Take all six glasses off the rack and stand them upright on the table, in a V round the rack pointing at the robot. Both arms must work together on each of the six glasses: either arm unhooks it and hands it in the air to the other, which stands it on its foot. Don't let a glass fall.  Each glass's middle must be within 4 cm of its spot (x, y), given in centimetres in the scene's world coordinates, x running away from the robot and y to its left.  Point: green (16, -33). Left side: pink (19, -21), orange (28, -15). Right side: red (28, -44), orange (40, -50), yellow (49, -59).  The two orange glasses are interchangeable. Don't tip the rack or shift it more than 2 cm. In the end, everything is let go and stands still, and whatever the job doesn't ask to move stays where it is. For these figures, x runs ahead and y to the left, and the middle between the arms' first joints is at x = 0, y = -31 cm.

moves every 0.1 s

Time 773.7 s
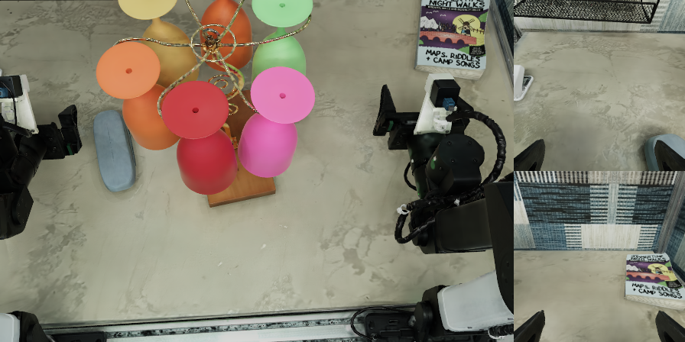C568 R565667355497510599600499503093 L408681353498545589600497504094

R494499491499500496500 L509489494505506499500
R489498481497500492500 L517478488509512497500
R482492473498498489500 L524469482513516496500
R479487472499498487500 L527459482517519495500
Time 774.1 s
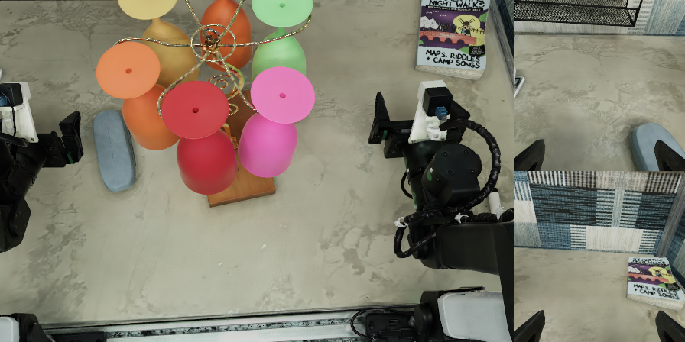C568 R561662350495508600600493505093 L412677349506541591600494496094

R478487472499498486500 L529455482518520495460
R478489472498498485500 L531456480518521494460
R478485471499498484500 L533455477518522494464
R478480471500499483500 L533455475519523494485
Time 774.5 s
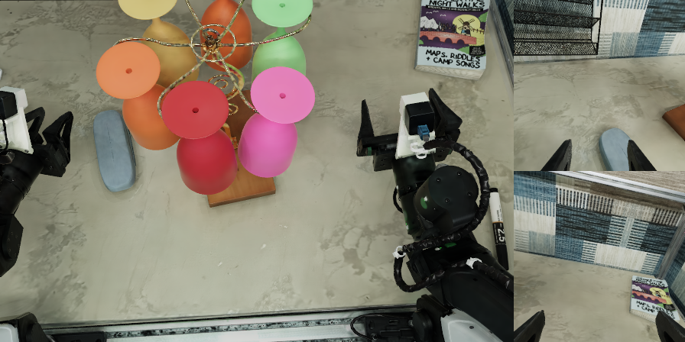C568 R551651340489499599598482510093 L420665343525525594597491477044

R477480469500499482500 L534454474519523494492
R477479469500500481500 L535453472519524493500
R477473469502500481500 L537452471519524493500
R478467469504501481500 L537452469520525494500
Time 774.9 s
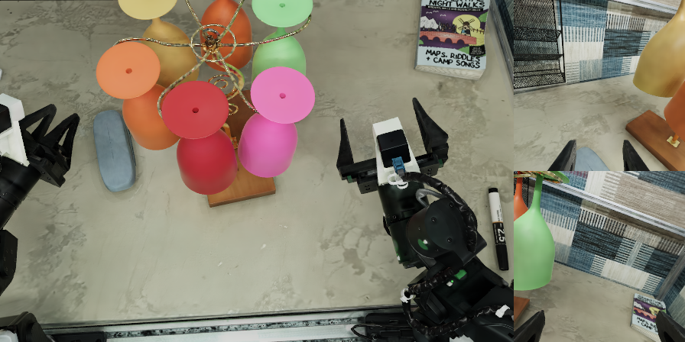C568 R540640328480493598593468516093 L430653336545506589589492456040

R479465468505501481500 L535453469520524494500
R479462468506501482500 L534453468519523494500
R480458467508501484500 L532452469519522495500
R480454466509500486500 L531451470520522495500
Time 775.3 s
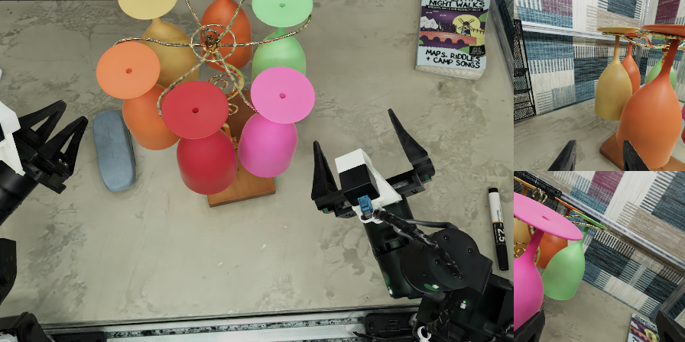C568 R529628315470488595585452521093 L438640329561488578578497438040

R484457470508501488500 L527457474517519496500
R486460474507502490500 L523463477515517496500
R490464479505502492500 L520466479514514497500
R489465478505501492500 L516472483512511497500
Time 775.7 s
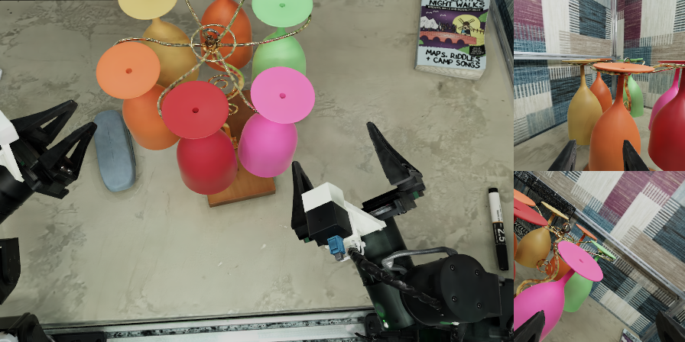C568 R521619305464486592578441521093 L445632323572477566568502427040

R488464477505499493500 L513476486510509497500
R488467478504498494500 L510481489508507498500
R486468478504498493500 L507485493506505499500
R485467477504497493500 L505488495505503499500
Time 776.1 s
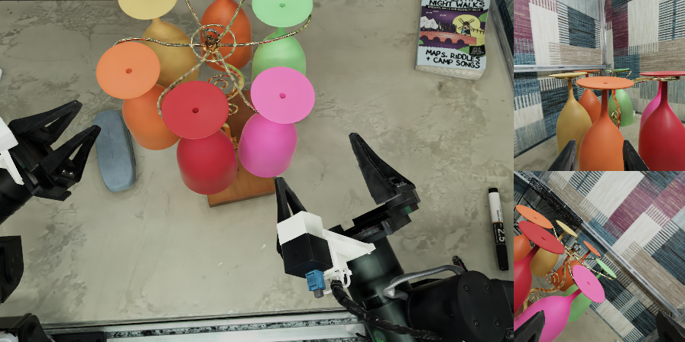C568 R514611297458485589571433522093 L448628321575472560564506423040

R486470479504497494500 L504491497503502500500
R485470478504496494500 L503493498
R484470477504496493500 L502493498
R486473480504496494500 L502493498
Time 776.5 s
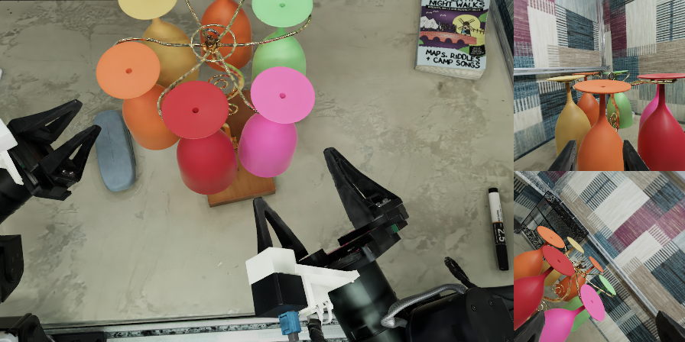C568 R508603289451485586564427523093 L448627321575471559563507423040

R487476482504497494500 L502495498
R489480484504497494500 L502498499
R489479484503497495500
R491480487502497496500
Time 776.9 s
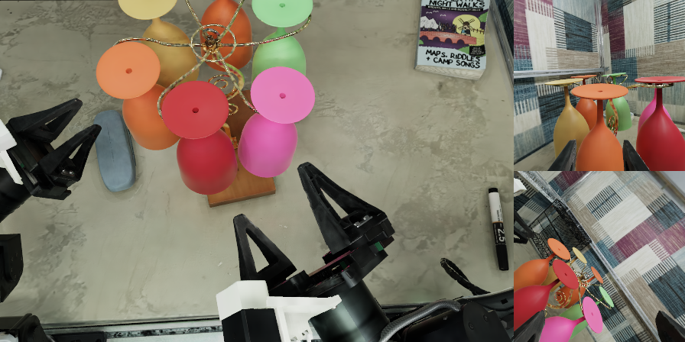C568 R503599284448485584558421522093 L449626320576471559563507422040

R492483489502497497500
R493486490502497498500
R493489491502497498500
R493490491501497498500
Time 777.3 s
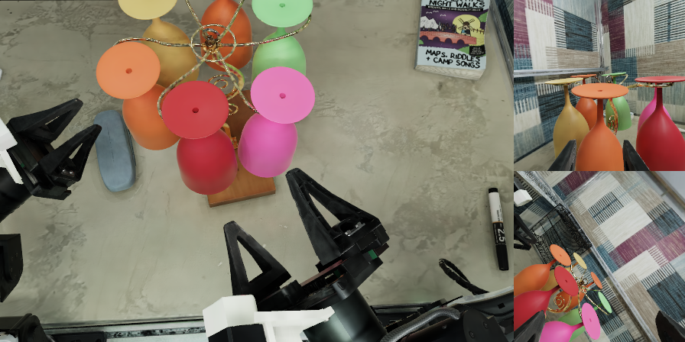C568 R500596281446485583556420522093 L449626320576471559563507422040

R494489492501497499500
R494488491501497499500
R494490491501497499500
R495492493501497499500
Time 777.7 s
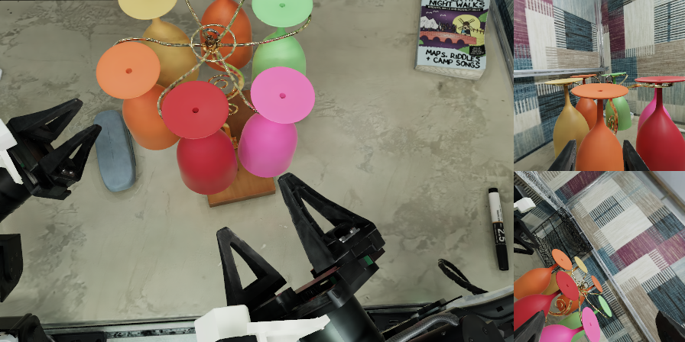C568 R499595280444485582555419522093 L449626320576471559563507422040

R497492495
R499493497
R499493497
R499494497
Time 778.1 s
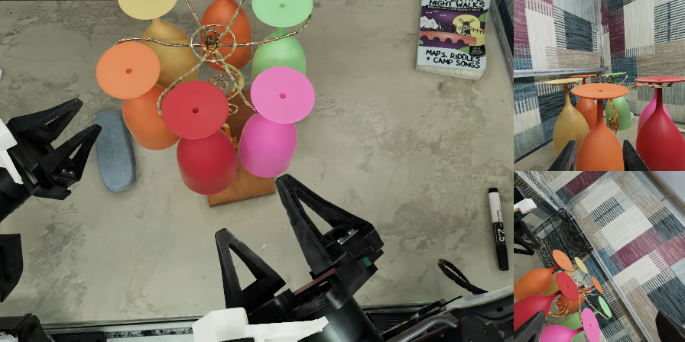C568 R499594279444485581554419522093 L449626320576471559563507422040

R499493497
R499494497
R500496498
R500498499
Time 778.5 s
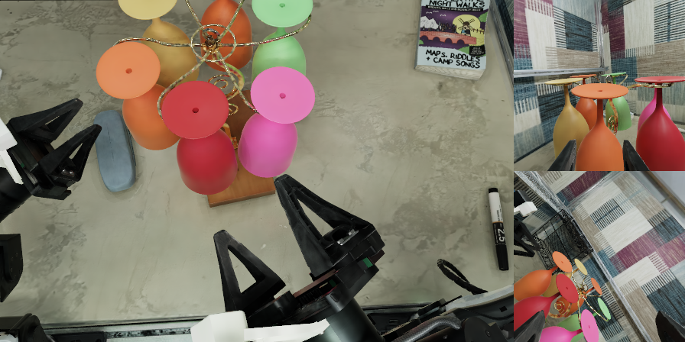C568 R498593279443485581554419523093 L449626320576471559563507422040

hold
hold
hold
hold
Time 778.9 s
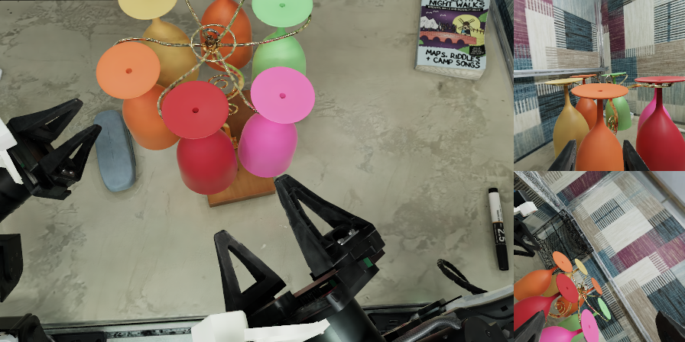C568 R499593279443485581554419523093 L449626320576471559563507422040

hold
hold
hold
L503499507503498499500
L506497515505495498500
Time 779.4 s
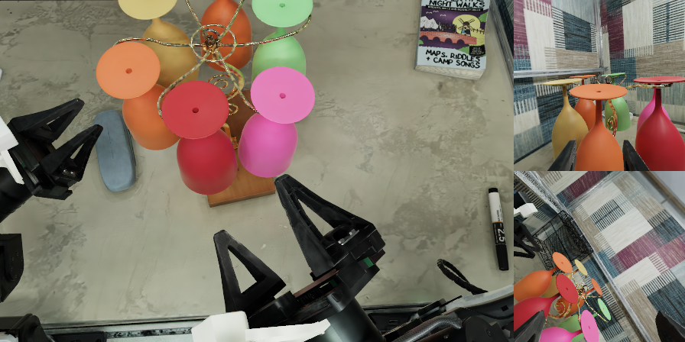C568 R498593279443485581554419523093 L450626321576471558562507422040

L513497521504495497500
L516496525504494497500
L518494523504494497500
L517496524503494497500
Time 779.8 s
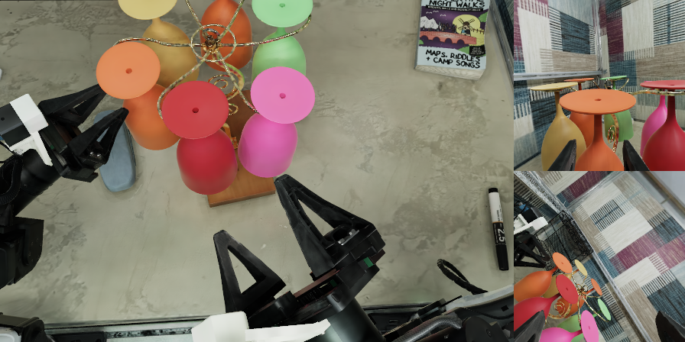C568 R498593279443485580554419523093 L456626326576469557561507421040

L516499521501496498500
L515501518499498498500
L511500512
L507499508501499499500
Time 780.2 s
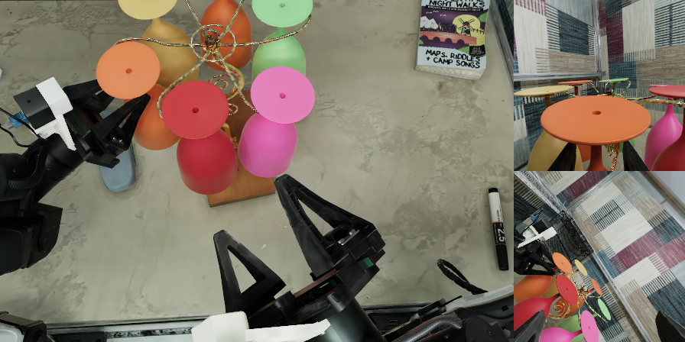C568 R498593279443485580554419523093 L463625331576467556560506420040

L502500506
L499502506
L498502504
L498501503
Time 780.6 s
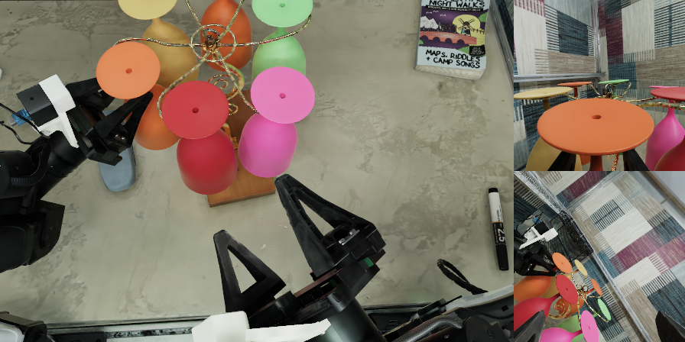C568 R498593279443484580554419523093 L464625331576467555560506420040

L498502503
L498502504
L499502503500498500460
L499502503500498500460
L499500501500499500482
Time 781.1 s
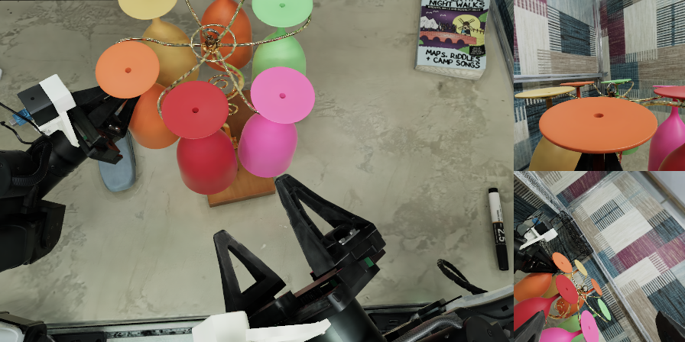C568 R498593279443484580554419523093 L463625332575467557562506422010

L500500501500499500490
L500500500499500500490
L500500500499500500490
L499498498
L497495496500501500490
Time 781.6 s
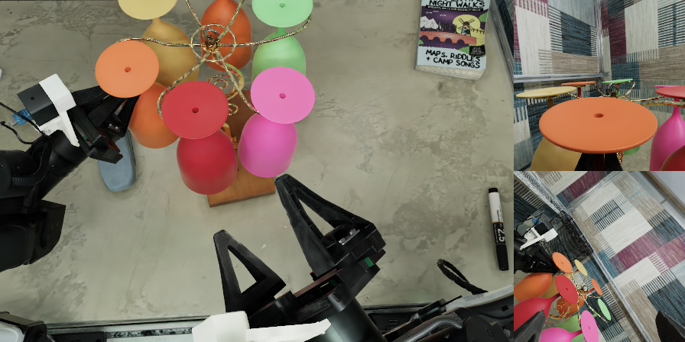C568 R498593279443484580554419523093 L463625332575467557562506422010

L497491497499502500490
L497488498
L496494504497503500490
L494500509495503501490
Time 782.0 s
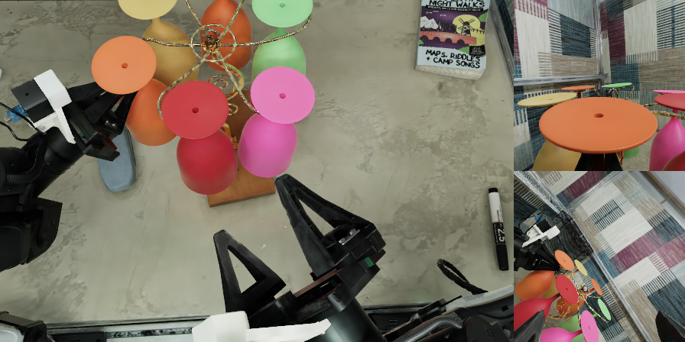C568 R498593279443484580554419523093 L462622332575467557562507422010

L494505509494503501490
L494504508494503502490
L493499506495502502490
L494497507495501503490
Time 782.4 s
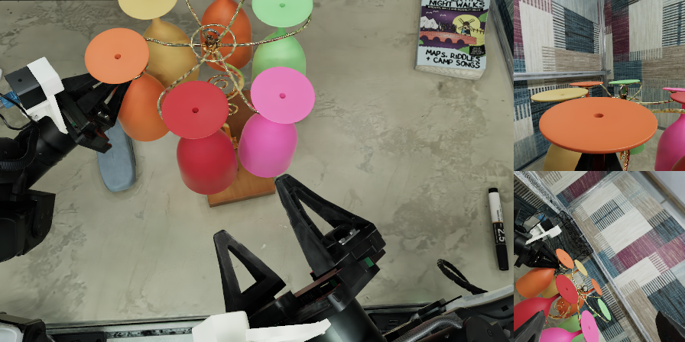C568 R498593279443484580554419523093 L460623336575470558562504422010

L498497507495501504490
L500497503496502503490
L501499503497501502490
L502502504497501502490
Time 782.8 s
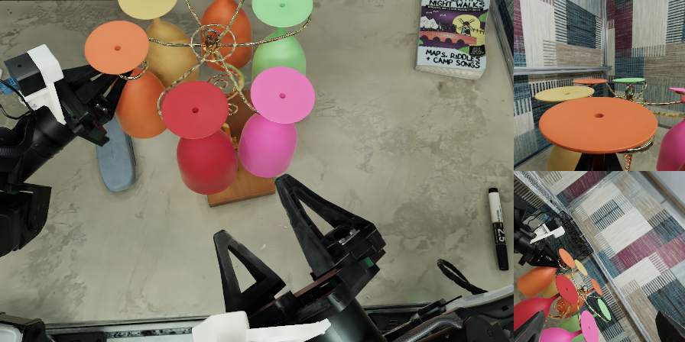C568 R498593279443484580554419523093 L460623338576474560562502422010

L502500504
L502498503
L501499502
hold
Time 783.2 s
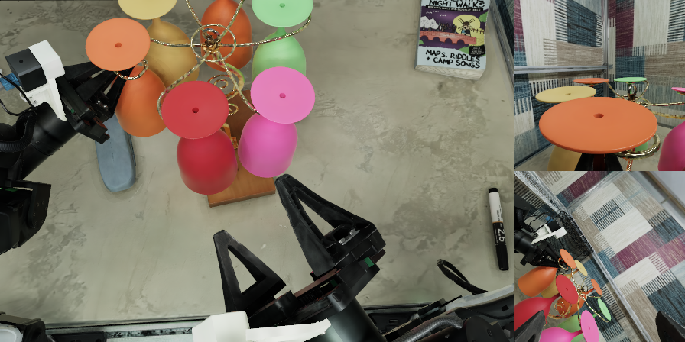C568 R498593279443484580554419523093 L460623339576475560562502422010

hold
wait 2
R499500500502498497500 L500498501
R497499500504496495500 L501497501500500500490
R497500499505494492500 L504500502497499501490
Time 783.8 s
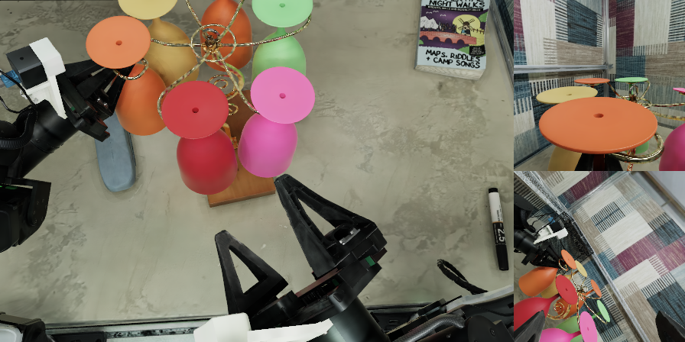C568 R499592278441484579552418523093 L460623339576476560562501422010

R496501499506494491500 L507503504495498502490
R495504499507494489500 L510507502494497501490
R494507499507494487500 L512509498495497501490
R494508499507494486500 L514507497496497498490
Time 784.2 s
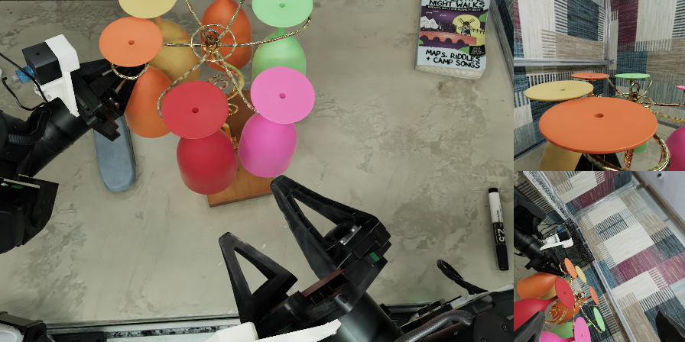C568 R499592277434485574544413521093 L464624340576479562563498422010

R495507500507494487500 L514506498497497497490
R495508500508494486500 L514506496499497496490
R495509500509494485500 L513507496502497497490
R496508499509494485500 L510501488506497496490
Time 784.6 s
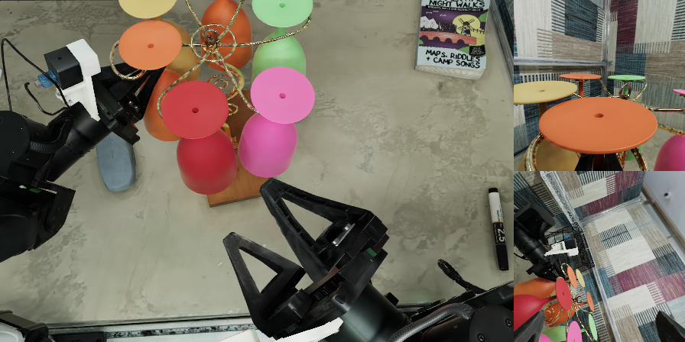C568 R498592277428487569534407517093 L469625339575478562563496423010

R497508500508494485500 L508495480510498497490
R497507500508494486500 L502501477507500500490
R498507501508494486500 L497507478504501503490
R497508500508494486500 L489511477498502504490
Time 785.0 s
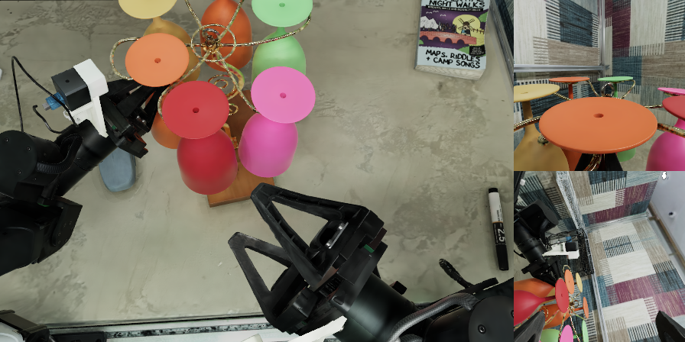C568 R498592277422490561521403511093 L471625334575474561563501423010

R498508501508495486500 L485515477493504505490
R498508501508495486500 L483509478490506506490
R498508501508495487500 L483505480488507507491
R498507501507496488500 L486504479485509507491
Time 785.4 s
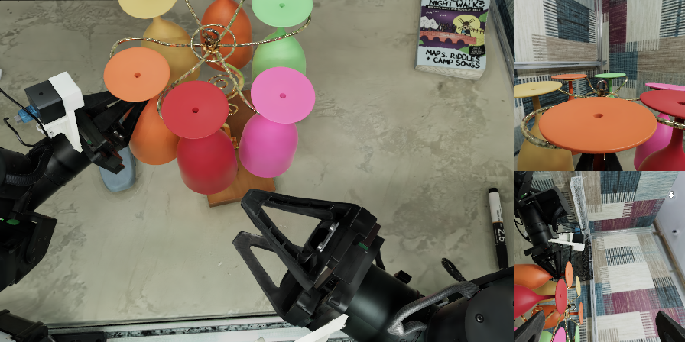C568 R497593276417495556510401505093 L465623328577479560562501421010

R498506501507496488500 L489504479482509507491
R499504503505498491500 L492502480479510506491
R501502504504500493500 L494501480478510505491
R501503504503501495500 L501501480476510503491
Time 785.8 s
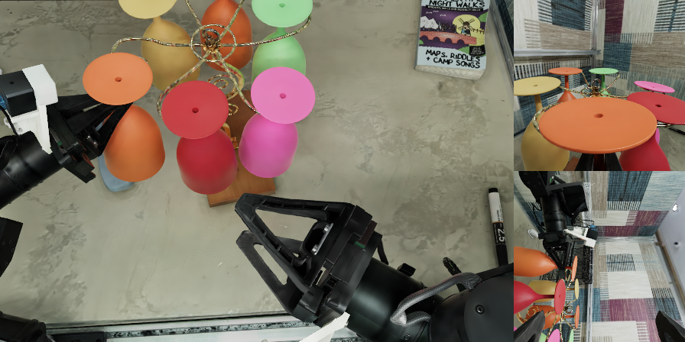C568 R497593276415499552503400501093 L462619323581491558557494418010

R501503505502502497500 L507500479474510501491
R501502505502502498500 L510500481472510499491
R502502505 L510498484472509497491
R501502505501502499500 L511497484471508494491
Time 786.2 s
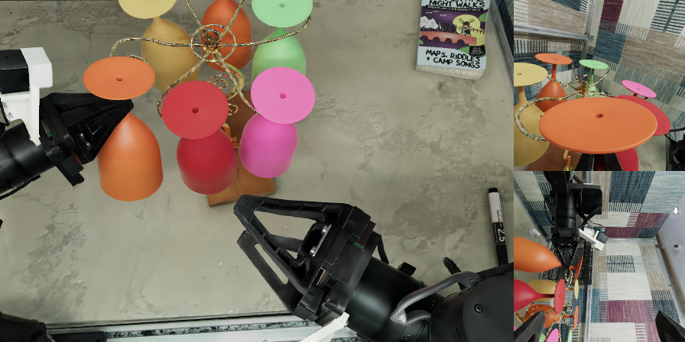C568 R497594276415499552501400500093 L464616319585502553552475418010

R501502505 L511496484470508492491
R500502503 L510495484470507491491
R500502501 L509493485470507490491
R500502500 L509492484470506489491
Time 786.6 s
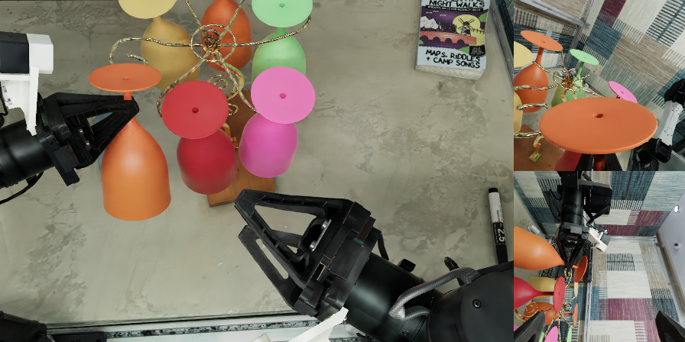C568 R497594277415499553501400500093 L466614316588507548544450426010

L510490485470506488491
R499502500 L510489486471504488491
R500502500 L510487489471503487491
R500502500 L511485490472502487491
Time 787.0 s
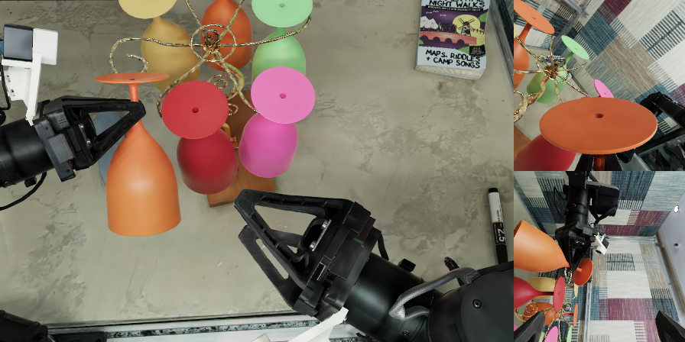C568 R497594277415499553501400500093 L469610313590508542534427441010

L512483493472502486491
R499502500 L514480494473502486491
R499502500 L515478495474502485491
R499502500 L517477494475501486491
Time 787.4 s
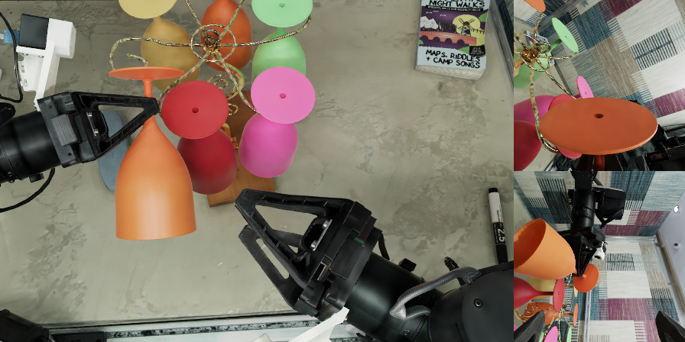C568 R497594277415499553501400500093 L475606311593507537522411461010

R499502500 L517476495475501486491
R499502500 L517475496477501486491
L516476497477500487491
L511482498484499490491
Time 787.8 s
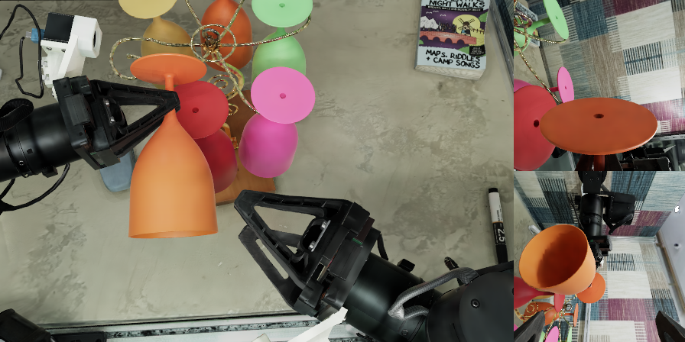C568 R497594277415500553500400500093 L481601310594505534511402483010

L509483498486499491491
L508484499488499491491
L510484498488500492491
L507486499492500493491
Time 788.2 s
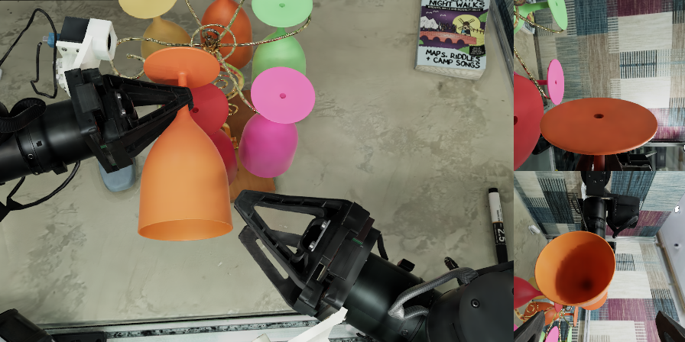C568 R497594277415500553500400500093 L484599310594504533506400496010

L504485497496500494491
L503485495498500494491
L504484493499501494491
L505483493500502494491
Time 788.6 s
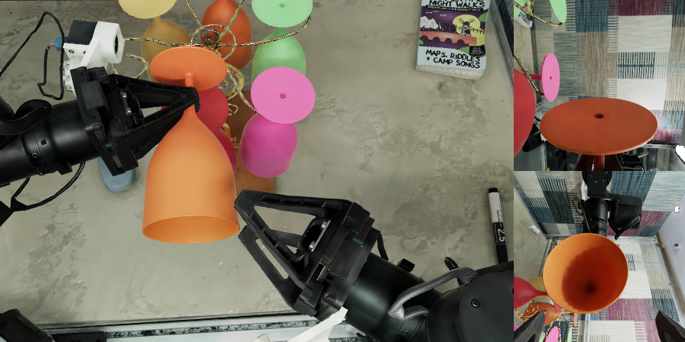C568 R497594277415500553500400500093 L485598309594504533504400501010

L504482493500502495491
L503484495501501495491
L501486496501501496491
L500490498501500497491
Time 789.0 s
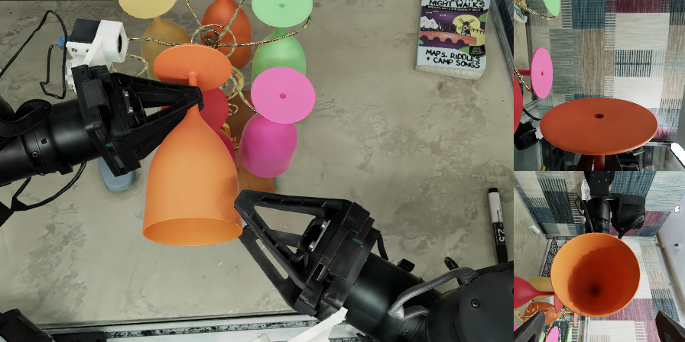C568 R497594277415500553500400500093 L486596308595502531502400502010

L500491498502500497491
L500491498502500497491
L500492498501500497491
L500492498501500497491
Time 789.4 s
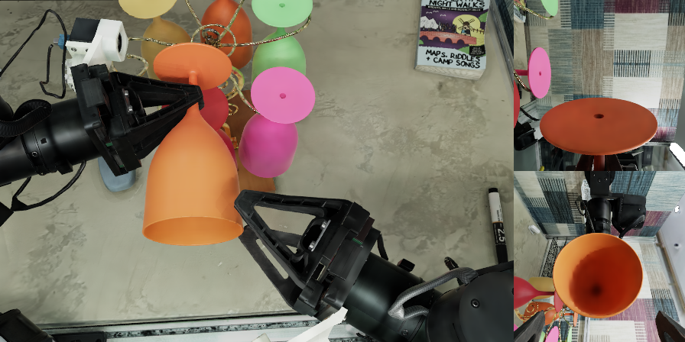C568 R497594277415500553500400500093 L487596308595501532501400502010

L499493498
L499495499
L499496499
L499498499
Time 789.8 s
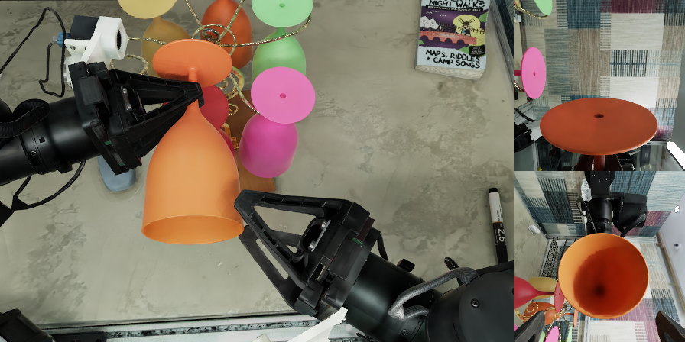C568 R497594277415500553500400500093 L487594308595500532499400501010

L499499499
hold
hold
hold
hold
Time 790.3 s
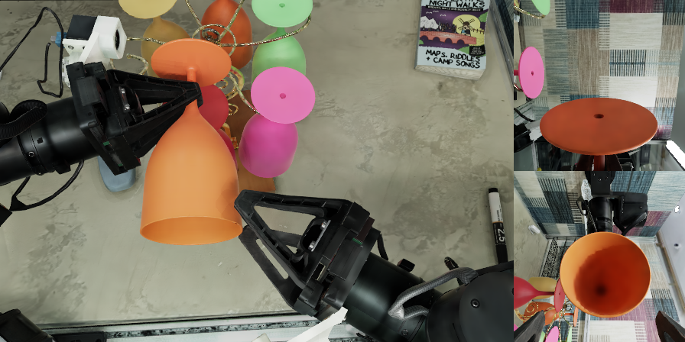C568 R497594277415500553500400500093 L486594308595499532499400500010

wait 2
R494497501498499501500
R487494503495498503500
R481491508495498503500
R477488509497498503500
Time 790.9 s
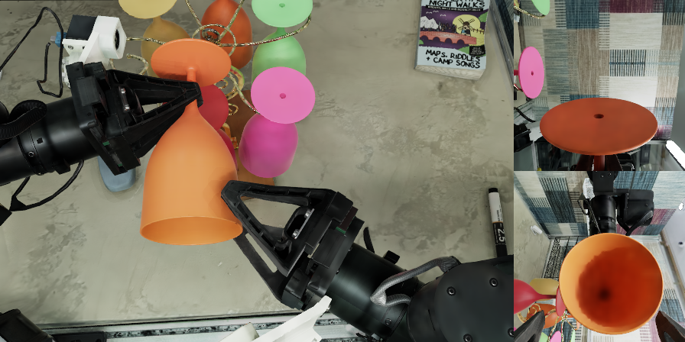C568 R494595280416502554499400502093 L486594307595499532499400500010

R480485508498498504500
R487484503499497505500
R490486502499497504500
R492489503500498503500
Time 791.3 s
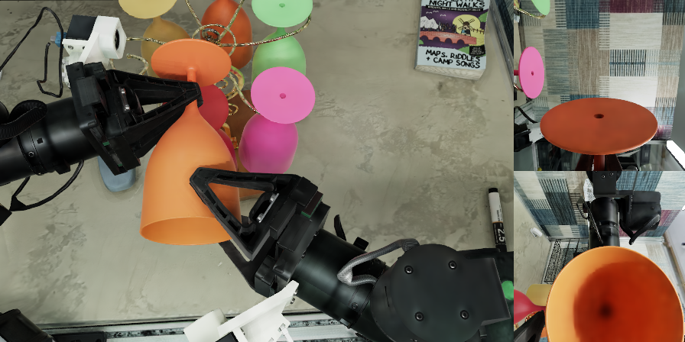C568 R488595282415502553499400503093 L486594308595499532499400500010

R492490505
R492491504500499502500
R492492504
R493491503
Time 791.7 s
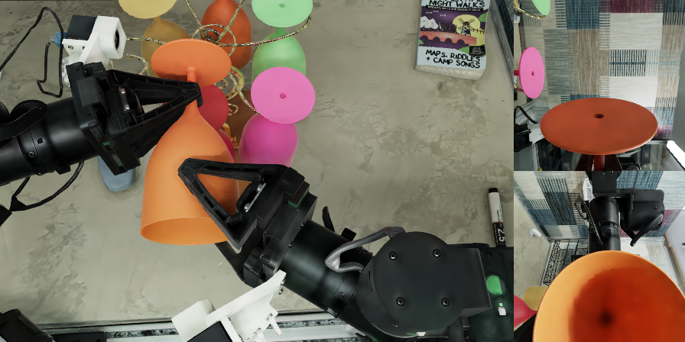C568 R486595284415502553500400503093 L486594308595499532499400500010

R496491504500501501500
R498491505
R500491504
R501492503
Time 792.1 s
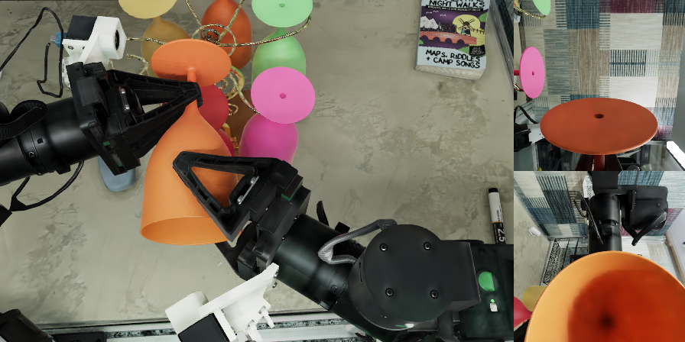C568 R485595285416502554499400504093 L486594308595499532499400501010

R500491500
R500491500
R500491500
R500491500
R500493500500500501495
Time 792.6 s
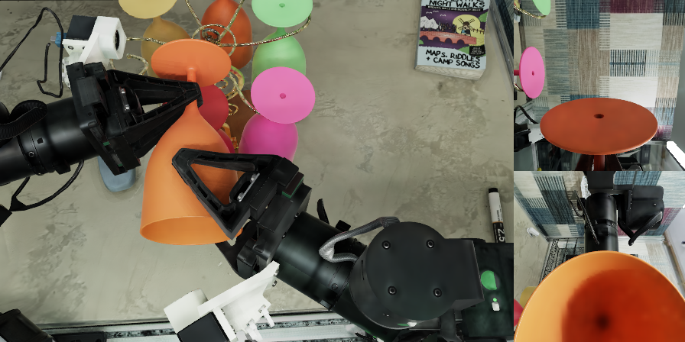C568 R485593285416502554500400504092 L486594308595499532499400501010

R500496500500500500495
R500500500500500499491
R500501500500500499491
R500501500500500500491
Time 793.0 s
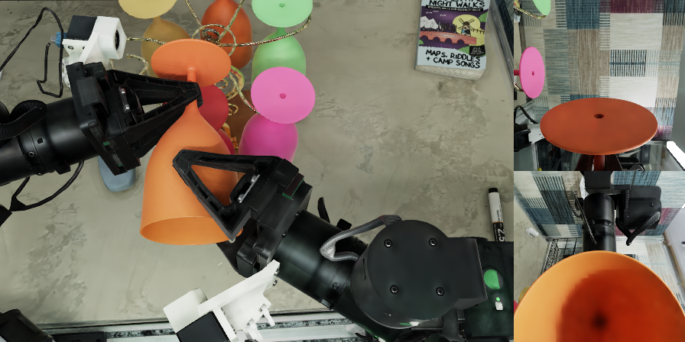C568 R485593285416502554500400504080 L486594308595499532499400501010

R500500500500500500491
R500499500500500501491
R500499500500500501495
R500499500500501501495
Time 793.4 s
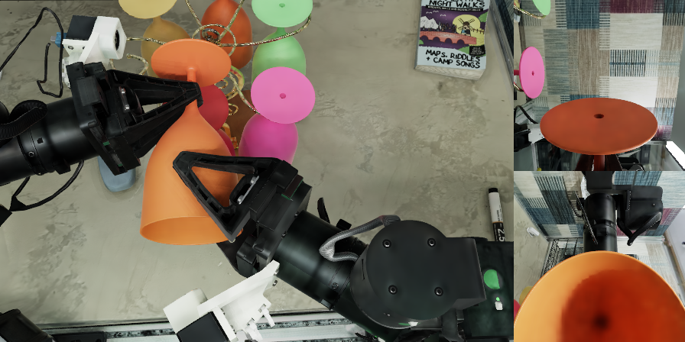C568 R485593285416502554500400504078 L486594308595499532499400501010

R500499500500500501495
R500499500500501501506
hold
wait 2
L500500500501500500539
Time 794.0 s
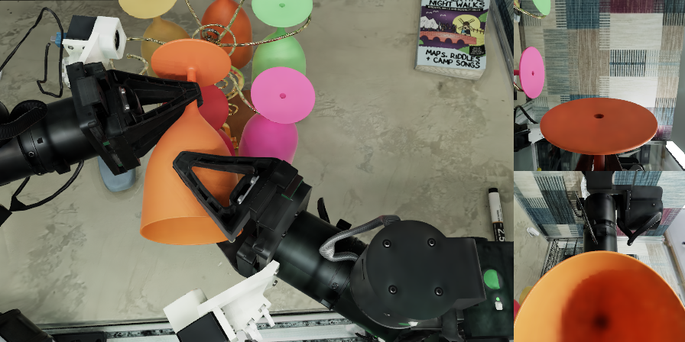C568 R485593285416502554500400504078 L486594308595499532499400501015

L500500500501500500539
L500501500500500500528
hold
hold
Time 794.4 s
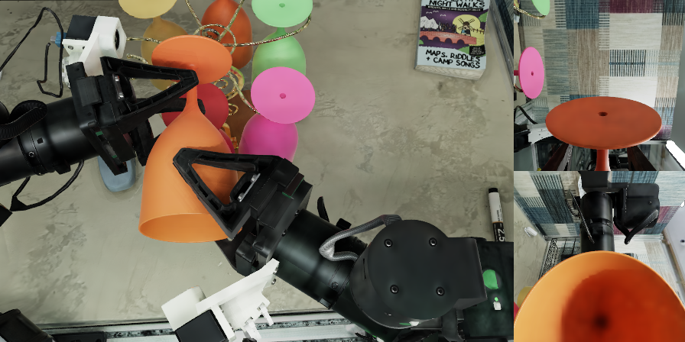C568 R485592285416501555501400504078 L486594308595499532499400500047

R500502500
R500502500
R500502499 L493506495499502502500
R500502499 L487511491497504503500
R511506500494498496500 L478512487498504503500
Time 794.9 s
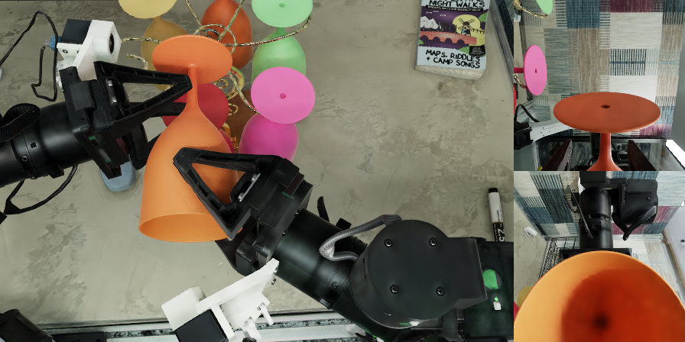C568 R485592285416501555501400504078 L485594307595499531499400500047

R521510501489497494500 L472512486498503504500
R535507505483497494500 L474506486502502505540
R544498507479498496500 L477501486505500506540
R548494507476499498500 L486503488508499508527
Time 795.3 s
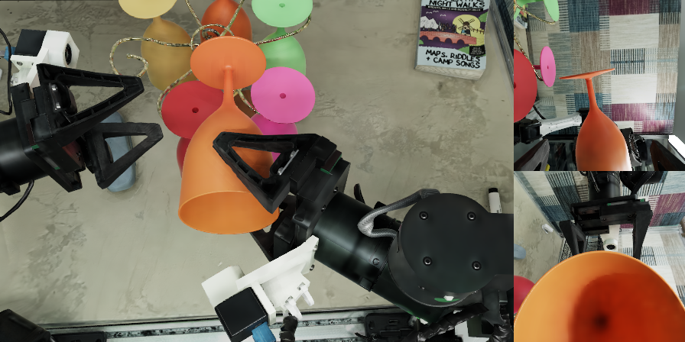C568 R495593289417512555498402518078 L475595303594500533502400496088

R547499505475499498500 L490504490509497509507
R533508501479498496500 L494503493508497508500
R532514501479499496500 L495502495510495509500
R534513502478501498500 L496501496512494510500
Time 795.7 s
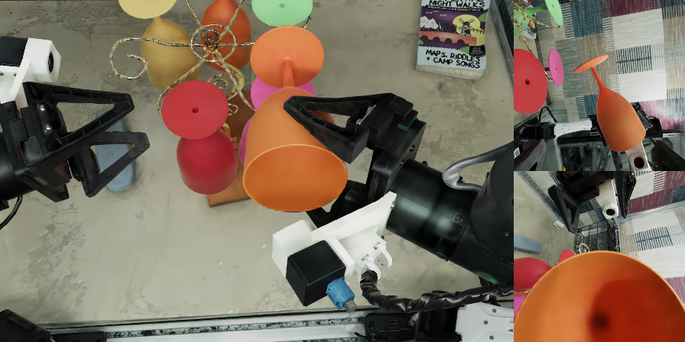C568 R508591294420522556500407537078 L473596300593504536509401487093

R529510502482501499500 L498500497511494509500
R528513503482503501500 L498499497513493510500
R526520504481503501500 L498500498515491512500
R520520503483503501500 L498500499513492510500
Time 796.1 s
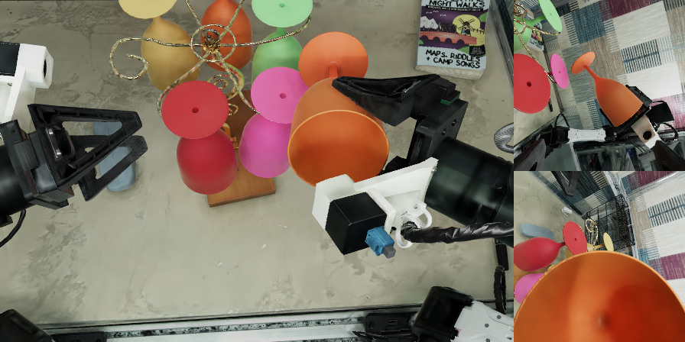C568 R519595301427532561506415552078 L474596298591507541519405474093

R518523506483503503500 L498499499515491512500
R514526506482501506500 L499499500517489513500
R511523505485501506500 L499498499514491511500
R506527506485499506500 L497499501514490511500
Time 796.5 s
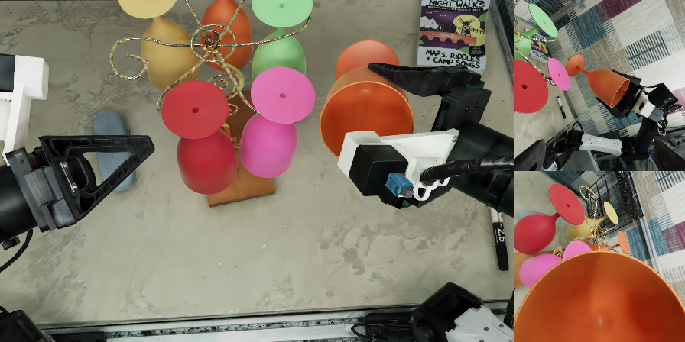C568 R526601307433538564516423562078 L475595295588509546529412462093

R501528506486497507500 L496499503514489511500
R506530514485500508500 L498498501515490511500
R505530517486500509500 L500498500516491512500
R503529518487500509500 L499498502516490512500
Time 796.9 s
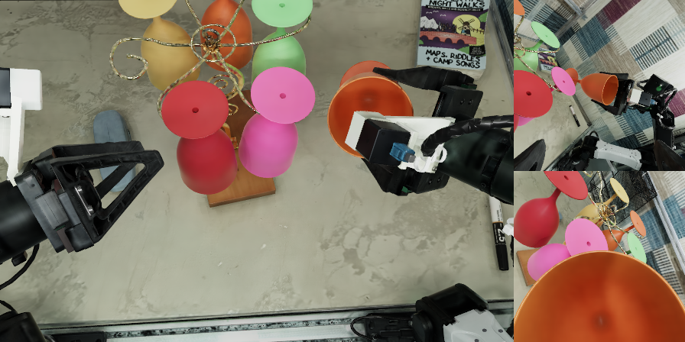C568 R530612314435544562524434571078 L476595293585510552539422451093

R502530520487500509500 L500498502516490512500
R499521513490498508500 L498498505512491509500
R499520515490499508500 L499499505512491509500
R500521517490500509500 L501499503513491510500
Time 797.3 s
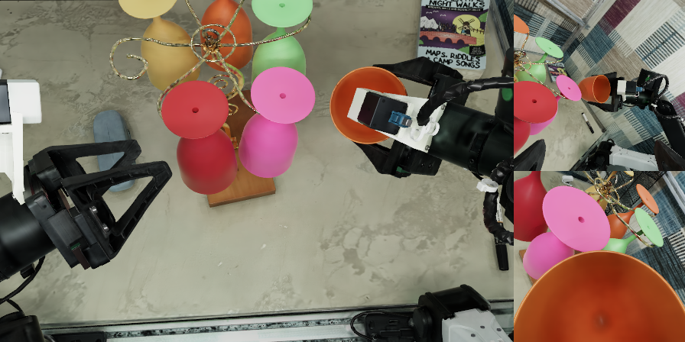C568 R532621321435547559531445578078 L477595292581510558548432445093

R502527522488502509500 L504500498514492511500
R501522516490501508500 L503499501511493509500
R499522517490501508500 L501499504512492508500
R499522520490502509500 L501499502513492509500
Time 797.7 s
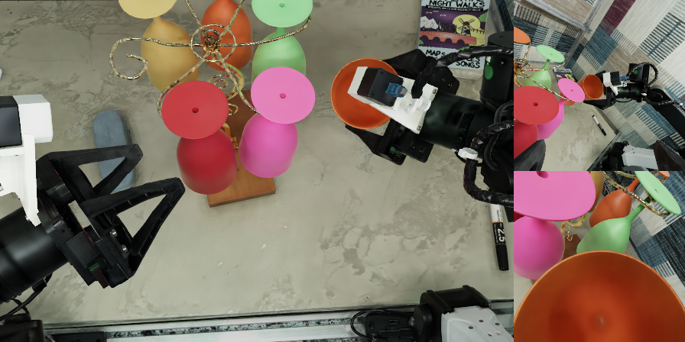C568 R533630329436551557538456582078 L478595290578510562555443439093

R500525525488503510500 L503500497514493510500
R499521518490502508500 L504502499511494509500
R498521519490503509500 L503504501511492509500
R497520520490503509500 L503504500512492510500
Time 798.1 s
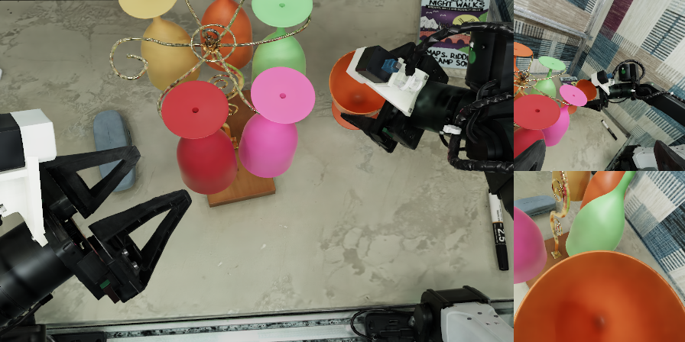C568 R534638337436554555545468583078 L479594288575508565561453435093

R499526527488504510500 L505503495513493511500
R499522519490502508500 L503502499510494509500
R498519520491503508500 L502503499511493509500
R496515524493503509500 L502503498513493510500
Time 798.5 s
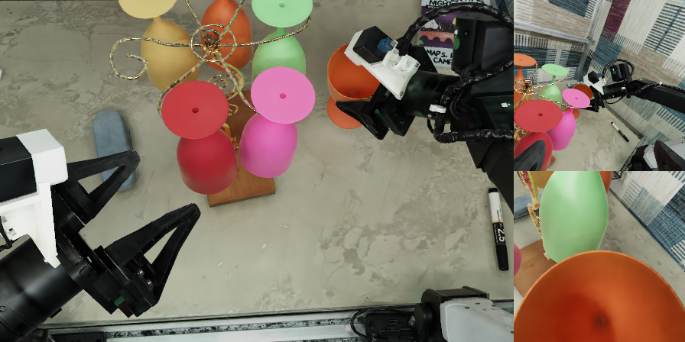C568 R535645344437556553550478583078 L480594286573507568565463434093

R496515528493503509500 L504503494513495510500
R497522528491503509500 L504502494514494511500
R497522527492503509500 L503502494514493512500
R497516523494502508500 L503502495513494511500
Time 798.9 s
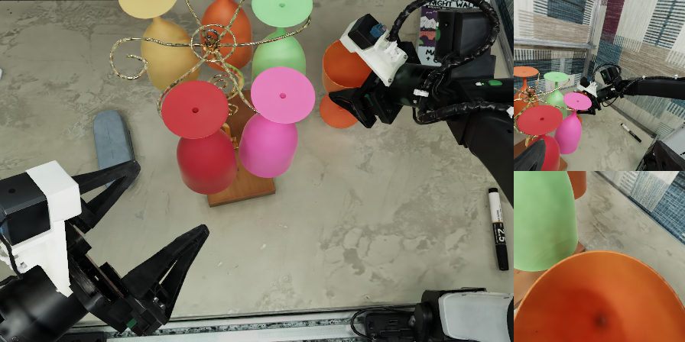C568 R534657354437559550557491582078 L481594282570504571570479432093

R496517519496501507500 L503503496512494510500
R496515515497500506500 L502503496512494510500
R496515512498499505500 L502502495511495509500
R496511506498498504500 L502502497508496507500
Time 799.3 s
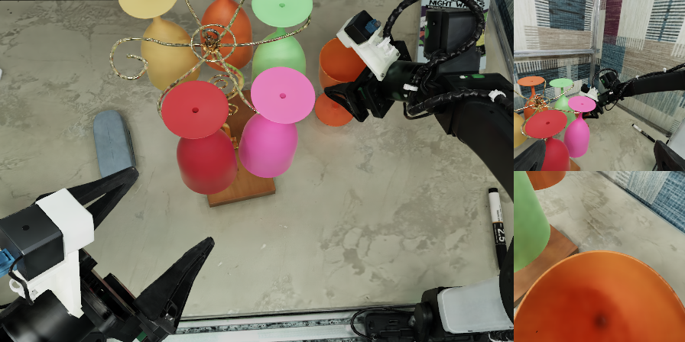C568 R534663360437559550559495580078 L482594280568501574573491433093

R497512501498498504500 L502501497506497506500
R497512497498498504500 L503501495505498505500
R497516495497497503500 L504501493505499504500
R497517494497497503500 L505502494504499504500
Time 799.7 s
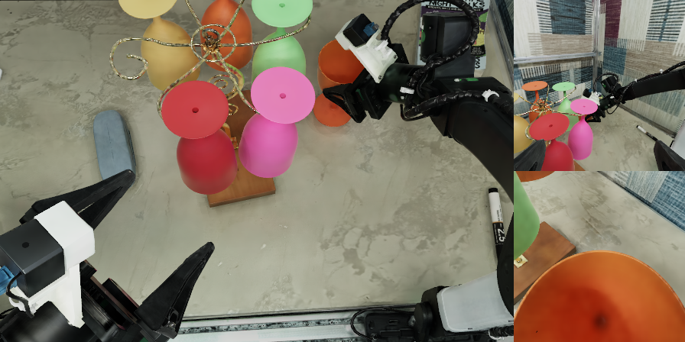C568 R534666360437559551560496580078 L482593279567499575575495433093

R497513495497497503500 L504503496503499504500
R497511495498497503500 L504503497502499504500
R497511496498497503500 L504503497502500503500
R497512495497497503500 L504503498501500503500
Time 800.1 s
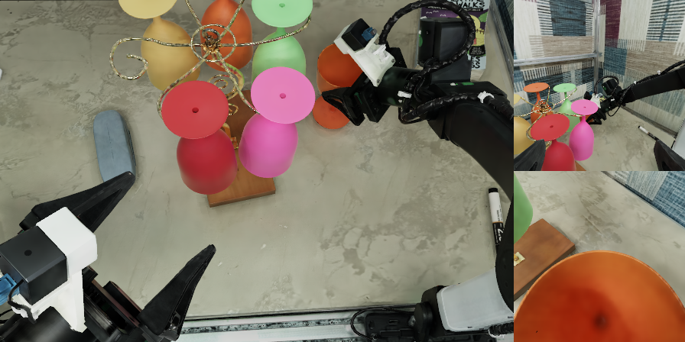C568 R534668361437558551560495580078 L482592279566499575575496434093

R497510495497497503500 L504504498501500503500
R497508496498497503500 L504504498501500503500
R497506496498497503500 L504504498501500503500
R497507496497497503500 L503504498501500503500
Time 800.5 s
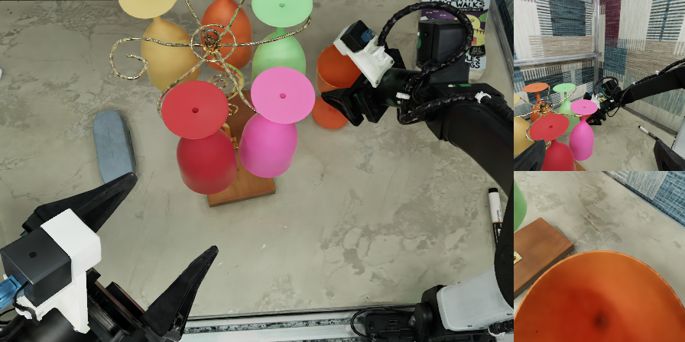C568 R534669361437558551560495580078 L483593278566499575575497434093

R497507495497497503500 L502503498
R497506494497497503500
R497504494497497503500
R497505493497497503500
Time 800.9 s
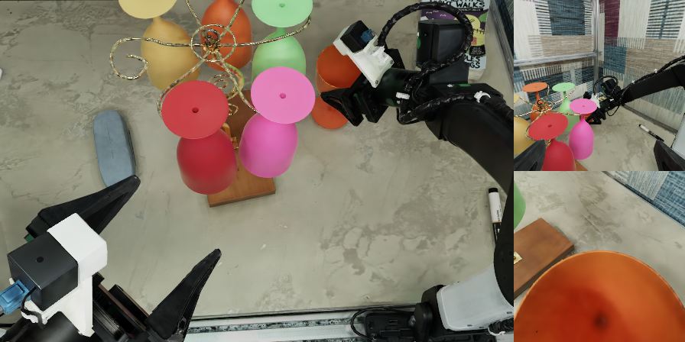C568 R534670361436558551559495580078 L483593278566500575575498434093

R498505494497498502500
R498505495497498501500
R499503497
R499502498
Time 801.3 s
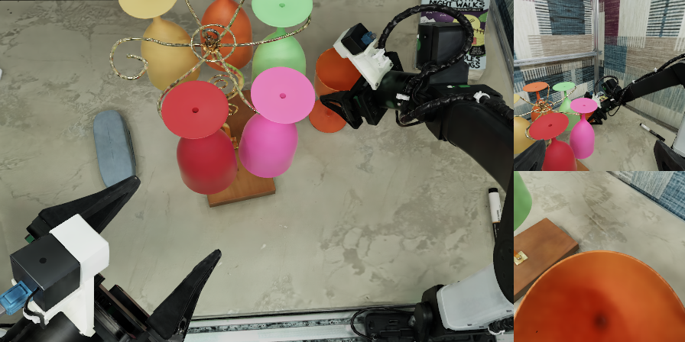C568 R533671360434557548558498581078 L483594278566500575575499434093

R500501498
hold
hold
R500500500499501500515 L499498501504501503500
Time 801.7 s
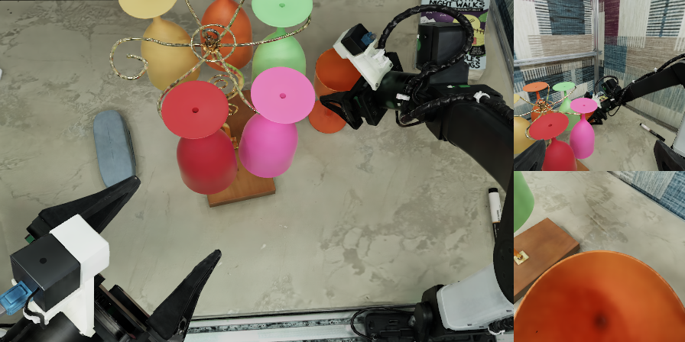C568 R533671360434557548558499582081 L483594278566500575575500434093

R501499501500501500515 L499496501508502506500
R501499502500501500510 L499496501511503508500
R501497503 L501498500513503510500
R501497504 L502499499514503511500
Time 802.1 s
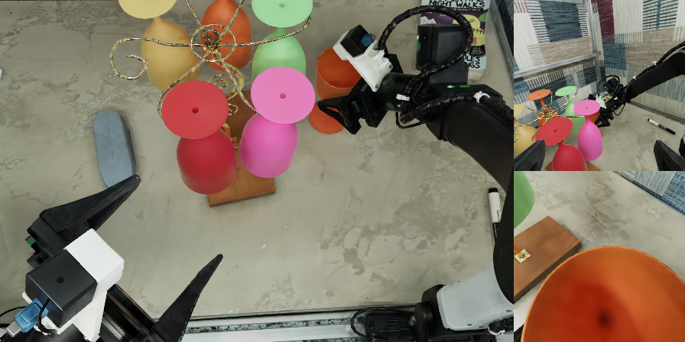C568 R533671359434558547558500582092 L483594278567500574573514434093

R501497504 L501499500515503511500
R501496505 L501499501516503512500
R501496505 L501499501516503512500
R503487499503499499500 L501498500517503513500
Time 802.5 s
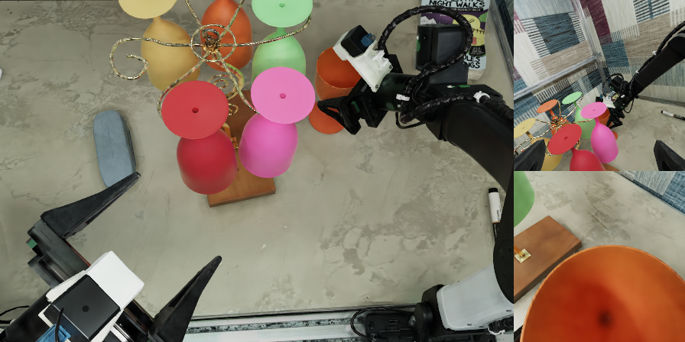C568 R533671359434558547558500582092 L483594278569499573569534436093

R505477494504498499500 L502499499517503513500
R511470487503498499500 L502500499518503514500
R515462481503497500500 L501501500519503515500
R518458477503498501500 L501500500519504515500
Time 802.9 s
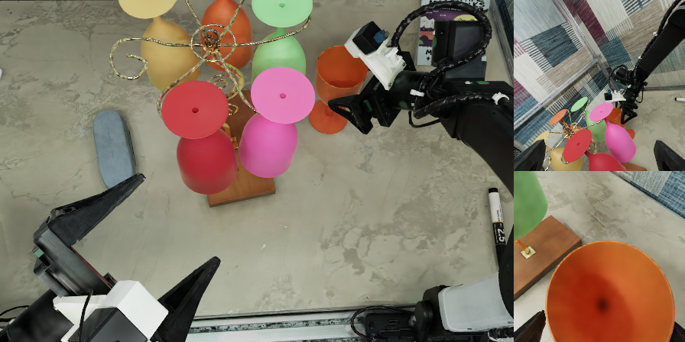C568 R538665357434559547558499581092 L484594277570498571560556442093

R519461474501498502500 L501499500519504516500
R512460479506500507500 L501499500519504515500
R506457486513502512500 L501499499519504516500
R494457489518502517500 L500497499519504515500
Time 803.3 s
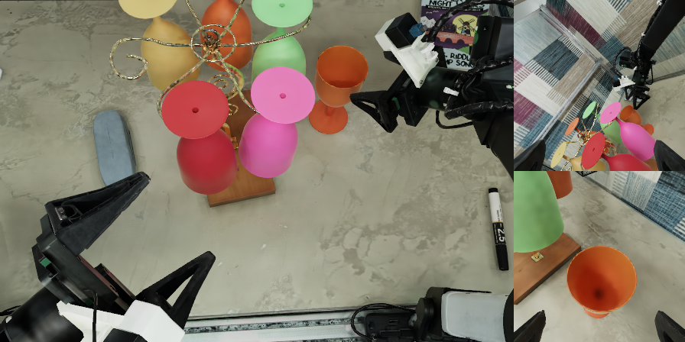C568 R544654352433551554561497579092 L484594277573497569547574453093

R487460489519501520500 L499496499519504515500
R481458492519500522495 L499495500519504515500
R479453494520499522495 L499494500519504514500
R477454496518498522491 L499494500518504514500
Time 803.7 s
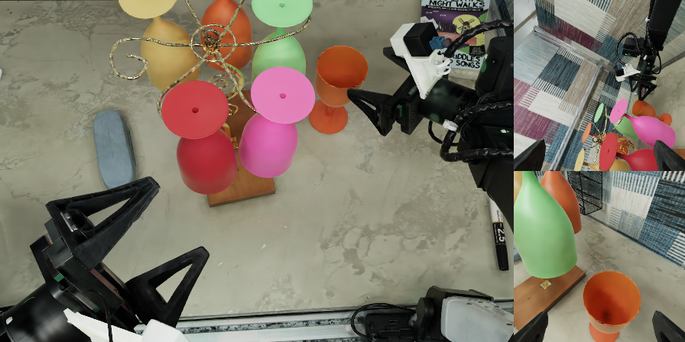C568 R540646349426529561563499577087 L484594277575499566531589467093

R473456495516496521491 L499493499518504513500
R472457495515495521491 L499493500517503512500
R473456495515495520491 L499493500516503512500
R474457494515494520491 L499494500515503511500
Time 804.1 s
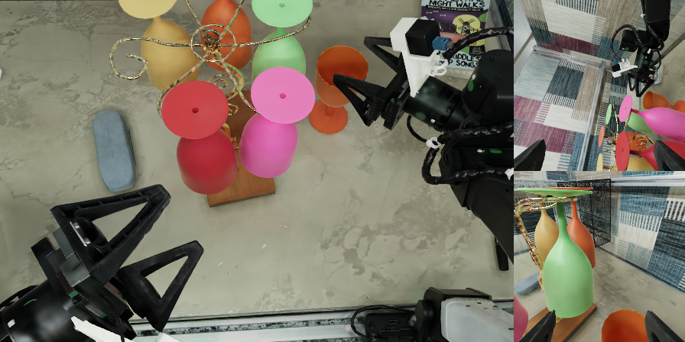C568 R532636348420507559559502580073 L484595277577500564516597481093

R474459493514493520491 L500495500514503510500
R482469494511495515491 L500496500510503507500
R485469494511496513491 L499496501508502505500
R488470494510496512491 L499495501506502503500
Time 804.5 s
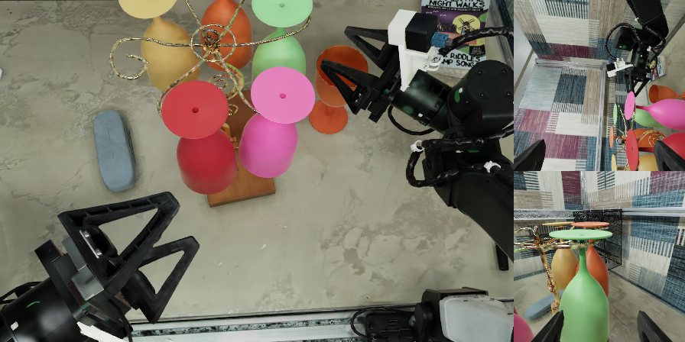C568 R526629347416491553553503585060 L485596277578501563505600492093

R487473493510496511491 L498494501505501502500
R489476494508497510491 L498493501504501501500
R492478495508498508491 L498493501503501500500
R493484497506499507491 L498492501502501499500
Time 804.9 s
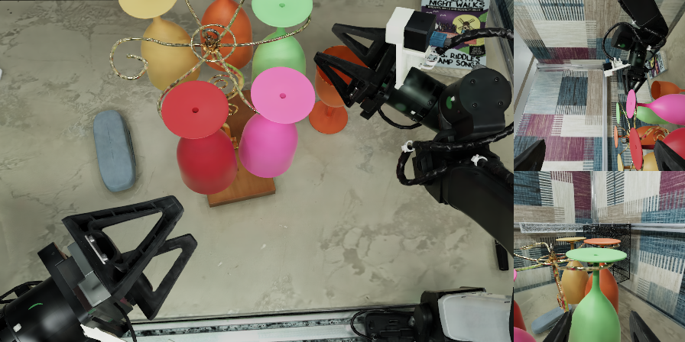C568 R523625346414482548548502588046 L485596277578502563500600497093

R494490499504499507491 L498492501502501498500
R493493500502498506495 L498491501
R493495501502498506500 L498491501501501498500
R492494500502498506500 L498491501501501498500
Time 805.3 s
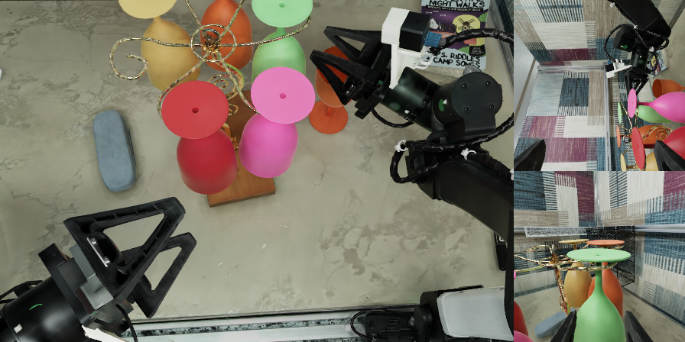C568 R521626347413479545545505589040 L485596277578502563498600499093

R494493499503499505500 L498492501
R496490498503500505500 L498494500
R499488498504501504500 L499497500
R499489499503501503500 L500498500
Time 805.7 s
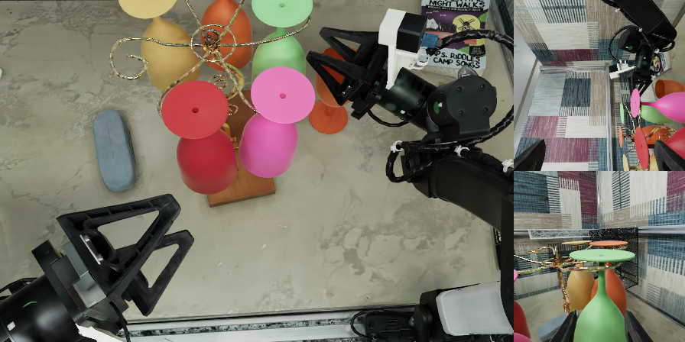C568 R520626346413477543543505590040 L484595277578501562499600500093

R499491499502502503500
R499492500502502503500
R499493500502502502500
R500494500
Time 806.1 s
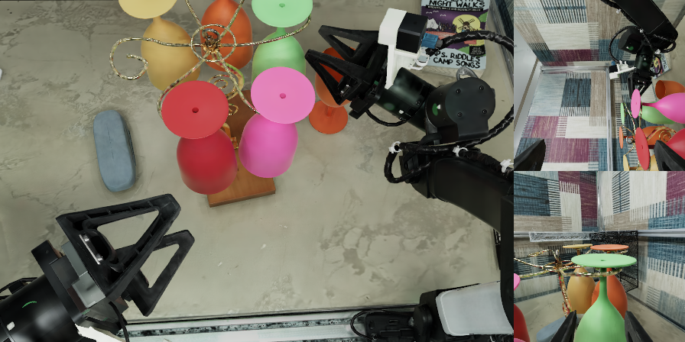C568 R519625346413475544544505590040 L484594277578501562499600500093

R501496500
R501497500
R500497499
R500498499
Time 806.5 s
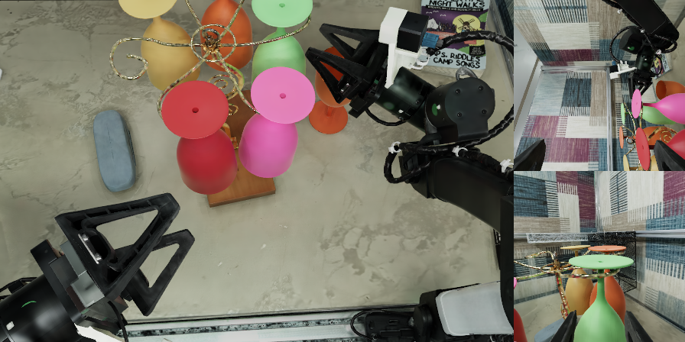C568 R520625347414475545545505589040 L484594277578500562500600500093

R500498499
R500498498
R500498499
hold
hold
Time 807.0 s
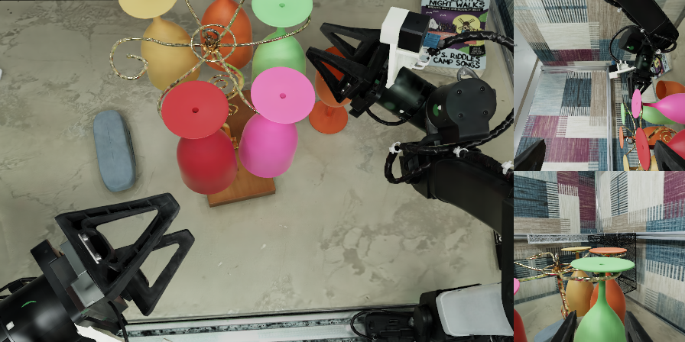C568 R520624346414474544545504589040 L484594277578500562500600500093

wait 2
R494501505501500501500
R489501510502501503500
R480502516502501505500
R476505521500502506500
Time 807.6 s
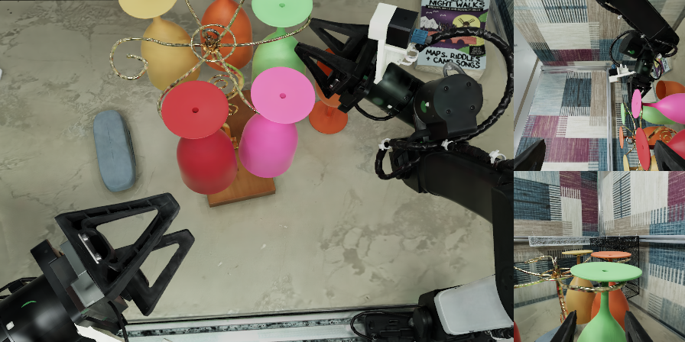C568 R515623348414472542543504590040 L484594277578500562500600500093

R477504520500502505500
R480501518500502504500
R487500513501501503500
R491500509
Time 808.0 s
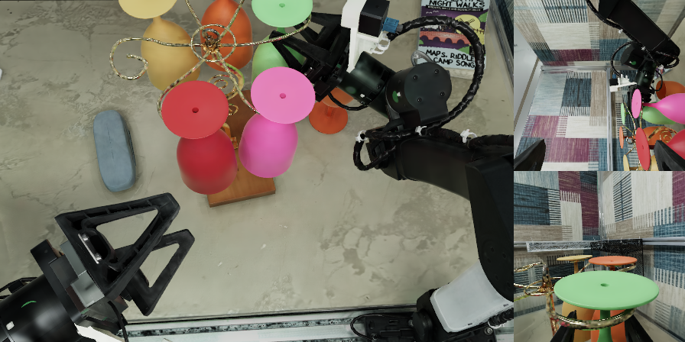C568 R508623352415468542542506591040 L484594277578500562500600500093

R496503506
R498504504
R499506504
R499506504
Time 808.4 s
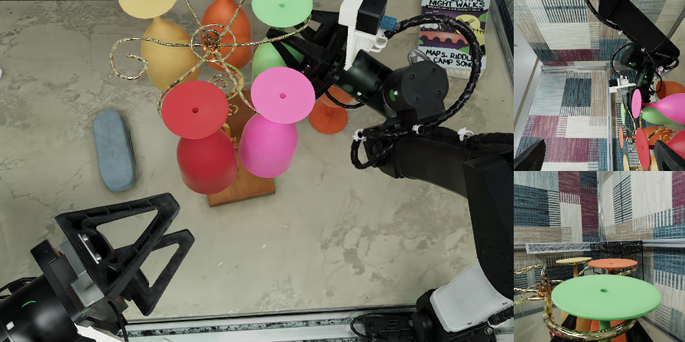C568 R507622352415467542542506590040 L484594277578500562500600500093

R499506504
R499506503
R500504502500500500460
R500501500500500500460
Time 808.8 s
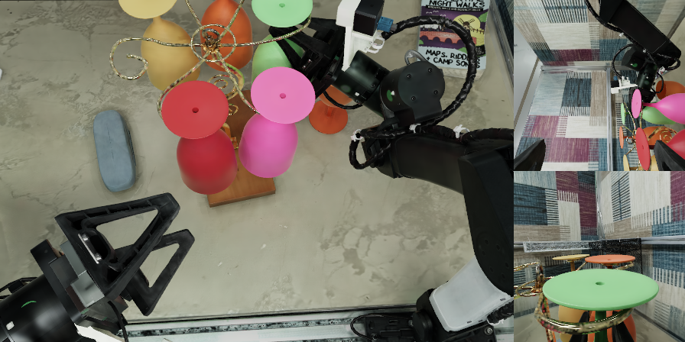C568 R507623353416467542543506590014 L484594277578500562500600500093

R500500500500500500481
R500504500498499499490
R500503500498499499490
R500503499499500500490
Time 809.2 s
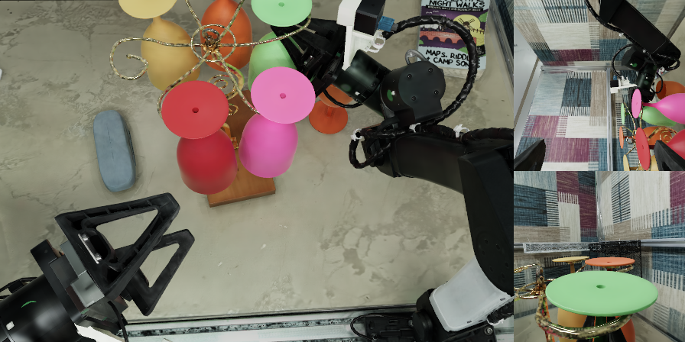C568 R507623353416467543543505590010 L484594277578500562500600500093

R502498497500499500490
R504493495
R506493492499498499490
R507494490497497498490
R512491487499497499490
R516491485502498501490
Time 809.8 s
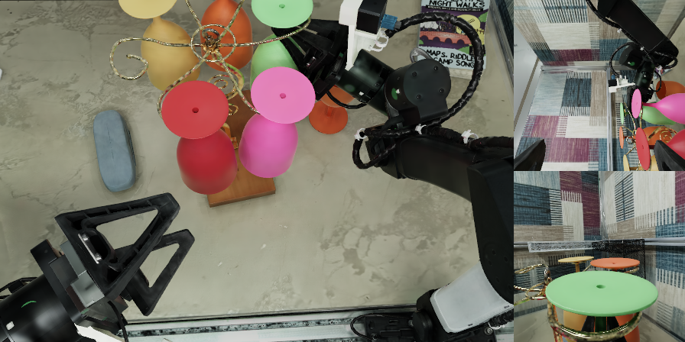C568 R508622352414469541541506591010 L484594277578500562500600500093

R514492488
R513494488
R513493488502500501490
R514492488
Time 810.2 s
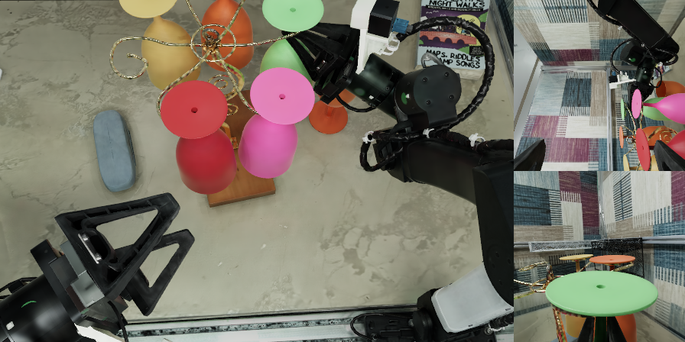C568 R511623351414469541541507591010 L484594277578500562500600500093

R509493487
R504494486502501501490
R503495488
R502495493
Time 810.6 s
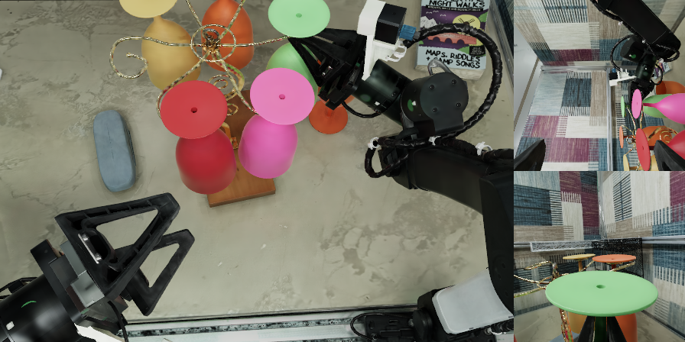C568 R512623348415469542542507591010 L484594277578500562500600500093

R500495498
R500495499
R500495499
R501495499
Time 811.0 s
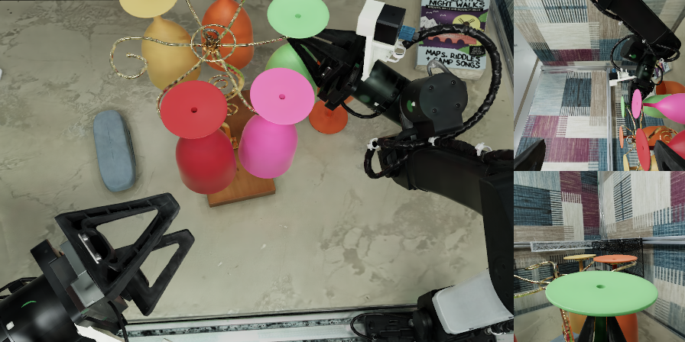C568 R512622348415469542542507591010 L484594277578500562500600500093

R501495499
R501495499
R501496499
R501496499
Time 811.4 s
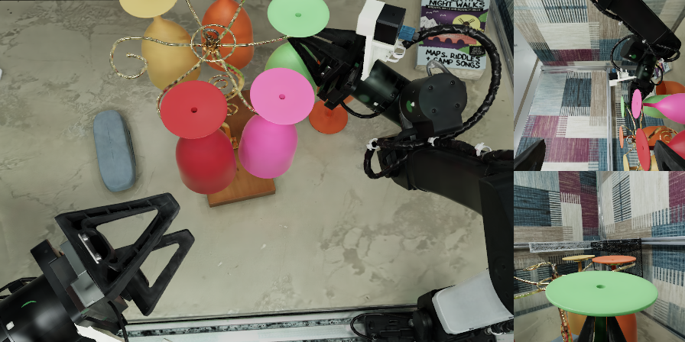C568 R512622349415469543543507590010 L484594277578500562500600500093

R501496498
R501497498
R501497498
R500497498
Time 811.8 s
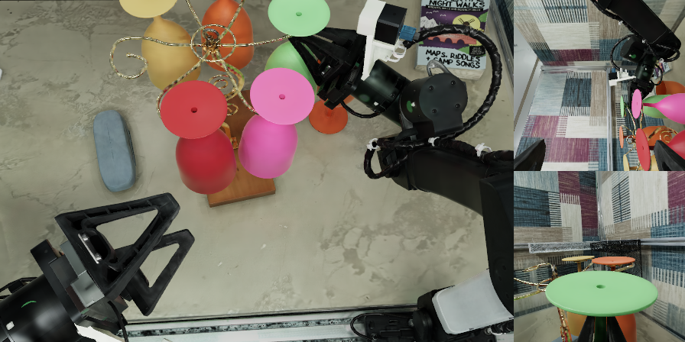C568 R512622349415468543543507590010 L484594277578500562500600500093

R500498498
hold
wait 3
R500499499
R501498498501500501490
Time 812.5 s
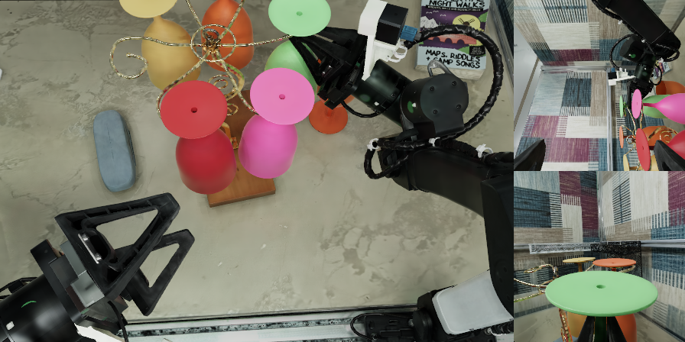C568 R512621348415468542543506590010 L484594277578500562500600500093

R499500494502501500490
R498502491
R491504498502501499490
R485503507503501499490
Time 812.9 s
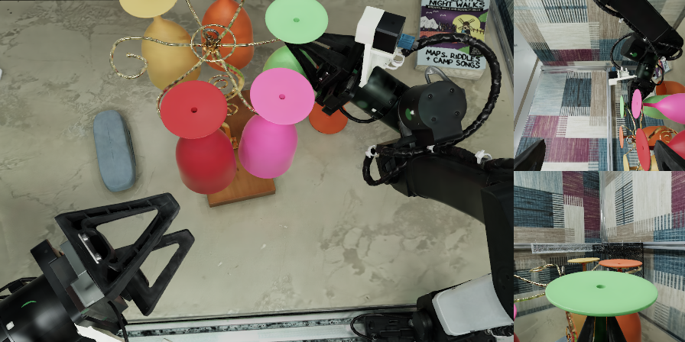C568 R511621346415467541543504590010 L484594277578500562500600500093

R482505512
R480507514
R481507516500501499490
R482506518499500499490
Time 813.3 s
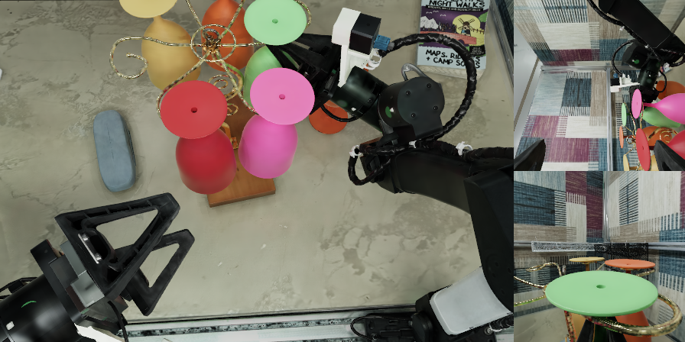C568 R504622347415466540542501591010 L484594277578500562500600500093

R487506523496500499490
R490508526492499499490
R494508525489497499490
R498506524488496500490
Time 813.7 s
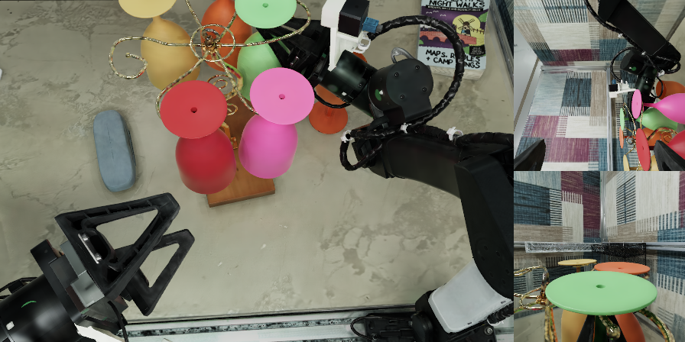C568 R502621352415467541542503591010 L484594277578500562500600500093

R507504525488497502490
R514503525488497504490
R524503519486497507490
R529503511484496509490
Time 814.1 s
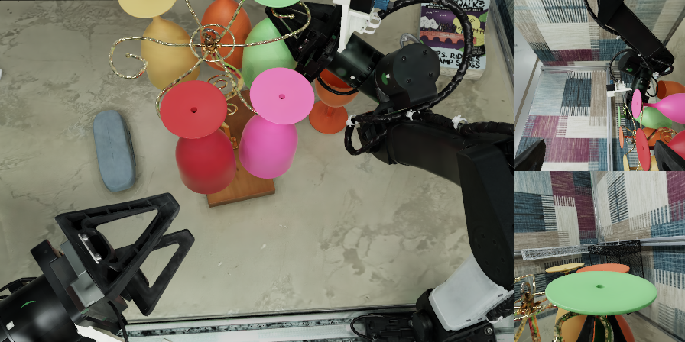C568 R506620358416467543541514590010 L484594277578500562500600500093

R535504501480495510490
R539508494476494510490
R541508485475493509490
R540503478476492508490
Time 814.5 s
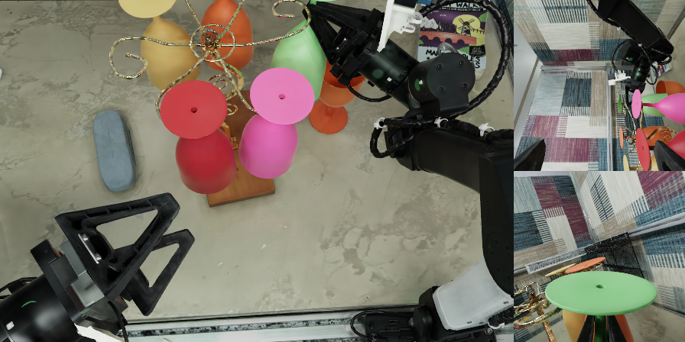C568 R519622357419469549538536585010 L484594277578500562500600500093

R530503478480491506490
R526504474478491505490
R524507471475490504490
R521509472476491503490
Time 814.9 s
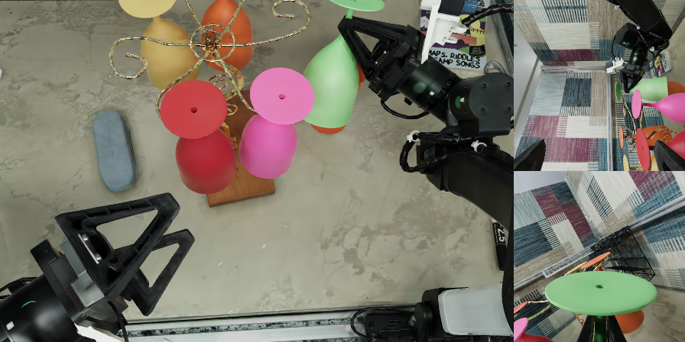C568 R529620349418473550532551580010 L484594277578500562500600500093

R515506468474490503490
R508508465470489503490
R504511474474491503490
R498504474475491502490
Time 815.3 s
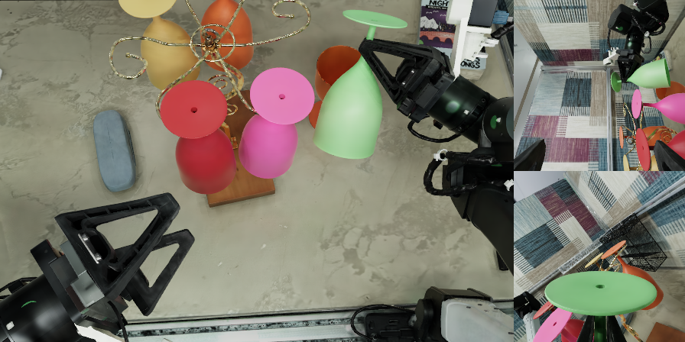C568 R532616338414479547526563573010 L484594277578500562500600500093

R493500475474490502490
R489495474474491502490
R487488474477493503490
R483487478477494503490
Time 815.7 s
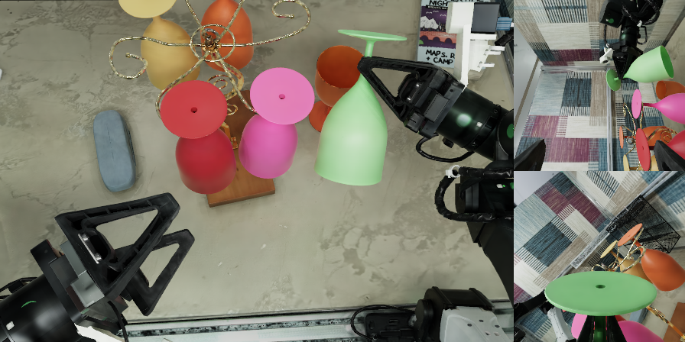C568 R530611328411485544520574564010 L484594277578500562500600500093

R478489479477495502490
R476490482476496503490
R476490485476498503490
R475492490475499503490
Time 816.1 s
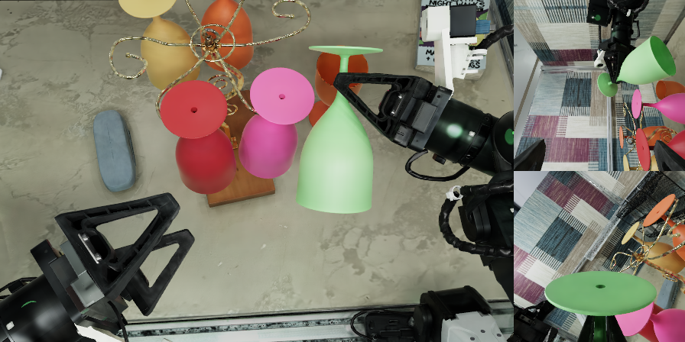C568 R521605318408490538513584553010 L484594277578500562500600500093

R474492494474500503490
R473491495474500504490
R472490496474500504490
R471489497474500505490
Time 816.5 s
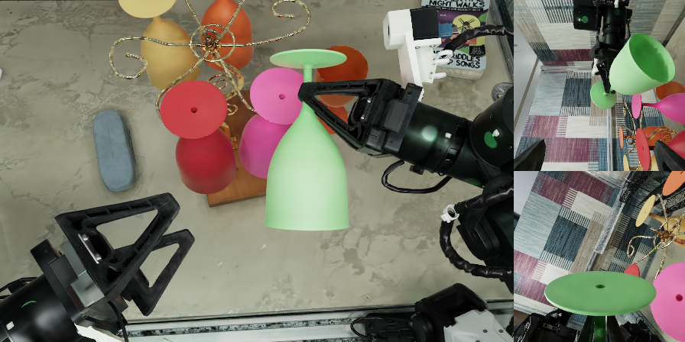C568 R511600312406494535507593536010 L484594277578500562500600500093

R470487498475500505490
R480493503480502504490
R483493505482502503490
R484494505484501503490
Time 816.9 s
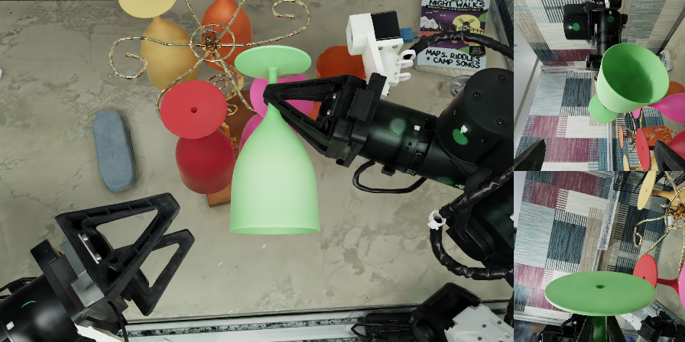C568 R502599311406499534505599516010 L484594277578500562500600500093

R482488500486499504490
R486488500490499504490
R488490500492499503490
R490491500494498502490
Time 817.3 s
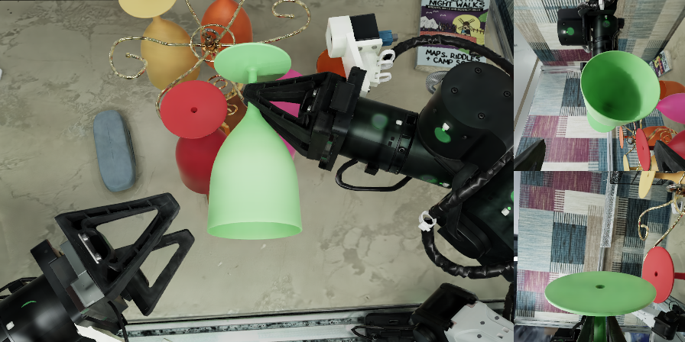C568 R498597309405500533502600507010 L484594277578500562500600500093

R489491498495497502490
R490491498496497502490
R490491497497497502490
R490491497497497502490
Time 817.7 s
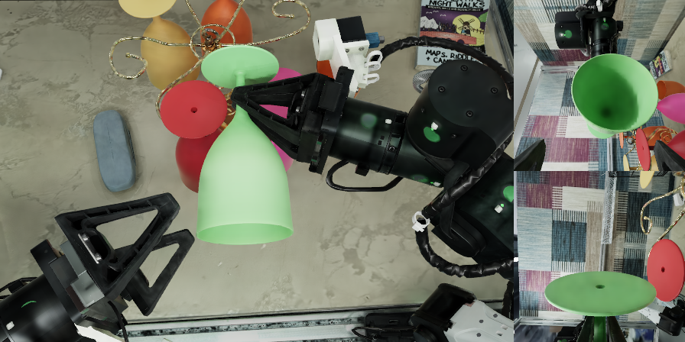C568 R495597308405500530501600503010 L484594277578500562500600500093

R490490497498497502490
R493491499498498502490
R496491500
R497491501
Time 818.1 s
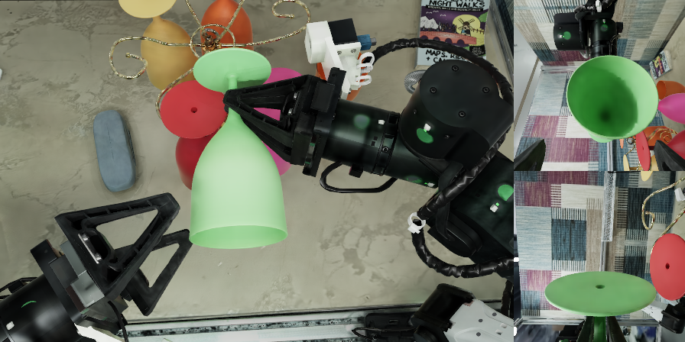C568 R494597308404501529501600501010 L484594277578500562500600500093

R497491501
R497491500
R497491501
R498493500
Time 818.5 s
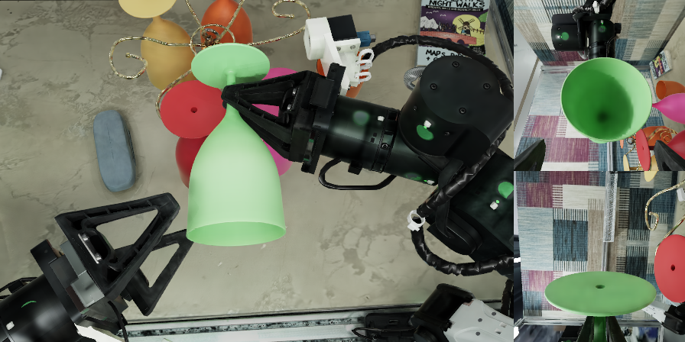C568 R493596308404500529500600501010 L484594277578500562500600500093

R499496499
hold
hold
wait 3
L508499501501502499500
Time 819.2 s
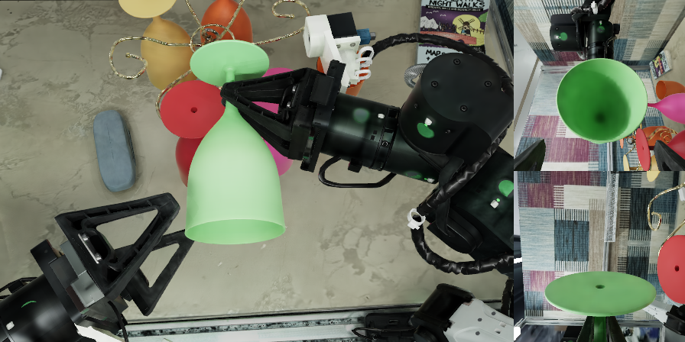C568 R493595308404499529500600501010 L484594277578500562500600500093

L516499503502504498500
L521495508502505496500
L524490508502505495500
L524487506501506495500
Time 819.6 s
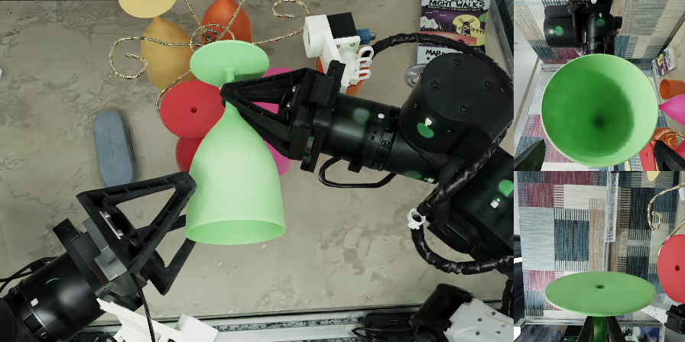C568 R493595308404499529500600501010 L488595282578499563500600501093

L517487500501506495500
L512486500501505495500
L509485500501504495500
L508485503501502496500
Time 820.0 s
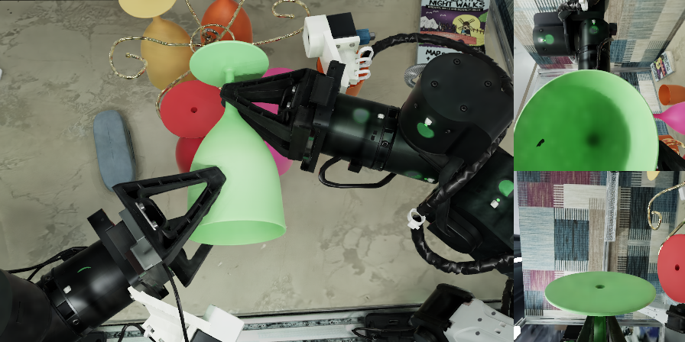C568 R493595308404500529500600501010 L493597284579500562499600501093

L509487503501502496500
L509487503501502497500
L507487502501502497500
L506489503501501497500
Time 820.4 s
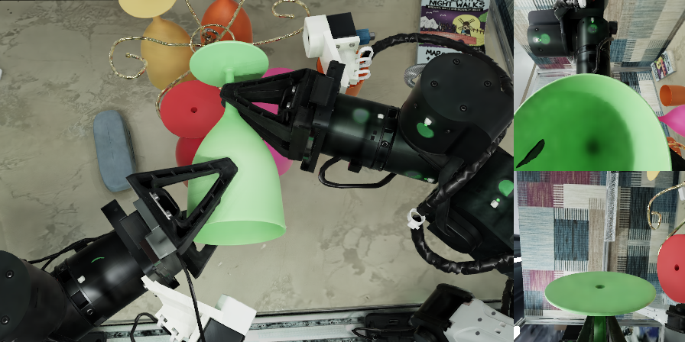C568 R493595308404500529500600501010 L495597286579501562498600501093

L505490503500500497500
L503490502
L503490500
L502490499
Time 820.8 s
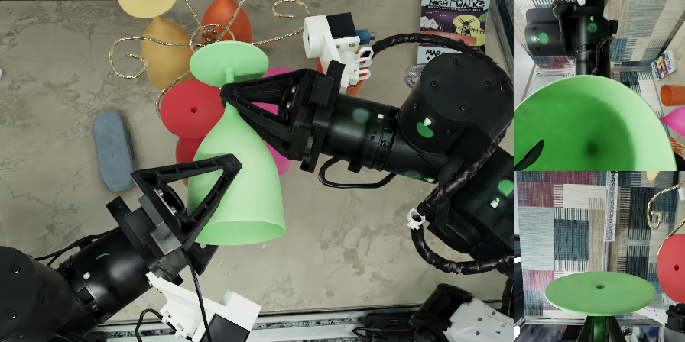C568 R493595308404500529500600501010 L496597286578501562498600501093

L502490500
L502490499
L502490499
L501490499500501497495
L499491499500501497495
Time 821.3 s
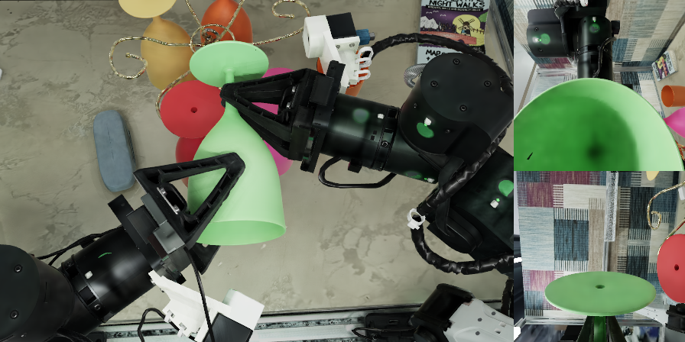C568 R493595308404500529500600501010 L496596286578500562499600501090

L499493499500501498491
L500496499500501499491
L500497500500501499491
L500499500500500500491
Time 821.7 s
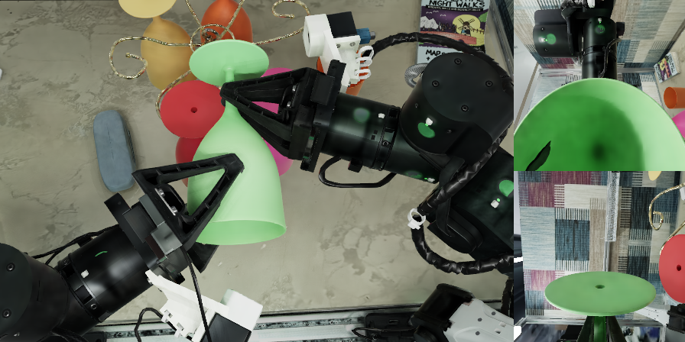C568 R493594308404499529499600501010 L496594286579499562500600501079

L500500500500500500491
R500502501 L500500500500500500495
L499500500500500500495
L499500500500500500495
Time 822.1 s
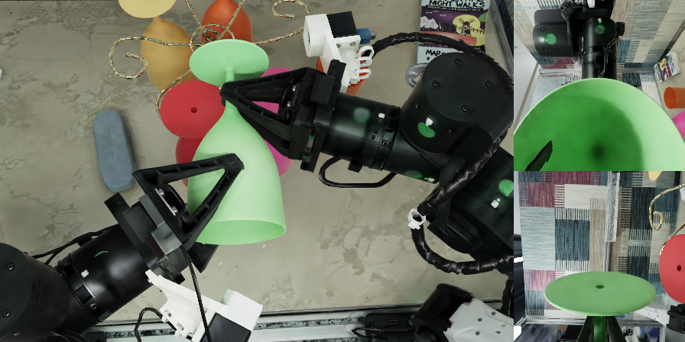C568 R493594308404499529499600501009 L496594286579499562500600501078

L500499500500500500506
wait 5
R499502500
R499502499
R499502500
R500502500
R500502500
R500502500
R500502500
R500502500
R500502500
R500502500
hold
hold
R500502500
R500502500
R500502500
hold
hold
hold
R500502500500500499538
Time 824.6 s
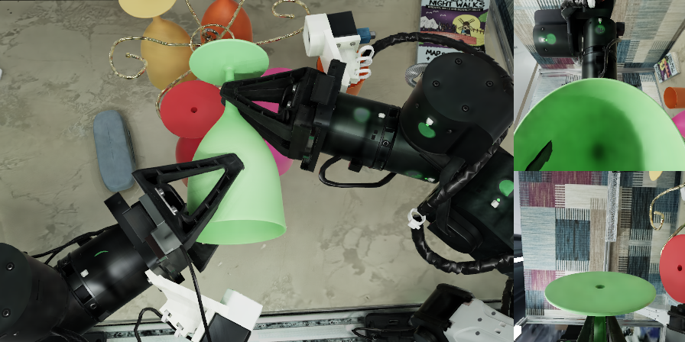C568 R493594308404499529499600501014 L496594286579499562500600501078

R500502500500500499538
R500502500500500499528
R500501501
L500502500
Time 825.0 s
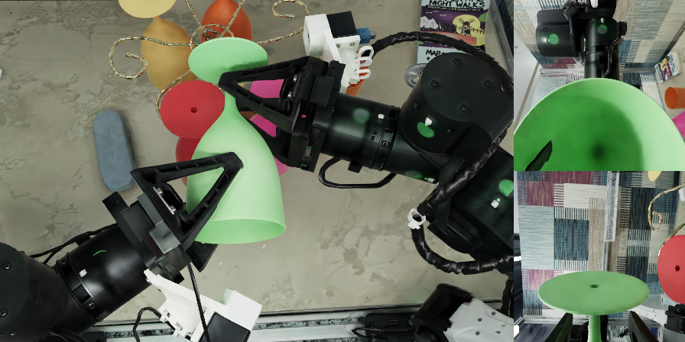C568 R493595308404500529500600502046 L496594286579499562501600501078

L500502500
L500502500
R506504496499499500500 L500502500
R512509492498497498500 L500502500
R521509486499496498500 L498511498495495499500
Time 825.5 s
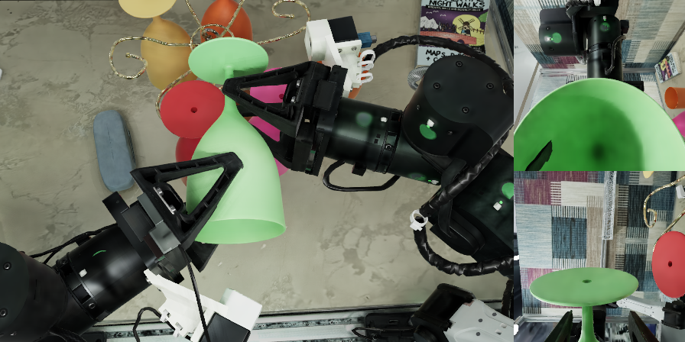C568 R495596307404501527502600501046 L496594286579499562501600501078

R528504483501496499500 L496520497490489498500
R531499484507495501500 L495523491485485495500
R530498488513494501500 L495522488482483493500
R528503498517494500500 L495523487480482490500
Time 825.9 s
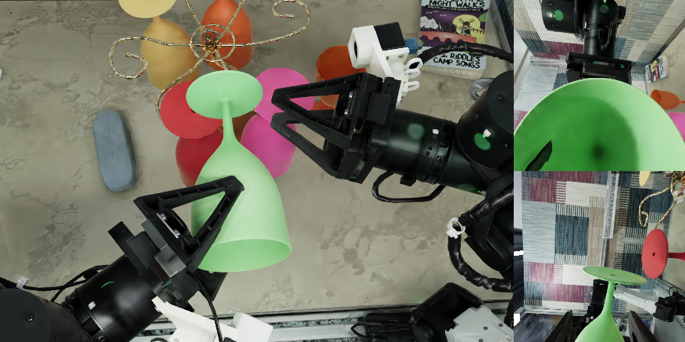C568 R506597305404499527501600507046 L497598281574503567507599488078

R525507503520493499500 L495525488478481489500
R524508507525493498493 L495530490478482488500
R523507508529492498493 L496534492478483489500
R521509511532492497495 L496537496479483488500
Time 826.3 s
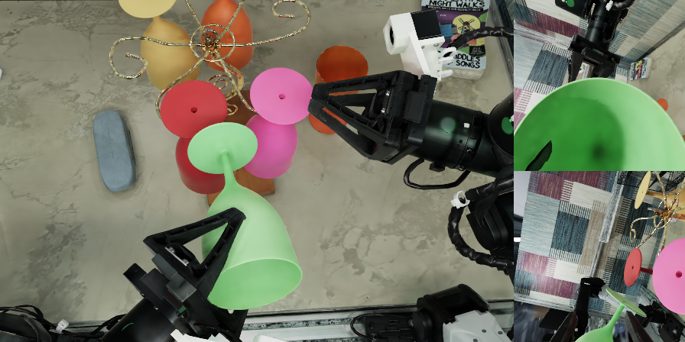C568 R515601311404495526503597526040 L498606276566509575522592469078

R519511515534492495500 L496540498480484488500
R516513518535493494500 L495540503480484487500
R514514520536494493500 L494541508481483487500
R508507511529495495500 L493532508487487492500
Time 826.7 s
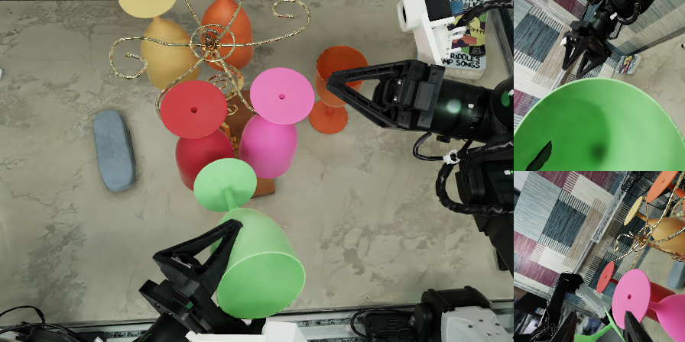C568 R521609321402494521506587549039 L499615275558516580541579455078

R507507512529496495500 L493533508487488492500
R507508516531496495500 L493533508486487491500
R507517528533497494500 L495537510484486489500
R505522533532497494500 L497540511482486489500
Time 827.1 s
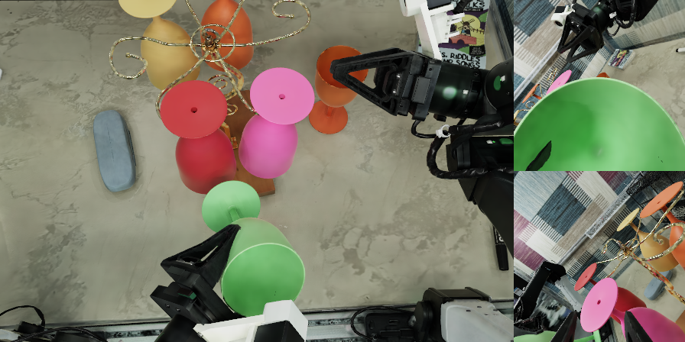C568 R523615329401494515506573569039 L500623277553522582555565447078

R499518532534496495500 L495537513482485488500
R495512532536496497500 L494536514481485488500
R495499521530497498500 L494527509487489493500
R494497522529499499500 L494526509487490494500
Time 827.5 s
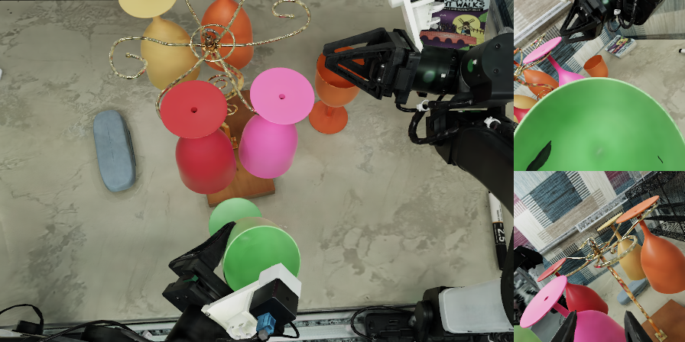C568 R522623340401494511506555584039 L500633280546530584569547445078

R490498523528499500500 L494525510487489494500
R490500524522499501500 L494522510489490495500
R487507529518499501500 L493526511489490496500
R484505531519499502500 L491530512488489496500
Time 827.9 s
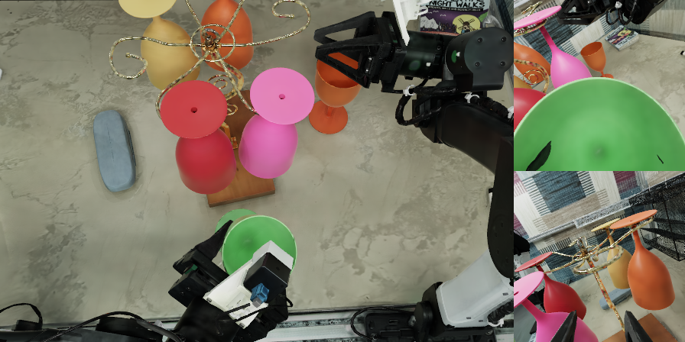C568 R519626348400493507503537593039 L500638283541537583579532447078

R485500528517500502500 L491527511490490498500
R481501531516500502500 L491531512490490499500
R478500533515501503500 L491532512489490498500
R480498530513501503500 L491528510491491499500
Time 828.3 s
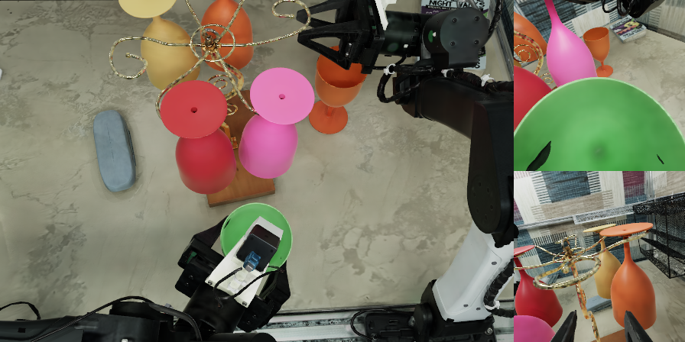C568 R514627356400491501500519598039 L499644287537543582586517452078

R477499531512501503500 L491530511490491499500
R474498532512502502500 L492532511489491498500
R470489532513501503500 L491536514489490498500
R468486528511500503500 L491538514489490498500
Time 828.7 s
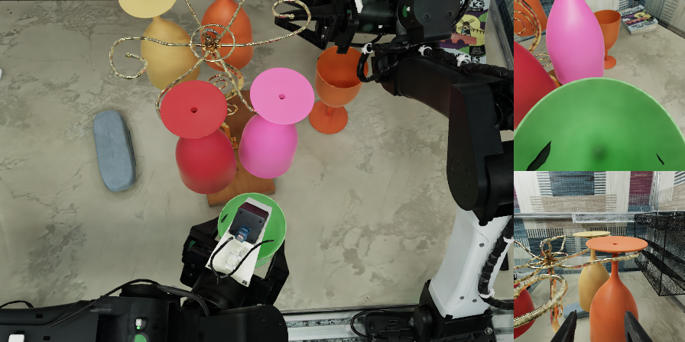C568 R506625362401490497497502600039 L499651291533550580591505459078

R478491521506501502500 L492537512490492499500
R488497515501503502500 L493536511492493499500
R495502511497503501500 L493534509494494501500
R496502511496503502500 L494533507497496502500
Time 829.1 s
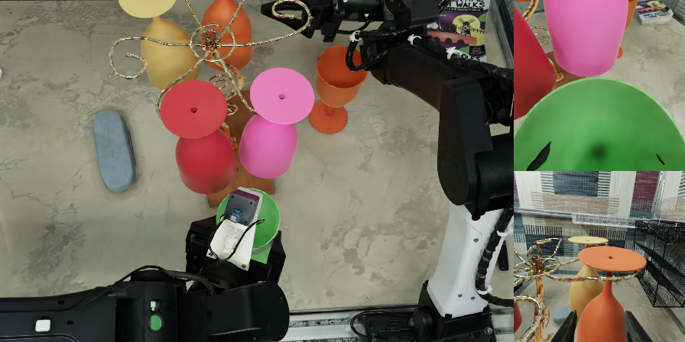C568 R502624364401490495496495600039 L498660295530556577594497466078

R497501510495503502500 L494525504499498504500
R497500509496503502500 L493523502500499504500
R497500508496502501500 L493521501501499504500
R497500505497501501500 L492523502501499505500
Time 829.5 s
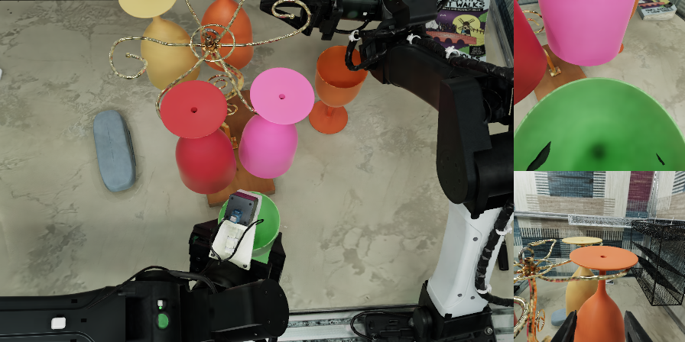C568 R502624366401489498498498600039 L498665295530557577594494467078

R497500503 L491523502501499506500
L491517502501499506500
L491515502502499506500
L491516502502499506500
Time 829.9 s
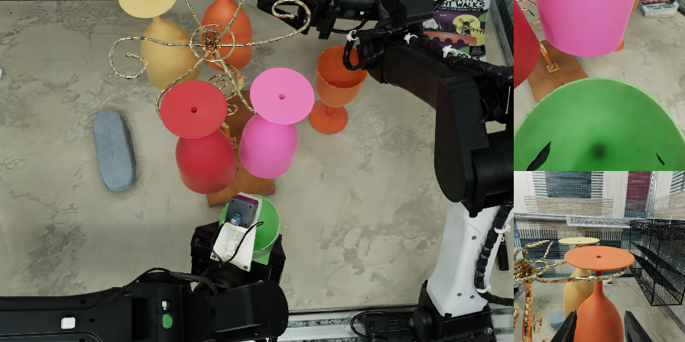C568 R501624367401488499499499600039 L499667295531557576594494467078

L490518502502499507500
L491517502502499507500
L492513502502499506500
L492511502502499506500
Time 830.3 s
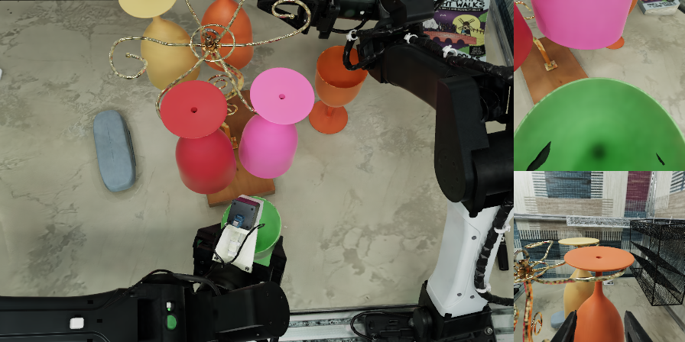C568 R501624367401488499499500600039 L499669295531557576594493467078

L491511502502499507500
L490512502502499507500
L489512502502499508500
L489510502502499507500
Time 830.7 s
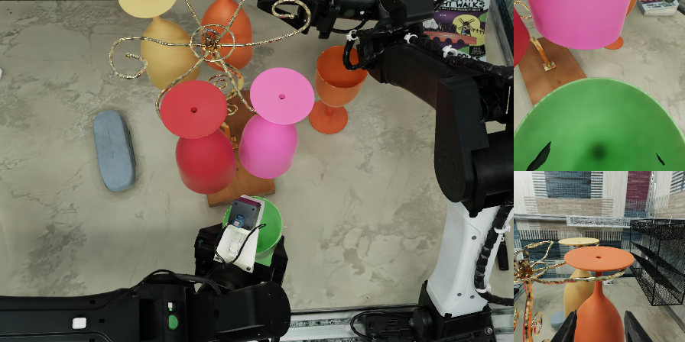C568 R501624367401488499499500600039 L500670296531556576594493467078

L489511502502499508500
L489509502502499507500
L491506502502499506500
L492504501501499505500
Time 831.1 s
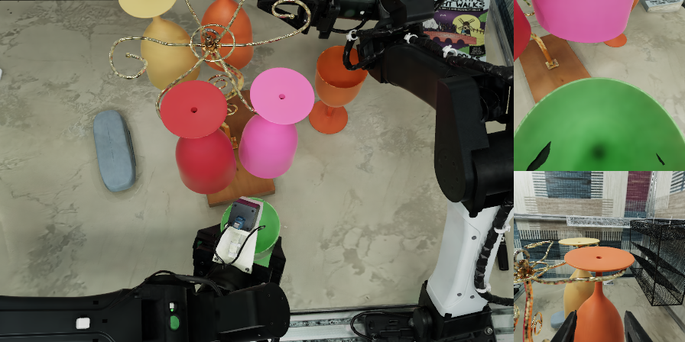C568 R501624367401488499499500600039 L498671296529557577594496467078

L493504501501500504500
L495504500500500504500
L496504500
L497504499
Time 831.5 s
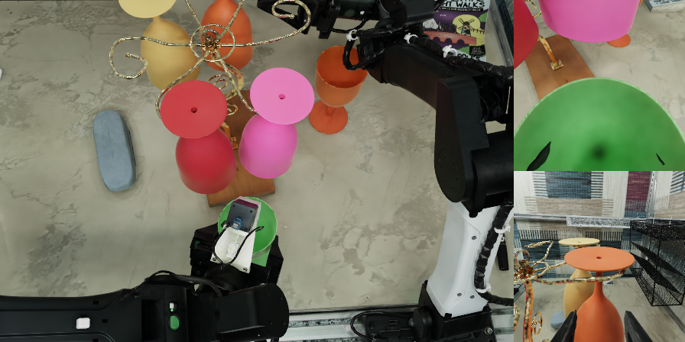C568 R501624367401488499499500600039 L497671296527556578595498468078

L498503499
L499503499
L499503499
L499503499
R494502499499502502500 L500501499500500500515
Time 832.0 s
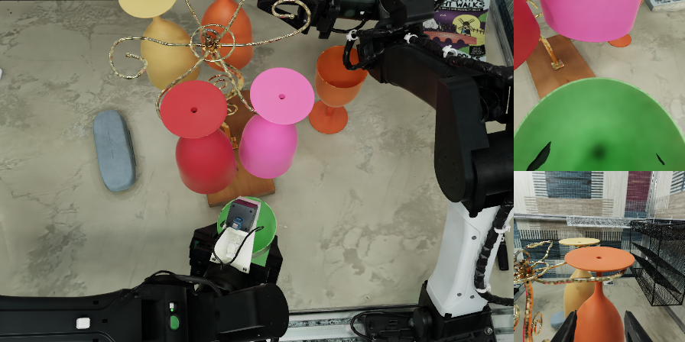C568 R501624367401488498499500600039 L497672296527557578595499468081

R487505500498505504500 L501500500500500499515
R476503501498506506500 L502498500500499498510
R470502503497507508500 L507493501500499495500
R472498505498507508500 L508491501501500494500
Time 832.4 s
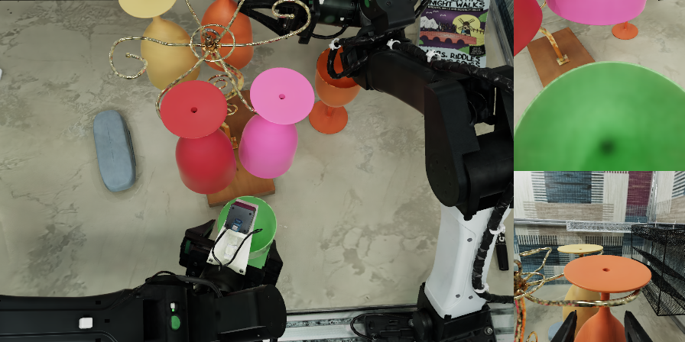C568 R493623365401483499499500600039 L495674296524559578595504468093

R476498507498507507500 L509491501501500493500
R485499508498506505500 L510490501501500493500
R491498507499505503500 L510490500501499493500
R496498506499504502500 L505482495501499493500
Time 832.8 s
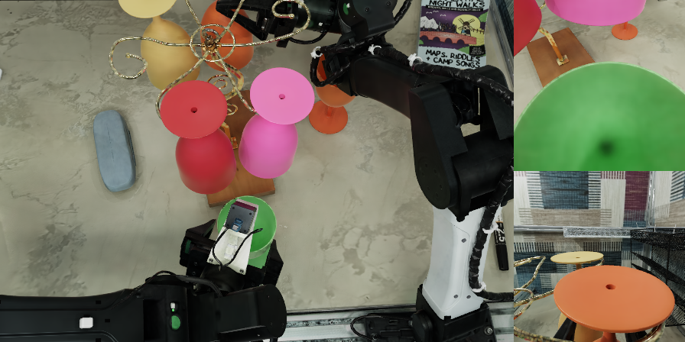C568 R488623365402479502502502600039 L495674296524558578595504468093

R499500506499504502500 L500475490501499494500
R499500505500503501500 L493467484501498496500
R499500505500503501500 L488460479501498497500
R499500505 L490459476501498496500
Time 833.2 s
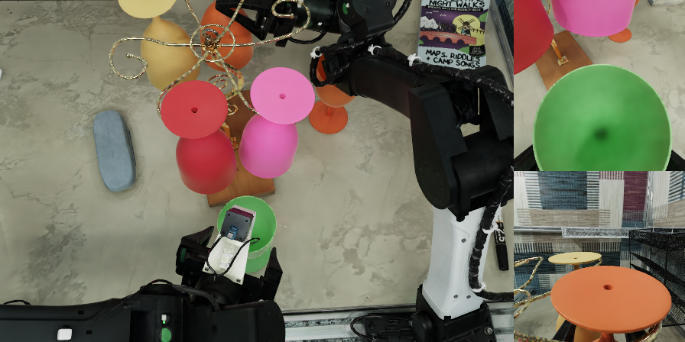C568 R488623365402479503502502600039 L495668292526559577595501467093

R499500505 L492462476501498497500
R500500504499502501460 L493474485502497498500
R500500503499501501460 L493483493502497499500
R500501502499501500482 L492490500503497499500
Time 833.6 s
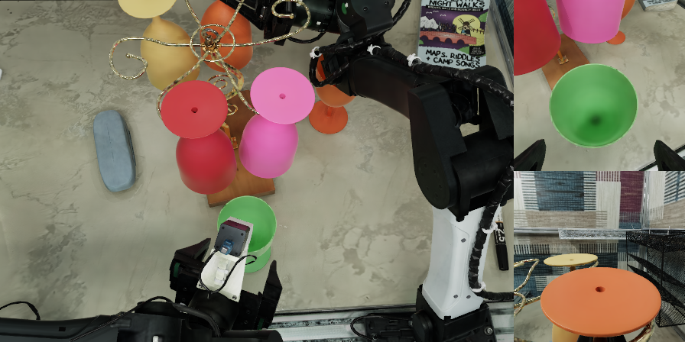C568 R487623366403478505504502600009 L494661286527559576595499468093

R500501501500500500490 L494491501503498499500
R500501500500500500491 L497490501503498498500
R500501500500500500490 L498490501503499498500
R504493497501499500490 L499491500502499498500
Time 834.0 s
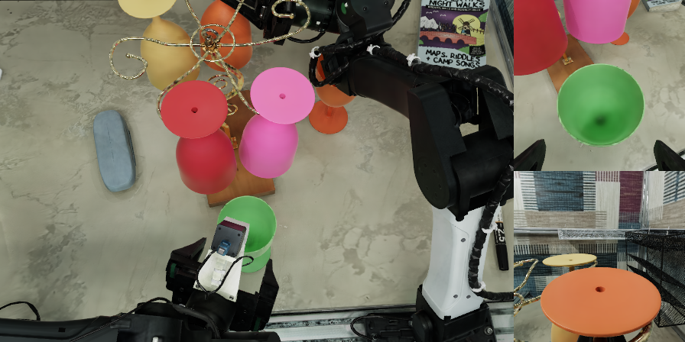C568 R487623366403478505505502600009 L493661286525558577595501469093

R508485494502499500490 L500491500
R509489496 L501493500
R510493499501498500491 L501496500
R512492501502497500491
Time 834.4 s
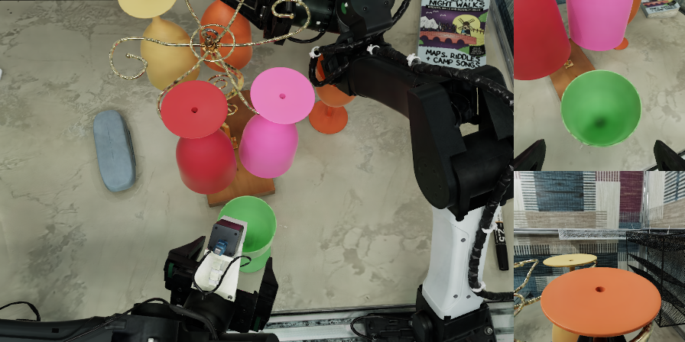C568 R487622366403478504504503600009 L493659286526557578595499469093

R515491503503497501491
R520492504503498501491
R521495503
R519490495502499500491
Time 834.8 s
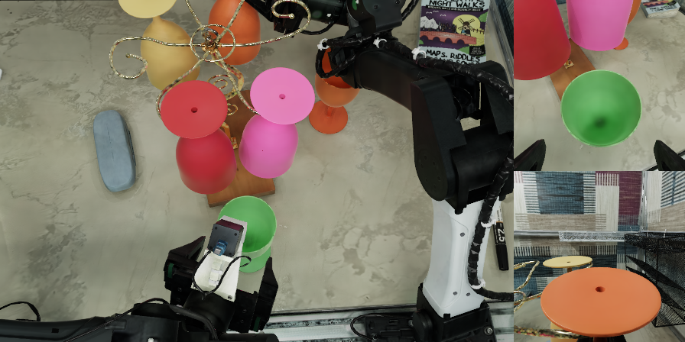C568 R491621368403477504503502600009 L493659286526557578595499469093

R515485489503499500491
R512483486504499500491
R509487488503499499491
R507490490
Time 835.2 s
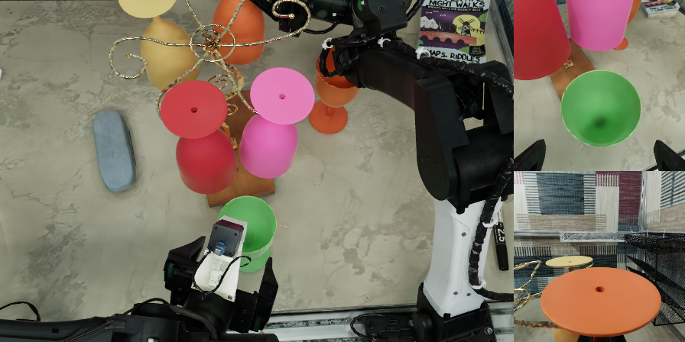C568 R493621368403477504503502600009 L493659286526557578595499469093

R506493493502500499491
R506495494
R505498496501501500491
R504499497500501500490
R504499497
R506498498
R506498498
R506498498
R506498498
R506498498
R505496498
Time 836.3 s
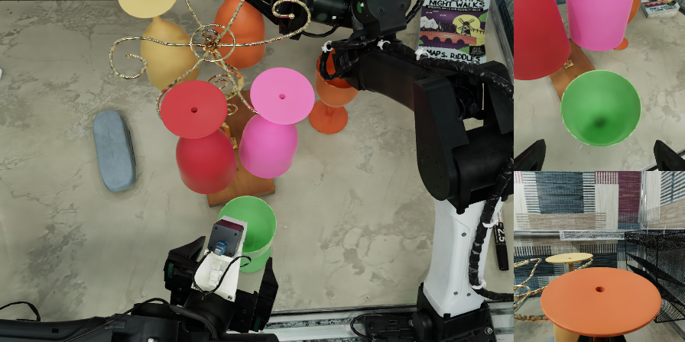C568 R493622368403477504503504600009 L493659286526557578595499469093

R504493497
R503494497
R503494498
R502494498
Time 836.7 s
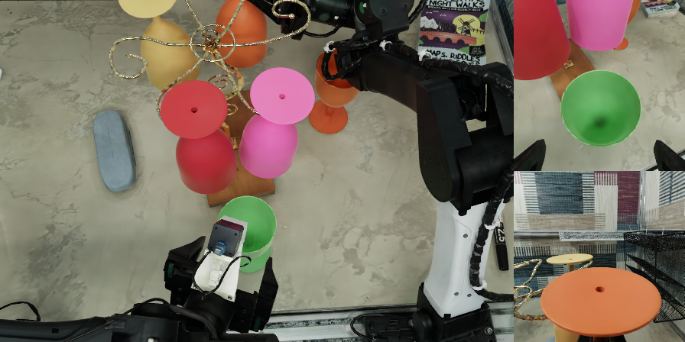C568 R494622368403477505504504600009 L493659286526557578595499469093

R501496498
R500498499
hold
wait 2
R499499499 L498496500504503504500
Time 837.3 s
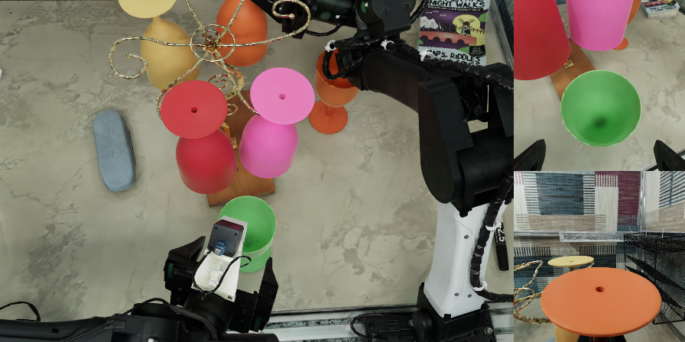C568 R494621368403477505504503600009 L493659286526557578595499469093

R499498498 L496492500508506508500
R498499491501498500491 L496487501511508509500
R496500484503496500491 L495482502513509509500
R492513485503495499491 L493478504515509509500
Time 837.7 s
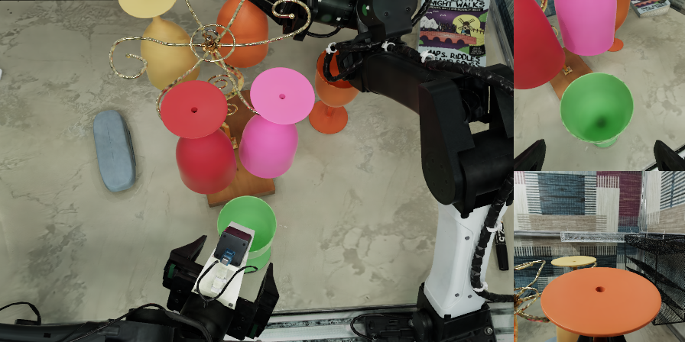C568 R494620367403476504504501600009 L493657285528554579592507462093

R488525489503495498491 L493478503516509510500
R484522488506494498491 L493479503517509511500
R480519487509492498491 L492480503518509513500
R477521491508491497491 L492478503519510513500
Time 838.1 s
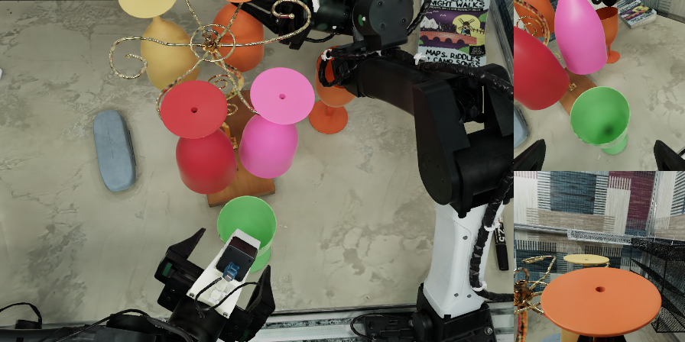C568 R492622362403476498500492600009 L493649284533546582586522453093

R475521497507491496491 L492476503520510513500
R472516506507494498491 L493474503520510513500
R470513511507498500491 L494474502520510514500
R472513517504502501491 L494474502520510514500
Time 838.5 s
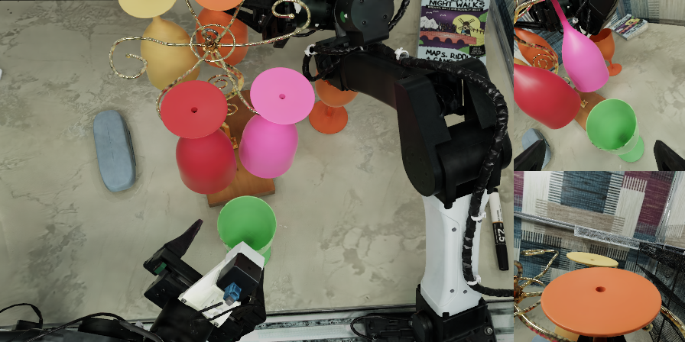C568 R487622362403477491495482598009 L492642283538538584578537449093

R474514521501505502491 L494474501521511514500
R481513530493506503491 L494473500521511514500
R487512538486506505491 L495472500521511514500
R493513545480505505491 L497472498520511514500
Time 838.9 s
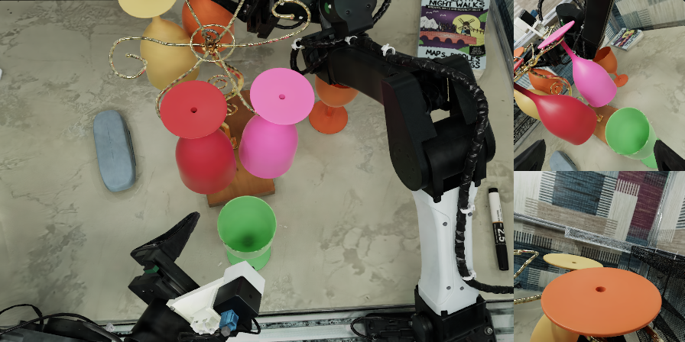C568 R482621368404473495501480598009 L490633282546528585563557447093

R498515547475502504491 L498475497520512514500
R507517547473500501491 L498475496520512514500
R514519545472497498491 L498475497520512514500
R524508533474498497491 L498475498519511512500
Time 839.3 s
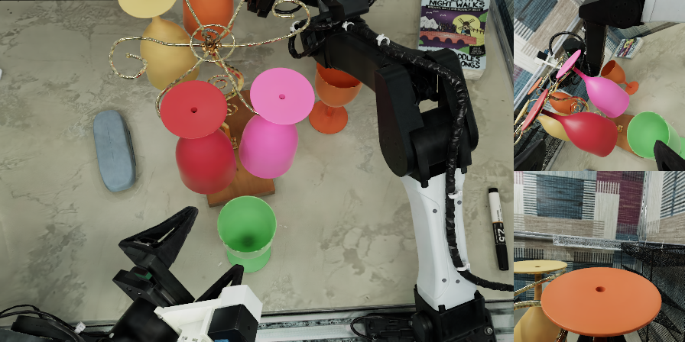C568 R484621379405470501502497600009 L489624281552519583547574453093

R528498519477498496491 L499477498518510511500
R524494506481497496491 L500483497515509509500
R527491494481496495491 L501478496515510509500
R532490487481496495491 L500473496516511508500
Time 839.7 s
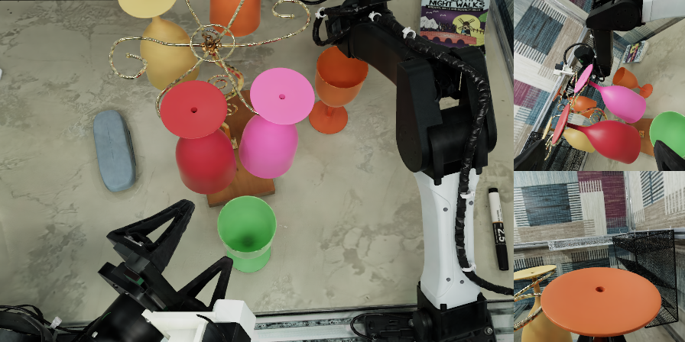C568 R494620383404474507503515599009 L488618281557513581535586462093

R524495488485496496491 L501478497512509505500
R524499485483496495491 L500478497511509504500
R524505479480496494491 L501479496512509505500
R522507477480495493491 L501480496511508505500
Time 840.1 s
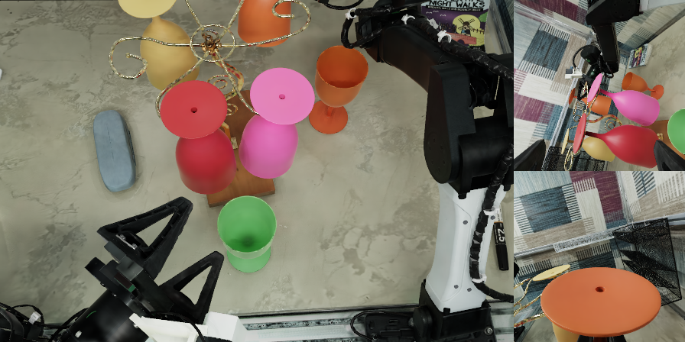C568 R503618380403479509503527596009 L487613280562509578526591469093

R522501472481495494491 L500480496511508505500
R526499471481495494491 L500480497511508505500
R526504470479495493491 L500481497511508505500
R525504467478495494491 L500480497510509504500
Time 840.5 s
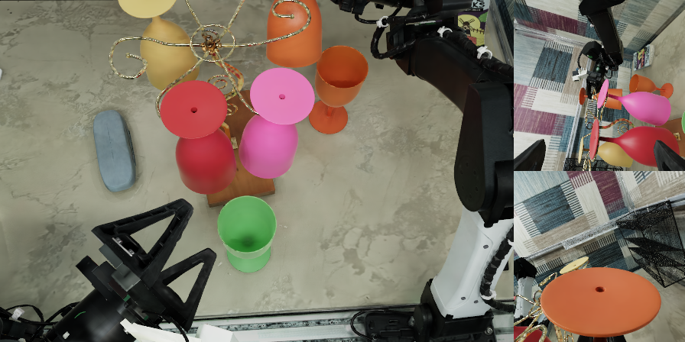C568 R513616370401487510504543590009 L486609279567507574514597478093

R523504464477494494491 L500480496510509504500
R521504462476494494491 L500479497510508504500
R518501460476494495491 L499481497510508504500
R516500458475494496491 L499483498510507505500
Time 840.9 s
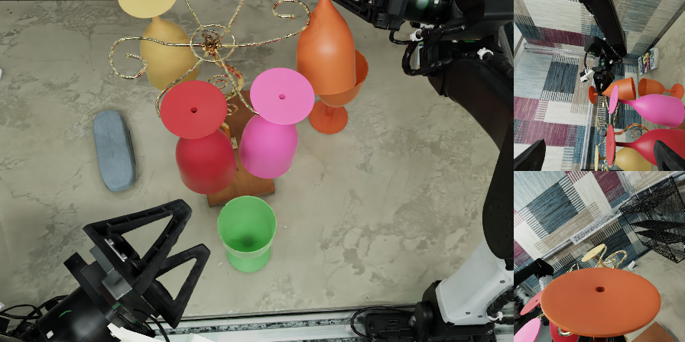C568 R521614358401494510504558581009 L486604278572504570507599487093

R513500458475494497491 L499484498509507505500
R509500458474494498491 L499484498509507504500
R506499458473494498491 L499484497509507504500
R504499460474494499491 L499486497508507503500
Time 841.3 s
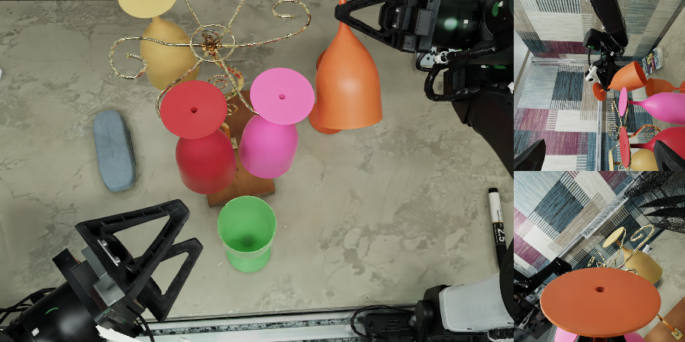C568 R525610344400498507503572569009 L485600277575503566501600495093

R499498460473495500491 L498485498506505502500
R496498461471496500491 L497484500505504500500
R494500467473496501491 L497485500503503499500
R488498469472498501491 L498489500502502498500
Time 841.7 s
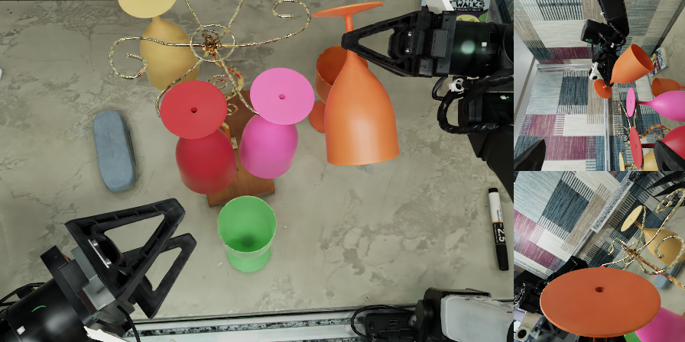C568 R525606331400499506502584555009 L485597277577502564498600499093

R482499471469499501491 L499492500
R482502478472499501491 L500495500
R477498485473504502491 L500495500
R472491494474510502491 L500495500500502497500
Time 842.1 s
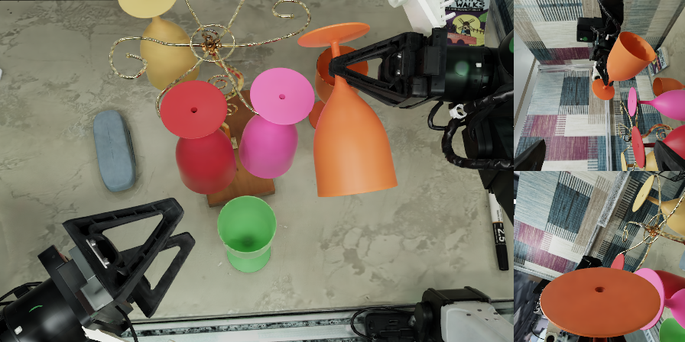C568 R519604321400499506501594535009 L485596277577502563498600500093

R474489497478510502491 L500495500500502497500
R473485494481510502491 L500495500
R471487493481510502491 L500496500
R473491495482507502491 L501497500
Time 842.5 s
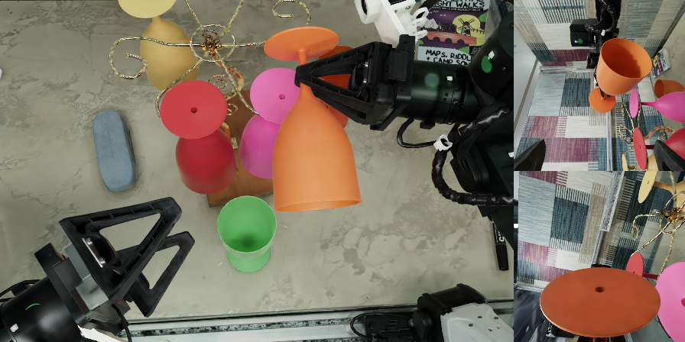C568 R509600316401499512501598518009 L484596277578501562499600500093

R471490496484507502491 L501498500
R472490499485508502491
R471490497487507501491
R477490496491504501491
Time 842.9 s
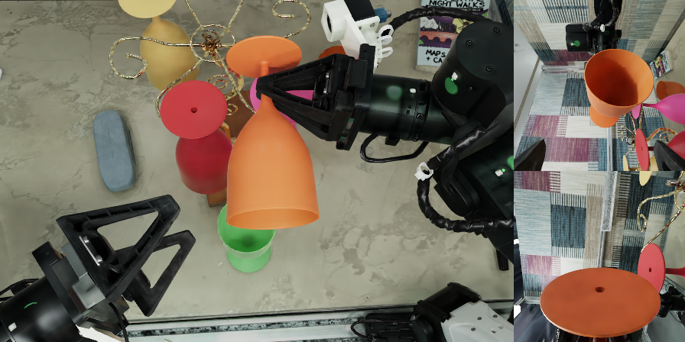C568 R500598312401500516501600505009 L485595277578499562501600500093

R482489497495503501491 L500502500
R485491496497501502491 L500503500
R486491495 L500503500
R488491495499498502491 L500503500
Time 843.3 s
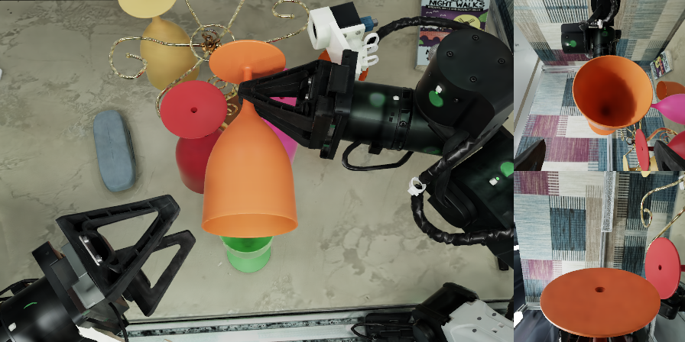C568 R497598310402501518501600501009 L485595277578499562501600500093

R489490495 L500502500
R489490495500497502491
R489489494500497502491
R488489494500497502491
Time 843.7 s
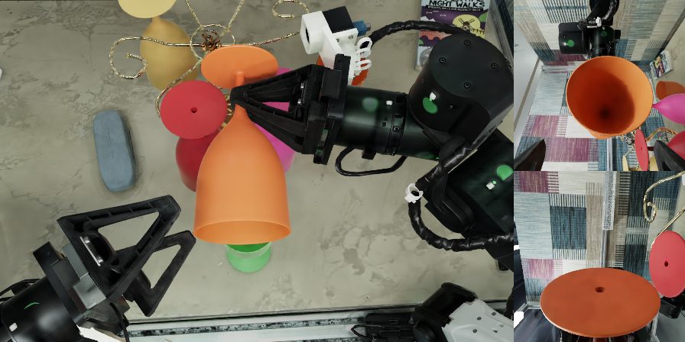C568 R495597308402500517500600501009 L485595277578499562501600500093

R490490496500497501491
R492491498
R494493500
R494494500
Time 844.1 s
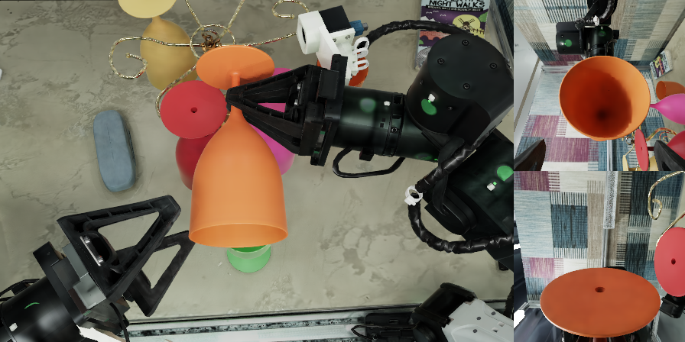C568 R494596307401500517500600501009 L485595277578499562501600500093

R494495500
R495495499
R497497498
R498497498
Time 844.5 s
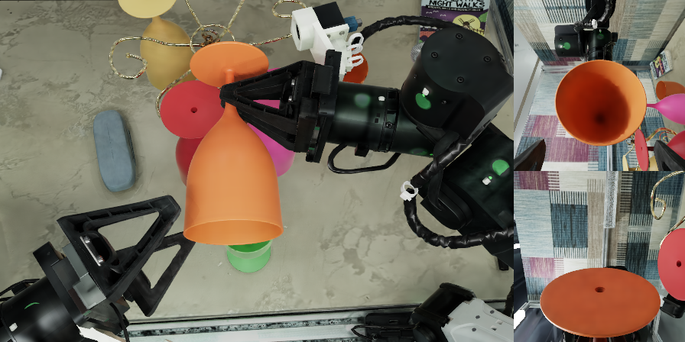C568 R493595308401500516500600500009 L485595277578499562501600500093

R499498499
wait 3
L507498502500501500500
L514494503500503498500
L520493508500503498500
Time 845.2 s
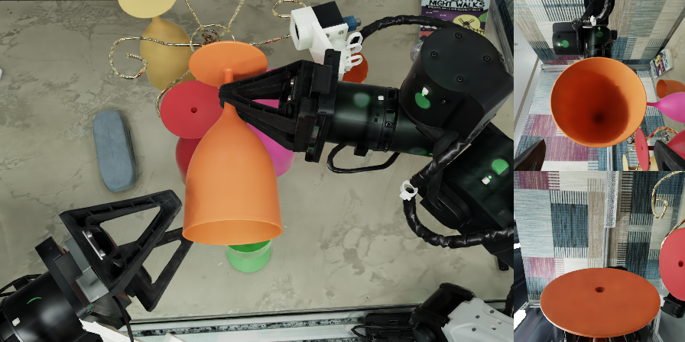C568 R493595308401500516500600500009 L485595279578500563500600500093

L523490509500504496500
L523487508500504495500
L515483503500505494500
L511482502500504494500
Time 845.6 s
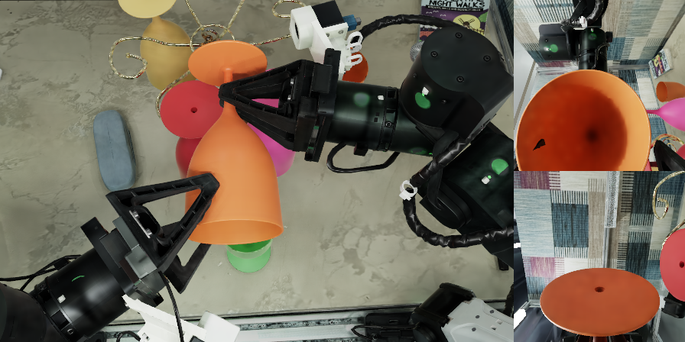C568 R493595308401500516500600501009 L492597282578501563498600501093

L510487502500504496500
L510489504500502497500
L510489504500502497500
L510490504500502497500
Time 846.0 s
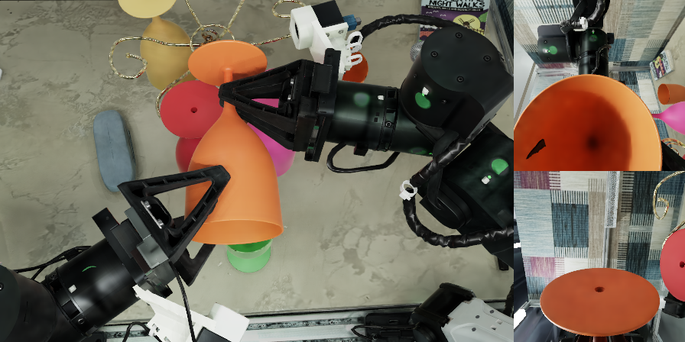C568 R493595308401500516500600501009 L494597284578501562498600501093

L508492503500502497500
L506492504500501498500
L504492505500500498500
L503492504
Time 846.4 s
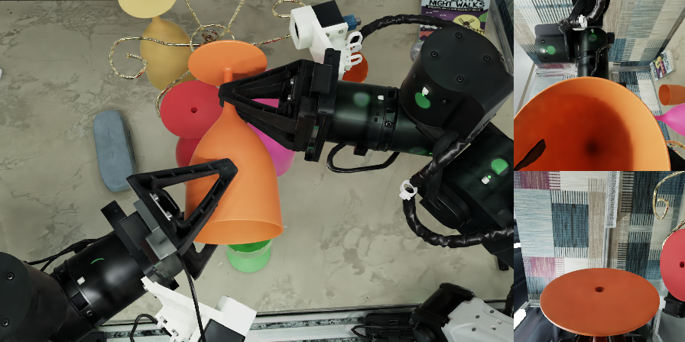C568 R492595308401500516500600501009 L495597286578501562498600501093

L503492502
L502491501
L502491501
L502491501
L502491501
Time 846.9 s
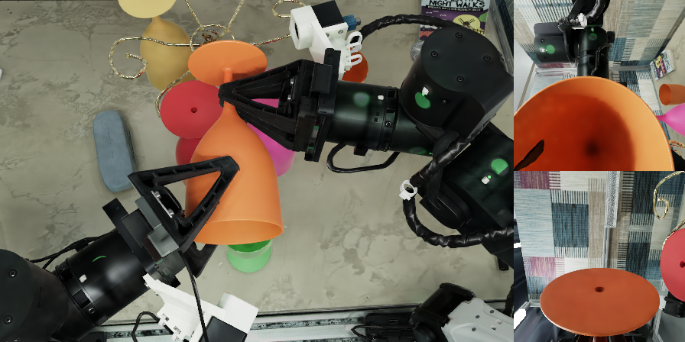C568 R492595308401499516500600501009 L495597286578501563498600501093

L502492500500500498495
L500493499500501498495
L500496499499500498491
L500498499499500499491
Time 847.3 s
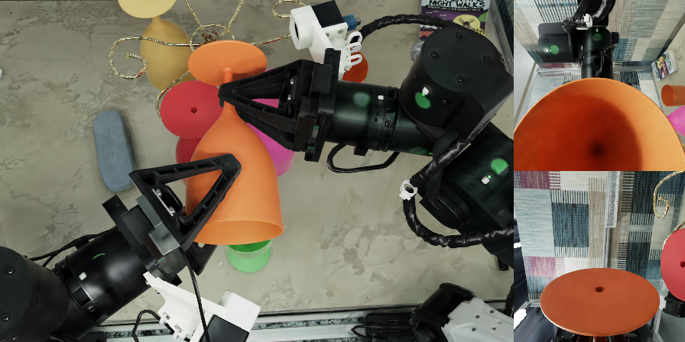C568 R492595308401499515499600501009 L495595286578501562499600501084

L500498500499500499491
L500499500499500499491
L500500500500500499491
L500500500500500499495
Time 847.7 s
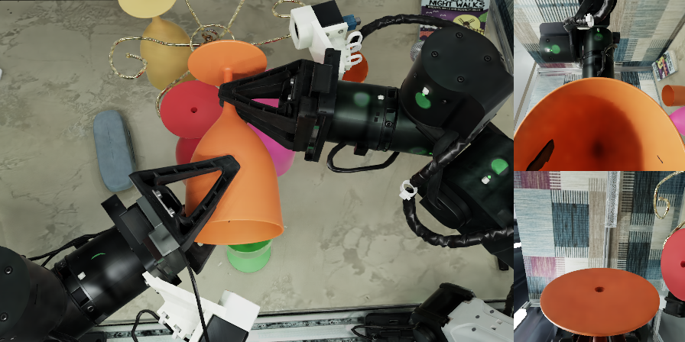C568 R492595308401499515499600501009 L495595286578500562499600501078

L500500500500500499495
L500500500500500499495
L500500500500500499506
hold
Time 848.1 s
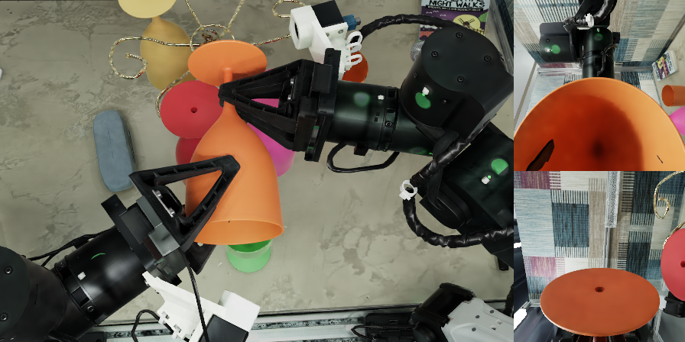C568 R492595308401499515499600501009 L495595286578500562499600501078

hold
R500500500500500500539
R500500500500500500539
R500500500500500500528
hold
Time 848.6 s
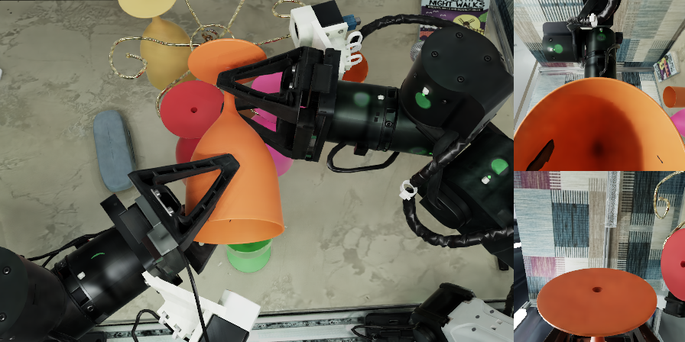C568 R492595308401499515499600501047 L496594286578499562501600500078

L500502500
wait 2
R507504496499499499500
R514509491499497499500
R525510490499497498500 L491509498496495501500
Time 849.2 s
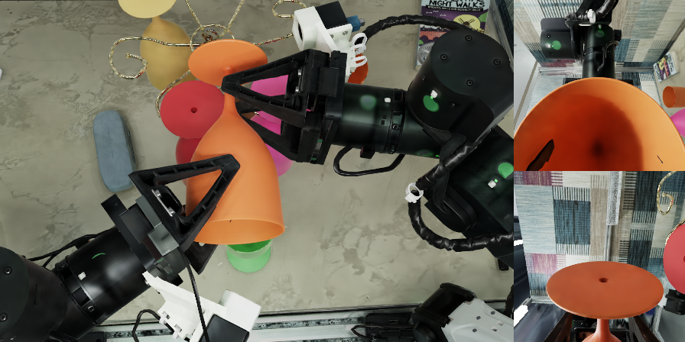C568 R495594306401498514498600502047 L496595286578499563501600500078

R531513491499498497500 L482516496492489501500
R529517499501503495500 L473518493489485499500
R524521504504507493500 L468516492488482496500
R516526506507509491500 L464515493486480493500
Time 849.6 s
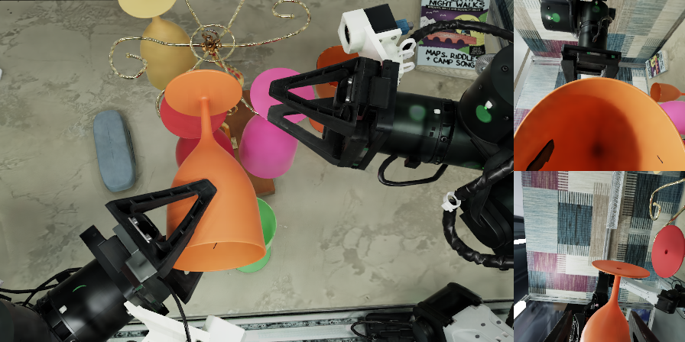C568 R505594305402498519500600509047 L490598280574503568505599491078

R511528507509510489500 L462515493485479491500
R507529509512513488492 L462517494484479489500
R507530513514517487492 L462519496484479487500
R506530514517519486495 L464524502484480486500
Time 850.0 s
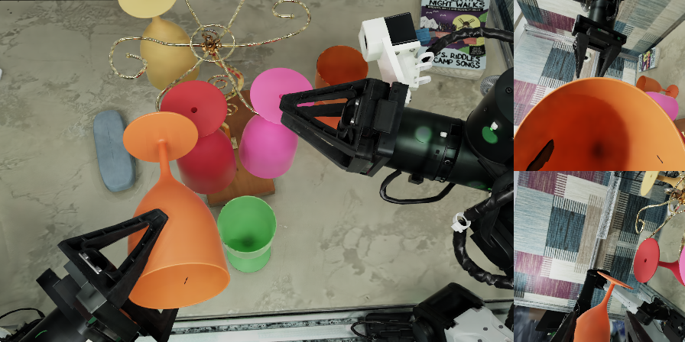C568 R507598305404502529509597523040 L482601275565505576520595476078

R505530513518520486500 L466527506484482484500
R505529514519521485500 L470532514483484484500
R506528515519522485500 L475535517482487484500
R507526516520523486500 L478538522481488486500
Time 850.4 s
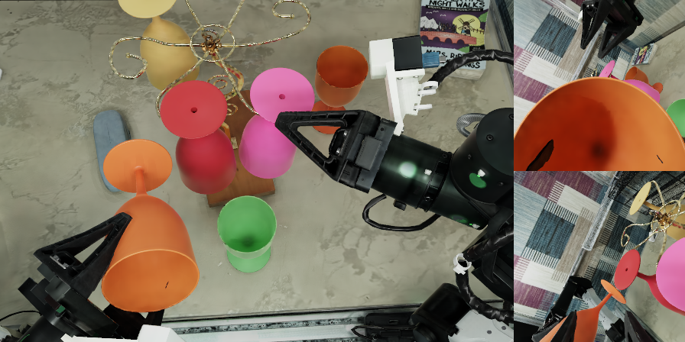C568 R507603305410504543523589540039 L474610277557509582540584463078

R509525516520524487500 L480541525480489487500
R510520515520524488500 L481542527480490488500
R512515515520524490500 L482543526480491489500
R512509514517521493500 L488533519484494493500
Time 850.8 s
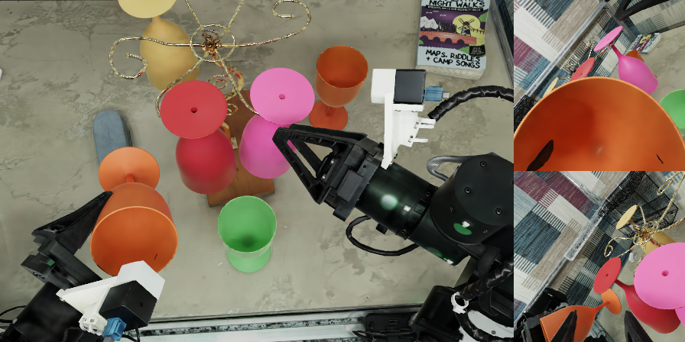C568 R508608305418502557537577552039 L467621286548517586558568454078

R512508513514519494500 L493527515486497494500
R510507511512516495500 L497524512488499495500
R509508508511515495500 L497525513488499495500
R508509506511514495500 L498521513488499494500
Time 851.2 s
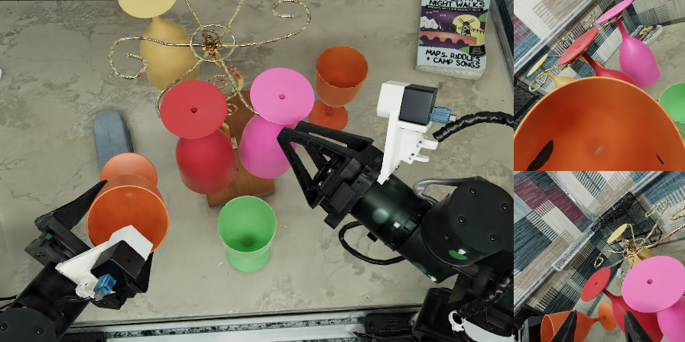C568 R510609306426496567547569556039 L464628292546524585564557449078

R508512505513515494500 L501524517485499491500
R509514504516516493500 L502530522482499489500
R508511505513514494500 L504524516485501491500
R508510506513514494500 L505524514485502490500
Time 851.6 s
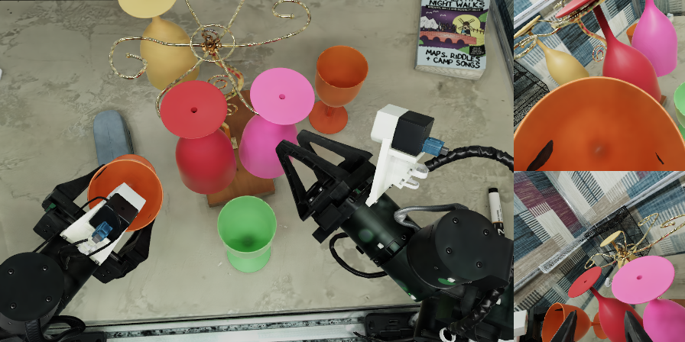C568 R510613305431492572555559559039 L461636300541533585573545448078

R508508506514515494500 L505523515484501489500
R505512505512513494500 L502522516486499490500
R505514505513513493500 L501525518484498490500
R506513507515514493500 L502527520483498489500
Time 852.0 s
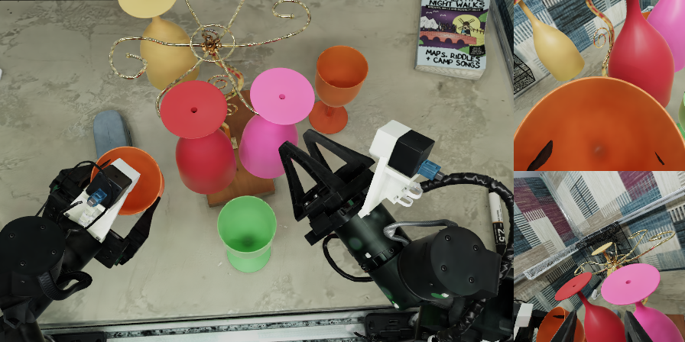C568 R511615306440483578565548559039 L459644306541541581579528445078

R505511505512511494500 L502523517486498491500
R506511507513512493500 L501525518486498490500
R509509508514514493500 L503525518485498489500
R509513509516515491500 L499528522485496489500
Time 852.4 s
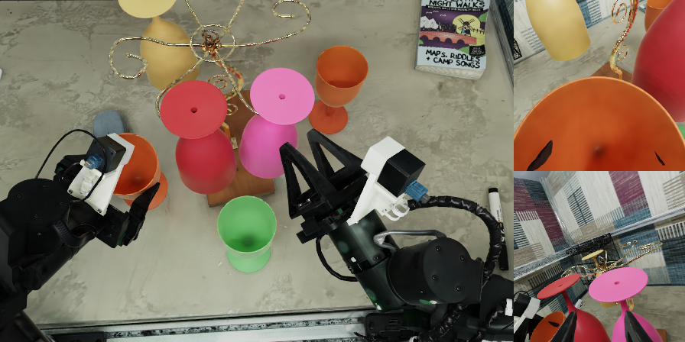C568 R512619308448476582574535558039 L456653314539550577585513449078

R508515510516515490500 L499530522486496491500
R510510509516514491500 L501529517490498493500
R511505507515513493500 L501525514494499494500
R512500505512510496500 L502513510498500495500
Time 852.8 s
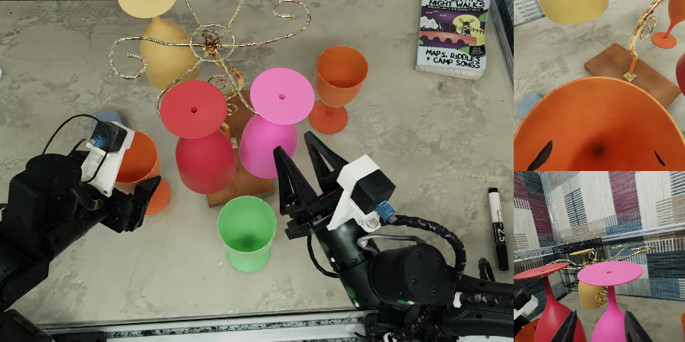C568 R511624310453470583583518553039 L454665319537559572588502452078

R507504505509508496500 L503510507500500497500
R504508505506506496500 L504508504
R499514505503505494500 L503512502
R498516505501504493500 L502512501
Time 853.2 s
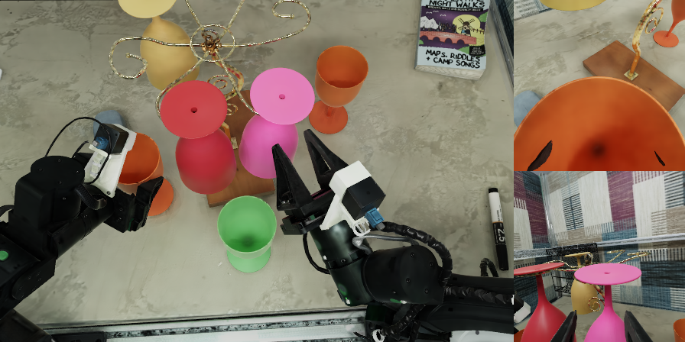C568 R511625311456466583586512550039 L455669320538558571588500453078

R501511503501503496500 L501509502
R503509503500502497500 L501507502
R503510503499502497500 L501507501
R503510503499502497500 L501507501
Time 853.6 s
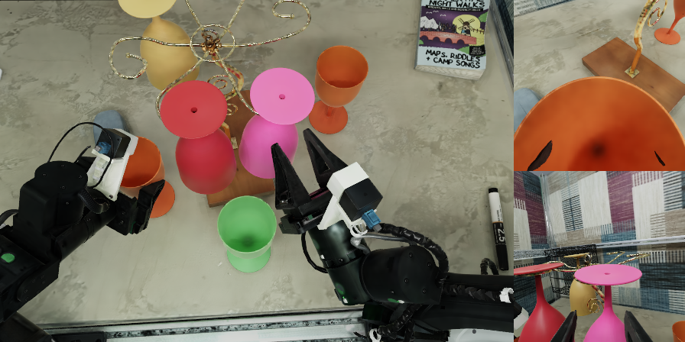C568 R511625311457465583586511549039 L455671320539558572588500452078

R502511502499501496500 L502505502
R502512502499501496500 L502504502
R501511502498501496500 L501504502
R499507501499500497500 L500505501
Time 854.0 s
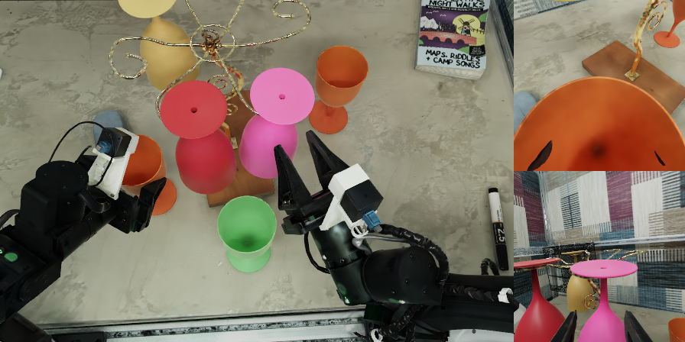C568 R512627311457466584587510548039 L455671321539556573588500452078

R499504501 L500505500
R499504501 L500505500
R499503500 L500505499
L500505499
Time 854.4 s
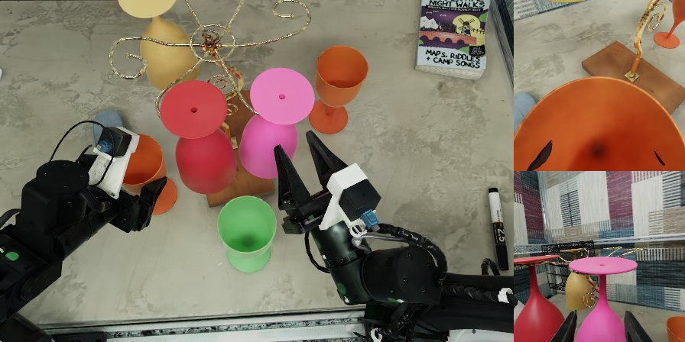C568 R512628312457467584587509548039 L455671321539556573588500452078

L499505499
L499504499
L499504498
L499504498
L499504498
L499504498
L499504498
L498504499
L498504499
L498504498
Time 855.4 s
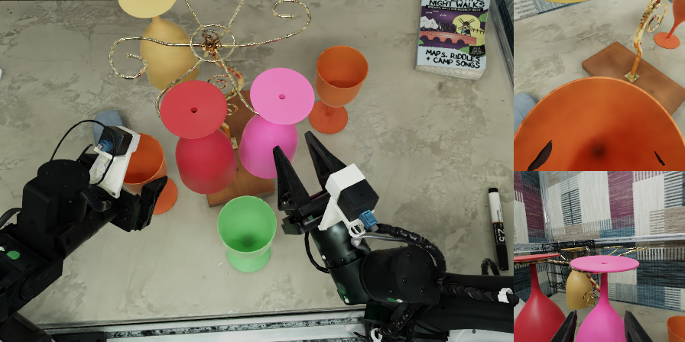C568 R511628312457467584587508548039 L456671321539556573588500452078

L499504498
L499504498
L499504498
L498503498
L498503498
L499503498
L499503498
L499503498
L498503499
L499503499
L499503499
R494497506500498501500 L500501499500500500516
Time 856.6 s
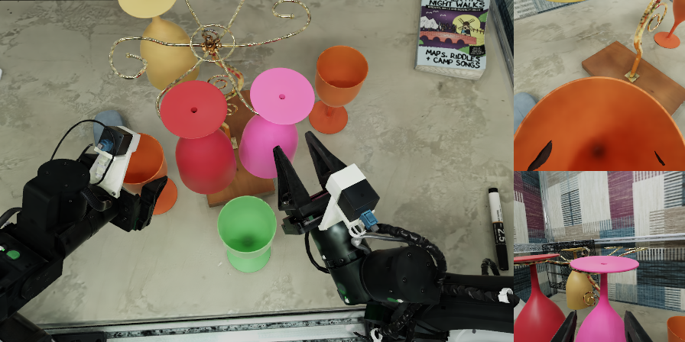C568 R511628312457467584587508548039 L455672321539557572588500452080

R488494511500496503500 L500500500500499499516
R485492520500497502500 L501496502502499498510
R482490524500497502500 L505484508506499495500
R484491524500499501500 L506480510508500494500
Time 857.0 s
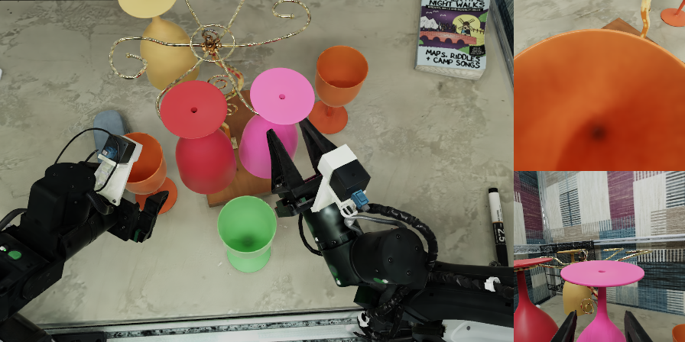C568 R509627318457467584587508548039 L454677318536564567588500452093

R487494523500500500500 L507479511509500494500
R491497516 L508478512509500493500
R495497511499500500500 L508477512509499493500
R496496505 L505474506508500495500
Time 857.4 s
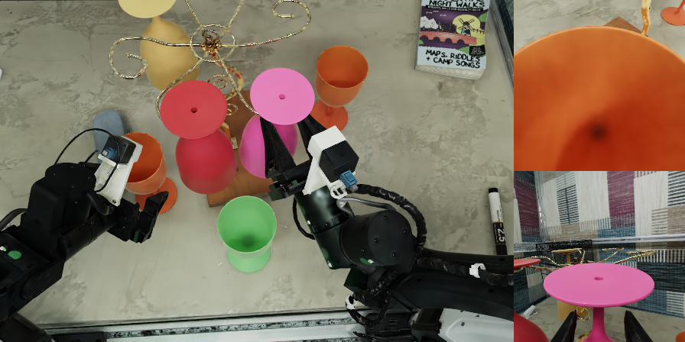C568 R507627322457468584588507547039 L454677318536564567588500452093

R496495504 L502472500506500496500
R497494503 L495468491504500498500
R497493503 L490466483502500499500
R498492503501501503500 L489460482503500498500
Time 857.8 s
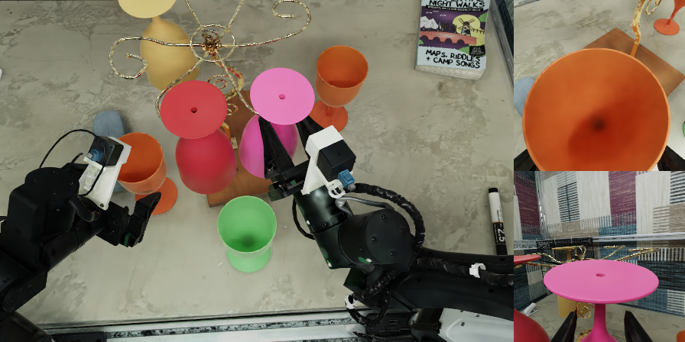C568 R507628322456469584588506548039 L452669314538561569588500452093

R498492503501501503500 L490460484504499497500
R498494503 L493468490504499497500
R500497502500501502460 L497480495502499498500
R501498501500501502460 L499488499
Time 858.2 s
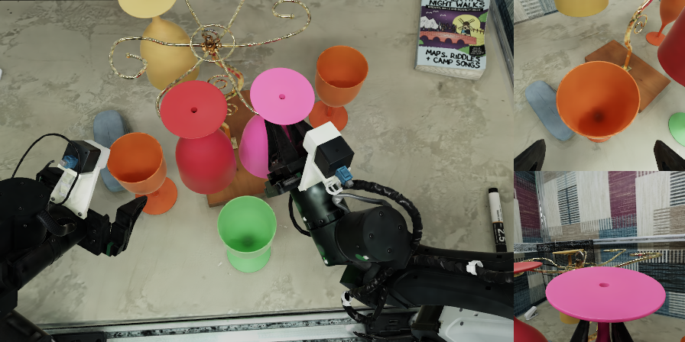C568 R506626323457468584588508548014 L449661310539558571588499452093

R501499501500501501482 L501491502
R501500501500500500490 L502488504503499498500
R501499500500500500490 L503486505504499498500
R501500500500500500490 L503485506505499497500
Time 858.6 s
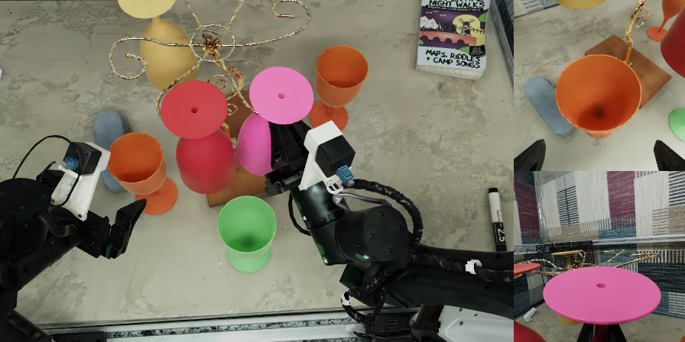C568 R506626323457467584588508547010 L449662309538560570588499452093

R501497498500501501490 L503487505504499498500
R503494496 L502490505503499498500
R503490496501502500490 L502492504503500498500
R502487496501502499490 L501495503
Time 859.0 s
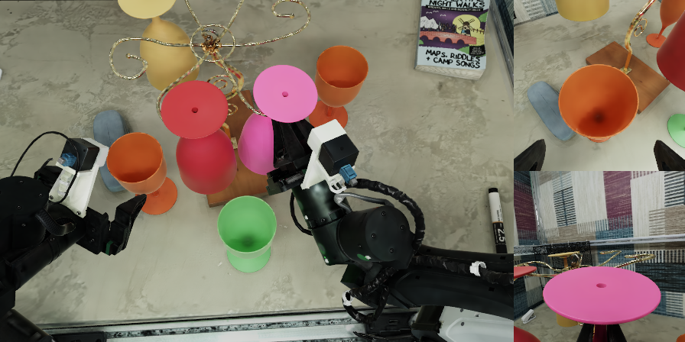C568 R507625323459467585589509546010 L450659310539557572588499453093

R498489493501502496490 L501497502
R495493490502501494490
R492498490502501491490
R490500491502501489490
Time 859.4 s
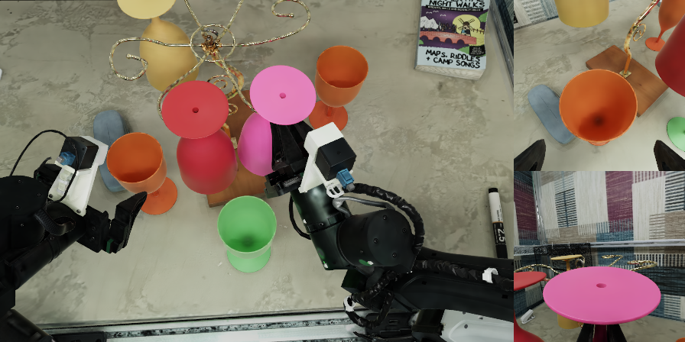C568 R506623321459468585589505545010 L450658311539556573588499453093

R492500494502501491490
R492499496502500493490 L500502499
R492500497502499494490 L500502499
R490501497502498493490
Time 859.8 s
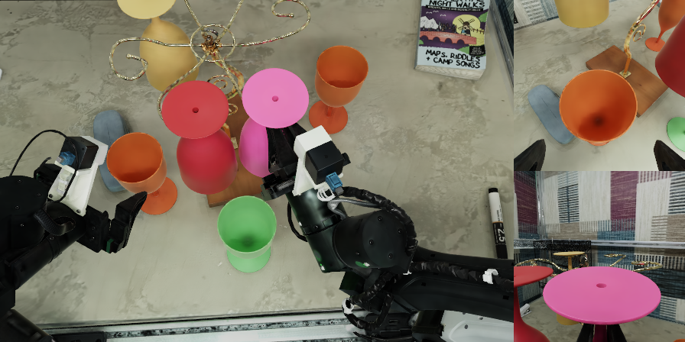C568 R505623321458469585590500544010 L450658311539556573588499453093

R489502497501497494490 L500502499
R490502498501497495490 L500502499
R490501500501497497490 L500502499
R491501499501497497490 L500502499
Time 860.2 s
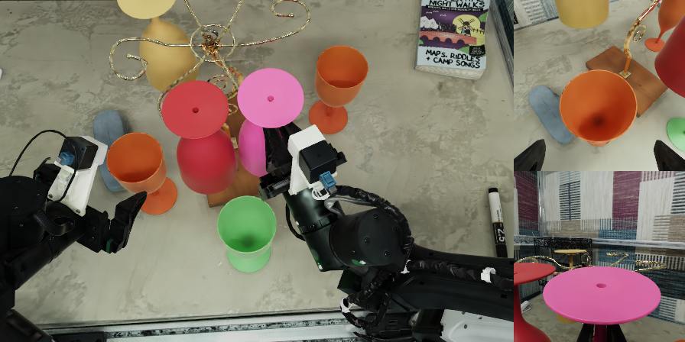C568 R503624321457470585590498544010 L450658311539556573588499453093

R493500499501497498490 L500502499
R495498498502498498490 L500502499
R496498498502498498490 L500503499
R496498497501498498490 L500503499
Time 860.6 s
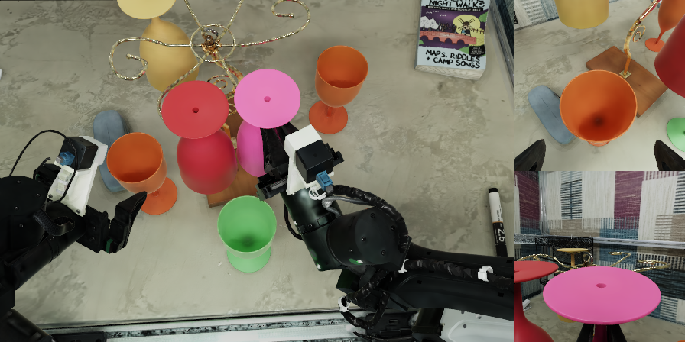C568 R503624321456471585589497545010 L450658311539556573588499453093

R496498498 L500502499
R497498498 L499502500
R498498498
R499498499
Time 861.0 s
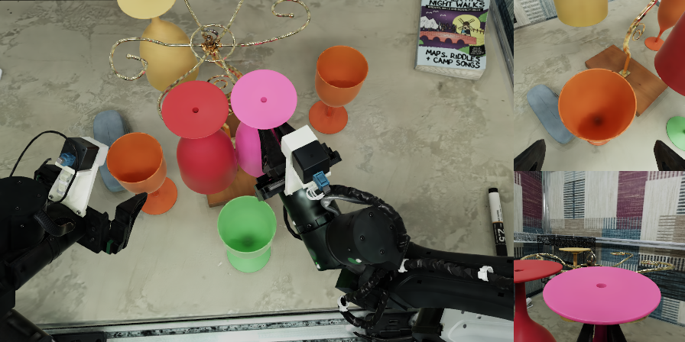C568 R502624321455471584589496546010 L450658311540556573588499453093

R500498499
R500498499
R501498499
hold
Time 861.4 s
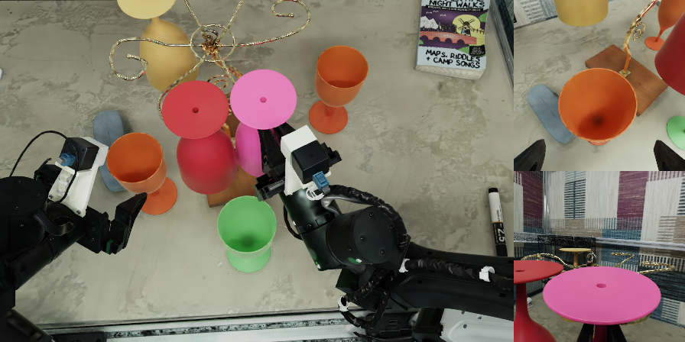C568 R502624321455471584589495546010 L450658311540556573588499453093

hold
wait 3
R501498501501500501490 L501495498503501503500
R503496502502501502490 L501491497507502507500
R500496505502500502490 L503486495509503508500
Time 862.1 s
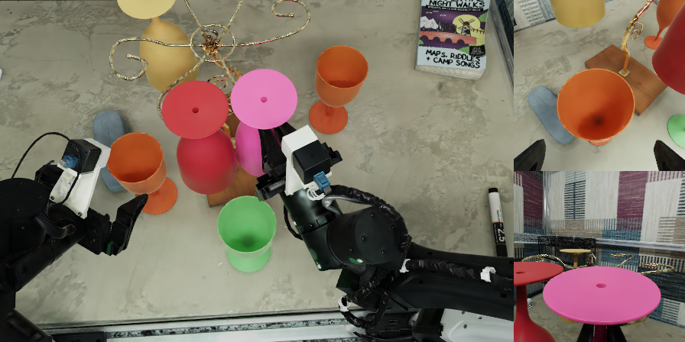C568 R502624321455470584589495546010 L450658310540556573587501451093

R497496508503499503490 L503483494511503509500
R495498513502498504490 L502479495512502509500
R496499518501498505490 L502475495513502509500
R496498519500497508490 L503471495515502509500
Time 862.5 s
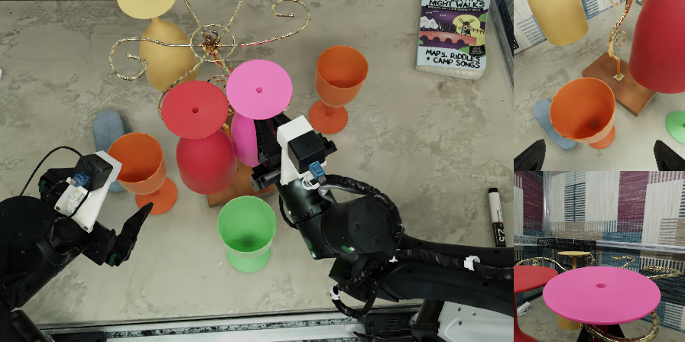C568 R501623324455468583588496547010 L454653307541550576582515445093

R495497519500497509490 L503470495515503510500
R500502517499496508490 L504469495516503510500
R508507516498496507490 L504466495517502509500
R517504512499496507490 L505465494518503509500
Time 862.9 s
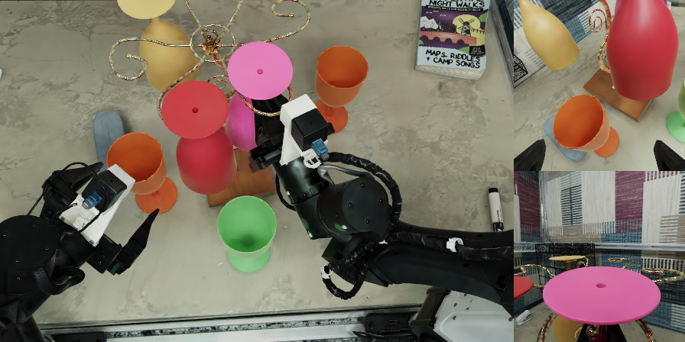C568 R501623330456466583588502548010 L458647303544543579575530441093

R520503509499496508490 L505465494519503509500
R521511503497495504490 L505464495519503509500
R521516498495495502490 L507463494520504509500
R522519493492494500490 L508461493520504509500
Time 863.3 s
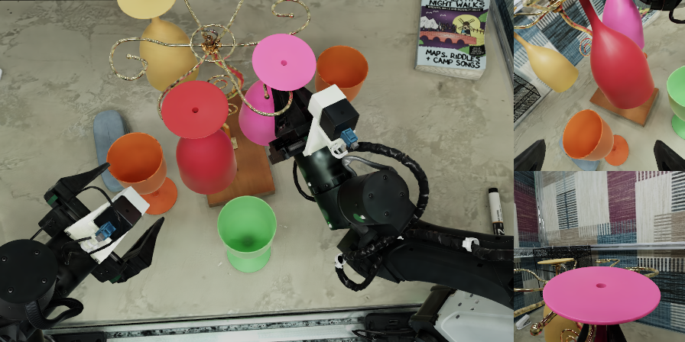C568 R508623332455465582586506550010 L462640300547535581565548441093

R520523491489493499490 L509460493520504509500
R519517491487492500490 L509461493520504509500
R516511492485492500490 L509461493520504509500
R514511491483491501490 L509461491520505509500
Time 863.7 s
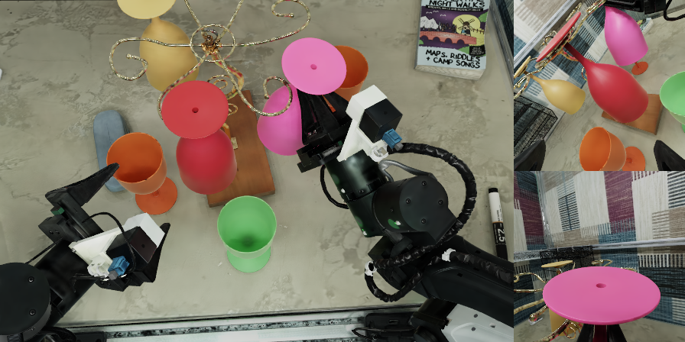C568 R515621329452467581583511554010 L466633296551527581555562444093

R512515491480491500490 L510460490520506508500
R505517489478490500490 L510461490520506508500
R499516486477489500490 L510461490520506508500
R494512484477489501490 L511462490519506508500
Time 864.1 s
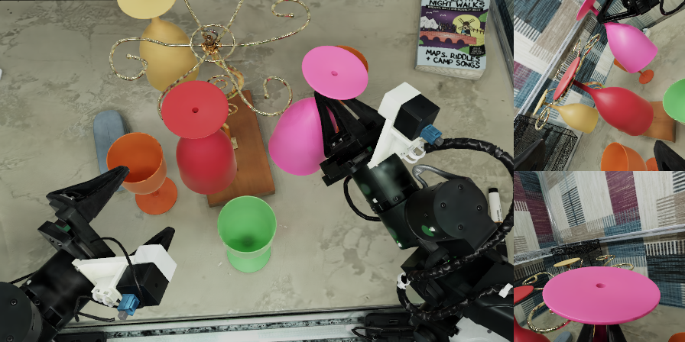C568 R520617323445476580577523560010 L470623291558518580540579454093

R493510485476490502490 L511461489519506508500
R491509484475489504490 L512462488519507508500
R491507483475489505490 L513463486518508507500
R490508483475489505490 L513464486517509507500
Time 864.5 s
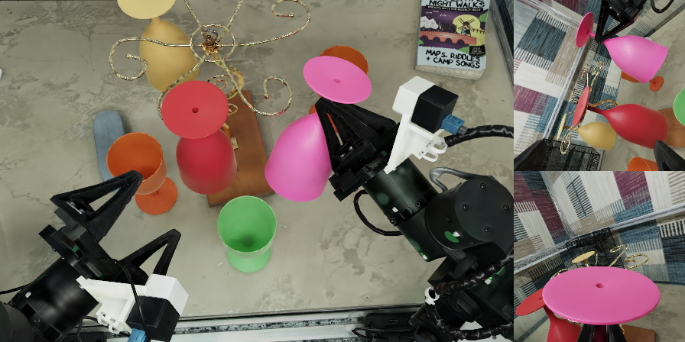C568 R519613317437487577568538562010 L475615287564511576526590465093

R489506482475488506490 L513464486517509507500
R488504483475488507490 L512465486517508506500
R487503484475488507490 L512466486516509506500
R487501485475488508490 L512469485515509506500
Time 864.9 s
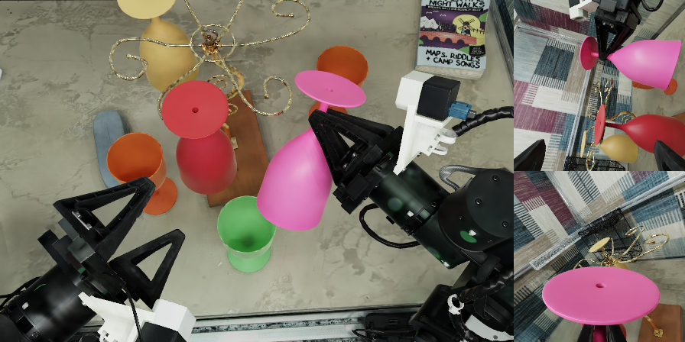C568 R517611311429497570557555561010 L478608284569505572515597479093

R487499487475488509490 L512469486514509506500
R486499488474487509490 L512470485514509506500
R484498488474486510490 L511471486513508506500
R484496489475486510490 L510474487512507505500
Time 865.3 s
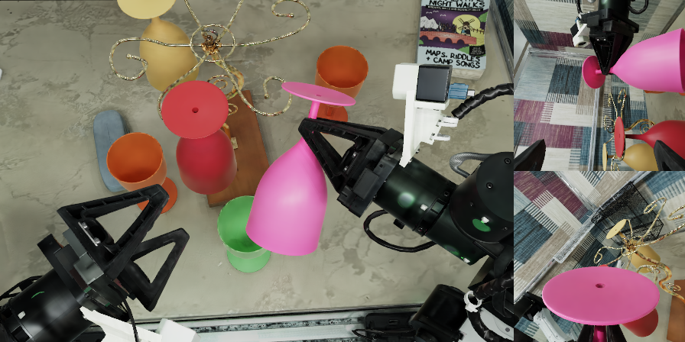C568 R513607306419504559543573554010 L482602281574502567505600491093

R484495491475486510490 L509475488511507505500
R484492493476487511490 L506477490508505503500
R483489494477487512490 L504476492505504500500
R482486496479487513490 L502482494503503499500
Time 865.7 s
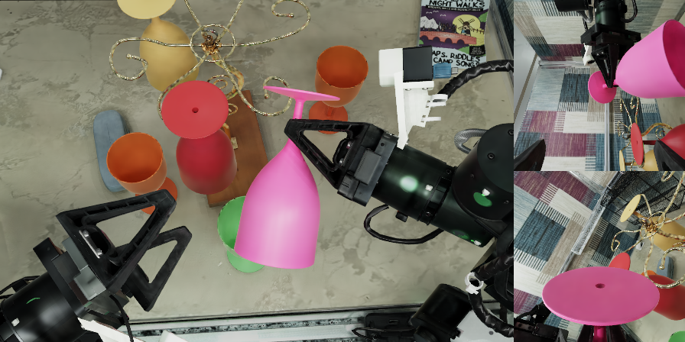C568 R508603304412507547529587541010 L483596279576500565501600499093

R483482498480487513490 L501488496
R483481501480487513490 L501492496
R482479501481488513490 L501492496
R481479501482488513490 L501492496
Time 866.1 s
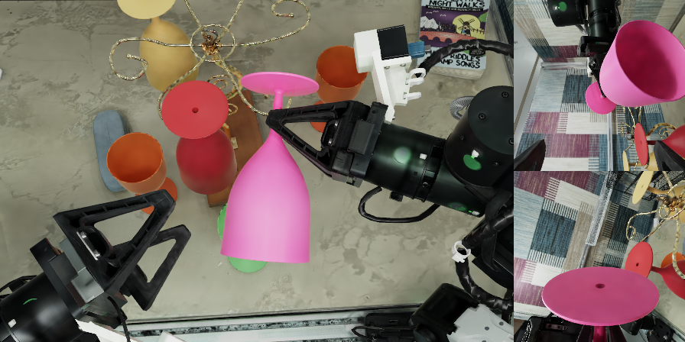C568 R504600304407507536517595527010 L483596279577499564500600501093

R480480501484488513490 L501493497
R486484501489492511490 L501496498
R488485503491494510490
R489486504492495509490
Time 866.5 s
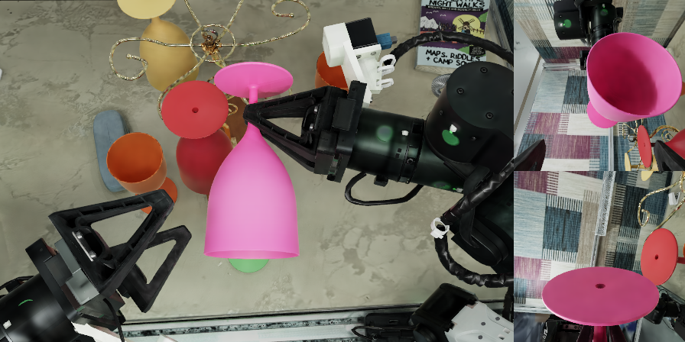C568 R498597304403504525507599511010 L484594278577499563501600501093

R489484505493495509490
R490486505495497507490
R492490506496498505490
R493492507497499504490
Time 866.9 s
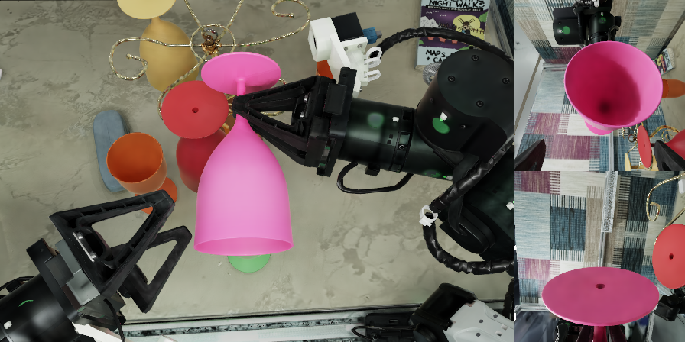C568 R496595305402502522503600505010 L484594278577499563501600501093

R492495508497499503490
R491497509497499503490
R493497508498500503490
R495496506
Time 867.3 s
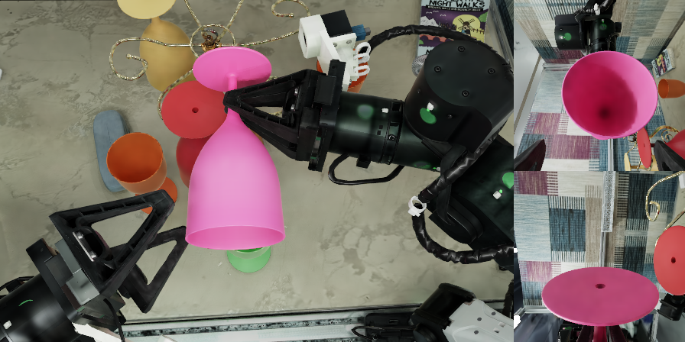C568 R494596307402502521502600501010 L484594278577499563502600500093

R497495504
R497495503
R497496503
R497497503
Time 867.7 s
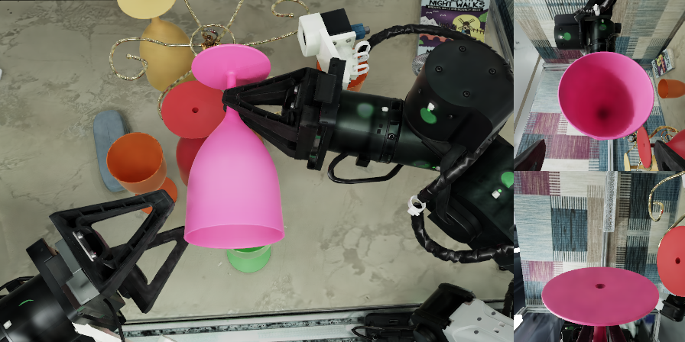C568 R493595307402500520501600501010 L484594278577499563502600500093

R498498503
R499499503
R499500502
hold
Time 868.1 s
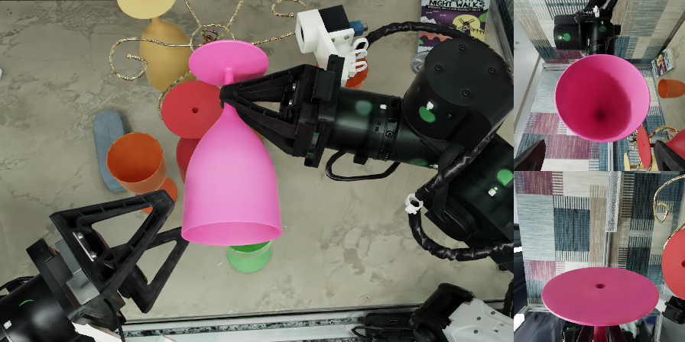C568 R493594307402499520499600502009 L484594278577499563501600500093

hold
hold
hold
L508501500502507500500
L517502500504514499500
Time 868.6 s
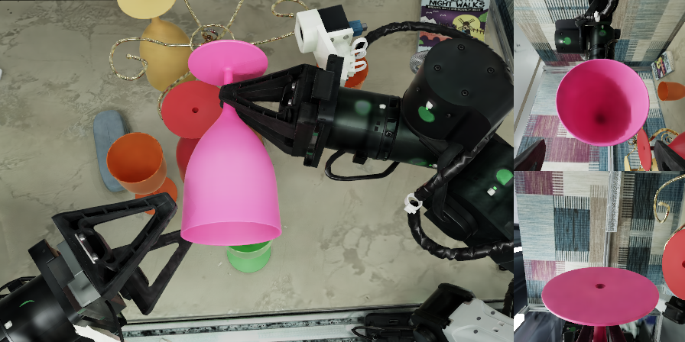C568 R493594307402499520499600502009 L485594278579498561502600501093

L522497506505513498500
L523494508505511497500
L523492506504509497500
L516493502504507497500
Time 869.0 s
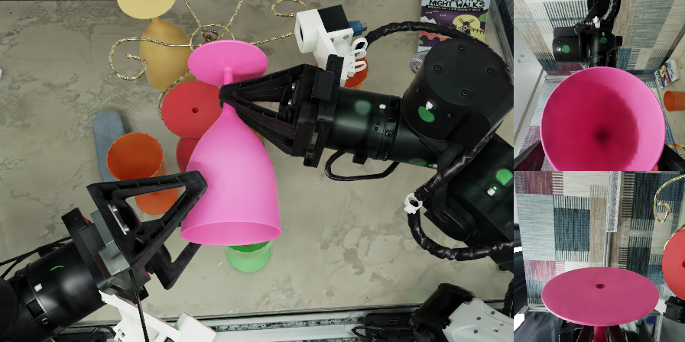C568 R493594307402499520499600502009 L491594282584497555501600503093

L511492502503504497500
L509492504502501497500
L506492508502499497500
L506493510502498498500
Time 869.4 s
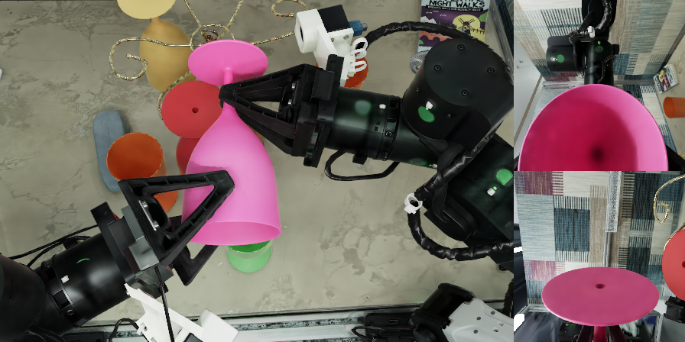C568 R493594307402499520499600502009 L495595283585498553500600503093

L505494510502498498500
L503492508502498498500
L503494506
L504495505502499499500
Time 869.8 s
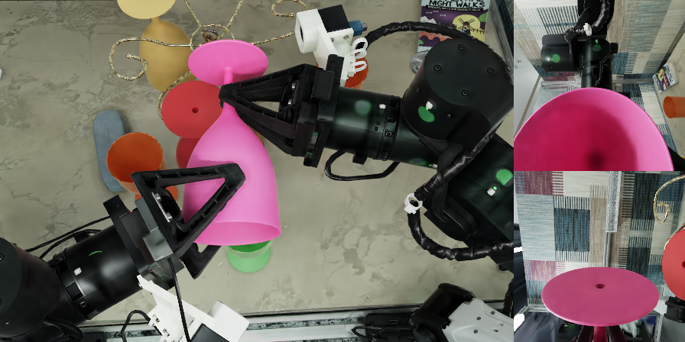C568 R493594307402499520499600502009 L497596284585499553499600503093

L503496505
L502495505
L499494504
L499494504502498498500
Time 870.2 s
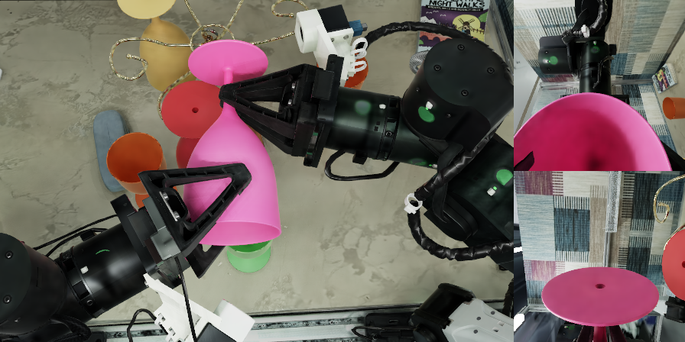C568 R493594307402499520499600502009 L498596284585500553498600503093

L499494504502498498500
L499494504502498498500
L498494504
L498496504501499498495
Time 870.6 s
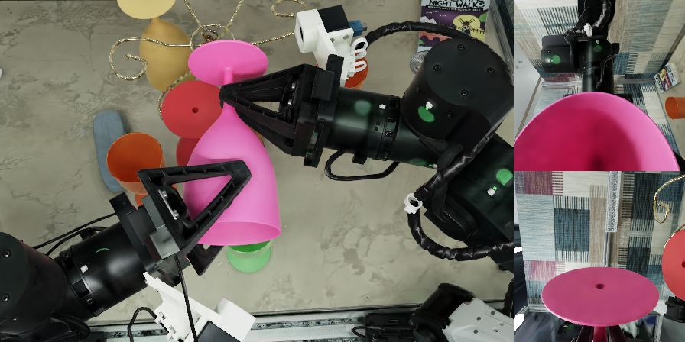C568 R493594307402499520499600502009 L498595285585499553499600504093

L498497503500499499495
L499499501500499500491
L500500499500500500491
L500500499500500500491
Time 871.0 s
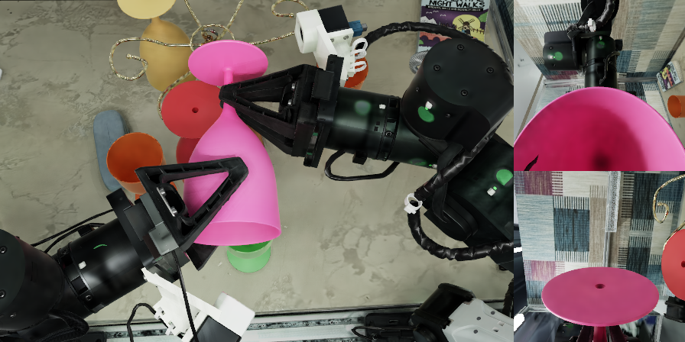C568 R493594307402499520499600502009 L497594286584497554500600504081

L500501499500500500491
L500501499500500500491
L500501500500500500495
L500501500500500500495
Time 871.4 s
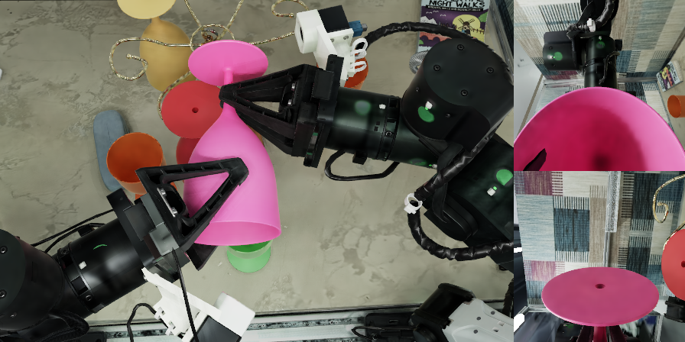C568 R493594307402499520499600501009 L497594286584497554500600505079

L500500500500500500495
L500501500500500500506
hold
hold
R500500500500500499538
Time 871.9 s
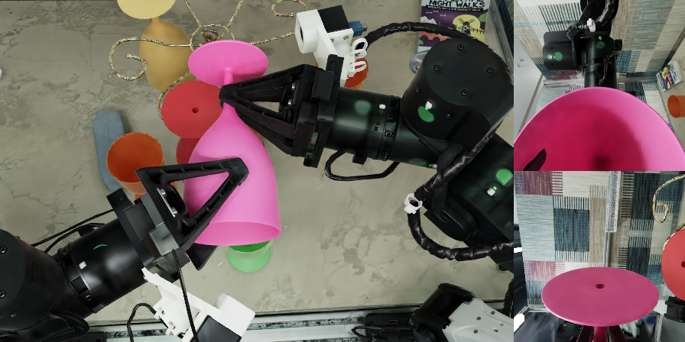C568 R493594307402499520499600501014 L497594286584497554500600505080

R500500500500500499538
R500500500500500500528
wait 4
R507505497499499499500
R514511494497498497500
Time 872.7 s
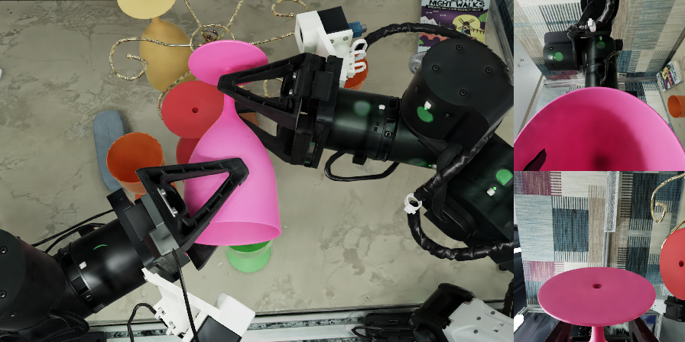C568 R493595307402500520500600501046 L497594286584497554500600505080

R525512492498498497500 L496506498493495499500
R533508490499498497500 L492510496487490497500
R532500488504500497540 L489515490481486495500
R527495486508501497540 L486519489478483495500
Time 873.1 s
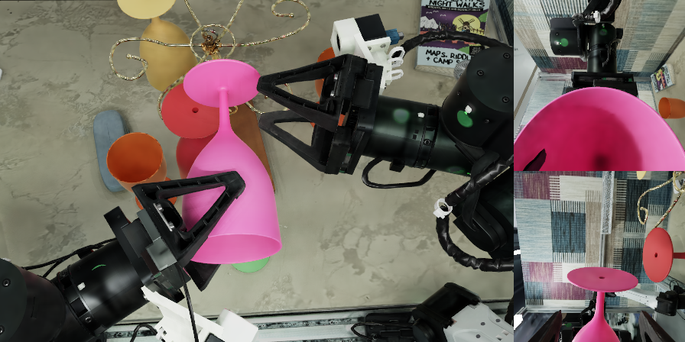C568 R503596306403502523502600502075 L497596281581499558505600494080

R519498487511502494528 L482523490476481494500
R514500489512504492507 L480526492475479493500
R510502492514506490500 L479533494475478493500
R508499493517508489500 L480540494476478494500
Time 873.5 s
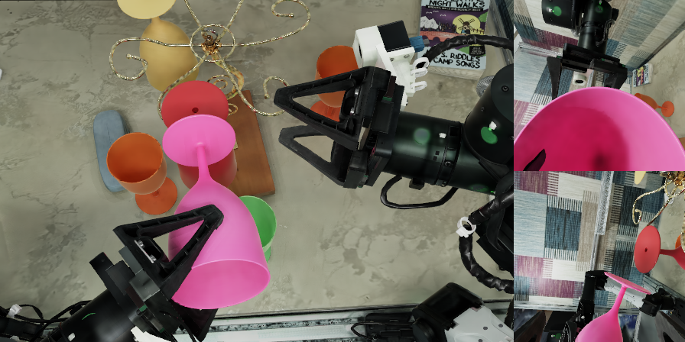C568 R506598303404506526510599513092 L493602275573508568516595472080

R506496493521510488500 L480541498478479492500
R505494494523511488500 L479539500480480490500
R505493496524512487500 L477536509481480488500
R505493498525514486500 L476534515482480487500
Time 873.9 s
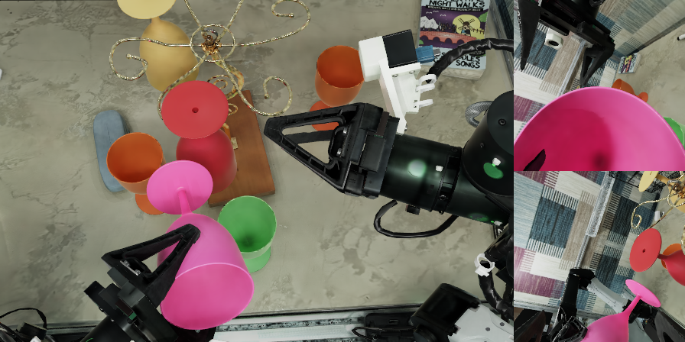C568 R505597299406510531520593530092 L489611273564514575530586458080

R504493498526514486500 L477534519483480487500
R504493500526515486500 L477535519484481487500
R504494502526516486500 L478537520483482487500
R504491503526516487500 L479539521483482488500
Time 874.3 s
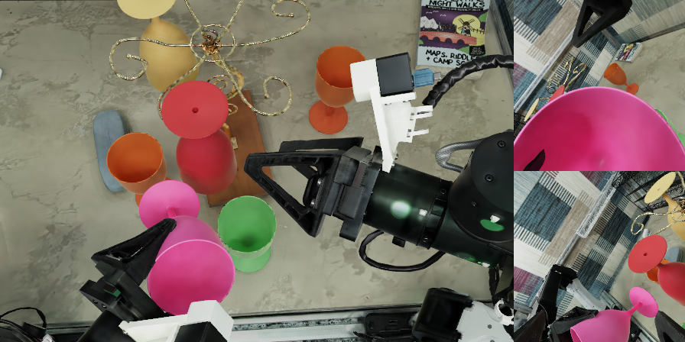C568 R503597293409513540535578553092 L483621278553520582552569450080

R504490503527516487500 L479539522483482488500
R503491503526516487500 L479538522483482488500
R503492502526515487500 L480538522483482488500
R503491501525515488500 L481538521483483488500
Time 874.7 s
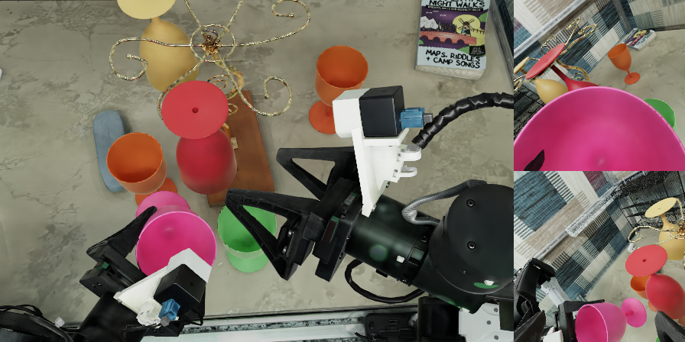C568 R500597289414514549548556567092 L478630285541527587571550451080

R504490501525514489500 L482538520483483488500
R504490500524514490500 L482539519483483488500
R504492500523513490500 L485538517484484487500
R503494498522513490500 L488537516484484486500
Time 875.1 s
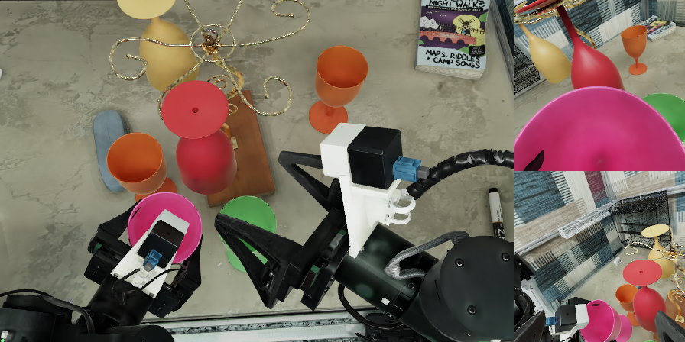C568 R500595285419509558557534575092 L473641291531536588586530458080

R503496497520512490500 L489537514484485487500
R503496496519511490500 L491535514485486486500
R503496497518510491500 L491534512486487487500
R504495497517510492500 L492534511487488488500
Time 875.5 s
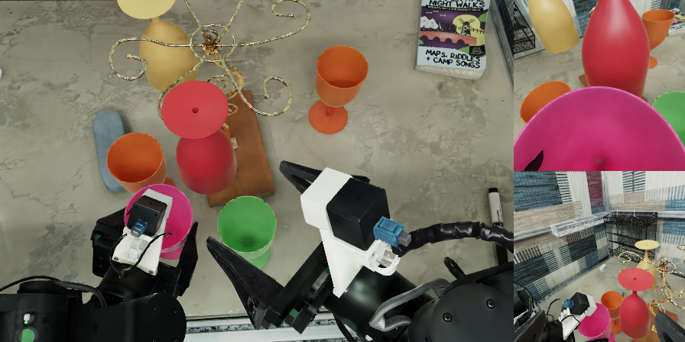C568 R499595281423505564564513576092 L470651296524544587594511469080

R502494495514507494500 L494532509489490490500
R500492492510504497500 L494532509491491492500
R501493496506502499500 L495532507493493495500
R502495500503502500500 L496529507495495497500
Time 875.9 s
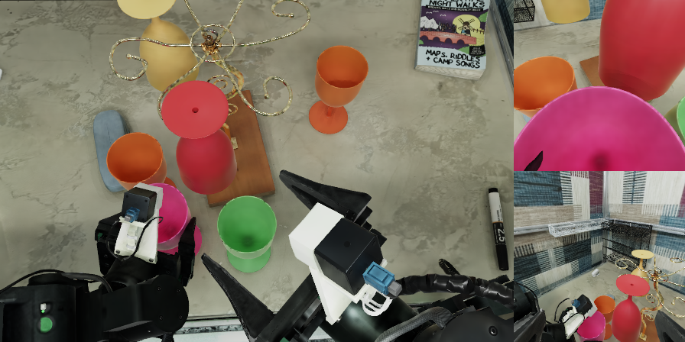C568 R498593278425501566566502575092 L468661299521549585597500477080

R502498503 L498520504497497499500
R501500502 L498517502
L498516501
L496518501499499503500
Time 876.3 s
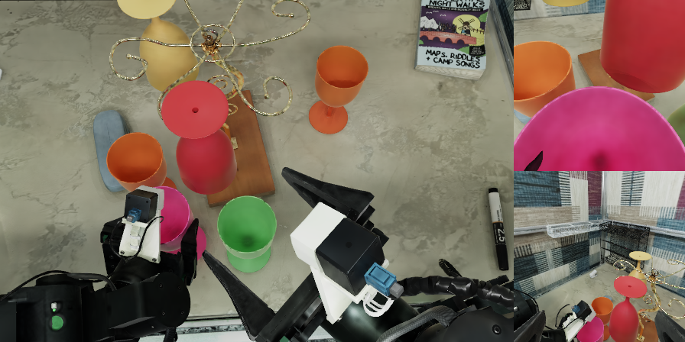C568 R499593278426500567567501574092 L468665300521550584597496478080

L495517501499498504500
L496514501500498504500
L495514501500499504500
L494514501500499504500
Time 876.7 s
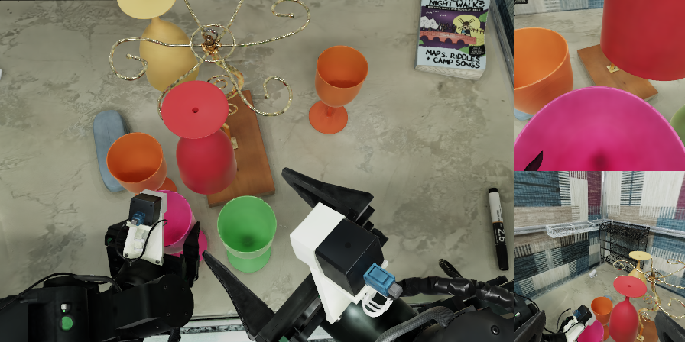C568 R498593278426500567567501574092 L468669300521550584597497478080

L494511501500499504500
L496508501500499503500
L497506501500499503500
L496506501500499504500
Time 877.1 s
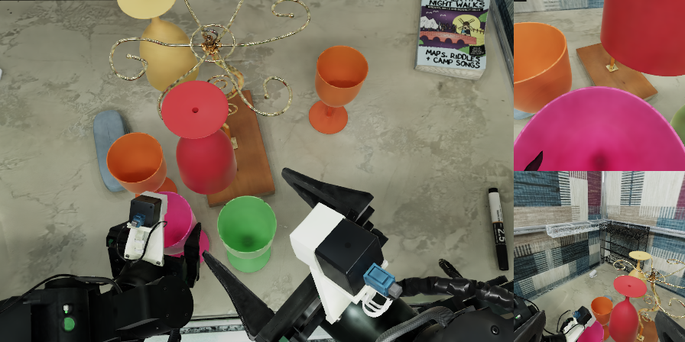C568 R498593278426500567567501574092 L469670300522549584597495478080

L495506501500499505500
L495506501500499505500
L494506501500499505500
L494506501500499505500
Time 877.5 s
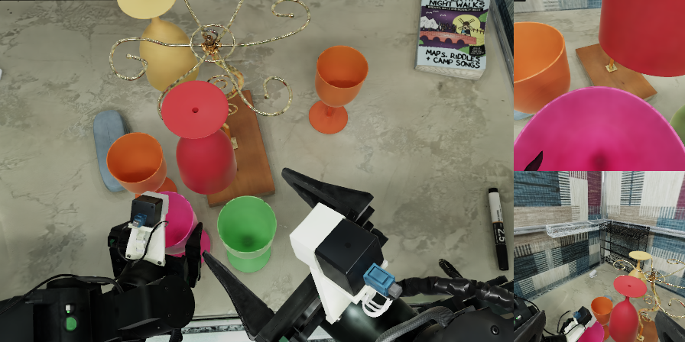C568 R498593278426500567567501574092 L469670300522549584597495478080

L494506501499499505500
L494505501499499505500
L494505500499499505500
L494505500499499505500
L494505499499500505500
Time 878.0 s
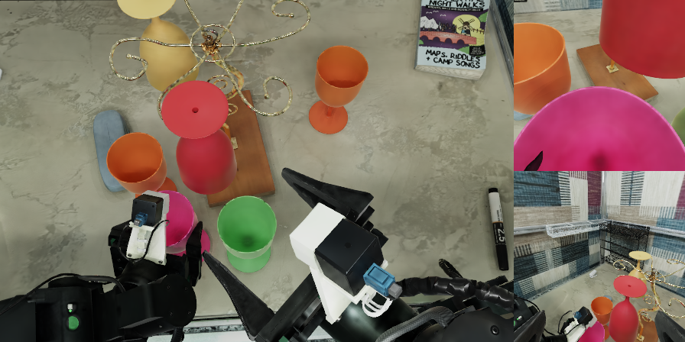C568 R498593278426500567567501574092 L469670300521549585598496479080

L495504499499500504500
L496504499499500503500
L497504499
L498504499
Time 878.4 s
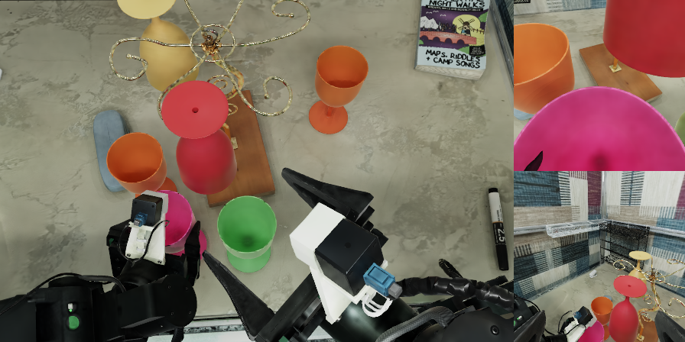C568 R498593278426500567567501574092 L468670300519549585598498479080

L498504499
L499503499
R501499500503499498500 L500502499500500500514
R501497500507498495500 L500501499500500500514
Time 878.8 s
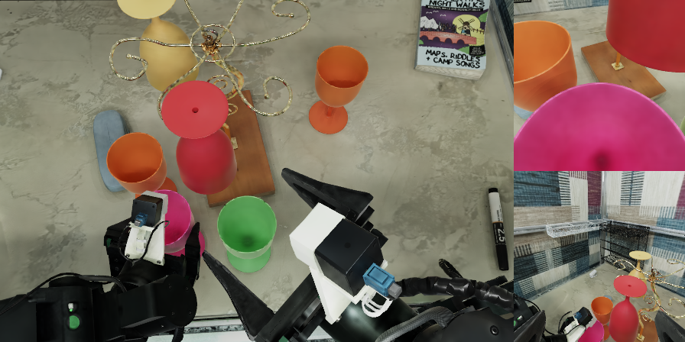C568 R498593278426500567567500574092 L467672300517551584598501479088

R500497500510498493500 L502499499500500498510
R500497500512498491500 L506494500501500494500
R500496500513497491500 L508492501501500493500
R500496499514497490500 L509492501502500493500
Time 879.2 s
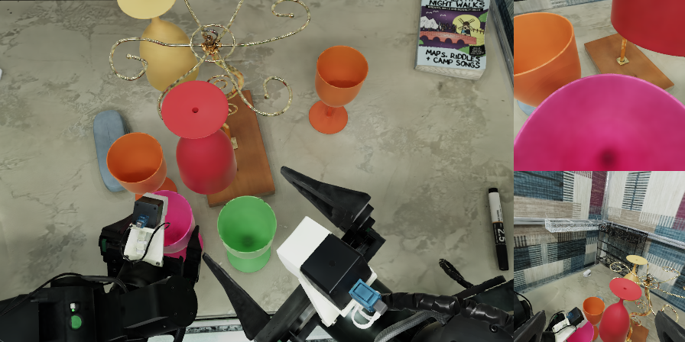C568 R498594278425500567566487574092 L466673300515552584598504480093

R500496499515497489500 L509492501502500493500
R500497498516497489500 L509492501502500493500
R500497499517497488500 L503486496501499494500
R500497499517497487500 L497481491501498496500
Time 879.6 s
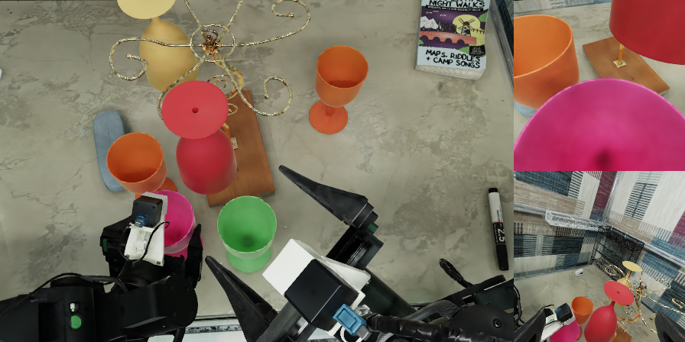C568 R498594278424498565562469572092 L467672300517551584598500480093

R500495499518497487500 L489474484501497498500
R500496498518496487500 L484468479502496500500
R500497498518496486500 L484465476503497501500
R499498498518496486500 L485464475503499503500
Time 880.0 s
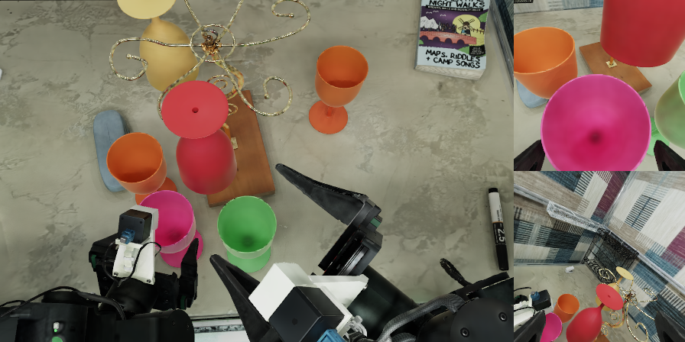C568 R498594278423497563556450566092 L467663291521551583597496478093

R499498498515497489500 L486471483504498503500
R499499498515497488500 L492477494506505502500
R500499498516497487500 L499482503507512501500
R500497498518496486500 L505476508510516497500
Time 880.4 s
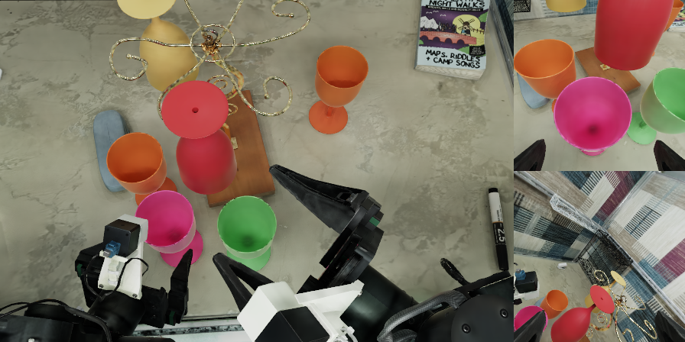C568 R498594278421497562549436559092 L466657288527549583596494472093

R501496498519496485500 L511471509513518493500
R501496498519496485500 L516470510514519492495
R501495498520496486500 L519470509515520491495
R501494498517497488500 L518470508515518492491
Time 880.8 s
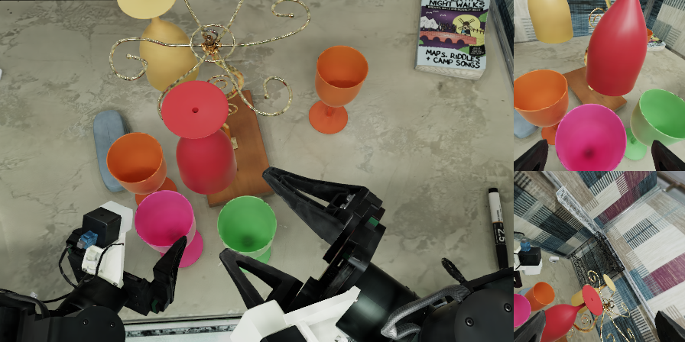C568 R498594278420497560538421547092 L466650292543535583590488458087

R501493499514497490500 L517471506515517493491
R501494498512497491500 L516473505515515494491
R501493499511497492500 L513475505514514494491
R502492499510497493500 L512474504514514493491
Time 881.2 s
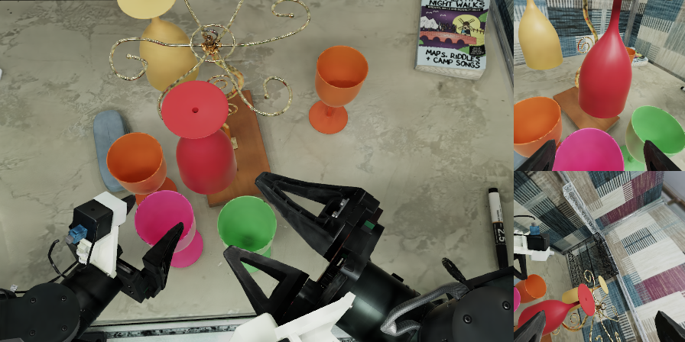C568 R497595277419498558529412538092 L468645296552523582585490448073

R502490499510497494500 L511473503515513492491
R503489499510497495500 L512473502515514491491
R503488499510497496500 L512473502516514491491
R503488499509498496500 L511472501516514491491
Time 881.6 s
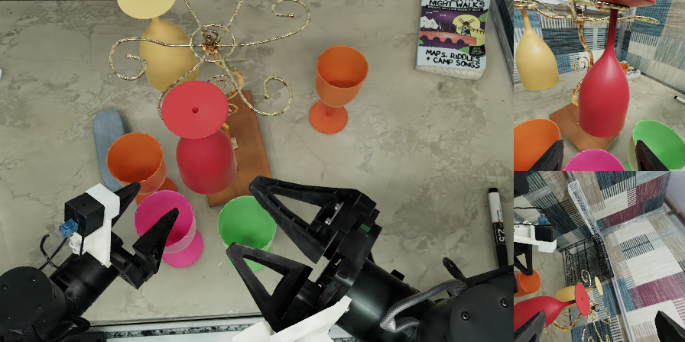C568 R497595277418499557523408531092 L468642299559511580581492442060

R503489499509498496500 L511471499516514490491
R502489499509498495500 L512470497516514490491
R503489499509498495500 L511470496516514489491
R502489499510497494500 L513468496516518486491
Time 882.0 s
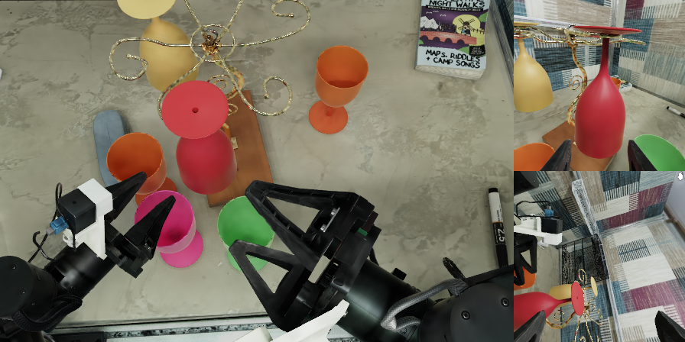C568 R497596277417499556517404523092 L469638302565498576576494435047

R503489500512497492500 L514467497516521484492
R502490500513497491500 L514461497518524483495
R502492499514497491500 L513453493519527482500
R502492498513497491500 L511447490521528482500
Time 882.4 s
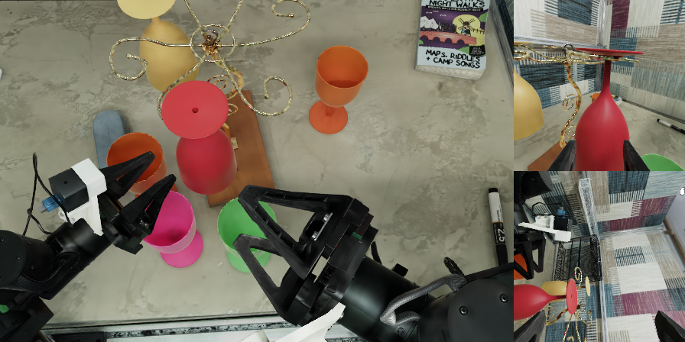C568 R497596277416501555507401512092 L471634308573485567566493426040

R502492498512498493500 L508446486522527484500
R502491499509498495500 L507452482520522488500
R503489499506498498500 L505460484517517491500
R503489499504498499500 L503467488514512492500
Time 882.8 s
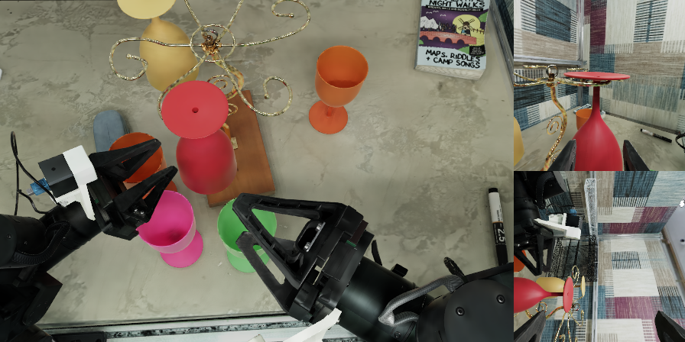C568 R497597277416501554501400504092 L472628308581473552553496416040

R503489500503499500500 L500475495510507494500
R503489500503499500500 L500481498508505495500
R503488500 L500484499506504497500
R503489500 L499483500507504497500
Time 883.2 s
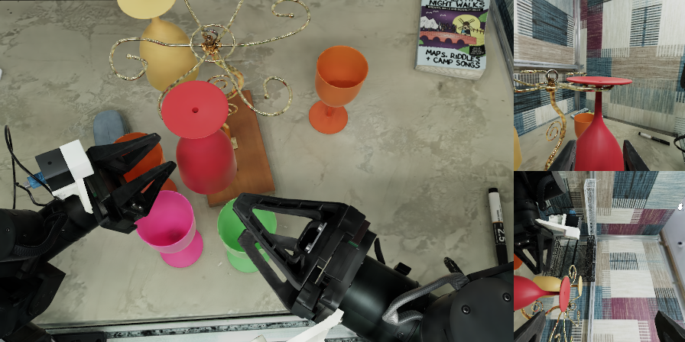C568 R497595277416501554500400502092 L472628310582471550551496414040

R502494500 L500485501506503497500
R501498500502499500500 L501486501506503497500
L501485498506503497500
L500483497506503497500
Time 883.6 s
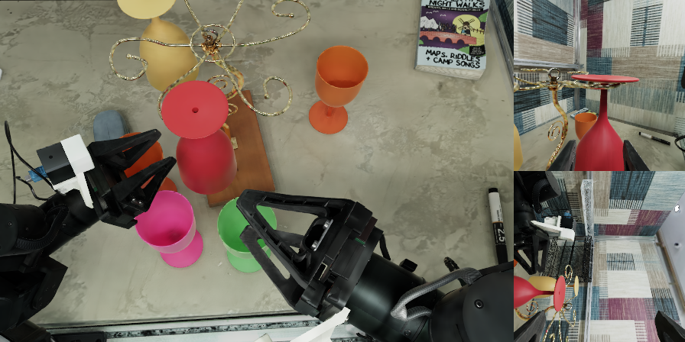C568 R498594277415499553501400500092 L472629311582471549550495414040

R499502499 L500483496507502497500
R499502500 L501484496506502498500
R499502500 L501485496506502498500
R499502500 L501486496505502498500
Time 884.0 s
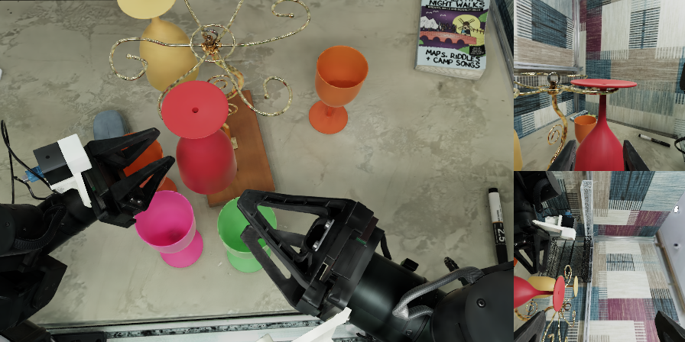C568 R498593277415499553501400500092 L472627311582469548550497413040

R499502500 L501488497505502499500
R499502500 L500492498503501499500
R499502500 L500496499
hold
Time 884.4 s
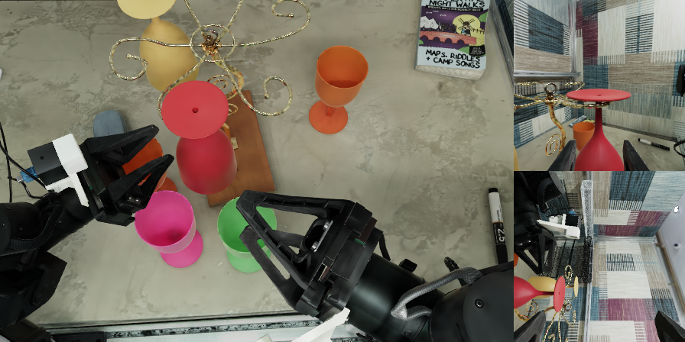C568 R498594277415499553501400500092 L472625310582467546548499413040

hold
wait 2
L505499504501498500500
L511497508503496499500
L519497514502497500500
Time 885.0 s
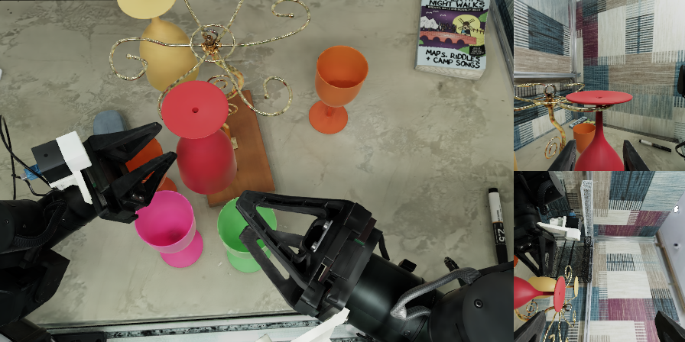C568 R498594277415499553501400500092 L474625311582467546548500413040

L524498517501497500500
L524498515499498500500
L523500512498499501500
L515499508499499500500
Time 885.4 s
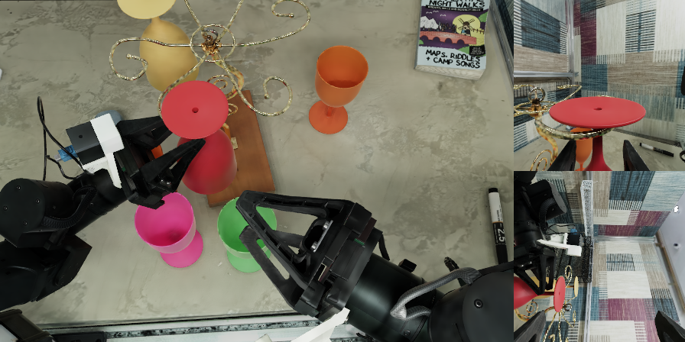C568 R498594277415499553501400500092 L482623315583467545547499412040

L509499508
L504502506
L502502503
L502503502
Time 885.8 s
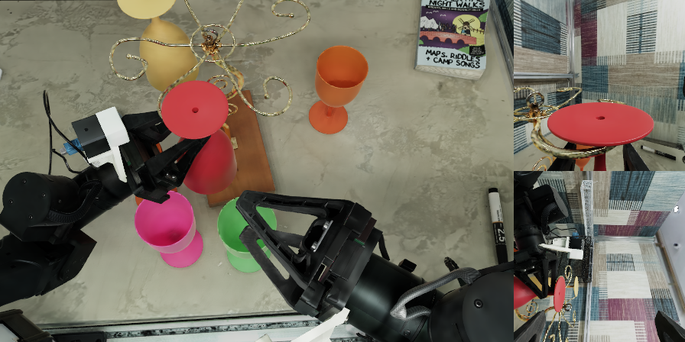C568 R498594277415499553501400500092 L483623317583467545548499412040

L502503502
L502503502
L502504502
L502504502500498501460
L502504502500499501460
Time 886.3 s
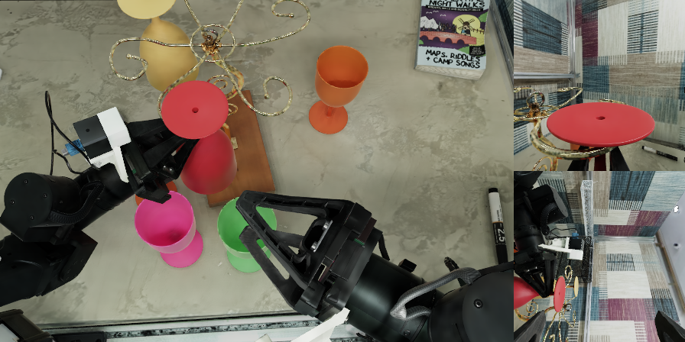C568 R498594277415499553501400500092 L483623317582467546549499413014

L501503501500499501482
L500502501499500501491
L500502501499500500491
L500502500499500500491
L498499499
L496496498500501499491
L495496497498502500491
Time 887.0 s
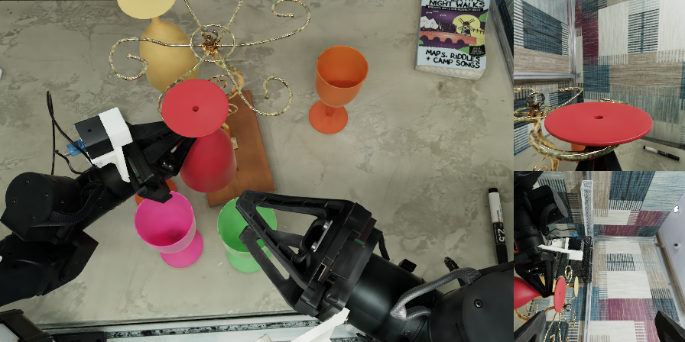C568 R498594277415499553501400500092 L483623317582467546549500413009

L495496496497503501491
L490496492498503500491
L485496490500503499491
L483497492501503498491
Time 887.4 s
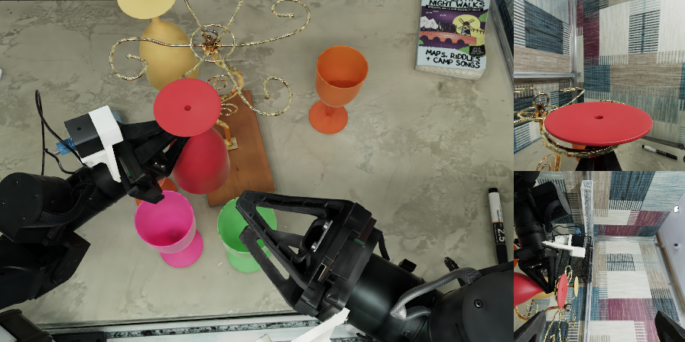C568 R498594277415499553501400500092 L481622316582468547549498413009

L484499493501503499491
L488497497502503499491
L492492498503503498491
L494491499504503498491
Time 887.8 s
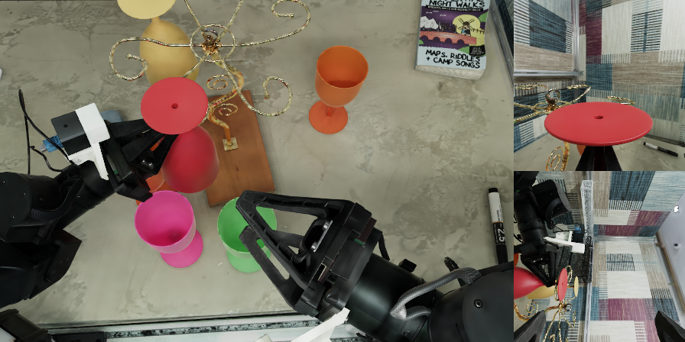C568 R498594277415499553501400500092 L477623317582469548550498413009

L496490499504503498491
L497491501503502498491
L499493502502501499491
L500495503
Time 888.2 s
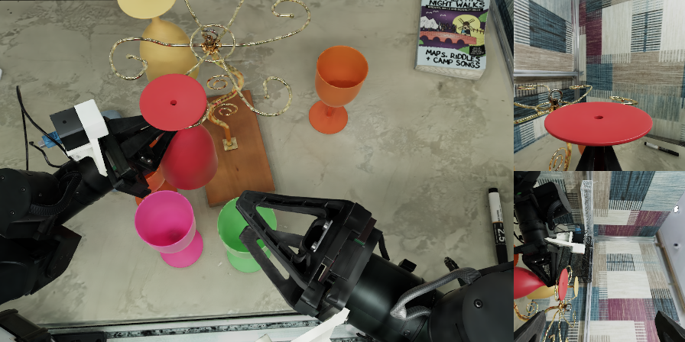C568 R498594277415499553501400500092 L477623319582469547549498413009

L499495502
L499494500
L498494499
L498494498
L498494498
L498494498
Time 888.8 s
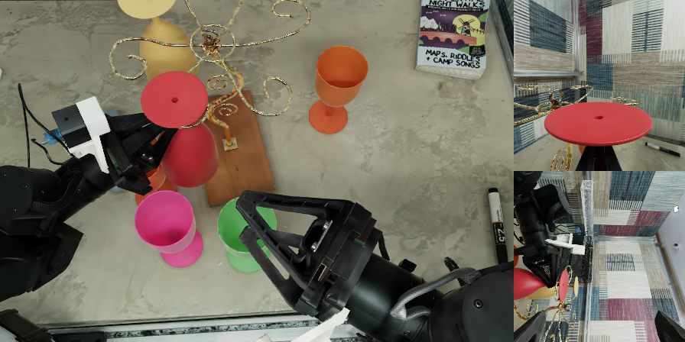C568 R498594277415499553501400500092 L477623319582469547549499413009

L498494498
L499495498
L499495498
L499495498
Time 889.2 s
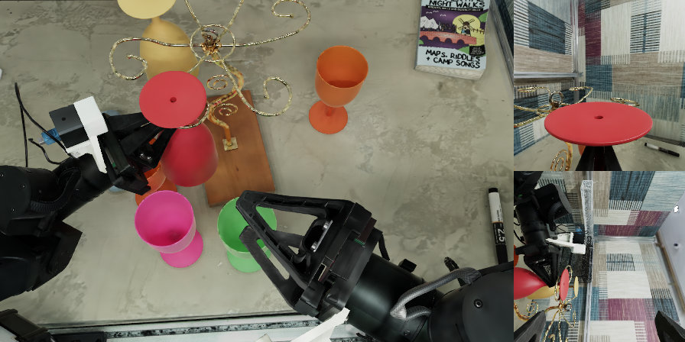C568 R498594277415499553501400500092 L477622319583468546548499413009

L499497499
hold
hold
hold
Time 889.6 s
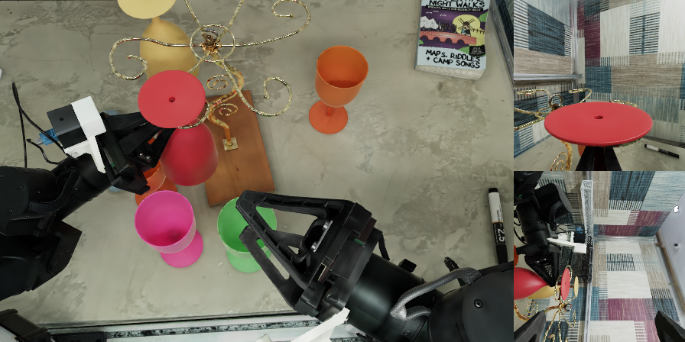C568 R498594277415499553501400500092 L477621319583467546548500412009

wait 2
L500500501
L500499501
L499498506500499500491
L498498512500498500491
L505502516498497501491
L514508517497497502491
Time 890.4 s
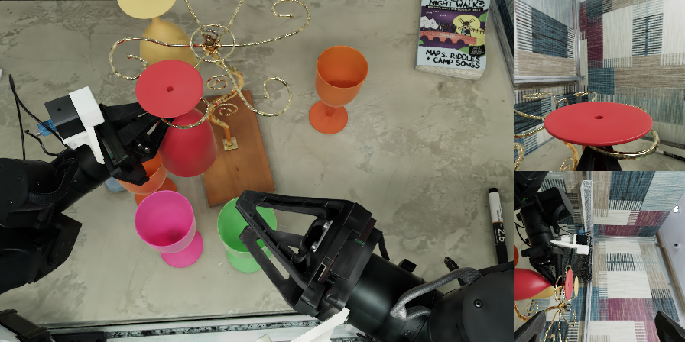C568 R498594277415499553501400500092 L477620322582466547550500413009

L519509515496497502491
L520508514497497502491
L520503509499496501491
L519499505501495499491
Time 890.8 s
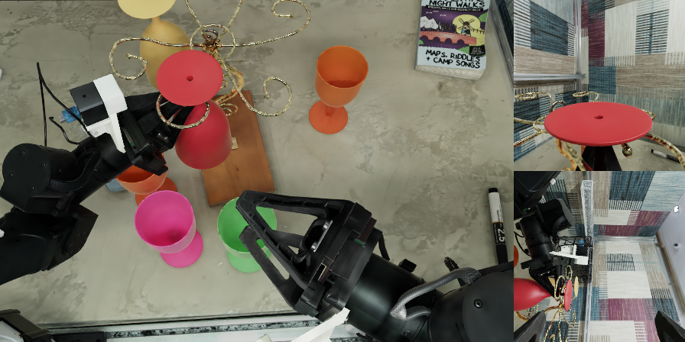C568 R498594277415499553501400500092 L483620325582467548550499413009

L519506498501495500491
L517512494500495500491
L511506486501495498491
L505500480503495495491
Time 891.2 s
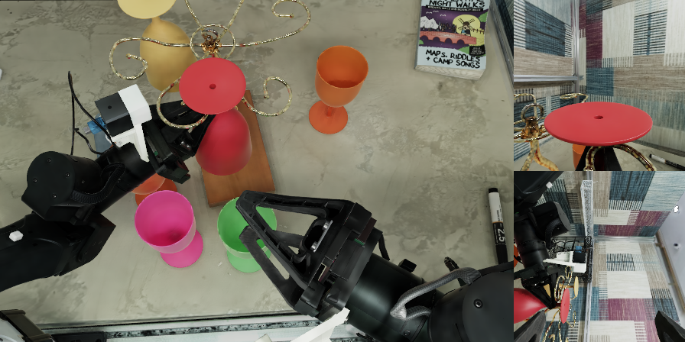C568 R498594277415499553501400500092 L489621322581465548551498414009

L503505476499495496491
L503509475495496496491
L502509474491497497491
L502508475488497498491
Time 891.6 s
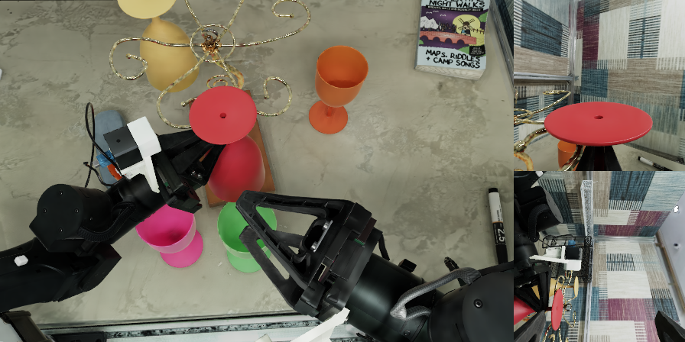C568 R498594277415499553501400500092 L492622313579463549550493414009

L501500478485499498491
L502495482482501498491
L501500486478504500491
L502505488475507502491
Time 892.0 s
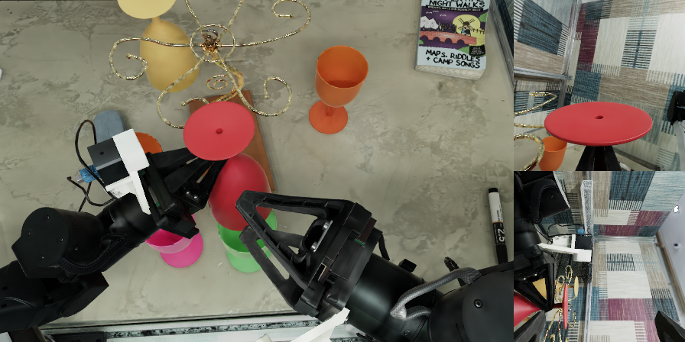C568 R498594277415499553501400500092 L492616305578463550547481414009

L499507491472509503491
L497507493471510504491
L496505493469511504491
L497505493469512503491
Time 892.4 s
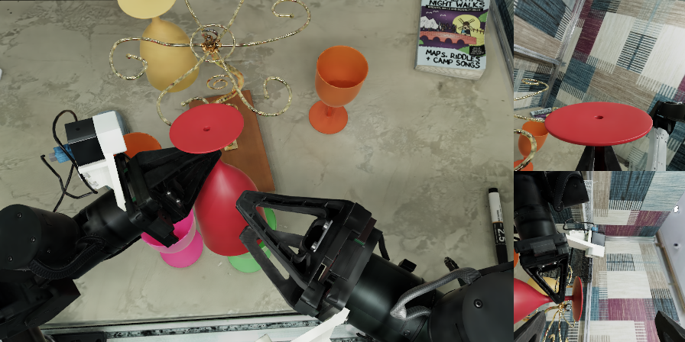C568 R498594277415499553501400500092 L489610302582472550536457417009

L497505494468513503491
L497506495468514503491
L497505495468514503491
L496502494468514502491
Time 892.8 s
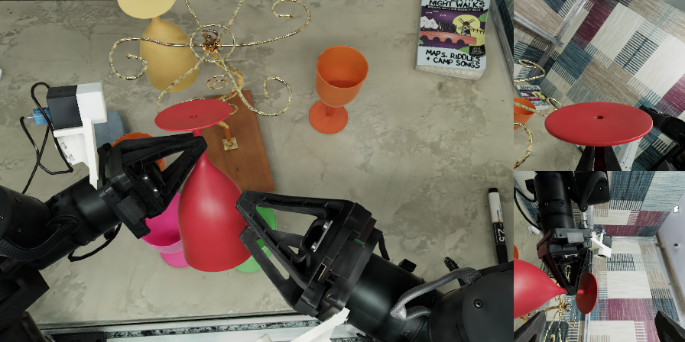C568 R498594277415499553501400500092 L486606302586483548527435428009

L497502495468514502491
L498502497468514501491
L498501498468513500491
L499500498468512499491
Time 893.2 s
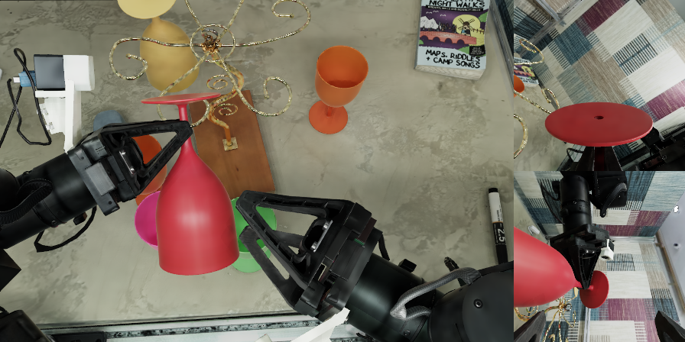C568 R498594277415499553501400500092 L483601303590491543518418446009

L500499499468511498491
L501498500468509497491
L503498502469507497491
L505497503469505496491
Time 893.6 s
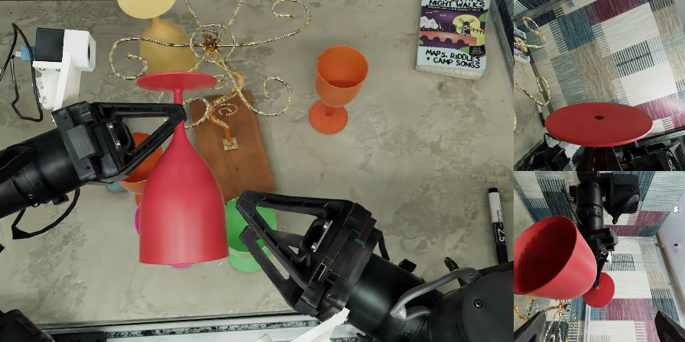C568 R498594277415499553501400500092 L483597305592497539510405470009

L507496505472503495491
L508495507474500494491
L509495507478499495491
L509495506482499495491
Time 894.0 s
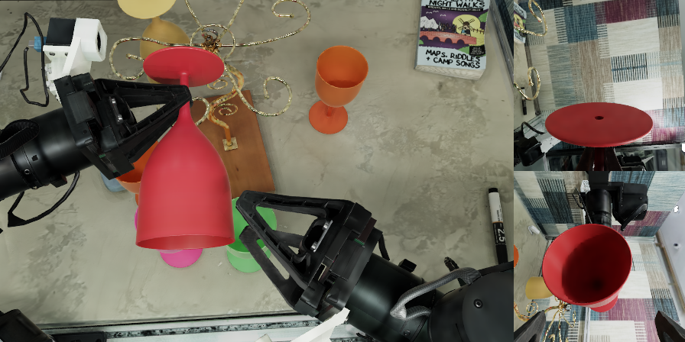C568 R498594277415499553501400500092 L484594307592499539502400491009

L507498504488499497491
L505502501492500499491
L503503500495500500491
L502503500497500501491
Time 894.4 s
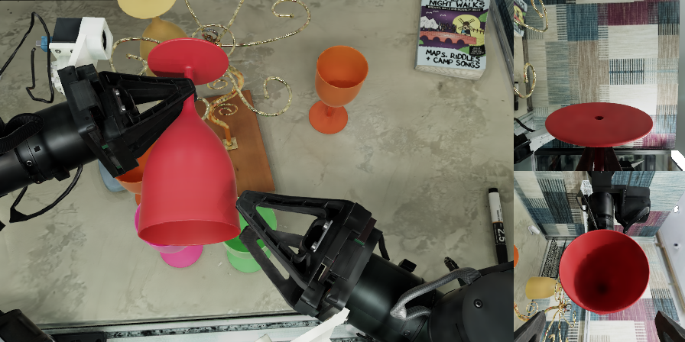C568 R498594277415499553501400500092 L485593308592499540500400498009

L502503500
L502503500
L502503500
L502502500
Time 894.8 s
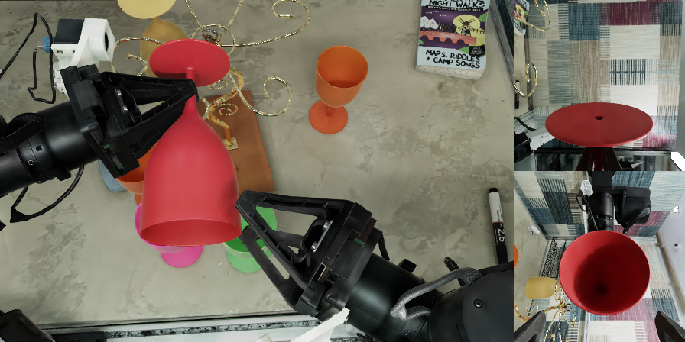C568 R498594277415499553501400500092 L486593308592500540500400500009

hold
hold
hold
hold
R494496501499499501500
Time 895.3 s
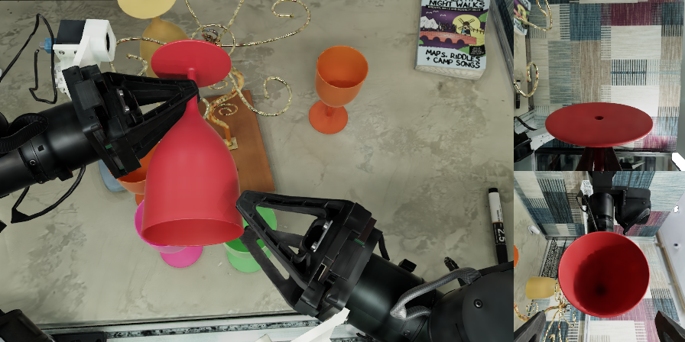C568 R498594277415499553501400500092 L486594308592501540501400500009

R487491503498497502500
R481489508499497503500
R477487509499496503500
R478486507500495504500
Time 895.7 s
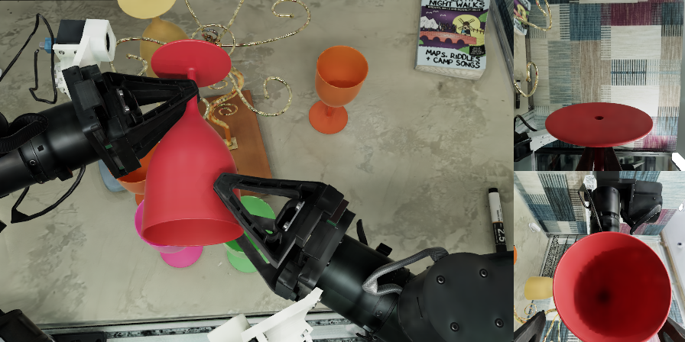C568 R492595281416502554498400500092 L486594308592501540501400500009

R486483501499495506500
R489483500499496506500
R490486501500497505500
R490487503500498504500
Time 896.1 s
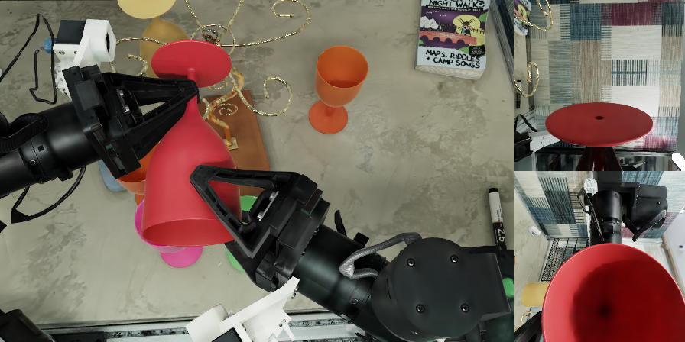C568 R488595283415502553498400501092 L486594308592501540501400500009

R491488504500499504500
R492489503500499503500
R493489502500499503500
R495490503
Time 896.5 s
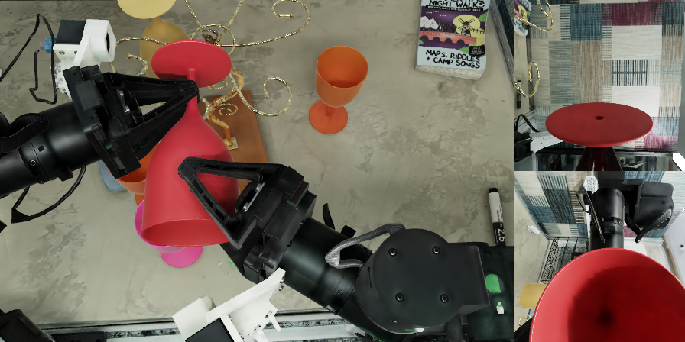C568 R486595284416502554498400501092 L486594308592501540501400500009

R496491504500500502500
R497491502
R497491500
R498491499
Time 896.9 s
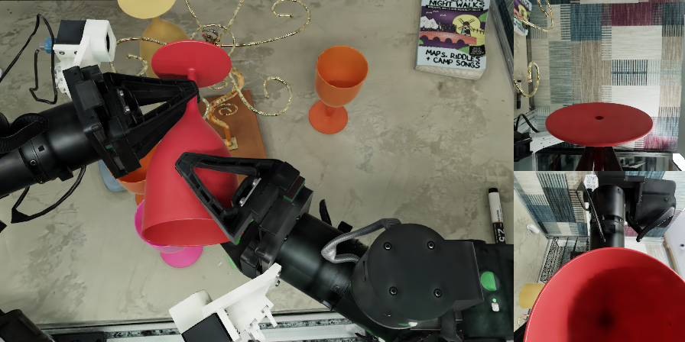C568 R486595285416502554498400501092 L486594308592501540501400500009

R498491499
R498491499
R499491499
R500493499500499502495
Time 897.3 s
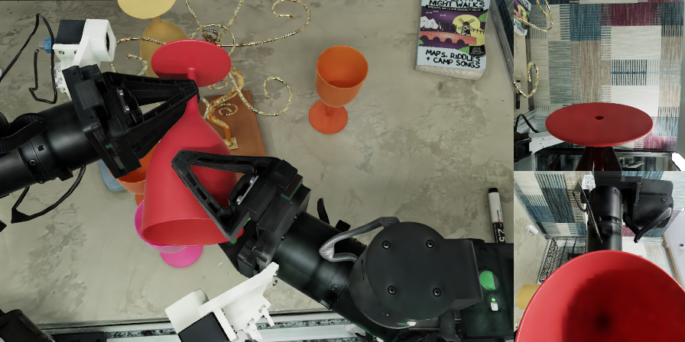C568 R485594285416501554499400501091 L486594308592501540501400500009

R500495499500499502495
R500498499500499501491
R500498500500500501491
R500499500500500501491
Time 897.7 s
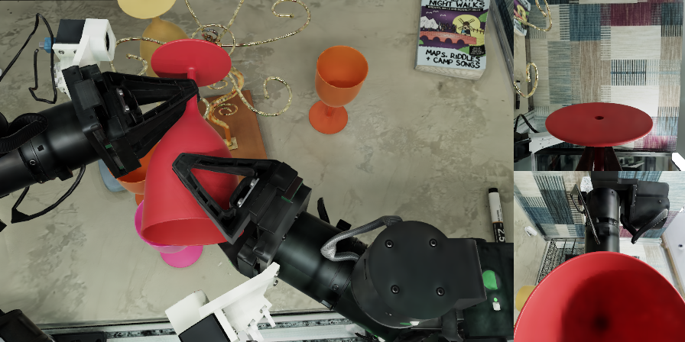C568 R485593285415501553499400501080 L486594308592501540501400500009

R500498501500500501491
R500500501500500500491
R500500500500500500491
R500500500500500500495
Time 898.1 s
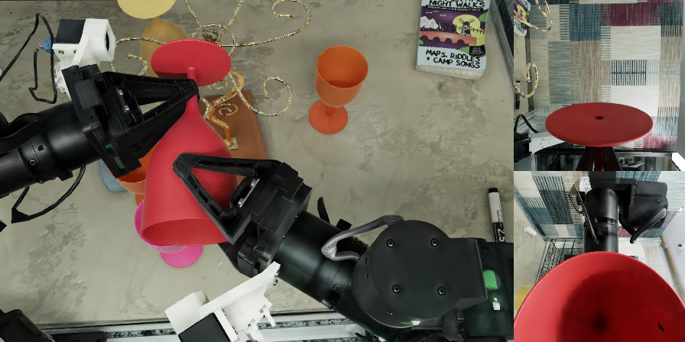C568 R485593285415500553500400501077 L486594308592501540501400500009

R500500500500500500495
R500500500500500500495
R500500500500500500506
hold
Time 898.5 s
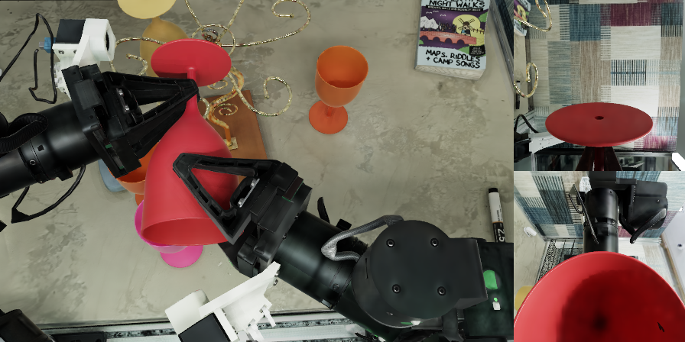C568 R485593285415500553500400501077 L486594308592501540501400500009

hold
L500501500500500500539
L500501500500500500539
L500501500500500500528
L500502500
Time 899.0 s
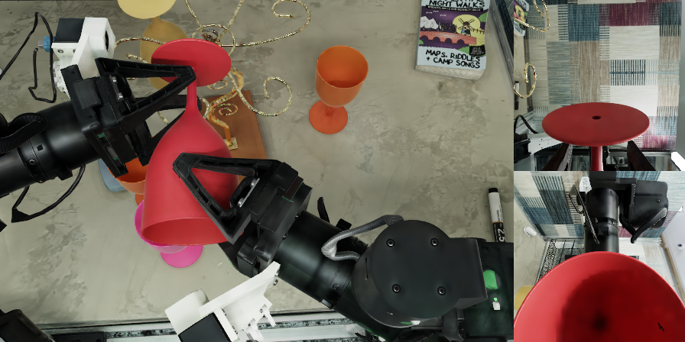C568 R485593285415500553500400501077 L486593308592500540500400499047

L500503500
L500503500
L500503500
L494507496499501501500
L488512491498503502500
R513505502496506499500 L478513486498503503500
R525510504492512498500 L472513484499504503500
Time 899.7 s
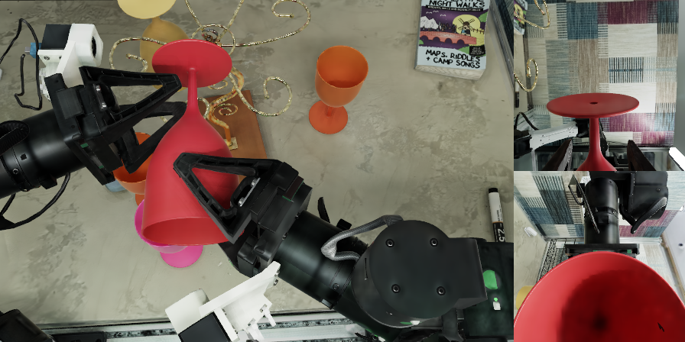C568 R486594285416502555500400502077 L481593306592499539499400498047

R538514506488517498500 L472511488503503503500
R545514505485519499500 L475510492507503503500
R549516506483521500500 L480513499510502505500
R551519508482522500500 L482515504512501505500
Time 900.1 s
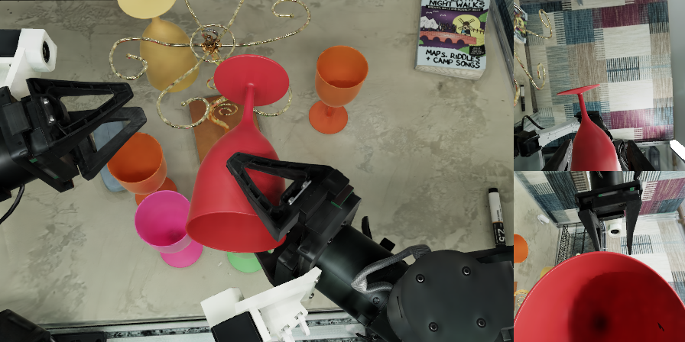C568 R497596285424510565502402517077 L472593304591496541500400490047

R550525511481521501500 L484516511516501506493
R550528514480521501500 L485516515519500506493
R542538513479516501500 L486514518522500506495
R534545510477512501500 L486512518525500506500
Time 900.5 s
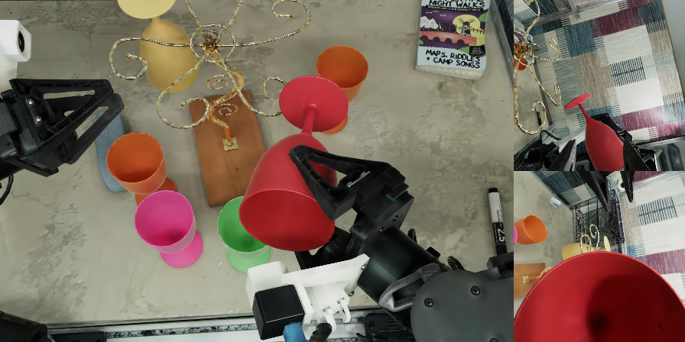C568 R509602288434522572510408537077 L466596309590494544506404474040

R523538507483507500500 L491508511520501504500
R516536507486506500500 L494507509517501504500
R512533507488505500500 L496506508515501504500
R510535508487504499500 L493507511515499504500
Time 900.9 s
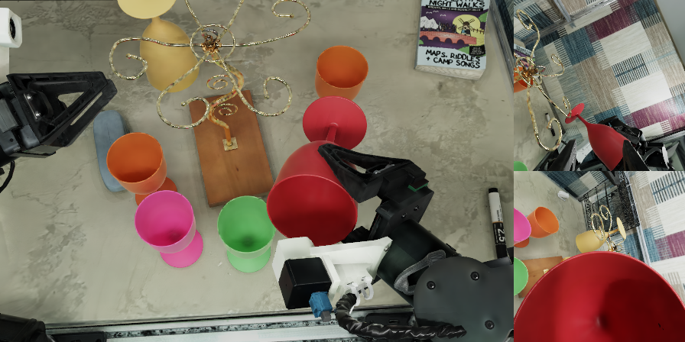C568 R515609291438531572517415551077 L463598314590491543510409460040

R510533509487504500500 L491508513515499504500
R508531509487502502500 L491511515515499504500
R504531507487501503500 L491511515515499504500
R500529506487500504500 L492511515515499505500
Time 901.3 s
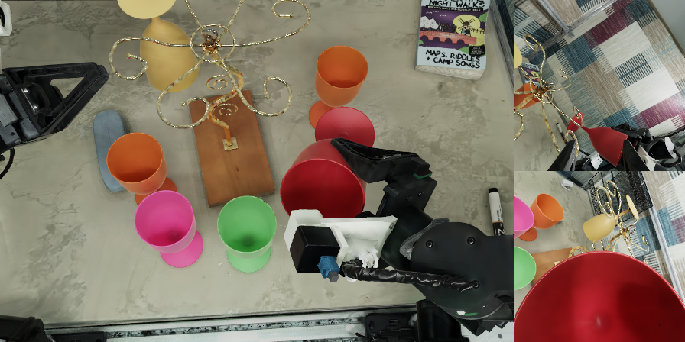C568 R518616296442538572523423560077 L460600319589488544514415449040

R497526505488499506500 L492510514516498505500
R494530510485498510500 L489512520520497506500
R493534515482499514500 L485517526523496507500
R492537518481499514500 L483518529525496508500
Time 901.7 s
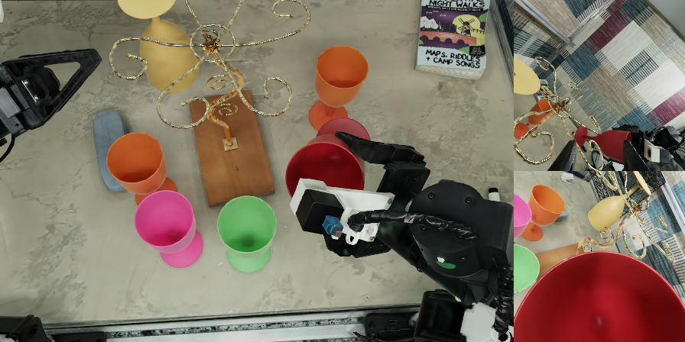C568 R520625303443544570534435568077 L457604326588485545520426436040

R488538516480497514500 L484516527526496508500
R486529509484495512500 L488509517523497507500
R488529511484494513500 L489507516525497508500
R490532514483495513500 L487509519525496508500
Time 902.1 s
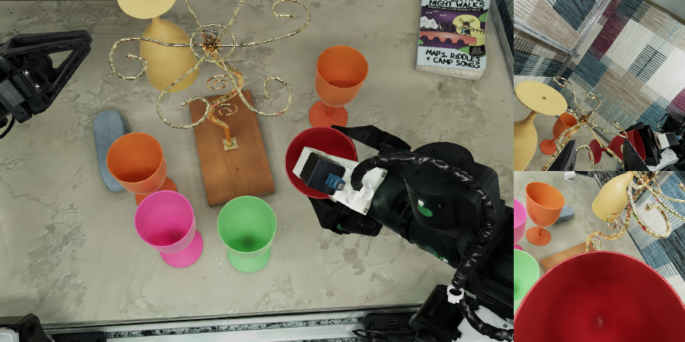C568 R520633308440548564541450576077 L453606332588482544526441424040

R492529512485496511500 L489510518520497507500
R492531512484496511500 L489510522520495507500
R491531512484495512500 L489506522524494508500
R494526511487496510500 L490503519521494507500
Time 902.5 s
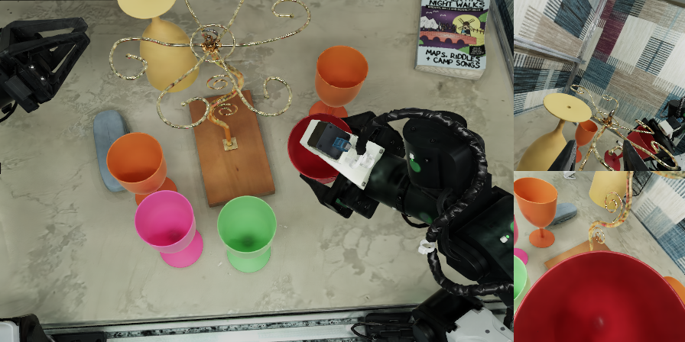C568 R521644317438553557549470582077 L450611340587479544534460415040

R495530512486497510500 L494508522521493508500
R495531513486496511500 L498512523522492508500
R496524508489497509500 L499510520518493506500
R498527509489497508500 L503520520517491506500
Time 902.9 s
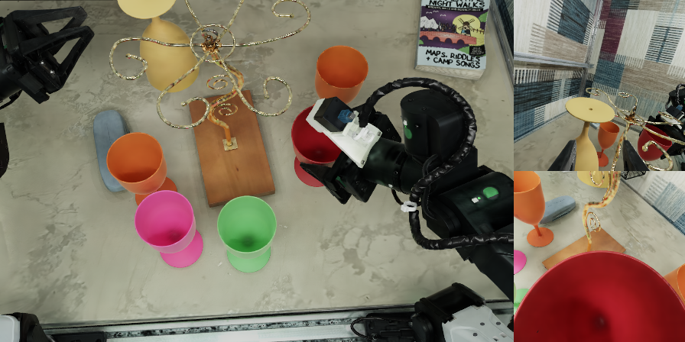C568 R522652323435556551552484584077 L449614346587478545540477411040

R497529508489497508500 L508525517518490508500
R498534509490497507500 L515528516517492508500
R500536508491499505500 L515531515512493506500
R498527503494498503500 L512526513507494504500
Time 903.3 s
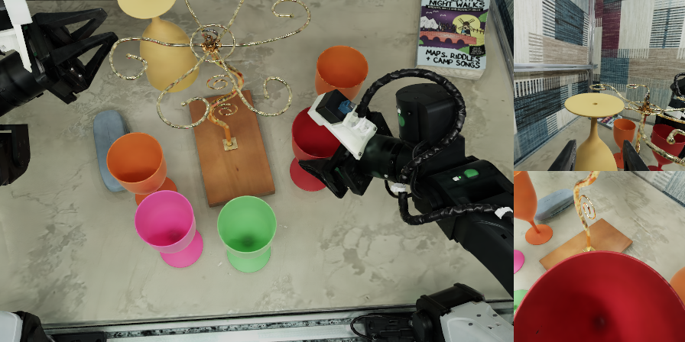C568 R522662328432558545553496585077 L454620349587477544545497411040

R497521499497498503500 L505518509504495503500
R497519496499498502500 L500512507501495501500
R498521494498498501500 L497510506499496501500
R499521493497498501500 L498511506497497500500
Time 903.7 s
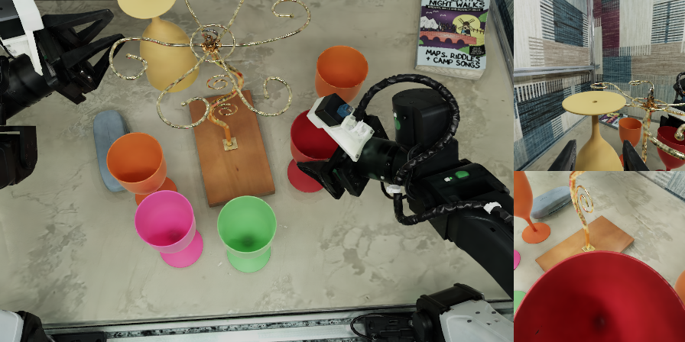C568 R522666329432557545553497585077 L455621350586476545547503412040

R498518494497498501500 L498512506496498500500
R499518493497498501500 L498512506496498500500
R499518492497498500500 L498511505496498500500
R499517492497498500500 L498509504496498500500
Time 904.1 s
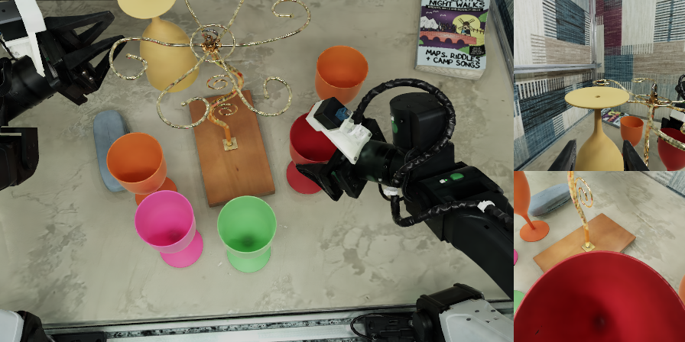C568 R522668329431557545553497585077 L455623350586476546548502412040

R499514493497498500500 L499505503
R499512495498498500500 L499503502
R499511495498498500500
R499512494497498500500
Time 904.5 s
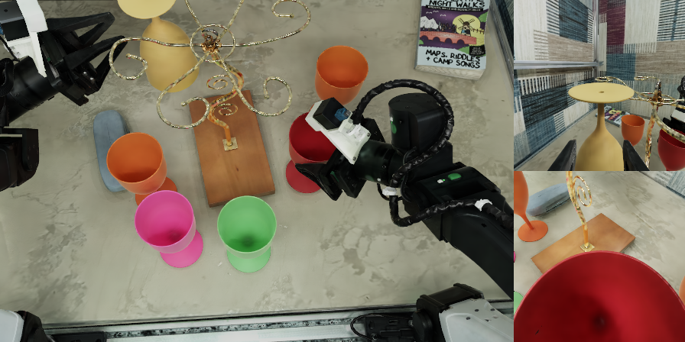C568 R521669329431556546553497585077 L455624351585478548549499413040

R499512493497498500500
R499512492497498500500
R500511491497498500500
R500512491496498500500
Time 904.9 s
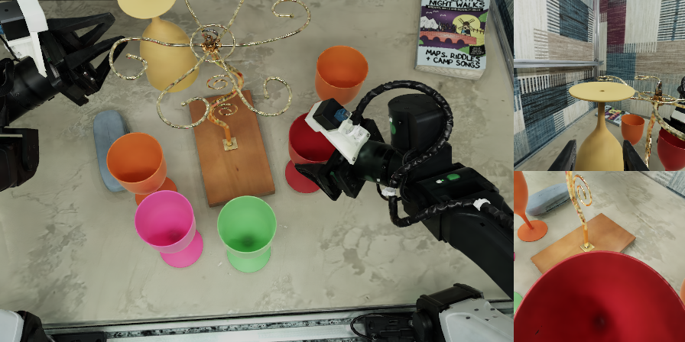C568 R521670329431556545553497585077 L455624351585478548549499413040

R500510492496498500500
R500506495
R500504496
R500504497
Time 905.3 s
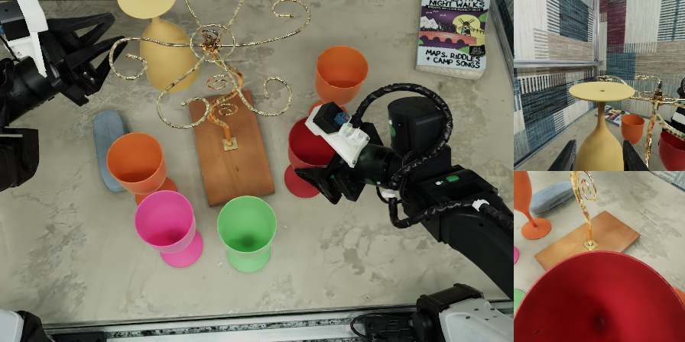C568 R521671328430557543552499585077 L455624351585478548549499413040

R500504497
R501504498
R501504498
R501504498
R501504498
R501504498
R501504498
R501504498
R501504498
R501503498
R501503498
R501503498
R501503498
R501503498
R501503498
R501503499
R501502499
R500502499
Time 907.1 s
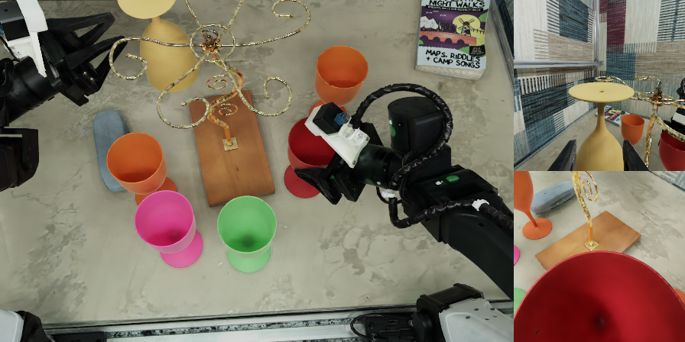C568 R521671328430556543552499586077 L455624351585478548549499413040

R500501500500500500516 L506495505503500497500
R501500501500501500516 L512490509505499495500
R500497503501501500510 L521490514506499493500
R497485510507500502500 L527493520505498492500
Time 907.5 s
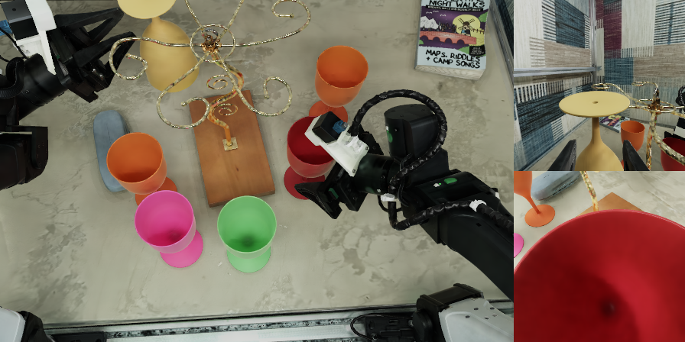C568 R522676325431562538552505585092 L458622351585474546548502412040

R496481513509500503500 L525498521502498492500
R497480514510500503500 L522500521501498493500
R496480513509500503500 L514501516500498495500
R496480513509500503500 L510501512500498497500
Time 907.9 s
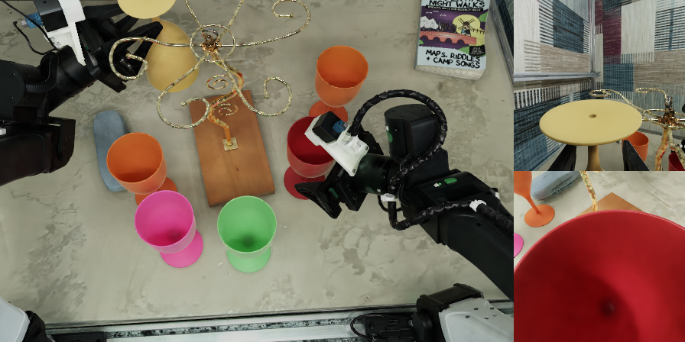C568 R522676325432562538552504585092 L466622356584469545547501412040

R499476507508498502500 L505502508
R503472500507497501500 L503502508
R510467491504496501500 L502502508
R515469480500495500500 L502502508
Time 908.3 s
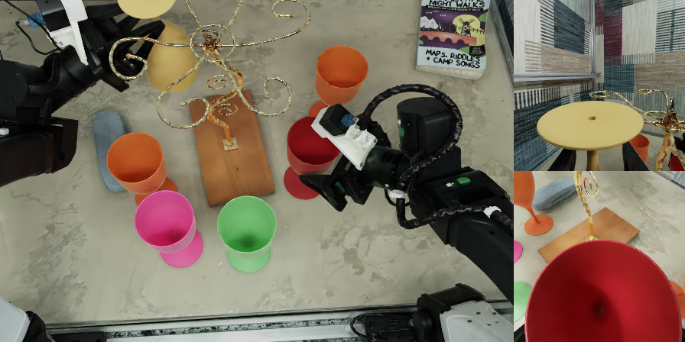C568 R525668326431558543552498585092 L467622356583468545548500412040

R520470480499498501500 L502503507
R522470482498500502500 L502503507
R515481486497499502500 L502503506499500499460
R505490489497497501500 L501501504500500499460
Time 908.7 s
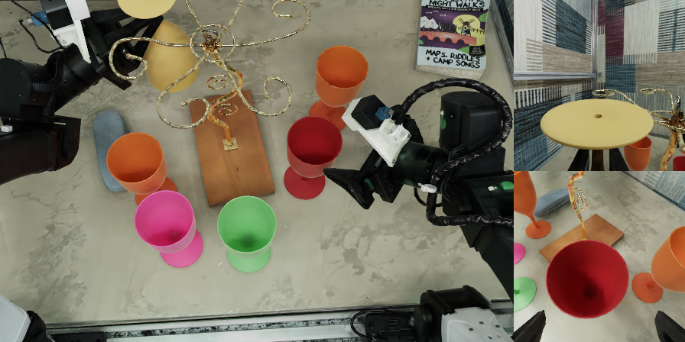C568 R532659324432557547555496583092 L467623357583468546548500412014

R497499490496496501500 L500499502500500499483
R496500491497496501500 L500499500500500499491
R496498494498497502500 L500499500500500500491
R496497495499497502500 L500499499500500500491
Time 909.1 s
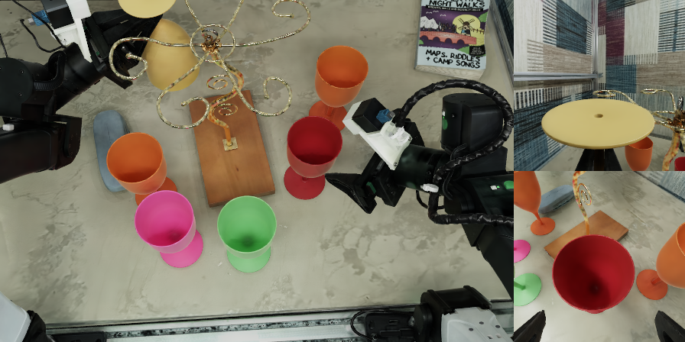C568 R532660323432558545554499584092 L467623358583467546549500413009

R497496497 L498494497501500500491
R498496498 L496489495502500501491
R499497500 L496493500499501501491
L497498505496501502491
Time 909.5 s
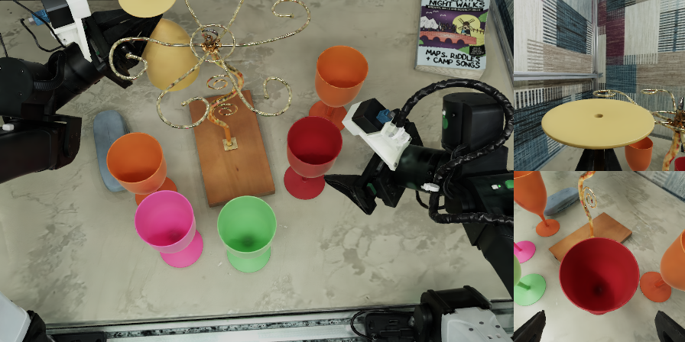C568 R532659322430557543552500585092 L467623358583467546549499413009

L497497510497501502491
L497498513497502502491
L499499515498501501491
L500504516
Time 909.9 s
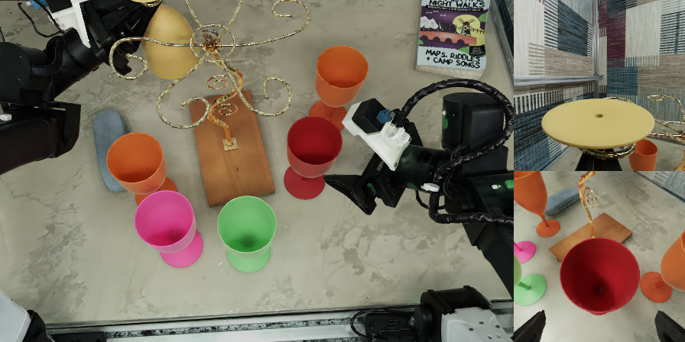C568 R532659322430557543552500585092 L468620362583467545548500412009

L502507514497500501491
L503504510
L505501507499499501491
L504500505
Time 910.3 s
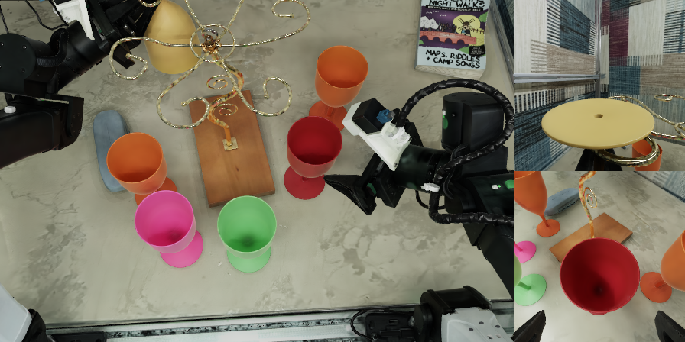C568 R532659322430557543552500585092 L468620364583468546548499412009

L506500503500499500491
L507500501500500500491
L505501501
L502501501
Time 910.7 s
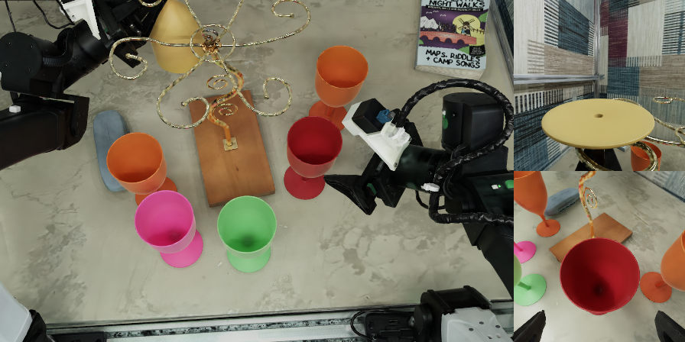C568 R532659322430557543552500585092 L470620364583467546548499412009

L500501502
L499501502
L500501502
L500501502
L500501502
L500502502
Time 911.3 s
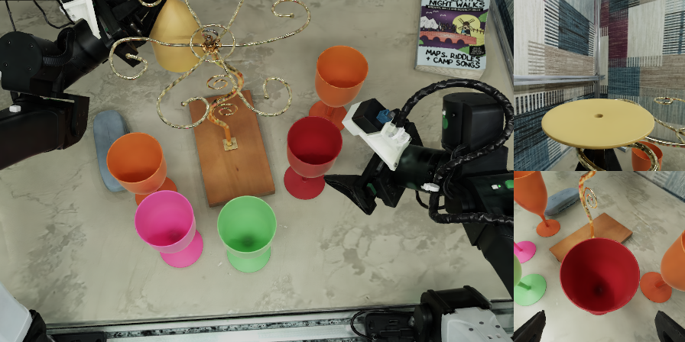C568 R532659322430557543552500585092 L470620365583467546548499412009

L500502501
hold
hold
hold
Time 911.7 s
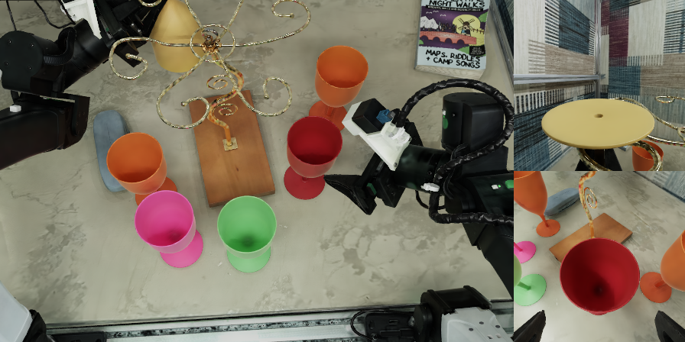C568 R532659322430557543552500585092 L470620365583467546548499413009

hold
R498499497502500498500 L499496496
R496498493504500496500 L498493492501500499491
R494491491509500494500 L501491488503500499491
R492485489512499494500 L503489484504499499491
R493483490513499494500 L505489479505499499491
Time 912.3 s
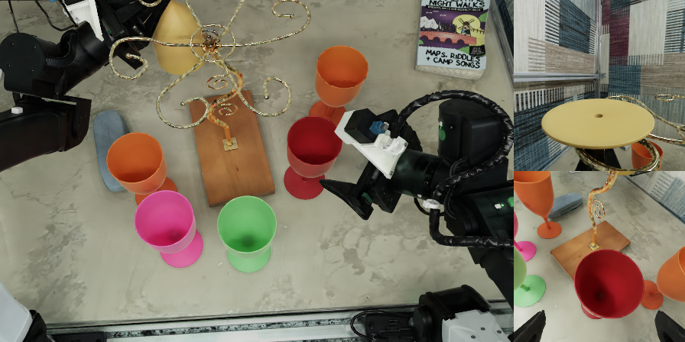C568 R529653319431554547549487586092 L471621364582468547549498413009

R493482491514499494500 L504487475506500499491
R493480491515499494500 L504486473507500500491
R492477490517499494500 L504487473508501500491
R492474491518499494500 L500487471508502500491
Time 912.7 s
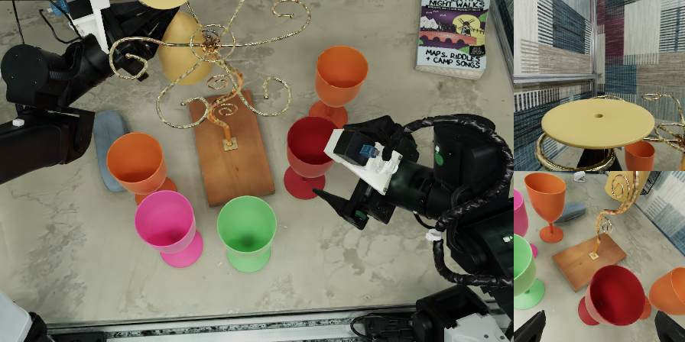C568 R525647314430549552544472586092 L473621359583468546548501412009

R493472491520500493500 L495488471507503500491
R493470492521501493500 L489490470506503499491
R493470492521501493500 L487490469506504498491
R494469493522502493500 L485493472503505498491
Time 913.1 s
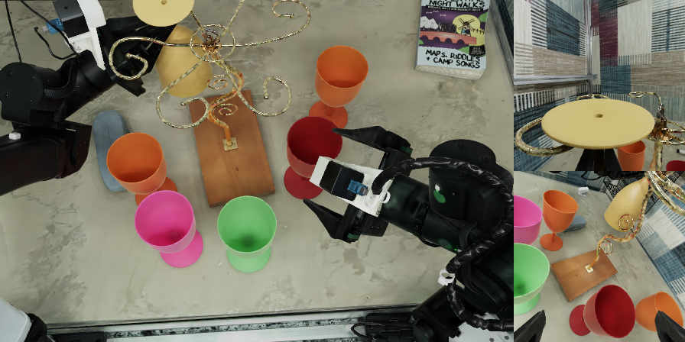C568 R520638308429542556536453581092 L472621353584467544547502412009

R495467494523502494500 L481497477500505497491
R495467493523502494500 L479491485497505497491
R495466494523502494500 L478485491496505497491
R493466493524502494500 L476488492492506498491
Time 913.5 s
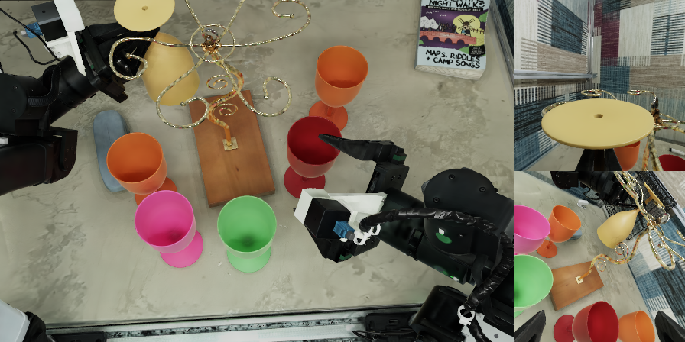C568 R515630301427534559527436571092 L466622352583467545546496411009

R493465493524502494500 L474493491488506498491
R492465493524502495500 L473495486485507498491
R493465493524503495500 L473496481482508498491
R492465493523503495500 L473498475478509497491
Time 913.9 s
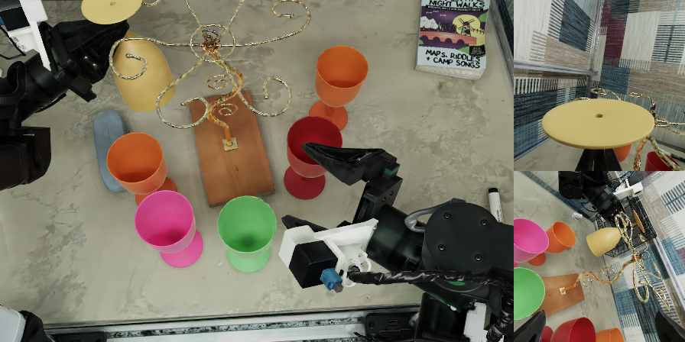C568 R510621295423525559518420557092 L456621351583470547543483412009

R492465492523502496500 L474498472476510497491
R492464493522502496500 L478499470474510496491
R492465491522501497500 L481499469473509495491
R492465490521501497500 L490500465471509495491
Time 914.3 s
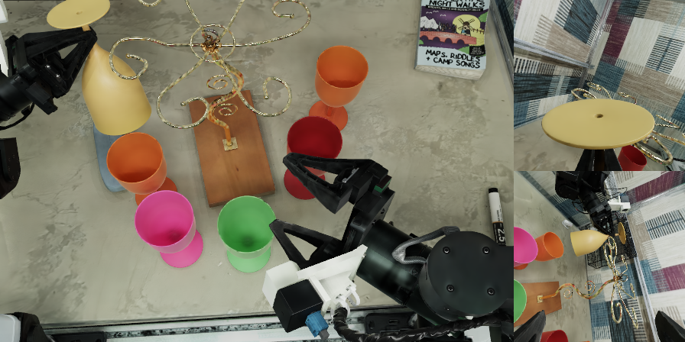C568 R506612289421516559511409540092 L448619344584476548537462415009

R492466489521500497500 L497500463469509494491
R493467490520500498500 L505499462468510494491
R493467490519500498500 L508500463467509494491
R493469490517500498500 L510497467467507493491
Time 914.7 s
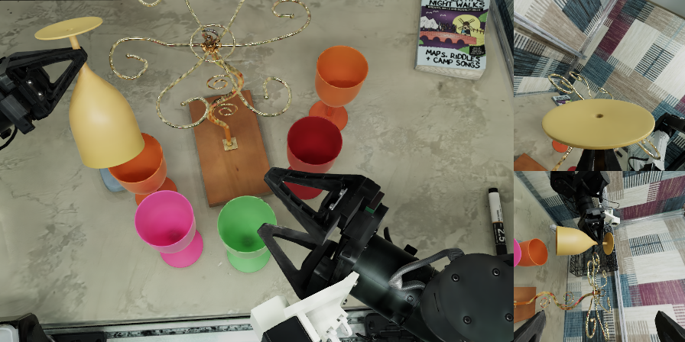C568 R502605283418508557506403522092 L449614333586482548529441425009

R492469490516500498500 L512494469468506492491
R492472489515499498500 L517494471468505492491
R492475488515498498500 L519494473467505492491
R495479491512498499500 L522491475469504493491
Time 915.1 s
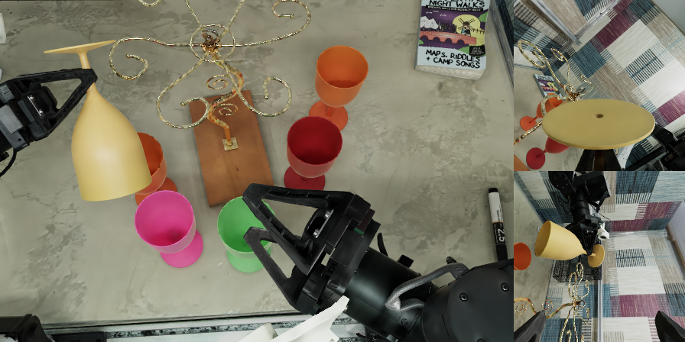C568 R498598278416503554501400507092 L455610323588487546519421441009

R497482494510499499500 L522489476470503493491
R500486498506500500500 L524489478471502494491
R501490499503501501500 L525489480472502494491
R502493500 L526489484472501494491
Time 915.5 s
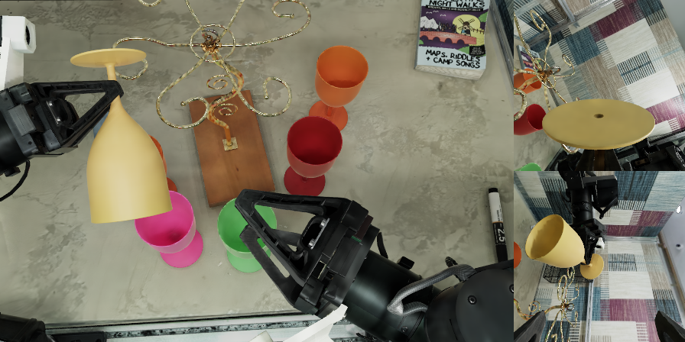C568 R497595277415501553499400500092 L465604315590493542510408462009

R502495500 L527490488473501495491
R502495500 L527488489475501495491
R502495500 L526486490478500495491
R502496500 L516491495484499496491
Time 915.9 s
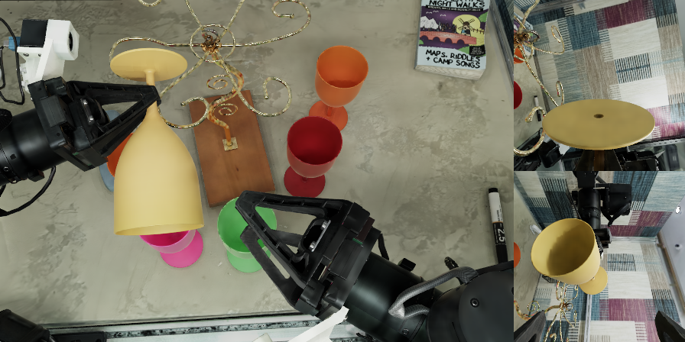C568 R498594277415500553500400500092 L476600311592498539505402483009

R501497501 L513491496486499497491
R501498501 L512490496488499497491
L514486494489501496491
L510487493493501496491
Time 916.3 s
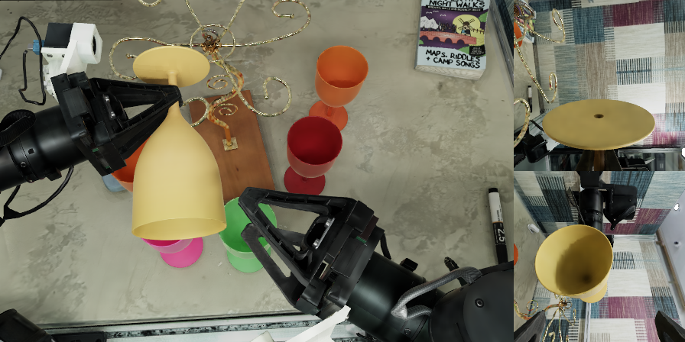C568 R498594277416499554501400500092 L481599310592501539504400495009

L506488495495501496491
L505488494497501497491
L506487493499502497491
L506486492500503497491
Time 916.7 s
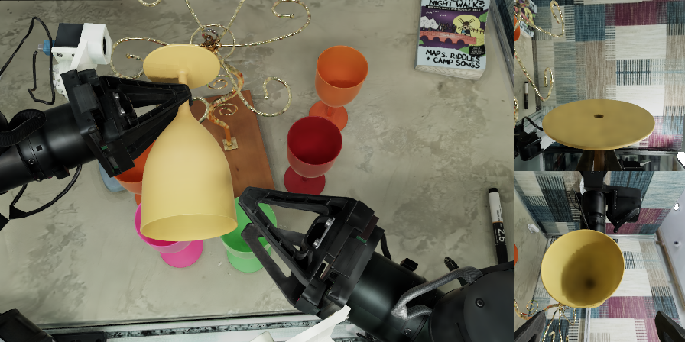C568 R498594277416499554501400500092 L484598310592502539503400499009

L506486492500503496491
L506486492500503497491
L505486492500503497491
L502487493500502497491
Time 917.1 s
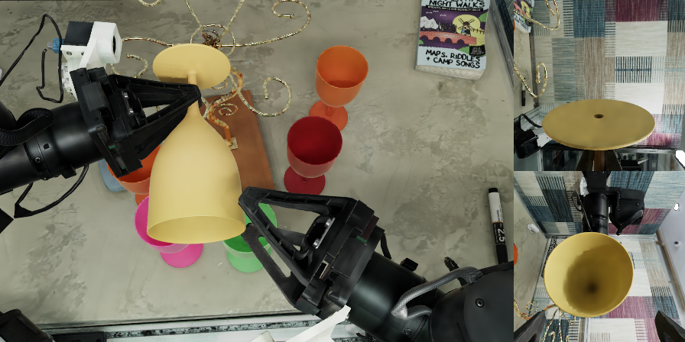C568 R498594277416499554501400500092 L486597309593503537503400500009

L500489494501502496491
L499491495501502497491
L499491494501502497491
L499491494501502497491
L499491495501502497491
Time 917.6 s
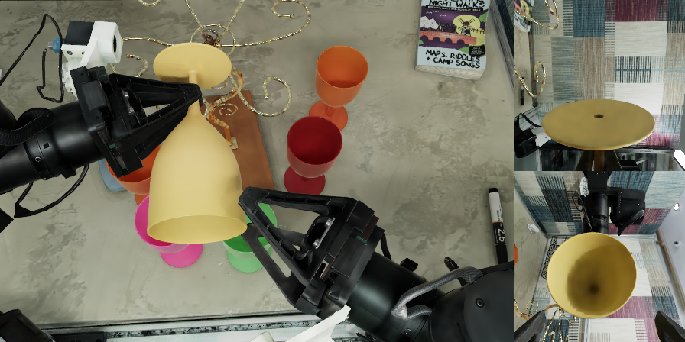C568 R498594277416499554501400500092 L486596309593503537502400501009

L499491495501502497491
L499491495502501497491
L499491496502501497491
L499492496502501498491
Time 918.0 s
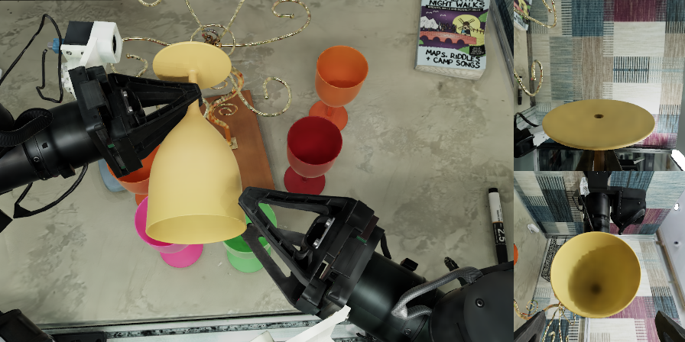C568 R498594277416499554501400500092 L486595308593501537501400501009

L499494497
L500497498
L500498498
hold
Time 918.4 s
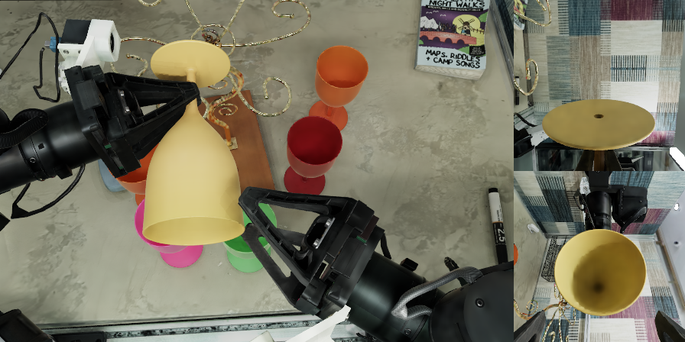C568 R498594277416499554501400500092 L486594308593500536500400500009

hold
hold
hold
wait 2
R493498502500498501500
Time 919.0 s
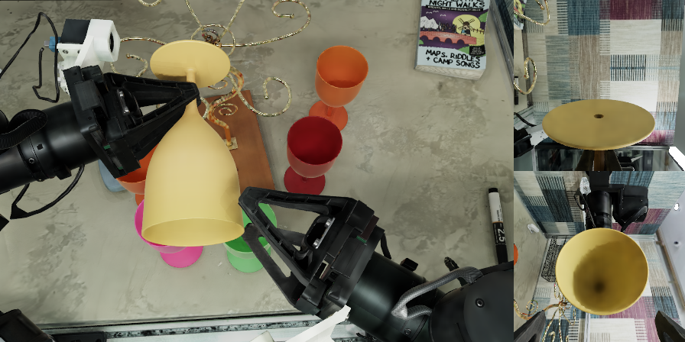C568 R498594277416499554501400500092 L486594308593500536500400500009

R487496503499497502500
R480495507499497502500
R477494509499497503500
R478493509499497503500
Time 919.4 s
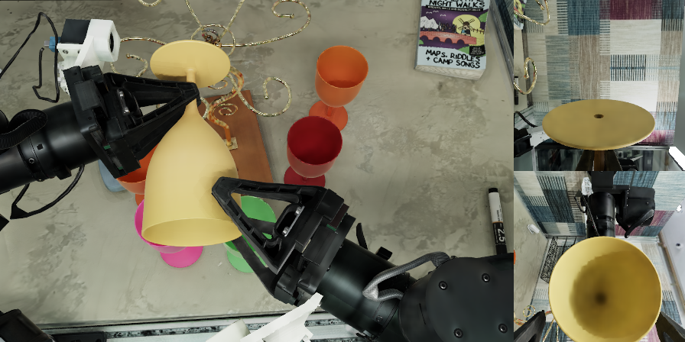C568 R492594280416501554499400500092 L486594308593500536500400500009

R486493505499497504500
R490492504499497504500
R494492506499499505500
R494493508499500504500
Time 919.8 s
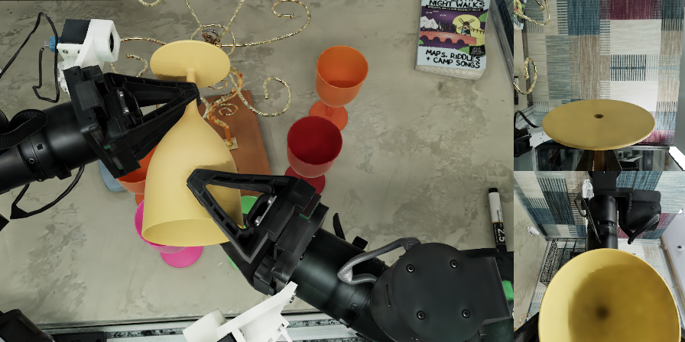C568 R488594282415501553499400500092 L486594308593500536500400500009

R493494508499501504500
R493495508499501503500
R496494506499500504500
R496495505499500503500
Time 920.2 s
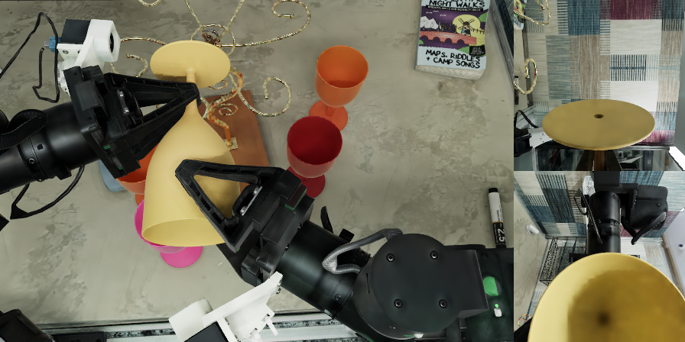C568 R486595284416501554498400500092 L486594308593500536500400500009

R496496504
R496497503
R498497503
R499495502
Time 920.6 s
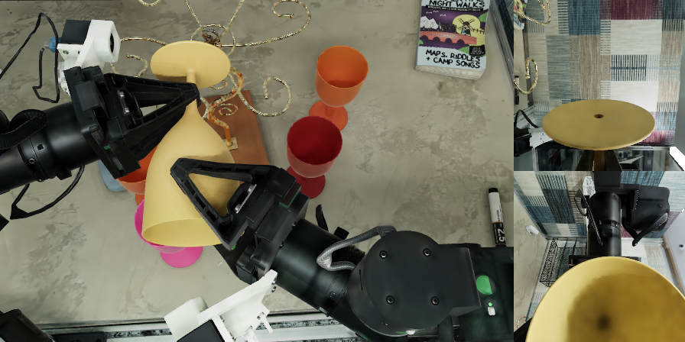C568 R485595284416501554498400500092 L486594308593500536500400500009

R500495502
R500495502
R500495502
R500496502500500502495
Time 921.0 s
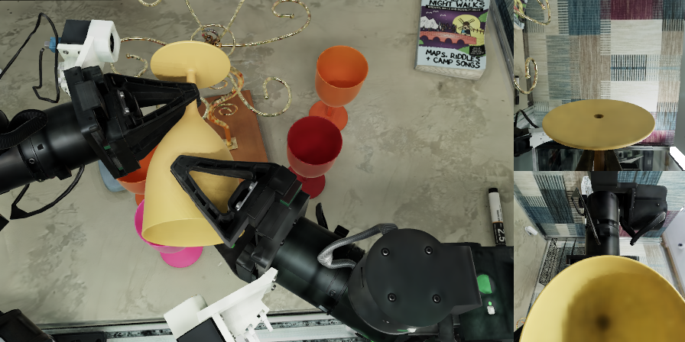C568 R485594284416500554500400500091 L486594308593500536500400500009

R500497501500500501495
R500499500500500500491
R500500500500500500491
R500500500500500500491
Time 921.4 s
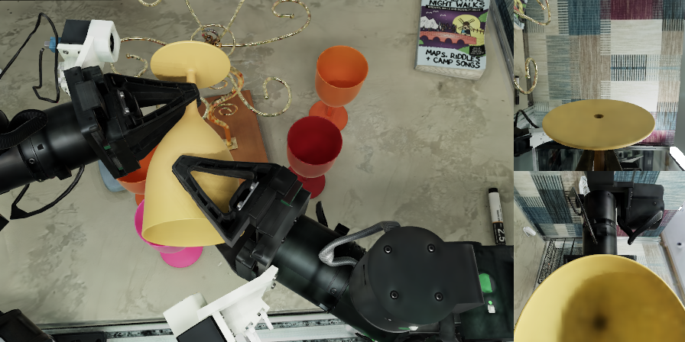C568 R485594284416500554501400501079 L486594308593500536500400500009

R500500500500500500491
R500501500500500499491
R500501500500500499495
R500501500500500499495
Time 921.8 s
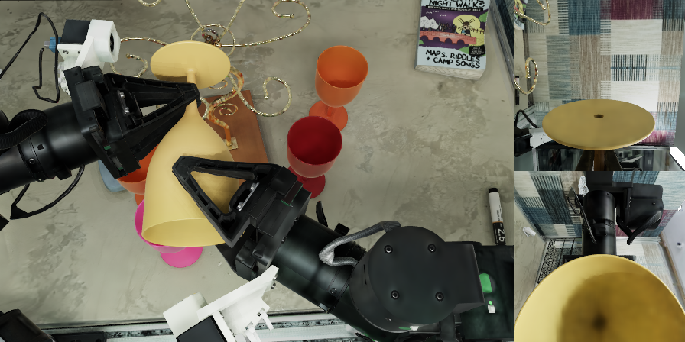C568 R485594284416500554501400501078 L486594308593500536500400500009

R500501500500500499495
R500501500500500499506
hold
hold
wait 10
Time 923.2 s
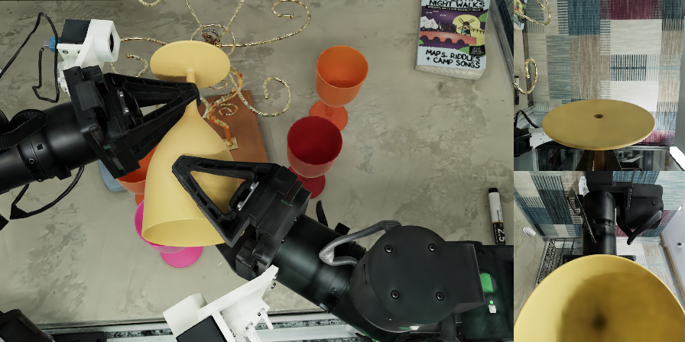C568 R485593284416500554501400501078 L486594308593500536500400500009

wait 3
L500501501500500500539
L500501501500500500539
L500501501500500500528
R500497500 L500500501
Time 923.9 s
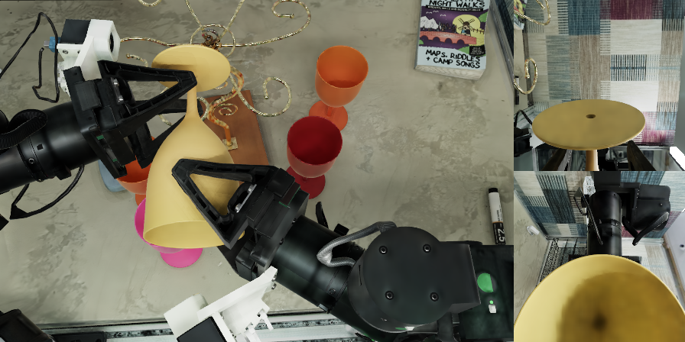C568 R485595284416502554498400501078 L486594308593500536500400500047

R500496500
R500496500
R500496500
R500496500 L494505496500502501500
R500497500 L488510491499503502500
R507506505498504500500 L478511486499504502500
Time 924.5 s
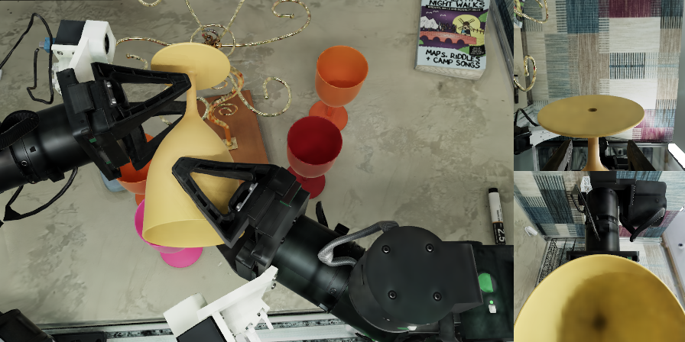C568 R485594284416501554500400501078 L485594307594499535499400499047

R515516511496507497500 L472514485499503504500
R523519515494509497500 L472511487503502506540
R528522519492510496500 L476508488506501508540
R531520520490510497500 L481512492509500512528
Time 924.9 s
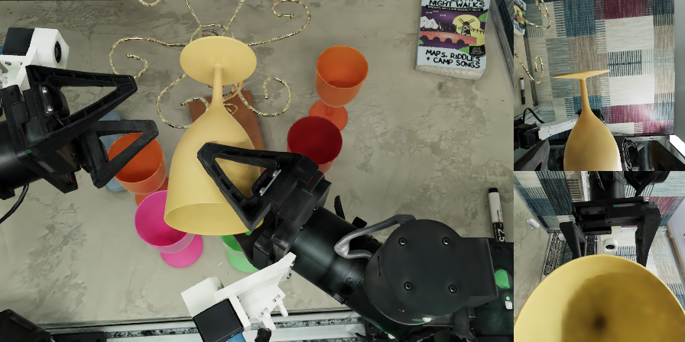C568 R491595289420503560501400506078 L474592302593499536502400492088

R531521520488509497500 L483514495511499514507
R534523522486510498500 L484513500514497516500
R536523524485511498500 L484513503516495517500
R526519516488507498500 L490512502512496514500
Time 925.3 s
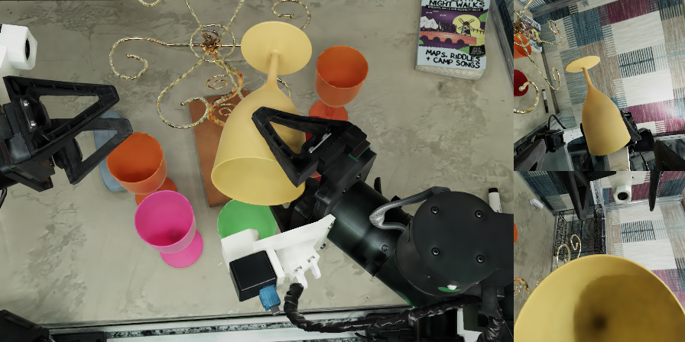C568 R502598298429509570504401516078 L469594303591505540515404478093

R524520515487506499500 L491512502513497514500
R525519517486506500500 L490511503514496515500
R522516514488504500500 L490509503512496513500
R524515516487505502500 L490508503513495514500
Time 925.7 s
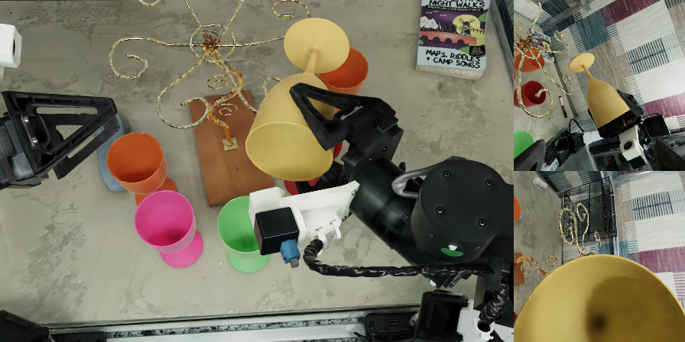C568 R509603306436517575506404527078 L467595302590510543527410466093

R523516517485505503500 L489509503514495515500
R519515515486504503500 L489508504513495513500
R520515517485504504500 L489508504513495514500
R520515518485504505500 L488509504514495514500
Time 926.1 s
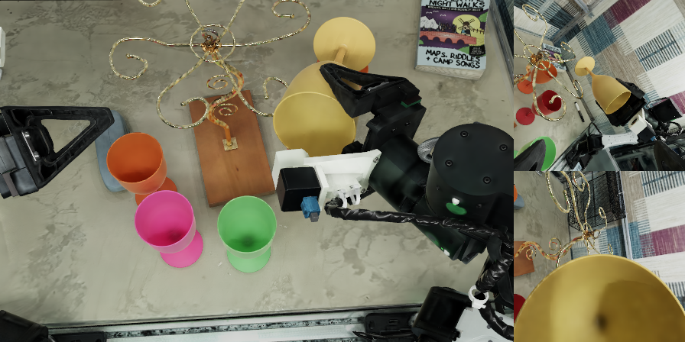C568 R517607314443524579512408537078 L465596303587514547538419454093

R519513516486503505500 L489508504513495514500
R518513518486503506500 L488509504513495514500
R516516519485502507500 L488508503514495514500
R514516519485502507500 L488508503513495513500
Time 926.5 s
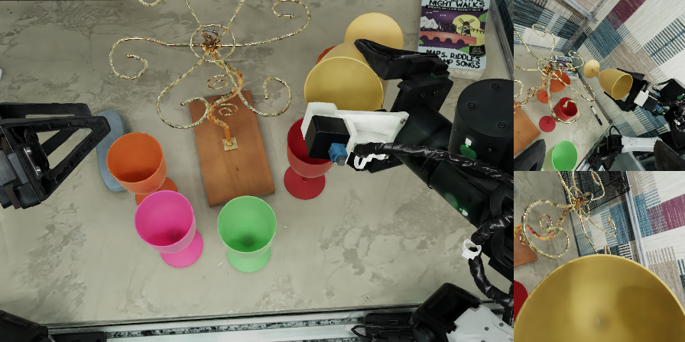C568 R525610323450530581521413545078 L462597303584517552547430446093

R514516521485502508500 L488510504512495514500
R512514522486500509500 L488513505511495514500
R512512522487500509500 L488514505511495514500
R513514524487500510500 L488514505510495514500
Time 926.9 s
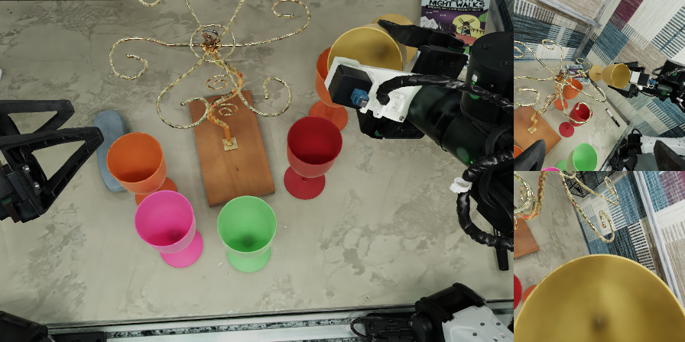C568 R534617335456540580531423555078 L459597302580518557557446438093

R511514524487500510500 L487515504511495514500
R512513525488500511500 L487515504510495514500
R511512526488500512500 L487515504510496514500
R511513526488500512500 L487516504510496514500
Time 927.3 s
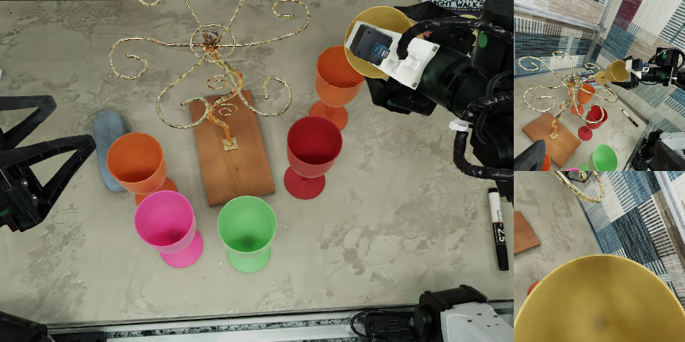C568 R540624346457548576540434564078 L456597302576518563564462433093

R509514526488499512500 L487516504510496514500
R508516526487499513500 L489515503510497513500
R508518526487499514500 L489513502510497513500
R507518524487499514500 L490513503510498512500
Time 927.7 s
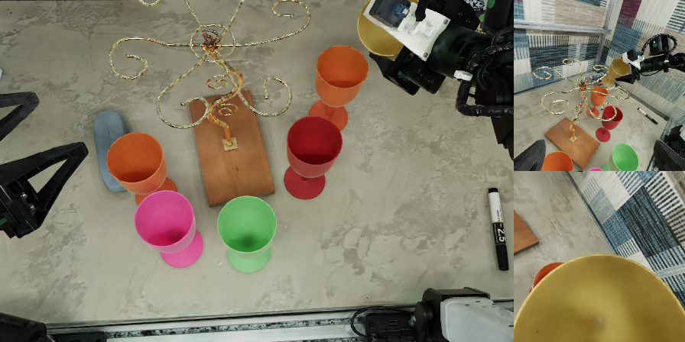C568 R546631357455554571549448570078 L453597302572517567569478431093

R506520524487498514500 L490513502510497512500
R505521524486498514500 L490514502509497512500
R503520521487498514500 L491512502508498511500
R503523521487498514500 L489510503507496509500
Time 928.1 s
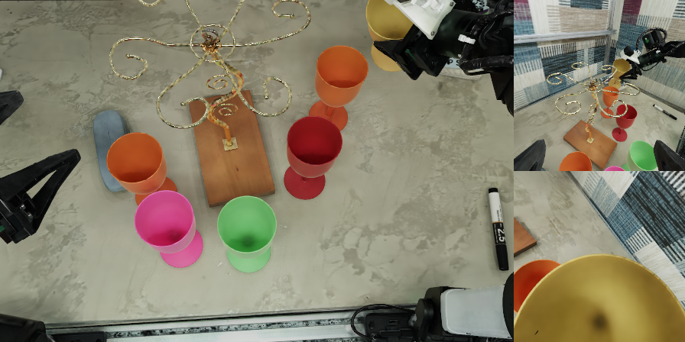C568 R550639367450558565555464575078 L450598302569516571572493431093

R502524520487497515500 L490509504505496508500
R501520518489497514500 L493509502503497506500
R501522519489498514500 L495508502501498504500
R501524519489497514500 L497509502499499503500
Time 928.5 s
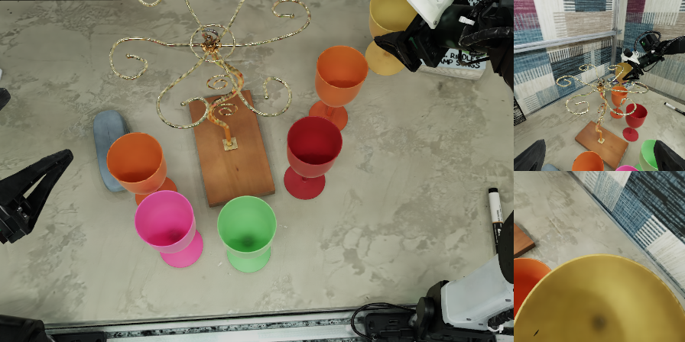C568 R553648375444559558558478578078 L448598302566515574574501433093

R499518516492497512500 L498510502
R500523515491497512500 L499510502497500502500
R499525514491498512500 L499510502497500501500
R499529512491498511500 L499509502497500501500
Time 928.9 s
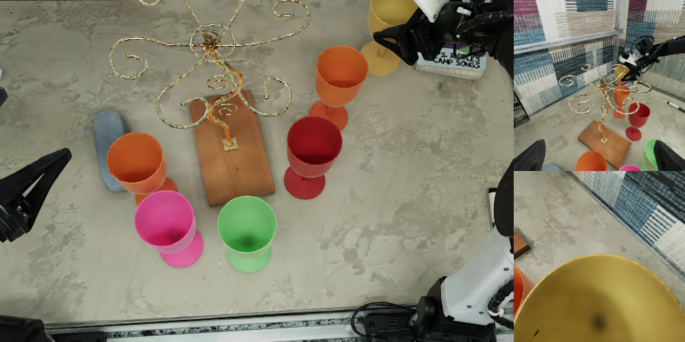C568 R555657382440559554560488579078 L447599303565516574575502434093

R498531506492498510500 L500508501497500500500
R497529500492498508500 L501505499
R495519497494497507500 L501503500
R494519495495497506500 L500501499
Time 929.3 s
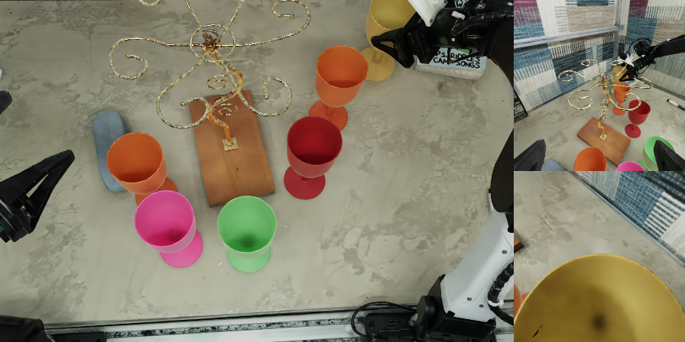C568 R556664385438559552560493579078 L447601303565517574575501434093

R494519493495498506500
R494521492495498505500
R494522490494498505500
R494520490494498505500
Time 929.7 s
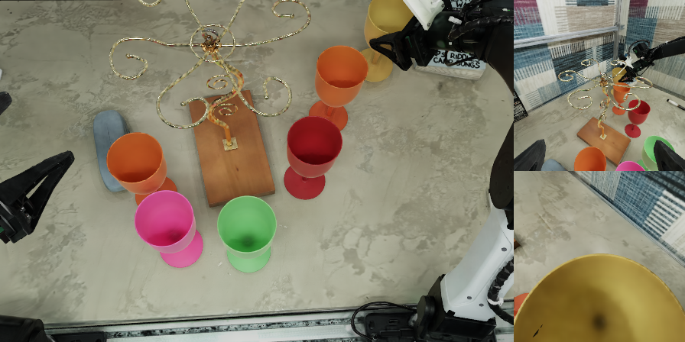C568 R556666385438558553560492579078 L447601303565517574575501434093

R494520490494498505500
R494520490494498505500
R494519490493498505500
R495517491493498505500
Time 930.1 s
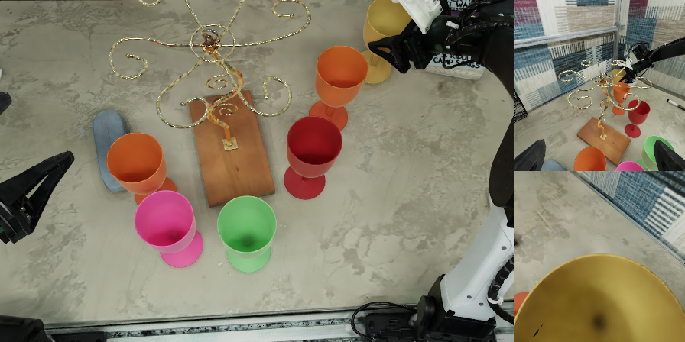C568 R556668386438557553560492579078 L447600303565517574575501434093

R495514491494498505500
R495514491494498505500
R494514491494498505500
R494514490493498505500
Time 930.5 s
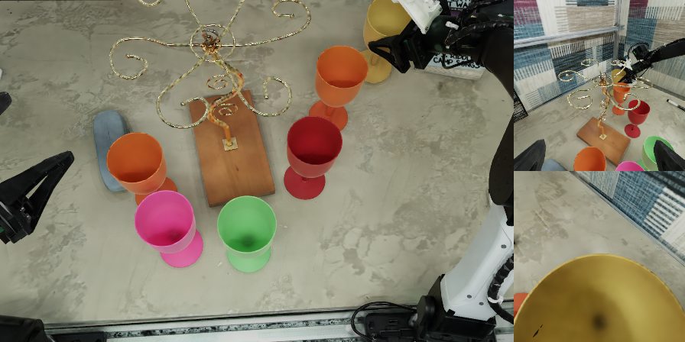C568 R556669386438557554560491579078 L447600303565517574575501434093

R494514489493498505500
R494514489493498505500
R494513489493498505500
R494513488493498505500
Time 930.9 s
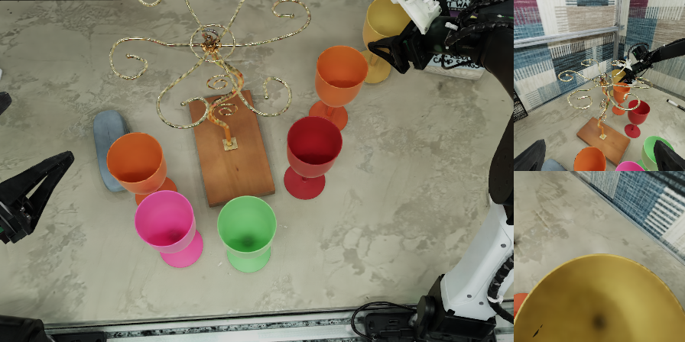C568 R556669386437557553560491580078 L447600303565517574575501434093

R494513489493498504500
R496510491494499503500
R498507494495499502500
R499507495496500501500
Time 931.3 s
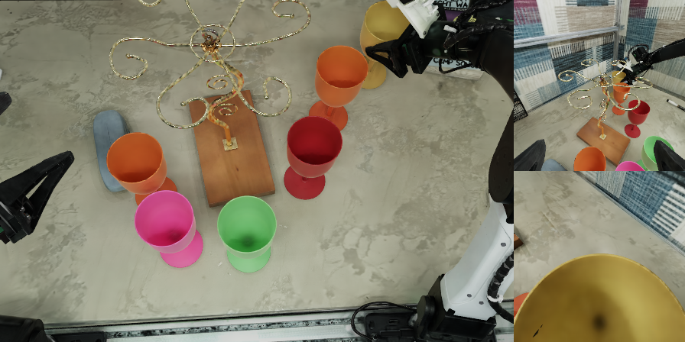C568 R554670385434556551559496581078 L447600303565517574575501434093

R499507496496500501500
R499506496497500500500
R500506496497500500500
R500506497
R500503500499500499515
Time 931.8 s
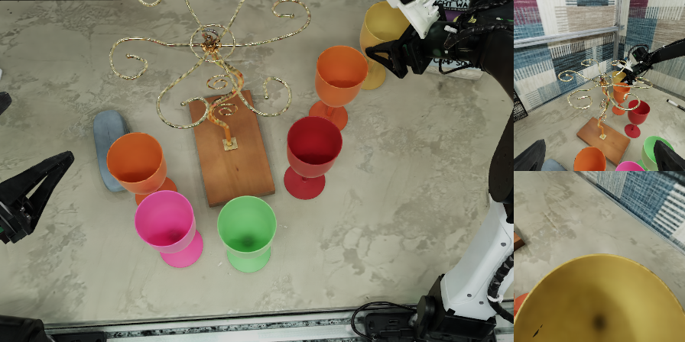C568 R554671384434556550559497581080 L447600303565517574575501434093

R500500502501500499515
R500498503502500499510
R501491506505500498500
R502488507506500498500
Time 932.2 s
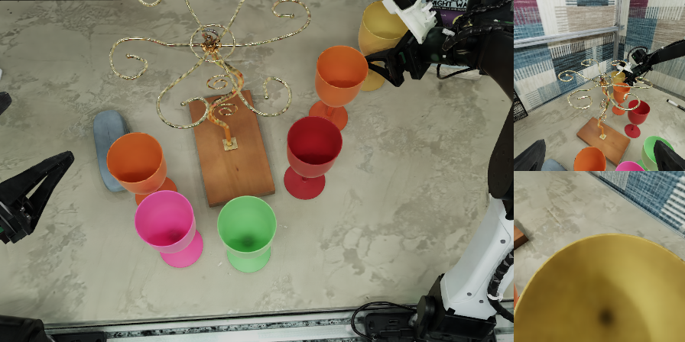C568 R554674383433558547559502581092 L447600303565517574575501434093

R502488507506500498500
R502488507506500498500
R502488507506500498500
R504476501507499498500
R506465495508498497500
R511457488507498498500
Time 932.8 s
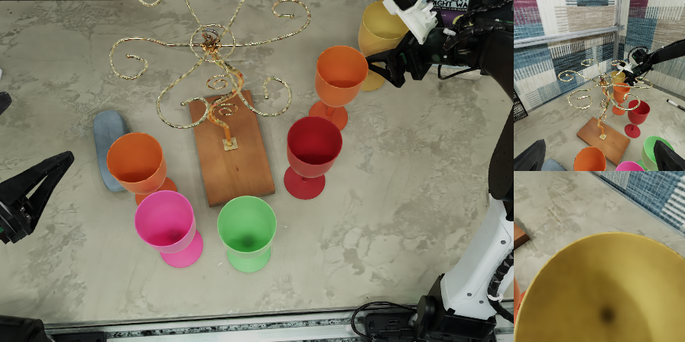C568 R555673382434558547558501581092 L447600303565517574575501434093

R516450482506498498500
R520446479506498499500
R521446477505498500500
R515451471503498502500
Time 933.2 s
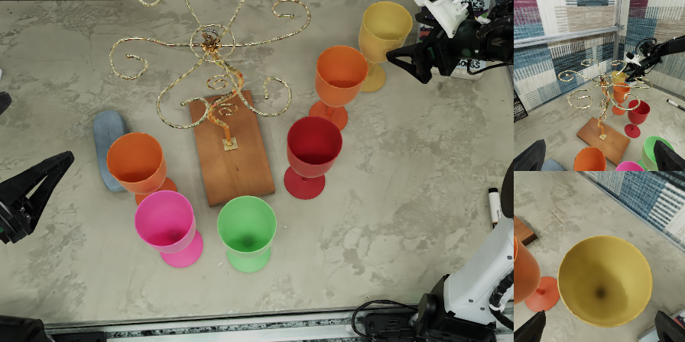C568 R563661377435558549559498580092 L447600303565517574575501434093

R509455466502498503500
R500454462502498505500
R496451461504498505500
R490451459504499507500
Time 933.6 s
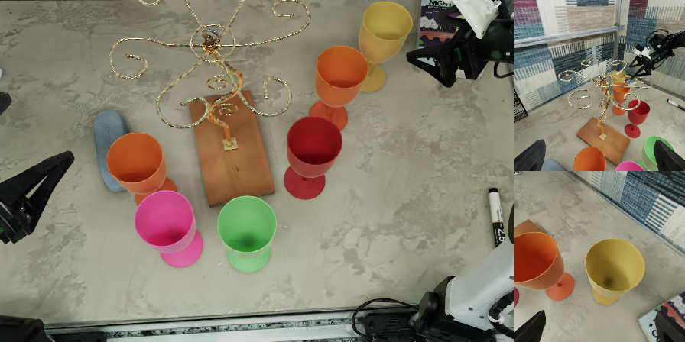C568 R566649368434556551560498580092 L447600303565517574575501434093

R486454456503500508500
R480458453503500509500
R477459453503500510500
R473459453504500510500
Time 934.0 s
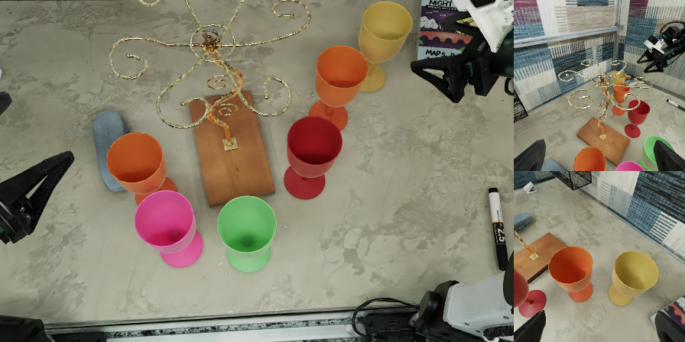C568 R562639356432551553561498579092 L447600303565517574575501434093

R471458454504501510500
R470459454505501510500
R470459455505502511500
R472464458504503510500
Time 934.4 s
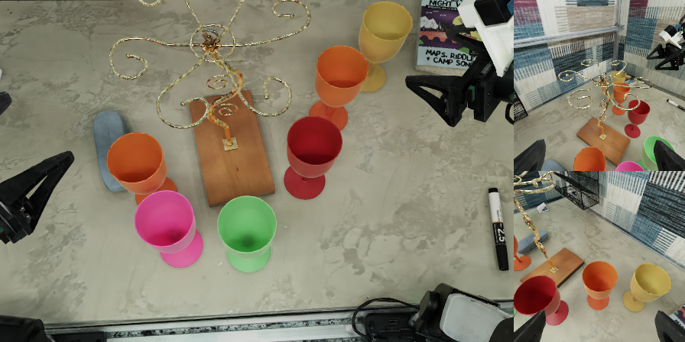C568 R555626340431542559564498577092 L447600303565517574575501434093

R472468461503503509500
R479476472502502507500
R478476472502503508500
R477475471503503508500
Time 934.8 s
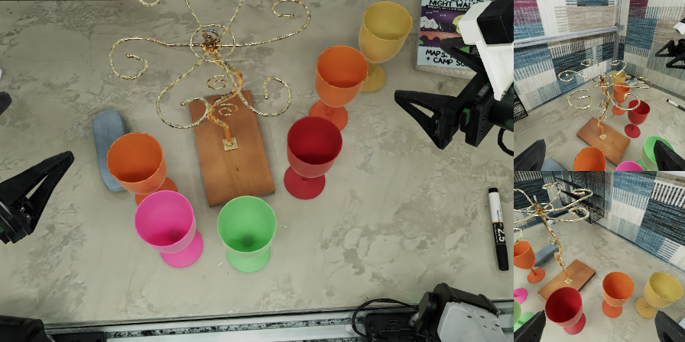C568 R548618330430536561566501575092 L447600303565517574575501434093

R473471466504504509500
R474466465506506508500
R477466468507508507500
R481468472506510507500
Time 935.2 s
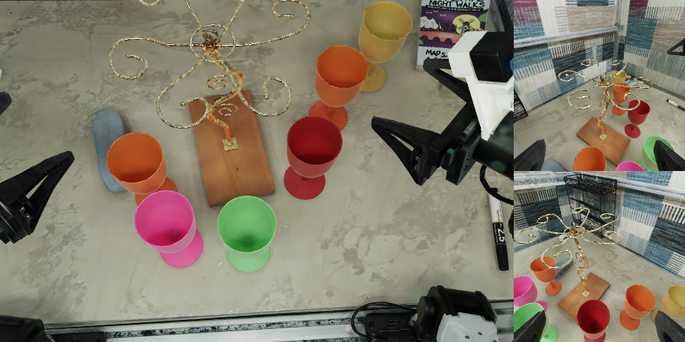C568 R538608316428526564566500575092 L447600303565517574575501434093

R487475481505508506500
R493482490503507505500
R498487496503506503500
R498488496504504502500
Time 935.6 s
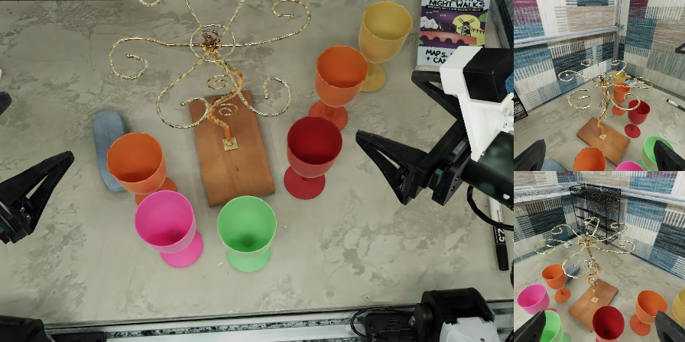C568 R534605311428524565567503574092 L447600303565517574575501434093

R498486495506503502500
R498485494506502501500
R497485493507501501500
R498485493507501501500
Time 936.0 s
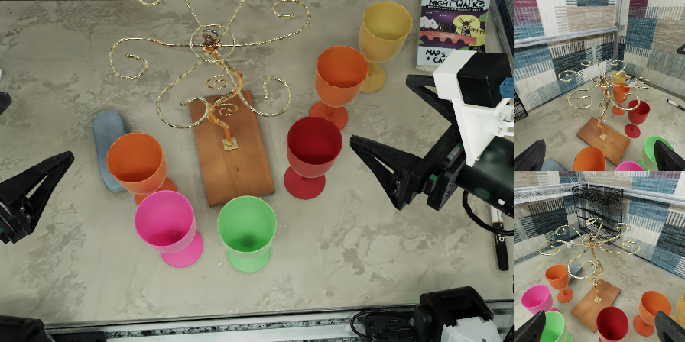C568 R532604309427523564566503575092 L447600303565517574575501434093

R498483492507501502500
R500484494507502502500
R501484496507502502500
R502484498507502501500
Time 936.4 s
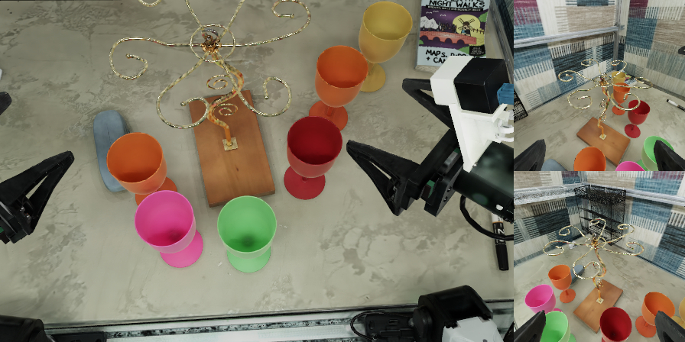C568 R531604308426523564566503575092 L447600303565517574575501434093

R502485498507502501500
R502485498507502501500
R502485498507502501500
R502486497506501502500
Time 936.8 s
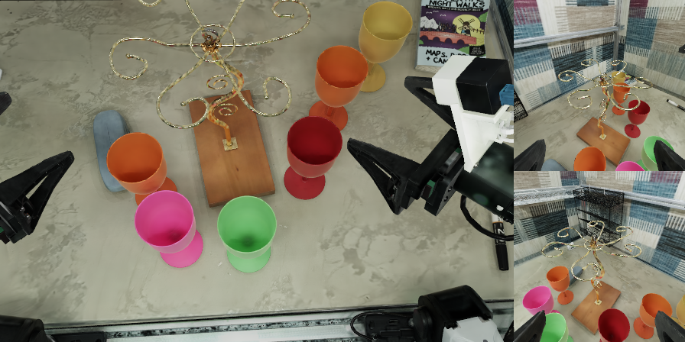C568 R531603308427521565567501574092 L447600303565517574575501434093

R502488498505501501500
R501492498503500501500
R501496500
R501499500
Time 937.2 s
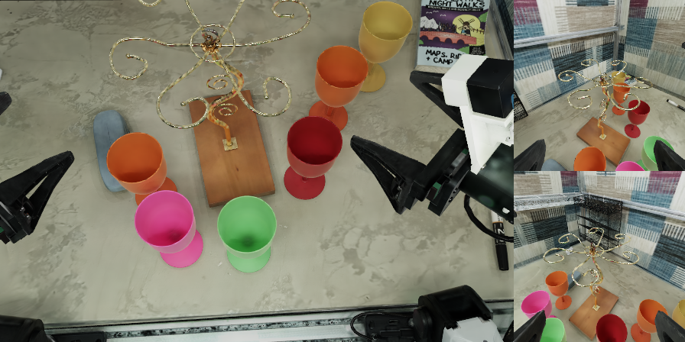C568 R532600307427518566567499574092 L447600303565517574575501434093

R500501499
hold
hold
hold
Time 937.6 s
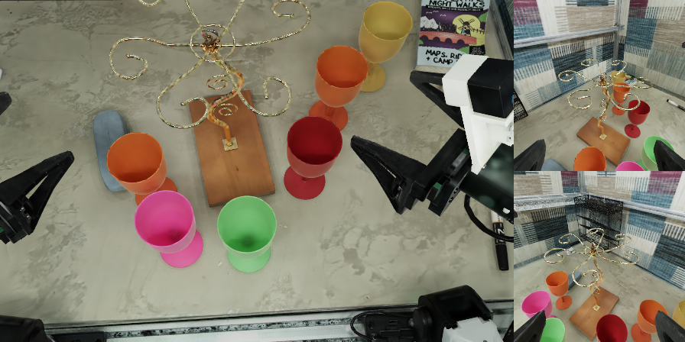C568 R532600307427518566567499575092 L447600303565517574575501434093

hold
hold
hold
hold
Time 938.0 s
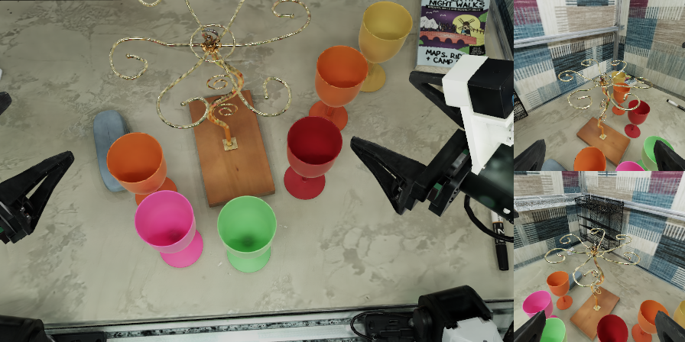C568 R531600307426518565566499575092 L447600303565517574575501434093

hold
hold
hold
hold
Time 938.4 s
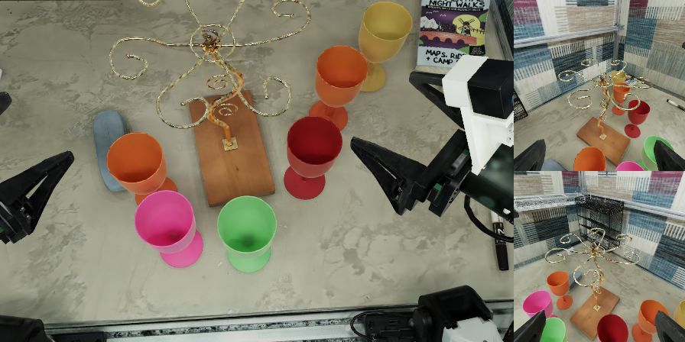C568 R531600307426518565566499575092 L447600303565517574575501434093

hold
hold
hold
hold
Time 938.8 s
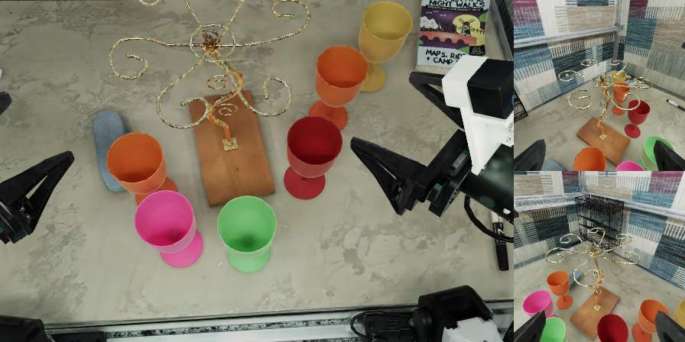C568 R531600307426518565566499575092 L447600303565517574575501434093

done
